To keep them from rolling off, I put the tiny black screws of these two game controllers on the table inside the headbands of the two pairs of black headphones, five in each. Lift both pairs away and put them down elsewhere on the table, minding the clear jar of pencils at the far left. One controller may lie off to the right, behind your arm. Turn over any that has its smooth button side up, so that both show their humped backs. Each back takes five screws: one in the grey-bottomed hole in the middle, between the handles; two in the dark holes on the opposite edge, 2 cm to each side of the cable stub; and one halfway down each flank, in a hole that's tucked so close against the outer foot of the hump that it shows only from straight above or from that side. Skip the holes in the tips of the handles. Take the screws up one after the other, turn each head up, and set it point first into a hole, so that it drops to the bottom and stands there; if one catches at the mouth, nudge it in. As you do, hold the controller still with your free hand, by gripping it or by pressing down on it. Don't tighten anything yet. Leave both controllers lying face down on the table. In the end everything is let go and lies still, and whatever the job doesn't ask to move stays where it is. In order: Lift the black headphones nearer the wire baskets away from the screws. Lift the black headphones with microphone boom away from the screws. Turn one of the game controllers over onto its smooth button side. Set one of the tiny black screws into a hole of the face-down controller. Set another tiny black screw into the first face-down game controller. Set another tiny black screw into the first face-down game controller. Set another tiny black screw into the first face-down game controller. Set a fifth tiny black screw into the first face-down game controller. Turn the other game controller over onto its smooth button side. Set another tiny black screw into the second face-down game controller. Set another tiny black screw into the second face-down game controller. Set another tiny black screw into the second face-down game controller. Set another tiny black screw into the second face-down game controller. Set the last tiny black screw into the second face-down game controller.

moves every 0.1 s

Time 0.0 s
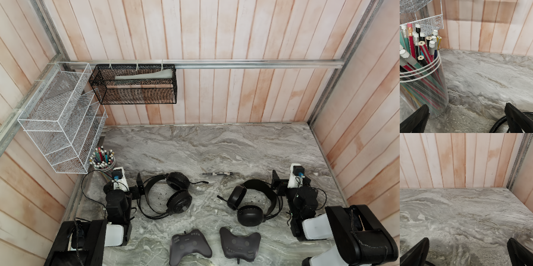C550 R587705373503519598600500497094 L426705368486524596599495515094

R497501500494495500500 L504502496493497497500
R494503499487490499500 L507503491486494494500
R491502499483486499500 L511502487481490492493
R487504500480484499500 L512502485479488491493
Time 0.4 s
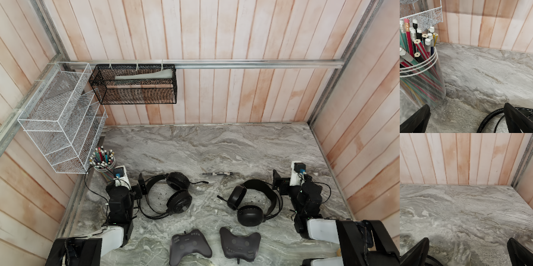C550 R587703373497526597600499504094 L430702366485533593598492519089

R483516496475482498490 L510514479473486491489
R481523492472481498490 L508524472469485491493
R481522490472481498488 L508524469469484491489
R481518489474481499493 L509521467470484492493
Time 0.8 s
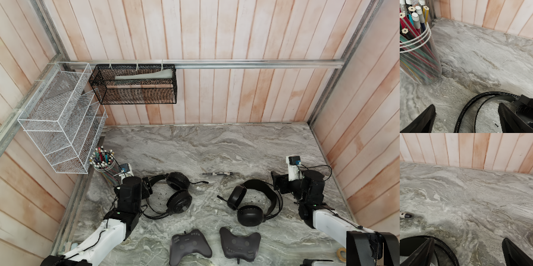C550 R583706374484545588598500518082 L436704362482553583595488528078

R481515488475481499490 L508518466471484492489
R481515487475481499493 L507515465471484493492
R481516486474481499490 L506519465471484493495
R483516485474482500494 L506523466471485494500
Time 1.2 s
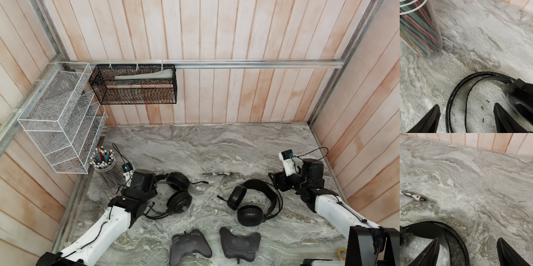C550 R578708373470564571593504536067 L441707355480575563589488543066

R487514485480486500500 L501521471477488496500
R488512485481487500500 L501519475480490497500
R488511485482488501500 L502516479483492497500
R488508489483488501500 L505514483485493497500
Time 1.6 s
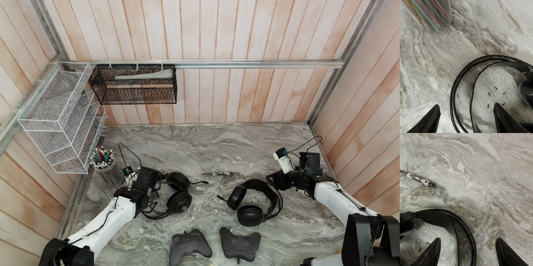C550 R575711371464575555589509545066 L442712350478586547584493553066

R488507488483487501500 L503509487489495498500
R487507487481486501500 L502505489493497499500
R488507486482487501500 L500502492495498499500
R488507485483487501500 L500501494496499500500
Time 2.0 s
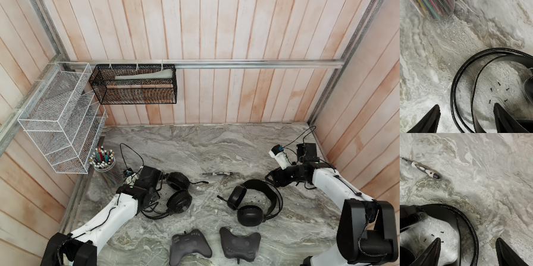C550 R574712372461582541584515551066 L443714348478588542583494556066

R487509483483487502500 L500500494497499500500
R488508484486489502500 L500500495497499501500
R490505486489492502500 L500500496
R492502486493495503500 L500500497
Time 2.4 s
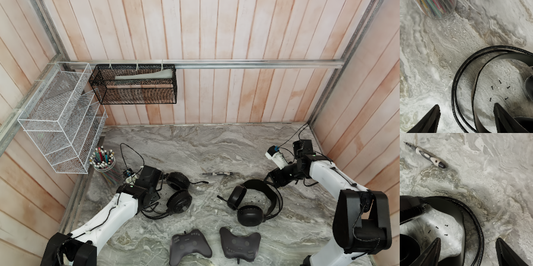C550 R572714370459586530581519556066 L443714348478589540582495557066

R493499490495496503500 L499501498
R493499492496497503500
R494499493496497503500
R495499495497498502500
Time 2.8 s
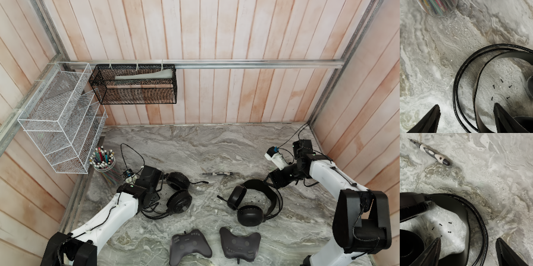C550 R572714368458587527579521557066 L443714347478589539582496557066

R496500496498499502500
R497501497
hold
hold
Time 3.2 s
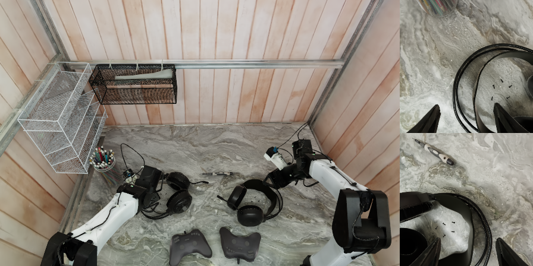C550 R570714367456586525578524558066 L443714347478589539582496557066

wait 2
R506510502 L498509501
R511520505499500499500 L496519502
R513528505 L496528502
R513531504 L495532500
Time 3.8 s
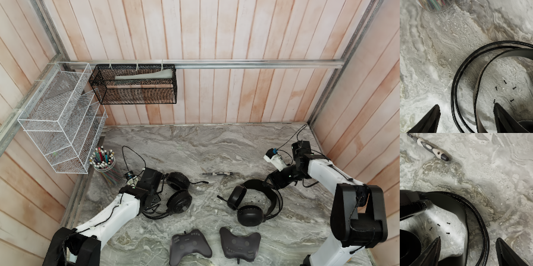C550 R572718368456587523578525558066 L443718347478590539582496557066

R509521502 L496521502
R505517501 L497516504
R502515501 L498514504
R501517499 L497517501
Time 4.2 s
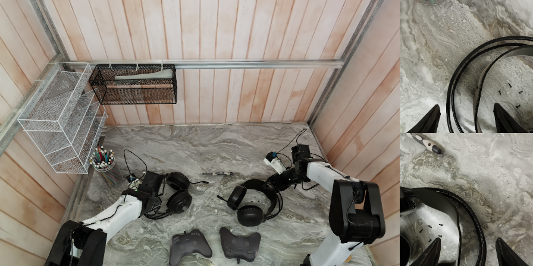C550 R573725368456587523578524558066 L443724348478589539582496557066

R501514499 L496515499
R501512500 L496512500
R501511500 L496511500
R501512499 L496512499
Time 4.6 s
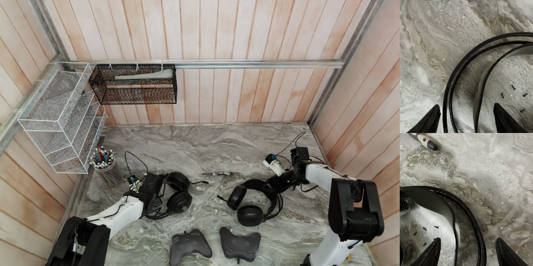C550 R573728368456587524578524558066 L443727348478589540582495557066

R500514497 L496513498
R500513498 L496513498
R500512498 L496511498
R500508498 L496509497
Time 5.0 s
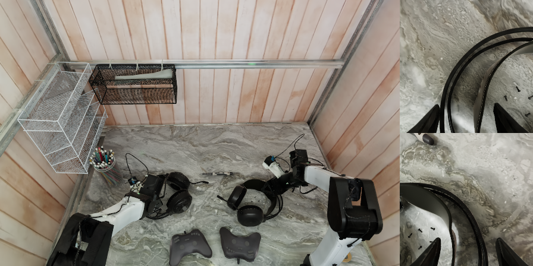C550 R573730368456587524578524558066 L443730348478589539582495557066

R500506498 L496506497
R500504498 L496505497
R500504498 L495505497
R500504497 L495505496
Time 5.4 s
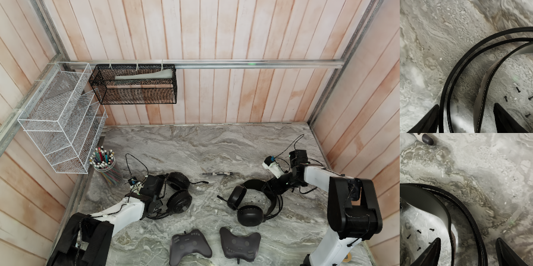C550 R573731368456586524578523558066 L443730348478589540582495557066

R501504497 L496505497
R501504498 L497503498
R501502499
hold
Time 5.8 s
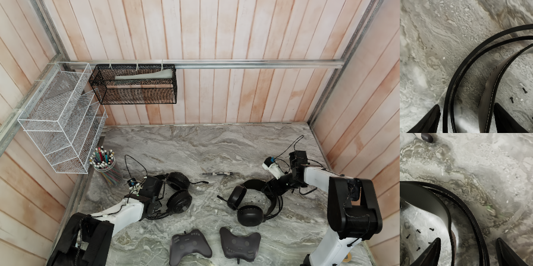C550 R573731368456587524578523558066 L442731348478589539582496557066

hold
hold
hold
R501501500500500500460 L500500500500500500460
R501501500500499500460 L500500500500500500460
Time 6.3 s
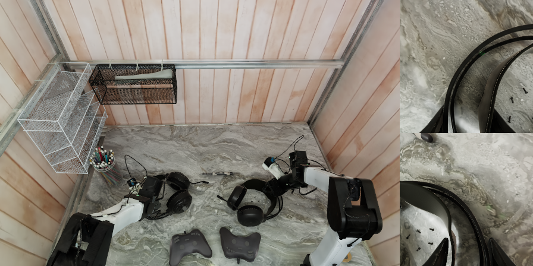C550 R572731368456586524578524558045 L442731348477589539582496557045

R501501500500499500460 L500500500500500500460
R501501500500500499460 L501500500500500500460
R501501500500500499460 L501500500500500500460
R501501500500500499460 L501500500500500500460
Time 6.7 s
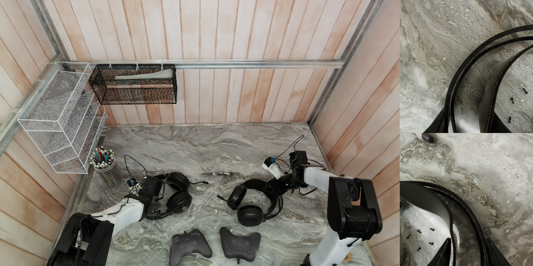C550 R572731368456586524578524558042 L442731348477589539582496557042

R501488500 L501487500
R501476500 L501475500
R501464500 L501463500
R501453501 L501453501
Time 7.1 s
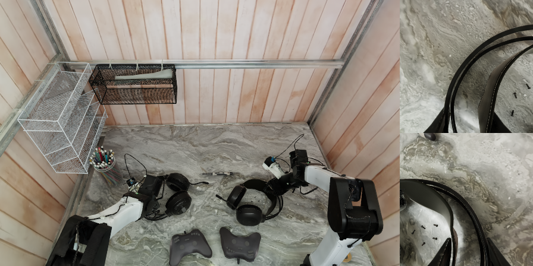C550 R573729366457588521578525557040 L441728345476590535583500556042

R500457504 L503458507504499498490
R498466504503500501490 L504468509505499498490
R497477501 L504480508505499498490
R496482500 L504485507505499498490
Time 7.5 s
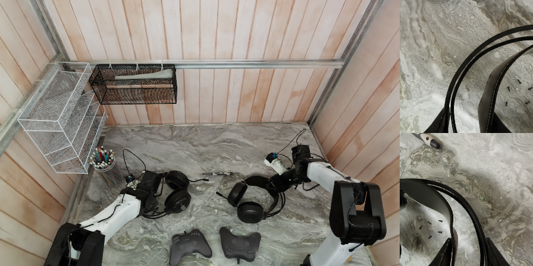C550 R574724367458588521579523557039 L441723345476591534583501556042

R496481502503500503490 L505484510506499497490
R496481504504500503490 L505484512507499497490
R496481505504500503490 L505484512507499497490
R496485505503499503490 L504486511507499497490
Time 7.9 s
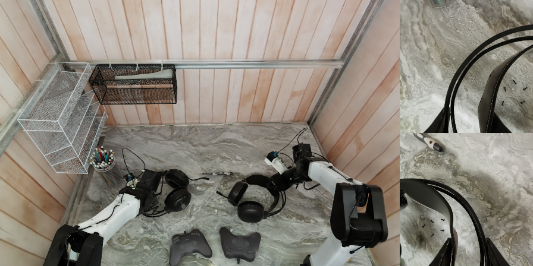C550 R574721367459588523579522558039 L441720346476590536583499556042

R496491503502499503490 L503491507504499498490
R496497499 L502497504
R497500497 L502500503
R498501498
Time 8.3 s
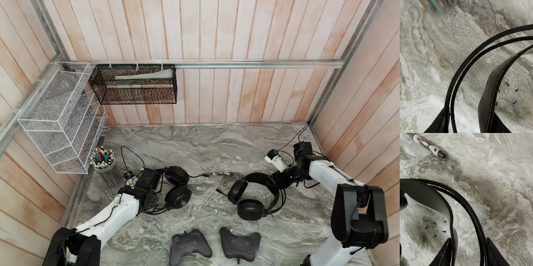C550 R573719368457587524578523558039 L442718347477589539582497557042

R499501498
R499502498
R500502498
R500502498
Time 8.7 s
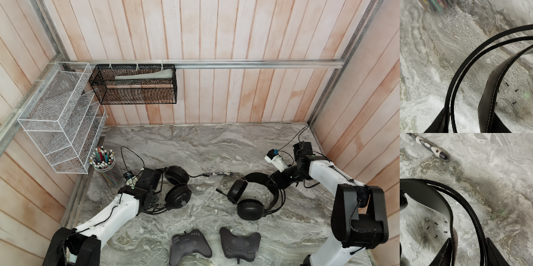C550 R573719368456586524578523559039 L442718347477589539582496557042

R500502498
R500502499
hold
hold
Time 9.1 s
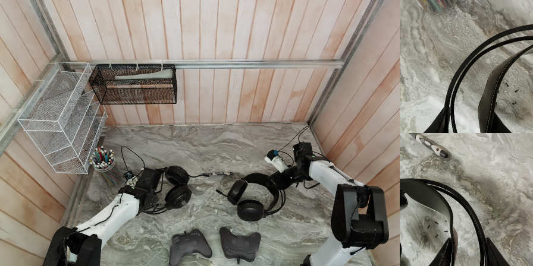C550 R573719368456587523577524559039 L442719348477589539582497557042

hold
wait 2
R503500515500505500490 L501500514501498499490
R507499530499509500490 L502501529501495499490
R509498543499513501490 L504501540501494498490
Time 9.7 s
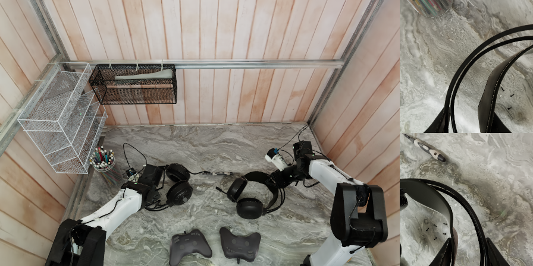C550 R573718371456586525579524557039 L443719353477589538581497558042

R511498552499514501490 L503501543502493498490
R513500550498514500490 L501500542502493498490
R515500550498514500490 L500500541502493499490
R513502535498512499490 L499501527501495499490
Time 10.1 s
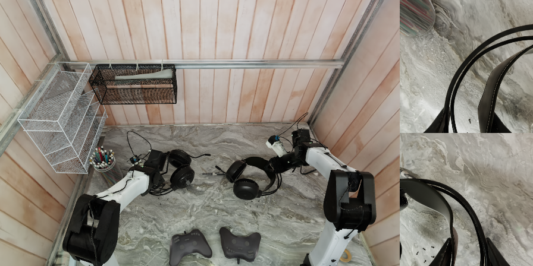C550 R575717386457585531584525549039 L445719368476589539578494563042

R514503534497512499490 L498501525500495499490
R514504537497512499490 L497501526499495500490
R517503548498513498490 L498501536499494500490
R516504537498511498490 L497502524499495500490
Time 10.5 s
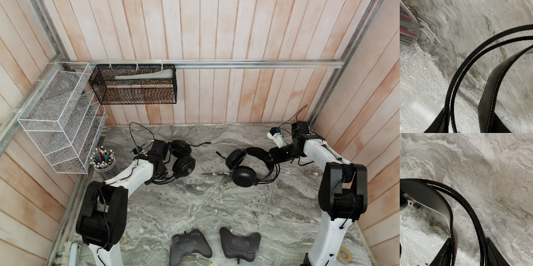C550 R576716396457584533586527543039 L446719378476588540576491565042

R516506535497511498490 L496503521498495500490
R516508536497512498490 L496503522497495500490
R517510546497513498490 L497503533497494500490
R515510534498511498490 L496503522498495500490
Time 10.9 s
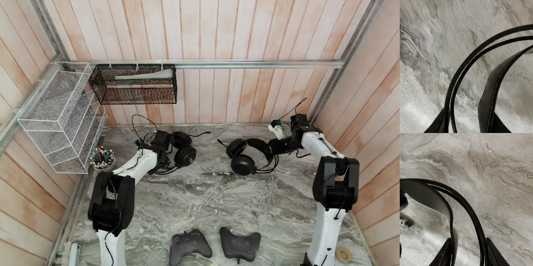C550 R579717409459584536589528535039 L448720392475588541572489568042

R516512534498512498490 L495504519497495501490
R517514535497513498490 L495504519496495501490
R518514547499514498490 L496503531497494501490
R516513537499512498490 L494504520497494501490
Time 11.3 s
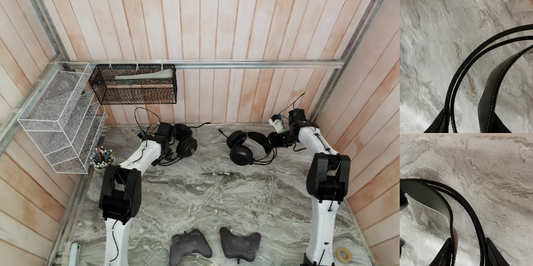C550 R581719419462584539592529527039 L449720403475588541570487571042

R516516529498512498490 L492510511496494501490
R515517524498512498490 L491514504495495501490
R515516528499512498490 L492516508496495501490
R515516526500511497490 L491515507497495501490
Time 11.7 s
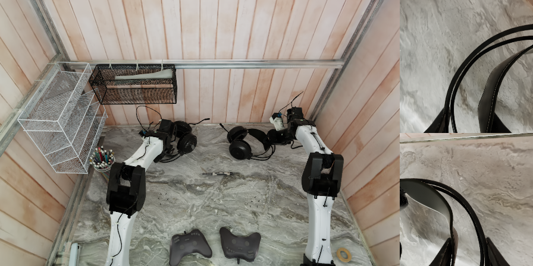C550 R582723425463584540593531520039 L449723407474588539567488573042

R514514523500510497490 L492512505497495502490
R513511517500508497490 L492506501497496502490
R511510513501507497490 L492505499498497502490
R510510510501505497490 L491506496498498502490
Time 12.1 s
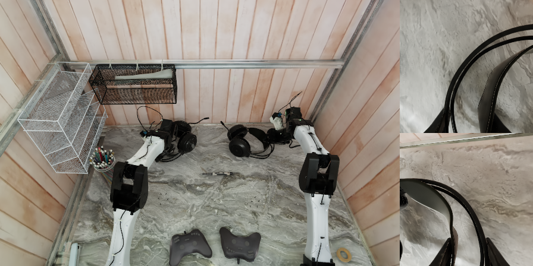C550 R583726429465585540594531515039 L449727410473589538565488575042

R510512509501505497490 L491508495498498502490
R510515509501504496490 L491511495498498502490
R510518509501504496490 L491514495498498502490
R510519509502504496490 L491515494498498502490
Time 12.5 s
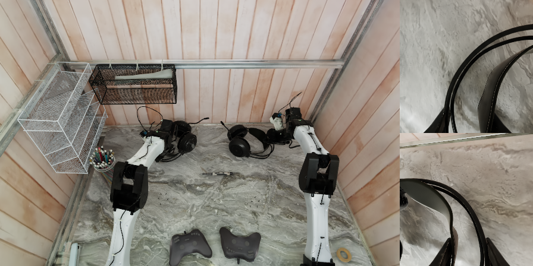C550 R583727429465585540594531515039 L449728410474589538565487575042

R510517508502504497490 L491514494497498502490
R510514508501504497490 L491511494497498502490
R510508510502504496490 L491508495498498502490
R510506511503504496490 L491505496498499502490
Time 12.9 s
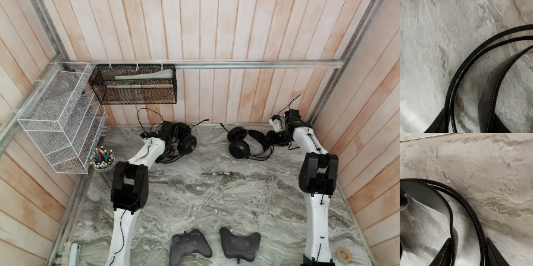C550 R583730428465585539594532514039 L449730409473589537565488575042

R510506511503504496490 L491505496
R508505510503504497490 L492504496
R506503507502503498490 L494504496
R504500506 L498502497
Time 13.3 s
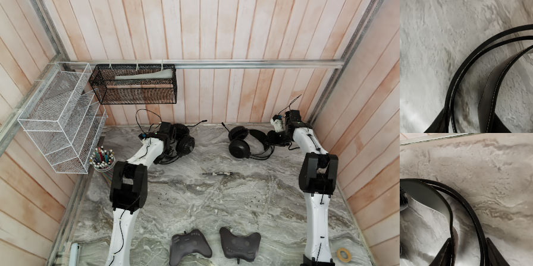C550 R585731430468585542595530512039 L447731409472589535564490576042

R502501504 L500500499
R501501503
L501498500
L501498500
L501498500
L501498500
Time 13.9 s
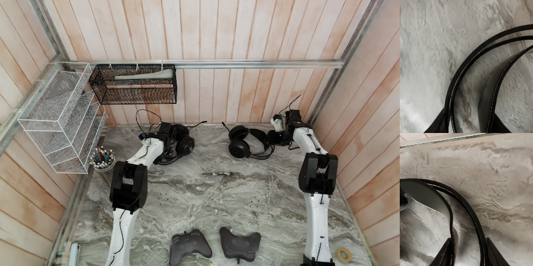C550 R586731431469585543595529512039 L446731408471589535564491576042

L501498500
L501498500
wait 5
R501501500500500500525 L501499500501500500527
R500501499500500500525 L500499500501500500527
R500501499500500500523 L500499500500499500524
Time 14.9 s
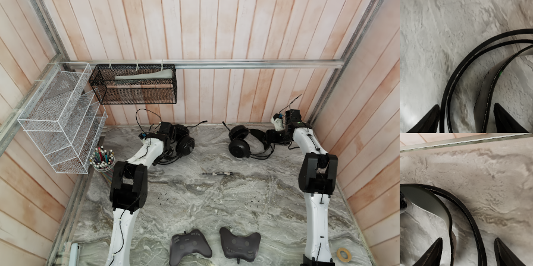C550 R586730432470584545595528511062 L447731410472588537564489576067

R498502495 L499501495
R498503492496498501500 L499501494
R498503492496498501500 L498501494497500501500
R497503492496499501500 L498501495
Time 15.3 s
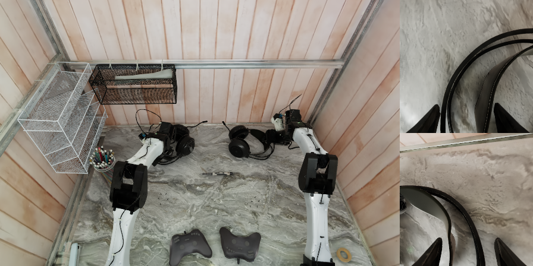C550 R586731432470584545595528511063 L447731409472589537564489576067

R500493494 L498490496
R503482497 L499480497
R505473499 L499471498
R507469500 L499464500
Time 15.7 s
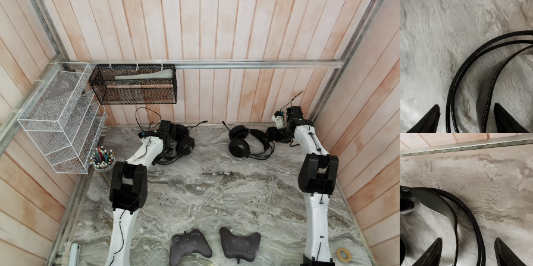C550 R587726432470585544595528511063 L446728408471589535564491576067

R508472495499498501500 L499462496501502500500
R506475492498498502500 L499463493500504501500
R497476482499495506500 L501469487499509501500
R488473474501492510500 L504474483498514502500
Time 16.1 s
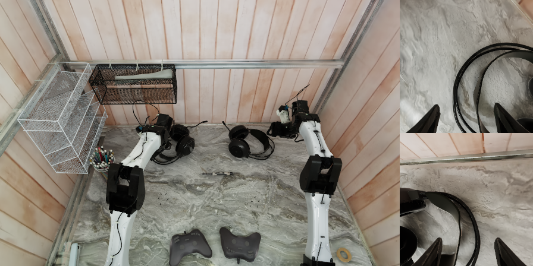C550 R589717432470584545595528512063 L446717408472589537565490575067

R483468470503491512500 L505481481497516502500
R479449474511490513500 L508488481497518501500
R476439479517489514500 L513493482497520500500
R474442476518489515500 L515496481497521500500
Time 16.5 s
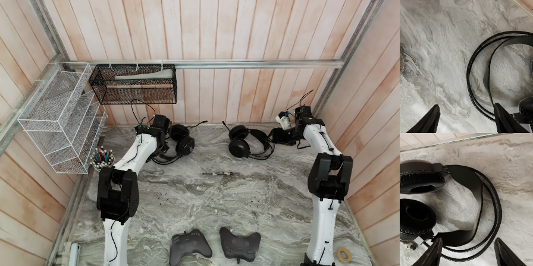C550 R584716420457582538590540516063 L445711400474589537575495566067

R473450475517489515509 L518497481498522500500
R472458472516489515509 L519497481499522499500
R472461471515489515505 L519498481500523499500
R479465481513492511500 L516499490501517499500
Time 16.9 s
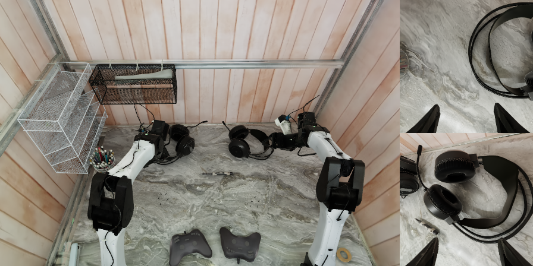C550 R575708408442571541582551527071 L448710391479590538586499550067

R479463481514492511506 L516499489501517499505
R476464477514491512506 L517500487500518499505
R472466466513490513500 L518503478499521499500
R478467476511492511500 L516500486500517498500
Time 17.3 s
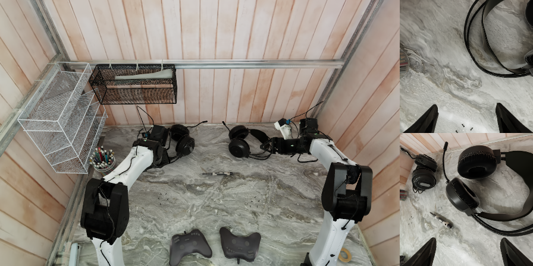C550 R570704400434562542575556535077 L451709384484591538593501538072

R477466477512492511505 L517499486500517498500
R474466474512491512505 L517500484500518498500
R469469463511490513500 L518503475499520499500
R475470473509492511500 L516503482500516498500
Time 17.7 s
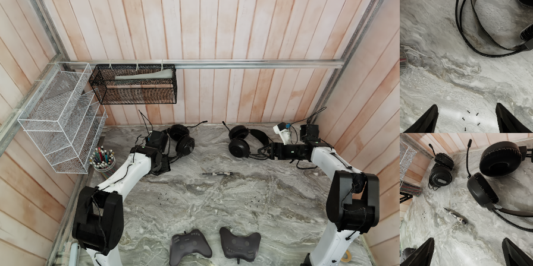C550 R564699392426554541567560543082 L453708377489592539597502524072

R475468474510492511506 L517500484500517498507
R475468472511492512506 L518501483500518498507
R471470462510491514500 L519504475499520499500
R477472471509492512500 L517503482499516499500
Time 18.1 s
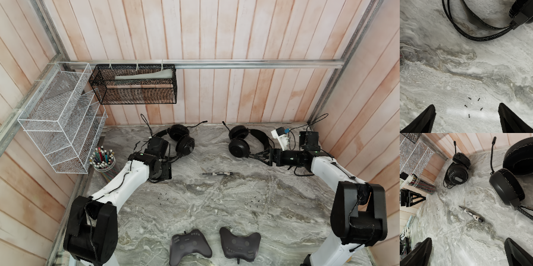C550 R559696384420546540561563548087 L455708371493592539599503512078

R477468473510492512505 L517502482500517498500
R477468471510491513505 L517503479499518499500
R472469462510490514500 L518505471498520499500
R478472471509491511500 L517503480499516498500
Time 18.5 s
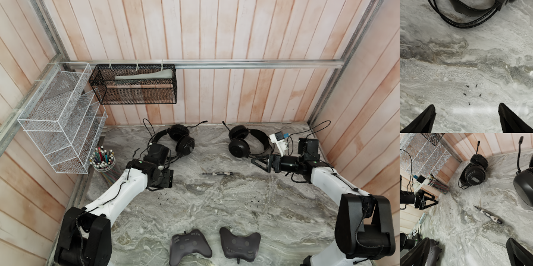C550 R551690375413534537550566556092 L459707363498592539600504496078

R479470471510491512500 L517503478498517499506
R479470469510491513500 L516506474497518499506
R476472462509490514500 L517507468496520500500
R475470462511489515500 L519506462496523500500
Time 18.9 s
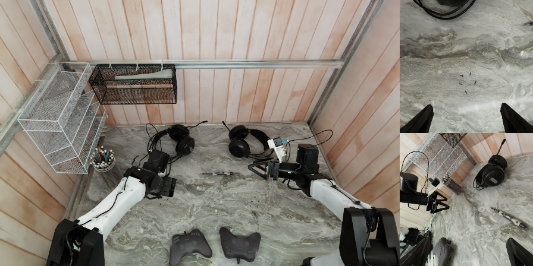C550 R545685366408522532538568562092 L462706355503592538598504482084

R476470466512489515500 L520505458495525500500
R482475474511491512500 L517507465495521500500
R485478477511492512500 L517507463494522500507
R487479477511492511500 L517508461494524501506
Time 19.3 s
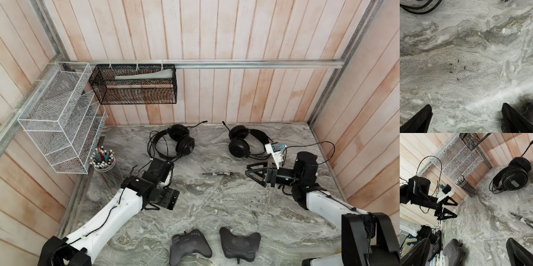C550 R540682360404511527527569567092 L465705346508593536594506465087

R490484480510493509500 L515509466494520501500
R493486487508495506500 L515507463494522501500
R497489493506497503500 L516507460494524501500
R498493494504498502500 L513509466494520501500
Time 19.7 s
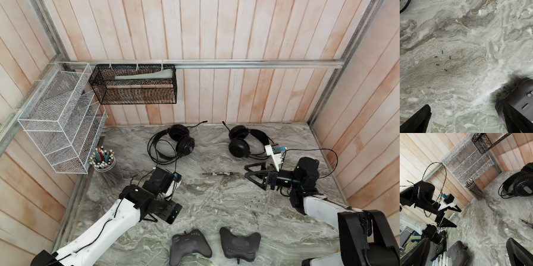C550 R537678356403502523519566573092 L470704334513594531583507445090

R498497494503499501500 L514508464494521501500
R498498495 L514508463493523501500
R499500496 L516509456492527502500
R500499498 L515507457492527501500
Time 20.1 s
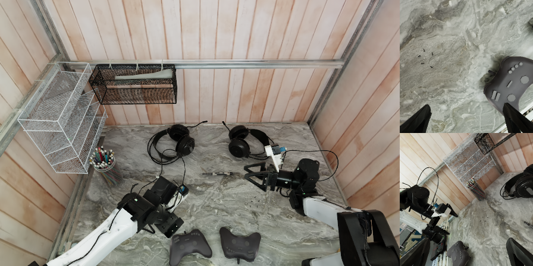C550 R537678355402501522517565574092 L473703324517595526570507429090

L511508466493521501500
L509509471493519501500
L509509474493518502500
L509509476493517501500
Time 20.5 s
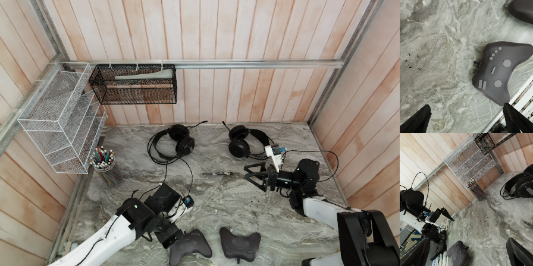C550 R537678355402501522517565574092 L475703317519596520556506418090

L508508478494515501500
L507507483495512500500
L507508484495511500500
L507509484494511500500
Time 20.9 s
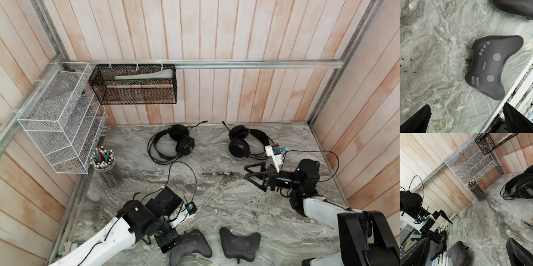C550 R537678355402501522517564575092 L476703314520596518548506413090

L507510484494511500500
L507510483494511500500
L506510484494510500500
L506509487495508500500
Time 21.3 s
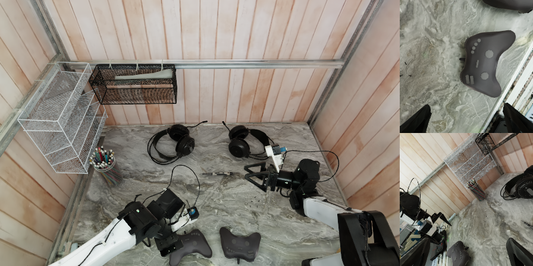C550 R537678355402501522517564575092 L477703311520597515542506409090

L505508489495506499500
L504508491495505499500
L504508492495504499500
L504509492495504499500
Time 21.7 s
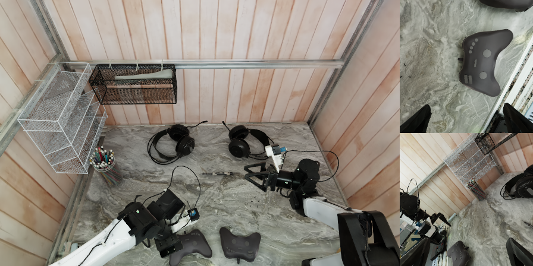C550 R537678355402501522517564574092 L478703310520597514540505408090

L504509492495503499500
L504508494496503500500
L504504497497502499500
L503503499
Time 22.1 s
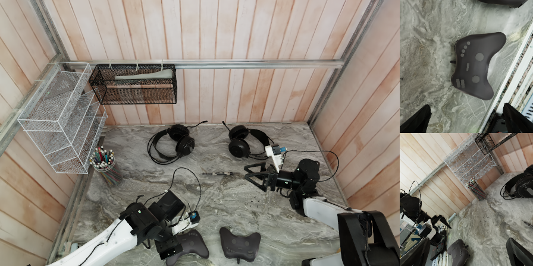C550 R537678355402501522517564575092 L478705308521597510538501407090

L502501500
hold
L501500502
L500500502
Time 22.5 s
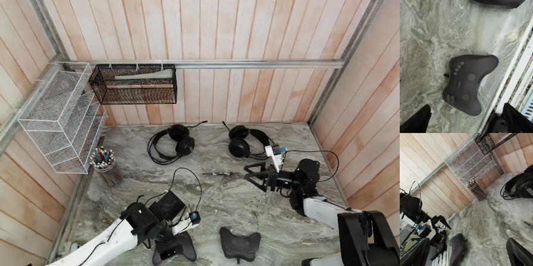C550 R537678355402501522517564575092 L478705308522597509537501407090

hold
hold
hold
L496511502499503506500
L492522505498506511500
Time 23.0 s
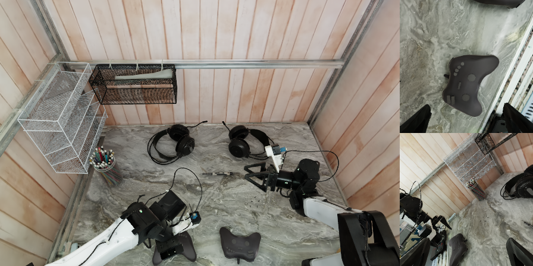C550 R537678355402501522517564575092 L479707308520598508536500407090

L488531507497509516500
L485533508497510518500
L486530509499509516500
L487527509500508513500
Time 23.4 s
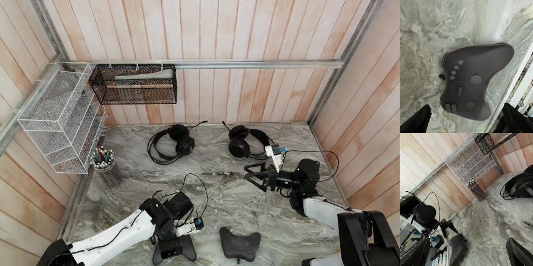C550 R537678355402501522517564575092 L476718309505600501526499403090

L489518507501505510500
L492515506502503506500
L493513505502501504500
L493514503501501503500
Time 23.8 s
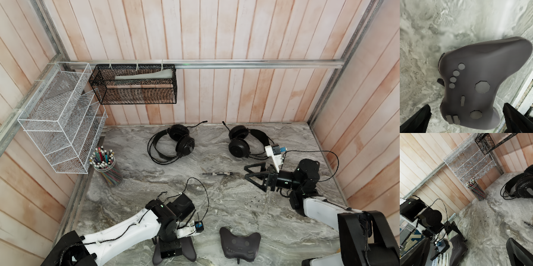C550 R537678355402501522517564575092 L475722310500600501522501403090

L494510503501500503500
L495508503
L495508503
L494509502500499503500
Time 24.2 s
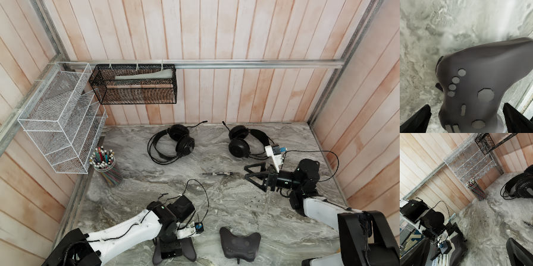C550 R537678355402501522517564575092 L475725311500600502522501402090

L494510501500499503500
L494510501500499503500
L494507501
L494504501
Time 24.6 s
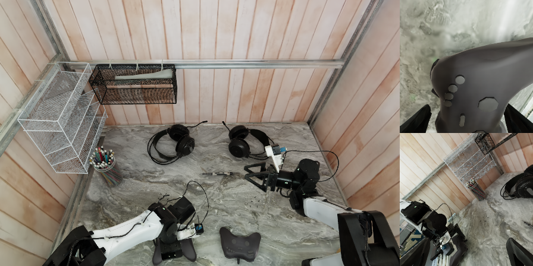C550 R537678355402501522517564575092 L475728311500600501522501402090

L495501501
L494501501
L493501500500499503500
L493501500500499503500
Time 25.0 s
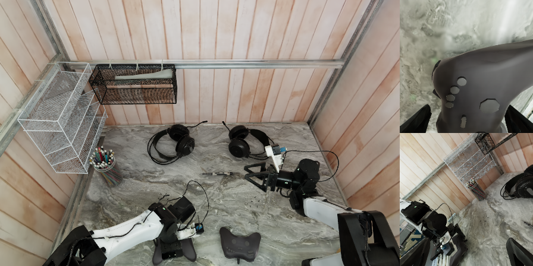C550 R537678355402501522517564575092 L475728311500600502522502402090

L494501500
L495501499
L496501498
L497500498
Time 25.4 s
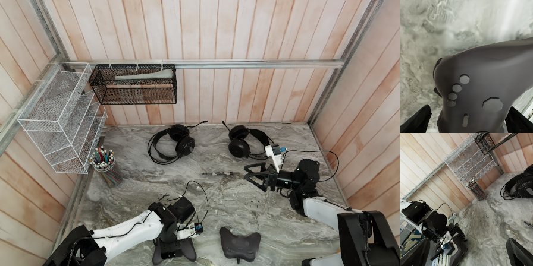C550 R537678355402501522517564575092 L474728311499600502522502402090

L497500498
hold
hold
hold
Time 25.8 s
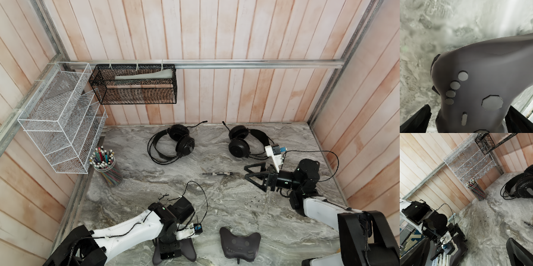C550 R537678355402501522517564575092 L473728311498600501522502403090

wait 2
L501500500500500500494
L501500500500500500494
L501500500500500500488
L501500500500500500488
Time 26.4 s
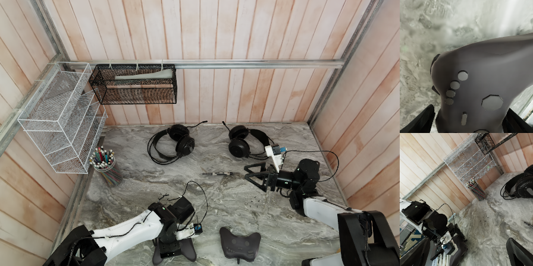C550 R537678355402501522517564575092 L473728311498600501522502403077

L501500500500500500488
L501500500500500500488
L501500501500500500488
L501500501500500500494
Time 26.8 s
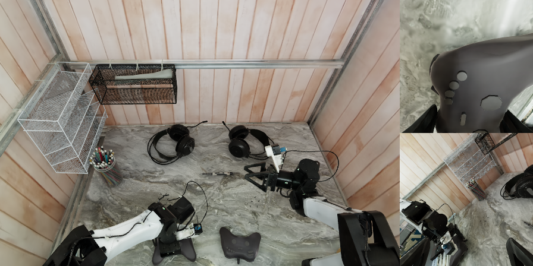C550 R537678355402501522517564575092 L473728311498600501522501403073

L501500501500500500494
L501487501500500500494
L501475501500500500504
L502475502
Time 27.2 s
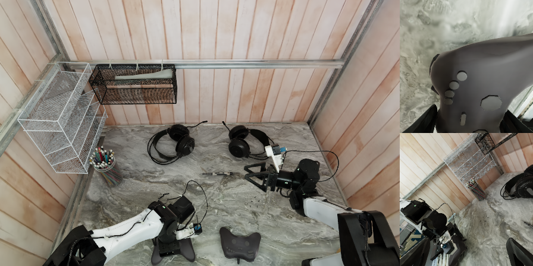C550 R537678355402501522517564575092 L473727310496600500522500403073

L503480503
L502487501502500498500
L502490502502500498500
L503490503503500497500
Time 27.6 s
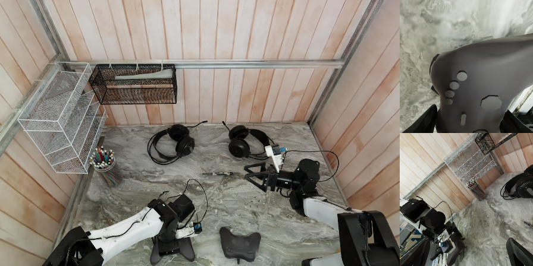C550 R537678355402501522517564575092 L472725310495600499522500403073

L504491504503500497500
L504493504503500497500
L503497503
hold
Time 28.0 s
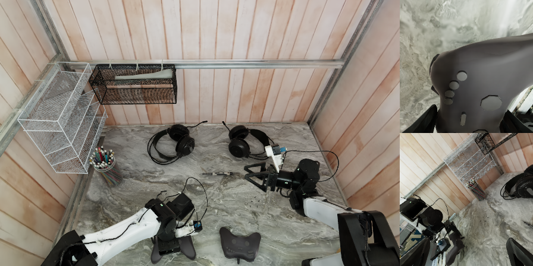C550 R537678355402501522517564575092 L473722311497600501522502403073

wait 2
R497495499500497500500 L503493503499498496500
R494490499500495500500 L505485504497497493500
R483493498500488500500 L510479507494494486500
R473495498501481500500 L514478507490492481500
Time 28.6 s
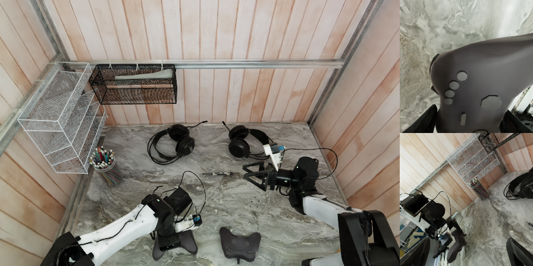C550 R534676354401501516513564576092 L474718314505600500528499404073

R470503498500479500500 L517480506488492478500
R472508498499480500500 L520482504486493476500
R479505497500487500500 L524481505486493475500
R482499497502492500500 L526481506485493474500
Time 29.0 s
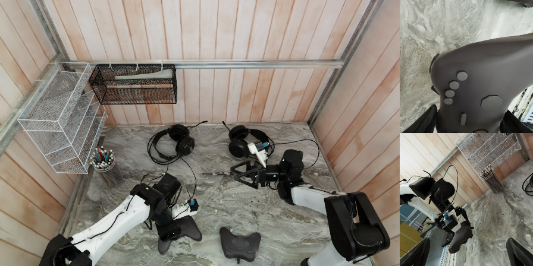C550 R526679354400501499500566575092 L477712318523597495537486408073

R485496499502496500500 L529481507485493473500
R485497501 L530480508485493472500
R489499503 L532478509485492471500
R494501505 L533476512485492470500
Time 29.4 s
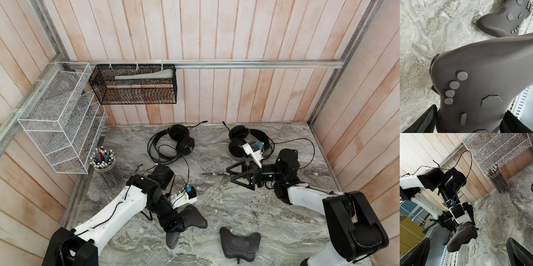C550 R522677351400501494496564577092 L483707322543589488541468415073

R497501507 L534474514485491469500
R497501507 L535472516486491468500
R497501507 L535470516487490468500
R497501507 L535469517487490467500
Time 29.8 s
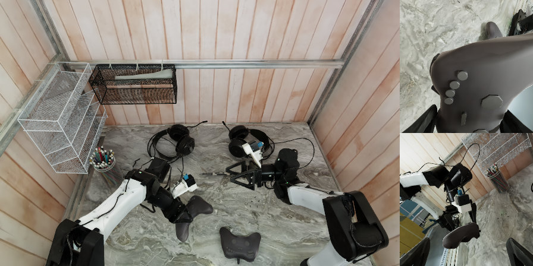C550 R522677352400501494496564577092 L490701327566573484541447426073

R498501506 L534467518487490467500
R498502504 L533466520487490466500
R499501502 L531465519487491466500
L530466517487491466500
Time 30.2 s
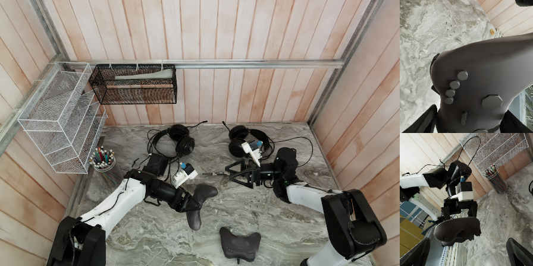C550 R522678353400501495497564576092 L497694333582556488537433436073

L522474511490495473500
L519473510492496474500
L518469510494497474500
L516471508496498476500
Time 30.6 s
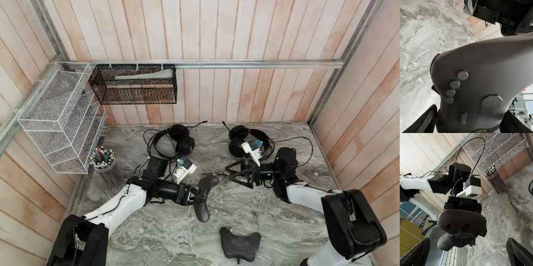C550 R521677353400501495497564576092 L502691338593537494530418451073

L515469507498499476500
L515468506500499477500
L513471504501500478500
L512473503502500479500
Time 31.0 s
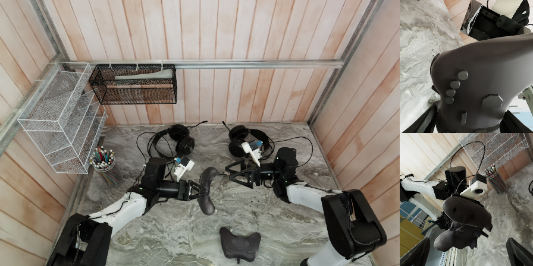C550 R521677353400501495497564576092 L505688341597522501521411459073

L512476502502501480500
L510481499503502484500
L509484498503501484500
L509483498504500483500
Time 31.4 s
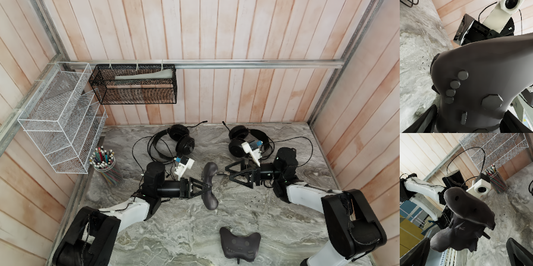C550 R521677353400501495497564576092 L508686343599510503511407465073

L507486498506501486500
L504486498507501490500
L501483497510501493500
L501485496510501495500
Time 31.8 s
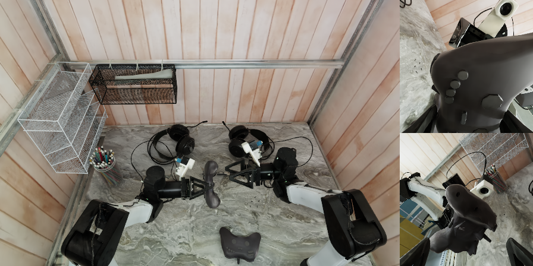C550 R521677353400501495497564576092 L509685344600503504505406467073

L501489496509501496500
L501490496509501496500
L501491496508501496500
L500493496507501497500
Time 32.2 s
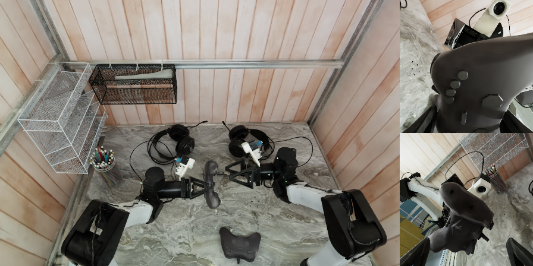C550 R521677353400501495497564576092 L509684343600501504502407464073

L500495498506500498500
L500497499504500499500
hold
hold
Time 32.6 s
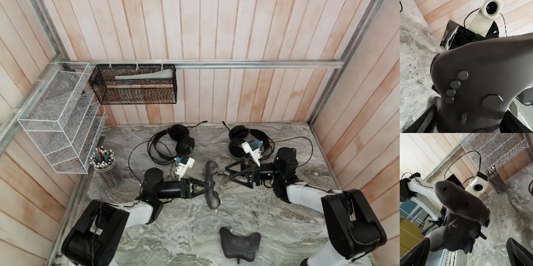C550 R521677353400501495497564576092 L509682343600499503501408460073

hold
hold
hold
R490499501
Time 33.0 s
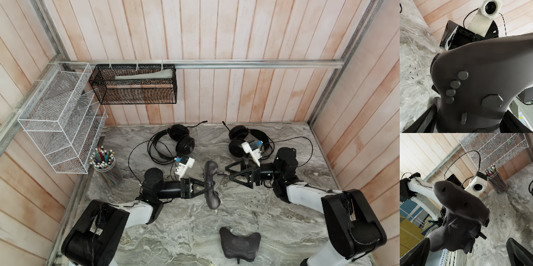C550 R521677353400501495497564576092 L509682343600499503501409459073

R479498502501500501500
R473498502
R473499504
R484499506500504500500
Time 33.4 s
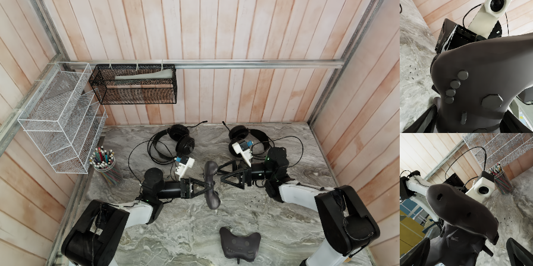C550 R514677352400501491494563577092 L509682343600499503501409459073

R487498507500504500500
R488499506499504500500
R486501505499503500500
R490502504498503500500
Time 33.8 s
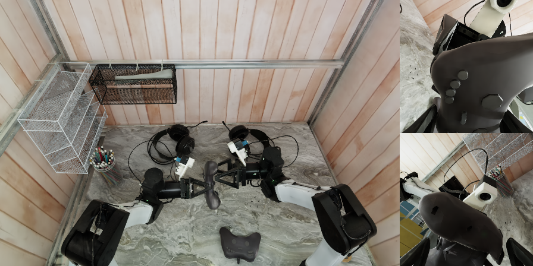C550 R509677352400501492494563578092 L509682343600499503501409459073

R492502505498503500500
R493500504499503500500
R491500504499503500500
R490499503
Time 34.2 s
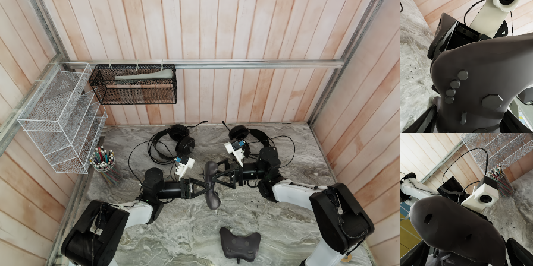C550 R507677352400501493495563577092 L509683343600500503501408460073

R490500504
R493501504
R496501504
R499502504
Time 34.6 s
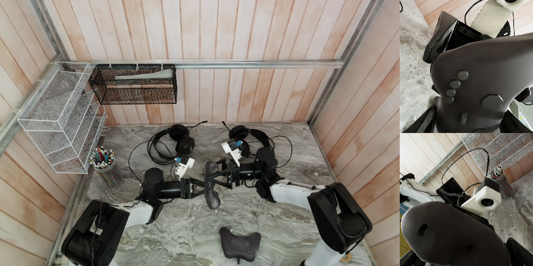C550 R504677352400501493495563578092 L509683343600500503501408460073

R499501504
R499502504
R499502504
R499501503
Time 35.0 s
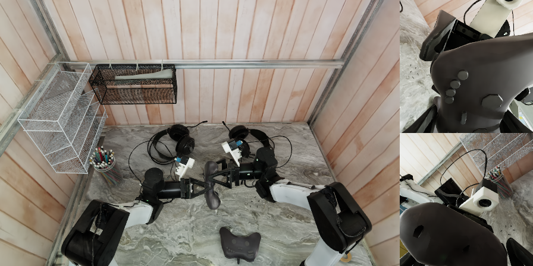C550 R504677353400501495496563577092 L509683343600500503501408460073

R500500501
hold
hold
hold
R500500500500500500494
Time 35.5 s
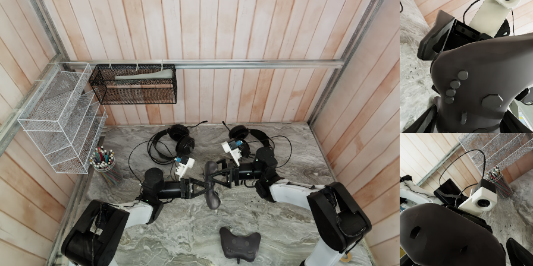C550 R504677353400501495497564577091 L509683343600500504501408460073

R500500500500500500494
R500500500500500500488
R500500500500500500488 L500498499
R500500500500500500494 L500498498
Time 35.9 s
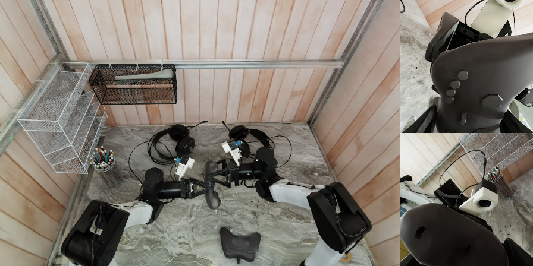C550 R504677353400501495497564577086 L509683343600500504502408461073

R500500500500500500494 L500498498
R500500500500500500494 L500498499
R500500500500500500504 L500499499
L500499499
L500499499
L500499499
L500499499
L500498499
L500499499
L500499499501501500521
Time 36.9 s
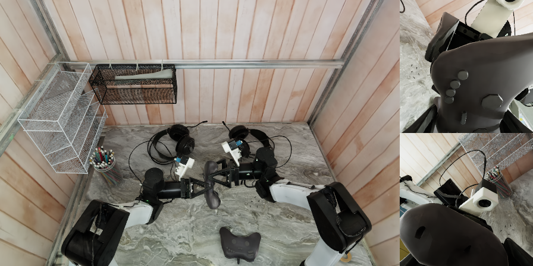C550 R504677353400501495497564577086 L509683343600500504501408460076

L500499499501501500521
L500500500500500500514
R500498499 L500502503
R500497499 L500503504497498501500
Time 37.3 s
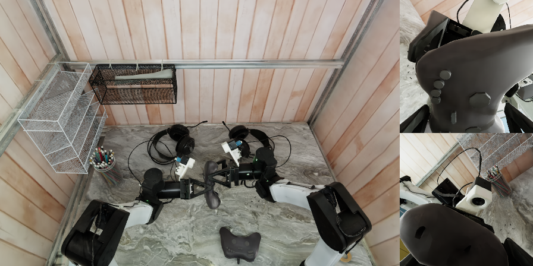C550 R504678353400502496498565576086 L509682342600499501499409458093

R500497499 L500504504497498501500
R500498499 L490504504497498501500
R500498499 L480504503497498501500
R501498499 L472504501497499501500
R501498499 L467505498497500501500
R501498499 L468505495497501501500
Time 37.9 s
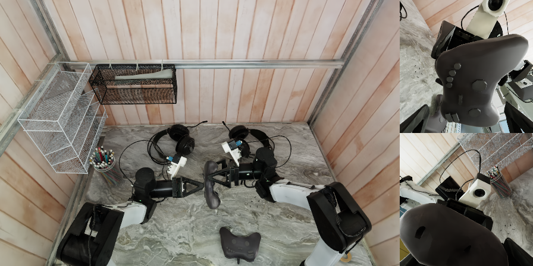C550 R504677353400501496497564577086 L501682344600499505501409458093

L469505493497502501500
R502505501497503494500 L472506494499500504500
R503511502494507488500 L476508495501499507500
R505516503491510483500 L482513496504496513500
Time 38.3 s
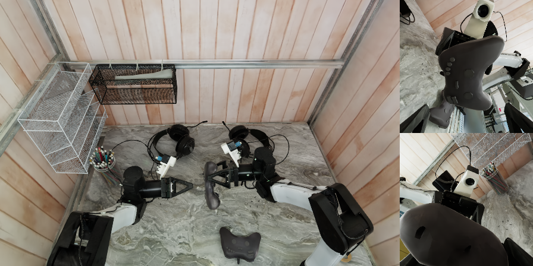C550 R505680354400507499504567574086 L493681343600502507505411454093

R506515504490512480500 L486520499505493517500
R507519505489513478500 L487526504506491521500
R509524505488513477500 L486532507505489524500
R511529503487513476500 L484537508504488527494
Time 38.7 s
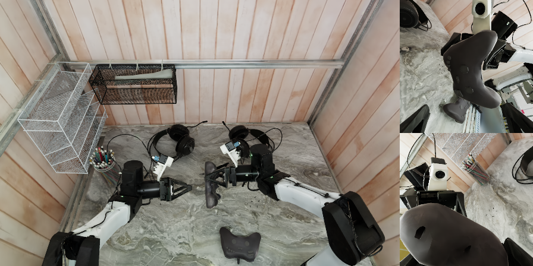C550 R506686356404527510527571565086 L490683344597518515523419446092

R512529502487513476500 L482538507504488528494
R512527502488512477500 L481536507504489529488
R513523502489512478500 L480534507504490529488
R513521502489512478500 L479533508503491530488
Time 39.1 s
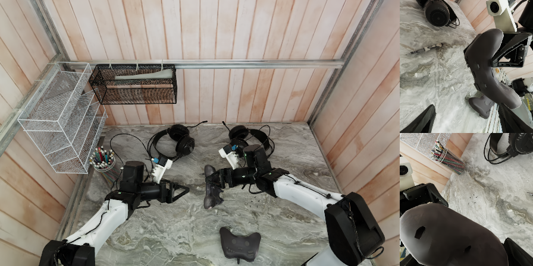C550 R510695357415549517551570551086 L485692347587541528549433445076

R513522502489512478500 L479532508503492530488
R514525502488512478500 L479531508501494530488
R514529502486513477500 L478531508500494531488
R515533502485513477500 L476532508498495531488
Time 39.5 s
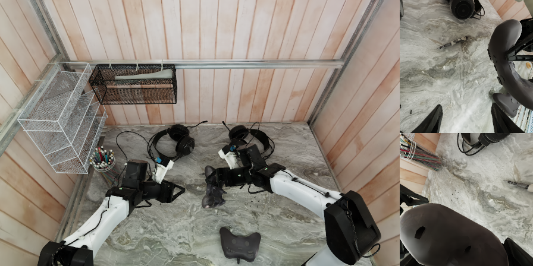C550 R512700359427565521567562540086 L481697350573559535567449445060

R516533500484514477500 L475536507495495531488
R517531500485514477500 L474539506492496532488
R517529500485514477500 L473538505491497532488
R516529499485514477500 L473536505489498531488
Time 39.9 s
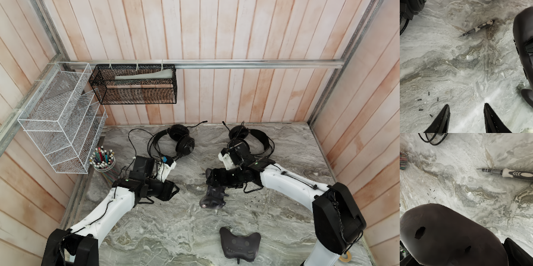C550 R516710360448583520585548521086 L475706354550579535581472449040

R517529498485514477500 L472536503487498530488
R518529496484514477500 L472537502484499530488
R519529495484514476500 L473537499482500529488
R520528493484514476500 L473536496480501528488
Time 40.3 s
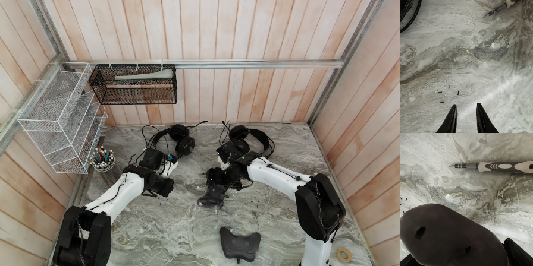C550 R518718363469594516595531505086 L469714359528593526586488451022

R520528491484514476500 L474535493478501526490
R519520489487511481500 L478527489482500520494
R518518488487510482500 L481525487482501517500
R518516487487509483500 L482522485481501515500
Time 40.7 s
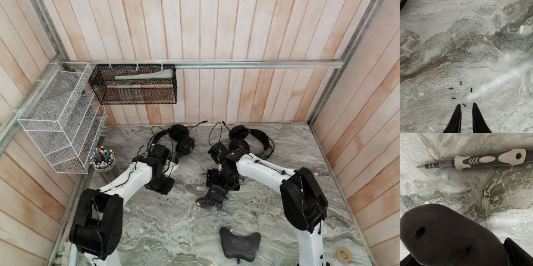C550 R520724363483598510598518494086 L465720360513598515587496451014

R516516488488509483500 L485522488481501514500
R515513486489506486500 L487519485484501511500
R516512484491504489500 L489516481487500508500
R515509485492503491500 L491513482490500506500
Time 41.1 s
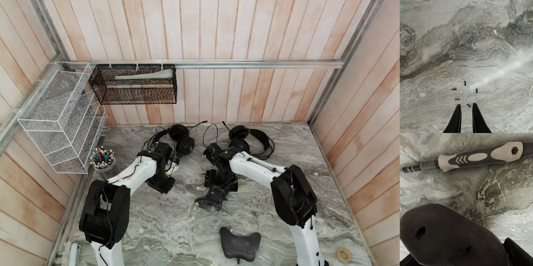C550 R520728363493600506599508487086 L463724361506600506587498450014

R513509487493502492500 L492513485491500505500
R512512487493502492500 L493515486491500505500
R512513487493501493500 L493516486491500505500
R511511488493501493500 L493516486491500505500
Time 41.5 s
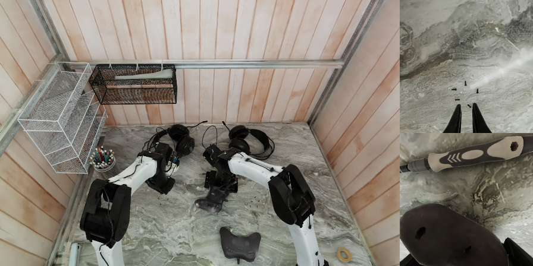C550 R521730363495600504599506485086 L463725360505600504586498450014

R511508488494500494500 L493514487492499505500
R511506488494500494500 L494512487492499505500
R510504488494500494500 L494511487492499504500
R510504488494500494500 L494511487492499504500
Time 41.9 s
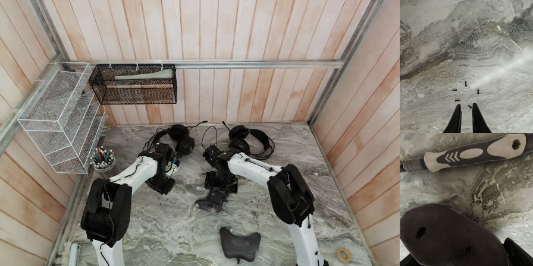C550 R521731363496600504599505485086 L462726360504600503586498450014

R510504488494500495500 L494510487493499504500
R509503489495500495500 L495509488494499504500
R508501491496500496500 L496505491496499502500
R506501493497500497500 L498503494497499501500
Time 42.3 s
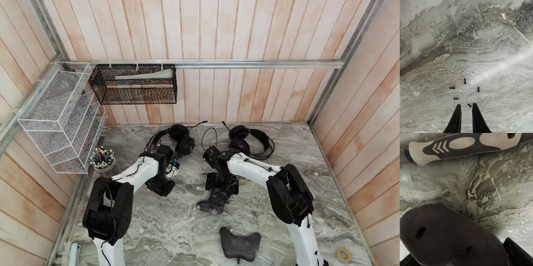C550 R523731361499600501599502485086 L462728358501600499586499449014

R504500496 L498502496
R502500498 L499502497
L499501498
hold
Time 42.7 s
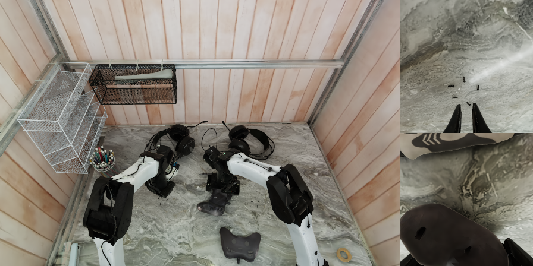C550 R524732360500600499599500485086 L461728357501600497587498450014

hold
R499500501500500500514 L499495499500497500500
R499500501500500500508 L499489499500495500500
R499495501500500500506 L498489498500487500500
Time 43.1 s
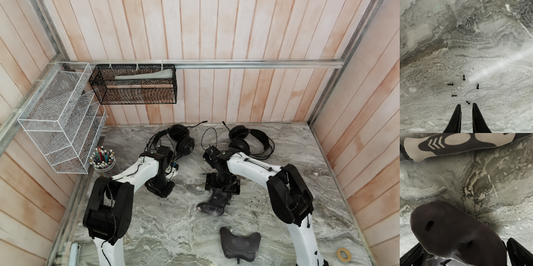C550 R523731360500600500599500485093 L461728356500600496588498453014

R501491499 L498490498501481500500
R502487498 L498490500502476499500
R502483498 L498490499503473499500
R502481497 L497491497503472499504
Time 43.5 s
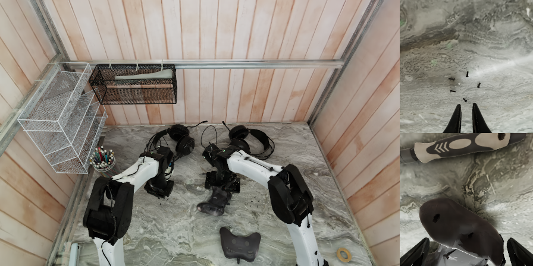C550 R523728360500600499599500485093 L460728355500600494596498473014

R502478497 L497491495503472499500
R502476497501499501500 L497491497504472499505
R501473498503497503500 L498491499504471499500
R501470498506491506500 L498493500505471499500
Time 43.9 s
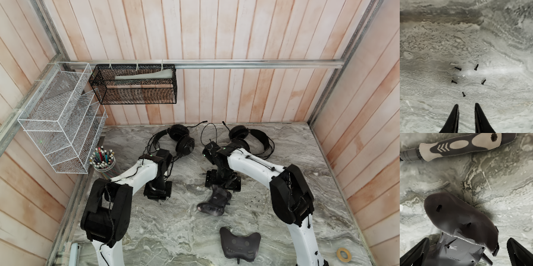C550 R523724360501600499599499485093 L459729352500600493600500499019

R500466500509485509500 L497495501505470499500
R500466500510479511500 L497496501505471499500
R499469501511476513500 L497496503505472499500
R498476501511475514494 L497499505505480499500
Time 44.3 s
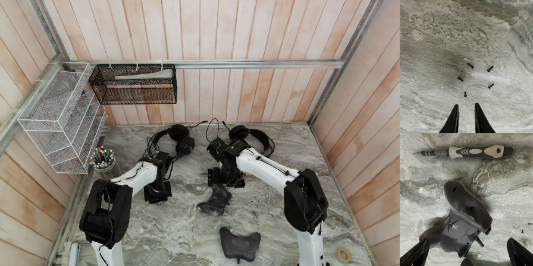C550 R524715359492599506600508503092 L459731350501600494597501525019

R498480503511475514494 L497501506505487499500
R496484504512474515488 L498499507505492498500
R494487505513473515489 L498496507505496499500
R493488505514473516488 L499495506504497499500
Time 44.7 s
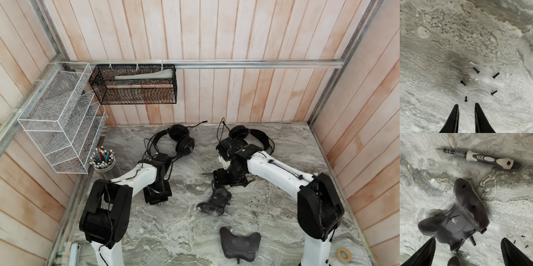C550 R525713360480597511595516526077 L458732351501600495595500532019

R492487506514473517488 L499494505504498499500
R491486507515473517488 L498494504503499499500
R491485507515472518488 L498494504503499499500
R490487505515472518488 L499493504503499499500
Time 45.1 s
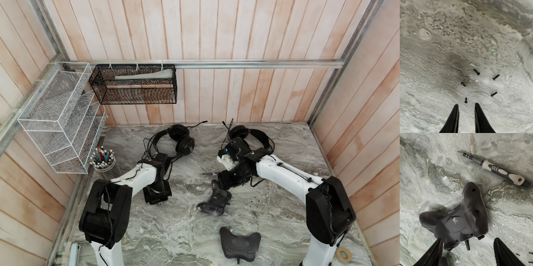C550 R525713361468594513586523545061 L458732351502600496594500533019

R490487504515472518488 L499494503
R490488503516472518488 L500496502
R490488503516472518488
R491489503517472519488
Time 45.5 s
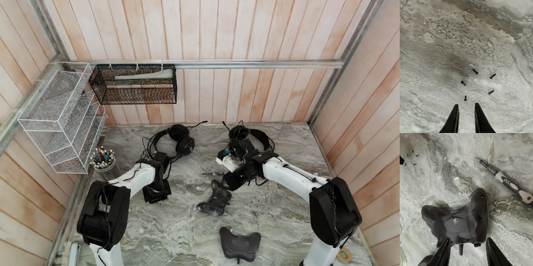C550 R525713362454588512570528566043 L458731352502600498594498534019

R490489502517471519488
R491491501517471519488
R490491500516471519488
R491495499516471519488
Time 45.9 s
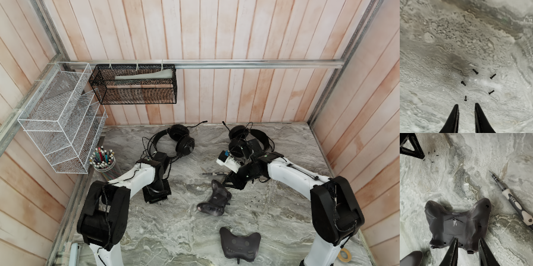C550 R524713363440580509549527583025 L458731352502600498594498534019

R492501498514471518488
R493506496513471518489
R494507494512471517491
R493504495513472518494
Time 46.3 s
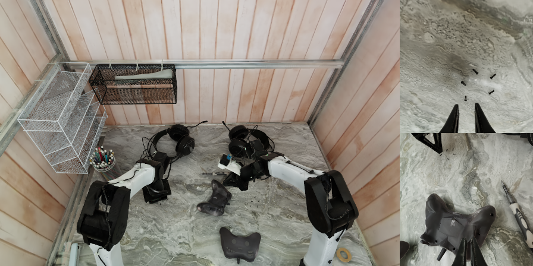C550 R524716364429571500521522595005 L458731352502600498594498534019

R493500496513473518500
R493497497513474518500
R495496496512476518500
R496496494510478517500
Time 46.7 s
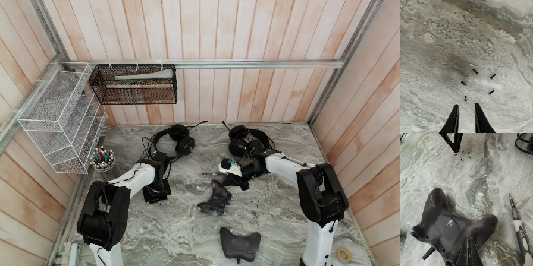C550 R522719365423563490497512599001 L458731352502600498594498534019

R497497493508480515500
R497496493507482514500
R498496492505483514500
R499498492503487513500
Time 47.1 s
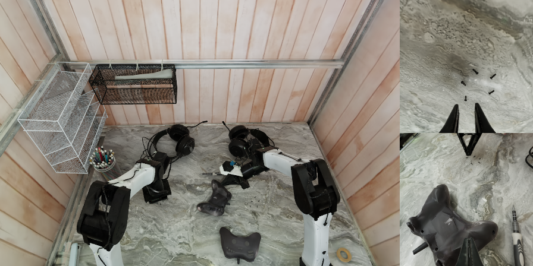C550 R521719366421558482479502598001 L458731352502600498594498534019

R500501492501490511500
R500501491500494509500
R499498493499496508500
R499495495498498508500
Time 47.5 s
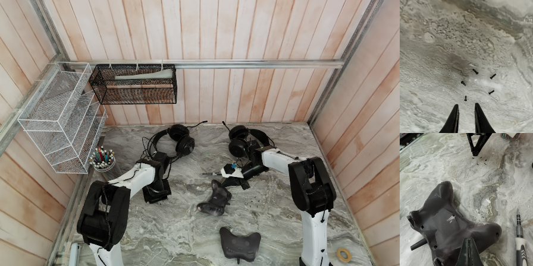C550 R521721365420556478473498596001 L458731352502600498594498534019

R499495495497499507500
R499495496497499506500
R499495496497500506500
R499496496497500505500
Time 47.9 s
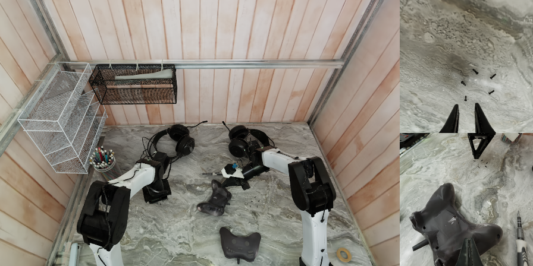C550 R521720364419554477472498596001 L458731352502600498594498534019

R499497497498500504500
R500499497498500502500
R500501497
R501502497
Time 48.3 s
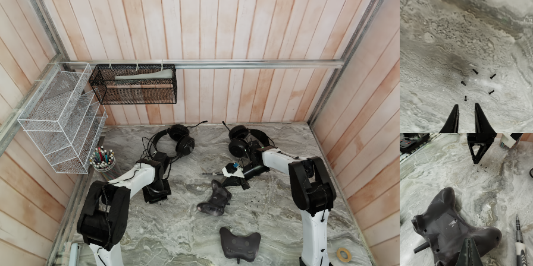C550 R521719364417551477472498596001 L458731352502600498594498534019

R501502498
R501502498
R501502499
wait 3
L500503499500502500500
L501506498499503500500
L501506498499503500500
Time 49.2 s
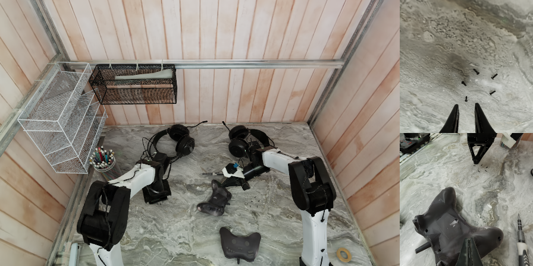C550 R521719363417551476472499596001 L458731351502600498594499534019

L501507499500503500500
L501510499499504500500
L501510499499503500500
L502510500
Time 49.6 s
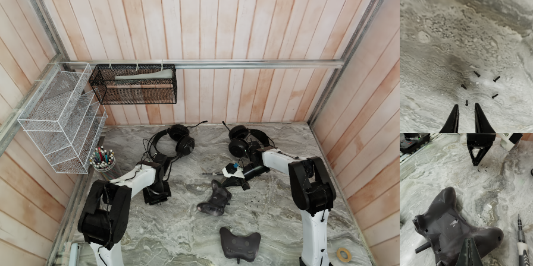C550 R521720363417551476472499596001 L458733351502600498595499532019

L502507500
L501505500
L501503500
L501503499
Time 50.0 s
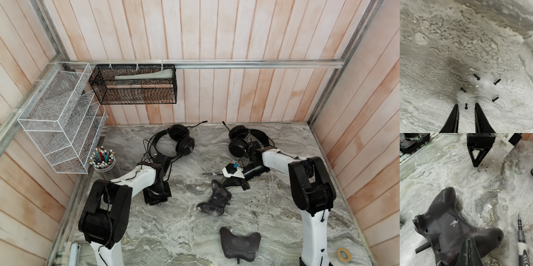C550 R521720363417551476472499596001 L458734351502600498595498532019

L501503499
L501503499
L501502499
hold
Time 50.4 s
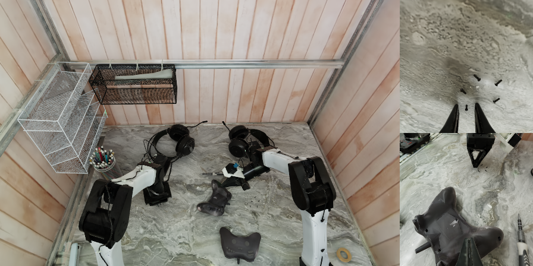C550 R521720363417551476472499596001 L458735351502600498595499531019

hold
hold
L501500500500501500495
L501500500500501500495
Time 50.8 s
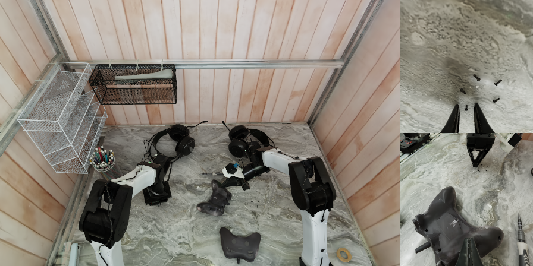C550 R521720364417551476472499596001 L458735351502600497595499530016

L501500500500500500495
L500500500500500500495
L500500500500500500495
L500500500500500500495
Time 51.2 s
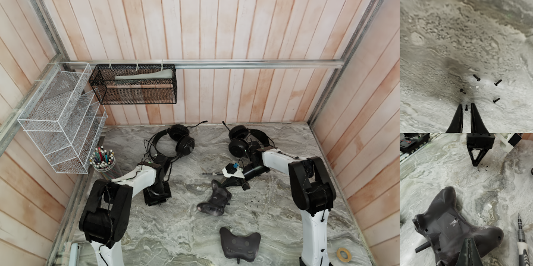C550 R521720364417551476472499596001 L458735351502600497595499530010

L500500500500500500495
L500500500500500500495
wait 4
L500498500500500500508
L500495500
L500495500500483500500
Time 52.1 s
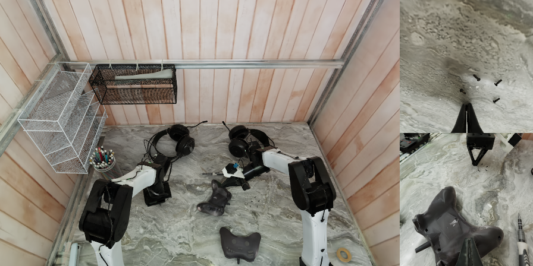C550 R521720364417551476472499596001 L458735351502600497595499531002

L500495500500466500500
L500495501500452500500
L500496501500445500500
L500496501500441500500
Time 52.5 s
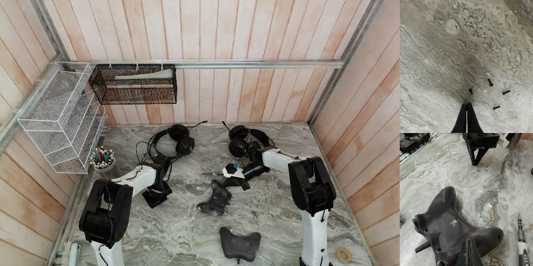C550 R521720364417551476472499596001 L458735351503600498575499566002

L500496502501439500500
L500496502501455500518
L500496502501471500518
L500496501501485500511
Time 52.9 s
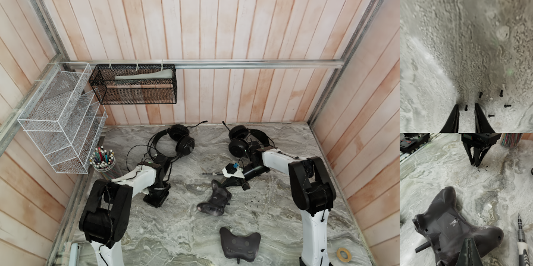C550 R521720364417551476472499596001 L458735351503600499544500590019

L500496501501491500500
L500496501501495500500
L500496501501496500500
L500489501
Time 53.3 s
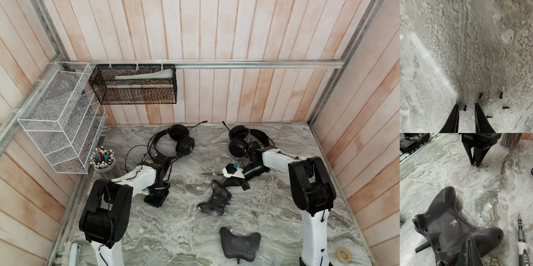C550 R521720364417551476472499596001 L458735351503600500538499592019

L500482501
L500482501501522500500
L500483502501544500500
L500487501502562500500
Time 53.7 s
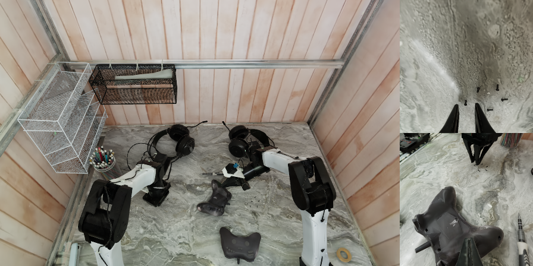C550 R521720364417551476472499596001 L458733351503600499555500583019

L500489501501572500500
L500490501502576500500
L500490502502579500500
L500490503502580500500
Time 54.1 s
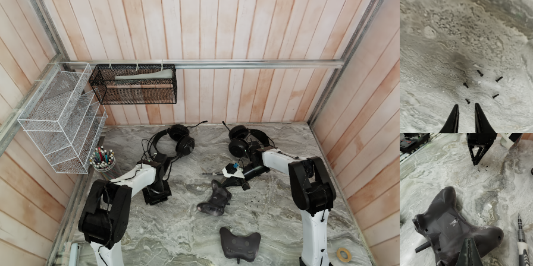C550 R521720364417551476472499596001 L458733351502600496592500538019

L501490503503581500500
L501490504503581499500
L501490505503582499500
L501490505503582499500
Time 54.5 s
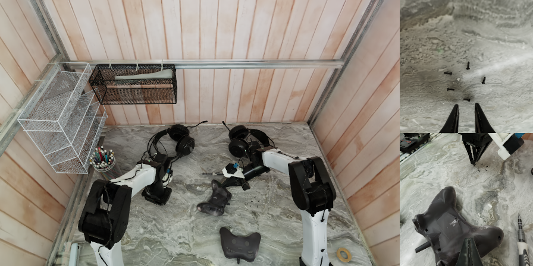C550 R521720364417551476472499596001 L458733350501600495594498465019

L501490505503582499500
L501490505504582499500
L501490506504582499500
L501490506504582499500
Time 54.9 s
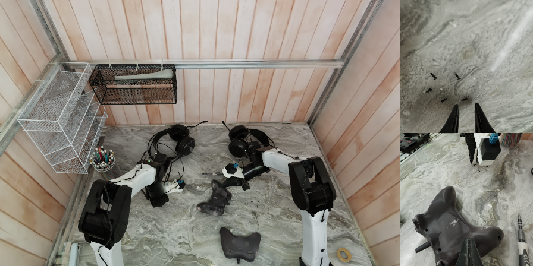C550 R521720364417551476472499596001 L458733350499600495536496407019

L501490506504581499500
L503491505504564501500
L505492504505546503500
L507493502505532505500
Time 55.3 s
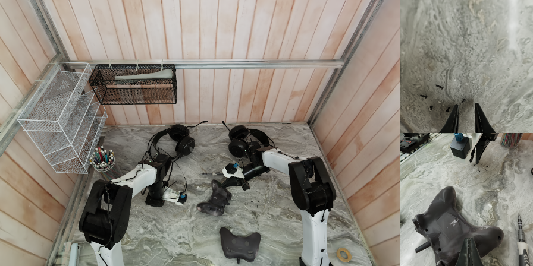C550 R521720364417551476472499596001 L459733349495600496480495402019

L508494501505525506500
L505495501505517504500
L501495502504510503500
L499494503503506501500
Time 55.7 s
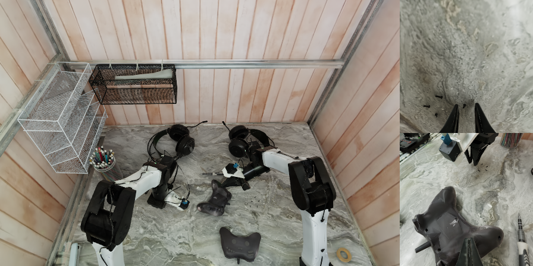C550 R521720364417551476472499596001 L460733349491600499466496406019

L499493504503504500500
L500493503503504500500
L500493503503503500500
L500494503503503500500
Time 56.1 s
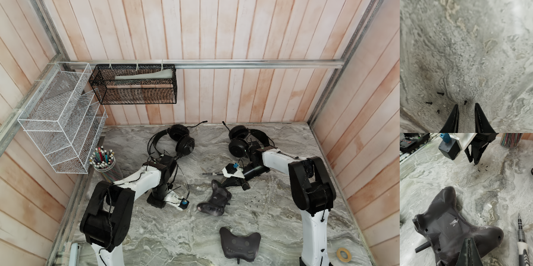C550 R521720364417551476472499596001 L460732349491600501464497407019

L501497501
hold
hold
hold
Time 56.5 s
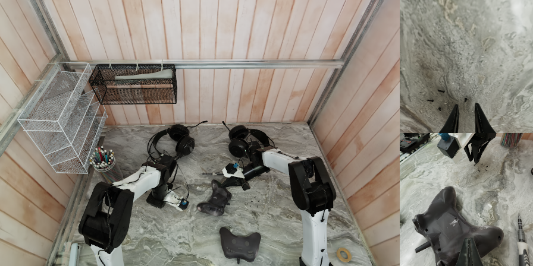C550 R521720364417551476472499596001 L460731349491600502462498407019

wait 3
L500503500500506500500
L499505501500513500500
L499507501500517499500
L500507502500518499500
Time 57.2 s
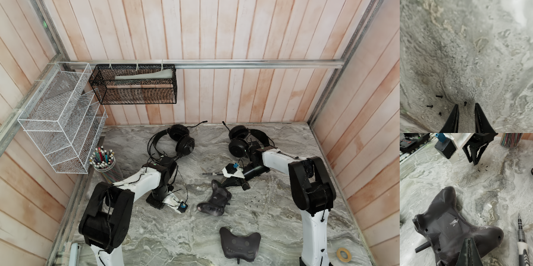C550 R521720364417551476472499596001 L460733349491600502452498412019

L500508502500513499500
L500508502500508499500
L500507501499504499500
L500505501
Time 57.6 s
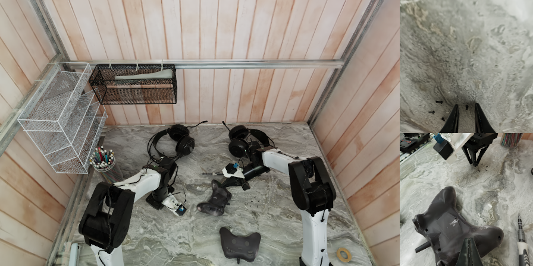C550 R521720364417551476472499596001 L460734349491600504445499417019

L500504500
L500505500
L500504500
L500504500
L500504500
L500504499
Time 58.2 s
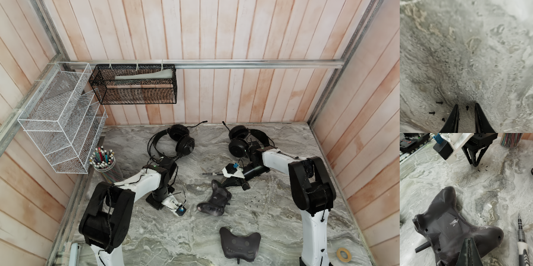C550 R521720364417551476472499596001 L460734349491600504444498417019

L500504500
hold
hold
hold
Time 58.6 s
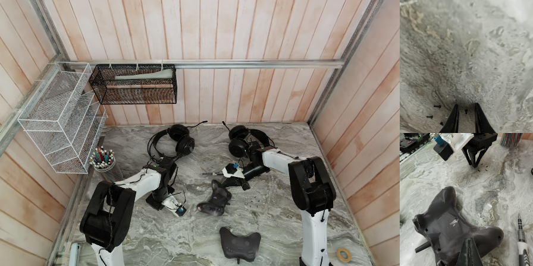C550 R521720364417551476472499596001 L460735349492600503444498417019

hold
hold
L500500501501500500495
L500500501501500500495
L500500500501500500495
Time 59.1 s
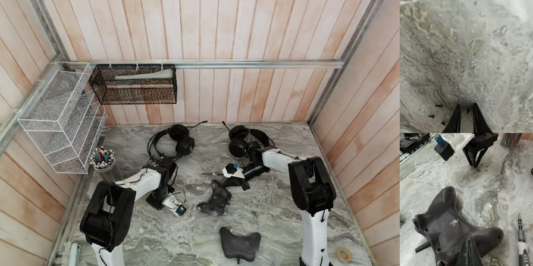C550 R521720364417551476472499596001 L461735349492600503444498417015

L499500499500500500495
L499500499500500501495
L499500498500500501495
L499500498500500501495
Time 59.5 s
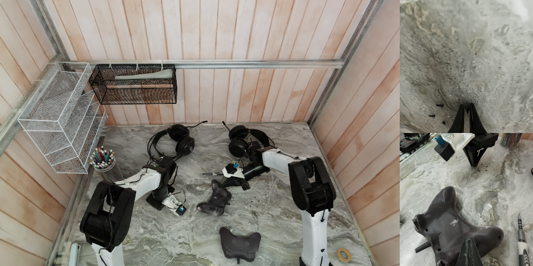C550 R521720364417551476472499596001 L461735350493600503444499417005

L499500498500500501495
L499500498
L499500498
L499500498
L499500498
L499500498500500500508
L499500499
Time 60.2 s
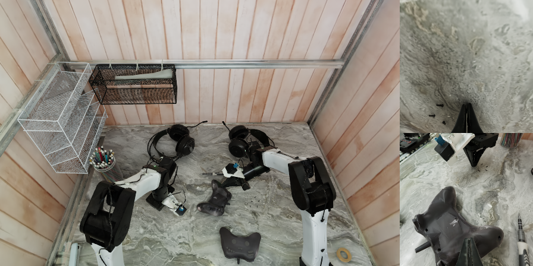C550 R521720364417551476472499596001 L461735350493600504444499417002

L499500499
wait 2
L499490499
L500480500
L504473500497499496500
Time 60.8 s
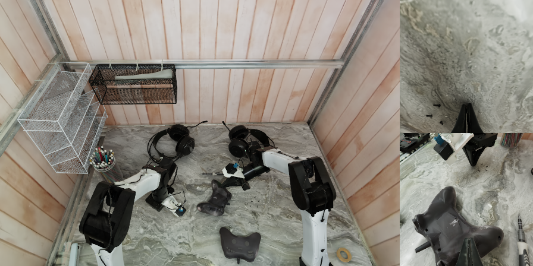C550 R521720364417551476472499596001 L460734348492600502444497417002

L510467504496499491500
L520468507494497483500
L526472505491496477500
L532476502488496474500
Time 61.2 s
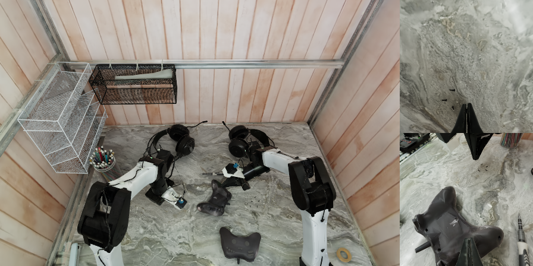C550 R521720364417551476472499596001 L464726351504600498447501415002

L537479500486497472500
L542482499485497471500
L544482498484497470500
L546479499484496469500
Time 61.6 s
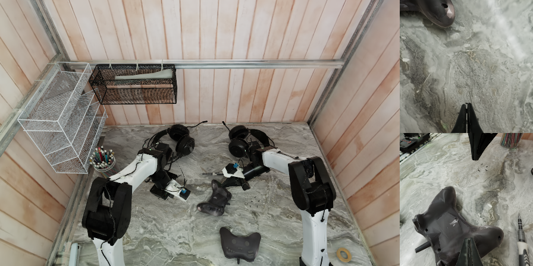C550 R521720364417551476472499596001 L472722352524596489449503414002

L547477501484496469500
L548475501484495469500
L548474502484495469500
L548473502484494468500
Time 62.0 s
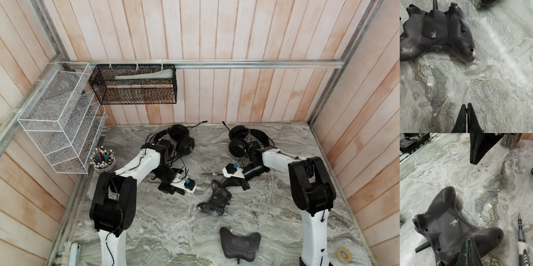C550 R521720364417551476472499596001 L484718353547586479453504412002

L549472502484494468500
L548475502483494468500
L548477504483494467500
L548483505484495467500
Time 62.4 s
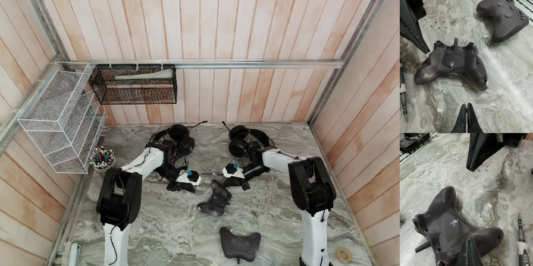C550 R521720364417551476472499596001 L496715354570565471460502408002

L547486506485495467500
L542489508487495468500
L538490509488495469500
L527490507491497475500
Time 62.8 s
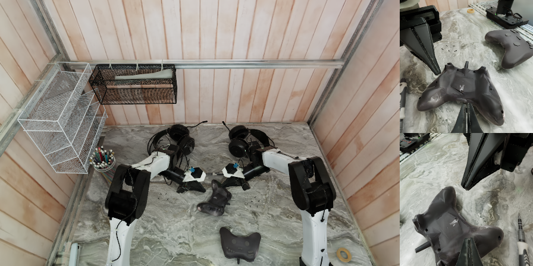C550 R521720364417551476472499596001 L506716355584544468465500406002

L523491505492498477500
L521491505492498479500
L517491503493498482500
L515494503494499484500
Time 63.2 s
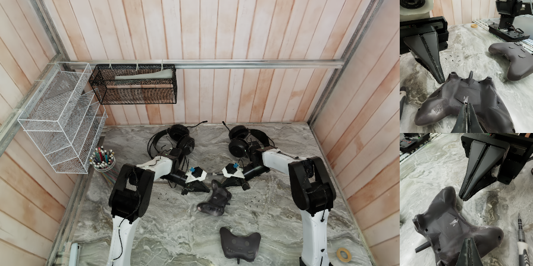C550 R521720364417551476472499596001 L510716355589532468467499406002

L513495504495499485500
L512495504495500485500
L510498502496501488500
L509498502497501489500
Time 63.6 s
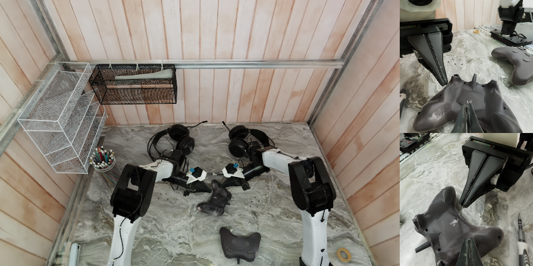C550 R521720364417551476472499596001 L512718356592525470469498405002

L507499501498501491500
L506498500498502491500
L506495501498502492500
L505493501498502492500
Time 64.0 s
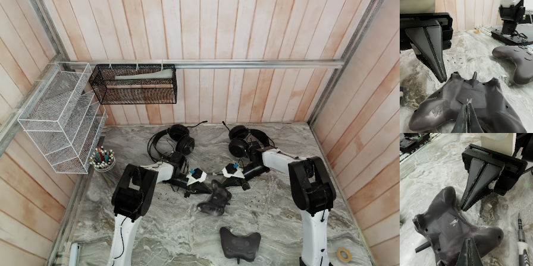C550 R521720364417551476472499596001 L512720356592524470470497405002

L505490501499502492500
L505489501500502492500
L505489501500502492500
L505490502500502493500
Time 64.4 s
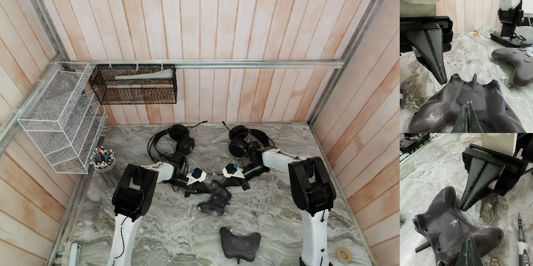C550 R521720364417551476472499596001 L513719356593521469469497405002

L504493501500501495500
L502495500500501497500
L500498499
hold
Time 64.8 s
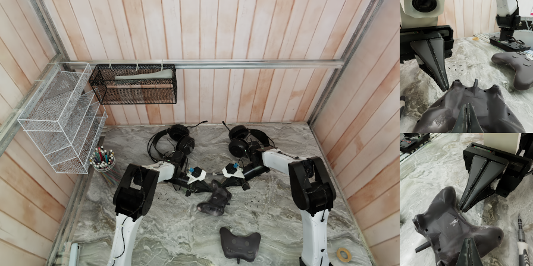C550 R521720364417551476472499596001 L513717356593517468468499405002

hold
hold
hold
R500503496500497501500 L501502499
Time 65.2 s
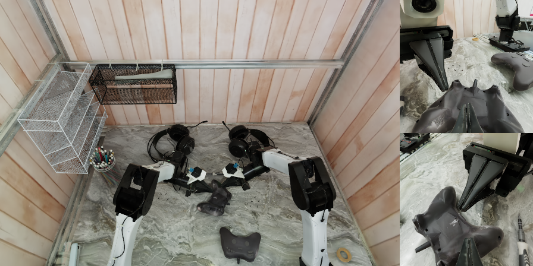C550 R521720363417551476472499596001 L513717356593517468468499405002

R500506494499495501500 L502502497
R500506494499495500500 L503502496
R500506495499495501500 L503502493
R499505494500495501500 L503500493
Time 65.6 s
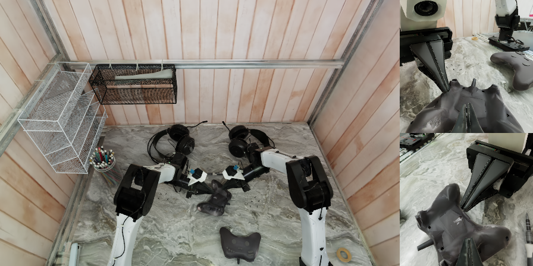C550 R521722362418551472468500595001 L514719355593517467467497406002

R499504496500496501500 L503497495
R499505497499497501500 L502493499
R499507498 L501490501503499500500
R499507498 L501489502504499499500
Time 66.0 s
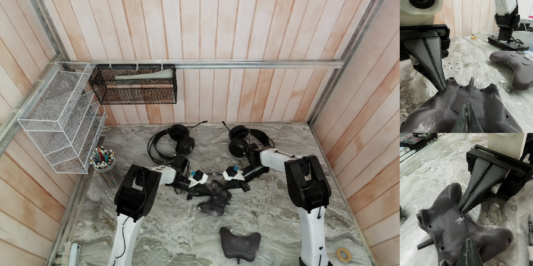C550 R521723362418550471466500594001 L515721354593517467467496406002

R499507498 L500490501503499500500
R500507498 L500489501503499500500
R500507498 L500489501504500500500
R500507498 L500492501503500500500
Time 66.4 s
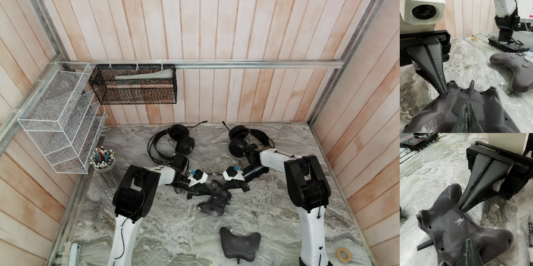C550 R521723361418549470466499594001 L515718354593516468468498405002

R500507498 L500497500
R501507499
R502507499 L500502500
R502507499
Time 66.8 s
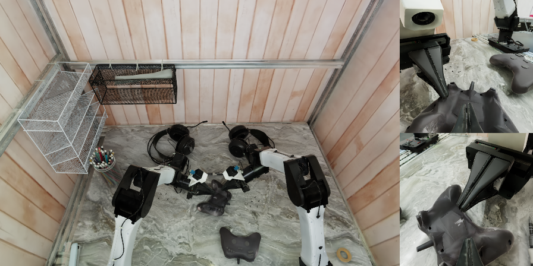C550 R521723361417548470466500594001 L515718354593516468468498405002

R502507499501499497500
R502507499501499497500
R502507499501500497500
R502507499500500497500
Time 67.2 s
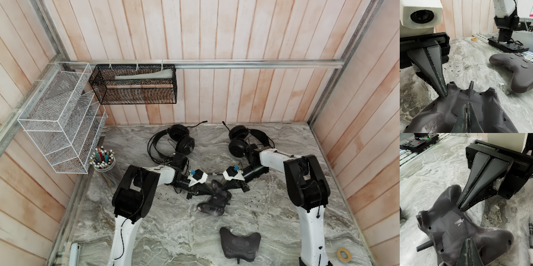C550 R521723361417548470466500594001 L515718354593517468468498405002

R502507499500500497500
R502506499500500497500
R502506499
R502506499
R502506499
R502506499 L500505500
R502506499 L500508500
R502506499 L500509500
R502506499 L500512500
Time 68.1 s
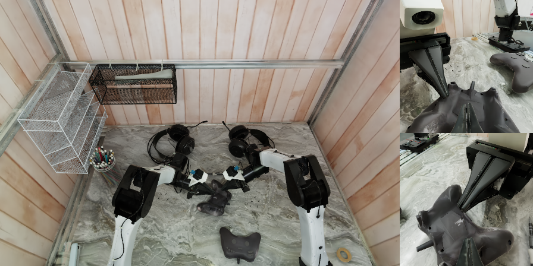C550 R521723361417548470466500594001 L515718354593517468468499405002

R502506499 L500515500
R502506499 L500515500
R502506499 L500518499
R502506499 L500521499
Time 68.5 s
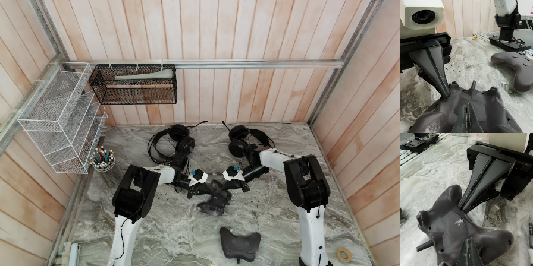C550 R521723361417548470466500594001 L515718355593517468468500405002

R502506499 L499520499
R502506499 L499518498
R502506499 L499514498
R502506499 L499513498
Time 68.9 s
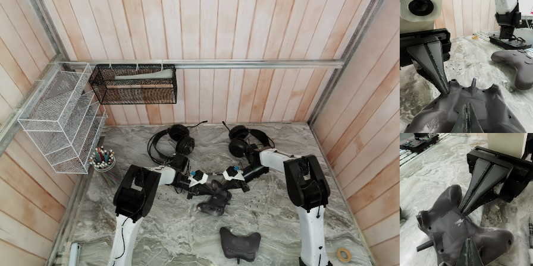C550 R521723361417548470466500594001 L515720355593517468468500405002

R502506499 L499513498
R502506499 L499513498
R502506499 L499512498
R502506499 L499508498
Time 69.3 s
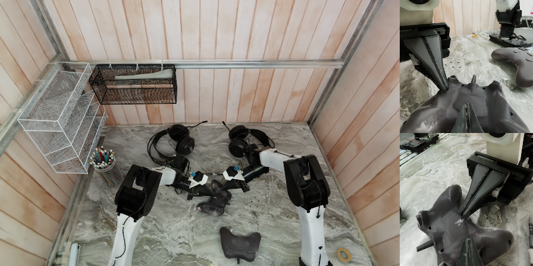C550 R521723361417548470466500594001 L515722355593517468468499405002

R502506499 L499504499
R502506499 L499501499
R502506499
R502506499
R502506499
R502506499
R502506499 L499501500
R502506499 L498501500
R502506499 L498501500
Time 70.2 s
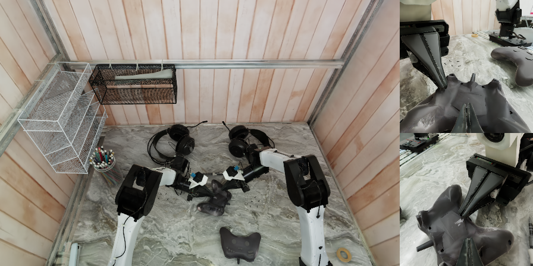C550 R521723361417548470466500594001 L515723354593517468467499405002

R502506499
R502506499
R502506499 L500498502
R502506499 L500498502
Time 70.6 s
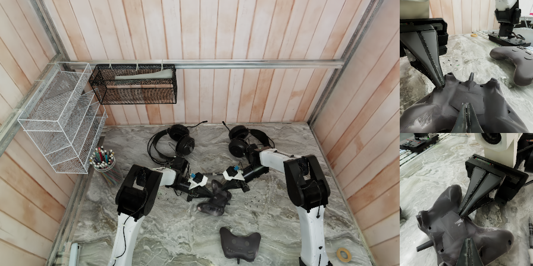C550 R521723361417548470466500594001 L515724353593517467467498406002

R502506499 L501498502
R502506499 L501498502
R502506499 L501498502
R502506499 L500498502
R502506499501500497500 L500499502
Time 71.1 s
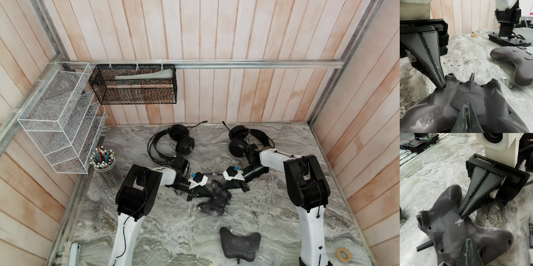C550 R521723361417548470466500594001 L515723354593517467467498406002

R502506499
R502506499
R502506499
R502506499
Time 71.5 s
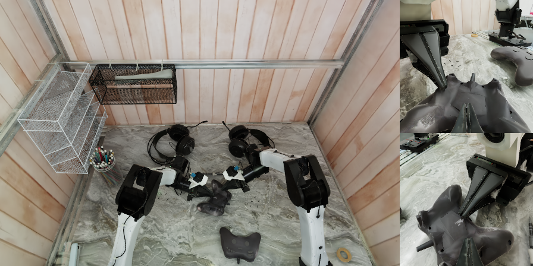C550 R521723361417548470466500594001 L515723354593517467467499406002

R502506499 L500500499500499500514
R502506499 L500500499500499500506
R502506499
R502506499 L500498500
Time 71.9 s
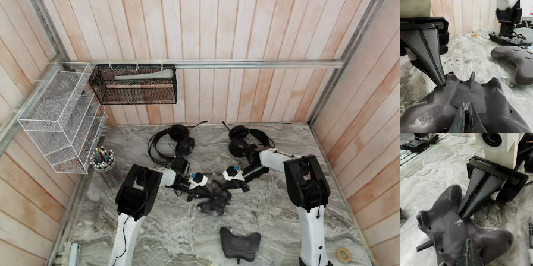C550 R521723361417548470466500594001 L515724354593517468468498405006

R502506499 L500497500
R502506499 L500497500
R502506499 L500497500
R502506499 L499493500
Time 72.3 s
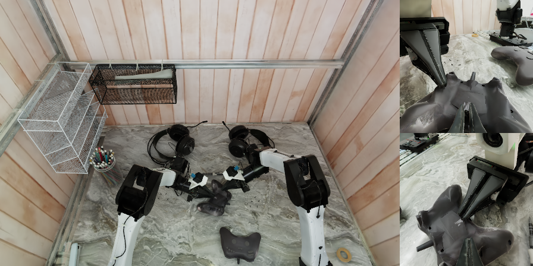C550 R521723361417548470466500594001 L515724354593517468468498405006

R502506499 L499490500
R502506499 L498484500
R502506499 L498479500
R502506499 L493477502501500500508
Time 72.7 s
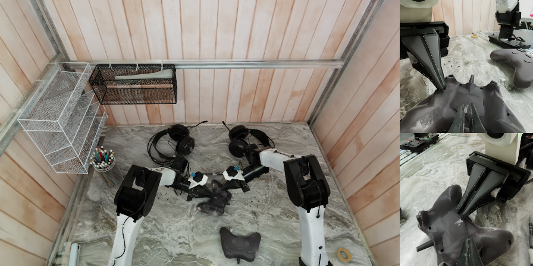C550 R521723361417548470466500594001 L515722354593517468468497405006

R502506499 L489478505502500499508
R502506499 L490484506
R502506499 L493488503
R502506499 L497493499
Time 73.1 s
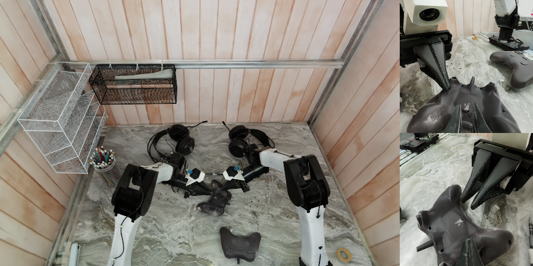C550 R521723361417548470466500594001 L512718355593517468468498405014

R502506499 L500494499
R502506499 L500494500
R502506499 L501494501
R502506499500500497500 L501494502
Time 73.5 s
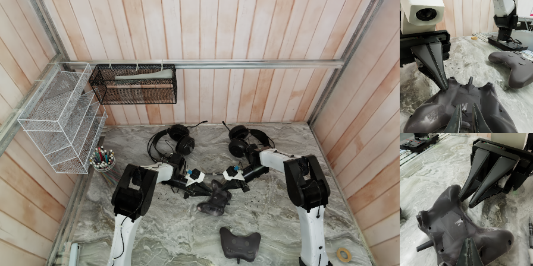C550 R521723361417548470466500594001 L512718354593518468468498405014

R502506499 L501494502
R502506499 L501495501
R502506499 L500497500
R502506499 L500497500
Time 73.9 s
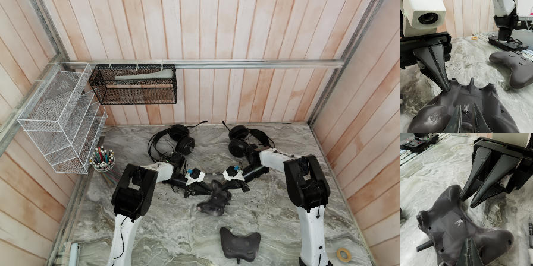C550 R521723361417548470466500594001 L512717355593518468468499405014

R502506499 L500497500
R502506499 L500497500
R502506499 L500497501
R502506499 L500497501
R502506499 L500497500
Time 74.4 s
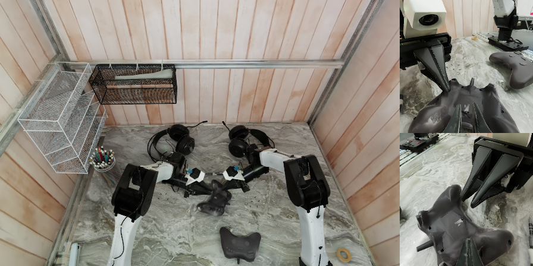C550 R521723361417548470466500594001 L512717355593517468468499405014

R502506499 L500499500
R502506499
R502506499
R502506499
R502506499
R502506499 L498494499498498503500
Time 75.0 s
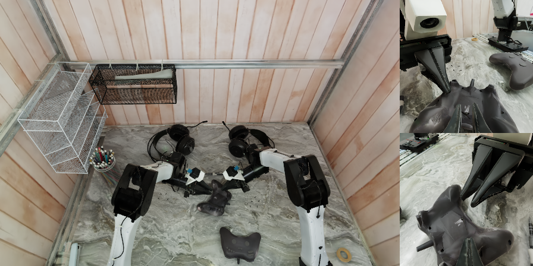C550 R521723361417548470466500594001 L512716355593517468468499405014

R502506499 L496487500497496506500
R502506499 L491486501496492513500
R502506499 L487490504496488519500
R502506499 L482501506494484524500
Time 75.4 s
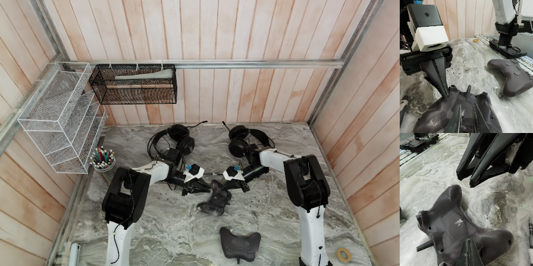C550 R521723361417548470466500594001 L510709354594521471472495404014

R502506499 L480509508493482526500
R502506499501500497500 L478515509492481528500
R502506499 L476518510492481528500
R502506499 L473520509492481529500
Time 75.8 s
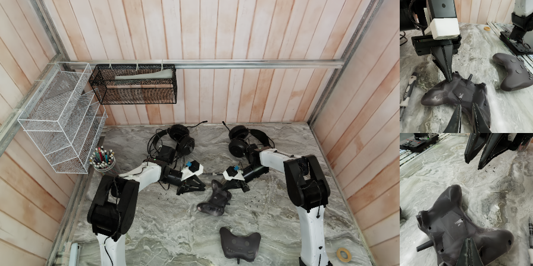C550 R521723361417548470466500594001 L504707355590541485490484402014

R502506499 L470522508491480529500
R502506499 L468526506490480529500
R502506499 L467529505490480529500
R502506499 L465531505490480530500
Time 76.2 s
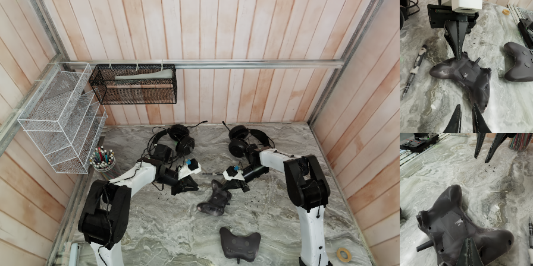C550 R521723361417548470466500594001 L497709356580560494511477403014

R502506499501500497500 L464531504491480530500
R502506499 L463530504491480530500
R502506499 L461529504492480529500
R502506499 L461528504492480529500
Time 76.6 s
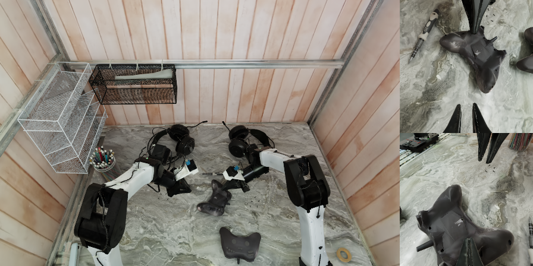C550 R521723361417548470466500594001 L490714356567574500529474408014

R502506499 L460527505492480530500
R502506499500500497500 L460525504492479530500
R502506499 L461523505493480530500
R502506499 L464520507495480530500
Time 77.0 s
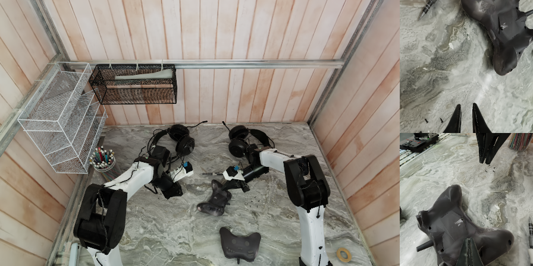C550 R521723361417548470466500594001 L480720355545589501552475418014

R502506499 L464519508495481530500
R502506499 L467520507494481530500
R502506499 L469522505494482529500
R502506499 L474523503494485524500
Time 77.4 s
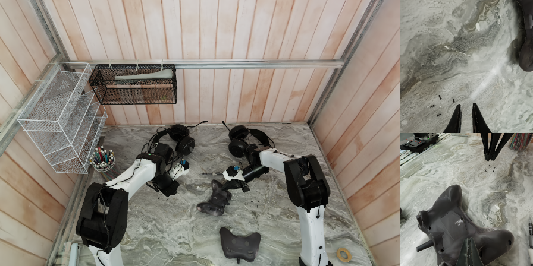C550 R521723361417548470466500594001 L473722357525597503568484429014

R502506499 L476524501494487522500
R502506499 L478522502495488521500
R502506499 L481521503496489520500
R502506499 L484519502497492518500
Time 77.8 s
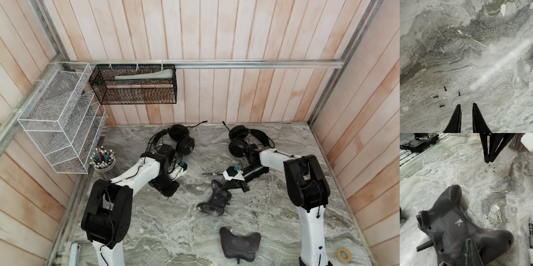C550 R521723361417548470466500594001 L469725357512599499576490436014

R502506499 L486519502497494515500
R502506499 L487519503498496512500
R502506499 L488521503499496511500
R502506499501500497500 L489519503499497510500
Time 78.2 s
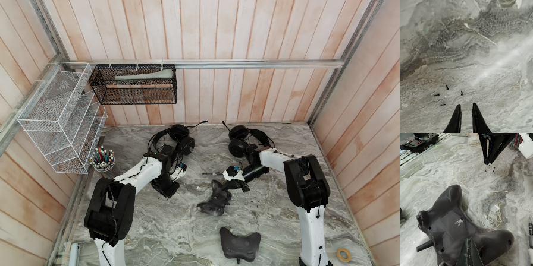C550 R521723361417548470466500594001 L468727357508600498579493439014

R502506499 L490518503499498509500
R502506499 L491517503499499508500
R502506499500500497500 L492516503500499508500
R502506499 L492515503500499508500
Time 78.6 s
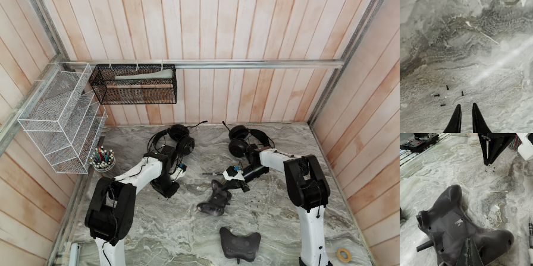C550 R521723361417548470466500594001 L468727357507600497579493439014

R502506499 L492515503500499508500
R502506499 L493513502500499507500
R502506499 L495508502501499505500
R502506499 L497503502501499503500
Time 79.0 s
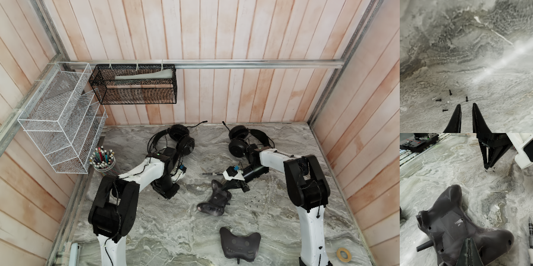C550 R521723361417548470466500594001 L466731357502600497580497440014

R502506499 L498501501
R502506499
R502506499501500497500
R502506499 L500501498
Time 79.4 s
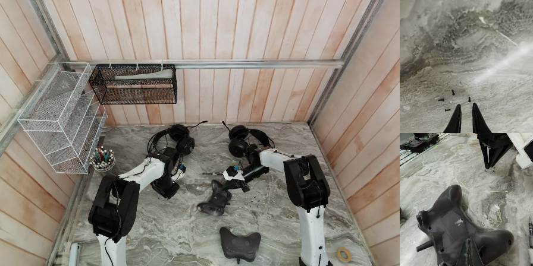C550 R521723361417548470466500594001 L466731358500600498580499441014

R502506499
R502506499
R502506499500500497500
R502506499
R502506499
R502506499 L500503497499497500500
R502506499 L500506496499493500500
R502506499501500497500 L500508496499490500500
R502506499 L501507498500491500500
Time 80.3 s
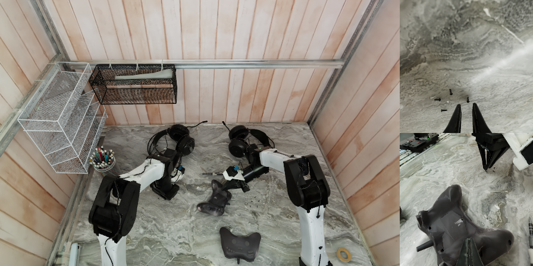C550 R521723361417548470466500594001 L465733356500600496584498445014

R502506499501500497500 L502507501500493499500
R502506499 L502507502501496499500
R502506499 L502506502
R502506499500500497500 L501503501
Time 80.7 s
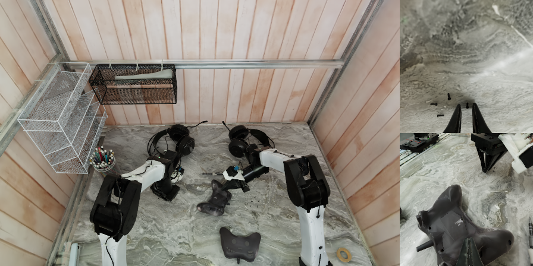C550 R521723361417548470466500594001 L465735356500600496586498449014

R502506499 L502501502
R502506499 L502500502
R502506499501500497500 L501500502
R502506499
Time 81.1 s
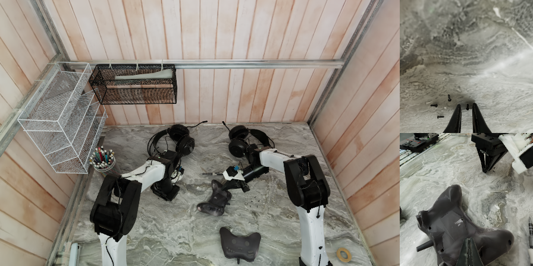C550 R521723361417548470466500594001 L465735356500600497586498449014

R502506499
R502506499
R502506499500500497500
R502506499
R502506499 L501500500500500500495
R502506499 L501500500500500500495
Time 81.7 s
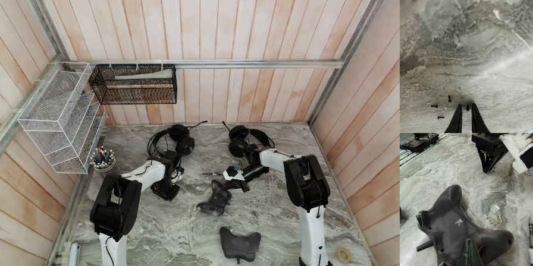C550 R521723361417548470466500594001 L466735357500600497586499449010

R502506499501500497500 L501500500500500500495
R502506499 L501500500500500500495
R502506499 L500500500500500500495
R502506499
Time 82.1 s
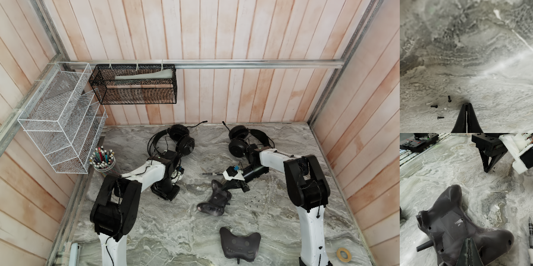C550 R521723361417548470466500594001 L466735356500600497586498449002

R502506499
R502506499
R502506499 L500497500500500500508
R502506499 L500495500
R502506499 L501495500500523500500
R502506499 L501495500500545500500
R502506499 L501495500500564500500
R502506499 L500495500501574500500
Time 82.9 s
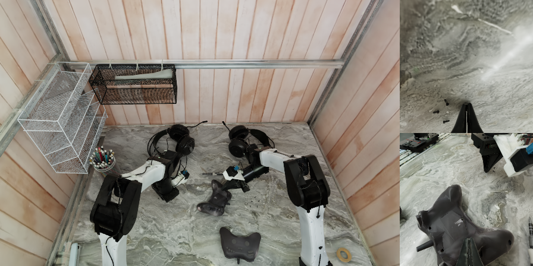C550 R521723361417548470466500594001 L466735356499600497562498421002

R502506499 L501495501501579500500
R502506499500500497500 L501495501501582500500
R502506499 L501495501501583500500
R502506499 L501495501501584500500
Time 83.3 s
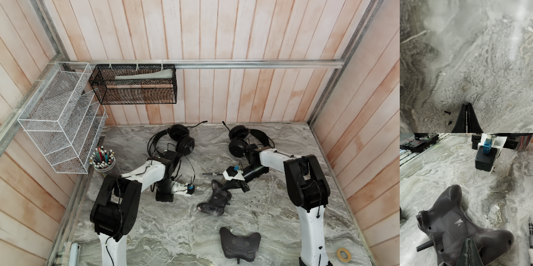C550 R521723361417548470466500594001 L466735356498600498491497400002

R502506499501500497500 L501495501501562500518
R502506499 L501495501501539500518
R502506499 L501495502501521500511
R502506499 L501495502501511500500
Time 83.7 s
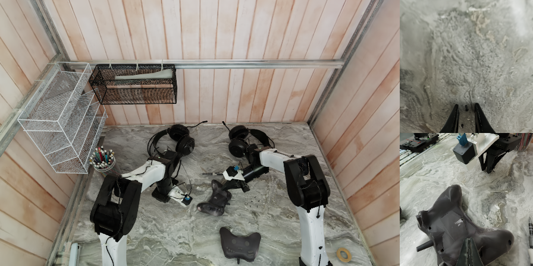C550 R521723361417548470466500594001 L466735355497600498455497411019

R502506499 L501495502501507500500
R502506499 L501495502501504500500
R502506499 L501488503
R502506499 L500482502
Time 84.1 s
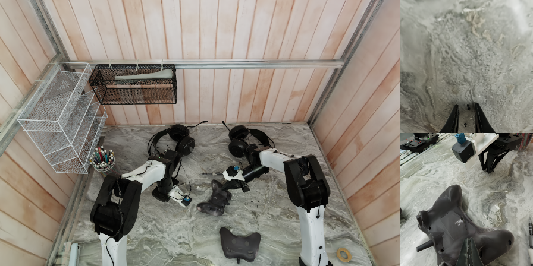C550 R521723361417548470466500594001 L466734356498600499449498414019

R502506499500500497500 L500483501500479500500
R502506499 L498487498500457500500
R502506499 L498490497500438499500
R502506499 L498491498500428499500
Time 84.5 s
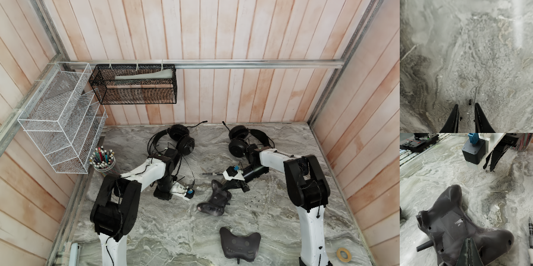C550 R521723361417548470466500594001 L466733357498600498473498404019

R502506499 L499491498500423499500
R502506499 L499491498500420499500
R502506499 L499491499500419499500
R502506499 L499491499500418499500
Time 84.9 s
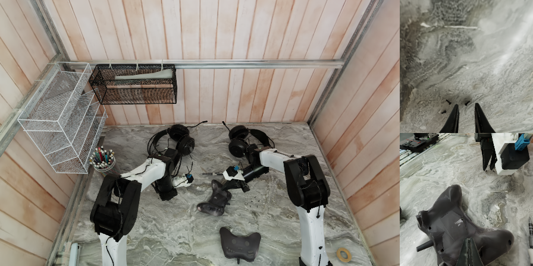C550 R521723361417548470466500594001 L466733357499600496551497414019

R502506499501500497500 L499491500501418499500
R502506499501500497500 L499491500501418499500
R502506499501500497500 L499491501501418499500
R502506499 L499491500501418499500
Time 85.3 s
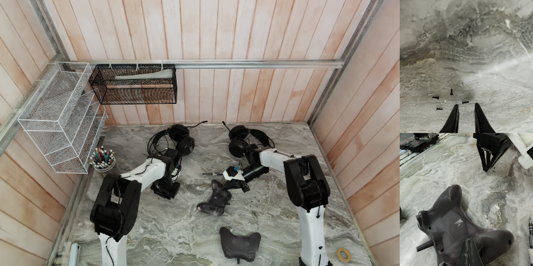C550 R521723361417548470466500594001 L466733357500600496596499471019

R502506499 L499491500501418499500
R502506499 L499491500501418499500
R502506499 L499491500501418500500
R502506499 L499491500501418500500
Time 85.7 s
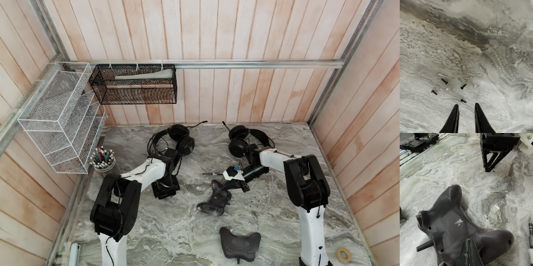C550 R521723361417548470466500594001 L466733357502600497590499544019

R502506499 L496492501500435498500
R502506499 L494493502499452497500
R502506499 L492494503498466495500
R502506499500500497500 L490495504498473495500
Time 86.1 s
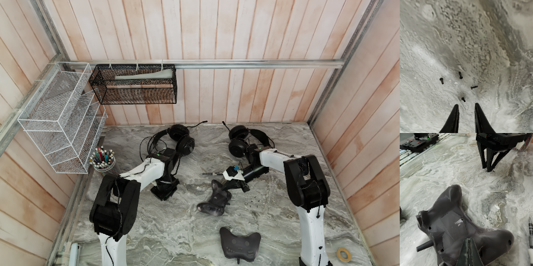C550 R521723361417548470466500594001 L465733357506600497562499578019

R502506499 L491495503498481496500
R502506499 L495495502499488498500
R502506499501500497500 L497495501500492499500
R502506499501500497500 L497495500500494499500
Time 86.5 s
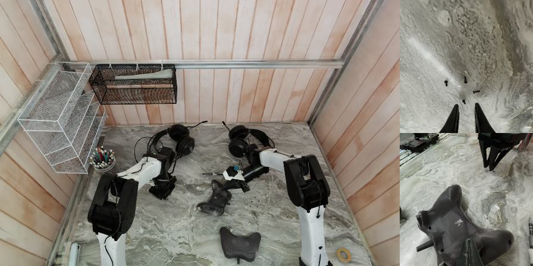C550 R521723361417548470466500594001 L464732357508600497554498584019

R502506499 L497496500500495500500
R502506499 L496496500500495500500
R502506499 L496496500500496500500
R502506499500500497500 L497496500
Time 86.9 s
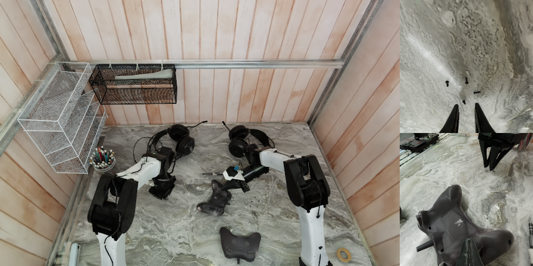C550 R521723361417548470466500594001 L464732358509600497551498586019

R502506499 L498496500
R502506499 L499496499
R502506499 L500496500
R502506499 L500497500
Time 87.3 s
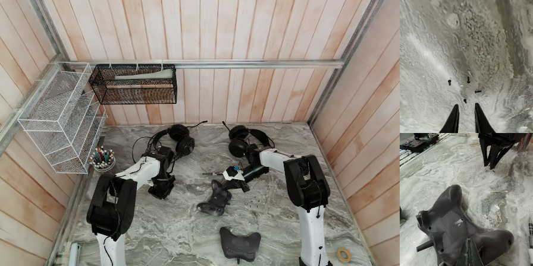C550 R521723361417548470466500594001 L463731357509600497550498586019

R502506499
R502506499501500497500
R502506499501500497500
R502506499 L499503500500494500495
R502506499 L499505500499487500495
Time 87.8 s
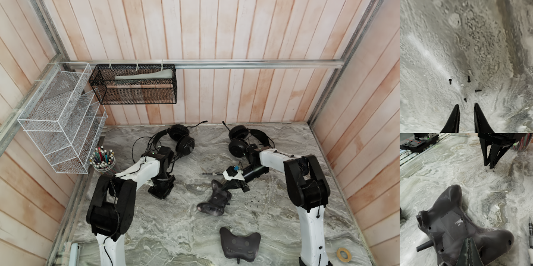C550 R521723361417548470466500594001 L463731357509600497548499588016

R502506499501500497500 L498508499499485500495
R502506499 L498510499500486500500
R502506499 L499512498500490500500
R502506499 L499513497499494500500
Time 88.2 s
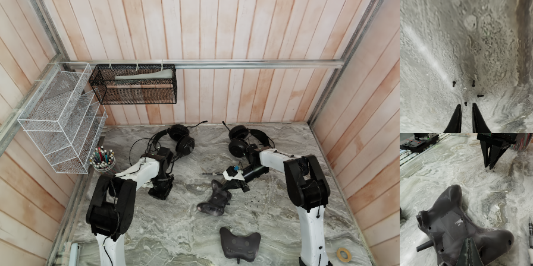C550 R521723361417548470466500594001 L463732357509600498538499593013

R502506499 L500510498500497500500
R502506499 L499509498
R502506499501500497500 L499509497
R502506499 L499507498
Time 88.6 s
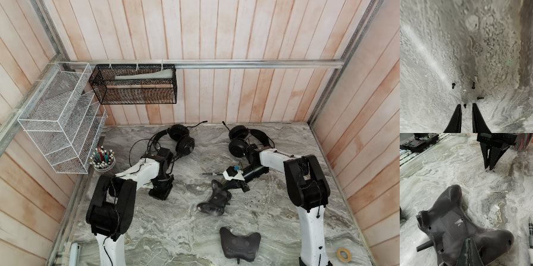C550 R521723361417548470466500594001 L463733357509600498536498593013

R502506499 L499507498
R502506499501500497500 L499507497
R502506499500500497500 L499506497
R502506499 L500505498
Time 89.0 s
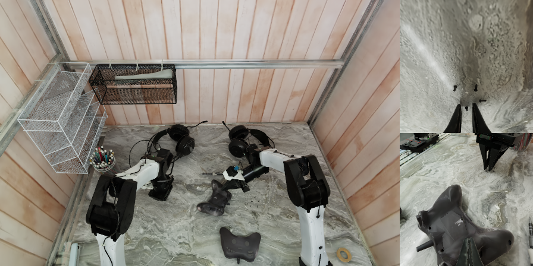C550 R521723361417548470466500594001 L463734357509600498536498593013

R502506499501500497500 L500503500
R502506499501500497500 L500503500
R502506499 L500503499
R502506499 L500503498
R502506499501500497500 L500503498
R502506499501500497500 L500503498
R502506499 L500502499
R502506499501500497500 L500502499
R502506499501500497500 L500502499
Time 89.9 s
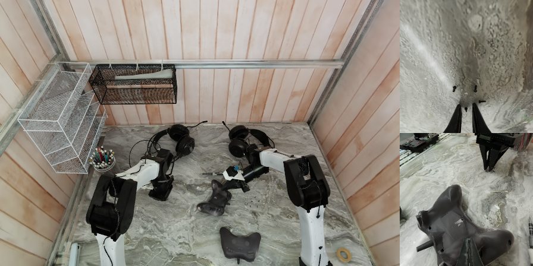C550 R521723361417548470466500594001 L463734357509600499536498593013

R502506499
R502506499
R502506499
R502506499
R502506499
R502506499 L501501499
R502506499501500497500 L502501499
R502506499 L502501499
R502506499501500497500 L501501499
R502506499
R502506499
R502506499
R502506499501500497500
R502506499500500497500
R502506499501500497500
R502506499501500497500 L500501500499500500495
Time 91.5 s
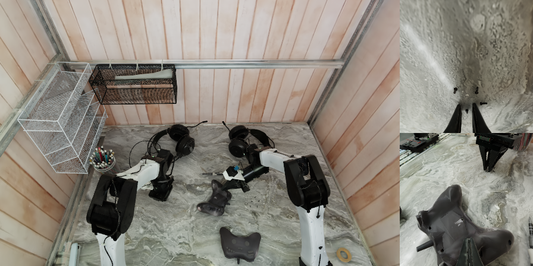C550 R521723361417548470466500594001 L463735357509600498535499594012

R502506499 L500501500499500500495
R502506499 L500501499499500500495
R502506499 L500501499499500500495
R502506499501500497500 L500501499499500500496
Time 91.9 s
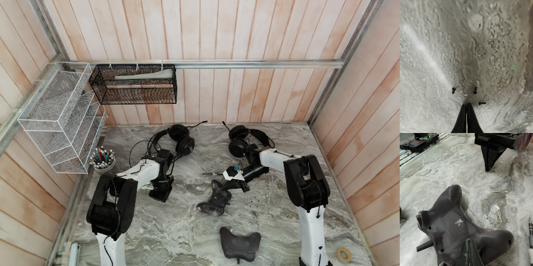C550 R521723361417548470466500594001 L463735357509600498535498594002

R502506499
R502506499501500497500
R502506499501500497500
R502506499501500497500 L499501499499500501508
R502506499501500497500 L500501499
R502506499
R502506499
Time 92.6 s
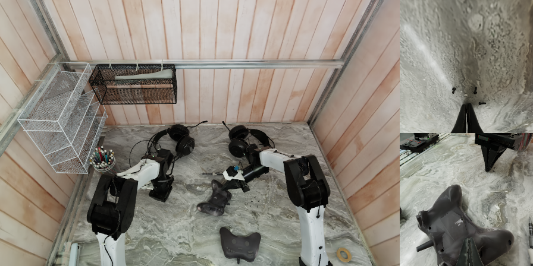C550 R521723361417548470466500594001 L463735357509600498535499594002

R502506499501500497500
R502506499
R502506499
R502506499
R502506499501500497500 L500491499
R502506499501500497500 L500482499
R502506499 L502475498503502501500
R502506499501500497500 L506470501508505502500
R502506499 L511468503515509504500
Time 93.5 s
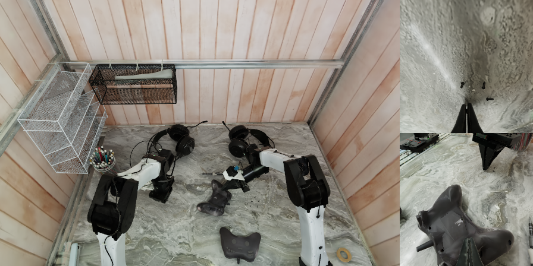C550 R521723361417548470466500594001 L463733354507600495537502593002

R502506499501500497500 L514465504522513506500
R502506499501500497500 L515467505526515507500
R502506499501500497500 L515469509528516507500
R502506499501500497500 L516471513529516507500
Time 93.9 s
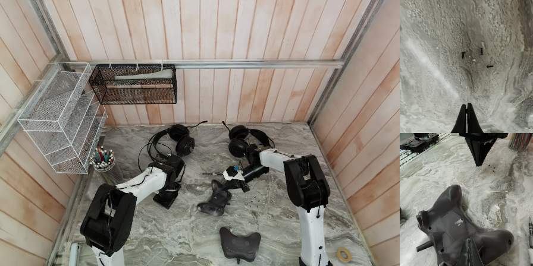C550 R521723361417548470466500594001 L469729350500600508551493586002

R502506499501500497500 L517470515530516507500
R502506499 L520468515531516507500
R502506499 L522466515532516506500
R502506499501500497500 L523464515532516506500
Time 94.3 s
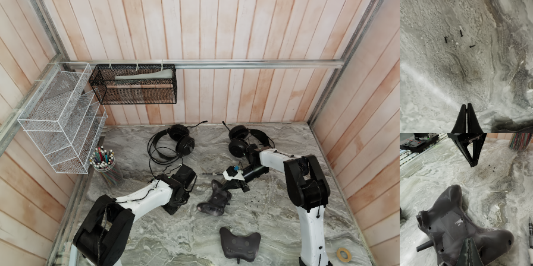C550 R521723361417548470466500594001 L475726348495596527566483573002

R502506499501500497500 L523463516532515506500
R502506499501500497500 L524461516532515505500
R502506499501500497500 L525461515533515505500
R502506499501500497500 L526459513533515504500
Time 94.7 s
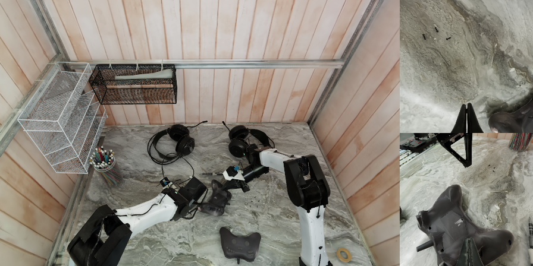C550 R521723361417548470466500594001 L482723346495588546580476555002

R502506499501500497500 L527457513533515504500
R502506499 L528456514533514503500
R502506499501500497505 L528456513533514503500
R502506499 L528457512533514502500
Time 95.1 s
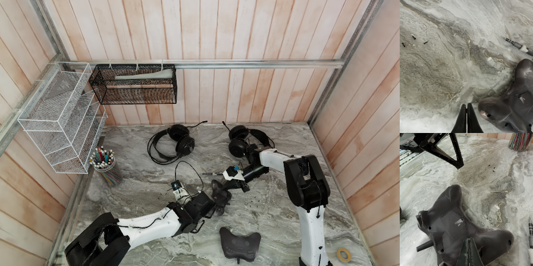C550 R521723361417548470466500594001 L489719344498577564591474534002

R502506499501500497500 L528457511533514502500
R502506499500500497500 L529458511533514501500
R502506499500500497500 L530457511533514500500
R502506499500500497500 L529459510533514499500
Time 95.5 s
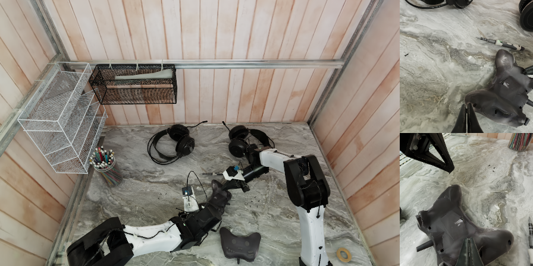C550 R521723361417548470466500594001 L496718342506563577597478510002

R502506499500500497500 L529462509533513499500
R502506499500500497500 L528467509531512498500
R502506499500500497500 L527470508530512498500
R502506499500500497500 L524469508528511496500
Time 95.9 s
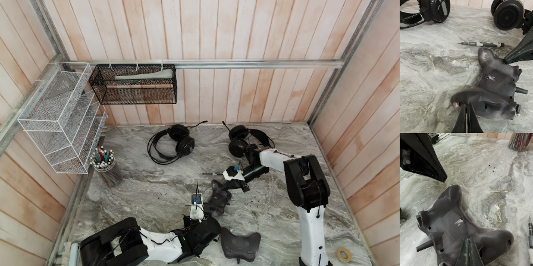C550 R521723361417548470466500594001 L501720342515550585599485492002

R502506499500500497500 L523467507527510494500
R502506499500500497500 L522465507526509493500
R502506499501500497500 L520465506524508492500
R502506499500500497500 L517466506522506491500
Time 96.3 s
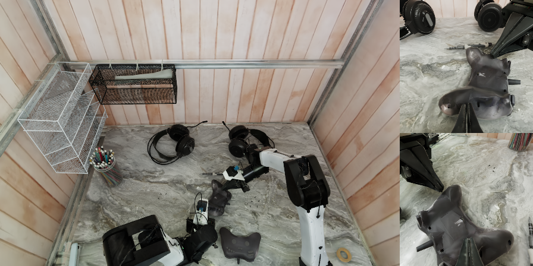C550 R521723361417548470466500594001 L506723341524537590597494477002

R502506499500500497500 L515466506519505490500
R502506499500500497500 L513468505516503490500
R502506499500500497500 L510471504512502490500
R502506499500500497500 L509475504510501490500
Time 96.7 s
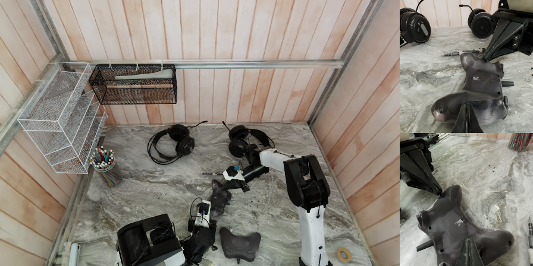C550 R521723362417548470466500594001 L508722342528530591596496472002

R502506499500500497500 L507478503508501490500
R502506499 L506478503508500490500
R502506499 L505477503507500491500
R502505499 L505475503507500491500
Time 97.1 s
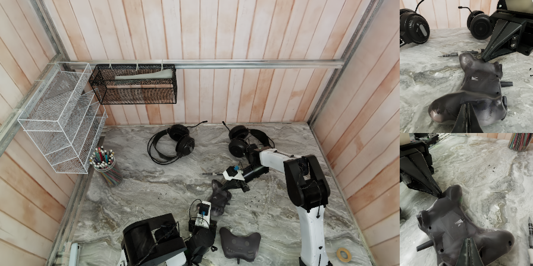C550 R521723362417548470466500594001 L508723342529528592596495472002

R502506499 L505476503506500492500
R502506499 L505475503506500492500
R502506499 L505475503506500491500
R502506499 L505476503506500491500
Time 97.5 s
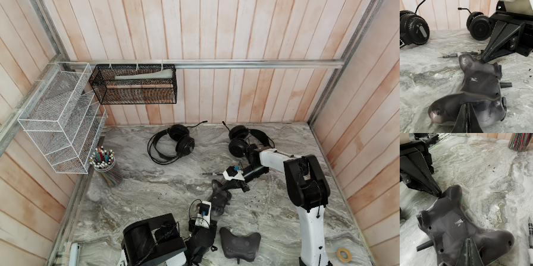C550 R521723362417548470466500594001 L508722342529527592596495471002

R501505499 L504478503505500492500
R502505499 L503481502504500493500
R502506499 L502485501503499495500
R502506499 L501490501502499496500
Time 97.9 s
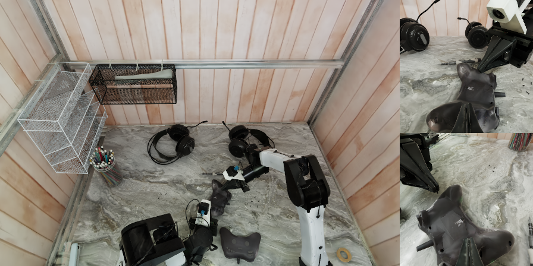C550 R521723362417548470466500594001 L510717342531521593595490471002

R502506499 L500496501
R501506499
R502506499
R502505499
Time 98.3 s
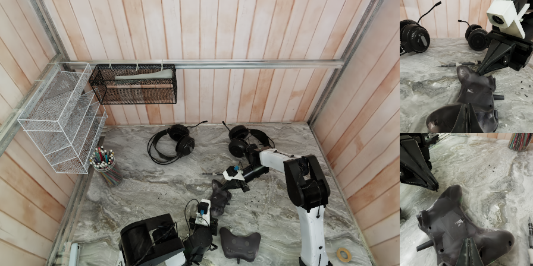C550 R521723362417548470466500594001 L510717343530520593595489471002

R502506499
R502506499
R502505499
R502505499 L500505499
R502505499 L500508499
R502506499 L500509499
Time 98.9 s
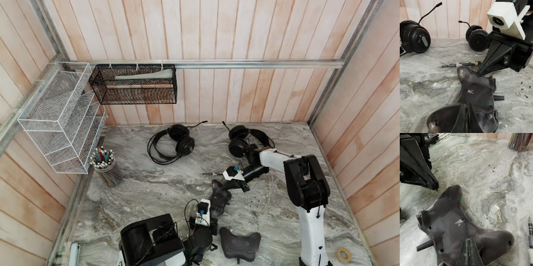C550 R521723362417548470466500594001 L509716343530520593595489472002

R502506499 L500512499
R502506499 L500515499
R502506499 L500513499
R502506499 L500512499
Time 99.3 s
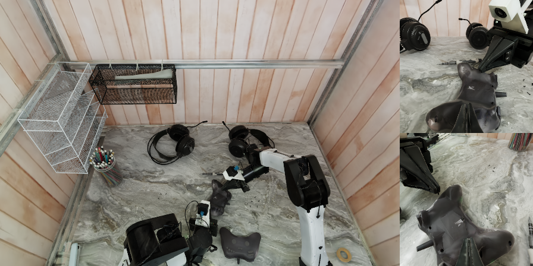C550 R521723362417548470466500594001 L509719342530520593595490472002

R502505499 L500511500
R502505499 L500510500
R502506499 L500509500
R502505499 L500507500
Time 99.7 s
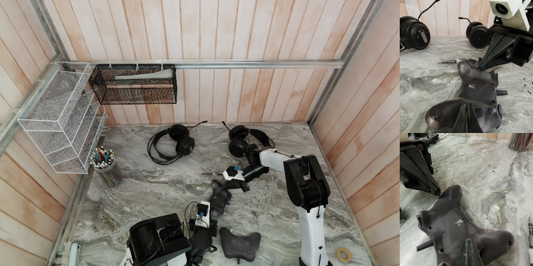C550 R521723362417548470466500594001 L509720342530520593595489472002

R502506499 L500506500
R502506499 L500507500
R502505499 L500506500
R502505499 L501503500
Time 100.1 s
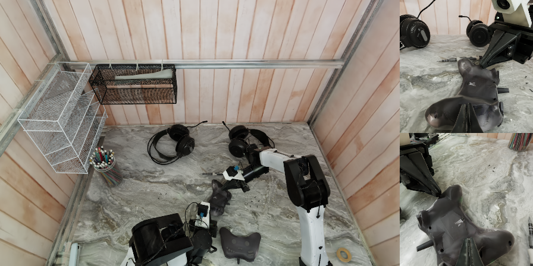C550 R521723362417548470466500594001 L509721342530521593595490472002

R502506499
R502505499
R501506499
R501506499
R502506499
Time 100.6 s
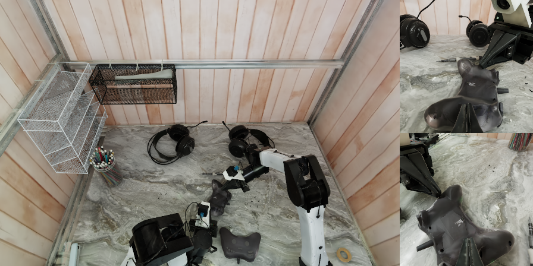C550 R521723362417548470466500594001 L509721342530520593595490472002

R502505499 L500501500500501500514
R501505499 L500501500500501500506
R502506499
R502505499
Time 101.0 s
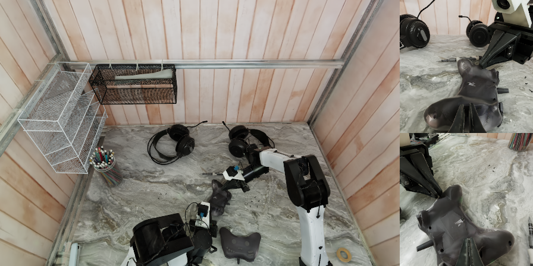C550 R521723362417548470466500594001 L509721342530520593595489472006

R502505499
R501506499
R502506499
R502506499 L499497499
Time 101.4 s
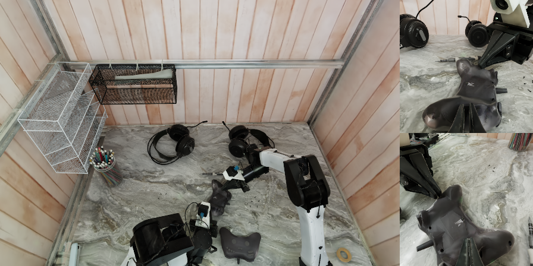C550 R521723362417548470466500594001 L510721342531520593595489471006

R502506499 L498494499
R502505499 L497488499
R502505499 L497482498
R502505499 L496479494500500501508
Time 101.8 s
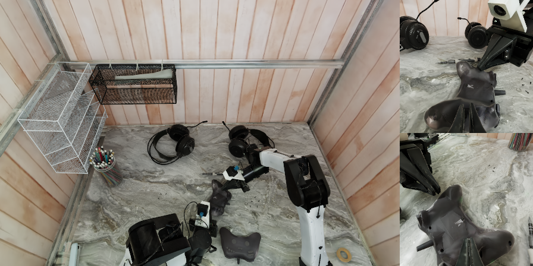C550 R521723362417548470466500594001 L509718342531520593595488470008

R502505499 L494482490500499501508
R502505499 L493492491499499503500
R502506499 L494498493499499503500
R501505499 L494500498499498503500
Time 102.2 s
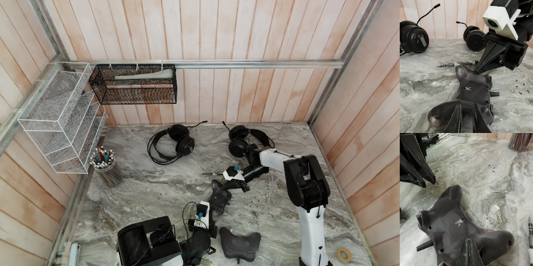C550 R521723362417548470466500594001 L509715340533519592594488469014

R502506499 L494499499499498502500
R502505499 L495498499
R502506499 L496497499
R502506499 L496497500
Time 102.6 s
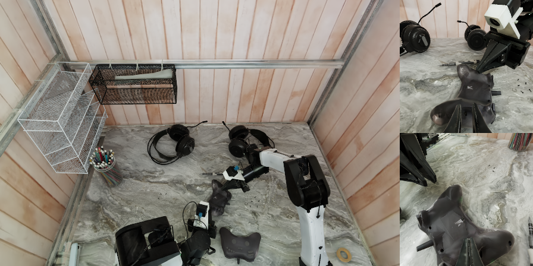C550 R521723362417548470466500594001 L508715340532521593595489470014

R502505499 L498499500
R502505499
R502506499
R502505499
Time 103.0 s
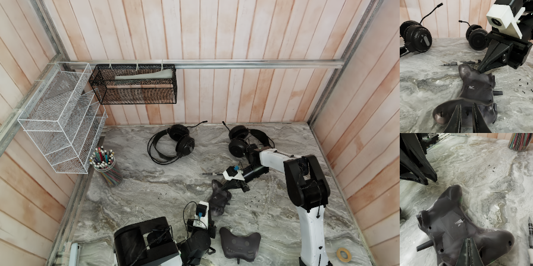C550 R521723362417548470466500594001 L508715340531521593595490471014

R502506499
R502505499
R502496499
R502486499
R503478498499504495500
R505470498497508493500
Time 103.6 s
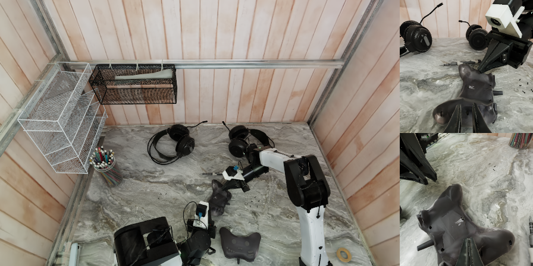C550 R521723361419551470467502594001 L508715340530521593595490471014

R507466497495514490500
R507462499494519491500
R506464502494523491500
R506469504494525492500
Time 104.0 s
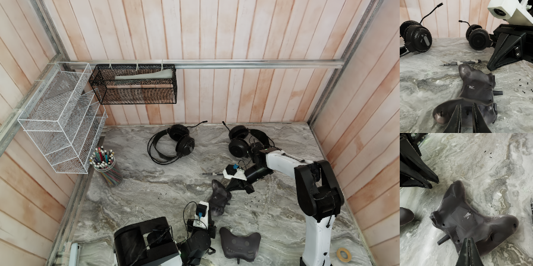C550 R526719359424561479483513598001 L508715340530521593595490471014

R506474504494526492505
R506476504494526492505
R506475505495526492506
R506475505495525493505
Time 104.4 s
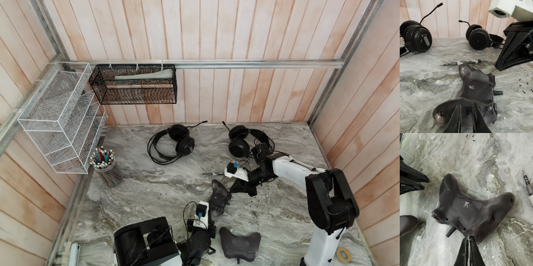C550 R530719357429570489507522597004 L508715340530521593595490471014

R506476503495525493505
R507477503495525493500
R508479501495525492505
R508480501496525492500
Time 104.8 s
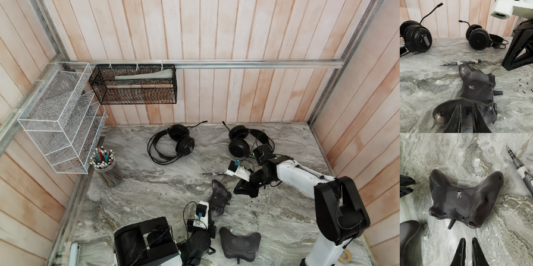C550 R535718356440580500536528589010 L508715340530521593595490471014

R509483500496525492500
R510486500496525493500
R510489500496526493505
R510490500496526493505
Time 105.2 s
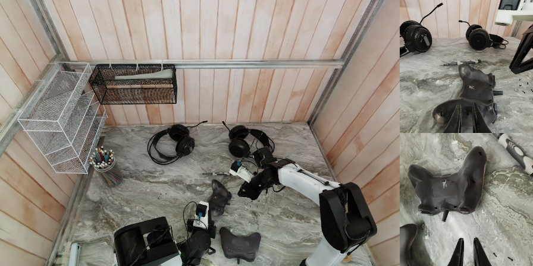C550 R540720354453588506560527575014 L508715340530521593595490471014

R509491499496525492505
R509492499496525492500
R510493499496525492500
R510494498496526493500
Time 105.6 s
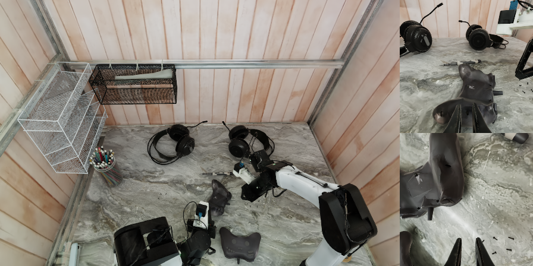C550 R545723353468595508579522557017 L508715340530521593595490471014

R510495498496526493500
R509497497495526492500
R508498497495525492500
R508501497494525491500
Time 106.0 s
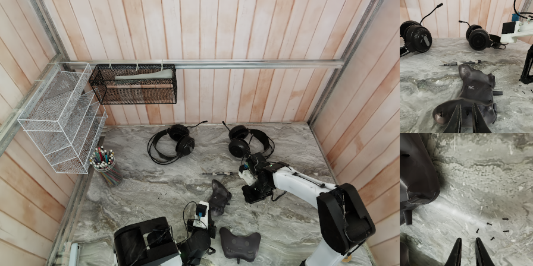C550 R549726350482598507591515538017 L508715340531521593595490471014

R507501499494526491500
R505499502496526492500
R500493505499519496500
R499493506500517497500
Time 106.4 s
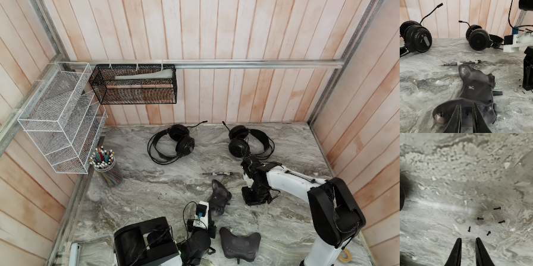C550 R553730348497600501599503515017 L508715340531521593595490471014

R497493505500515498500
R497495505499515498500
R495492505500511500500
R494492506502508501500
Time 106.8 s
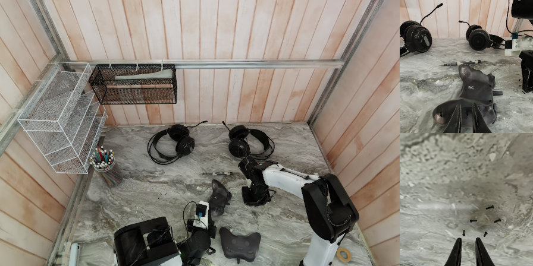C550 R555732347503600497600498504017 L508715340531521593595490471014

R493493506503505503500
R492495506503504503500
R492495506503503504500
R491494506503502504500
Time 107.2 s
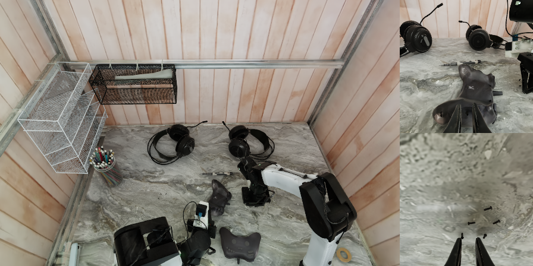C550 R555733347504600496600496500017 L508715340531521593595490471014

R491492506504502504500
R491491506504501504500
R491491506504501505500
R492491506503501505500
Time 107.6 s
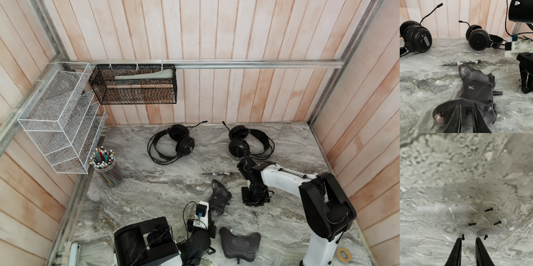C550 R555734347505600497600495500017 L508715340531521593595490471014

R492491505503501505500
R493491504503501504500
R494491504502501504500
R495492504502500503500
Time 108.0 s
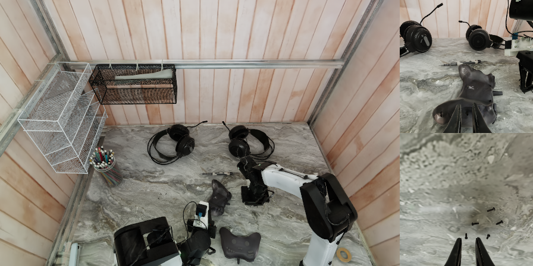C550 R554733348503600498600497499017 L508715340531521593595490471014

R496494503
R498497502
hold
hold
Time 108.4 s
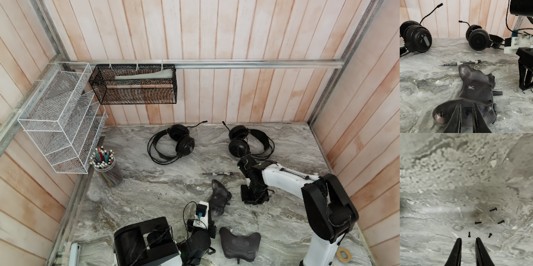C550 R553732349501600499600499499017 L508715340531521593595490471014

hold
R501503498
R501505496
R502506496
R502508495
R503511493
R503512493
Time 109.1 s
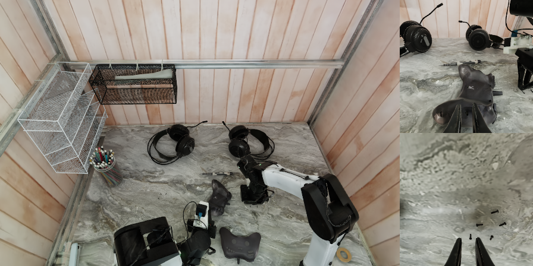C550 R552732349500600500600500499017 L508715340531521593595490471014

R503513493
R503511494
R503510494
R503509494
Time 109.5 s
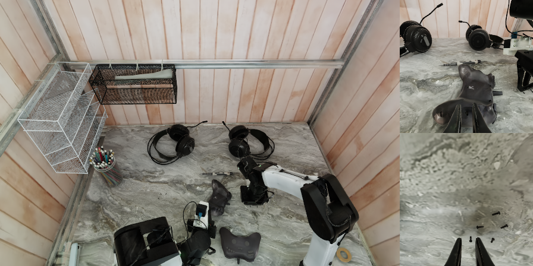C550 R552733349500600501600500499017 L508715340531521593595490471014

R503508493
R503508493
R504508493
R503507494
R502506496
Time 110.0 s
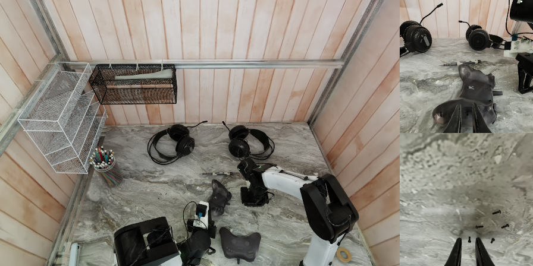C550 R553734348500600500600500499017 L508715340531521593595490471014

R501504498
R501503499
R501503499
R501503499
R501503499
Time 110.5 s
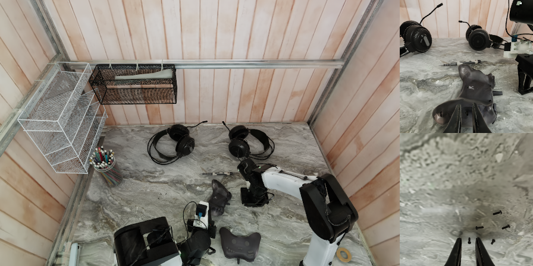C550 R553735347500600499600500499017 L508715340531521593595490471014

R501502499
hold
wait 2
R500500500500500500495
R501500500500500500495
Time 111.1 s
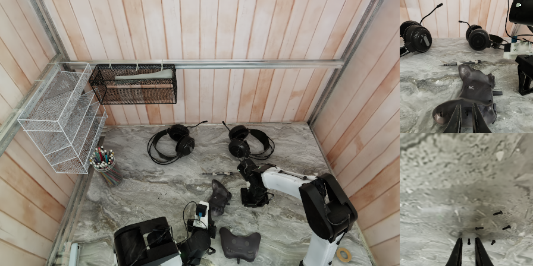C550 R553735347501600499600499499016 L508715340531521593595490471014

R501500500500500500495
R501500500500500500495
R500499501500500500495
R500499501500500500495
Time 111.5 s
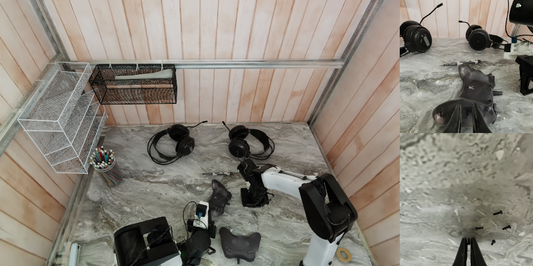C550 R553735347501600499600499499004 L508715340531521593595490471014

R500499501500500500495
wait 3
R500499501500500500508
R500497501
R500495501
R500495501500517500500
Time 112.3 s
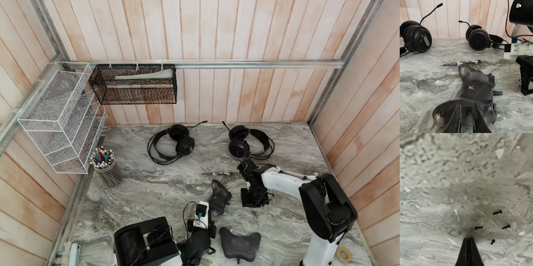C550 R553735347501600498600499498002 L508715340531521593595490471014

R499495501501533500500
R499495502501547500500
R499495503501555500500
R499495503502558500500
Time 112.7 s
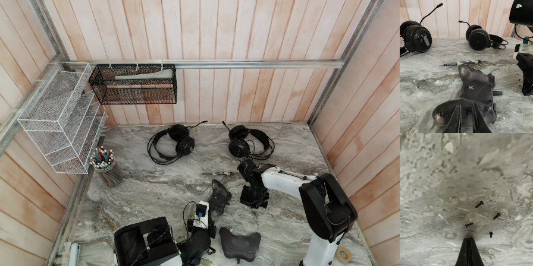C550 R553735346501600498594498465002 L508715340531521593595490471014

R499495503502560500500
R499495504502544500518
R499495504502528500518
R499495504502515500511
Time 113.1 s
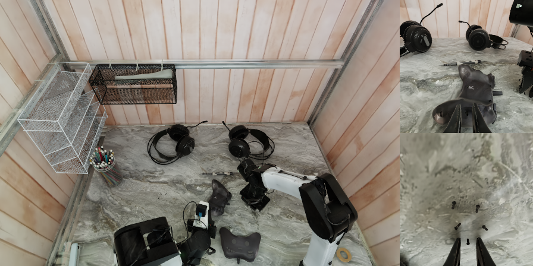C550 R552735346501600497567498426020 L508715340531521593595490471014

R499495504502508500500
R499495504502504500500
R499496504
R499489503
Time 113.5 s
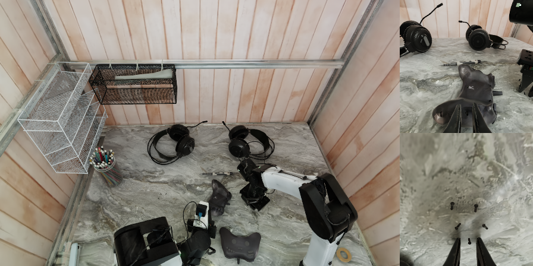C550 R552735346500600498564498423020 L508715340531521593595490471014

R500483502
R500484501501478500500
R500487500501456500500
R501491499501438500500
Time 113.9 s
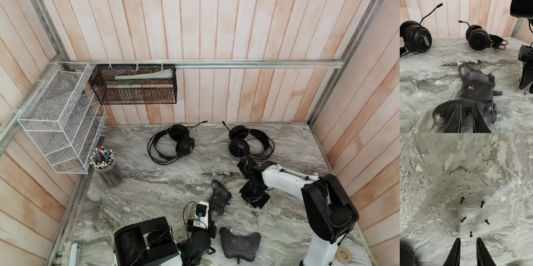C550 R552732347500600498572498431020 L508715340531521593595490471014

R501494499501428500500
R500494500501423500500
R500494501501421501500
R500494501502420501500
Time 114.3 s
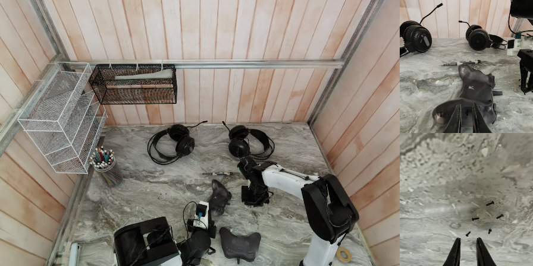C550 R553732347502600497600498500020 L508715340531521593595490471014

R499494502502419501500
R499494502502419501500
R499494502502419501500
R499494502502418501500
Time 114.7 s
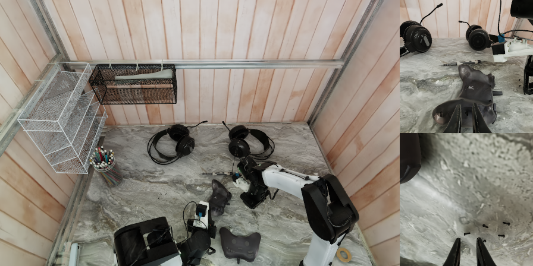C550 R554732348502600498573500568020 L508715340531521593595490471014

R499494502502418501500
R499494502501418501500
R498494502501418501500
R498494501501418502500
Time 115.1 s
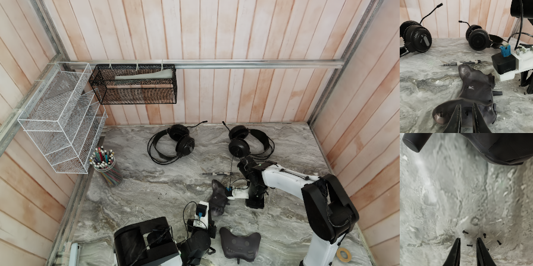C550 R553732350503600499507500600020 L508715340531521593595490471014

R498494501501418502500
R497496499502436500500
R496496498503454498500
R495497497504468496500
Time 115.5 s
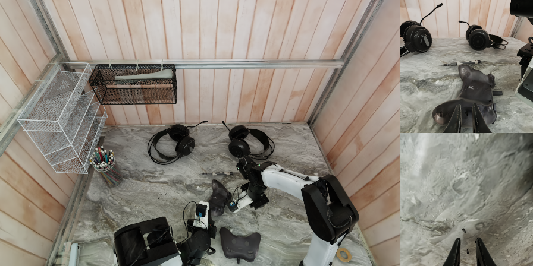C550 R551732350503600502452500588020 L508715340531521593595490471014

R495499495504475496500
R498500496503484497500
R501500496502490498500
R503499497501494499500
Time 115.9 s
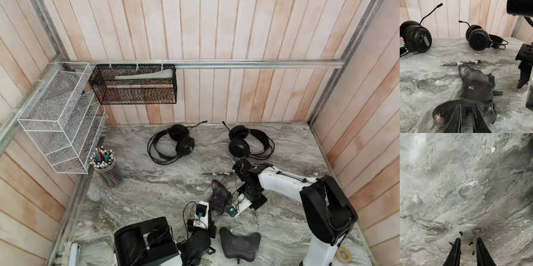C550 R549732350505600505440499580020 L508715340531521593595490471014

R503499496500495499500
R502499495500496500500
R502499495500496500500
R501499495
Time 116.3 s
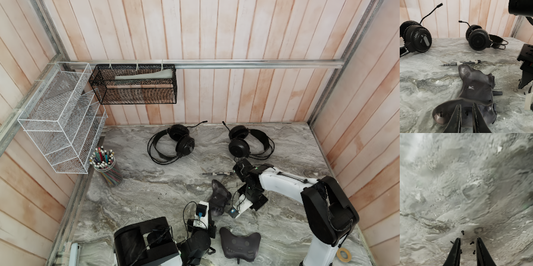C550 R550732350506600506438499579020 L508715340531521593595490471014

R500500497
hold
hold
hold
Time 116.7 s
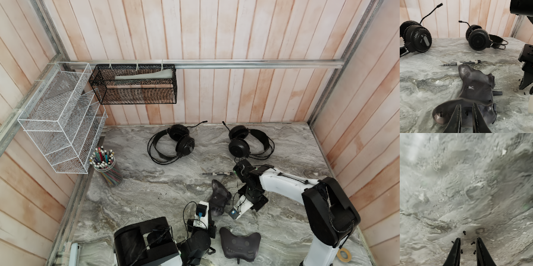C550 R550731349505600506436499577020 L508715340531521593595490471014

hold
R501503498499494500500
R501505496499487499500
R501504497499488499500
R500505498500489500500
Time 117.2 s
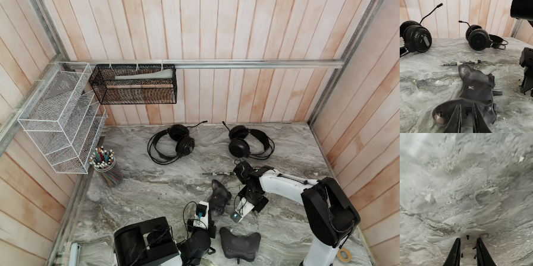C550 R550733348506600505430500571020 L508715340531521593595490471014

R500505499500490500500
R500507499500492500500
R500507500500495500500
R499505501
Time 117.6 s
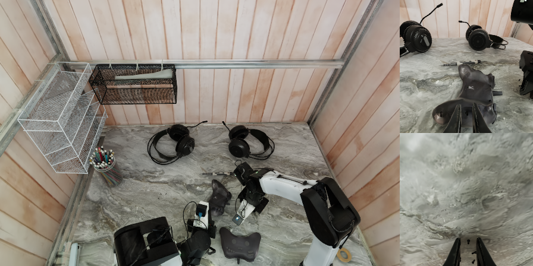C550 R550734347505600506425500566020 L508715340531521593595490471014

R500504500
R500503500
R500503499
R500503499
R500503499
R501503499
R501503499
R501503499
R501502499
R501502499
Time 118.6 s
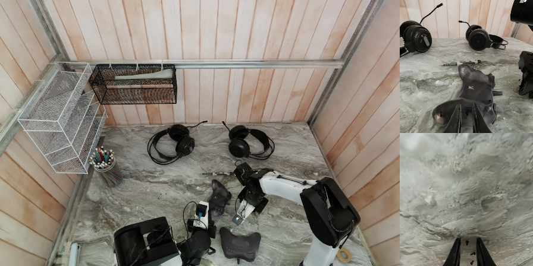C550 R550735348505600507424499565020 L508715340531521593595490471014

R501502499
hold
hold
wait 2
R500500500500500500495
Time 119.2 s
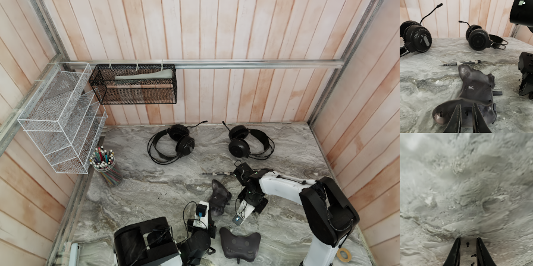C550 R550735348505600506424500565019 L508715340531521593595490471014

R500500500500500500495
R500500500500500500495
R500500500500500500495
R500500500500500500495
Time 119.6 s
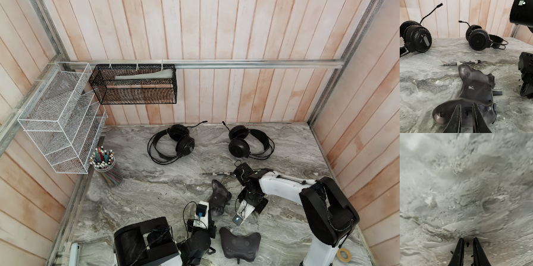C550 R550735348505600506424500565011 L508715340531521593595490471014

R500500500500500500495
R500500500500500500495
R500500500500500500495
hold
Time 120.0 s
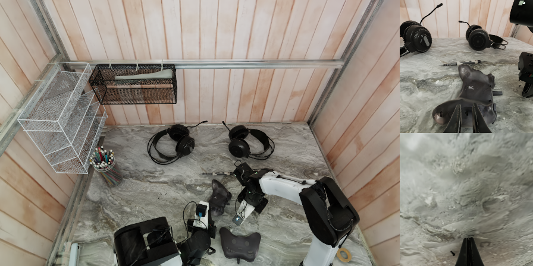C550 R550735348505600506424500565002 L508715340531521593595490471014

hold
hold
hold
R500500500500500500508
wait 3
L501490501498499502500
L503480502496498503500
L509481507490496506495
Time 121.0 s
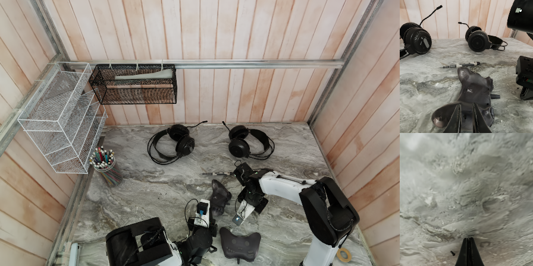C550 R550735348505600506424500565002 L510710341530522593595488471013

L512493511484495510495
L511521512478494516495
L506545511473493521500
L497553506476494520500
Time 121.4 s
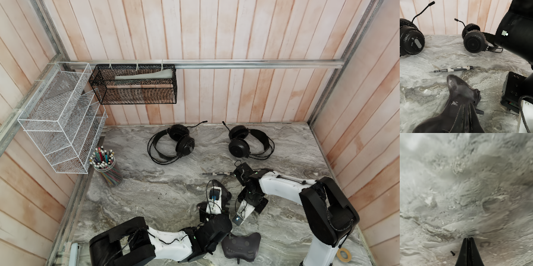C550 R550735348505600506424500565002 L519706345526536590597488477004

L490554503480495518500
R499489500498502502500 L484544498486496514500
R498479501497503504500 L487528499491497510500
R494469503493506510500 L491514501495498505500
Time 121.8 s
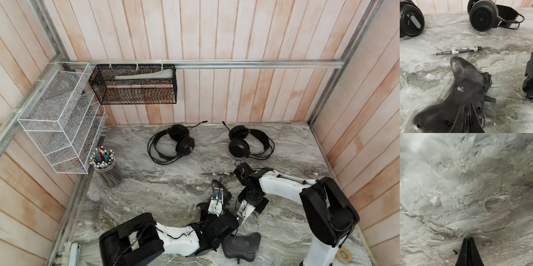C550 R550734347505600503425501566002 L517716345519549585598496480004

R489462508490509516500 L494509502497498503500
R485463508487511519500 L493509502498498503500
R482468504485511521500 L494508502498498503500
R480475500482511521500 L494507502499499503500
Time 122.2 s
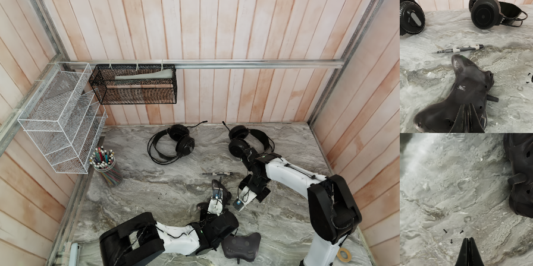C550 R548725352490600497431495572002 L516717345518551584598497481004

R480479498481511521500 L496505501
R478476501481512522500 L498502501
R477473502482512522500
R475472503482513523500
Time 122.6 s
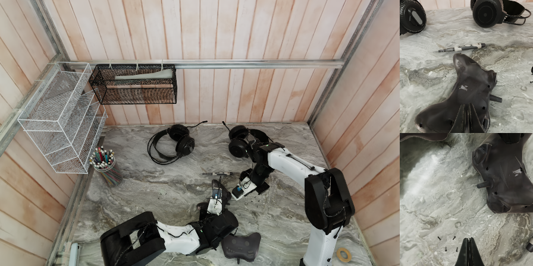C550 R544720354472595484440496580002 L515718346517552584598498482004

R475473503481513523500
R475476504480513523500
R474478505480513523500
R474481506481514524500
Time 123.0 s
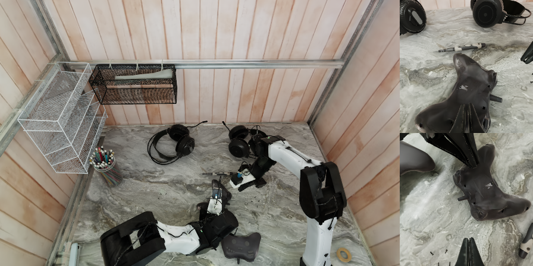C550 R538717358453584474449498586002 L515718346517552584598498482004

R474483506481514524500
R475483509481514524500
R475483512482514524500
R475483512482515525500
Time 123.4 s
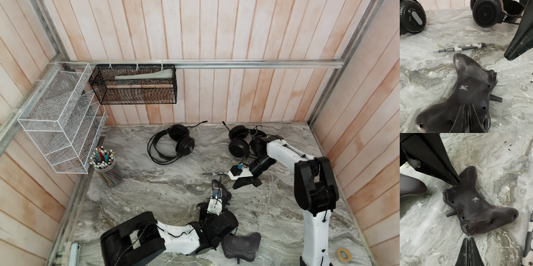C550 R532717360433567467460506592002 L515718346517552584598498482004

R476483512482515525500
R477486514483515525500
R479489515484515525500
R481491515485514523500
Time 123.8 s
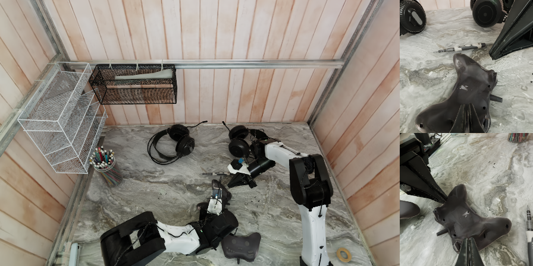C550 R527717362420550467469513594002 L515718346517552584598498482004

R483492514486513522500
R486493512487512520500
R489493511488511519500
R492493511490509517500
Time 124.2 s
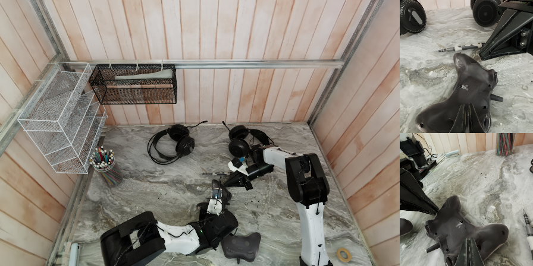C550 R523719364410533471477520595002 L515719346516552584598499482004

R494494511492508515500
R495494509493506512500
R497495507495505510500
R497496506496504508500
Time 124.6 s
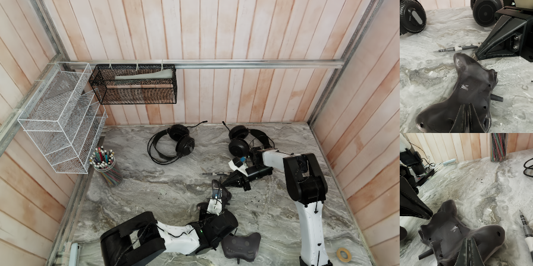C550 R522720365407527473479523595002 L515719346516552584598499482004

R498498505497503507500
R499497504497502506500
R499495504497502506500
R499492504497502506500
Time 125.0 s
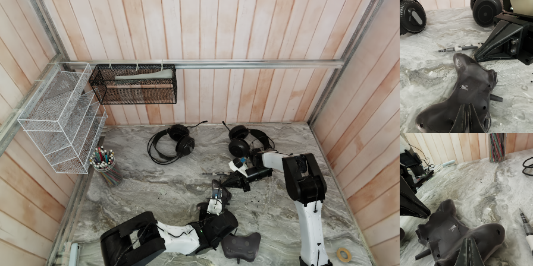C550 R522722366407525474480524595002 L515719346517552584598498482004

R499492504498502505500
R499492504498502505500
R499492504498502505500
R499493503498501504500
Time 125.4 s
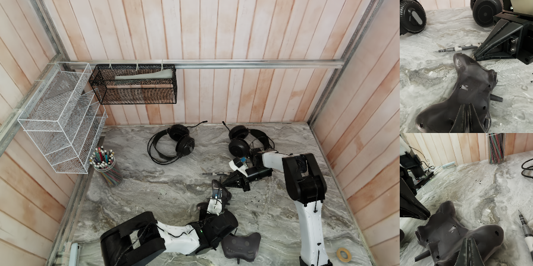C550 R522721366406523475480524595002 L515719346517552584598498482004

R499494502498501503500
R500496502
R500496502
R500497502
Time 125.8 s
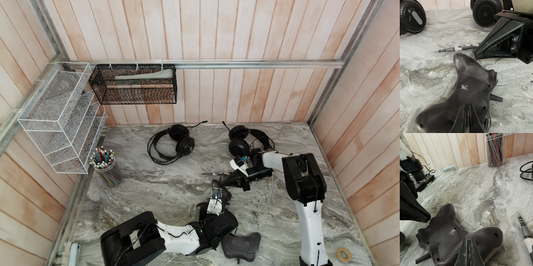C550 R522720366405520475480525595002 L515719346517552584598498482004

hold
hold
hold
hold
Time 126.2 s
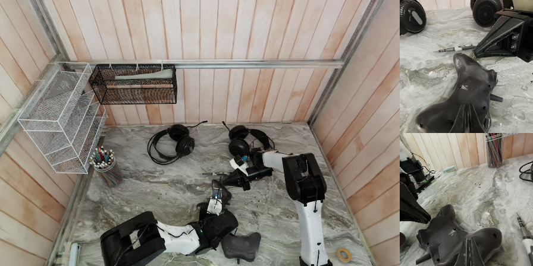C550 R522720367405520475480525595002 L515719346517552584598498482004

R500504500 L500503500
R501507501 L499506500
R501508501 L499506500
R501508500 L499506500
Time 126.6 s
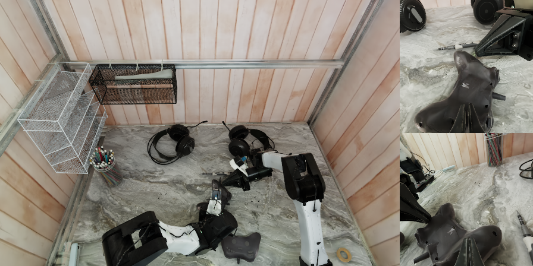C550 R522721367405520475481526595002 L515720345516552584598499482004

R501508500 L501505501500501500500
R500506500 L501505501
R500505500 L501506501
R500503501 L501504500
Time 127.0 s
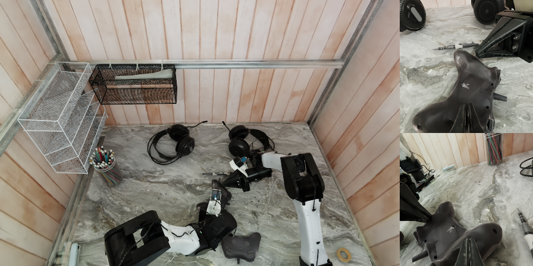C550 R522722367405520475481527594002 L515721346517551584598498482004

R500502500 L501504499
R500502500 L500504499
R500502500 L500505498
R500502500 L500504498
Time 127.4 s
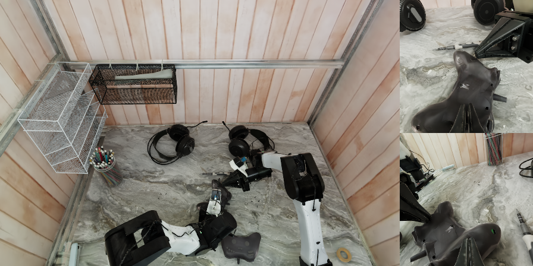C550 R522722367405520475481526595002 L515721346517551585598498482004

R500502499 L500504498
R501502499 L500504498
R501502498 L500504498
R501502498 L500504498
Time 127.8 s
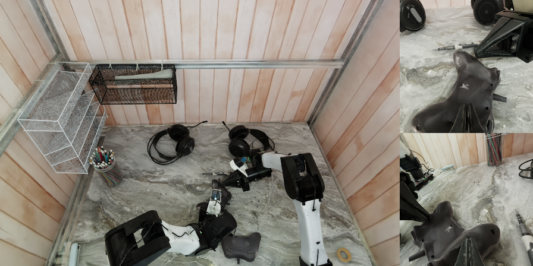C550 R522723367405520475480524595002 L515721346517551585598498482004

R501502498 L500504498
R501502498 L500504498
L500504498
L500504498
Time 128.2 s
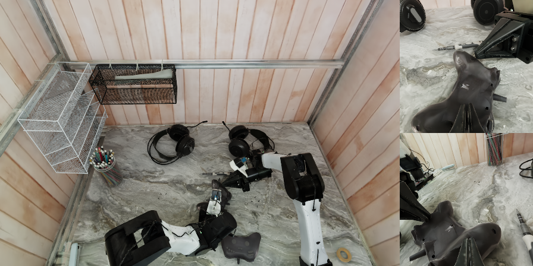C550 R522723367405520475480524595002 L515721346517551585598498482004

L500504499
L500504499
L500504499
R500500500500500500514 L500504499
R500501500500500500506 L500503499
L499503499
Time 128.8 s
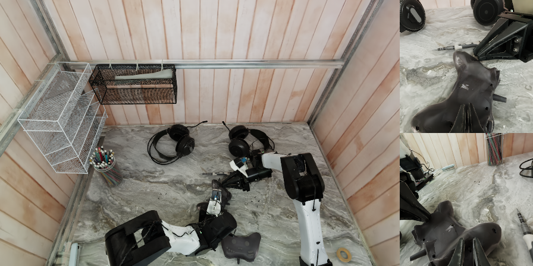C550 R522723367405520475480525595012 L515721346517551585598498482004

L499503499
L499503499
L499503499
L499503499
R500496501 L499503499
R500493502 L499503499
R500487503 L499503499
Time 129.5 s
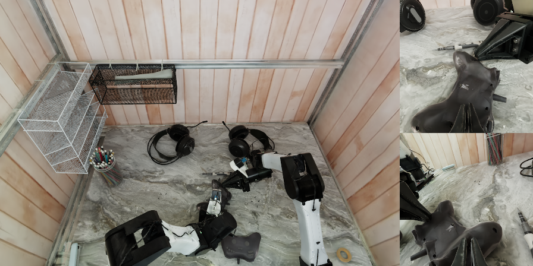C550 R522723366405520475480526595007 L515721346517551585598498482004

R501482505 L499503499
R505479508502500500507 L499503499
R509477510503500500507 L499503499
R508481508 L499503499
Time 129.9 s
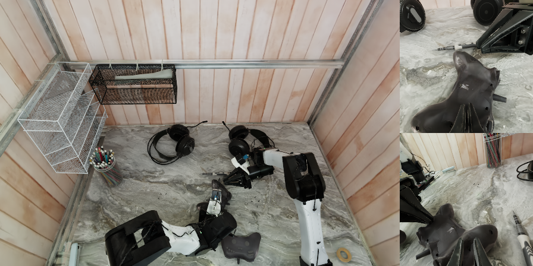C550 R524719369405519476481525595013 L515721346517551585598498482004

R505488503 L499503499
R501495499 L499503499
R499496500 L499503499
R499497501 L499503499
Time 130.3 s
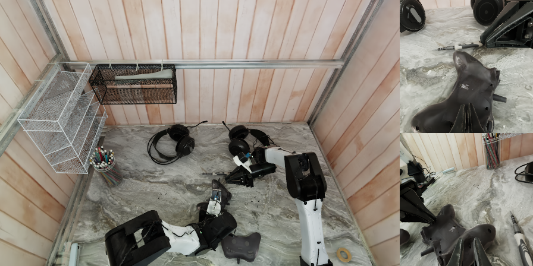C550 R525717369405519476481526595014 L515721346517551585598498482004

R499497502 L499503499
L499503499
L499503499
L499503499
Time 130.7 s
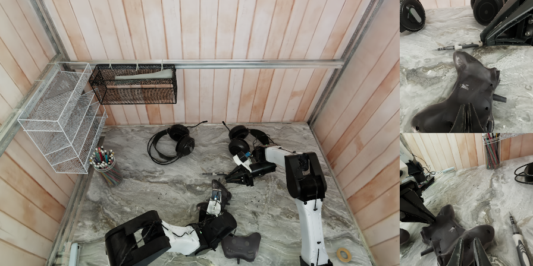C550 R525717369405520476481525595014 L515721346517551585598498482004

L499503499
R501494499501500498500 L499503499
R502488498502500495500 L499503499
R506486496504499488500 L499503499
R509484494508498482500 L499503499
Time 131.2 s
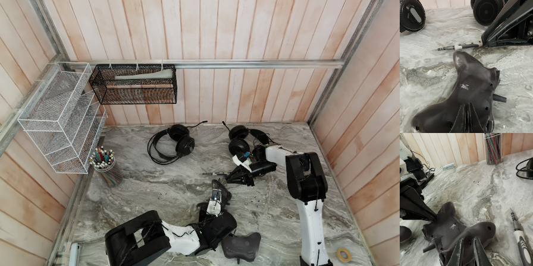C550 R526717369407527475481526595014 L515721346517551585598498482004

R512484492510498478500 L499503499
R515489491511498476500 L499503499
R517496490510499474500 L499503499
R518501489509499473500 L499503499
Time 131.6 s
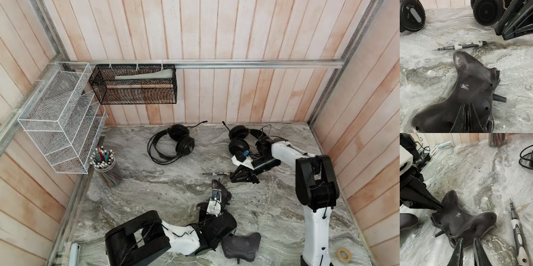C550 R531713366416549476484520597014 L515721346517551585598498482004

R518504488509499473500 L499503499
R519504489510498473500 L499503499
R521508489510498473505 L499503499
R522511490511499473505 L499503499
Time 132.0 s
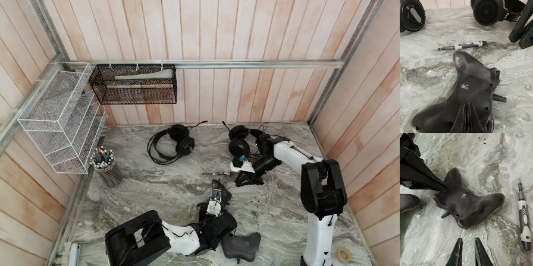C550 R535715363430568478485517597016 L515721346517551585598498482004

R523514489511499473500 L499503499
R523514491512499473500 L499503499
R522513494512499474500 L499503499
R523513496513500474500 L499503499
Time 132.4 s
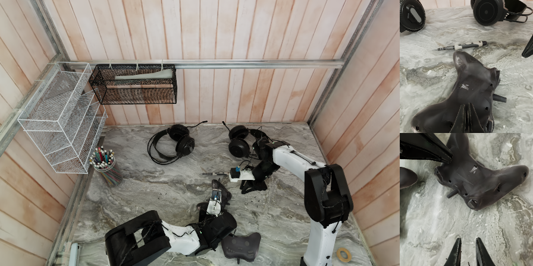C550 R542721358454587481486514598018 L515721346517551585598498482004

R523513497513500474500 L499503499
R523513497514500474500 L499503499
R521512499514500474500 L499503499
R520511501514500475500 L499503499
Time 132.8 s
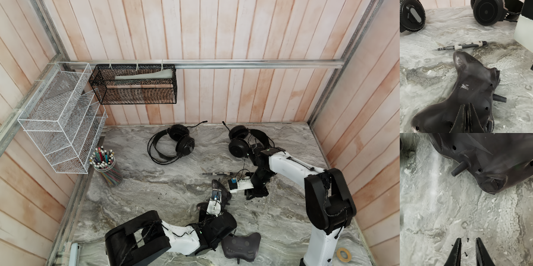C550 R548726354478597487485509598018 L515721346517551585598498482004

R515506504512501481500 L499503499
R514505505512501484500 L499503499
R512503506511501486500 L499503499
R510503504511501487500 L499503499
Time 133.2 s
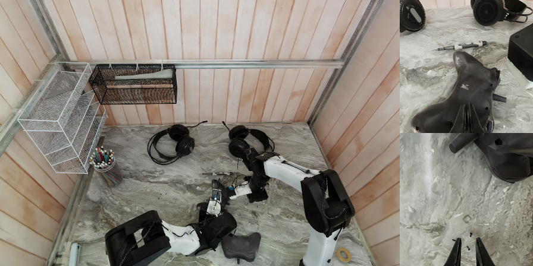C550 R552729354494600492485507599018 L515721346517551585598498482004

R507500505510501490500 L499503499
R505501505508502494500 L499503499
R504501506507502497500 L499503499
R502504505507502498500 L499503499
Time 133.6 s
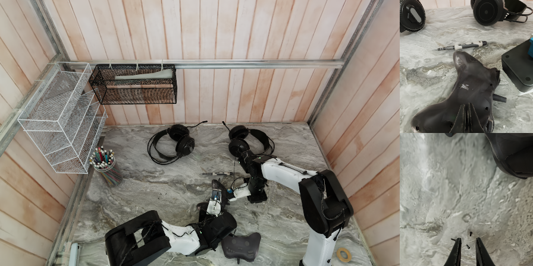C550 R553731354502600496485504599018 L515721346517551585598498482004

R501503504506501499500 L499503499
R500501504505501499500 L499503499
R499498505505501500500 L499503499
R499498504504501500500 L499503499
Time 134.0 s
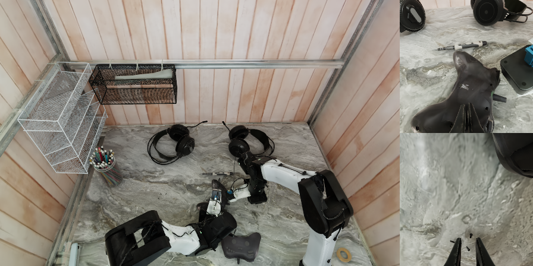C550 R554732354503600498485503599018 L515721346517551585598498482004

R499498504504501500500 L499503499
R499498504504501500500 L499503499
R500498503504501500500 L499503499
R500497502 L499503499
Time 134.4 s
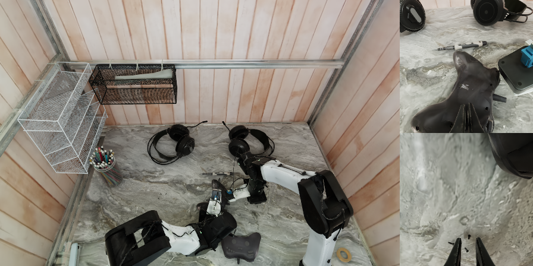C550 R553732354503600499485501599018 L515721346517551585598498482004

R500496501 L499503499
R499496502 L499503499
L499503499
L499503499
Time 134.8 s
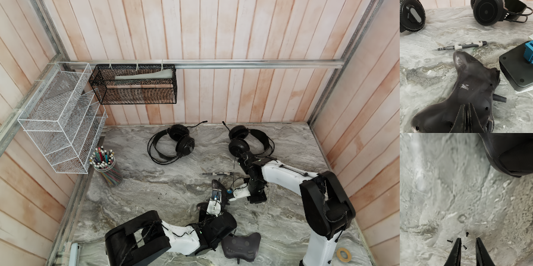C550 R553731355503600502486499599018 L515721346517551585598498482004

L499503499
L499503499
R500504499499501500500 L499503499
R500507500499502500500 L499503499
R500510500499504500500 L499503499
R500510500499503500500 L499503499
R500512499498503500500 L499503499
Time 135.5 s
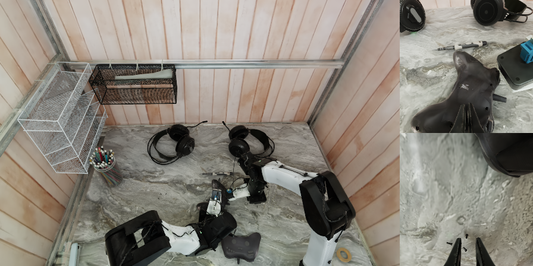C550 R553732355502600503488498599018 L515721346517551585598498482004

R501513498 L499503499
R501512498 L499503499
R501511498 L499503499
R501510499 L499503499
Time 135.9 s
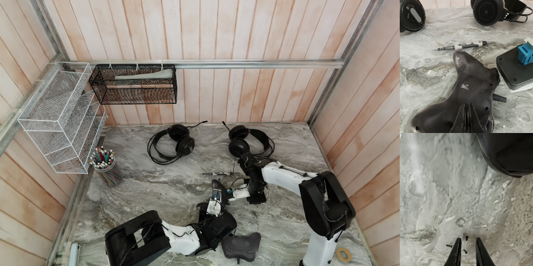C550 R553733355502600503489497599018 L515721346517551585598498482004

R501510499 L499503499
R501510498 L499503499
R501509498 L499503499
R501507498 L499503499
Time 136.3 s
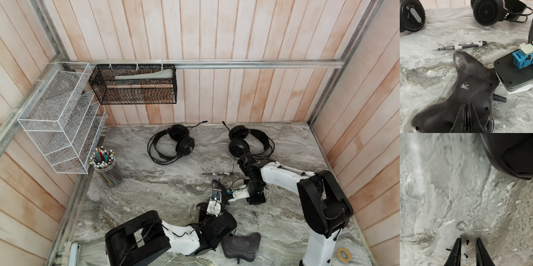C550 R553735355503600501490499599018 L515721346517551585598498482004

R501504499 L499503499
L499503499
L499503499
L499503499
R499500500500499500495 L499503499
R499500500500499500495 L499503499
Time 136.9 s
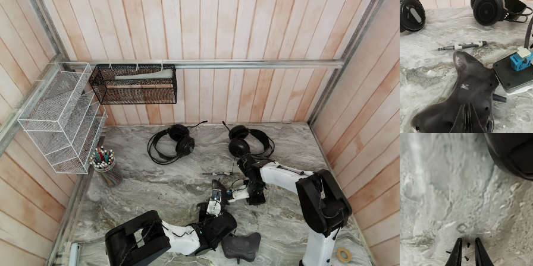C550 R553735355503600501490500599015 L515721346517551585598498482004

R499500500500500500495 L499503499
R500500500500500500495 L499503499
R500500500500500500495 L499503499
R500500500500500500495 L499503499
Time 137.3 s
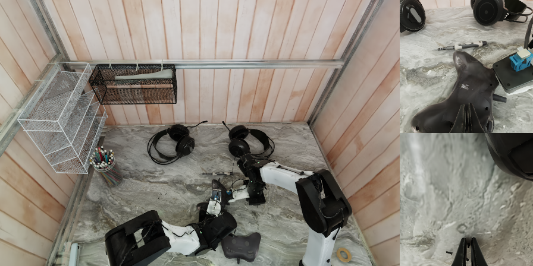C550 R553735355503600501490500599006 L515721346517551585598498482004

R500500500500500500495 L499503499
L499503499
L499503499
L499503499
L499503499
R500500500500500500508 L499503499
L499503499
L499503499
L499503499
L499503499
L499503499
L499503499
L499503499
R498489500501501503500 L499503499
R497478500501502505500 L499503499
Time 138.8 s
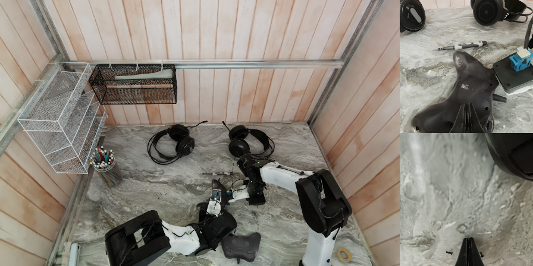C550 R553735355503600501490500599002 L515721346517551585598498482004

R492469500503505512500 L499503499
R489460501506508518500 L499503499
R485460503508511523500 L499503499
R483468501508512524500 L499503499
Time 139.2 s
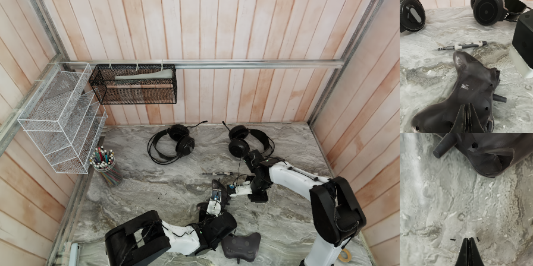C550 R551726354488599505498494600002 L515721346517551585598498482004

R480476501507512525500 L499503499
R478477503508512525500 L499503499
R476473506509512527500 L499503499
R474469509511512527500 L499503499
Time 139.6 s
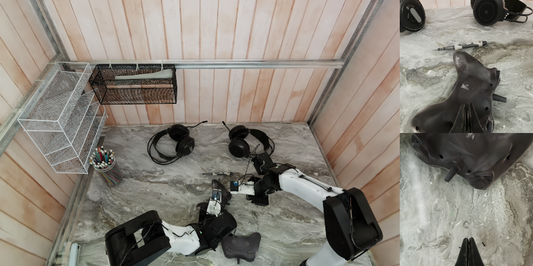C550 R547723352469594511511492599003 L515721346517551585598498482004

R473468510511512528500 L499503499
R473467510511512528500 L499503499
R473467511511512529500 L499503499
R473465512512512529500 L499503499
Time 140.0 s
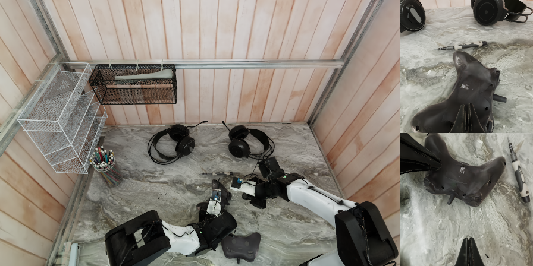C550 R542718351453586520523490597003 L515721346517551585598498482004

R473466513512512529500 L499503499
R473466514513512529500 L499503499
R473467514513512530500 L499503499
R473468514514512530500 L499503499
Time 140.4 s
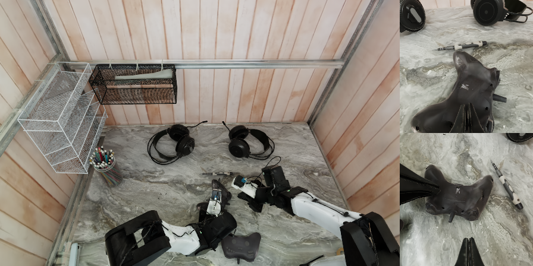C550 R537716351438571533540492591003 L515721346517551585598498482004

R473470515515511530500 L499503499
R474470516517511530500 L499503499
R476473517517511529500 L499503499
R478478518517511528500 L499503499
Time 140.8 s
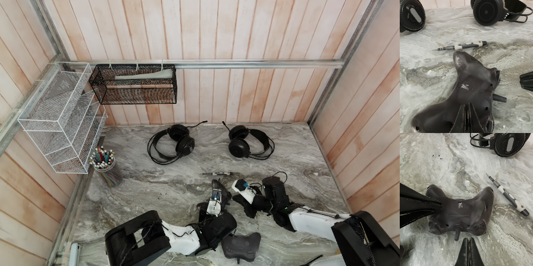C550 R532718350430557543550497587003 L515721346517551585598498482004

R482481518516510526500 L499503499
R485477519517510524500 L499503499
R489468520518508520500 L499503499
R490464520518507517500 L499503499
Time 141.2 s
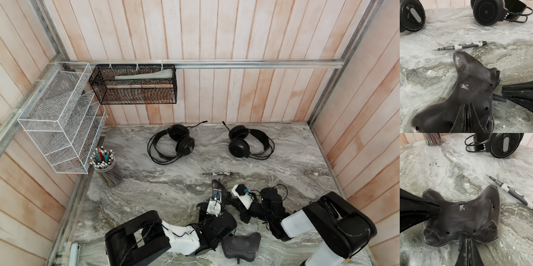C550 R529725350426546549557504582003 L515721346517551585598498482004

R492466518517506515500 L499503499
R493474514514505512500 L499503499
R495478510512504510500 L499503499
R496477510512504508500 L499503499
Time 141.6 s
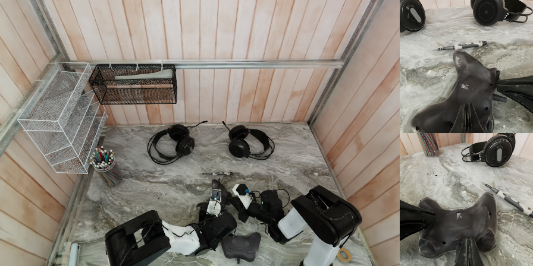C550 R528724352424537554559504580003 L515721346517551585598498482004

R496479510511503508500 L499503499
R497483509510503506500 L499503499
R498484508509502506500 L499503499
R498481508509502505500 L499503499
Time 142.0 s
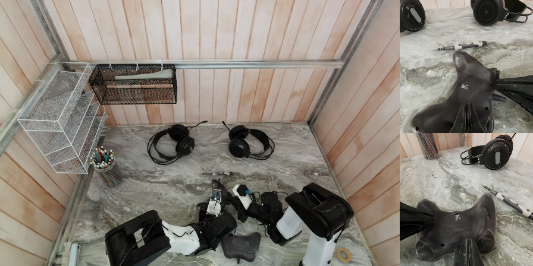C550 R527724353424534555560503580003 L515721346517550585598498482004

R498481507508502505500 L499503499
R498481507508502505500 L499503499
R498481507508502504500 L499503499
R498482507508502504500 L499503499
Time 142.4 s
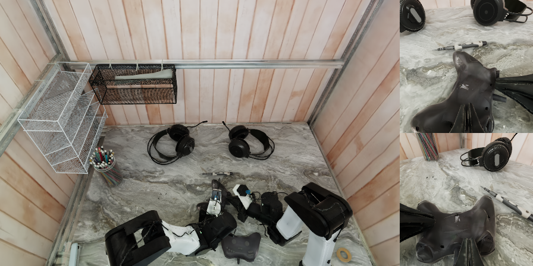C550 R527724353424533556560503580003 L515721346517550585598498482004

R498483506507501504500 L499503499
R498485505506501503500 L499503499
R498490504504501502500 L499503499
R499493502 L499503499
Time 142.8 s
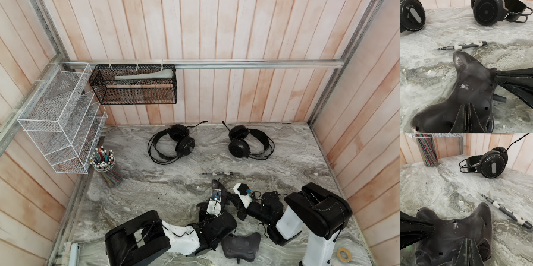C550 R527720354424528558561501579003 L515721346517550585598498482004

R499495501 L499503499
R500497501 L499503499
R500497501 L499503499
R500498501 L499503499
R500498501 L499503499
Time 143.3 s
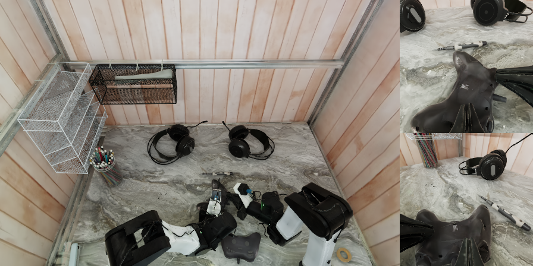C550 R527720355424527559561500579003 L515721346517550585598498482004

L499503499
L499503499
L499503499
L499503499
L499503499
R500504500 L499503499
R500507500 L499503499
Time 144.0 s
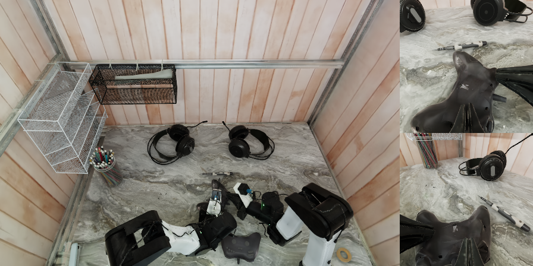C550 R527719355424527559561500579003 L515721346517550585598498482004

R500507500 L499503499
R500510500 L499503499
R500511500 L499503499
R500511500 L499503499
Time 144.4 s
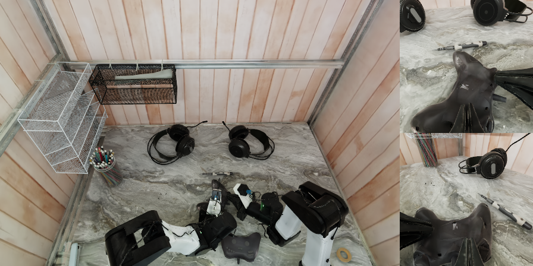C550 R527721355424527559561500579003 L515721346517550585598498482004

R500510500 L499503499
R500506500 L499503499
R500504500 L499503499
R500502500 L499503499
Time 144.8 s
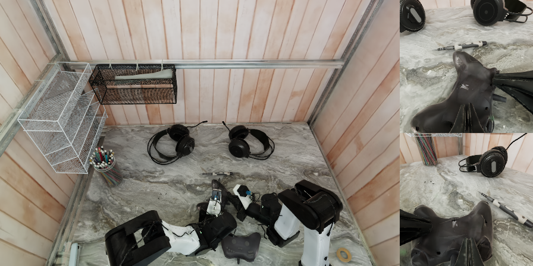C550 R527723355424527559561500579003 L515721346517550585598498482004

R500503500 L499503499
R500504500 L499503499
R500504500 L499503499
R500503500 L499503499
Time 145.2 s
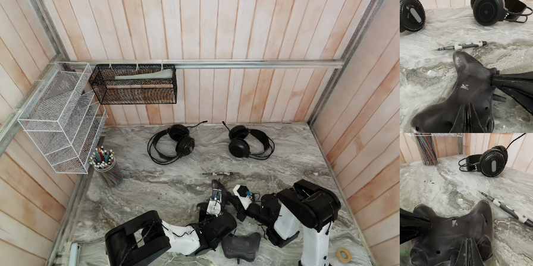C550 R527723355424527559561500579003 L515721346517550585598498482004

L499503499
L499503499
L499503499
L499503499
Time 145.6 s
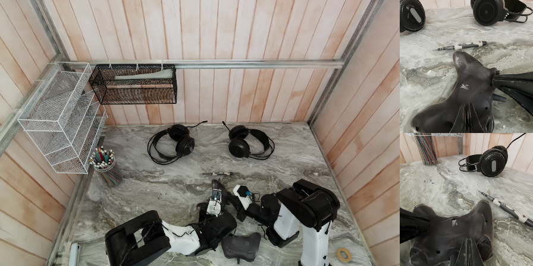C550 R527723355424527559561500579003 L515721346517550585598498482004

R500500500500500500514 L499503499
R500500500500500500506 L499503499
L499503499
L499503499
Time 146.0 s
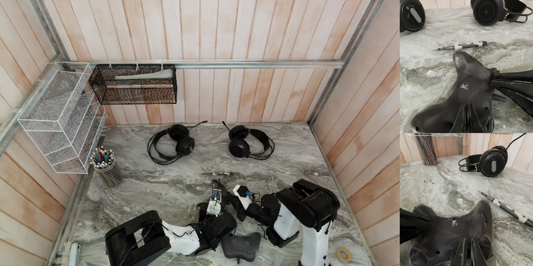C550 R527723355424527559561500579007 L515721346517550585598498482004

L499503499
L499503499
L499503499
R500497500 L499503499
R500494500 L499503499
R501488499 L499503499
R502482499 L499503499
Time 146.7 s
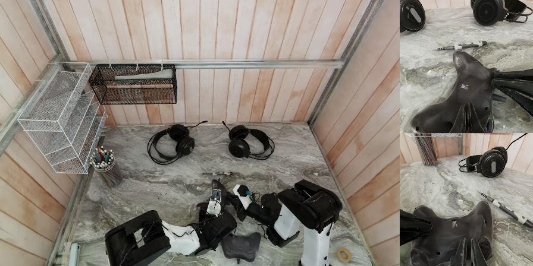C550 R527721355424526559561500579007 L515721346517550585598498482004

R506481495500500500507 L499503499
R510488491498500499507 L499503499
R510500490496500498500 L499503499
R507506491495499498500 L499503499
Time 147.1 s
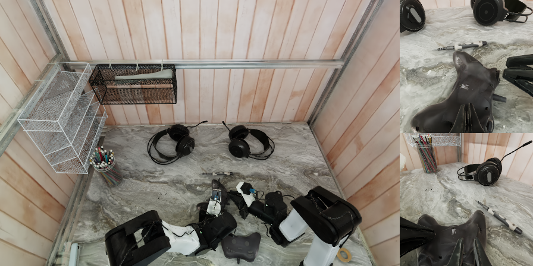C550 R528715355424524561562499578014 L515721346517550585598498482004

R503507493496498498500 L499503499
R502505493497498498500 L499503499
R501504493497498499500 L499503499
R501503494 L499503499
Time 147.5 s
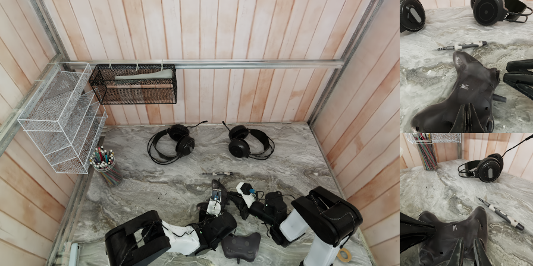C550 R529717354424526560562500579014 L515721346517550585598498482004

R501501495 L499503499
R501501497 L499503499
L499503499
L499503499
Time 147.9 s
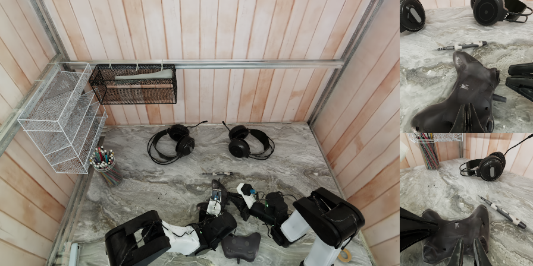C550 R529717353423527558561501579014 L515721346517550585598498482004

L499503499
L499503499
L499503499
R501492501498502499500 L499503499
R502485501496504498500 L499503499
R506482502490508496500 L499503499
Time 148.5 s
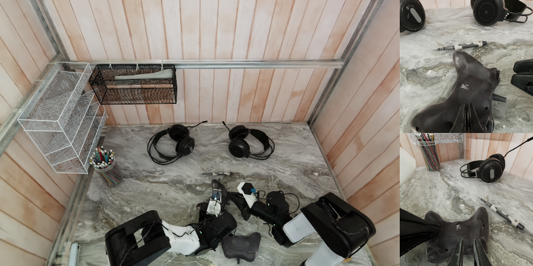C550 R529713352424527559561501579014 L515721346517550585598498482004

R509490503483512494500 L499503499
R512505503476515491500 L499503499
R515517502472517489500 L499503499
R519526501470518488500 L499503499
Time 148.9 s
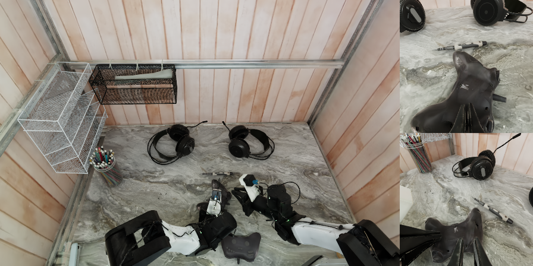C550 R532708353432539562570509571014 L515721346517550585598498482004

R520526500470519488500 L499503499
R521523500472519489500 L499503499
R521519499473518490500 L499503499
R522517498475518490500 L499503499
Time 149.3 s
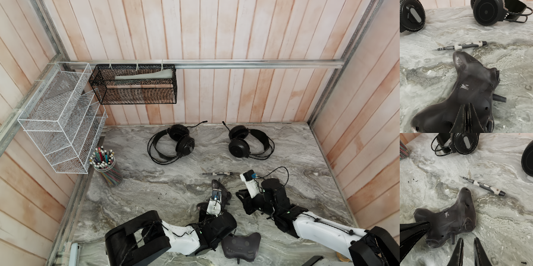C550 R537713353446561559581518555014 L515721346517550585598498482004

R523515498475518490500 L499503499
R524515498476518490505 L499503499
R524517498476518490505 L499503499
R526520497475518489500 L499503499
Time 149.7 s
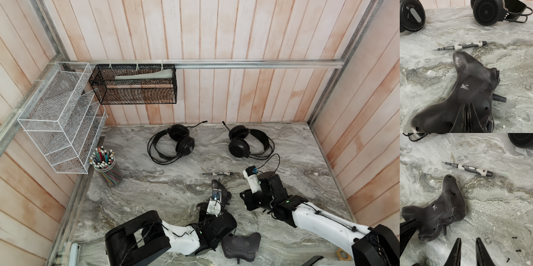C550 R543716352460576551590522538018 L515721346517550585598498482004

R526521496475518489500 L499503499
R525518496475518489500 L499503499
R525517495476518489500 L499503499
R524517494476517489500 L499503499
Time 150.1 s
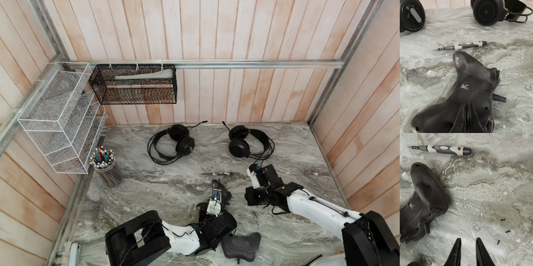C550 R548720352472588539595521521018 L515721346517550585598498482004

R525517492476517489500 L499503499
R524517492475517489500 L499503499
R523516491475517488500 L499503499
R522515491475516488500 L499503499
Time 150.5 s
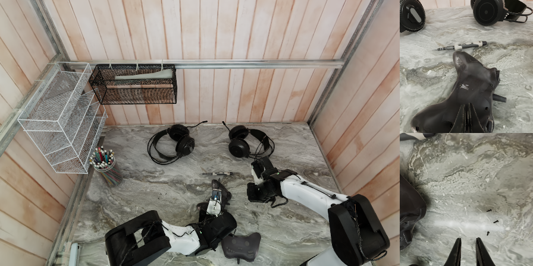C550 R554725352485597519599516499018 L515721346517550585598498482004

R521514489476516488500 L499503499
R518510488481512490500 L499503499
R516509487483511491500 L499503499
R515509488484509491500 L499503499
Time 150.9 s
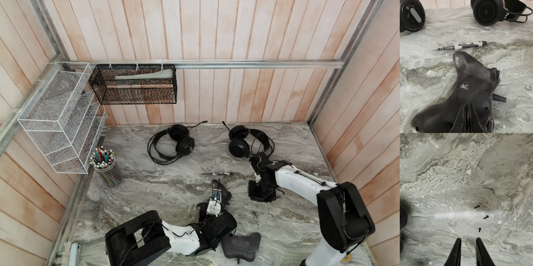C550 R557727350491599506599510487018 L515721346517550585598498482004

R514509490484509491500 L499503499
R512511491487507492500 L499503499
R511510490490505493500 L499503499
R510511490492503494500 L499503499
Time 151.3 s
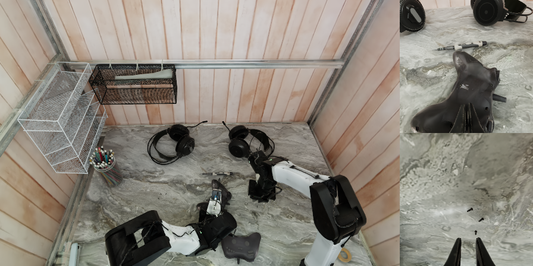C550 R558729350495600497598505480018 L515721346517550585598498482004

R508508492493502495500 L499503499
R508507493494502495500 L499503499
R507505493495501495500 L499503499
R506504494495501495500 L499503499
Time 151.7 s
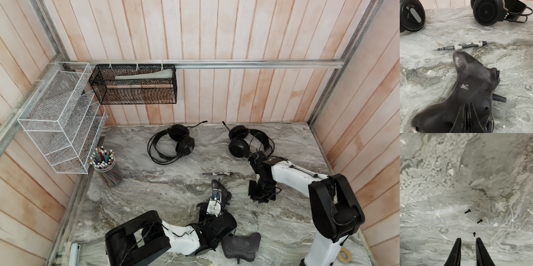C550 R559730350495600496598504479018 L515721346517550585598498482004

R506504494495501495500 L499503499
R506504494495501495500 L499503499
R506503494496500496500 L499503499
R504500496498500497500 L499503499
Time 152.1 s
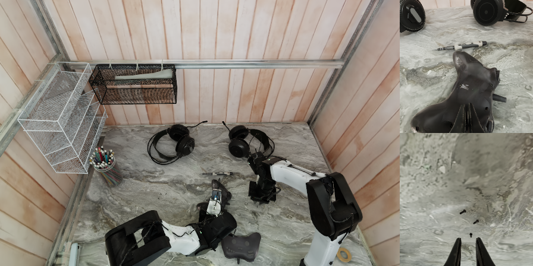C550 R560731349498600493597501478018 L515721346517550585598498482004

R502499497 L499503499
L499503499
L499503499
L499503499
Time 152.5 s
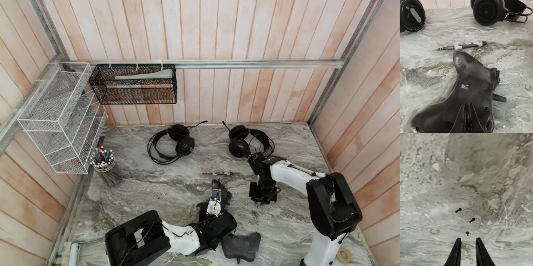C550 R561731348500600492597499477018 L515721346517550585598498482004

L499503499
L499503499
R500503502500499501500 L499503499
R499505502500498501500 L499503499
R498508503500497501500 L499503499
R498509503501497501500 L499503499
R498510502501497501500 L499503499
R499510500501497501500 L499503499
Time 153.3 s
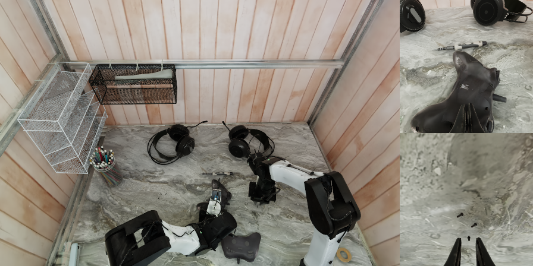C550 R560733349499600493598499478018 L515721346517550585598498482004

R500509498 L499503499
R501509496 L499503499
R501508495 L499503499
R501508495 L499503499
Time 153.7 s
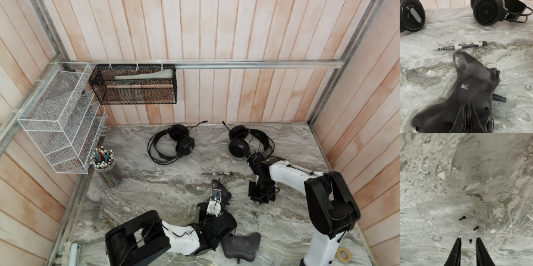C550 R560733350499600494598500479018 L515721346517550585598498482004

R501508494 L499503499
R501507495 L499503499
R500503497 L499503499
L499503499
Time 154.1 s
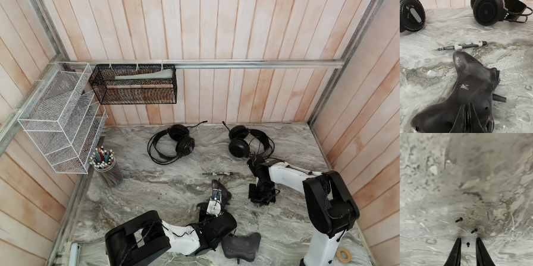C550 R560735348499600492598499480018 L515721346517550585598498482004

L499503499
L499503499
L499503499
R500500500500500500495 L499503499
R500500500500500500495 L499503499
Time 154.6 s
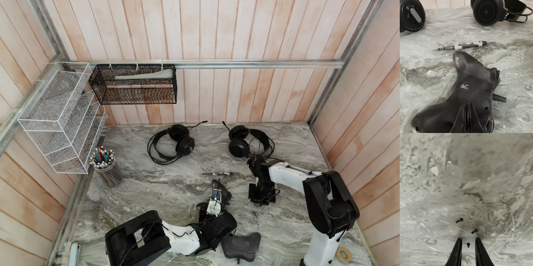C550 R560735349499600493598499480017 L515721346517550585598498482004

R500500500500500500495 L499503499
R500500500500500500495 L499503499
R500500500500500500495 L499503499
R500500500500500500495 L499503499
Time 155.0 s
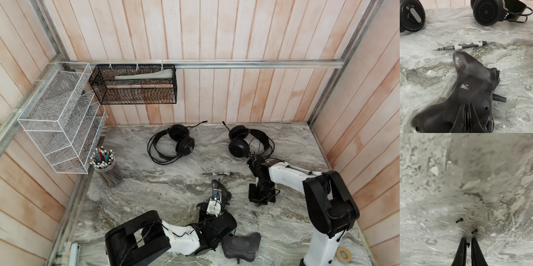C550 R560735349499600493598499481008 L515721346517550585598498482004

R500500500500500500495 L499503499
L499503499
L499503499
L499503499
L499503499
R500500500500500500508 L499503499
L499503499
L499503499
L499503499
L499503499
L499503499
L499503499
L499503499
R498490500502499501500 L499503499
R496479500504497502500 L499503499
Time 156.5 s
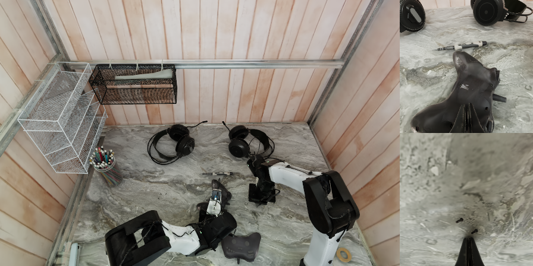C550 R560735349499600493598499481002 L515721346517550585598498482004

R492471500510492505500 L499503499
R488465500516488508500 L499503499
R484469500519485510500 L499503499
R480477503521484511500 L499503499
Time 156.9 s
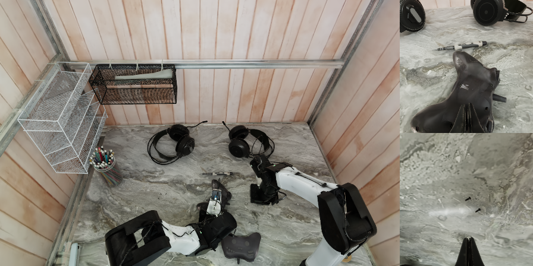C550 R559727347494600505599506491002 L515721346517550585598498482004

R478483506521483511500 L499503499
R475484508522483512500 L499503499
R473481511524483513500 L499503499
R471478512525483513500 L499503499
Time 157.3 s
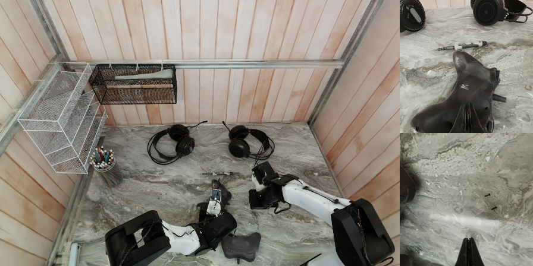C550 R555726345485597517599514507002 L515721346517550585598498482004

R469476513526482513500 L499503499
R468475513526482514500 L499503499
R467474513527482514500 L499503499
R467473513527482515500 L499503499
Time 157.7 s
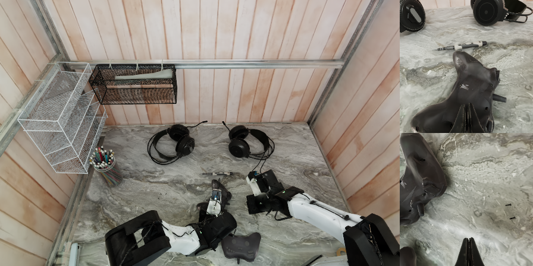C550 R548724345470590533594520529002 L515721346517550585598498482004

R465470513527482515500 L499503499
R465468513527482516500 L499503499
R464466513528482516500 L499503499
R465465512528482516500 L499503499
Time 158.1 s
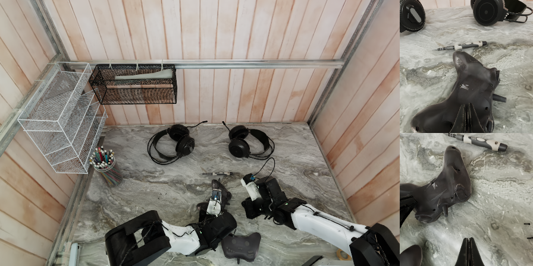C550 R541721345456579542585522548002 L515721346517550585598498482004

R465465511529482516500 L499503499
R465464511529482517500 L499503499
R466465510530481517500 L499503499
R466464510530481517500 L499503499
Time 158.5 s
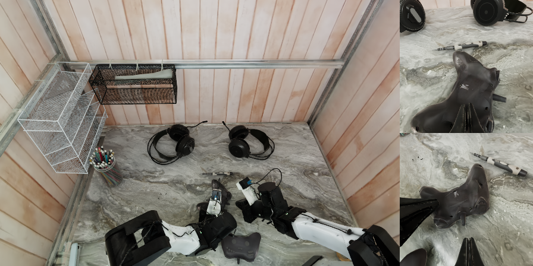C550 R535719345441566547574520564002 L515721346517550585598498482004

R467468509530481517500 L499503499
R468472508529481517500 L499503499
R471474507528483516500 L499503499
R474473507528484516500 L499503499
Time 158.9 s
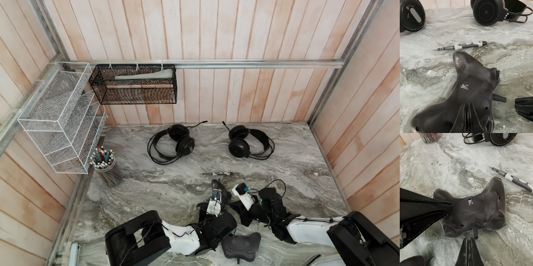C550 R529722344429553546561515578002 L515721346517550585598498482004

R477471508527485516500 L499503499
R479472508526486516500 L499503499
R482473508524488515500 L499503499
R486474508521491513500 L499503499
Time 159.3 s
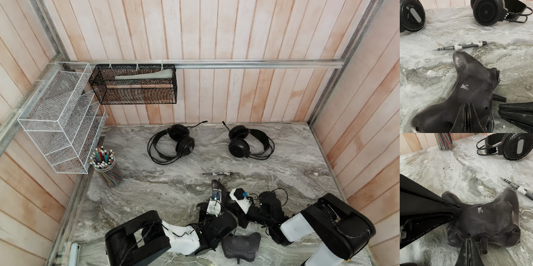C550 R525724345420542543551509586002 L515721346517550585598498482004

R488473507519493512500 L499503499
R490474507516495510500 L499503499
R492479506513496508500 L499503499
R494483505511497507500 L499503499
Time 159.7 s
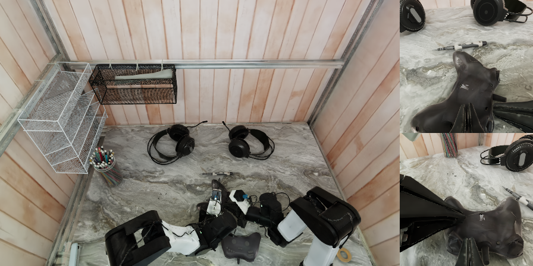C550 R523723345417535543547504588002 L515721346517550585598498482004

R495485505509498506500 L499503499
R496484505508499506500 L499503499
R496482505508499506500 L499503499
R496482505507499506500 L499503499
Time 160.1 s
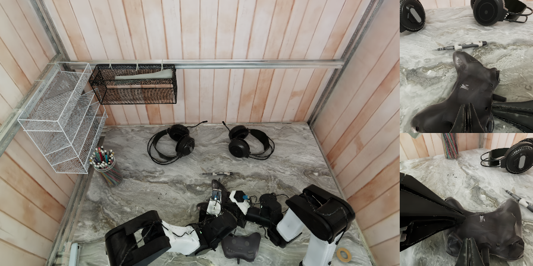C550 R523723345416533543547503588002 L515721346517550585598498482004

R497484504506499505500 L499503499
R497484504506499505500 L499503499
R497486504505499504500 L499503499
R497489503504499503500 L499503499
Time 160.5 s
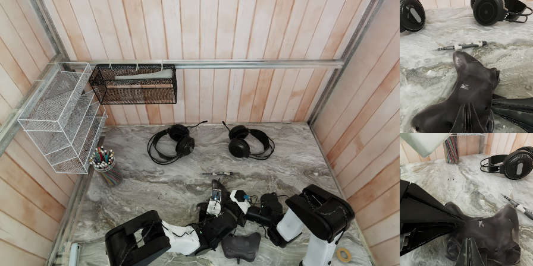C550 R522721346415529544546501589002 L515721346517550585598498482004

R498493502502499502500 L499503499
R499495502 L499503499
R499497502 L499503499
R499497502 L499503499
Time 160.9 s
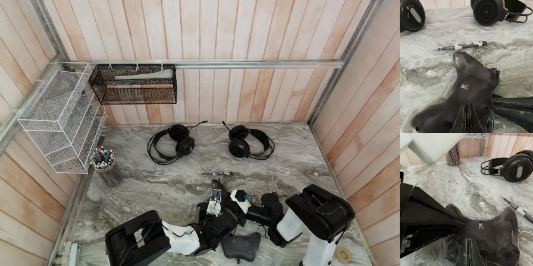C550 R522720346414527543545501589002 L515721346517550585598498482004

R499498502 L499503499
R499498502 L499503499
R499498501 L499503499
L499503499
L499503499
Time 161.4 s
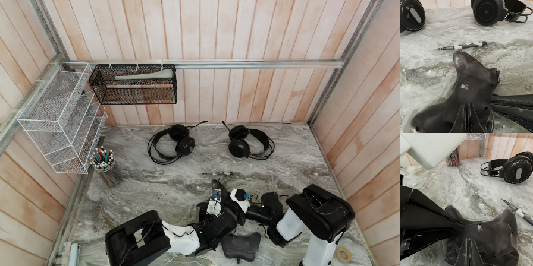C550 R522719347414527543545500589002 L515721346517550585598498482004

L499503499
L499503499
L499503499
L499503499
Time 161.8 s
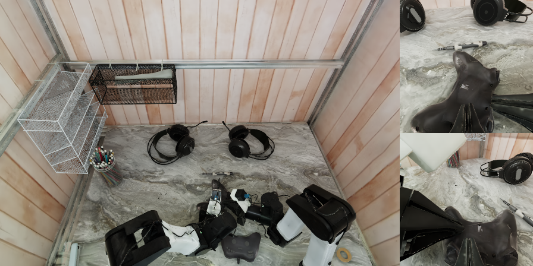C550 R522719347414527543545500589002 L515721346517550585598498482004

R500505499 L499503499
R500507499 L499503499
R500507499 L499503499
R500509499 L499503499
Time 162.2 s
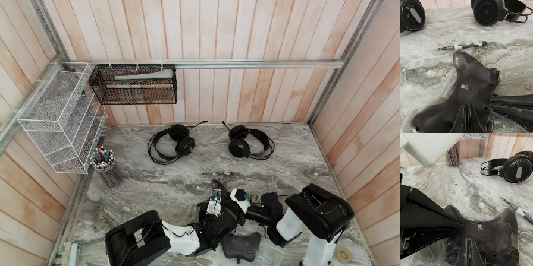C550 R522720347414527543545501589002 L515721346517550585598498482004

R500509499 L499503499
R500510499 L499503499
R500510499 L499503499
R500507500 L499503499
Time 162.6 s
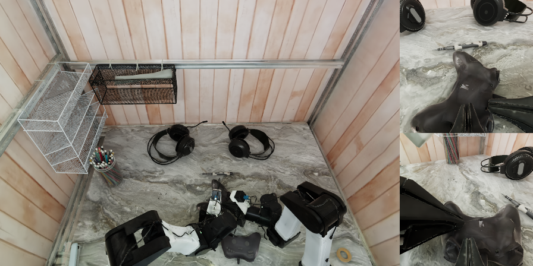C550 R522723346414528543545501589002 L515721346517550585598498482004

R500504500 L499503499
L499503499
L499503499
R500503499 L499503499
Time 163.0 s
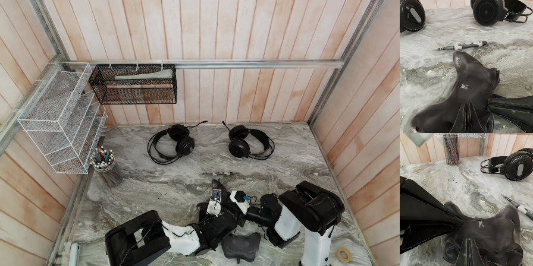C550 R522722347414527543545501589002 L515721346517550585598498482004

R500504499 L499503499
R500503499 L499503499
R500502499 L499503499
L499503499
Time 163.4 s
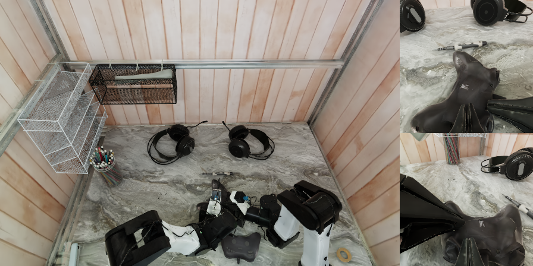C550 R521723346414527543545501589002 L515721346517550585598498482004

L499503499
L499503499
R501502499 L499503499
R501502499500500499514 L499503499
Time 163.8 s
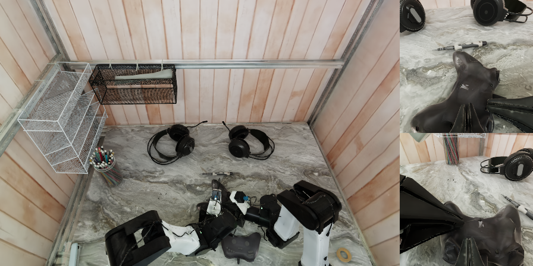C550 R521723347414527544545500589005 L515721346517550585598498482004

R501502499500500500506 L499503499
L499503499
L499503499
L499503499
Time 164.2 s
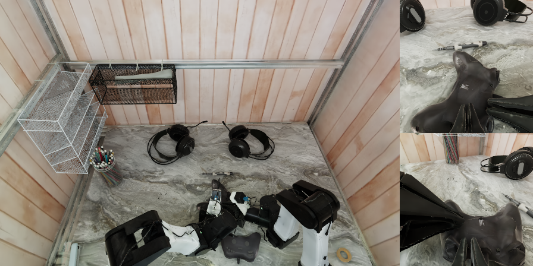C550 R522724346414527544546500589007 L515721346517550585598498482004

L499503499
L499503499
R500496500 L499503499
R501493500 L499503499
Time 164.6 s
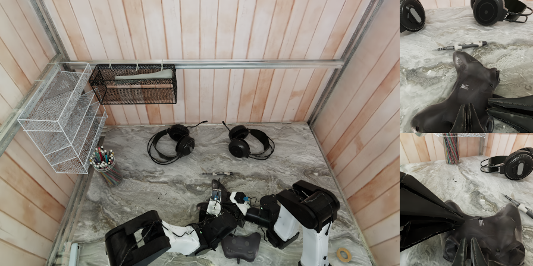C550 R522723346414527544546500589007 L515721346517550585598498482004

R501487499 L499503499
R502482499 L499503499
R506483497499500499507 L499503499
R510489494498500498507 L499503499
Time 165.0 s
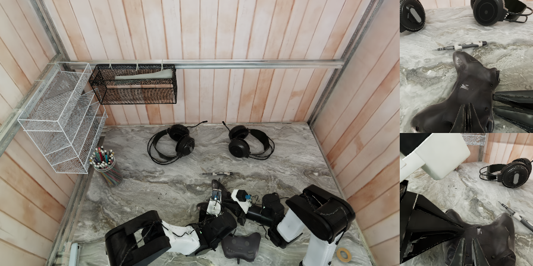C550 R522717346414524545546498589011 L515721346517550585598498482004

R509498494496500498500 L499503499
R506504495496499498500 L499503499
R502505497497498498500 L499503499
R501504497498498498500 L499503499
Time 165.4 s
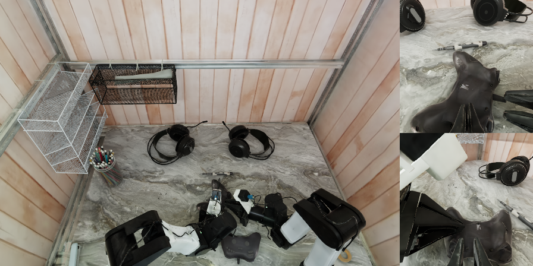C550 R524716345414526545546500589014 L515721346517550585598498482004

R501502498 L499503499
R501500498 L499503499
L499503499
L499503499
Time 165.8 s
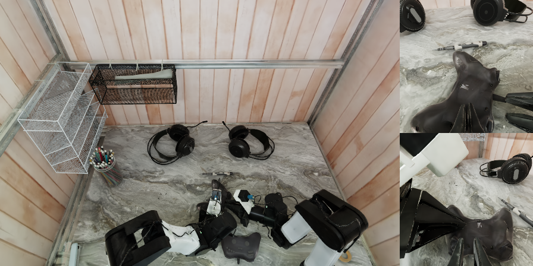C550 R524717345414527544546500589014 L515721346517550585598498482004

L499503499
L499503499
L499503499
L499503499
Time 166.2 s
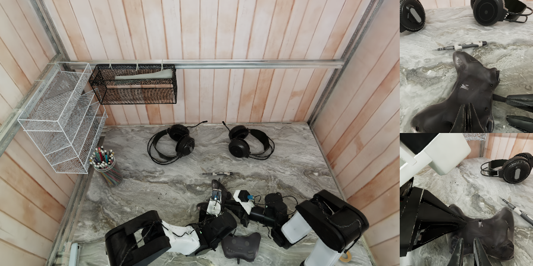C550 R524717344414528543545500589014 L515721346517550585598498482004

L499503499
R510491499500500498500 L499494499
R521483498499499495500 L499485498
R526482490497496489500 L499473499495501502500
R525495478492492481500 L500462499492502503500
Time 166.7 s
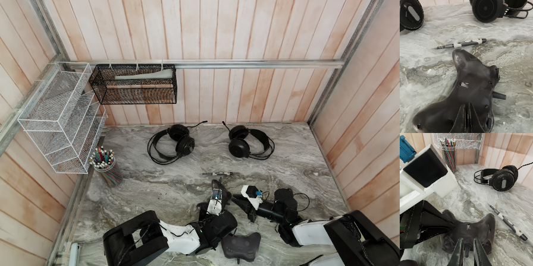C550 R531706346415526546546493588014 L515721345517555582598501479004

R520513467485489475518 L502461502488503503508
R520523461481489471518 L504462506486503501508
R521527455479489470527 L503469507485503501524
R522526452479490469517 L502475505485503502520
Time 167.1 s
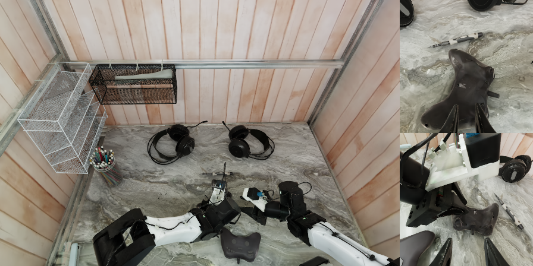C550 R535704339419544538537489592039 L516716346517568572597502475020

R523522452481491469526 L502477503485503502530
R523519452483491469517 L504477504485504502520
R521516451484491469526 L504480505485504503529
R521514452485492469517 L503484505485504504520
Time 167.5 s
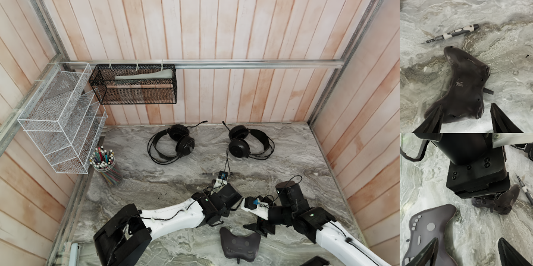C550 R539705328430567524525492596072 L518713347517580557596501471058

R520511456487492469521 L502486503485504505530
R520509462489494471512 L502485503487504504520
R519508471491496476507 L501484503491503502510
R517508477492498478500 L500483503492503502506
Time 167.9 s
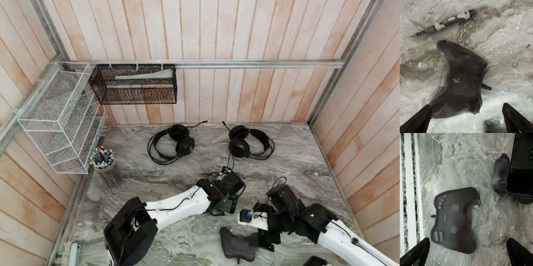C550 R542705315448585511512495599092 L518714347514591540594500466089

R515507481492499479500 L500483504492503502505
R512504483493499481500 L502482506493503502500
R511502486494500484500 L502482506494502501500
R511502490495501487500 L500483504497501501500
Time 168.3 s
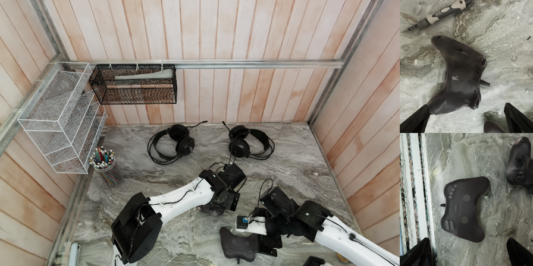C550 R543705311459591505508498600093 L519714347512595529593499463093

R509503490495501487500 L500483505497501501500
R507504490495500487500 L500484506497501501500
R505504489495499486500 L501484509496501501500
R506503492496499487500 L499484508497501501500
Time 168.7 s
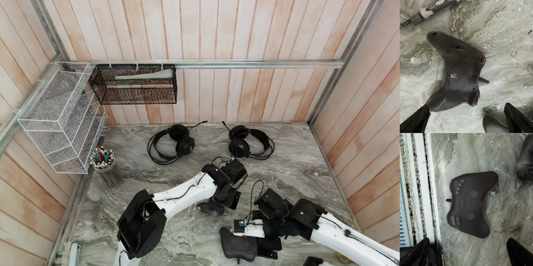C550 R543706308468595501505501600093 L520714348511597520592498461093

R507502495497501490500 L499484506
R507502497498502493500 L498484505
R507502497499502494500 L500483506504500498500
R506501497499501495500 L501483508505499498500
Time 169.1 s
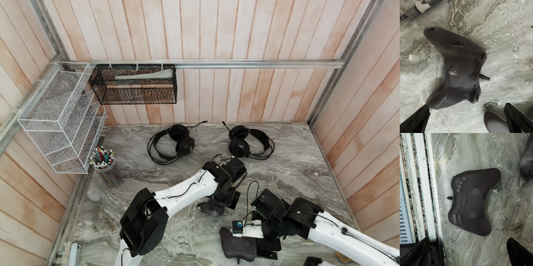C550 R544706308471596501505501600093 L519714347509598516591498460093

R506501497499501495500 L501483509505499498500
R505501498499501496500 L501483509505498498500
R502501499 L500486508505499498500
R501501500 L499490505504499499500
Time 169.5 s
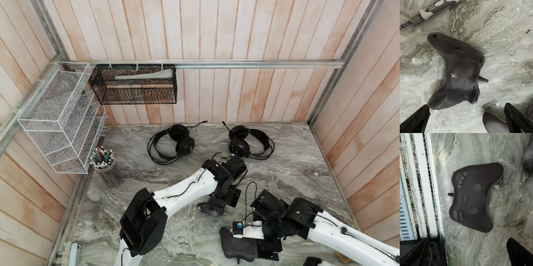C550 R545706307475597500506502600093 L519712348510598518592498460093

L499491503503499499500
L500492502503499499500
L500492502
L500494501
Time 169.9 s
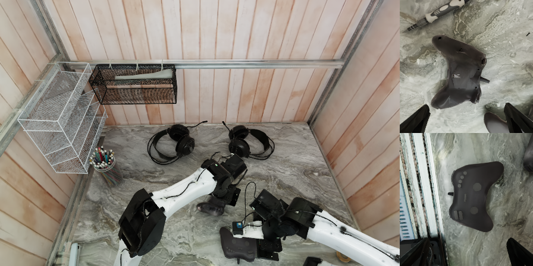C550 R545706307475597500506502600093 L519710349510597521592499460093

L501498500
hold
L501502499
L501503500
L501502499
L501502499
L501503499
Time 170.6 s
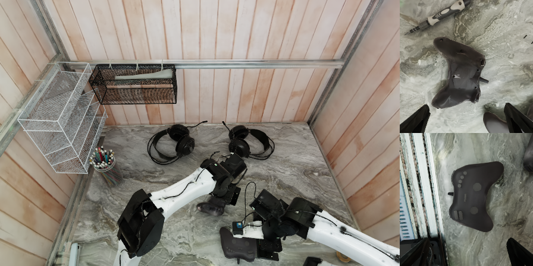C550 R545706307475597500506502600093 L519709349511597522592498461093

L500502499
L500503499
L500503499
L499503499
L499502499
L499502500
hold
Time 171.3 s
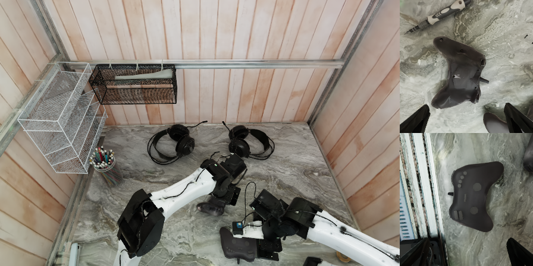C550 R545706307475597500506502600093 L519710349511597521592498461093

hold
R495510499499500495500 L503511504498500500500
R490521499498500489500 L505521510497500501500
R486530499498500485500 L507531514496501501500
R485532502500501483500 L509539518495500502500
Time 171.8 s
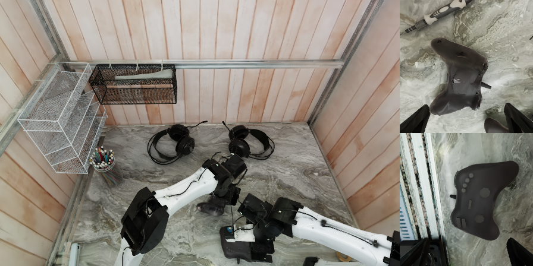C550 R542713305487599495503506600093 L519715351509598520592499462093

R488530504502502485500 L509537517496501501500
R489524505503503488500 L510530515497501500500
R495517505503503492500 L509520510
R499515503503503495500 L508517508
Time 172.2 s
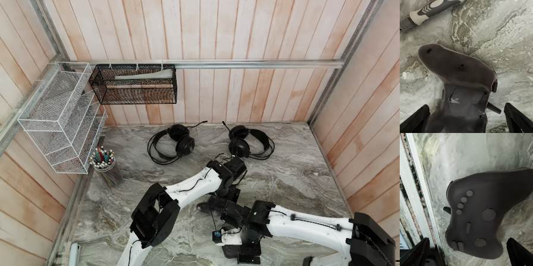C550 R538721306498600495504505600093 L521723354507598517593500462093

R502514502503502497500 L506517505
R503516500502501497500 L504518504
R507516498500501496500 L502519502
R510516497499501496500 L500521500497502500500
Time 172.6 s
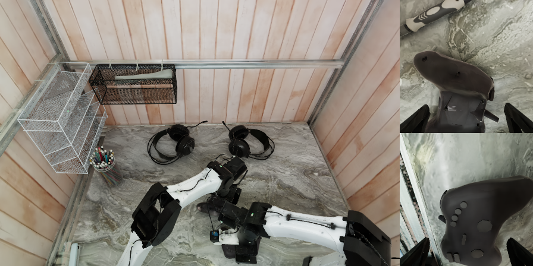C550 R536723307496600497505503600093 L522725356509598519592499462093

R510514497500501496500 L499522499497502501500
R511516496500501496500 L499522499497501501500
R511516496499501496500 L499523500497501501500
R511517496499501496500 L499523500497501501500
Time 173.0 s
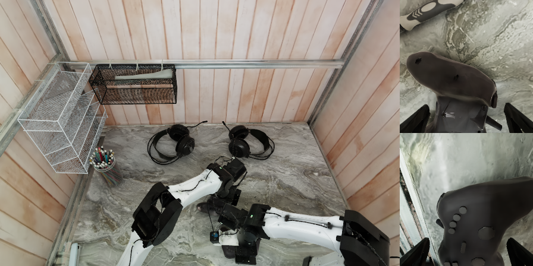C550 R536726307496600498505503600093 L522727356510598519592498462093

R510514497499501496500 L498520499497501501500
R510511497500500496500 L498517499497501501500
R511508497500500495500 L498514499497501501500
R512507496499500495500 L499513499497501501500
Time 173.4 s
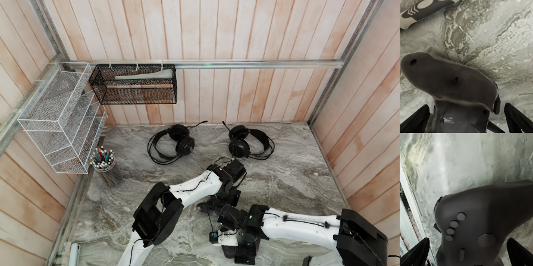C550 R535727307495600498505502600093 L522729356510598519592498462093

R512507496499501495500 L498513499497501501500
R512507496499501495500 L498512499497501501500
R511506496499500495500 L499507499
R508504497499500497500 L500503499
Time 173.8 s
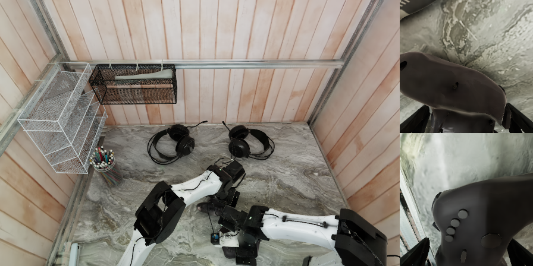C550 R537729307498600498505503600093 L522732356509598517592498461093

R505502498
R503501498
hold
hold
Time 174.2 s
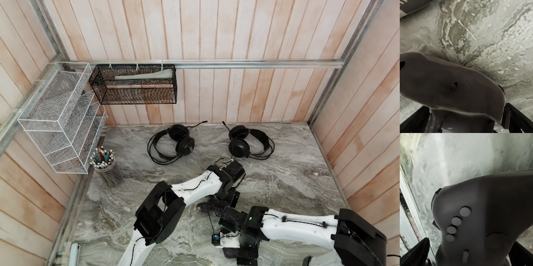C550 R538729306499600497505503600093 L522732356509598516592498461093

hold
R500499500500500500494 L500500500500500500494
R500500500500500500494 L500500500500500500494
R500499500500500500488 L500500500500500500488
R500499500500500500488 L500500500500500500488
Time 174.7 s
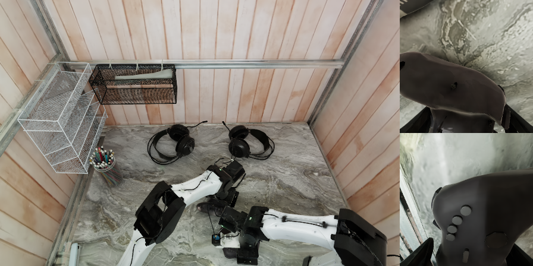C550 R538729306500600497505503600081 L522732355509598516592498461081

R500499500500500500488 L500499500500500500488
R499500501500500500488 L499500500500500501488
R499500500500500500488 L499500500500500501488
R499499500500500500488 L499500500500500501494
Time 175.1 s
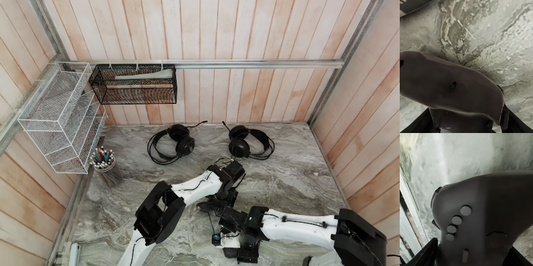C550 R539729306500600497505503600073 L522732355509598516592498461076

R499500500500500500494 L499500500500500501494
R499499501500500500494 L499500500500500501494
R499487500500500500494 L499487500500500501504
R499475500500500500504 L499474500
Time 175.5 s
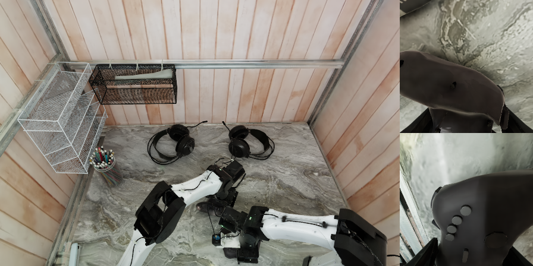C550 R539729306502600496505503600073 L522732355509598515592498461076

R499475501 L500475500
R496480502502500503500 L502477502
R497488502502500503500 L502484502
R497492501 L501486502
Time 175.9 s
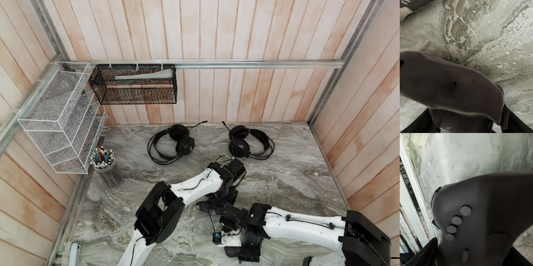C550 R539725306502600496505504600073 L521729355507599514592499461076

R496493502 L503486503503500498500
R495494502 L504486504503500497500
R495494502 L504486504503500497500
R495495502 L504486504503500497500
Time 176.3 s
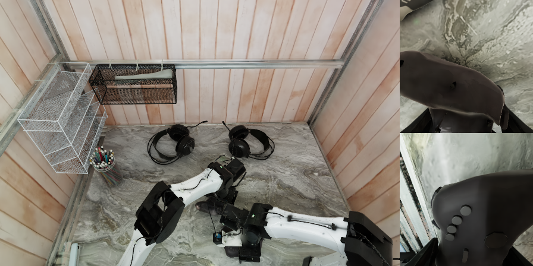C550 R539724306501600497506503600073 L521729355507599514592499461076

R496497502 L504486504503500498500
R497498502 L503488503503500498500
L502489502
L500492501
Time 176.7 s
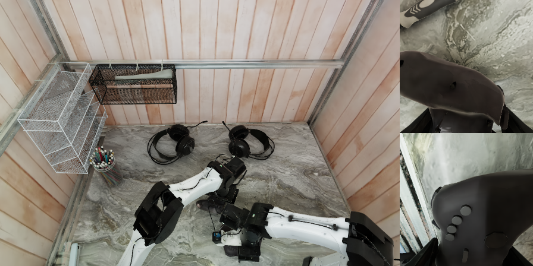C550 R539723306500600497505503600073 L522727356508598515592499461076

L500496501
hold
L499504499
L499504499
L499504499
L499504499
L499503499
L499504499
L499503499
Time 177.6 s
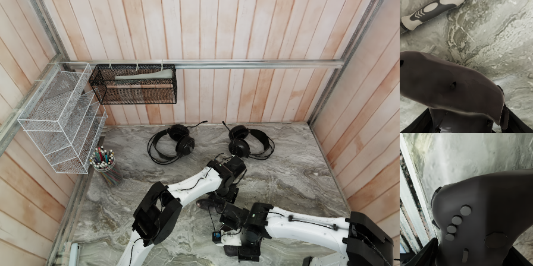C550 R538723306500600497505503600073 L522725356509598517592498461076

L500503500
hold
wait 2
L486500495
L472498491
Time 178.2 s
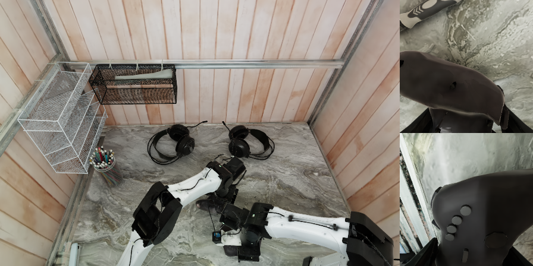C550 R538723306500600498505502600073 L520727354508598516592499461076

L460495486
L471487495
L475486499503500496500
L474491497503501496500
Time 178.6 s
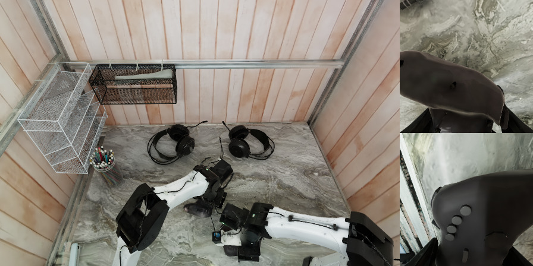C550 R538723306499600498505502600073 L510726351507599516592500462076

L463498489
L471498492
L473496494
L474496494501502497500
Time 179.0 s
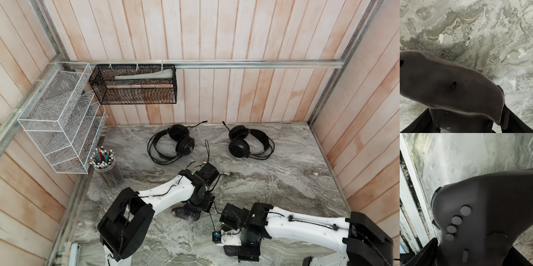C550 R538723306499600498505502600073 L497726347506598516592500462076

L465498488500502497500
L473497491
L474497492500502497500
L473498491500502497500
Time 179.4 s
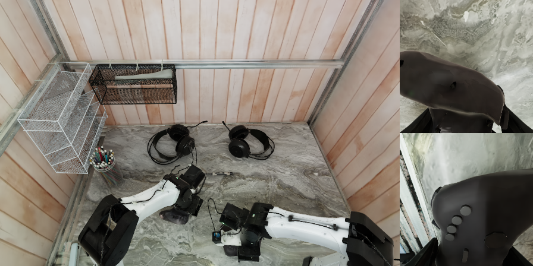C550 R538723306499600498505502600073 L487725344507598517592500462076

L465501487
L472500490
L474500490499502498500
L473501490499503498500
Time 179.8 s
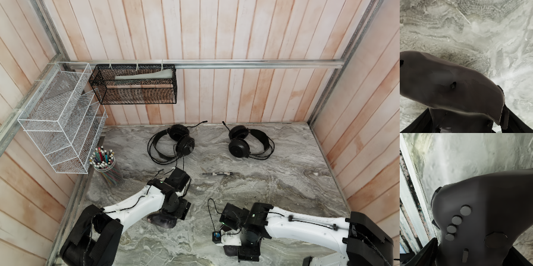C550 R538723306499600498505502600073 L474725340507598517593500462076

L464503486499502498500
L472502489499502498500
L474503489499503498500
L473504489499504498500
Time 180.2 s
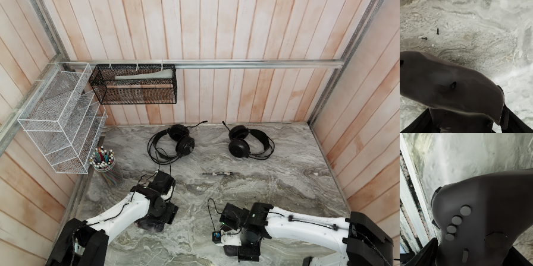C550 R538723306499600498505502600073 L464725337506598518593501463076

L465507485498503498500
L473505488498503498500
L477505489499504498500
L480506490498505498500
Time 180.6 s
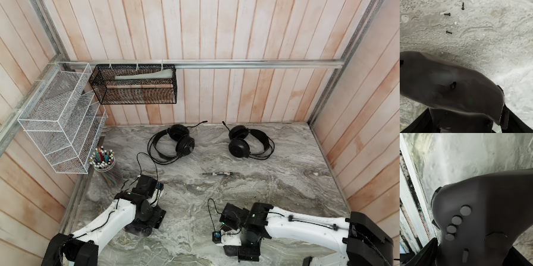C550 R538723306499600498505502600073 L452726333506598518593501463076

L477508488498504498500
L480506490498504498500
L486505491498504497500
L492504493498504497500
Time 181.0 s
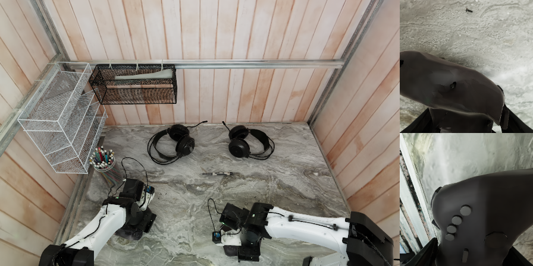C550 R538723306499600498505502600073 L444727331505598518593502463076

L496507494498503497500
L500510495498503497500
L501512496498502496500
L501511498499502496500
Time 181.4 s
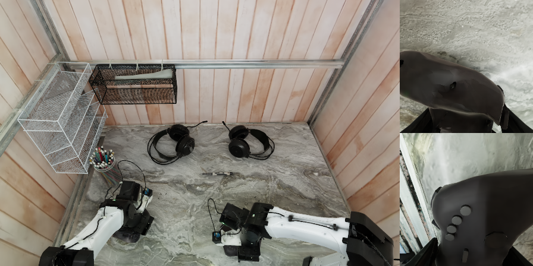C550 R538723306499600498505502600073 L442729329505598517592502462076

L501511499499501496500
L502512499499501497500
L503510499498501497500
L504508499498501497500
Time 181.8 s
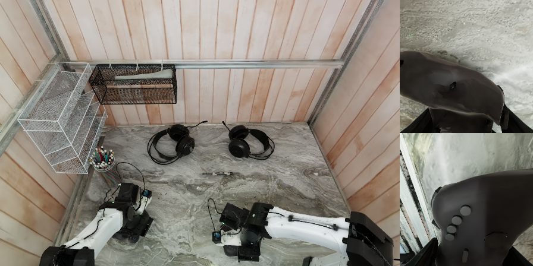C550 R538723306499600498505502600073 L441730329506598518592502461076

L504506499498501497500
L504506499498501497500
L503506498497501497500
L503506498497500497500
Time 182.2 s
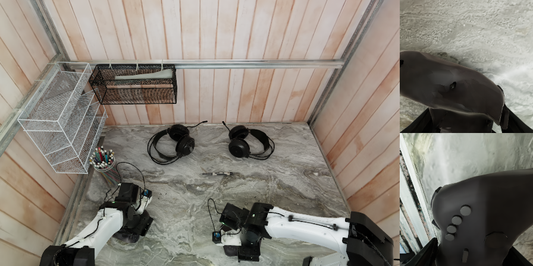C550 R538723306499600498505502600073 L441731329506598518592501461076

L503505498497500497500
L503503499
L502501499
hold
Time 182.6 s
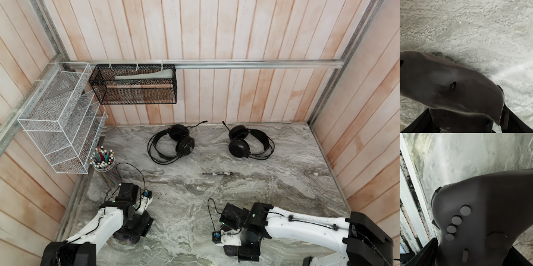C550 R538723306499600498505502600073 L442732329508598516592499461076

hold
hold
hold
R498493502501499503500 L500500500500500500518
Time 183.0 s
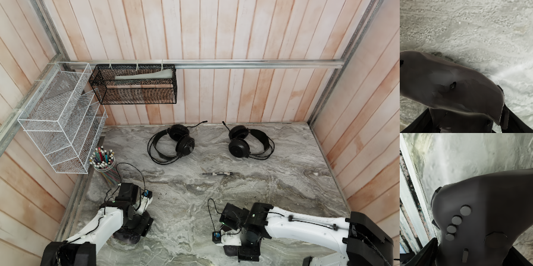C550 R538723306499600498505502600073 L442732329509598516592498461076

R496485504502498506500 L500500500500500500518
R492480509504495513500 L500495500500500500512
R489477514506493519500 L500489499
R486477516507491523500 L500483499
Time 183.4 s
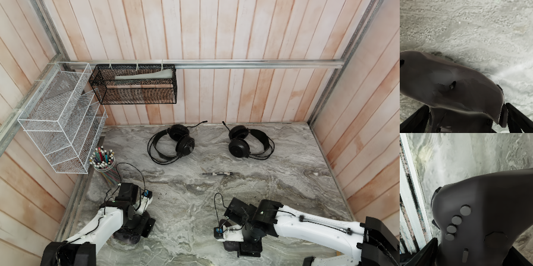C550 R537718309491600502503499600073 L442732329509598516592498461093

R483481515507490524500 L500478500
R481484515507488524500 L500476500
R479484516507488525500 L500478497
R475481518508487526500 L501477496499501499500
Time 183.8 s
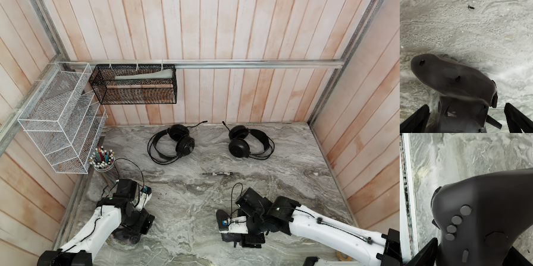C550 R534712316468594508497490599073 L442725330509598518592499461093

R472478520509487528500 L502476496
R470476521510486529500 L506469498503506494500
R469474521510486530500 L511463499507510491500
R468472522511485530500 L516463499510514487500
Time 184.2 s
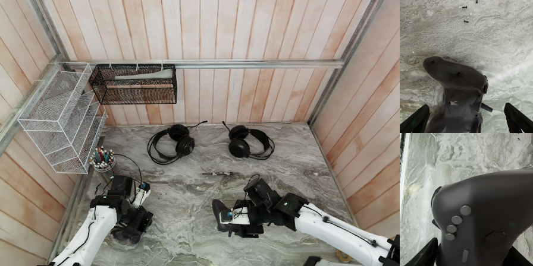C550 R528707324448585512493482598073 L444717331515596522590496456093

R467469522511485531500 L521466500512516485500
R467468522512485532500 L525471501512518483500
R467469521512485532500 L527472503512518483500
R468468520512485532500 L530471505513519482500
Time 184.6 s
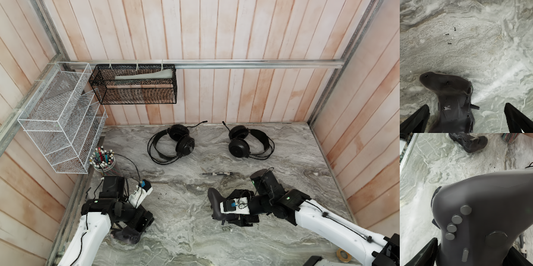C550 R522701332429569513490472596073 L449709331533590529581489443093

R468465521512484532500 L531469506515519482500
R469463520513484533500 L532466509517519481500
R471462519514484533500 L533464511519519481500
R473461517515484533500 L534463512519519481500
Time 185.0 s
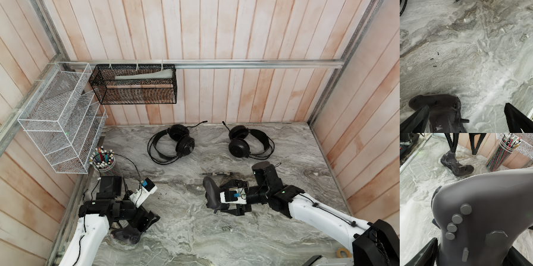C550 R516696339415552511490464593073 L456704332550581532571484431093

R475462515515485533500 L534463511519519481500
R479466512514486531500 L534462511520519480500
R482468509513486530500 L535461511520519480500
R486470506513487528500 L535462510519519480500
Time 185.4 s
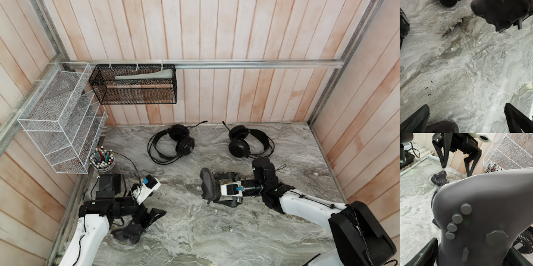C550 R509692346404527506493454588073 L465695335569564535555486418093

R489472503513488526500 L536464509519519480500
R492475500513489523500 L536464507519520480500
R494476499513490522500 L535464506519520480500
R498477496512492517500 L533466504518520480500
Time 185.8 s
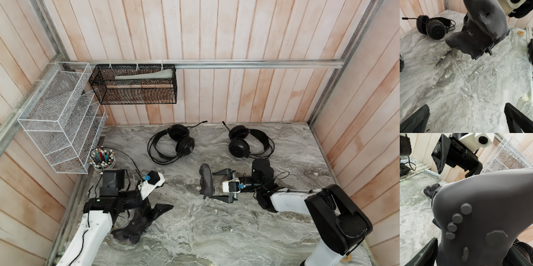C550 R505690349401511501496449586073 L473688338582548533541491409093

R501479493510494512500 L532467503517520480500
R503480491508495508500 L530469501517520480500
R503484492507496506500 L528470500516520480500
R503489493505497504500 L524473498515519482500
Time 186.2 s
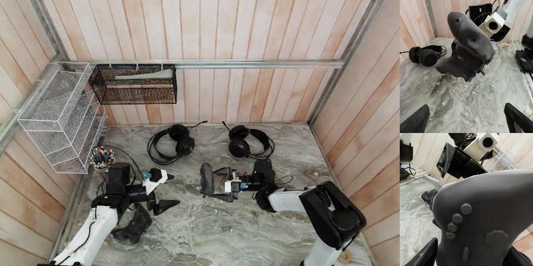C550 R505687349400503498496444583073 L481680341594526523524501403093

R503491494504498504500 L522474497515518483500
R503493495503499503500 L519478496514516485500
R502494497503499502500 L516481495513515486500
R501495499 L515483495511513488500
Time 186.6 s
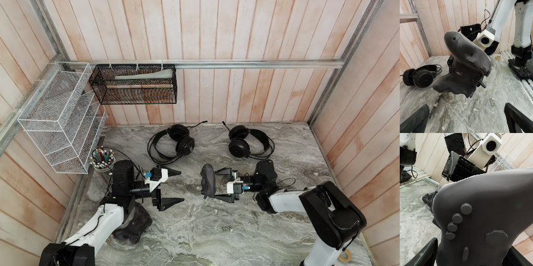C550 R505686348400501496496443582073 L486677342598511513512508401093

R500496500 L514484495510512490500
R500497500 L515485494509509493500
R500498500 L514487494507507495500
R500498501 L513490494505505497500
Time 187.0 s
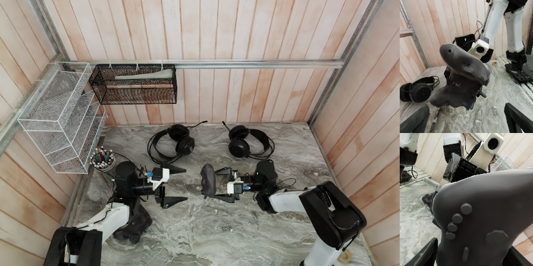C550 R506685348400500496496442581073 L489675341600504507506514401093

R500498500 L512494495503503498500
L512497497
L512498498
L510500500
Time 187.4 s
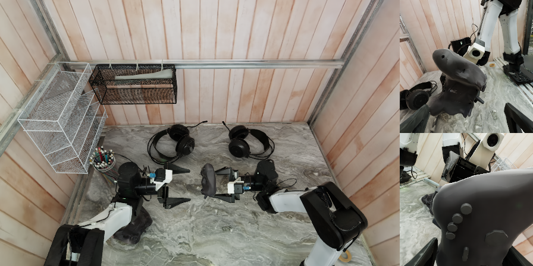C550 R506684348400500496496441581073 L492673340600503503502518402093

L507500501
L504500502
L504500502
L504500502
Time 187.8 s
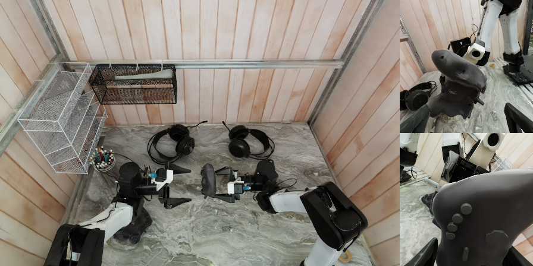C550 R506684348400500496496441581073 L492673340600503503502518402093

L504500502
L503500502
L502499501
hold
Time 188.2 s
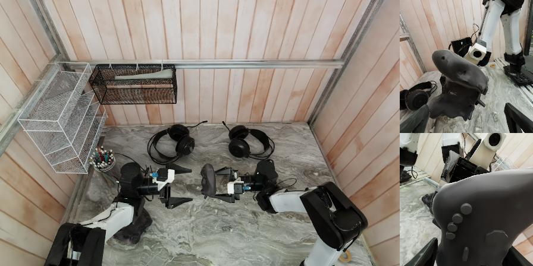C550 R506685348400500496496441581073 L493673340600502504503517401093

hold
hold
hold
L510499500
L520499500499500499500
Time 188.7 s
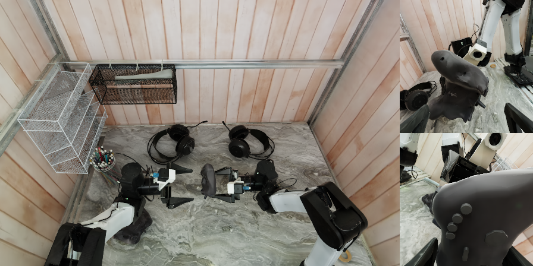C550 R506685348400500496496441581073 L495673340600502503503516401093

L527499501
L526498504
L516495507
L514493508502497499500
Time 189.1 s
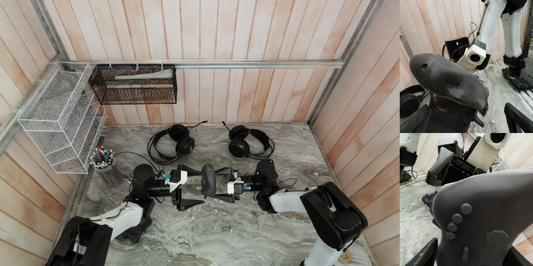C550 R506685348400500496496441581073 L503675339600503502502514401093

L513494508503498499500
L514495506
L509495505
L507494505502498499500
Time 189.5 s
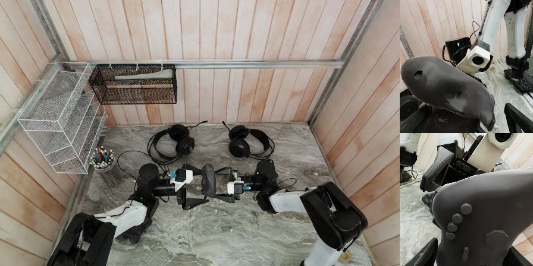C550 R506685348400500496496441581073 L507675340600503503502514401093

L507493505503498499500
L509493504
L510494504
L510495505
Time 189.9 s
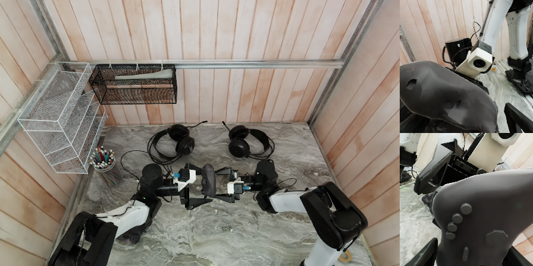C550 R506685348400500495496441581073 L509674340600503503503514401093

L507495505
L504494504
L502494503
L501494503
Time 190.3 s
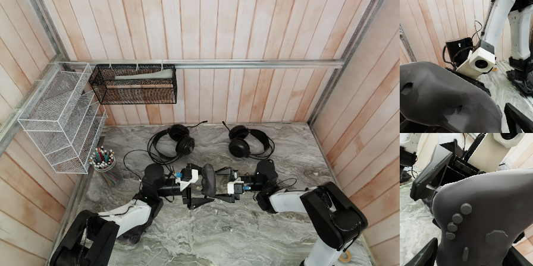C550 R506685348400500495496441581073 L511675340600503504503514401093

L501494503
L501494503
L501495502
L500497501
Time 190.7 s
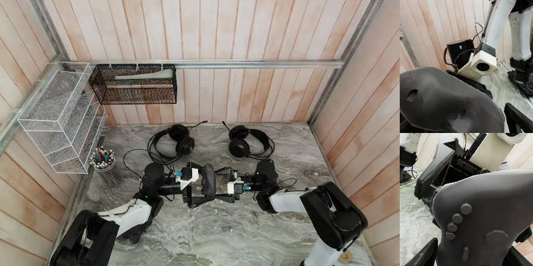C550 R506685348400500495496441581073 L511674341600502504504515401093

hold
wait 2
L500499500500500500494
L500499500500500500494
L500500500500500500488
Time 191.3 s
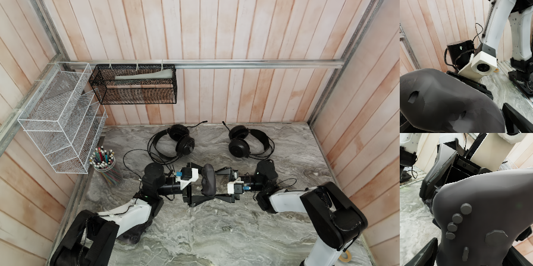C550 R506685348400500495496441581073 L511673341600502505504516401086

L500500500500501500488
L500500499500501500488
L500500500500501500494
L500500499500501500494
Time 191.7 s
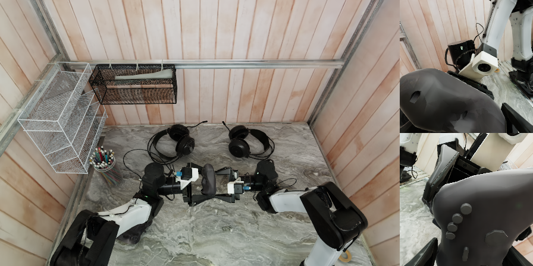C550 R506685348400500495496441581073 L511673341600502505504516401085

L500500499500501500494
L500500499500501500504
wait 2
R500500501500500500521
R500500501500501500521
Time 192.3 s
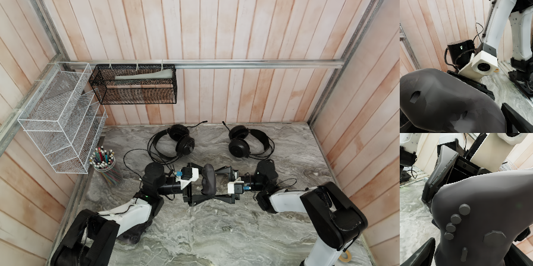C550 R506685348400500496496441581086 L511674341600502504503515401085

R500500500500500500514
L499497500
L499497500
L499497500
R510502501 L500497500
R520502501 L500497500
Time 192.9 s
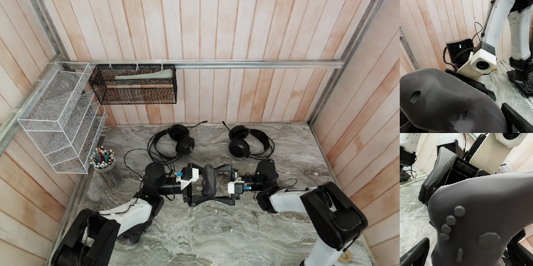C550 R506684348400500496497441580093 L511674341600502503503515401085

R528502500 L500497500
R531501497 L499497500
R530500495499497500500 L499497500
R529501494499497500500 L500497500
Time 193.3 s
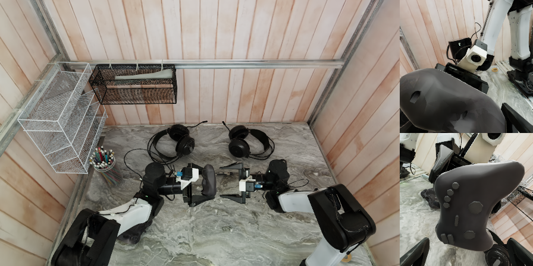C550 R517685351400500500500441581093 L511674341600502503503515401085

R525503493495498499500 L500497500
R522504493491499499500 L500497500
R517506493484502498500 L499498500
R514509495478505497500 L500498500
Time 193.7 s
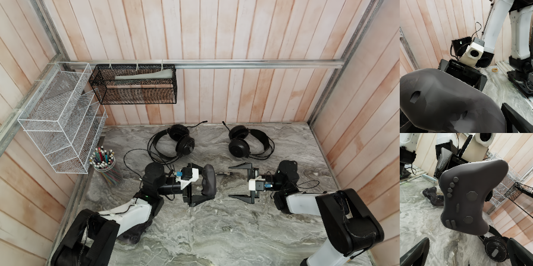C550 R524684350400500503502445584093 L511673341600502503503515401085

R511511496473507497500
R511512499471509497500
R511515503469511496500
R512517504468513496500
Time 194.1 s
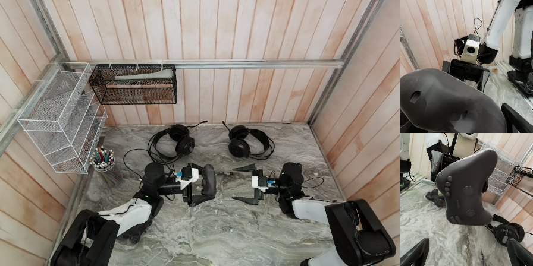C550 R527685349400503509507462592093 L511673341600502503503516401085

R513518504467513496500
R514520503467514496500
R514521504467514496494 L502506500502502507500
R514521503467514496494 L505513500504504514500
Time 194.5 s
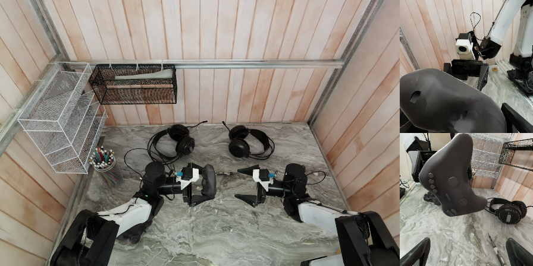C550 R531688351403511522521489597089 L511674341600504503502517401085

R515522502467514497488 L507520499505506521500
R516522502467514497492 L509528496505507524500
R516523501467514497490 L509540491503508527500
R516522501468514497494 L508548488502508529500
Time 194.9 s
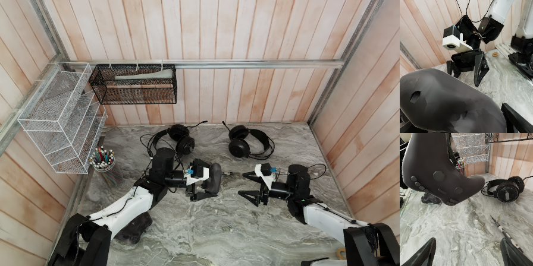C550 R535691352407520530533511594077 L514674343598520501495526404085

R517521501469514497491 L507553488501509530500
R517518502470515497494 L507557489500509530500
R517516503471515497491 L506558489499509531500
R517513504472515497493 L505555487500509530500
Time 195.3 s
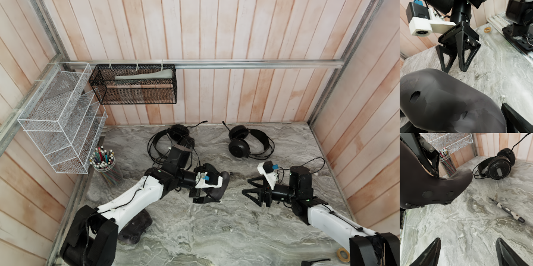C550 R541698352413534537548537580065 L519686342587549496480529407085

R518512504473516497490 L505550487501509529500
R518512503473516497494 L505548487501509529500
R518513502474516497491 L505547488501508529500
R518512503474516497494 L504547489501508529500
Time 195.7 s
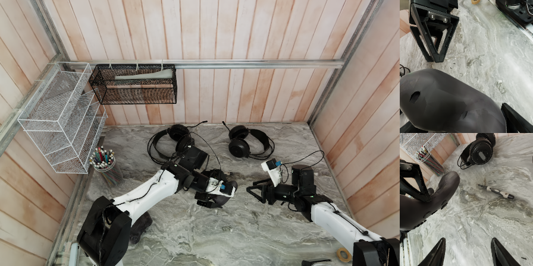C550 R546701353420545541560550562055 L522695341574567494467529410085

R519512503474516496491 L502548489501508529500
R519512502475517496494 L501547489501508530500
R519513502475517496490 L500547489501507530500
R519516500474517496493 L498546488501507530500
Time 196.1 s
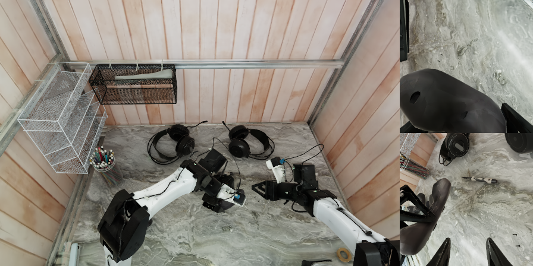C550 R552704354431558542572560536041 L527706340552585495452525416085

R519516501474518496490 L496546488501507531500
R520516501474518495494 L495545489501507531500
R520516500475518495491 L493545489501506532500
R520516500475519494494 L490545488501506532500
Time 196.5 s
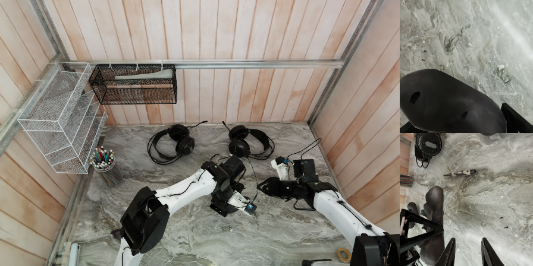C550 R558707354441571539579561509030 L531715339530595499441518421085

R520516499476519494490 L488545487501506532500
R520516499476519493493 L485545487501506532500
R520516499476519493490 L483544487499505527500
R520515498476519493494 L480542488497503522500
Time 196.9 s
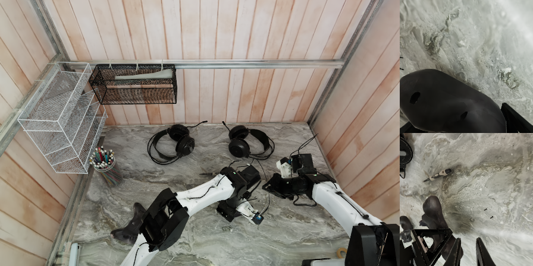C550 R563710355452581534582555485019 L534724339512599504434511425085

R520515497477520492500 L478532489496501517500
R520515496477520491500 L480522490496500513500
R519516496477520490500 L483515490495500511500
R518516496477520490500 L484514488495501510500
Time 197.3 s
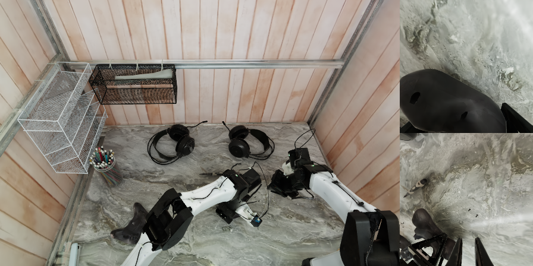C550 R569714356467591524580541456016 L532728339505600505434508426085

R518516495478520489500 L484514488494501509500
R517516493478519489500 L484516487494501509500
R516515492478519488500 L485515487494501509500
R515515492478519488500 L487513489495500508500
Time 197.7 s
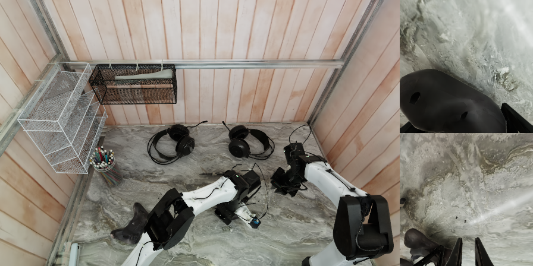C550 R574717356479597513572524435016 L530731338501600502433502426085

R511512491483514490500 L491507492497500505500
R510511489484512491500 L495502496
R509510489485511491500 L498499499
R508511491485510491500
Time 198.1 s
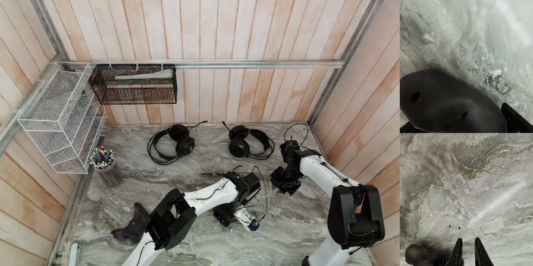C550 R576719356488599505566512425016 L529732336498600500433499426085

R506512491488507493500
R504513489490505495500
R503512489492503496500 L500497501
R502511490493502497500 L500497501
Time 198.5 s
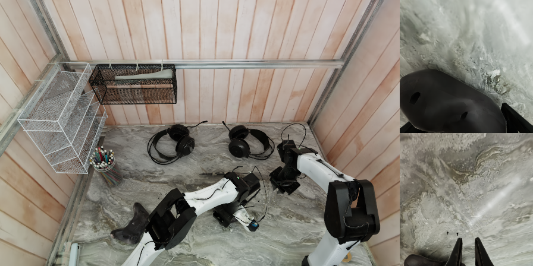C550 R577721356492600500560505420016 L528733336497600500433498426085

R501510490493500498500 L500497500
R501509490493500498500 L500497500
R501509490493499498500 L500497500
R501509490493499498500 L500497500
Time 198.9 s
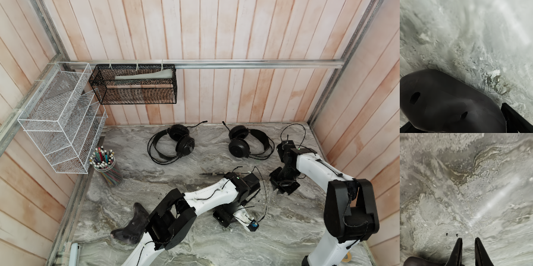C550 R578722356493600500560504420016 L528733336497600500433498426085

R501508490494499499500 L500497500
R501506491495499499500 L500497501
R500503493496499499500 L501497501
R500502494497500499500 L501497501
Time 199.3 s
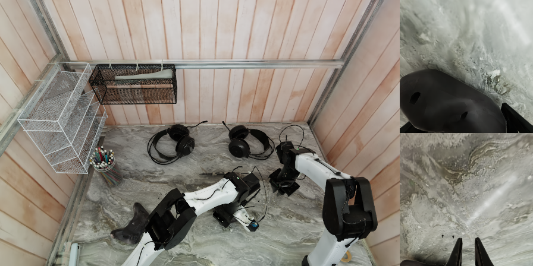C550 R578724355494600496560500420016 L528733336497600500433498426085

R500502496 L501497501
L501497501
L501497501
L501498501
L501498501
L501498501
L501498500
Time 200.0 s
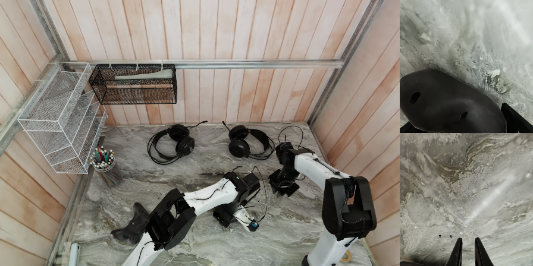C550 R578724354495600494560499420016 L528732336497600501433499426085

hold
hold
hold
hold
R497496500 L500500500499500500514
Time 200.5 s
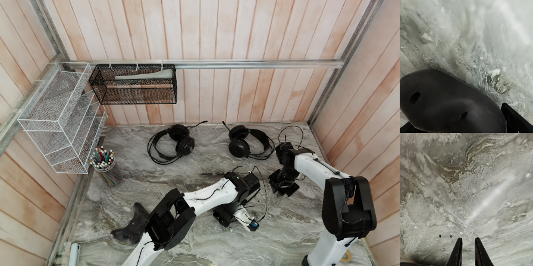C550 R578724354495600494560499420016 L528732336498600501433499426086

R493492500 L500500500499500500509
R480498499 L501495500499500500507
R468505500 L501492499
R468508502 L501492499
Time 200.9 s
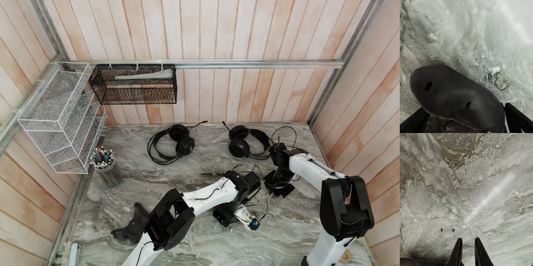C550 R573724353495600493561498421016 L529730336498600501433500426093

R469515503 L500490498
R472519503 L499488498
R480519503 L499485498
R488516503 L498484498
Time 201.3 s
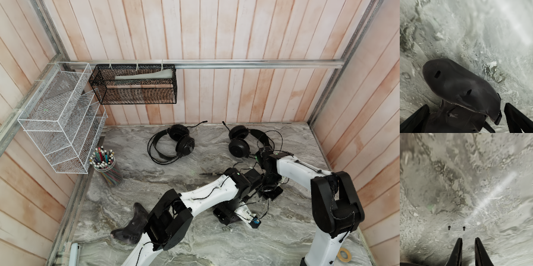C550 R564730352496600493562497421016 L529725337499600502433500426093

R496509504502502502500 L498483498
R498504504 L498483498497500499500
R498502504 L497478501493498494500
R498501503 L496472503488497488500
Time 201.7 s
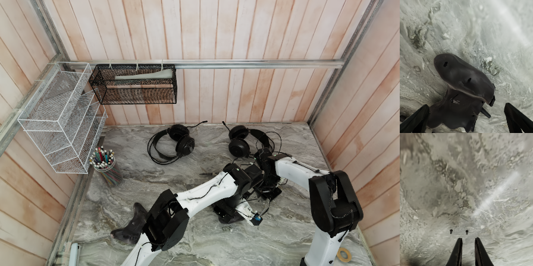C550 R563731353495600494561498421016 L529720336500600501433501426093

R498501502 L495475508485496483494
R499501501 L495482510484496480494
L497492508483497479488
L500501505482498478488
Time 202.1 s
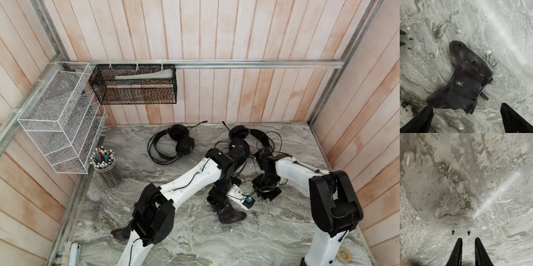C550 R563731353495600495561499420016 L525710342520597488441502419081

L503506506482499477488
L505506508482499476488
L506505510483499474488
L506507511483498474488
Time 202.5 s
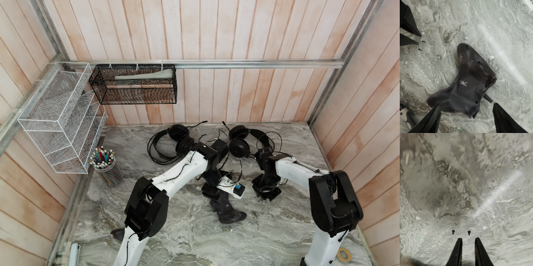C550 R563731353494600495560499420016 L523710346540588476446502416063

L505512509482498474488
L505515509482498474488
L505520508482499474488
L506524506483499476488
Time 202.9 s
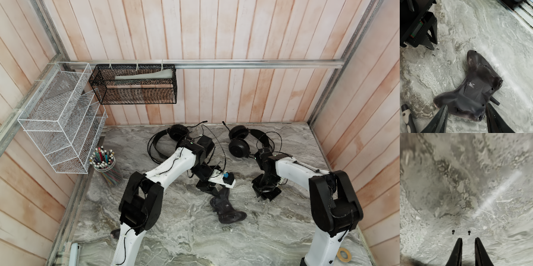C550 R563731353494600495560499420016 L522709350560574469451503413044

L506525502485500482488
L506524500487500484488
L506521500488500485488
L504521500489500487488
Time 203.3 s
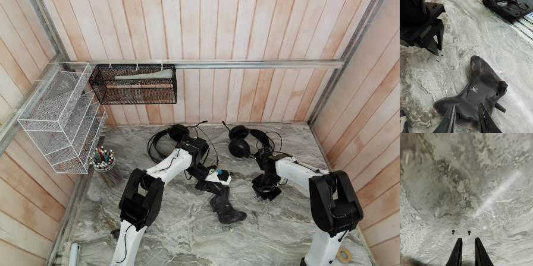C550 R563731353494600495560499420016 L522711352570562465453502412026

L503525501490500489488
L502526500491500491488
L502527498491501492489
L501525498492501494492
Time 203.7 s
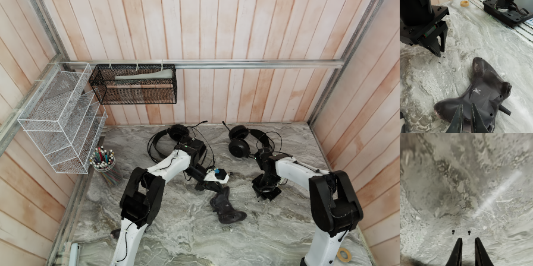C550 R563731353494600495560499420016 L523713353574557463454502411008

L501523497493501495500
L501520497493501496500
L501519497493501497500
L501519497493501497500
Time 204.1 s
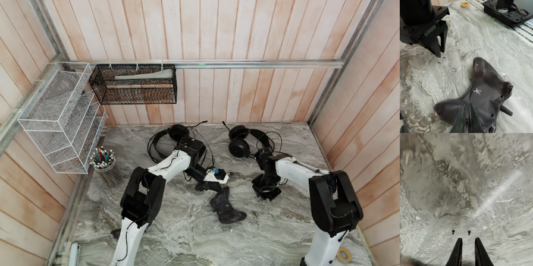C550 R563731353494600495560499420016 L523714353574556463454502411004

L500519497494501497500
L500517497495500498500
L500510498497500498500
L500503499
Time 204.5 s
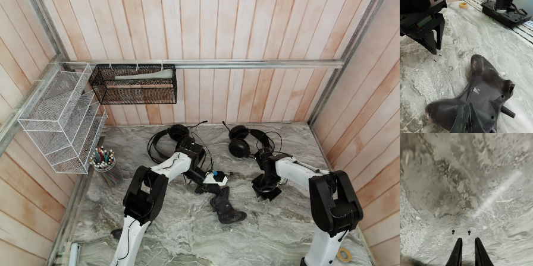C550 R563731353494600495560499420016 L523718352575552460454499411004

hold
hold
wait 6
R500503500
R501506501500499499500
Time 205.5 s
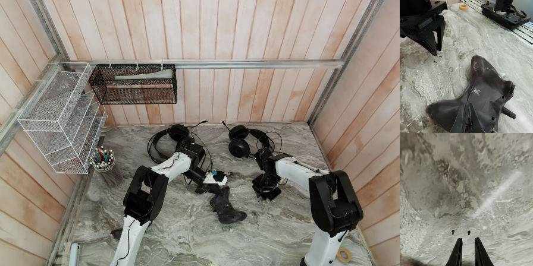C550 R563731353494600494560499420016 L523718352576551460454499411004

R501509501
R501508503501498499500
R501507503
R501507504
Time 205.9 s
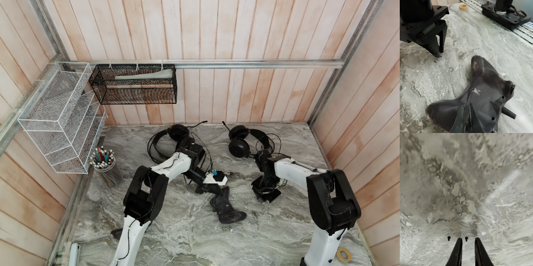C550 R563734352494600493561498421016 L523718352576551460454499411004

R501506503
R501504504
R501501505
R501500505
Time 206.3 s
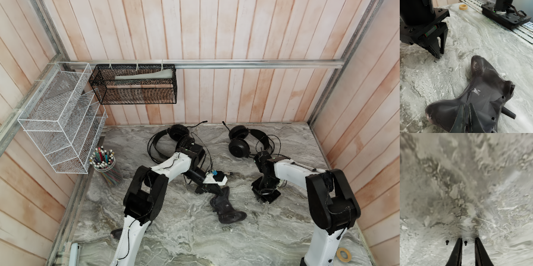C550 R563735352494600493561498421016 L523718352576551460454499411004

R501500504
R501500504
R501500504
R501500503
hold
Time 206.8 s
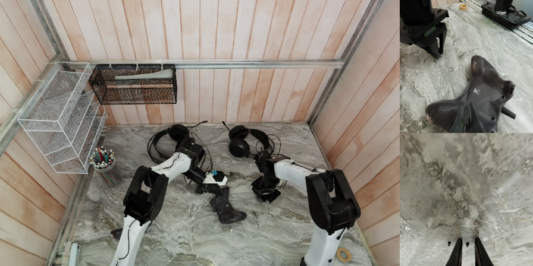C550 R563735353495600494562499421016 L523718352576551460454499411004

hold
hold
hold
R500500500500500500495
R500500500500500500495
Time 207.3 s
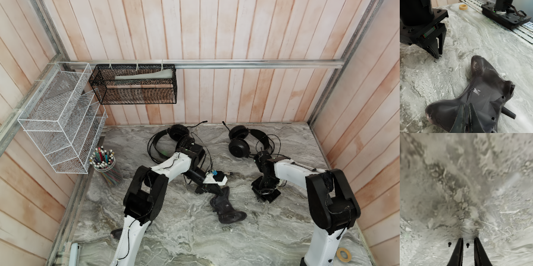C550 R563735353495600495562499422013 L523718352576551460454499411004

R500499500500500500495
R500500500500500500495
R500500500500500500495
R500499500500500500495
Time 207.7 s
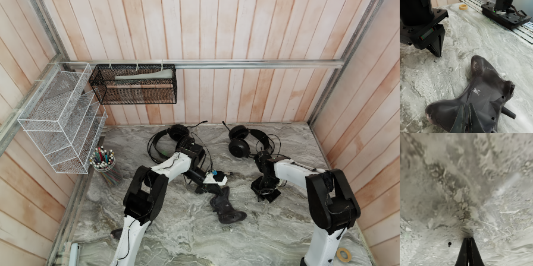C550 R563735353495600495562499422002 L523718352576551460454499411004

hold
hold
hold
R500500500500500500508
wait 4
R498491500502498501500
R497482500504496502500
R495475500509490504500
R492469501514485506500
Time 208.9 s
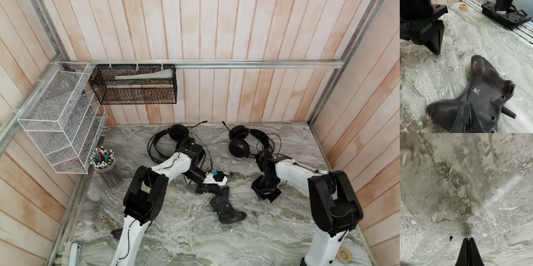C550 R563733353495600496564500423002 L523718352576551460454499411004

R490472500517481508500
R487479501518479509500
R484486502519478510500
R482488504520478510500
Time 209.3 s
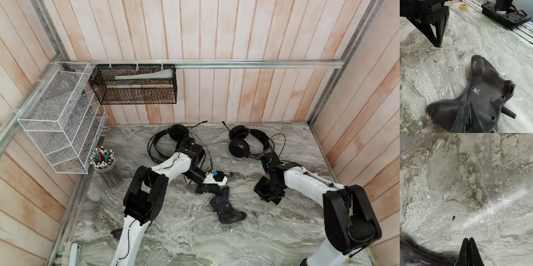C550 R563728351489599509576514436002 L523718352576551460454499411004

R480487506521477511500
R478484508522477512500
R476484509523476512500
R476483509523476512500
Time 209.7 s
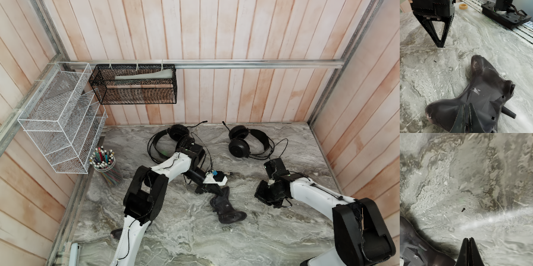C550 R560727350478595522586529459002 L523718352576551460454499411004

R476482509523476512500
R475481510524476513500
R474480509524476513500
R475479509525476513500
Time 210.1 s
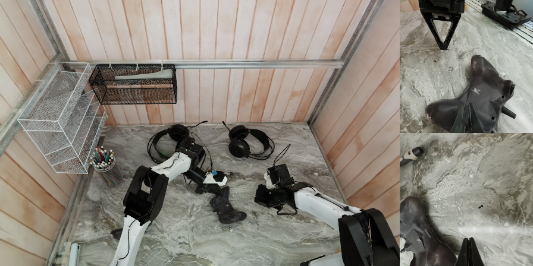C550 R556726350465589530590541483002 L523718352576551460454499411004

R475477509525476513500
R475476509526476513500
R474475508526475513500
R474475507526475514500
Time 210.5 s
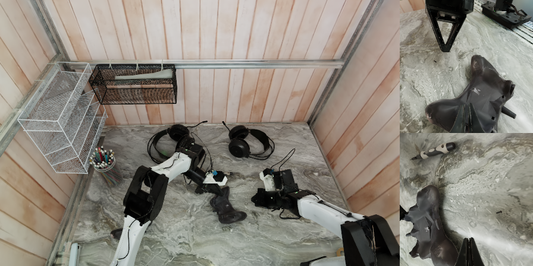C550 R552724350452580536587549508002 L523718352576551460454499411004

R474474506526475514500
R474474505527475514500
R473473504527474514500
R474473503527474514500
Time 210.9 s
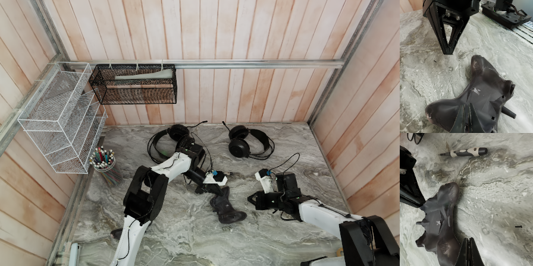C550 R548723350440570537580553530002 L523718352576551460454499411004

R474474503527474514500
R475477500526474513500
R476478498525473513500
R477477497526473513500
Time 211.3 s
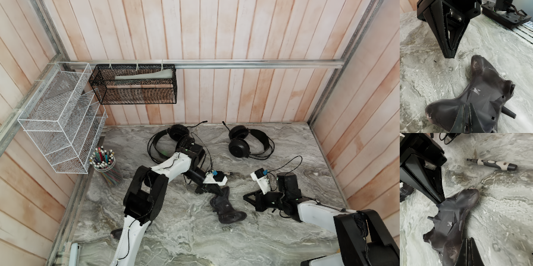C550 R543720351425557534564551557002 L523718352576551460454499411004

R478478496526473513500
R478479495526473514500
R479481494526473514500
R480481494526474514500
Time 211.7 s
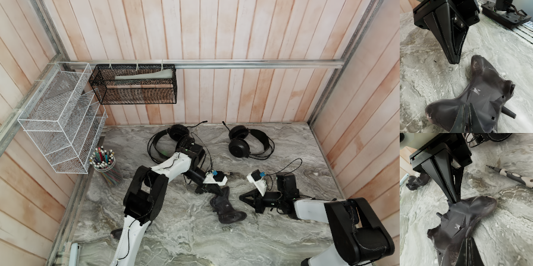C550 R538720350414545525546544577002 L523718352576551460454499411004

R481481494526474514500
R482480496527474514500
R484481497526475514500
R485482497525476514500
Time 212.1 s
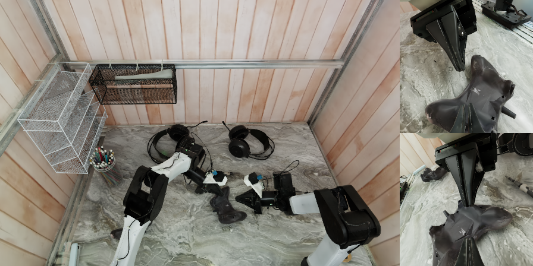C550 R534720350408536515528534590002 L523718352576551460454499411004

R487483495523478513500
R488484493521479513500
R490485492518480512500
R490487490516480511500
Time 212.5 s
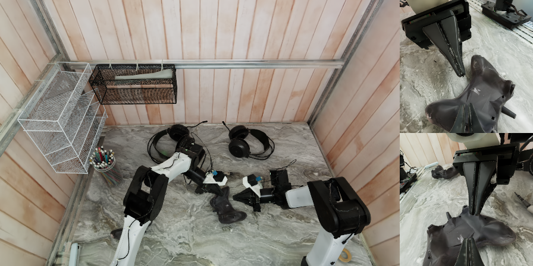C550 R531719351404527504509516598002 L523718352576551460454499411004

R491488489513481511500
R492489487511482511500
R493493486509485510500
R494495485507486510500
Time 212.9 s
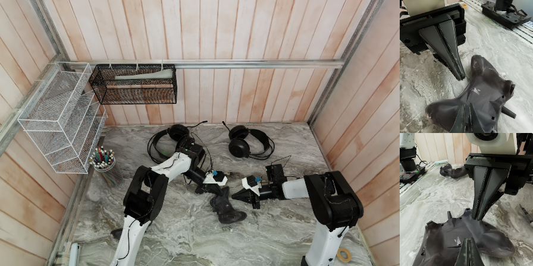C550 R530719351403524495496504600002 L523718352576551460454499411004

R494497486504489509500
R495497489502492509500
R495497489500494508500
R496494491500495508500
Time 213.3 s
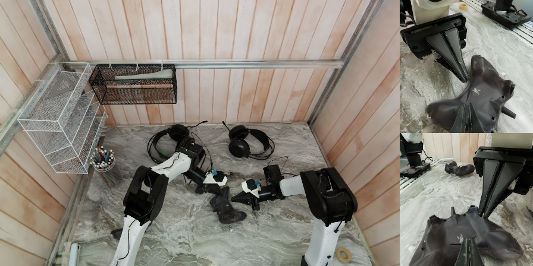C550 R530722350403523491491501600002 L523718352576551460454499411004

R495491492499496508500
R495489493499496508500
R495488494499496508500
R495489493498496507500
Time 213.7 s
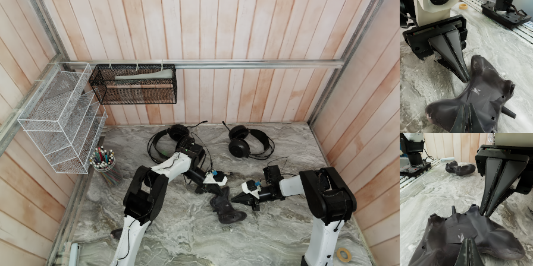C550 R530722350403523490490500599002 L523718352576551460454499411004

R495489494498497507500
R496490495498497507500
R498492497498498505500
R499495498498499503500
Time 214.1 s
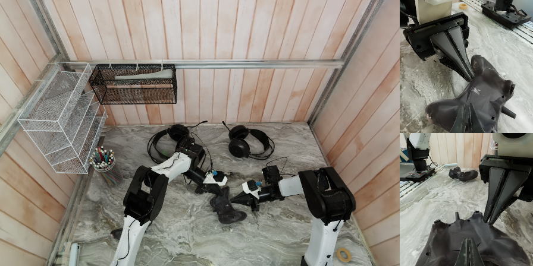C550 R528720348402518487487501599002 L523718352576551460454499411004

R499497500
hold
hold
hold
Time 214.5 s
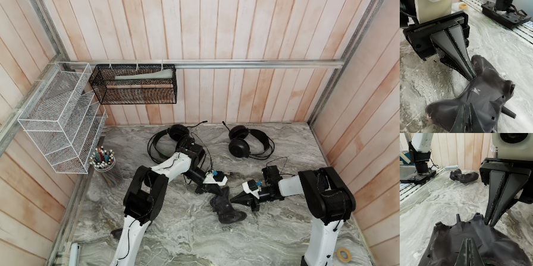C550 R528719348402516487487501599002 L523718352576551460454499411004

hold
R499504500 L497503499500497500500
R497507500 L494505498500495501500
R496510500 L494504499501494500500
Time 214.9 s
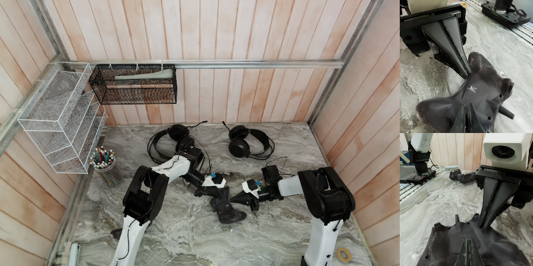C550 R528719348402516487487501599002 L522721351577550459455496411004

R496513498 L497498504505495500500
R498511497 L498499505504496501500
R499511498 L498501505503497502500
R500511499 L498504504502498502500
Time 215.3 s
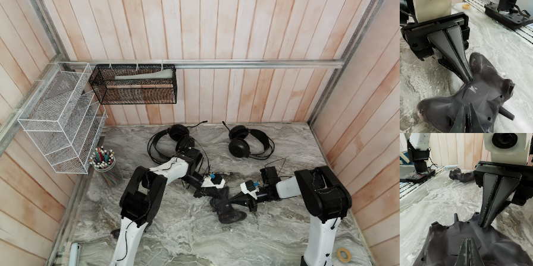C550 R527721348402516487487501599002 L522721351579549463459497409004

R501513498 L497504503503499503500
R501514497 L497504503503499503500
R501511496 L497504503503499503500
R501508497 L497504503503499503500
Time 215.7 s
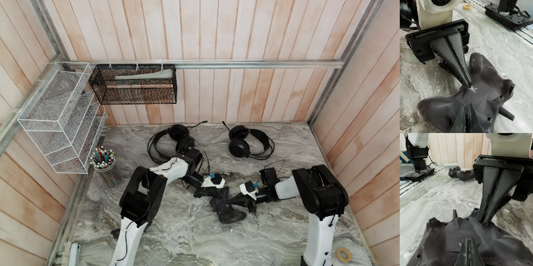C550 R526724349402516487487501599002 L522721351579549463459497409004

R501506496 L497504503504499503500
R501505497 L497504503504499503500
R501505496 L497504503503499503500
R501505496 L497504503503500503500
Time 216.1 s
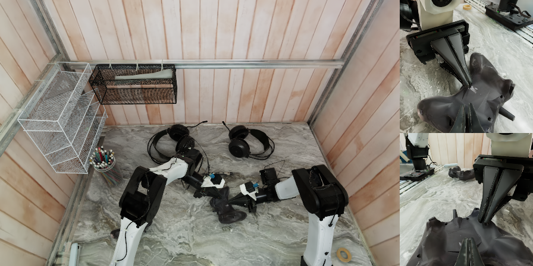C550 R527724348402516487487501599002 L522721351579549463459497409004

R501505497 L497504503503500503500
R501504499 L497504503503500503500
R501503500 L497503503503500503500
R501503500 L497504503503500503500
R501502500 L497504503503500503500
R501502500 L497503503503500503500
R500502501 L497503503503500503500
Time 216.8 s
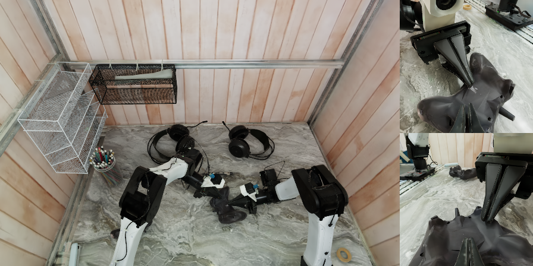C550 R527725348402516487487502599002 L522721351579549463459497409004

L497504503503500503500
L497503503503500503500
L497504503503500503500
L497504503503500503500
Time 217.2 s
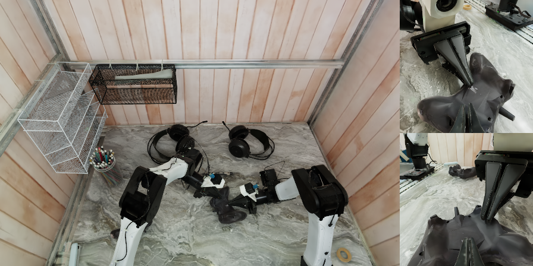C550 R527725348402517487487502599002 L522721351579549463459497409004

L497503503503500503500
R500500500501500500514 L497503503503500503500
R500500500501500501506 L497503503503500503500
L497504503503499503500
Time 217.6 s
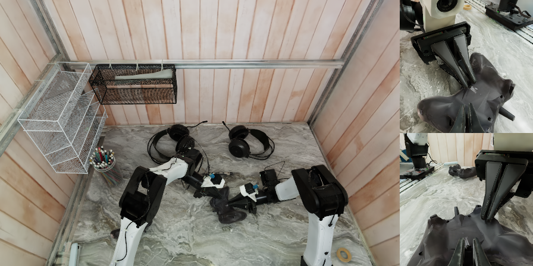C550 R527725348402517487487501599010 L522721351579549463459497409004

L497504503503500503500
L497503503503500503500
L497504503502500503500
L497504503502500503500
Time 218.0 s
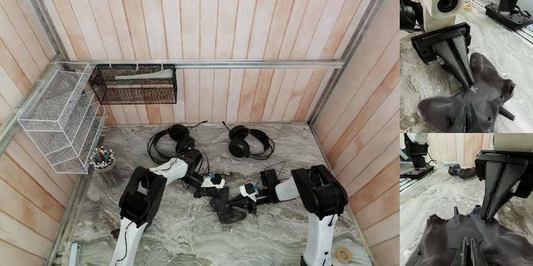C550 R527725348402517487487500599007 L522721351579549463459498409004

R501496499 L497504503502500503500
R501492499 L498503503502500503500
R502487499 L498503503502500503500
R502480500 L498503503502500503500
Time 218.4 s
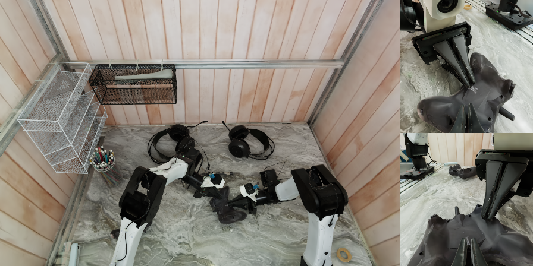C550 R527725347402517487487503599007 L522721351579549463459498409004

R507477502501500500507 L498503503502500503500
R511475504503499501507 L498503503502500503500
R509480505503500501500 L498503503502500503500
R507485502 L498503503502500503500
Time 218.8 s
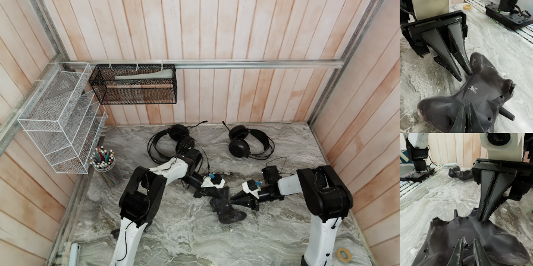C550 R529722349402518487487503599013 L522721351579549463459498409004

R503489497 L498503503502500503500
R502489499502499502500 L498503503502500503500
R500488500503499502500 L498503503502500503500
R500488502504499502500 L498503503502500503500
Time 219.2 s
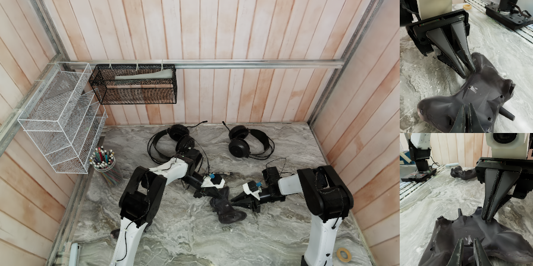C550 R529721347403518486487504599013 L522721351579549463459498409004

R500488503504500502500 L498503503502500503500
R500490504503500502500 L498503503502500503500
R500494502 L498503503502500503500
R500498501 L498503503502500502500
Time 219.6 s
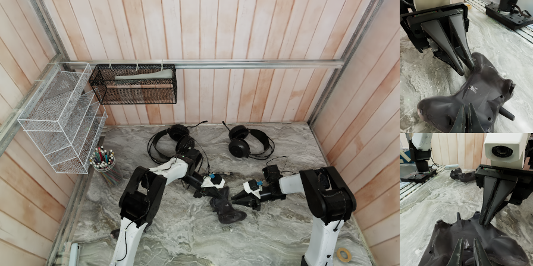C550 R529719348402517486486501599013 L522721351579549463459497409004

L498503503502500503500
L498503503502500503500
L498503503502500503500
L498503503502500502500
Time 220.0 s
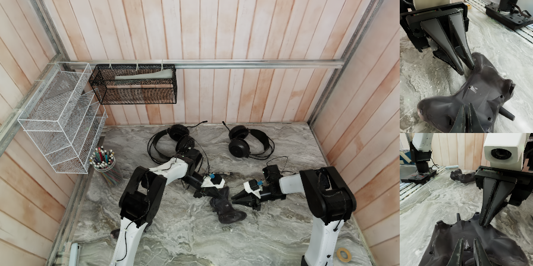C550 R529718348402517487486500599013 L522721351579549463459497409004

L498503503502500502500
L498503503502500502500
L498503503502500503500
R501493500497502499500 L498503503502500503500
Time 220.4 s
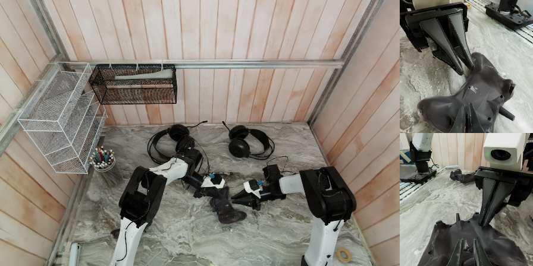C550 R529718348402516487487500599013 L522721351579549463459497409004

R501485501495505498500 L498503503502500502500
R503481502491510497500 L498503503502500502500
R504481504487515495500 L498503503502500502500
R506489509484519493500 L498503503502500503500
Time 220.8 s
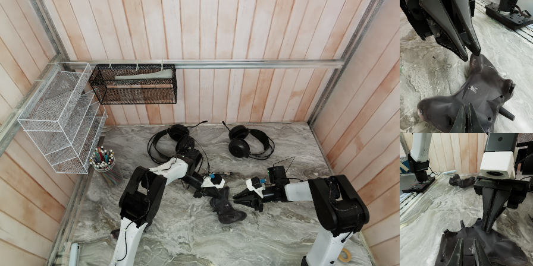C550 R530713346402516491492508599013 L522721351579549463459497409004

R506496514483522491500 L498503503502500503500
R507503518483523491500 L498503503502500502500
R507507519483524491500 L498503503502500502500
R509509520483525491500 L498503503502500502500
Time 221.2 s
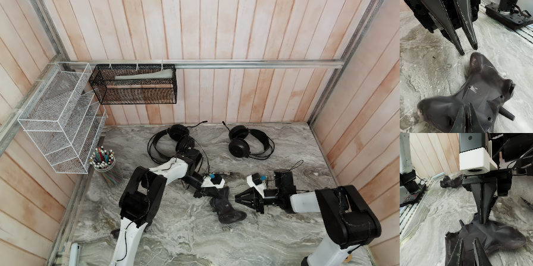C550 R532712346402522504510527596013 L522721351579549463459497409004

R510508519484526491500 L498503503502500503500
R511507519485526490500 L498503503502500503500
R511507519485526490500 L498503503502500502500
R512508518484526490500 L498503503502500502500
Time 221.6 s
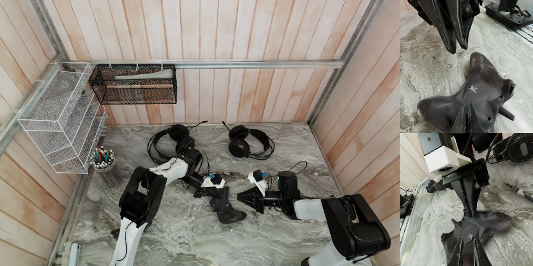C550 R536714350408532521534543583014 L522721351579549463459497409004

R513510516483526491500 L498503503502500502500
R513512513482525491500 L498503503502500503500
R513513513482525491500 L498503503502500503500
R514513512482525490500 L498503503502500502500
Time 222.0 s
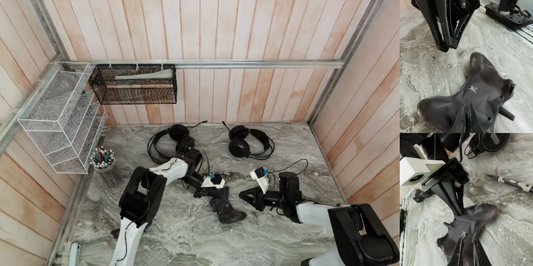C550 R539715352415542533552554566014 L522721351579549463459497409004

R515513512482525490500 L498503503502500502500
R516512512482526490500 L498503503502500502500
R517511514483526490500 L498503503502500503500
R517509516484525490505 L498503503502500503500
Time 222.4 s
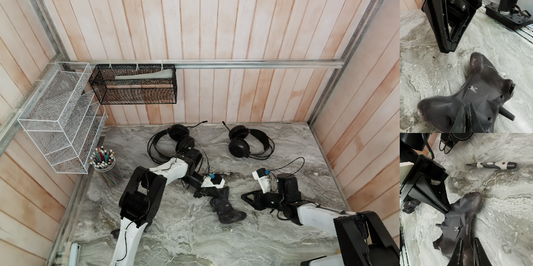C550 R542719351425554537566561544014 L522721351579549463459497409004

R517506518485525490505 L498503503502500502500
R517505517486525490500 L498503503502500502500
R517504516486525489500 L498503503502500502500
R517504515486525489500 L498503503502500502500
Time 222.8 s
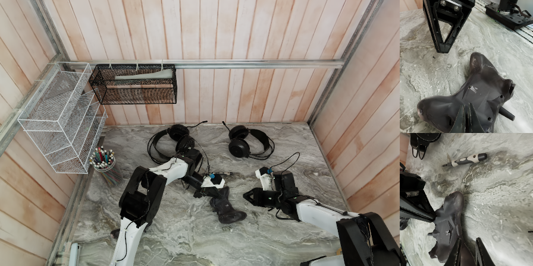C550 R545721353439568540577562514018 L522721351579549463459497409004

R518504516486525489500 L498503503502500502500
R519505515486525489500 L498503503502500503500
R519507513485524489500 L498503503502500503500
R519510511484524489500 L498503503502500502500
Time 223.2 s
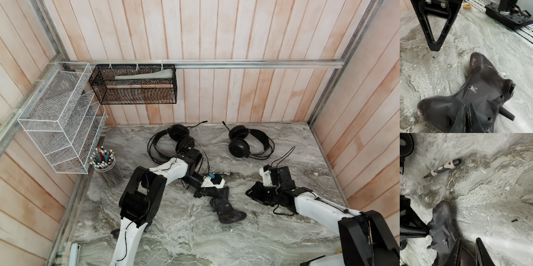C550 R549722355451578539581557487018 L522721351579549463459497409004

R519511510484524489500 L498503503502500502500
R518510509484523488500 L498503503502500502500
R518509509484523488500 L498503503502500502500
R518509508484523488500 L498503503502500502500
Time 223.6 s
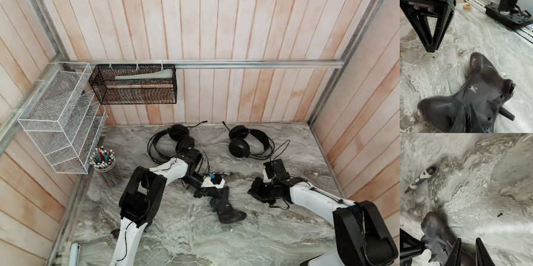C550 R551724356463588531579547461018 L522721351579549463459497409004

R519510507484523488500 L498503503502500503500
R519510505483523488500 L498503503502500503500
R518510505483522487500 L498503503502500502500
R518509504483522487500 L498502503502500502500
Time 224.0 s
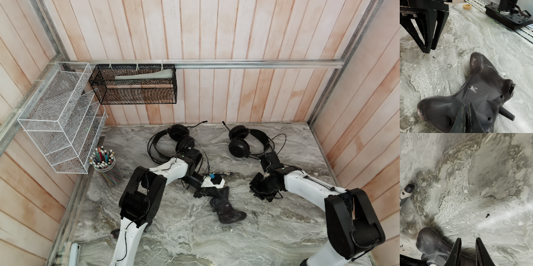C550 R554725357473594521572535440018 L522721351579549463459497409004

R518509502483521487500 L498503503502500502500
R518510500483521487500 L498503503502500502500
R519510499482521487500 L498503503502500503500
R519511499483520487500 L498503503502500503500
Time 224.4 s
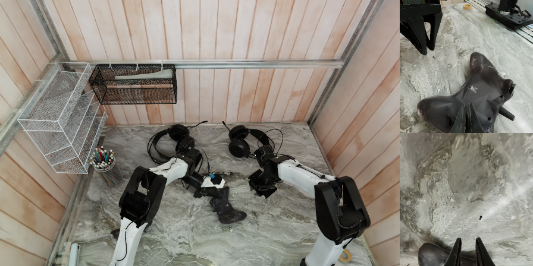C550 R555727358482598506559516421018 L522721351579549463459497409004

R518511498483519487500 L498503503502500502500
R518511497488514488500 L498503503502500502500
R516512497492509489500 L498503503502500502500
R515512496496505490500 L498503503502500502500
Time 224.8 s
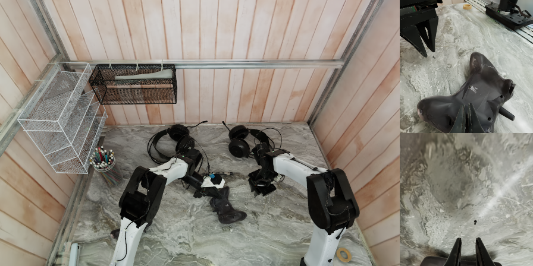C550 R556729358486599496548504412018 L522721351579549463459497409004

R513510499498503491500 L498503503502500502500
R513508501499501491500 L498503503502500503500
R512507501499500491500 L498503503502500503500
R512507501500500491500 L498503503502500502500
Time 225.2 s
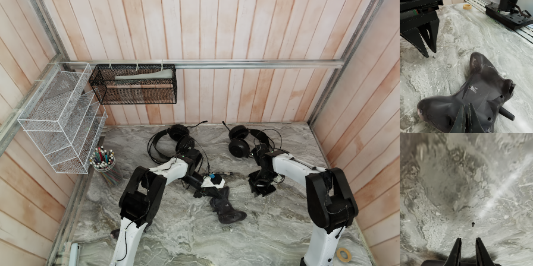C550 R557730357486599495546502411018 L522721351579549463459497409004

R512506502500500492500 L498503503502500502500
R512505502500500492500 L498503503502500502500
R510505502500500493500 L498503503502500502500
R508502502500499494500 L498503503502500503500
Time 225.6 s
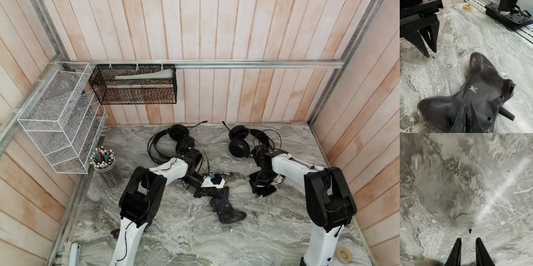C550 R559731357491599495546499411018 L522721351579549463459497409004

R505500502501499496500 L498503503502500503500
R502499501 L498503503502500502500
L498503503502500502500
L498503503502500502500
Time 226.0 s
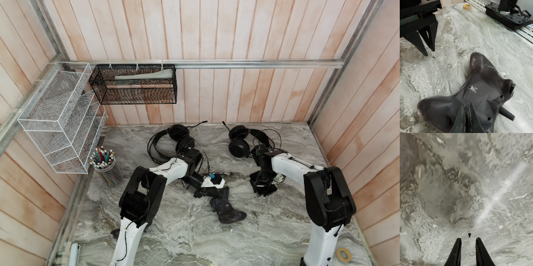C550 R560731358494600496546499411018 L522721351579549463459497409004

L498503503502500502500
L498503503502500502500
R500503499 L498503503502500503500
R500506499 L498503503502500503500
R500509499500500502500 L498503503502500502500
R499509499 L498503503502500502500
R499511497 L498503503502500502500
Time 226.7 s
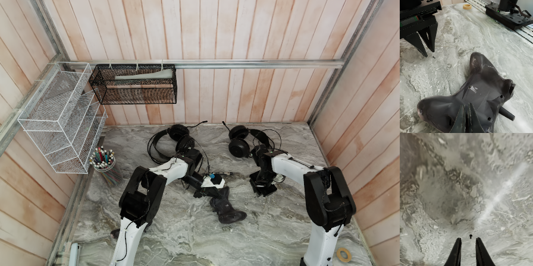C550 R560732358494600497546500411018 L522721351579549463459497409004

R499512496 L498503503502500502500
R500511496 L498503503502500502500
R499509496 L498503503502500502500
R499507497 L498503503502500503500
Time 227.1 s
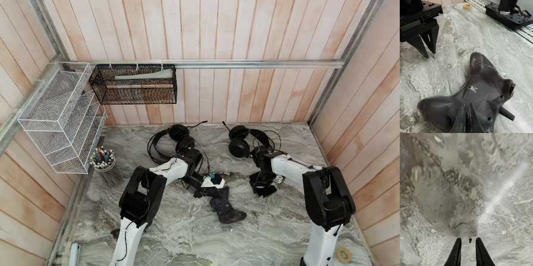C550 R560733358494600497546500411018 L522721351579549463459497409004

R499507497 L498503503502500503500
R499506497 L498503503502500502500
R499506496 L498503503502500502500
R499505497 L498503503502500502500
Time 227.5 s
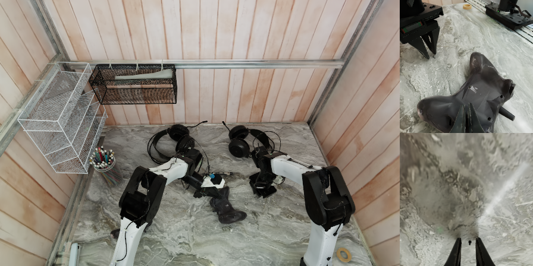C550 R560734358494600496546499411018 L522721351579549463459497409004

R499503498 L498503503502500502500
L498503503502500502500
L498503503502500503500
L498503503502500503500
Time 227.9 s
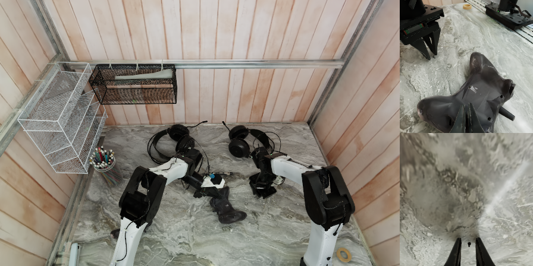C550 R560735358493600496546500411018 L522721351579549463459497409004

L498503503502500502500
L498503503502500502500
R500500499500500500495 L498502503502500502500
R500500499500500500495 L498503503502500502500
R500500500500500500495 L498503503502500502500
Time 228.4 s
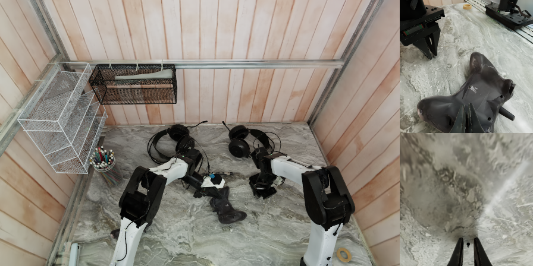C550 R560735357493600495546499411013 L522721351579549463459497409004

R500499501500500500495 L498503503502500502500
R500499501500500500495 L498503503502500503500
R500499501500500500495 L498503503502500503500
R500499501500500500495 L498503503502500502500
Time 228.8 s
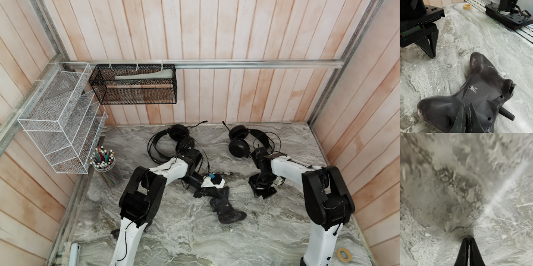C550 R560735357493600495546499411003 L522721351579549463459497409004

L498503503502500502500
L498503503502500502500
L498503503502500502500
L498503503502500502500
R500499501500500500508 L498503503502500502500
L498503503502500503500
L498503503502500503500
L498503503502500502500
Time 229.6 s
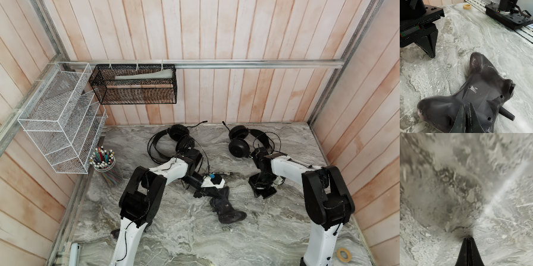C550 R560735357493600495546499411002 L522721351579549463459497409004

L498503503502500502500
L498503503502500502500
L498503503502500502500
L498503503502500502500
R498490499503499498500 L498503503502500502500
R497479498505497497500 L498503503502500503500
R494470496512493494500 L498503503502500503500
R492463495519489492500 L498503503502500502500
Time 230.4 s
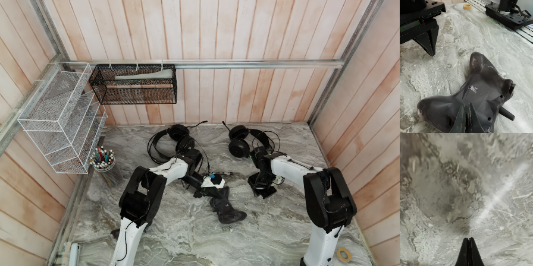C550 R558731356495600499550502413002 L522721351579549463459497409004

R491466492523487490500 L498503503502500502500
R493475491524487488500 L498503503502500502500
R493482493525488487500 L498503503502500502500
R492483496526488487500 L498503503502500502500
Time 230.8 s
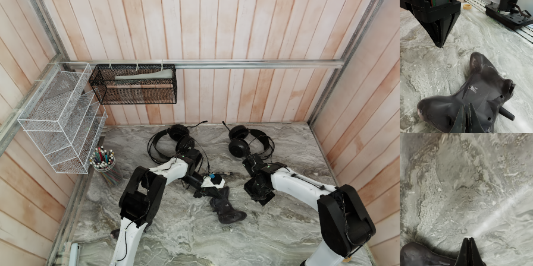C550 R554724350502598517564512424002 L522721351579549463459497409004

R490480498528488488500 L498503503502500502500
R490477500529488489500 L498503503502500502500
R489476499530489489500 L498503503502500503500
R489475499530489489500 L498503503502500503500
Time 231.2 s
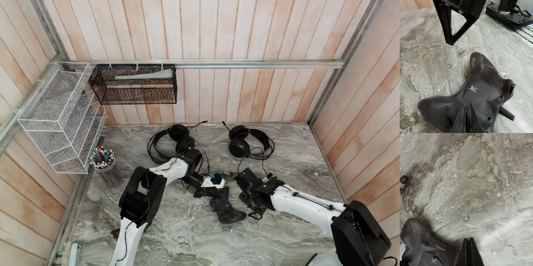C550 R550721346507593536575519437002 L522721351579549463459497409004

R488474498530490489500 L498503503502500502500
R489473498531490490500 L498503503502500502500
R489474498531490490500 L498503503502500502500
R489474497531491491500 L498503503502500502500
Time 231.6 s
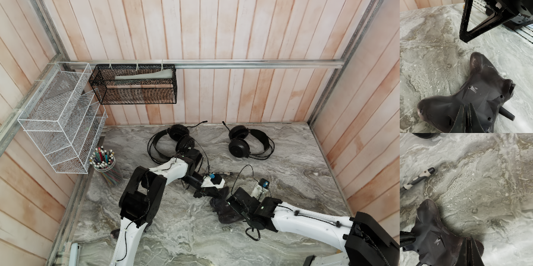C550 R545717341508580560588523458002 L522721351579549463459497409004

R488477498531491492500 L498503503502500502500
R488479497532491492500 L498503503502500502500
R488481497532491493500 L498503503502500503500
R487481497532491494500 L498503503502500503500
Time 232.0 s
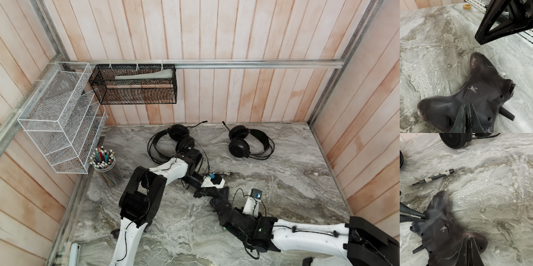C550 R540716337504564577596520478002 L522721351579549463459497409004

R487482498532491495500 L498503503502500502500
R487485498531491496500 L498503503502500502500
R489489498529492496500 L498503503502500502500
R489489498527493498500 L498503503502500502500
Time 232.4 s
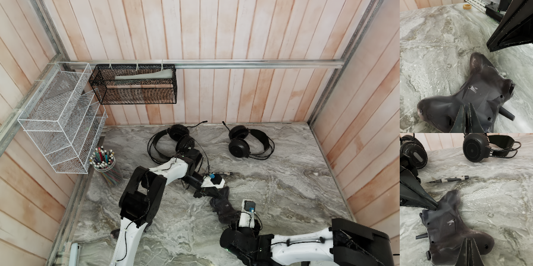C550 R537717335498547588599513496002 L522721351579549463459497409004

R490488499525495500500 L498503503502500502500
R490487499523496503500 L498503503502500502500
R493483501518499506500 L498503503502500503500
R495482501515500508500 L498503503502500503500
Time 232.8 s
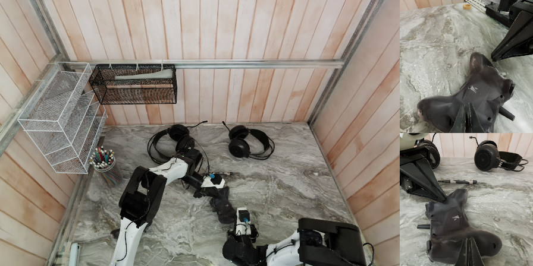C550 R535721334492533594600503508002 L522721351579549463459497409004

R496481501513500509500 L498503503502500502500
R499488499511500507500 L498503503502500502500
R502491499509501506500 L498503503502500502500
R502491500508502508500 L498503503502500502500
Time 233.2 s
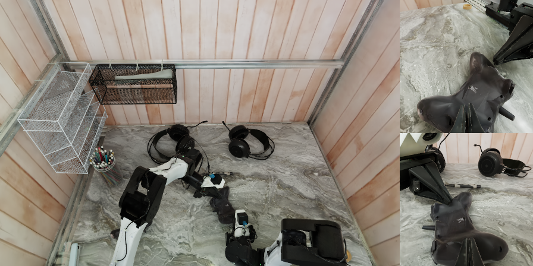C550 R533721334488526596599503512002 L522721351579549463459497409004

R503492500506503508500 L498503503502500502500
R504492499505503508500 L498503503502500502500
R504490499504503507500 L498503503502500502500
R505490499504503507500 L498503503502500503500
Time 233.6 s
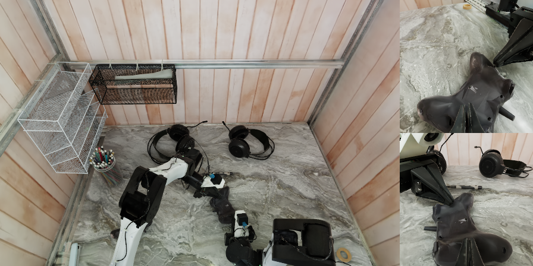C550 R532722335487524596599505512002 L522721351579549463459497409004

R506491499504503506500 L498503503502500503500
R506491499504503505500 L498503503502500502500
R506491499503503505500 L498502503502500502500
R505492499503503504500 L498503503502500502500
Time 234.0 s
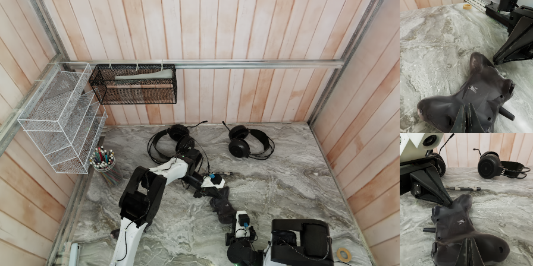C550 R533721334488522597599506511002 L522721351579549463459497409004

R503493500502502504500 L498503503502500502500
R501495500501501503500 L498503503502500502500
R500497500 L498503503502500502500
R499498500 L498503503502500502500
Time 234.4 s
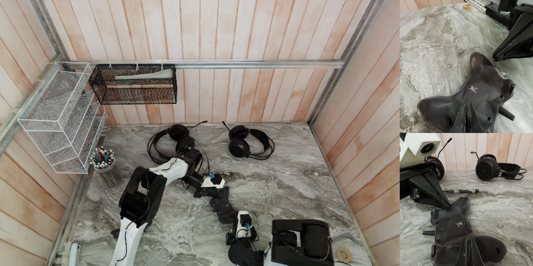C550 R534720334489520597599508509002 L522721351579549463459497409004

L498503503502500503500
L498503503502500503500
L498503503502500502500
L498503503502500502500
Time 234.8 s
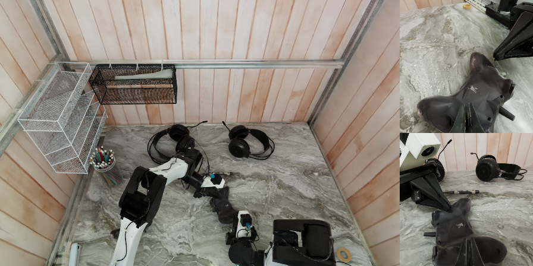C550 R534719334489520597599509509002 L522721351579549463459497409004

L498503503502500502500
R499505500 L498503503502500502500
R499507500 L498503503502500502500
R499508499 L498503503502500502500
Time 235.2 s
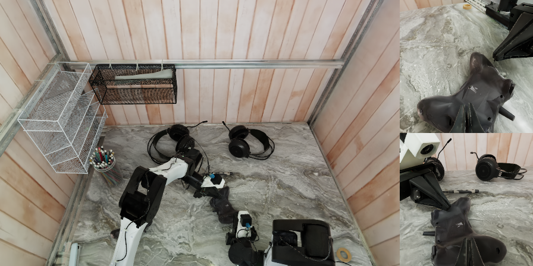C550 R534720334489520597599509509002 L522721351579549463459497409004

R499509499 L498503503502500503500
R498509500 L498503503502500503500
R498510500 L498503503502500502500
R498510500 L498503503502500502500
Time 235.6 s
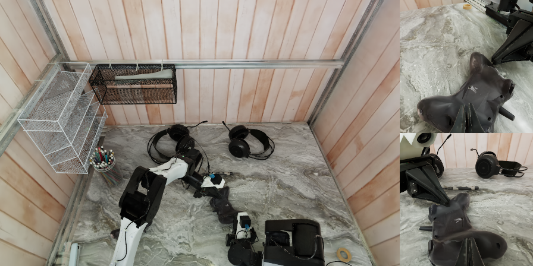C550 R534723334490521597599507509002 L522721351579549463459497409004

R498506501 L498503503502500502500
R497503501 L498503503502500502500
R497501501 L498503503502500502500
R498502501 L498503503502500502500
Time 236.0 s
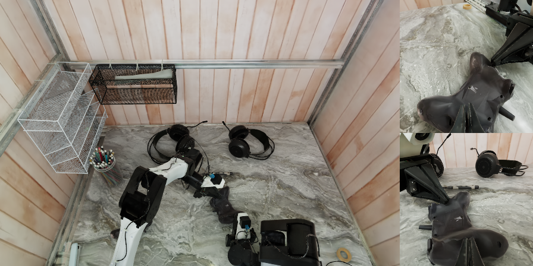C550 R534723334489520597599508509002 L522721351579549463459497409004

R498502501 L498503503502500502500
R498503500 L498503503502500502500
R498502500 L498503503502500503500
R498501500 L498503503502500503500
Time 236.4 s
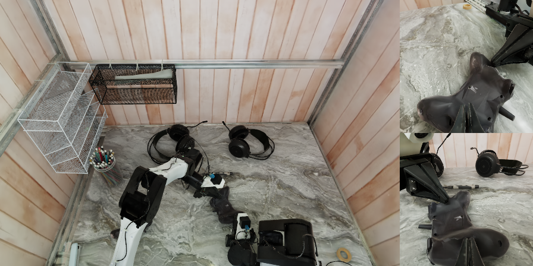C550 R534724334489520597599508509002 L522721351579549463459497409004

L498503503502500502500
L498503503502500502500
L498503503502500502500
L498503503502500502500
R500501501 L498503503502500502500
L498503503502500502500
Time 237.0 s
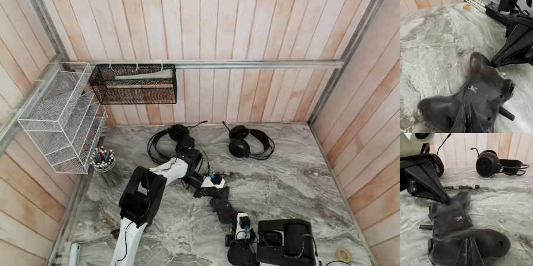C550 R533724334489520597599509509002 L522721351579549463459497409004

L498503503502500502500
L498503503502500503500
L498503503502500503500
L498503503502500502500
L498503503502500502500
L498503503502500502500
L498503503502500502500
L498503503502500502500
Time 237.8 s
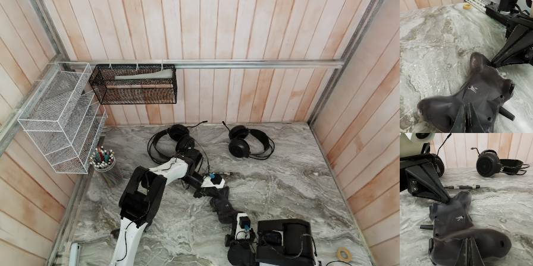C550 R533724334489520597599509510002 L522721351579549463459497409004

R500500500500500500514 L498503503502500502500
R500500500500500500506 L498503503502500502500
L498503503502500503500
L498503503502500503500
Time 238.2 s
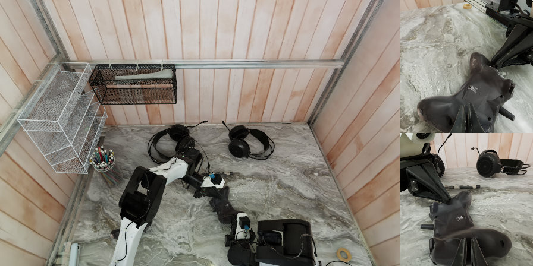C550 R533724334488520597599509510007 L521721351579549463459498409004

L498503502502500503500
L498503502502500502500
L498503502
R501497500 L498503502
R501493500 L498503502502500502500
R502488499 L498503502502500502500
R502482498 L498503502502500502500
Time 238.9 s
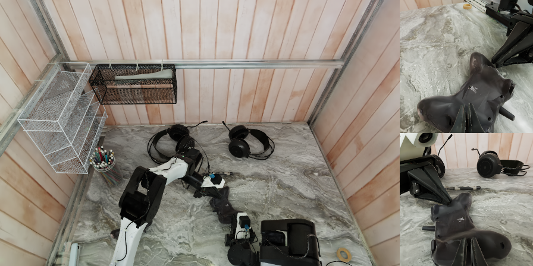C550 R533722334488520597599510510007 L521721351579549463459498409004

R504483493500501499507 L498503502502500502500
R507487489500501498507 L498503502502500502500
R508495489500501496500 L498503502502500502500
R510499494500503496500 L498503503502500502500
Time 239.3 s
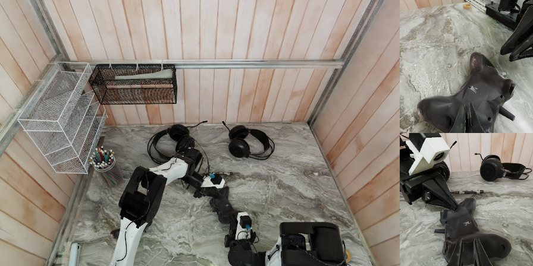C550 R531718332486520597599511512014 L521721351579549463459498409004

R511501498500504496500 L498503502502500503500
R510499499501504498500 L498503502502500503500
R508497499501503500500 L498503502502500502500
R507496499502503501500 L498503502
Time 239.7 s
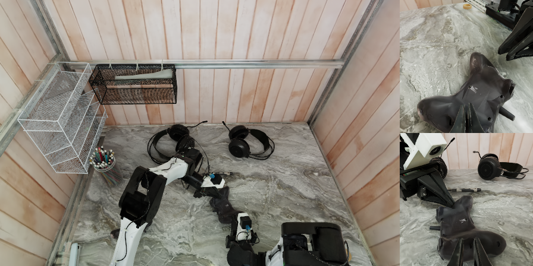C550 R533718332488521597599508511014 L521721351579549463459498409004

R506496499502502501500 L498503502
R504498500 L498503502502500502500
R502498500 L498503502502500502500
R500498500 L498503502502500502500
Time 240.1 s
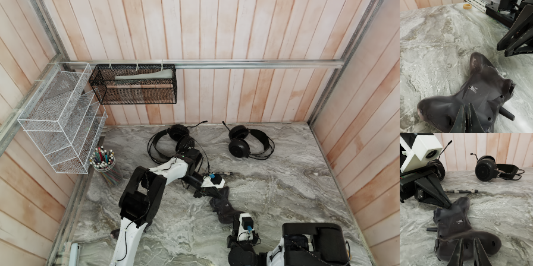C550 R534718331489520597599509509014 L521721351579549463459498409004

L498503503502500502500
L498503503502500503500
L498503503502500503500
L498503503502500502500
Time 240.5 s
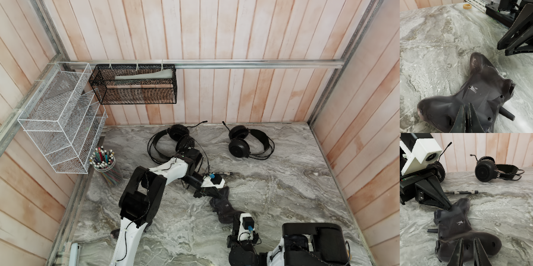C550 R534717331489519598599510509014 L521721351579549463459498409004

L498503502
L498503502
R497490502496498497500 L498503502502500502500
R494479504493495496500 L498503502502500503500
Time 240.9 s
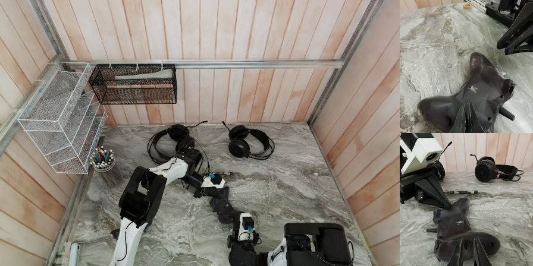C550 R535717331489520597599508509014 L521721351579549463459498409004

R487480509488492494495 L498503503502500503500
R482494512483489491495 L498503503502500502500
R483519510481487485495 L498503502
R485530506481486484500 L498503502
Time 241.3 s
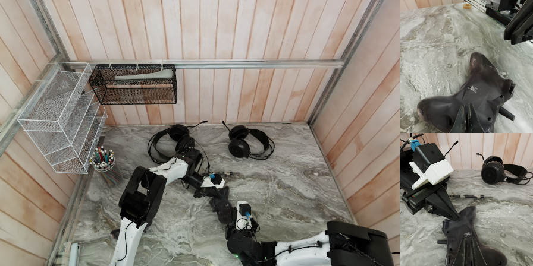C550 R531710336484531594599507514005 L521721351579549463459498409004

R486528503484487488500 L498503502502500502500
R485521503487489492500 L498503502502500502500
R485516502489491496500 L498503502502500502500
R486512502491492498500 L498503502502500503500
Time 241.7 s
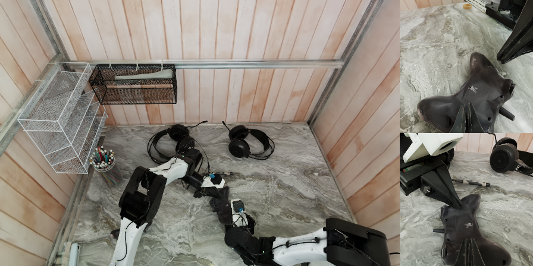C550 R529717336480543588598500522003 L521721351579549463459498409004

R488510502492493498500 L498503502502500503500
R488509503493494499500 L498503502502500502500
R488508503493494499500 L498503502
R489505503494495500500 L498503502
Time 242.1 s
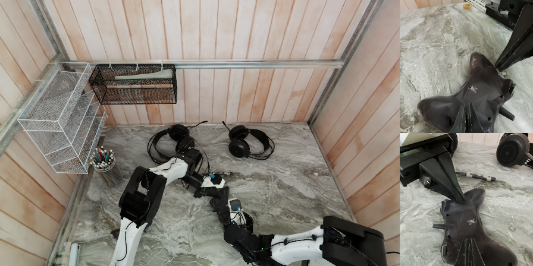C550 R528720337478548585597498526003 L521721351579549463459498409004

R490502502496496501500 L498503502502500502500
R491499502497497501500 L498503502502500503500
R491499502498498502500 L498503503502500503500
R492498502498498502500 L498503502502500502500
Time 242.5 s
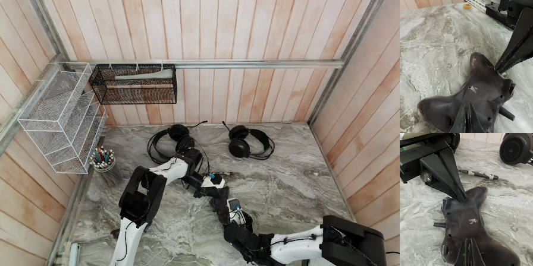C550 R528721337477550584596498527003 L521721351579549463459498409004

R492498502498499502500 L498503502
R493497502 L498503502
R496499501 L498503502502500502500
L498503502502500502500
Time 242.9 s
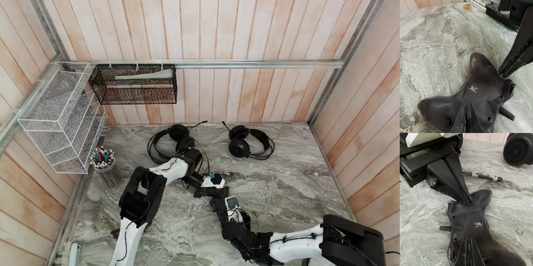C550 R526720337475550583596500528003 L521721351579549463459498409004

R501502500 L498503503502500502500
L498503502502500502500
L498503503502500503500
L498503503502500503500
L498493502502500502500
L498483502
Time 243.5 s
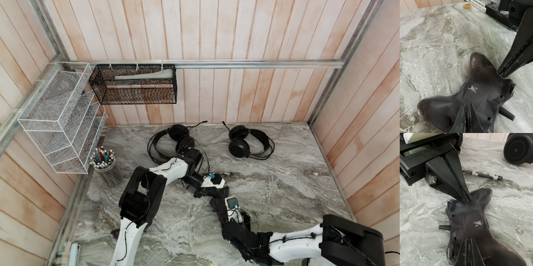C550 R526720337476551583596499529003 L521721351579550464459497409004

L495474503501496505500
L492466505500492507500
L487463506498486509500
L485463505495482510500
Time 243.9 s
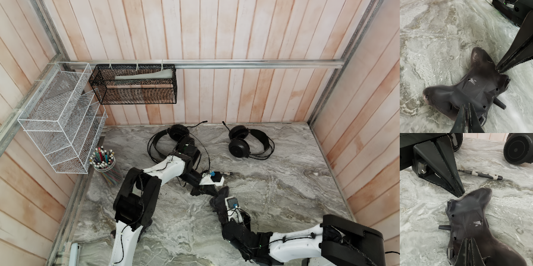C550 R526720337476551583596500528003 L517718352574560470468493406004

L483470505494479510500
L483477508494478511500
L480485509493478511500
L479487511494478511500
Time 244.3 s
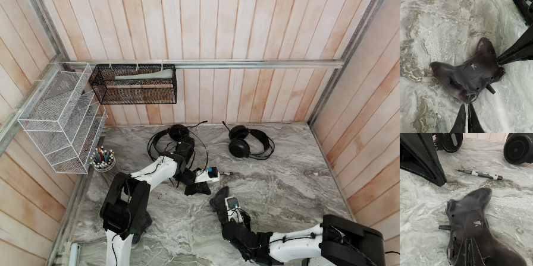C550 R526720337476551583596500528003 L510715353570569480487484402004

L477491510495477511500
L477492510495477511500
L476492511496477510500
L476492513497478510500
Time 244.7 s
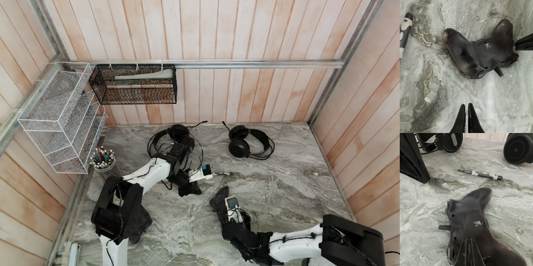C550 R526720337476551583596500528003 L499719355559580490517476404004

L474494512497478511505
L474495511497478511505
L474495510496478511505
L473496508495477511500
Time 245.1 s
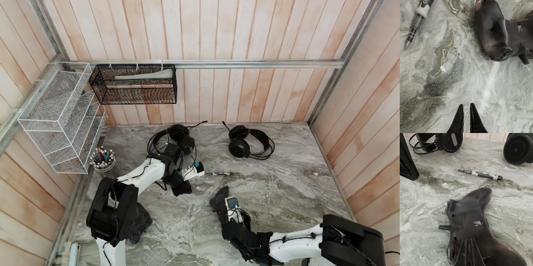C550 R526720337476551583596500528003 L489722358546589498541477412009

L473496508495477512500
L472496507495477512500
L473496507495477512500
L473496507496477512500
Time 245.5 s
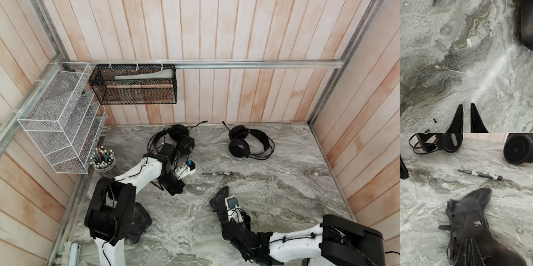C550 R526720337476551583596500528003 L479725360530595501563481425009

L475497508496477512500
L477498509496477512500
L479498510496477512500
L482501509495478512500
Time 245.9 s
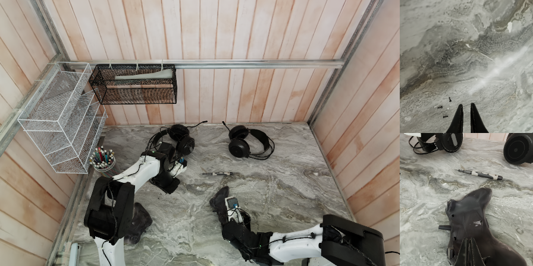C550 R526720337476551583596500528003 L470726362515599502580490440009

L487503506495483509500
L490504503495485507500
L493502503496486506500
L495501504497487505500
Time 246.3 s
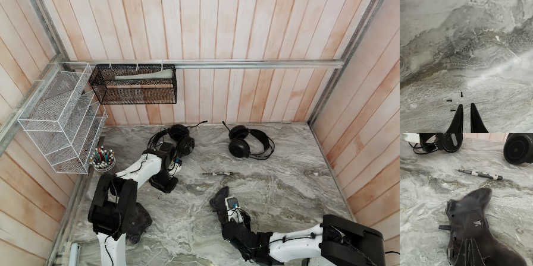C550 R526720337476551583596500528003 L465729362505600499587496451009

L497500505498489504500
L500502503498492502500
L502503503498494500500
L504505503499495499500
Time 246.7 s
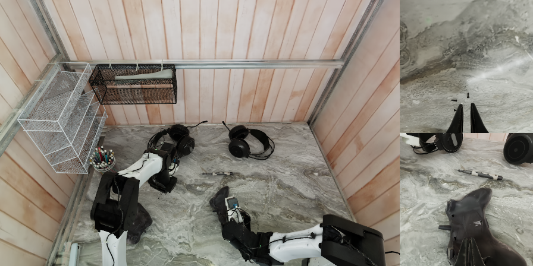C550 R526720337476551583596500528003 L463730362499600498591500459009

L505503504499497498500
L506501504500498498500
L506500504500498497500
L507499505500498497500
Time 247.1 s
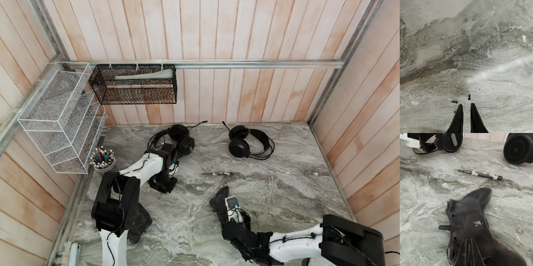C550 R526720337476551583596500528003 L462731362498600497592501460009

L507499504500498497500
L507499505500499497500
L507498504500499497500
L506498503
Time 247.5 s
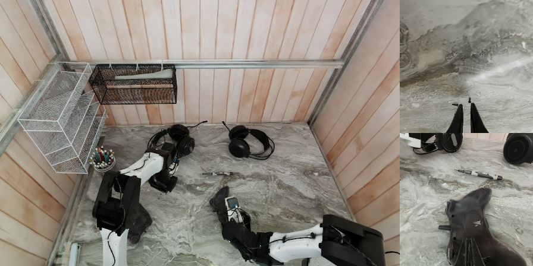C550 R526720337476551583596500528003 L463731364499600498592500461009

L505498500
L503499498
L502500498
L501500498
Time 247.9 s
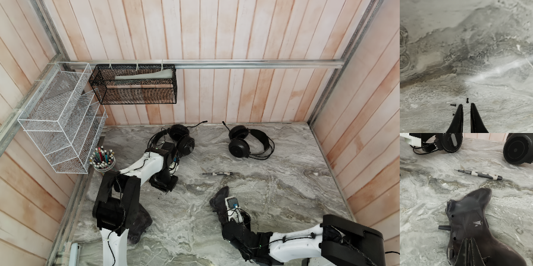C550 R526720337476551583596500528003 L464731364500600497592499462009

hold
hold
hold
L500492499
L500484499
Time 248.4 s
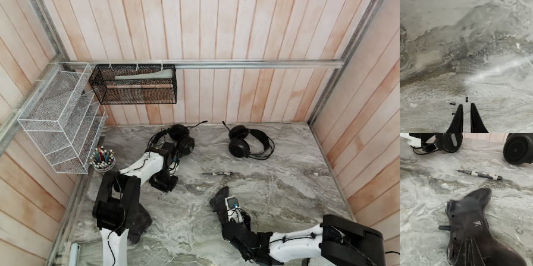C550 R526720337476551583596500528003 L464731363500600496592498462009

L499487499
L498493498
L497499496
L498500496
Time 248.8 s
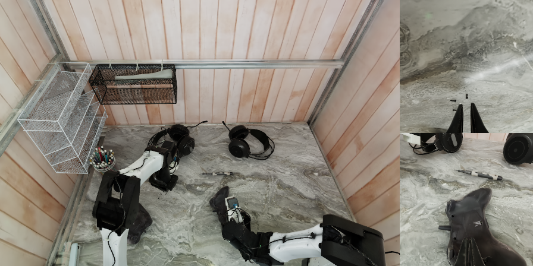C550 R526720337476551583596500528003 L464730363500600495592498462009

L498503496
L499504499
L499503500503500499500
hold
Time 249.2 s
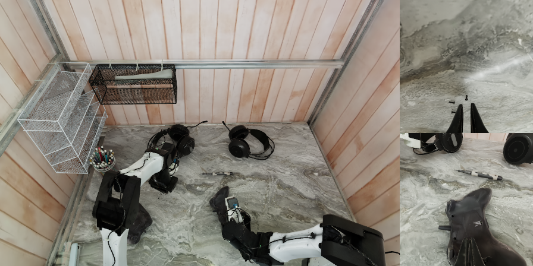C550 R526720337476551583596500528003 L463731362500600495592498462009

hold
L500497501
L499497501
L499496501
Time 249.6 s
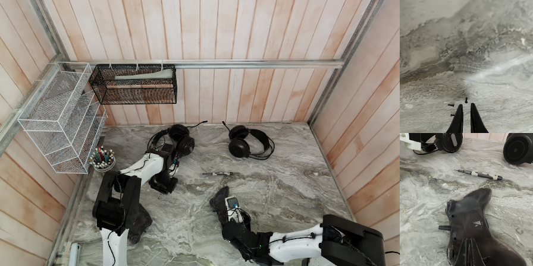C550 R526720337476551583596500528003 L463733362500600495592498462009

L500495501
L500494502
L500495502
L499497501
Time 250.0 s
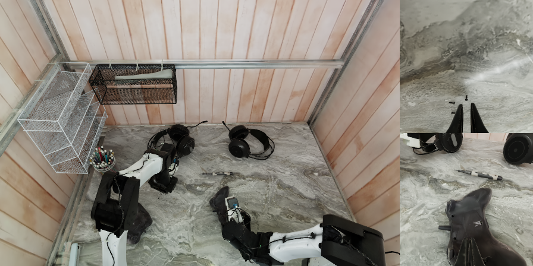C550 R526720337476551583596500528003 L463731362501600497592498462009

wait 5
L500504500499502500500
L500507500499503500500
L501510500499504500500
L501510500499503500500
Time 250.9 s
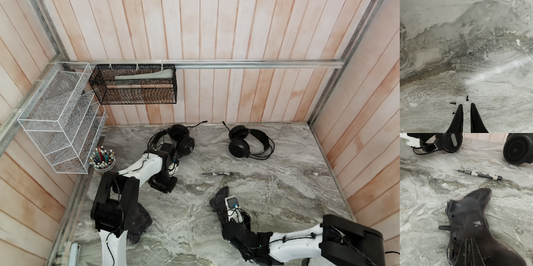C550 R526720337476551583596500528003 L463731363501600498592498460009

L500512499
L500514498
L500514498
L500512498
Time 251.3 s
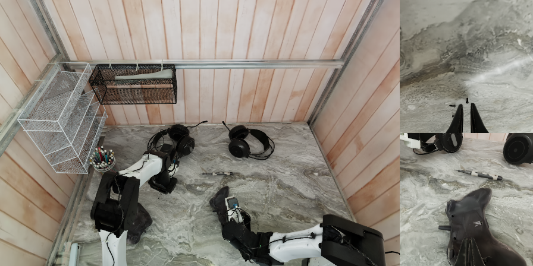C550 R526720337476551583596500528003 L463732363501600498591498460009

L500511499
L500511499
L500511498
L500511498
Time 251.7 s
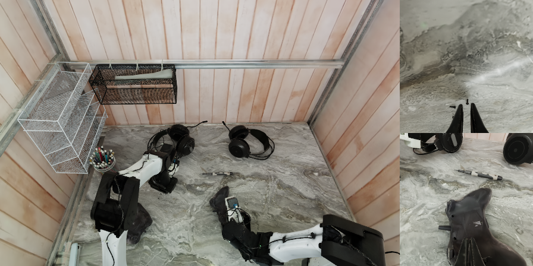C550 R526720337476551583596500528003 L463732363501600499591498459009

L500510498
L499509497
L500505498
hold
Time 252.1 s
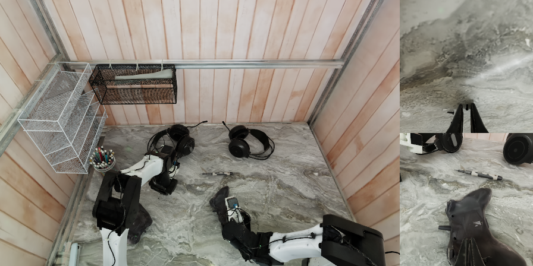C550 R526720337476551583596500528003 L463735362501600497591498459009

hold
hold
L500500500500500500495
L500500500500500500495
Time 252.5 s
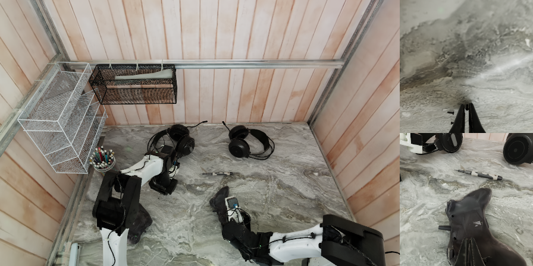C550 R526720337476551583596500528003 L463735362501600497591498459004

L500500500500500500495
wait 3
L500497500500500500508
L500495500
L500495500500478500500
L500495500500455500500
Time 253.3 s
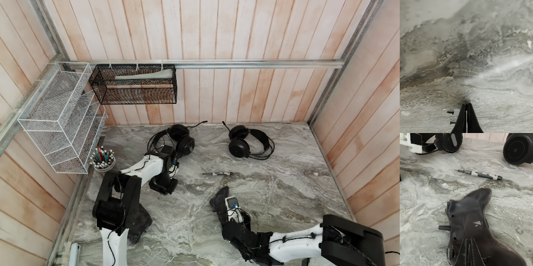C550 R526720337476551583596500528003 L463735362501600497594498467002

L500495500500436500500
L500495500499426500500
L500495500499421500500
L500495500499419500500
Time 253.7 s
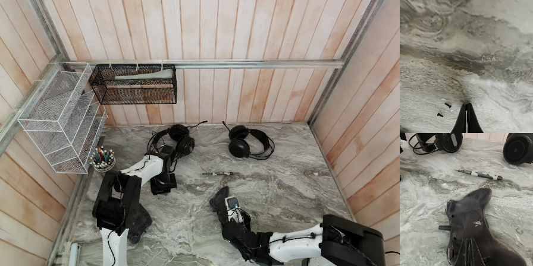C550 R526720337476551583596500528003 L463735362502600497597499522002

L500495501500417500500
L500495501500417500500
L500495501500439500518
L500495501500461500518
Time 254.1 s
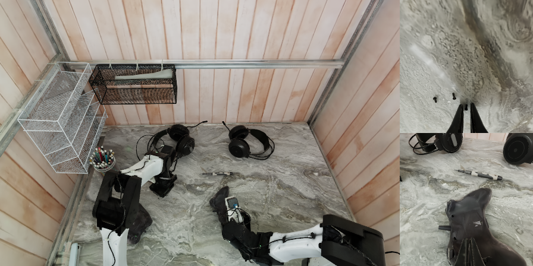C550 R526720337476551583596500528003 L463735362503600499554499584014

L500495501500479500511
L500495501500489500500
L500495501501493500500
L500495502501496500500
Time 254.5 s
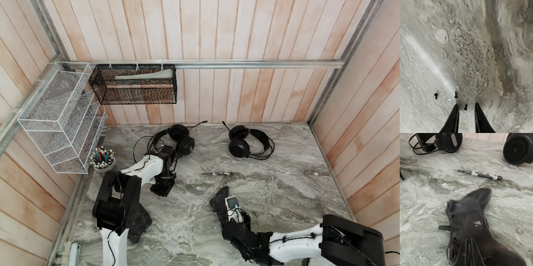C550 R526720337476551583596500528003 L463735362503600499543499590019

L500488502
L500481502
L500483501501521501500
L499486498501543501500
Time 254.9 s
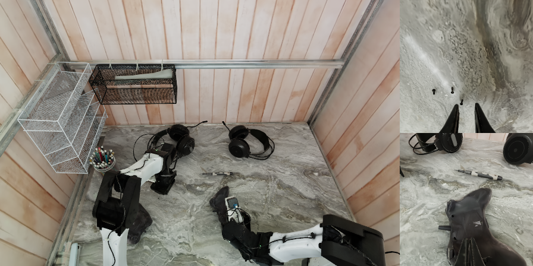C550 R526720337476551583596500528003 L463733363504600500548498588019

L498490497501562501500
L499490497501572501500
L499490498501577501500
L499490499502580501500
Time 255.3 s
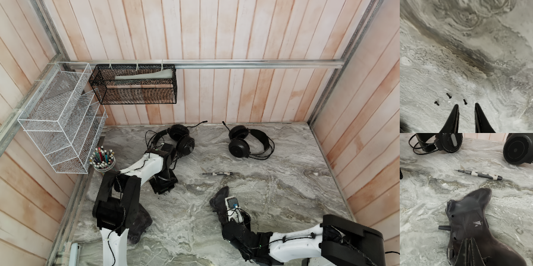C550 R526720337476551583596500528003 L463733363503600497590499543019

L500490500502581500500
L500491501503582500500
L500491501503582500500
L500491502503582500500
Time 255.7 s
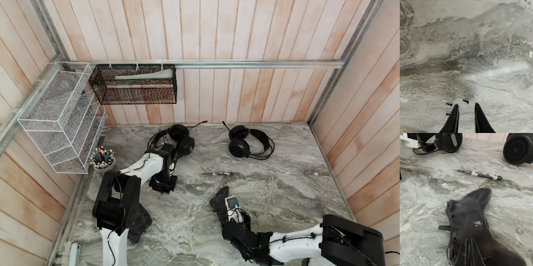C550 R526720337476551583596500528003 L464732362502600495596497471019

L500491502503582500500
L500491502503582500500
L500491502503582500500
L499491502503582500500
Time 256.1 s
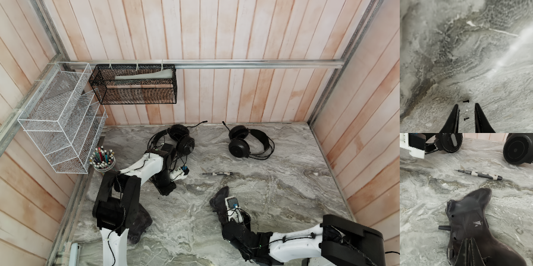C550 R526720337476551583596500528003 L464732362500600495558496418019

L499491502503582500500
L499491502504582500500
L502492501504564502500
L504493500504547504500
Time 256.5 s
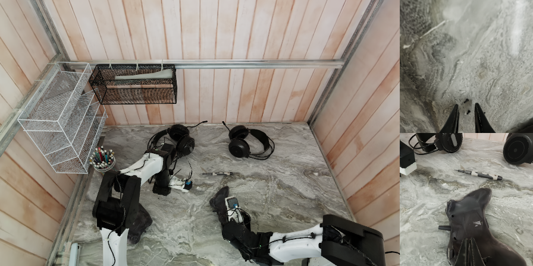C550 R526720337476551583596500528003 L463732361498600496485496401019

L503493500504529504500
L506494498504522505500
L506495497505519506500
L505495497504514504500
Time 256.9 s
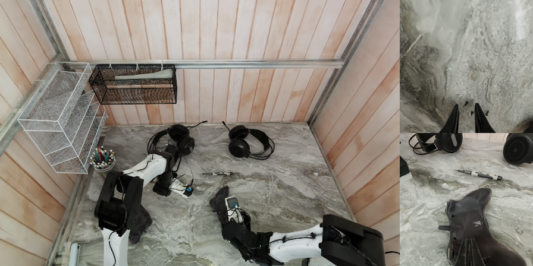C550 R526720337476551583596500528003 L465733361493600499466496406019

L503494497504510503500
L500491500504506501500
L500491500503505501500
L501491500503505500500
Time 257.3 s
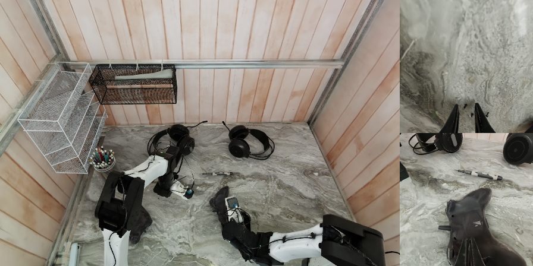C550 R526720337476551583596500528003 L465733360492600500463497407019

L501492500503505500500
L501493500502504500500
L501496500
hold
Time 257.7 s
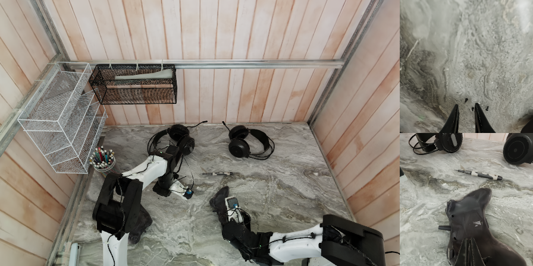C550 R526720337476551583596500528003 L465731361492600502459499409019

hold
hold
hold
L500502500500506500500
L500504500500513500500
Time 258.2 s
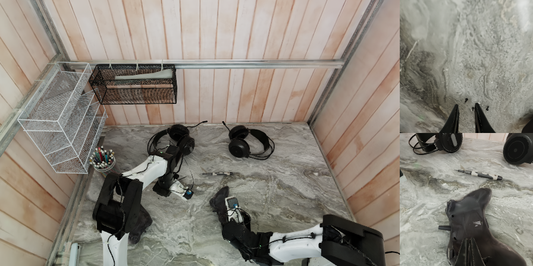C550 R526720337476551583596500528003 L465731360492600502456498410019

L499506500500518501500
L499506500500521501500
L499506502501520500500
L499506502501518500500
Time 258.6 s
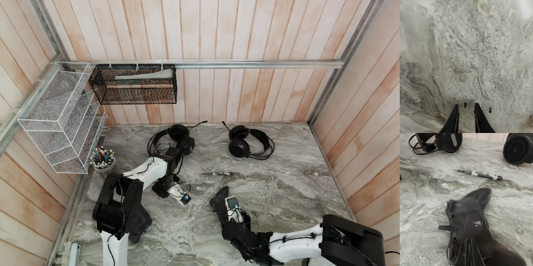C550 R526720337476551583596500528003 L465733360491600503441497420019

L500506501501512500500
L500506501501507500500
L499504501501503499500
L499503501
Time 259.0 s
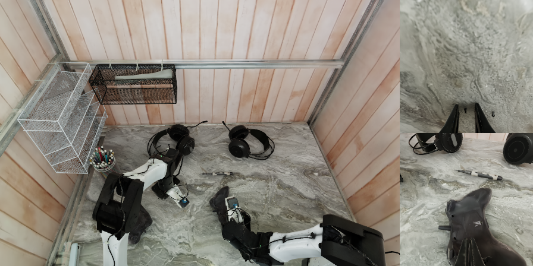C550 R526720337476551583596500528003 L465735360492600504434498425019

hold
hold
hold
hold
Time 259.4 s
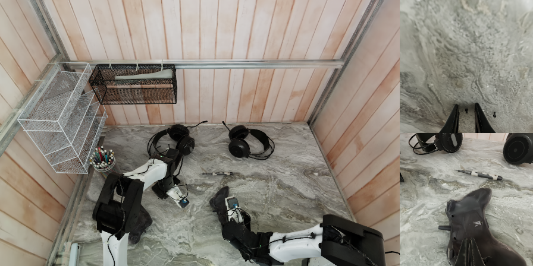C550 R526720337476551583596500528003 L465735360492600505434498425019

hold
L500500500499500500495
L501500499499500500495
L501500500499500500495
L501500500500500500495
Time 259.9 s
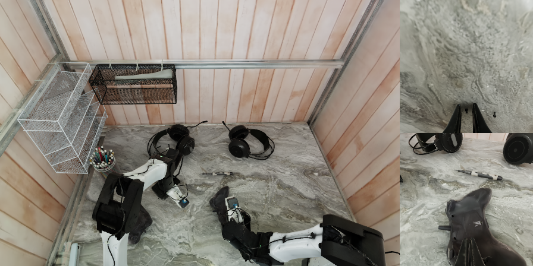C550 R526720337476551583596500528003 L465735360492600505434498425014

L501500501500500500495
L501500501500500500495
L500500501500499500495
L500500501500499500495
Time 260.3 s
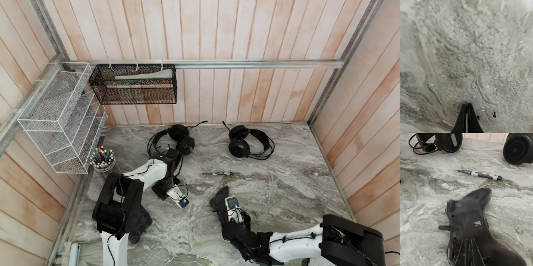C550 R526720337476551583596500528003 L465735360492600505434498425002

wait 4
L500501500500500500508
hold
hold
hold
L503490499498499497500
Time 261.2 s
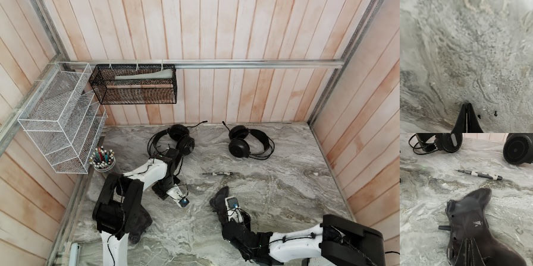C550 R526720337476551583596500528003 L465734360492600505434499425002

L506480499496498495500
L514472498491496490500
L518470495486494485500
L522479489482493482500
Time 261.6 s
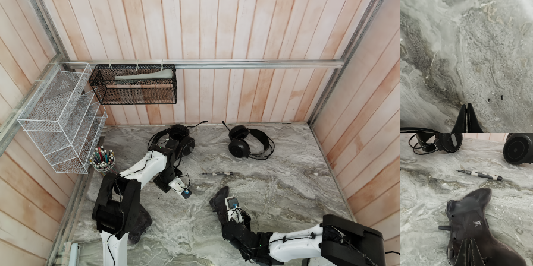C550 R526720337476551583596500528003 L469726364500600504435503424002

L524492483478492481500
L528500479475493481500
L533498481475493480500
L535494484476492479500
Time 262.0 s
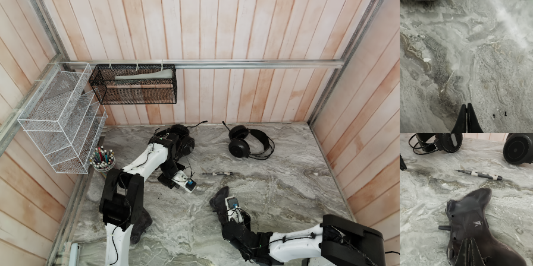C550 R526720337476551583596500528003 L478722363521597486441501419002

L537490484477491478500
L538489484477491478500
L539489484476491478500
L540489486476491478500
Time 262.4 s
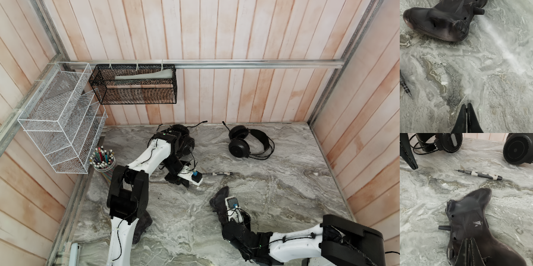C550 R526720337476551583596500528003 L489719362541587473448498415002

L541488485476492478500
L541487486476492477500
L543486486477492477500
L543485486477492477500
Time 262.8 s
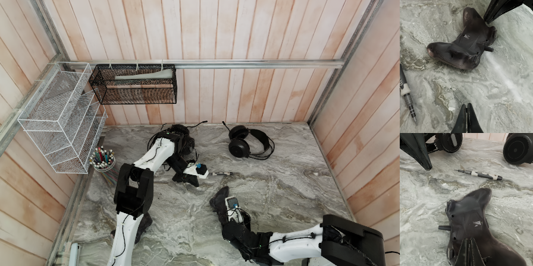C550 R526720337476551583596500528003 L498717361557574465453494412002

L543485487477492476500
L541485490477492476500
L538487492478492476500
L534492494479492478500
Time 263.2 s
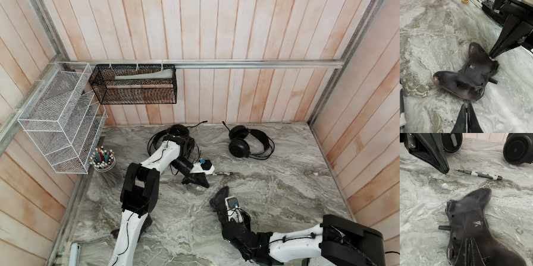C550 R526720337476551583596500528003 L510714359574552457458486410002

L531496496481492479500
L522499497485494484500
L518503497486495485500
L517504497487495486500
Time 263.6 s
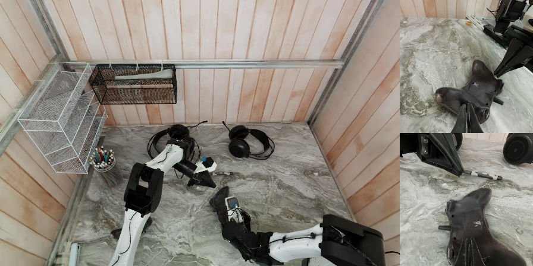C550 R526720337476551583596500528003 L515713359582538457461481410002

L513504496489496488500
L512506496491497489500
L511506498492498490500
L509507498493498491500
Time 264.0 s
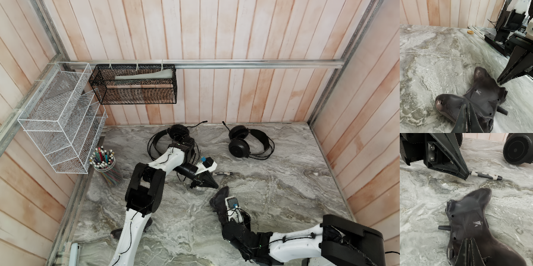C550 R526720337476551583596500528003 L518714359586528457462478410002

L507510496493499493500
L506510496495499494500
L505511496495499495500
L504510496495500496500
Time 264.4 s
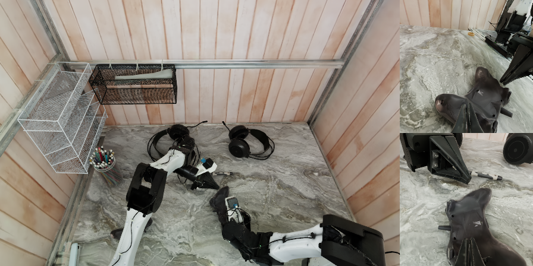C550 R526720337476551583596500528003 L519716359587526458463478410002

L504507496496500496500
L504505496496500496500
L504501496497500496500
L504500496497500496500
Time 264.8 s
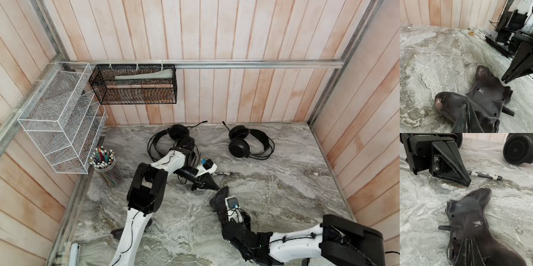C550 R526720337476551583596500528003 L519718359587525457463477410002

L503500496497500496500
L503501496497500496500
L501503497497500498500
L500504498
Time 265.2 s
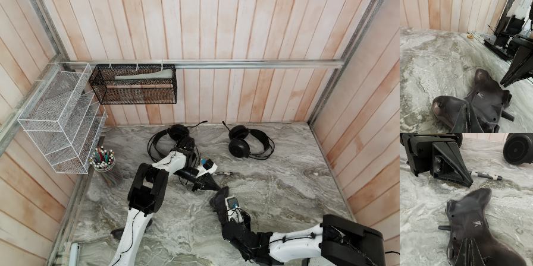C550 R526720337476551583596500528003 L520717358588521457462475411002

L500502499
hold
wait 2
R502503500 L500503499
R503506500 L500505499
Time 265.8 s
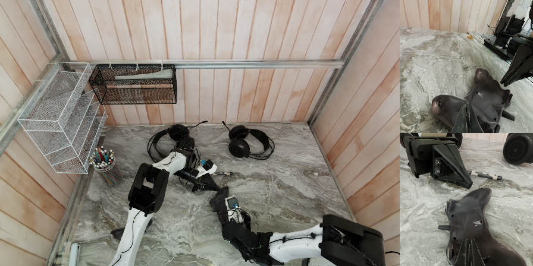C550 R526721337476551583596500528003 L520718358588521457462475411002

R503506500 L501506499
R501506501 L501507500
R499504501 L501509500
R498505501 L501510501
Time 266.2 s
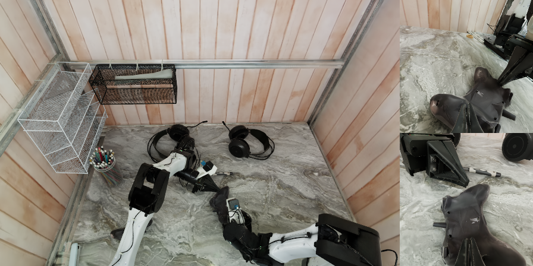C550 R527723337477551583596499528003 L520719357588521457462475411002

R498506501 L501511501
R499505500 L501509501
R500505499 L501506501
R501505498 L500504501
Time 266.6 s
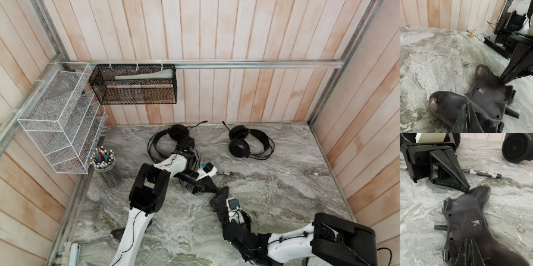C550 R527723338476549584596501527003 L520721357588521457462476411002

R501505498 L500503502
R501505498 L500503502
R501505498 L500502502
R501505498 L500501502
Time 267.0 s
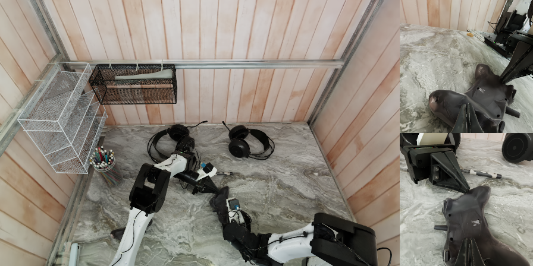C550 R527723338476549584596501527003 L520722357588521456462475411002

R501505498
R501505498
R501505498
R501505498
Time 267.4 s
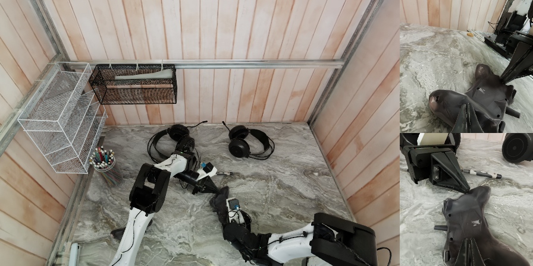C550 R527723338476549584596501527003 L520722357588521456462475411002

R501505498
R501505498
R501505498
R501505498
R501505498
R501505498 L499500501
R501505498 L498501501
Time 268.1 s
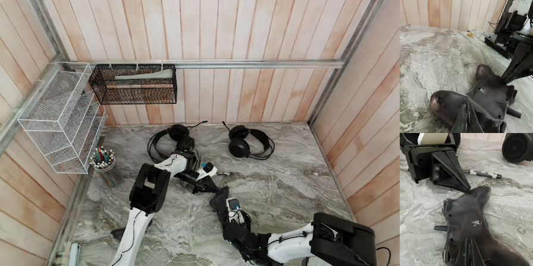C550 R527723338476549584596501527003 L521722358588521457462476411002

R501505498 L498501501
R501505498 L498501499
R501505498 L499501499
R501505498 L499501498
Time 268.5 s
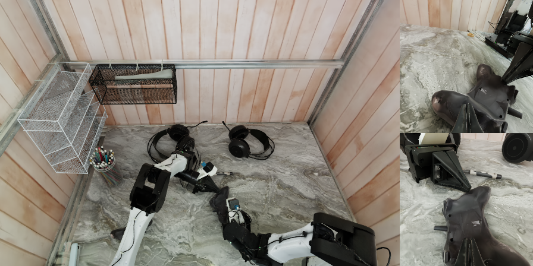C550 R527723338476549584596501527003 L521722358588521457462476411002

R501505498 L499501499
R501505498 L499501498
R501505498 L499501499
R501505498
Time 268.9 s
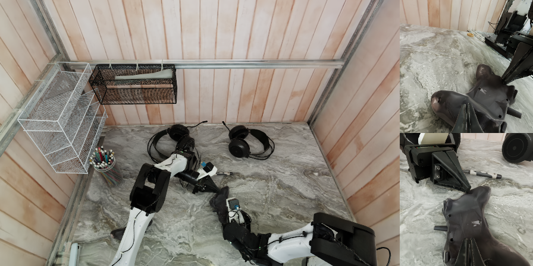C550 R527723338476549584596501527003 L521722358588521456462475411002

R501505498
R501505498
R501505498
R501505498 L500501500501499500514
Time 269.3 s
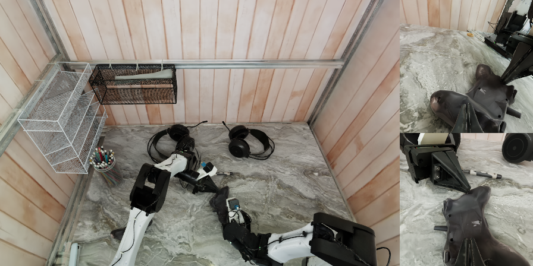C550 R527723338476549584596501527003 L521722358588521456462475411002

R501505498 L500501500500499500506
R501505498
R501505498 L499498499
R501504498 L500497499
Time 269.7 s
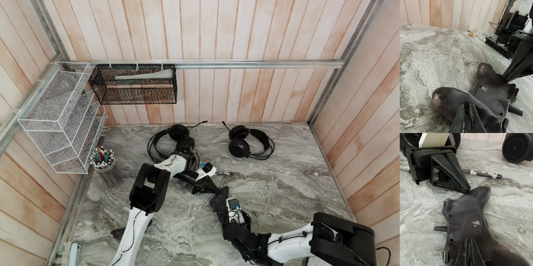C550 R527723338476549584596501527003 L520723358588520457463474411006

R501505498 L500497499
R501505498 L500497499
R501505498 L500494500
R501505498 L500491501
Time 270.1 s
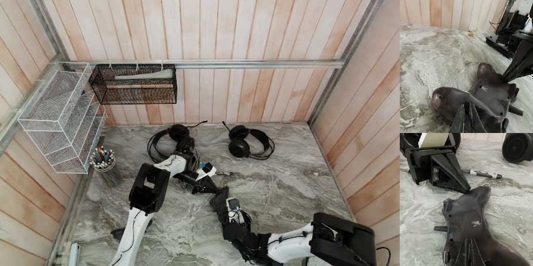C550 R527723338476549584596501527003 L520723358588520458463475411006

R501505498 L500485502
R501504498 L500479504
R501504498 L496476507501501500508
R501505498 L492473510502501498508
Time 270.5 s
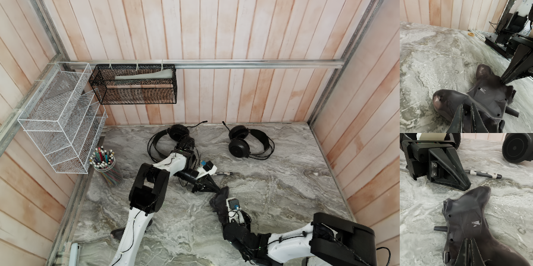C550 R527723338476549584596501527003 L520719359587522457462475411011

R501505498 L493480507
R501505498 L492495502
R501505498 L493507498495499500500
R501505498 L496509500496499500500
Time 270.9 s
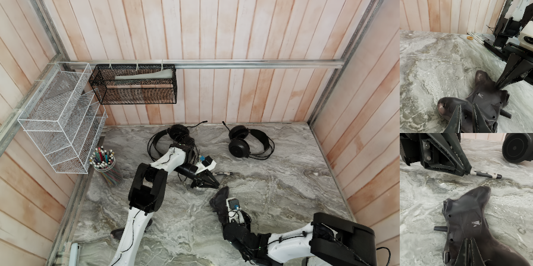C550 R527723338476549584596501527003 L519714360587522456461478411014

R501505497 L497508501497499500500
R501504498 L498506502497499499500
R501505498 L498506502497499499500
R501505498 L498504502
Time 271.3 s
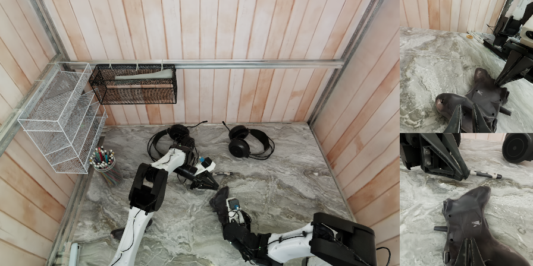C550 R527723338476549584596501527003 L518716359587522456461475411014

R501505498 L500499502
R501504498 L501494502
R501505498 L502494502
R501505498 L502495501
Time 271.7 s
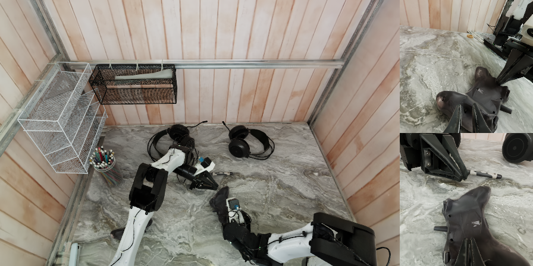C550 R527723338476549584596501527003 L518717360587522456462475411014

R501504498 L502496501
R501505498 L501497500
R501505498 L501497500
R501505498
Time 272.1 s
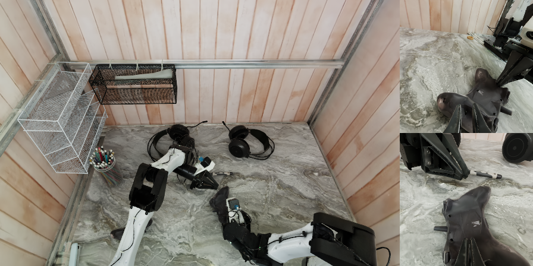C550 R527723338476549584596501527003 L518716360588521457462475411014

R501505498
R501504498
R501504498
R501504498 L497493500502500503500
R501505498 L494487499504501506500
R501505497 L486488499508502513500
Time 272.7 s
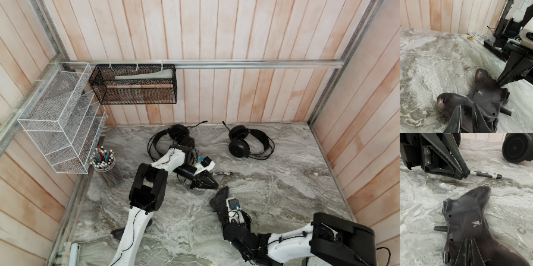C550 R527723338476549584596501527003 L518716360588520457462475411014

R501505498 L478490499512503519500
R501505498 L469496500515503524500
R501504498 L463504500516503527500
R501504498 L458512499516503529500
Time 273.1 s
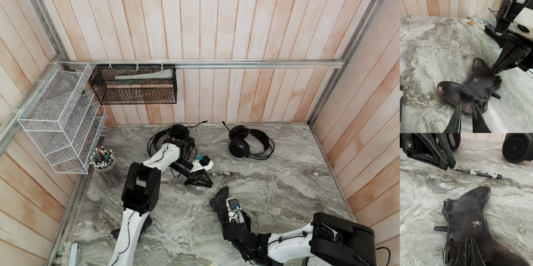C550 R527723338476549584596501527003 L511713360581541458463479409014

R501505498 L456517500516504529500
R501505498 L454517501517504529500
R501505498 L453516503518504529500
R501504498 L450515503519505529500
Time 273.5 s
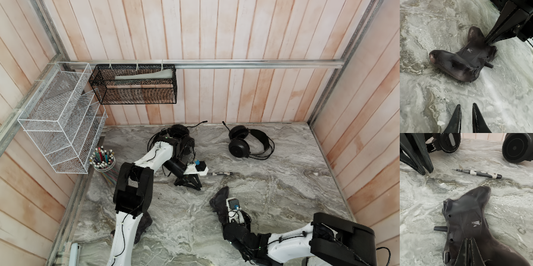C550 R527723338476549584596501527003 L501717359569561461465480408014

R501504498 L449514505520505529500
R501505498 L448514506520505529500
R501505498 L447514507520505529500
R501504498 L447513508520505529500
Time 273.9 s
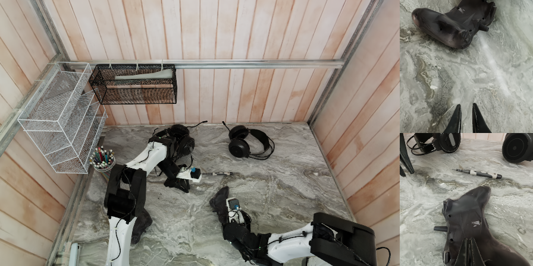C550 R527723338476549584596501527003 L487721358548582469465486407014

R501504498 L447512509521505529500
R501505498 L448512509521504529500
R501505498 L450511511521504529500
R501504498 L462507512517503523500
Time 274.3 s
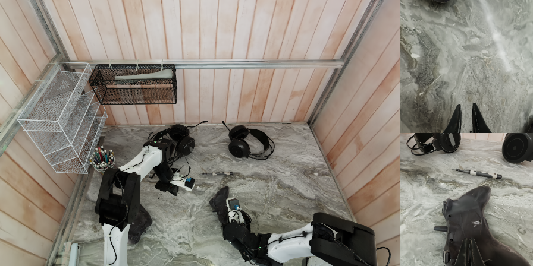C550 R527723338476549584596501527003 L475725357526594480464490407014

R501504498 L465506514517503522500
R501504498 L467505513516503521500
R501505498 L468504510515503520500
R501505498 L471501511515502519500
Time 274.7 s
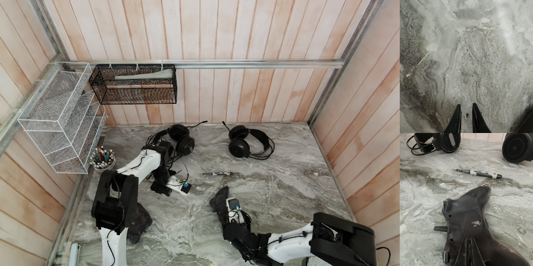C550 R527723338476549584596501527003 L467728358511599488463493407014

R501504498 L475501511515502518500
R501505498 L479500510514502517500
R501505498 L482500510513502515500
R501504498 L485500510511502512500
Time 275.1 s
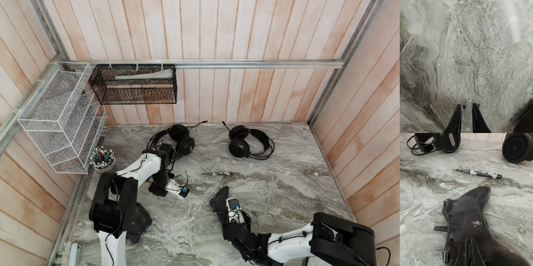C550 R527723338476549584596501527003 L463730358500600495461495408014

R501504498 L487502510509501510500
R501505498 L490503509508501508500
R501504498 L492501508507500507500
R501505498 L492500506506500507500
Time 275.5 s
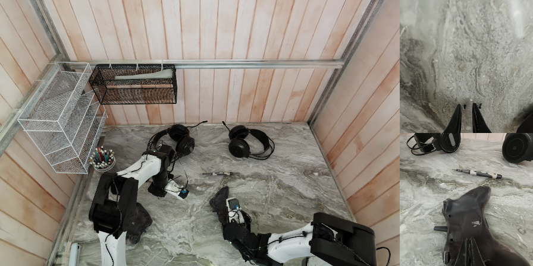C550 R527723338476549584596501527003 L461731359497600497461496408014

R501504498 L493499506506500506500
R501505498 L493499505506500506500
R501505497 L494499505505500506500
R501505497 L494497505505500505500
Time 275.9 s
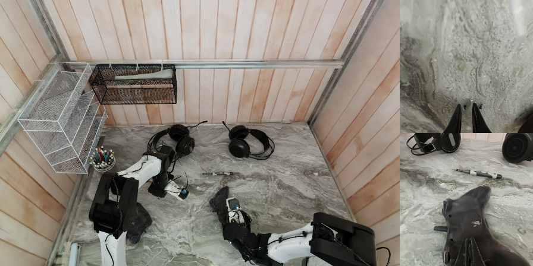C550 R527723338476549584596501527003 L461732359495600499461497408014

R501505498 L495496505505500504500
R501505498 L495496504504500503500
R501505498 L497496503503500502500
R501505498 L499498502
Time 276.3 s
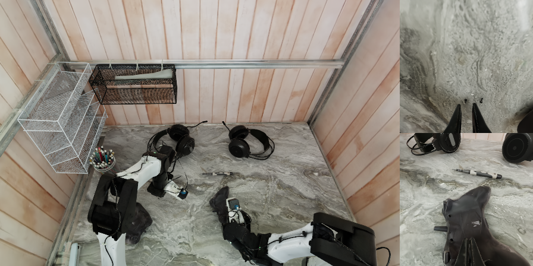C550 R527723338476549584596501527003 L459731360491600502460498408014

R501505498
R501505498
R501505497
R501505497 L500504500
R501505498 L500507501
R501505498 L500509501499500499500
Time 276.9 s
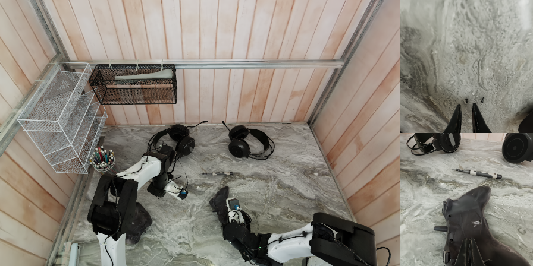C550 R527723338476549584596501527003 L459731361491600503460499408014

R501505498 L499510501
R501504498 L499512500
R501505498 L499514498
R501505498 L499513498497501499500
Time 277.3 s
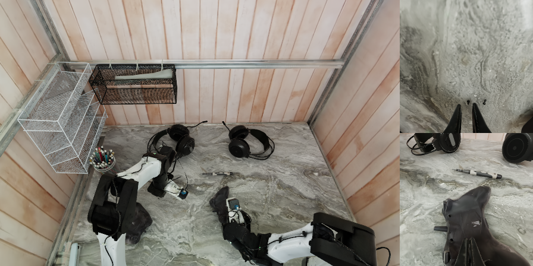C550 R527723338476549584596501527003 L460732361491600504460500408014

R501505497 L499512498497501500500
R501505498 L499510499497501500500
R501505498 L499510498497501500500
R501504497 L499510498497500500500
R501505497 L499511498497500500500
R501505498 L499510498497500500500
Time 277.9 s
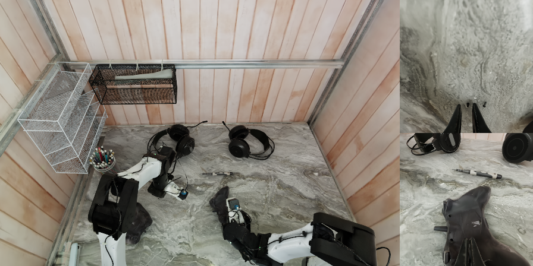C550 R527723338476549584596501527003 L459733361491600503460499408014

R501505498 L500508498
R501505498 L501504499
R501505497
R501504498
R501505498 L501500500500500499495
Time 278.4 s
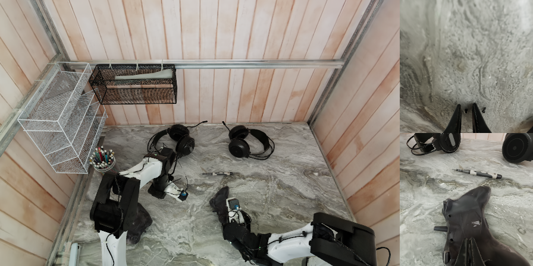C550 R527723338476549584596501527003 L459735360491600502460498408013

R501505498 L501500500500500499495
R501505498 L501500500499500499495
R501505498 L500500500499500499495
R501505498 L500500500499500499495
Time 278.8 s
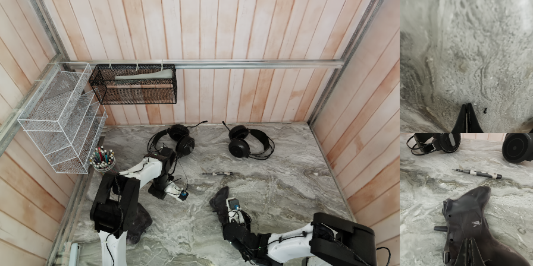C550 R527723338476549584596501527003 L460735361491600502460499409002

R501505498
R501505498
R501504497
R501505497 L500500501500500500508
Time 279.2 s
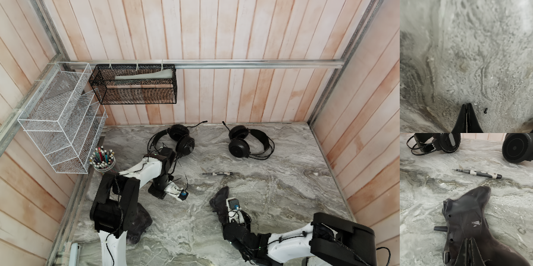C550 R527723338476549584596501527003 L460735361492600502460499409002

R501504498
R501504498
R501505498
R501505498
R501504498
R501505498
R501505498
R501504498 L500491500
R501505498 L500481499
R501505498 L503475498500498497500
R501505498 L507471497501497493500
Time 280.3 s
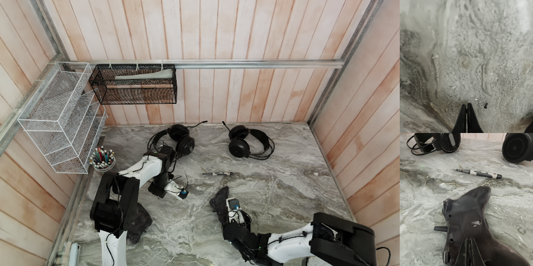C550 R527723338476549584596501527003 L460733361492600501460498409002

R501505497 L514472494501493486500
R501504498 L519470494503490480500
R501505498 L525471494503488476500
R501505498 L529475491503487475500
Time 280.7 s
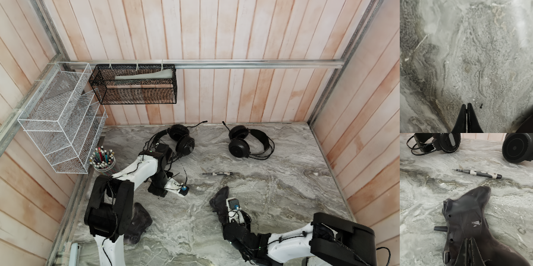C550 R527723338476549584596501527003 L464728359506600500466502406002

R501504497 L534478491502487474500
R501504498 L537478492503486473500
R501505498 L540475494504486472500
R501505498 L542473495505486471500
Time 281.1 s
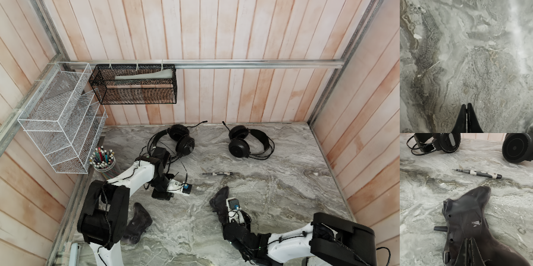C550 R527723338476549584596501527003 L472726355527596500479506402002

R501504498 L544471496505486471500
R501505497 L546470497505487471500
R501505498 L548468497506487470500
R501505498 L549467498506487470500
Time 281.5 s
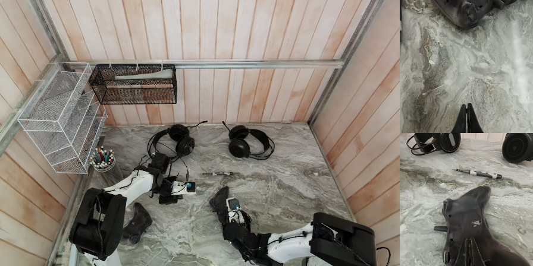C550 R527723338476549584596501527003 L483723351550586507497510401002

R501505498 L548465498506487469500
R501504498 L548462500507487469500
R501504498 L547460501507487469500
R501505498 L546458502508487468500
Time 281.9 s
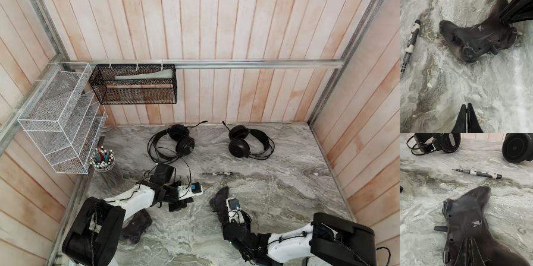C550 R527723338476549584596501527003 L494720347567573515513509401002

R501505498 L545456503508487468500
R501505497 L543455503509487467500
R501504498 L541456505509488468500
R501504498 L538458506510488468500
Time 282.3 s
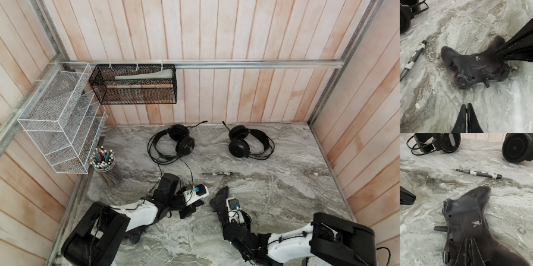C550 R527723338476549584596501527003 L505718344579557524527504404002

R501504497 L533464508511488469500
R501505498 L528474508510488471500
R501504498 L523479508510488474500
R501505498 L519475509511489476500
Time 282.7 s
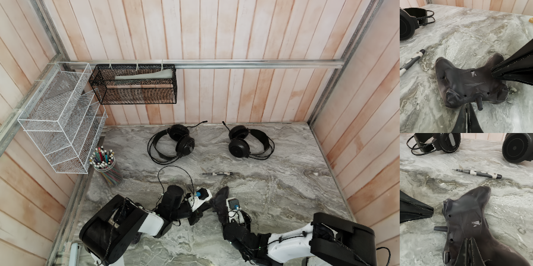C550 R527723338476549584596501527003 L512722343585542531536497407002

R501504498 L515467511513491479500
R501505497 L511466511513492482500
R501504498 L509468509512493484500
R501505498 L508475505510495486500
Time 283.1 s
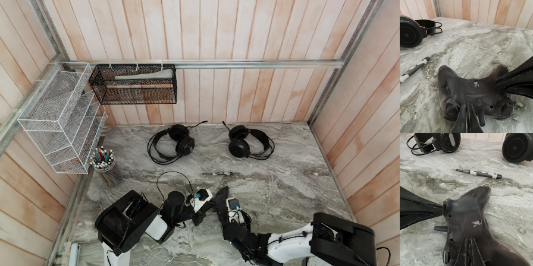C550 R527723338476549584596501527003 L514721345587533538541496409002

R501505498 L506477504509496488500
R501504498 L505478504509497490500
R501504498 L504478504509497491500
R501505498 L504481502509498492500
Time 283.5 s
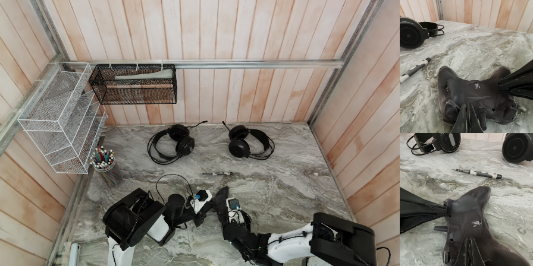C550 R527723338476549584596501527003 L515722345587529540543496410002

R501505497 L503482502508498493500
R501505497 L503481501507498493500
R501505497 L503481501507498494500
R501504497 L503481501506499494500
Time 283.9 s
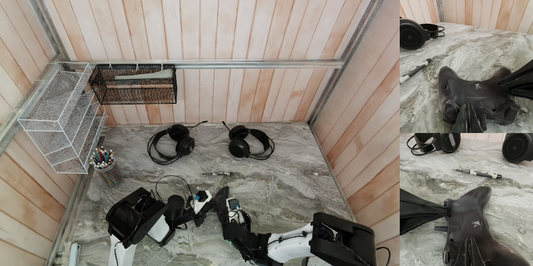C550 R527723338476549584596502527003 L515722345587527541543496410002

R501504498 L503481501506499495500
R501505497 L503481501506499495500
R501505497 L503482501506499495500
R501504498 L502482502506499495500
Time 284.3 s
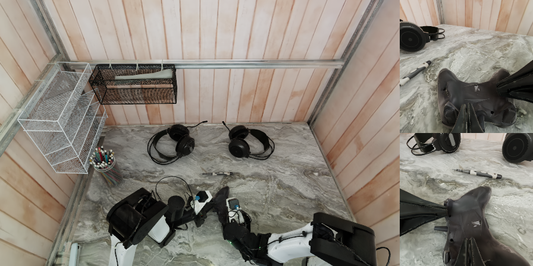C550 R527723338476549584596502527003 L516721345587525542544497410002

R502504498 L501485502505499496500
R502504498 L500489502504499497500
R502504498 L500492501
R502504498 L501495500
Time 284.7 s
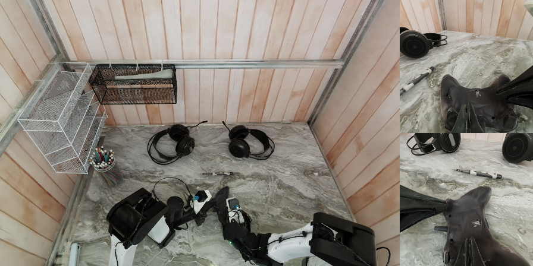C550 R527723338476549584596502527003 L516718346588521543544499410002

R502504498 L501497500
R502504498 L501498500
R502504498
R502504498
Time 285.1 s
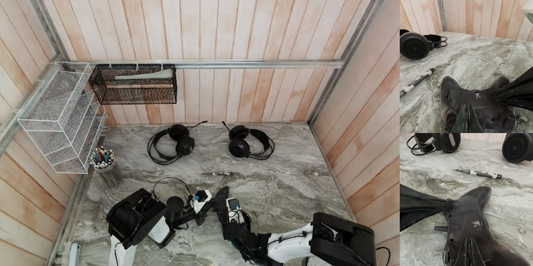C550 R527723338476549584596502527003 L516717345588520543544499410002

R502504498
R502504498
R502504498
R502504498 L500504500
R502504498 L500507499
R502504498 L500507499
R502504498 L500510499
R502504498 L500514499
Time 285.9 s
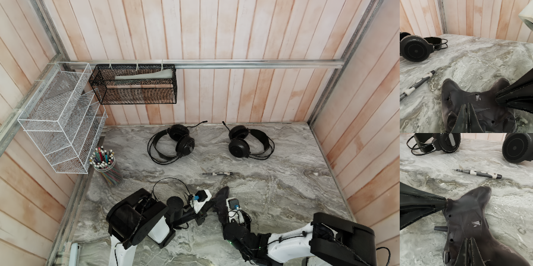C550 R527723338476549584596502527003 L516716346588519544544500410002

R502504498 L500517499
R502504498 L500518499
R502504498 L500514499
R502504498 L500511500
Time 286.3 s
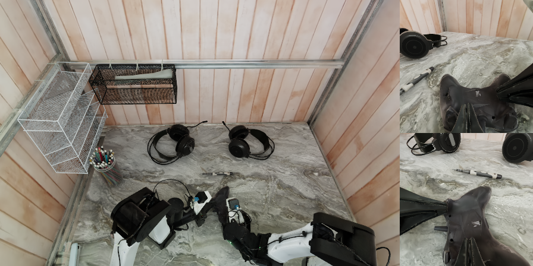C550 R527723338476549584596502527003 L516719345588520544544500410002

R502504498 L501508500
R502504498 L500509500
R502504498 L500510500
R502504498 L500510500
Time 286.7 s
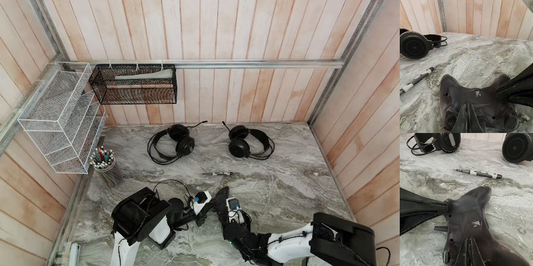C550 R527723338476549584596502527003 L516720345588520544544500410002

R502504498 L501508500
R502504498 L501503500
R502504498
R502504498
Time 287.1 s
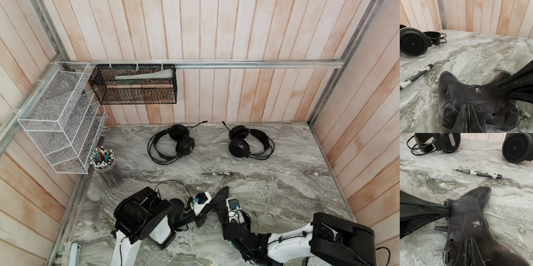C550 R527723338476549584596502527003 L516721345588520543544499410002

R502504498
R502504498
R502504498
R502504498 L499501501
R502504498 L499501502
R502504498 L499501502
R502504498
R502504498
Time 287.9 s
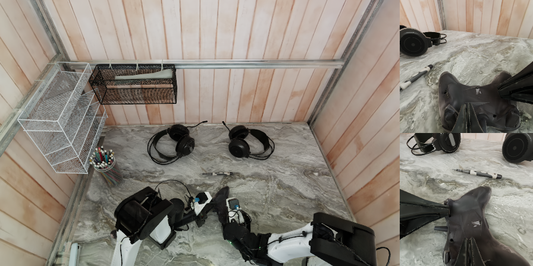C550 R527723338476549584596502527003 L516721345588520543544499410002

R502504498
R502504498
R502504498
R502504498
R502504498
R502504498 L500501499499500501514
R502504498 L500501499499500501506
R502504498
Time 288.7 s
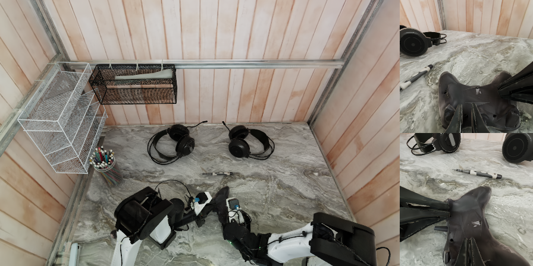C550 R527723338476549584596502527003 L516721345588520543544499410009

R502504498
R502504498
R502504498
R502504498
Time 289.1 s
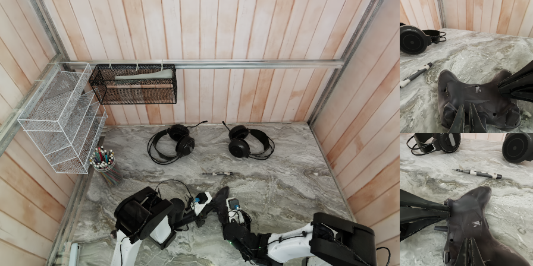C550 R527723338476549584596502527003 L516722345588521543544499410006

R502504498 L500494500
R502504498 L499490500
R502504498 L499484500
R502504498 L498480499
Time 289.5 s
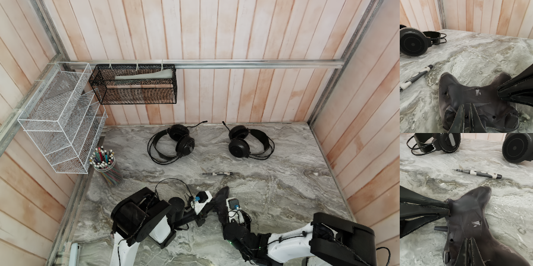C550 R527723338476549584596502527003 L516719346588521543544499410006

R502504498 L493482496501500499508
R502504498 L489487493500500500508
R502504498 L489495493
R502504498 L493499496
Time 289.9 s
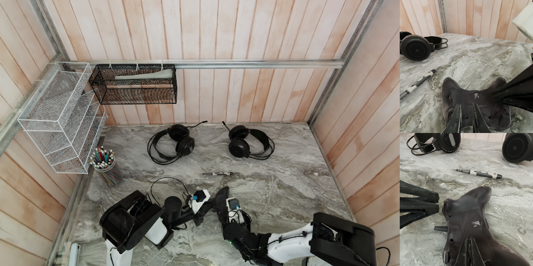C550 R527723338476549584596502527003 L514715344588520544545499411014

R502504498 L496500498
R502504498 L497501498
R502504498 L497500499
R502504498 L497500499
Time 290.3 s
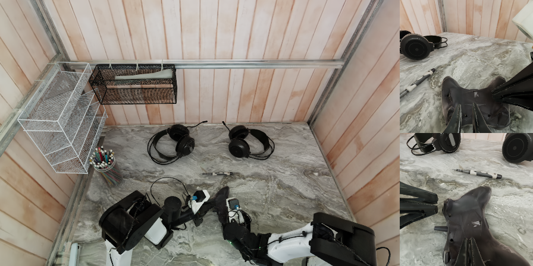C550 R527723338476549584596502527003 L514715344588521543544499410014

R502504498 L498499499
R502504498 L499498499
R502504498 L500498500
R502504498
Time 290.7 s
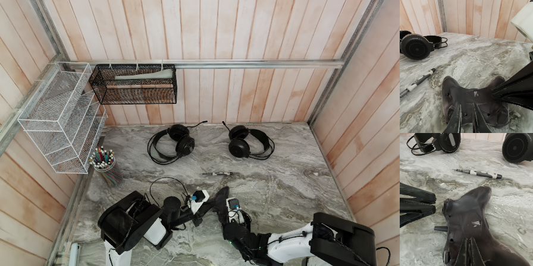C550 R527723338476549584596502527003 L514715344588521543544499410014

R502504498
R502504498
R502504498 L498495501498498500500
R502504498 L496489502495496500500
R502504498 L491491504489490501500
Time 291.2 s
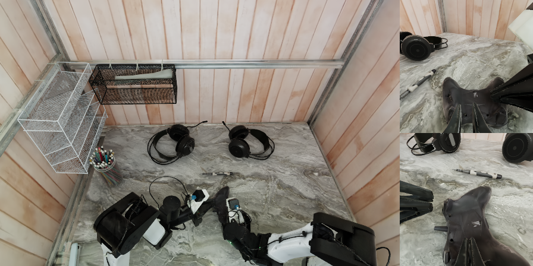C550 R527723338476549584596502527003 L513712344587521544545498411014

R502504498 L487498506484485501500
R502504498 L482511507478481503500
R502504498 L480520508475480504500
R502504498 L478521508474479504500
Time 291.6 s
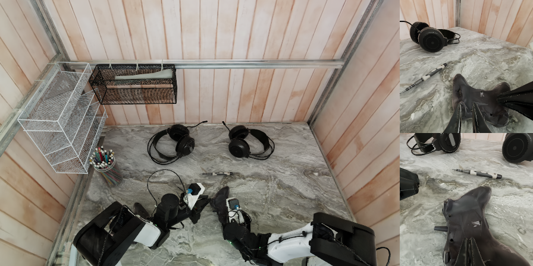C550 R527723338476549584596502527003 L508710346580528553558486420014

R502504498 L478520507475478503500
R502504498 L476519507475478503500
R502504498 L475519507475478503500
R502504498 L474518508475478503500
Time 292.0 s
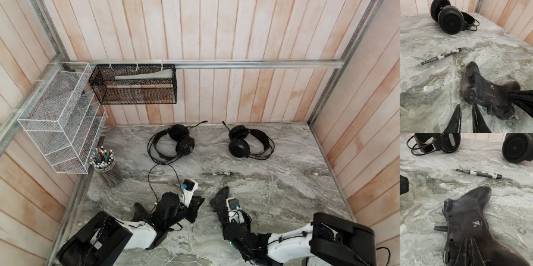C550 R527723338476549584596502527003 L502713347569542559572471437014

R502504498 L474515510476478503500
R502504498 L472513512476477503500
R502504498 L470513512476477503500
R502504498 L469514510476477503500
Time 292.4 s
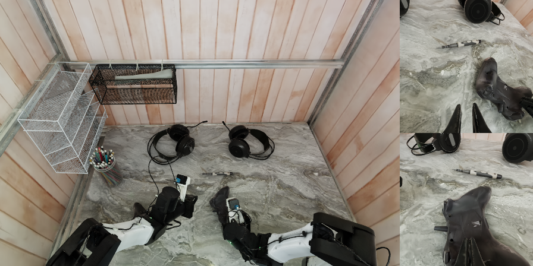C550 R527723338476549584596502527003 L494716350557556561582461459014

R502504498 L468515508476477504500
R502504498 L468515507477477504500
R502504498 L468513507477478504500
R502504498 L468513506477478503505
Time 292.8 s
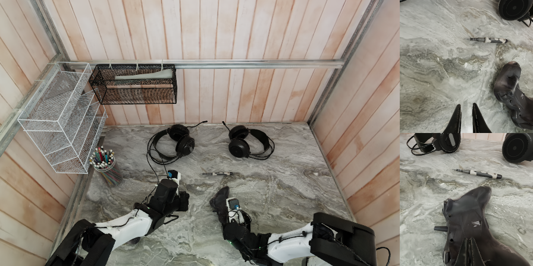C550 R527723338476549584596502527003 L486718353544569557589457485015

R502504498 L468513505477478504505
R502504498 L468515503476478504500
R502504498 L468518501475478505500
R502504498 L467521500474478505500
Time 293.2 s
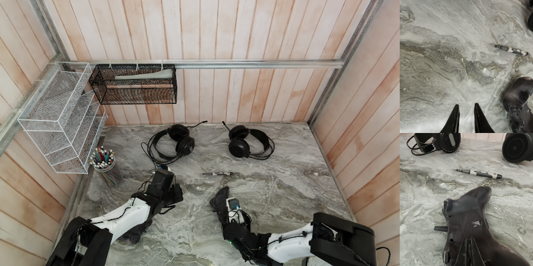C550 R527723338476549584596502527003 L477719357533580551589456511018

R502504498 L467521498474478505500
R502504498 L468520497474478505500
R502504498 L469520496474479505500
R502504498 L470519494473479506500
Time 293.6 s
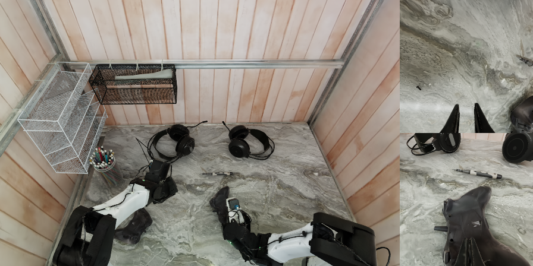C550 R527723338476549584596502527003 L469721360523589539585462536018

R502504498 L470519493473479506500
R502504498 L472518491473479505500
R502504498 L472518489472479505500
R502504498 L474518487472479505500
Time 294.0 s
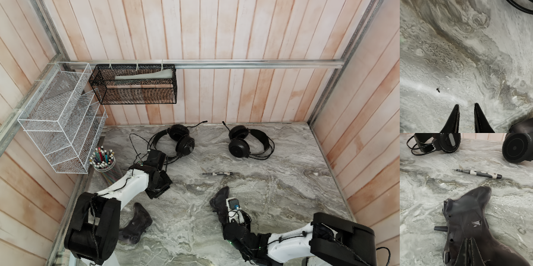C550 R527723338476549584596502527003 L461724362515596524577473558018

R502504498 L477517485472480505500
R502504498 L483515482477485504500
R502504498 L485514481478486504500
R502504498 L487514481480487504500
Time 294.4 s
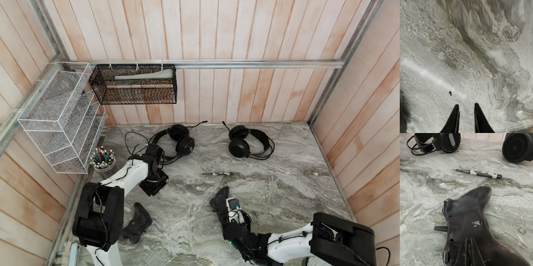C550 R527723338476549584596502527003 L457725362512599512569483571018

R502504498 L487513485480487504500
R502504498 L490513484483490503500
R502504498 L492514483486493503500
R502504498 L494515483488495503500
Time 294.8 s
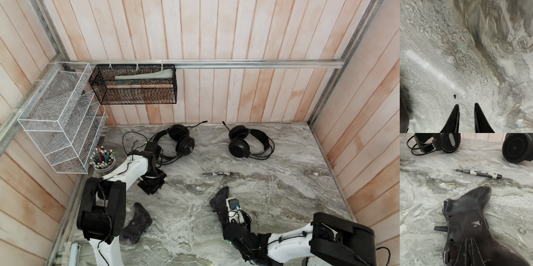C550 R527723338476549584596502527003 L455727362510599505562490578018

R502504498 L495517484488496503500
R502504498 L495516485489497503500
R502504498 L495514485490497503500
R502504498 L496510486491497503500
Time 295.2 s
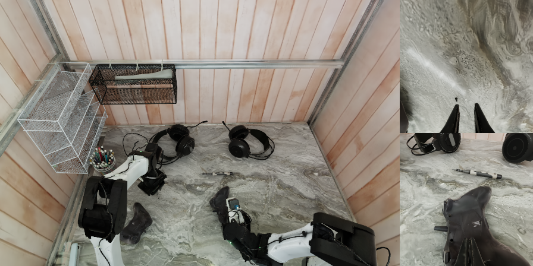C550 R527723338476549584596502527003 L454729362510599503561492579018

R502504498 L496509487491497503500
R502504498 L496509487491497503500
R502504498 L496509487491498503500
R502504498 L497508488492498502500
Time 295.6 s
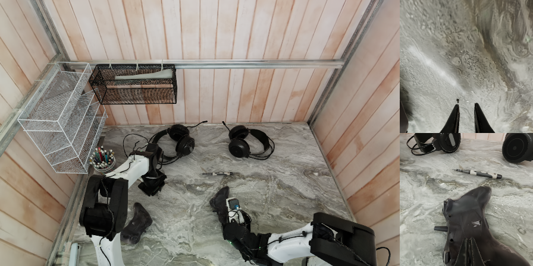C550 R527723338476549584596502527003 L454730361510600499560495580018

R502504498 L498504491494499502500
R502504498 L498501495497499501500
R502504498 L499499498
R502504498
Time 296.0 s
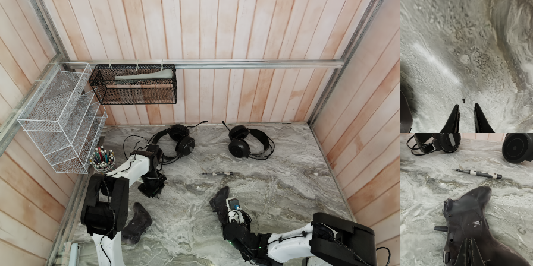C550 R527723338476549584596502527003 L454731359509600495559498581018

R502504498
R502504498
R502504498
R502504498 L499503500
R502504498 L499506500
R502504498 L499509499501501501500
R502504498 L499510499
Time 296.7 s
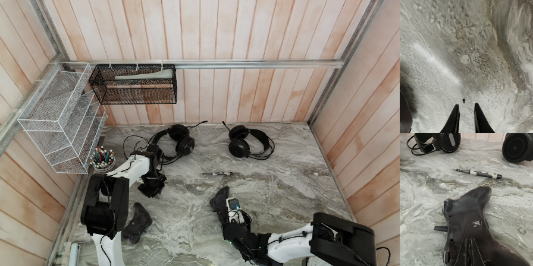C550 R527723338476549584596502527003 L454731359509600496559498581018

R502504498 L499512497
R502504498 L499513497
R502504498 L499512497
R502504498 L499509498
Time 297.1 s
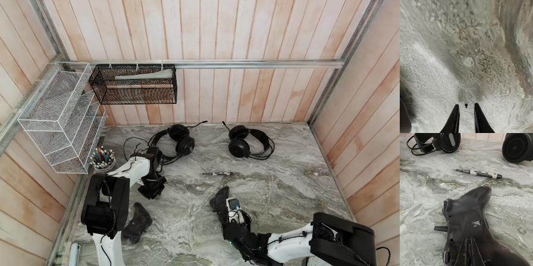C550 R527723338476549584596502527003 L454733358508600495559499581018

R502504498 L499507499
R502504498 L499506498
R502504498 L499506498
R502504498 L499506497
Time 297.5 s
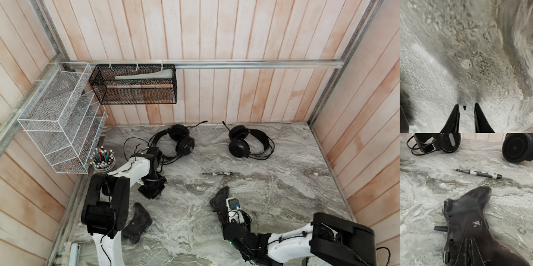C550 R527723338476549584596502527003 L454734358508600496559498581018

R502504498 L499505498
R502504498 L500503499
R502504498
R502504498
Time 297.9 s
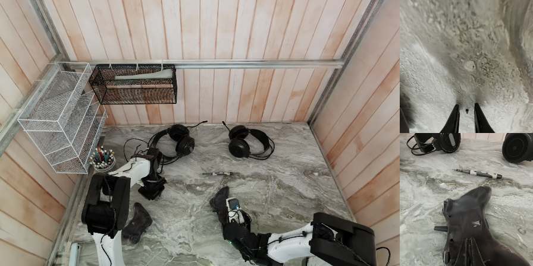C550 R527723338476549584596502527003 L453735358508600496559499581018

R502504498
R502504498
R502504498
R502504498 L500500499500500500495
R502504498 L500500499500500500495
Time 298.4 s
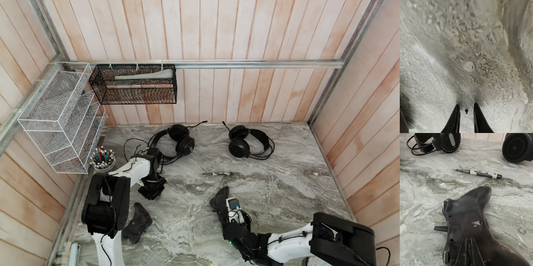C550 R527723338476549584596502527003 L453735358508600496559499580016

R502504498 L500500499500500500495
R502504498 L500500499500500500495
R502504498 L500500499500500500495
R502504498 L500500499500500500495
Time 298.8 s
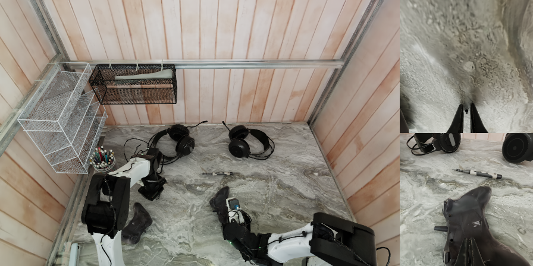C550 R527723338476549584596502527003 L453735358508600496559499580007

R502504498 L500500499500500500495
R502504498 L500500499500500500495
R502504498
R502504498
R502504498
R502504498 L500500499500500500508
R502504498
R502504498
R502504498
R502504498
R502504498
R502504498
R502504498
R502504498 L500490499
R502504498 L500481498
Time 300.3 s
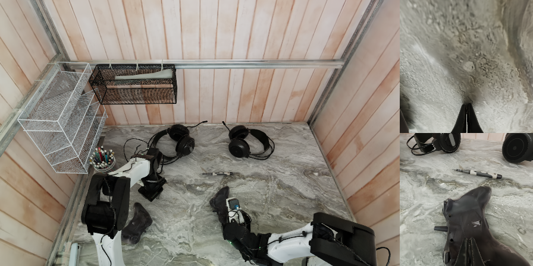C550 R527723338476549584596502527003 L453735358508600496559499580002

R502504498 L503475499504504499500
R502504498 L506469500507507499500
R502504498 L513468502515512497500
R502504498 L518472501518517496500
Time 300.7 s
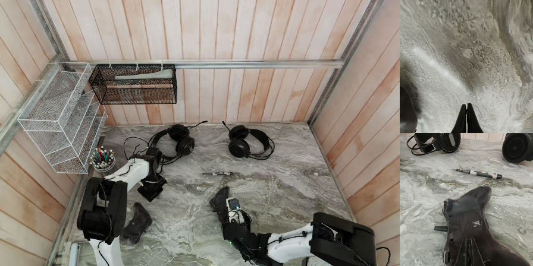C550 R527723338476549584596502527003 L454731357508600499563496577002

R502504498 L521479501521519496500
R502504498 L524482507523520495500
R502504498 L527481510525521494500
R502504498 L529479513527521494500
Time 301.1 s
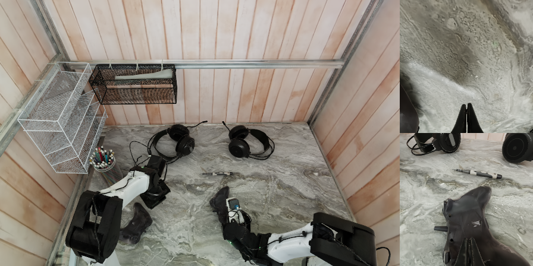C550 R527723338476549584596502527003 L460729351512599512578483560002

R502504498 L531478514528521493500
R502504498 L533476514528521492500
R502504498 L535475514528521492500
R502504498 L537474515528522491500
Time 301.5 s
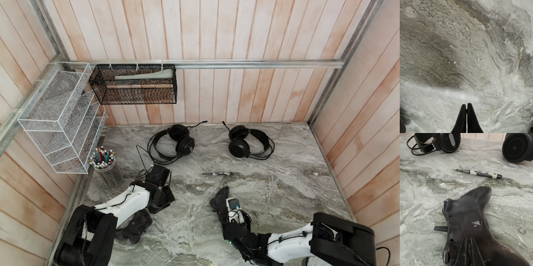C550 R527723338476549584596502527003 L467728349519594527588471539002

R502504498 L539473514529522491500
R502504498 L540471514529522490500
R502504498 L542469513529522490500
R502504498 L543467513530522490500
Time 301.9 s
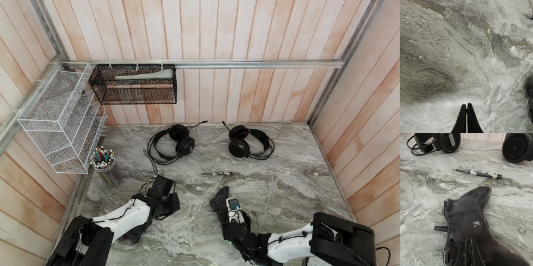C550 R527723338476549584596502527003 L475727346530588538592463514002

R502504498 L544466512530522489500
R502504498 L544465511530522489500
R502504498 L545463512530522488500
R502504498 L546461511531523488500
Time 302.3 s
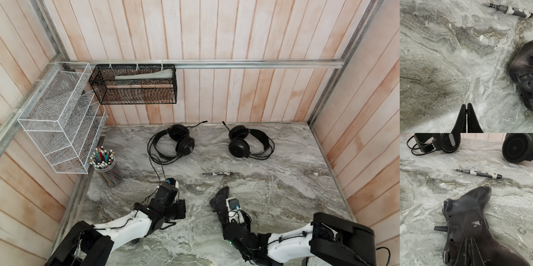C550 R527723338476549584596502527003 L484726344542579545591459488002

R502504498 L546459510531523487500
R502504498 L546458509532523487500
R502504498 L546457508532524486500
R502504498 L546458507532524487500
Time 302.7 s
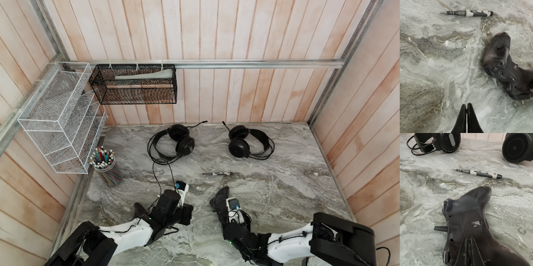C550 R527723338476549584596502527003 L492723342554568549584459464002

R502504498 L545461505531524487500
R502504498 L545462503531524487500
R502504498 L544462502531524487500
R502504498 L543460501531525486500
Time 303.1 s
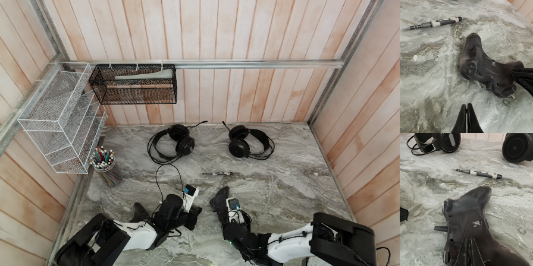C550 R527723338476549584596502527003 L502722340568556547571466438002

R502504498 L541460501531524486500
R502504498 L538461500531524486500
R502504498 L536464498530523486500
R502504498 L533465497529522486500
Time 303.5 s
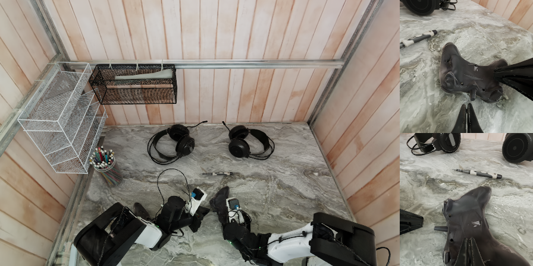C550 R527723338476549584596502527003 L509722339579545541555475421002

R502504498 L531465497527521487500
R502504498 L528464498526520487500
R502504498 L527463499525519487500
R502504498 L526463501525518487500
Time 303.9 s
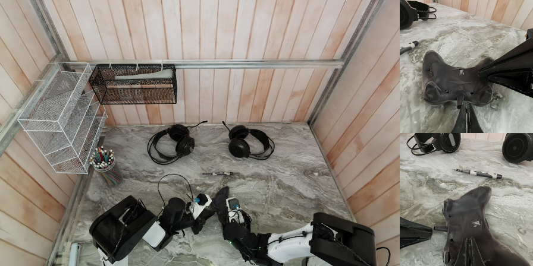C550 R527723338476549584596502527003 L514723337587537533541484410002

R502504498 L523466502523516487500
R502504498 L521468502522514488500
R502504498 L517472503518511489500
R502504498 L514474504515508490500
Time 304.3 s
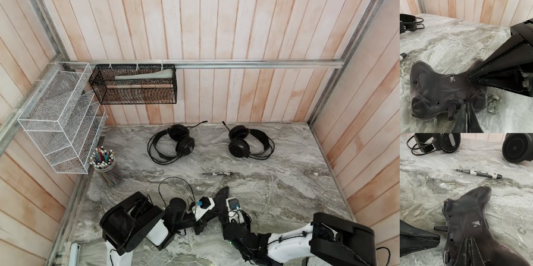C550 R527723338476549584596502527003 L517723335591532527532491406002

R502504498 L512476506513506490500
R502504498 L511476506512505490500
R502504498 L511475507512504490500
R502504498 L510472507512503491500
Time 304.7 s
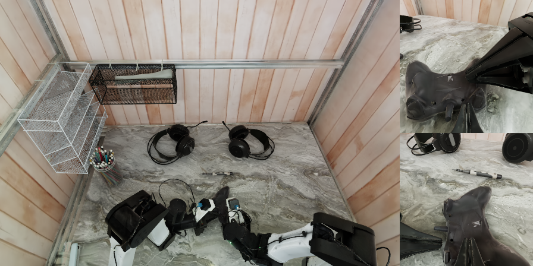C550 R527723338476549584596502527003 L518724335591531526530492405002

R502504498 L510470507511503491500
R502504498 L510471507511503491500
R502504498 L510472507510503491500
R502504498 L509474506510503492500
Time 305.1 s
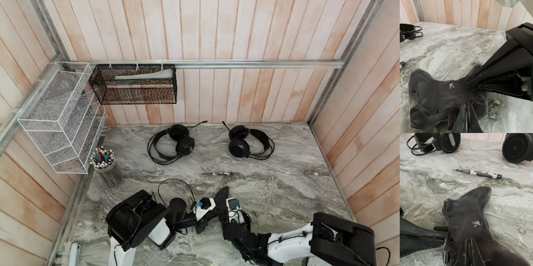C550 R527723338476549584596502527003 L519721336593526526529495404002

R502504498 L506481504507502494500
R502504498 L503488502504502496500
R502504498 L501493501502501498500
R502504498 L500497501
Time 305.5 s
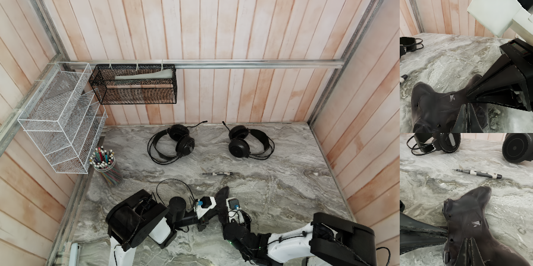C550 R527723338476549584596502527003 L520717336595521525526499403002

R502504498
R502504498
R502504498
R502504498
R502504498
R502504498
R502504498 L500503500
R502504498 L500506500
R502504498 L500506500
R502504498 L500509500
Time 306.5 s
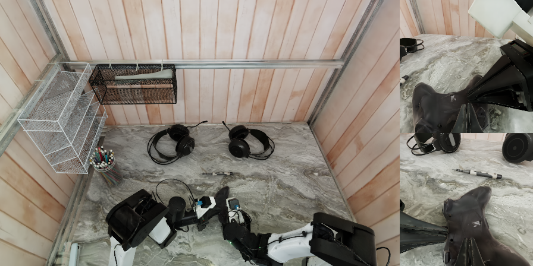C550 R527723338476549584596502527003 L520717337595520525526499403002

R502504498 L500511500
R502504498 L499513500
R502504498 L500512500
R502504498 L500509500
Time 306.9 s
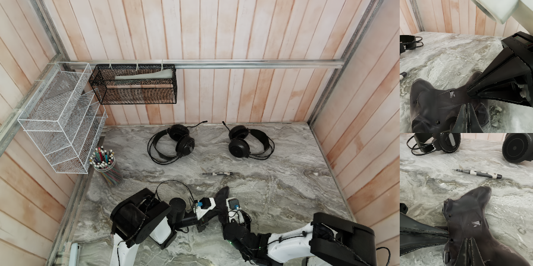C550 R527723338476549584596502527003 L520720337594521525526499404002

R502504498 L500506500
R502504498 L500504500
R502504498 L500504500
R502504498 L500505500
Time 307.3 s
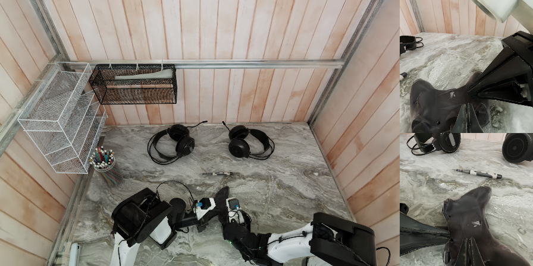C550 R527723338476549584596502527003 L520720337595520525526499404002

R502504498 L500505500
R502504498 L500503500
R502504498
R502504498
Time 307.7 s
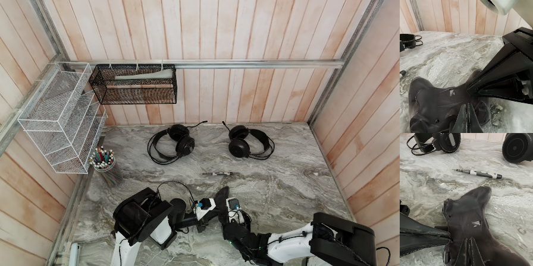C550 R527723338476549584596502527003 L520721337594521525526499404002

R502504498
R502504498 L500500500500499500514
R502504498 L500500500500499500506
R502504498
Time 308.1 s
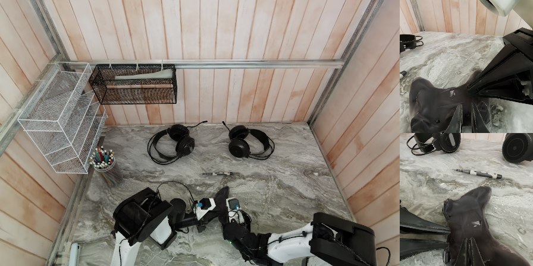C550 R527723338476549584596502527003 L520721337594521526526499404011

R502504498
R502504498
R502504498
R502504498
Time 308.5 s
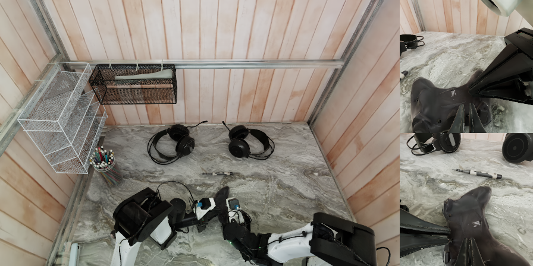C550 R527723338476549584596502527003 L520721337594521527527499404006

R502504498 L499498499
R502504498 L499495499
R502504498 L498489499
R502504498 L498483498
R502504498 L493480496500501500508
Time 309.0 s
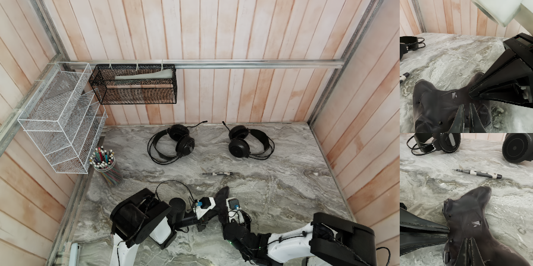C550 R527723338476549584596502527003 L520719337594520527527499404006

R502504498 L489482495499501501508
R502504498 L490492495
R502504498 L493499495497501502500
R502504498 L497502495498502502500
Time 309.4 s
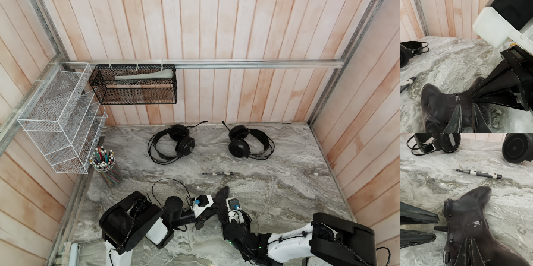C550 R527723338476549584596502527003 L518714337594519528529500404014

R502504498 L497502494498502502500
R502504498 L498501495498502501500
R502504498 L498500495
R502504498 L499499496
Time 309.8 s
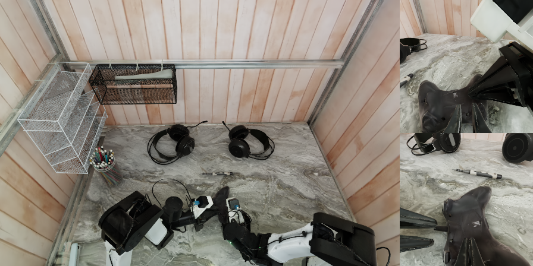C550 R527723338476549584596502527003 L518715336594521527528499404014

R502504498 L499498498
R502504498 L499498499
R502504498
R502504498
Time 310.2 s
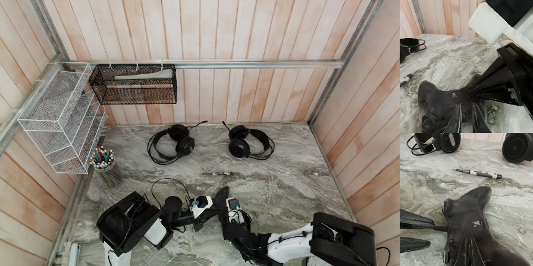C550 R527723338476549584596502527003 L517714336594521526527498404014

R502504498
R502504498
R502495498 L497490500500500503505
R502486498 L494480500499500506505
R502474497 L489474499498500509521
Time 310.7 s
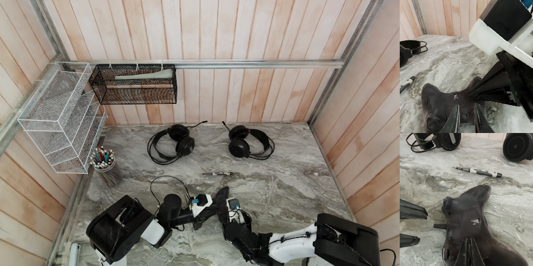C550 R527723338476551583596500528003 L517711336594522526527499404018

R501461498 L485479498496500512519
R500458499502502503517 L482492496492500515529
R500459499504503505517 L481498496490500517520
R502468497505503505528 L481499495490501517529
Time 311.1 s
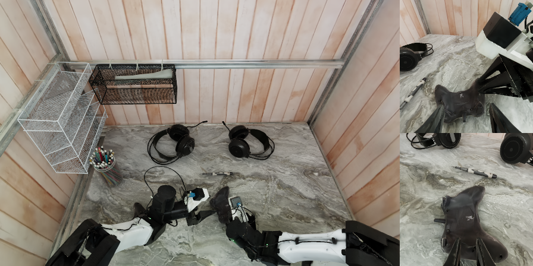C550 R530717335477556580595495530023 L511699336591531528528503404060

R503472497505503506519 L483499495491501516519
R501471501506504508510 L487502494492501513510
R502470501506505509519 L490505494492501512519
R504470499507505508519 L490503496492501512519
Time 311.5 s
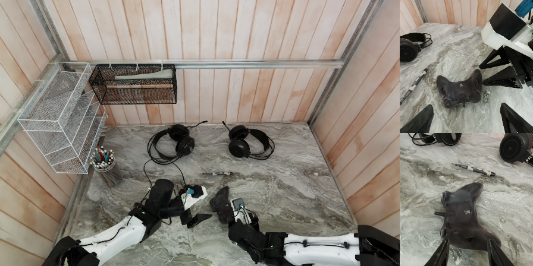C550 R532715332477557579595495532051 L506698334587543525527500404088

R504470499507505508529 L493501499495500508510
R505470501507506508519 L496499501497500505500
R505472502507506508510 L498502500498500503500
R503474504507506508500 L500501502
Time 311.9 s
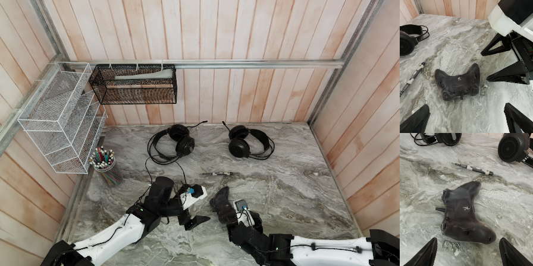C550 R534713330476558578594495533074 L505698333585548523527498404093

R502474504507506508519 L501499503
R501474504508506508519 L501497504
R500473505508506509511 L502497504
R498473507508506509500 L501498504
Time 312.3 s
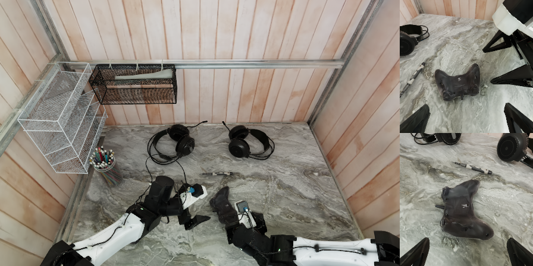C550 R535713329477558578594494533093 L505697333585548523526499404093

R498474508508506509500 L501500503
R497475508508506509500 L500502502
R496474509508506510500 L500503501
R496474509508506510500 L500503501
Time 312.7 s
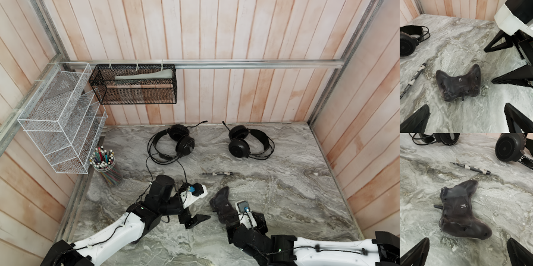C550 R535712329477558579595494532093 L505697334585548523527499404093

R496476508507505510500
R495480507506504508500
R495485505504502506500
R496491503502501503500
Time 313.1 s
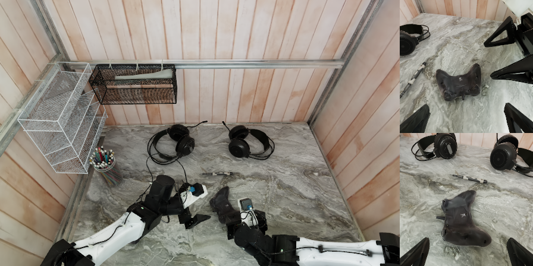C550 R535707331477551583596499528093 L505698334584548523527499404093

R498496501
hold
hold
hold
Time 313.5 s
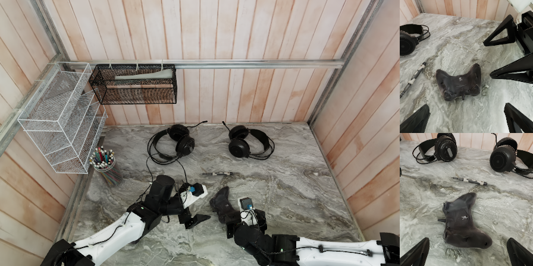C550 R534706331477550583596500527093 L505698334584548523527499404093

hold
hold
hold
hold
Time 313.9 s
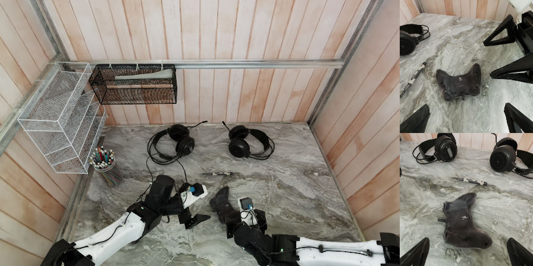C550 R534706331477550583596500527093 L505698334584548523527499404093

hold
hold
hold
hold
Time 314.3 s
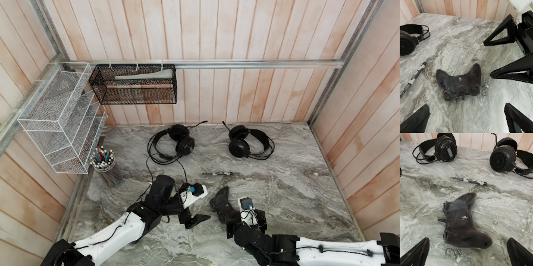C550 R534706331477550583596500527093 L505698334584548523527499404093

hold
hold
hold
hold
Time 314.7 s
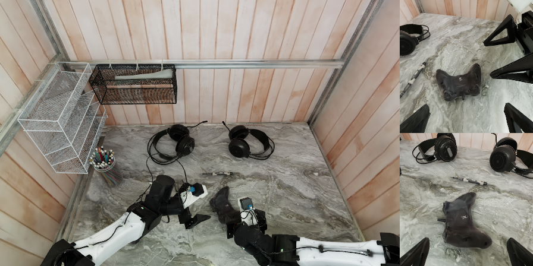C550 R534706331477550583596500527093 L505698334584548523527499404093

done
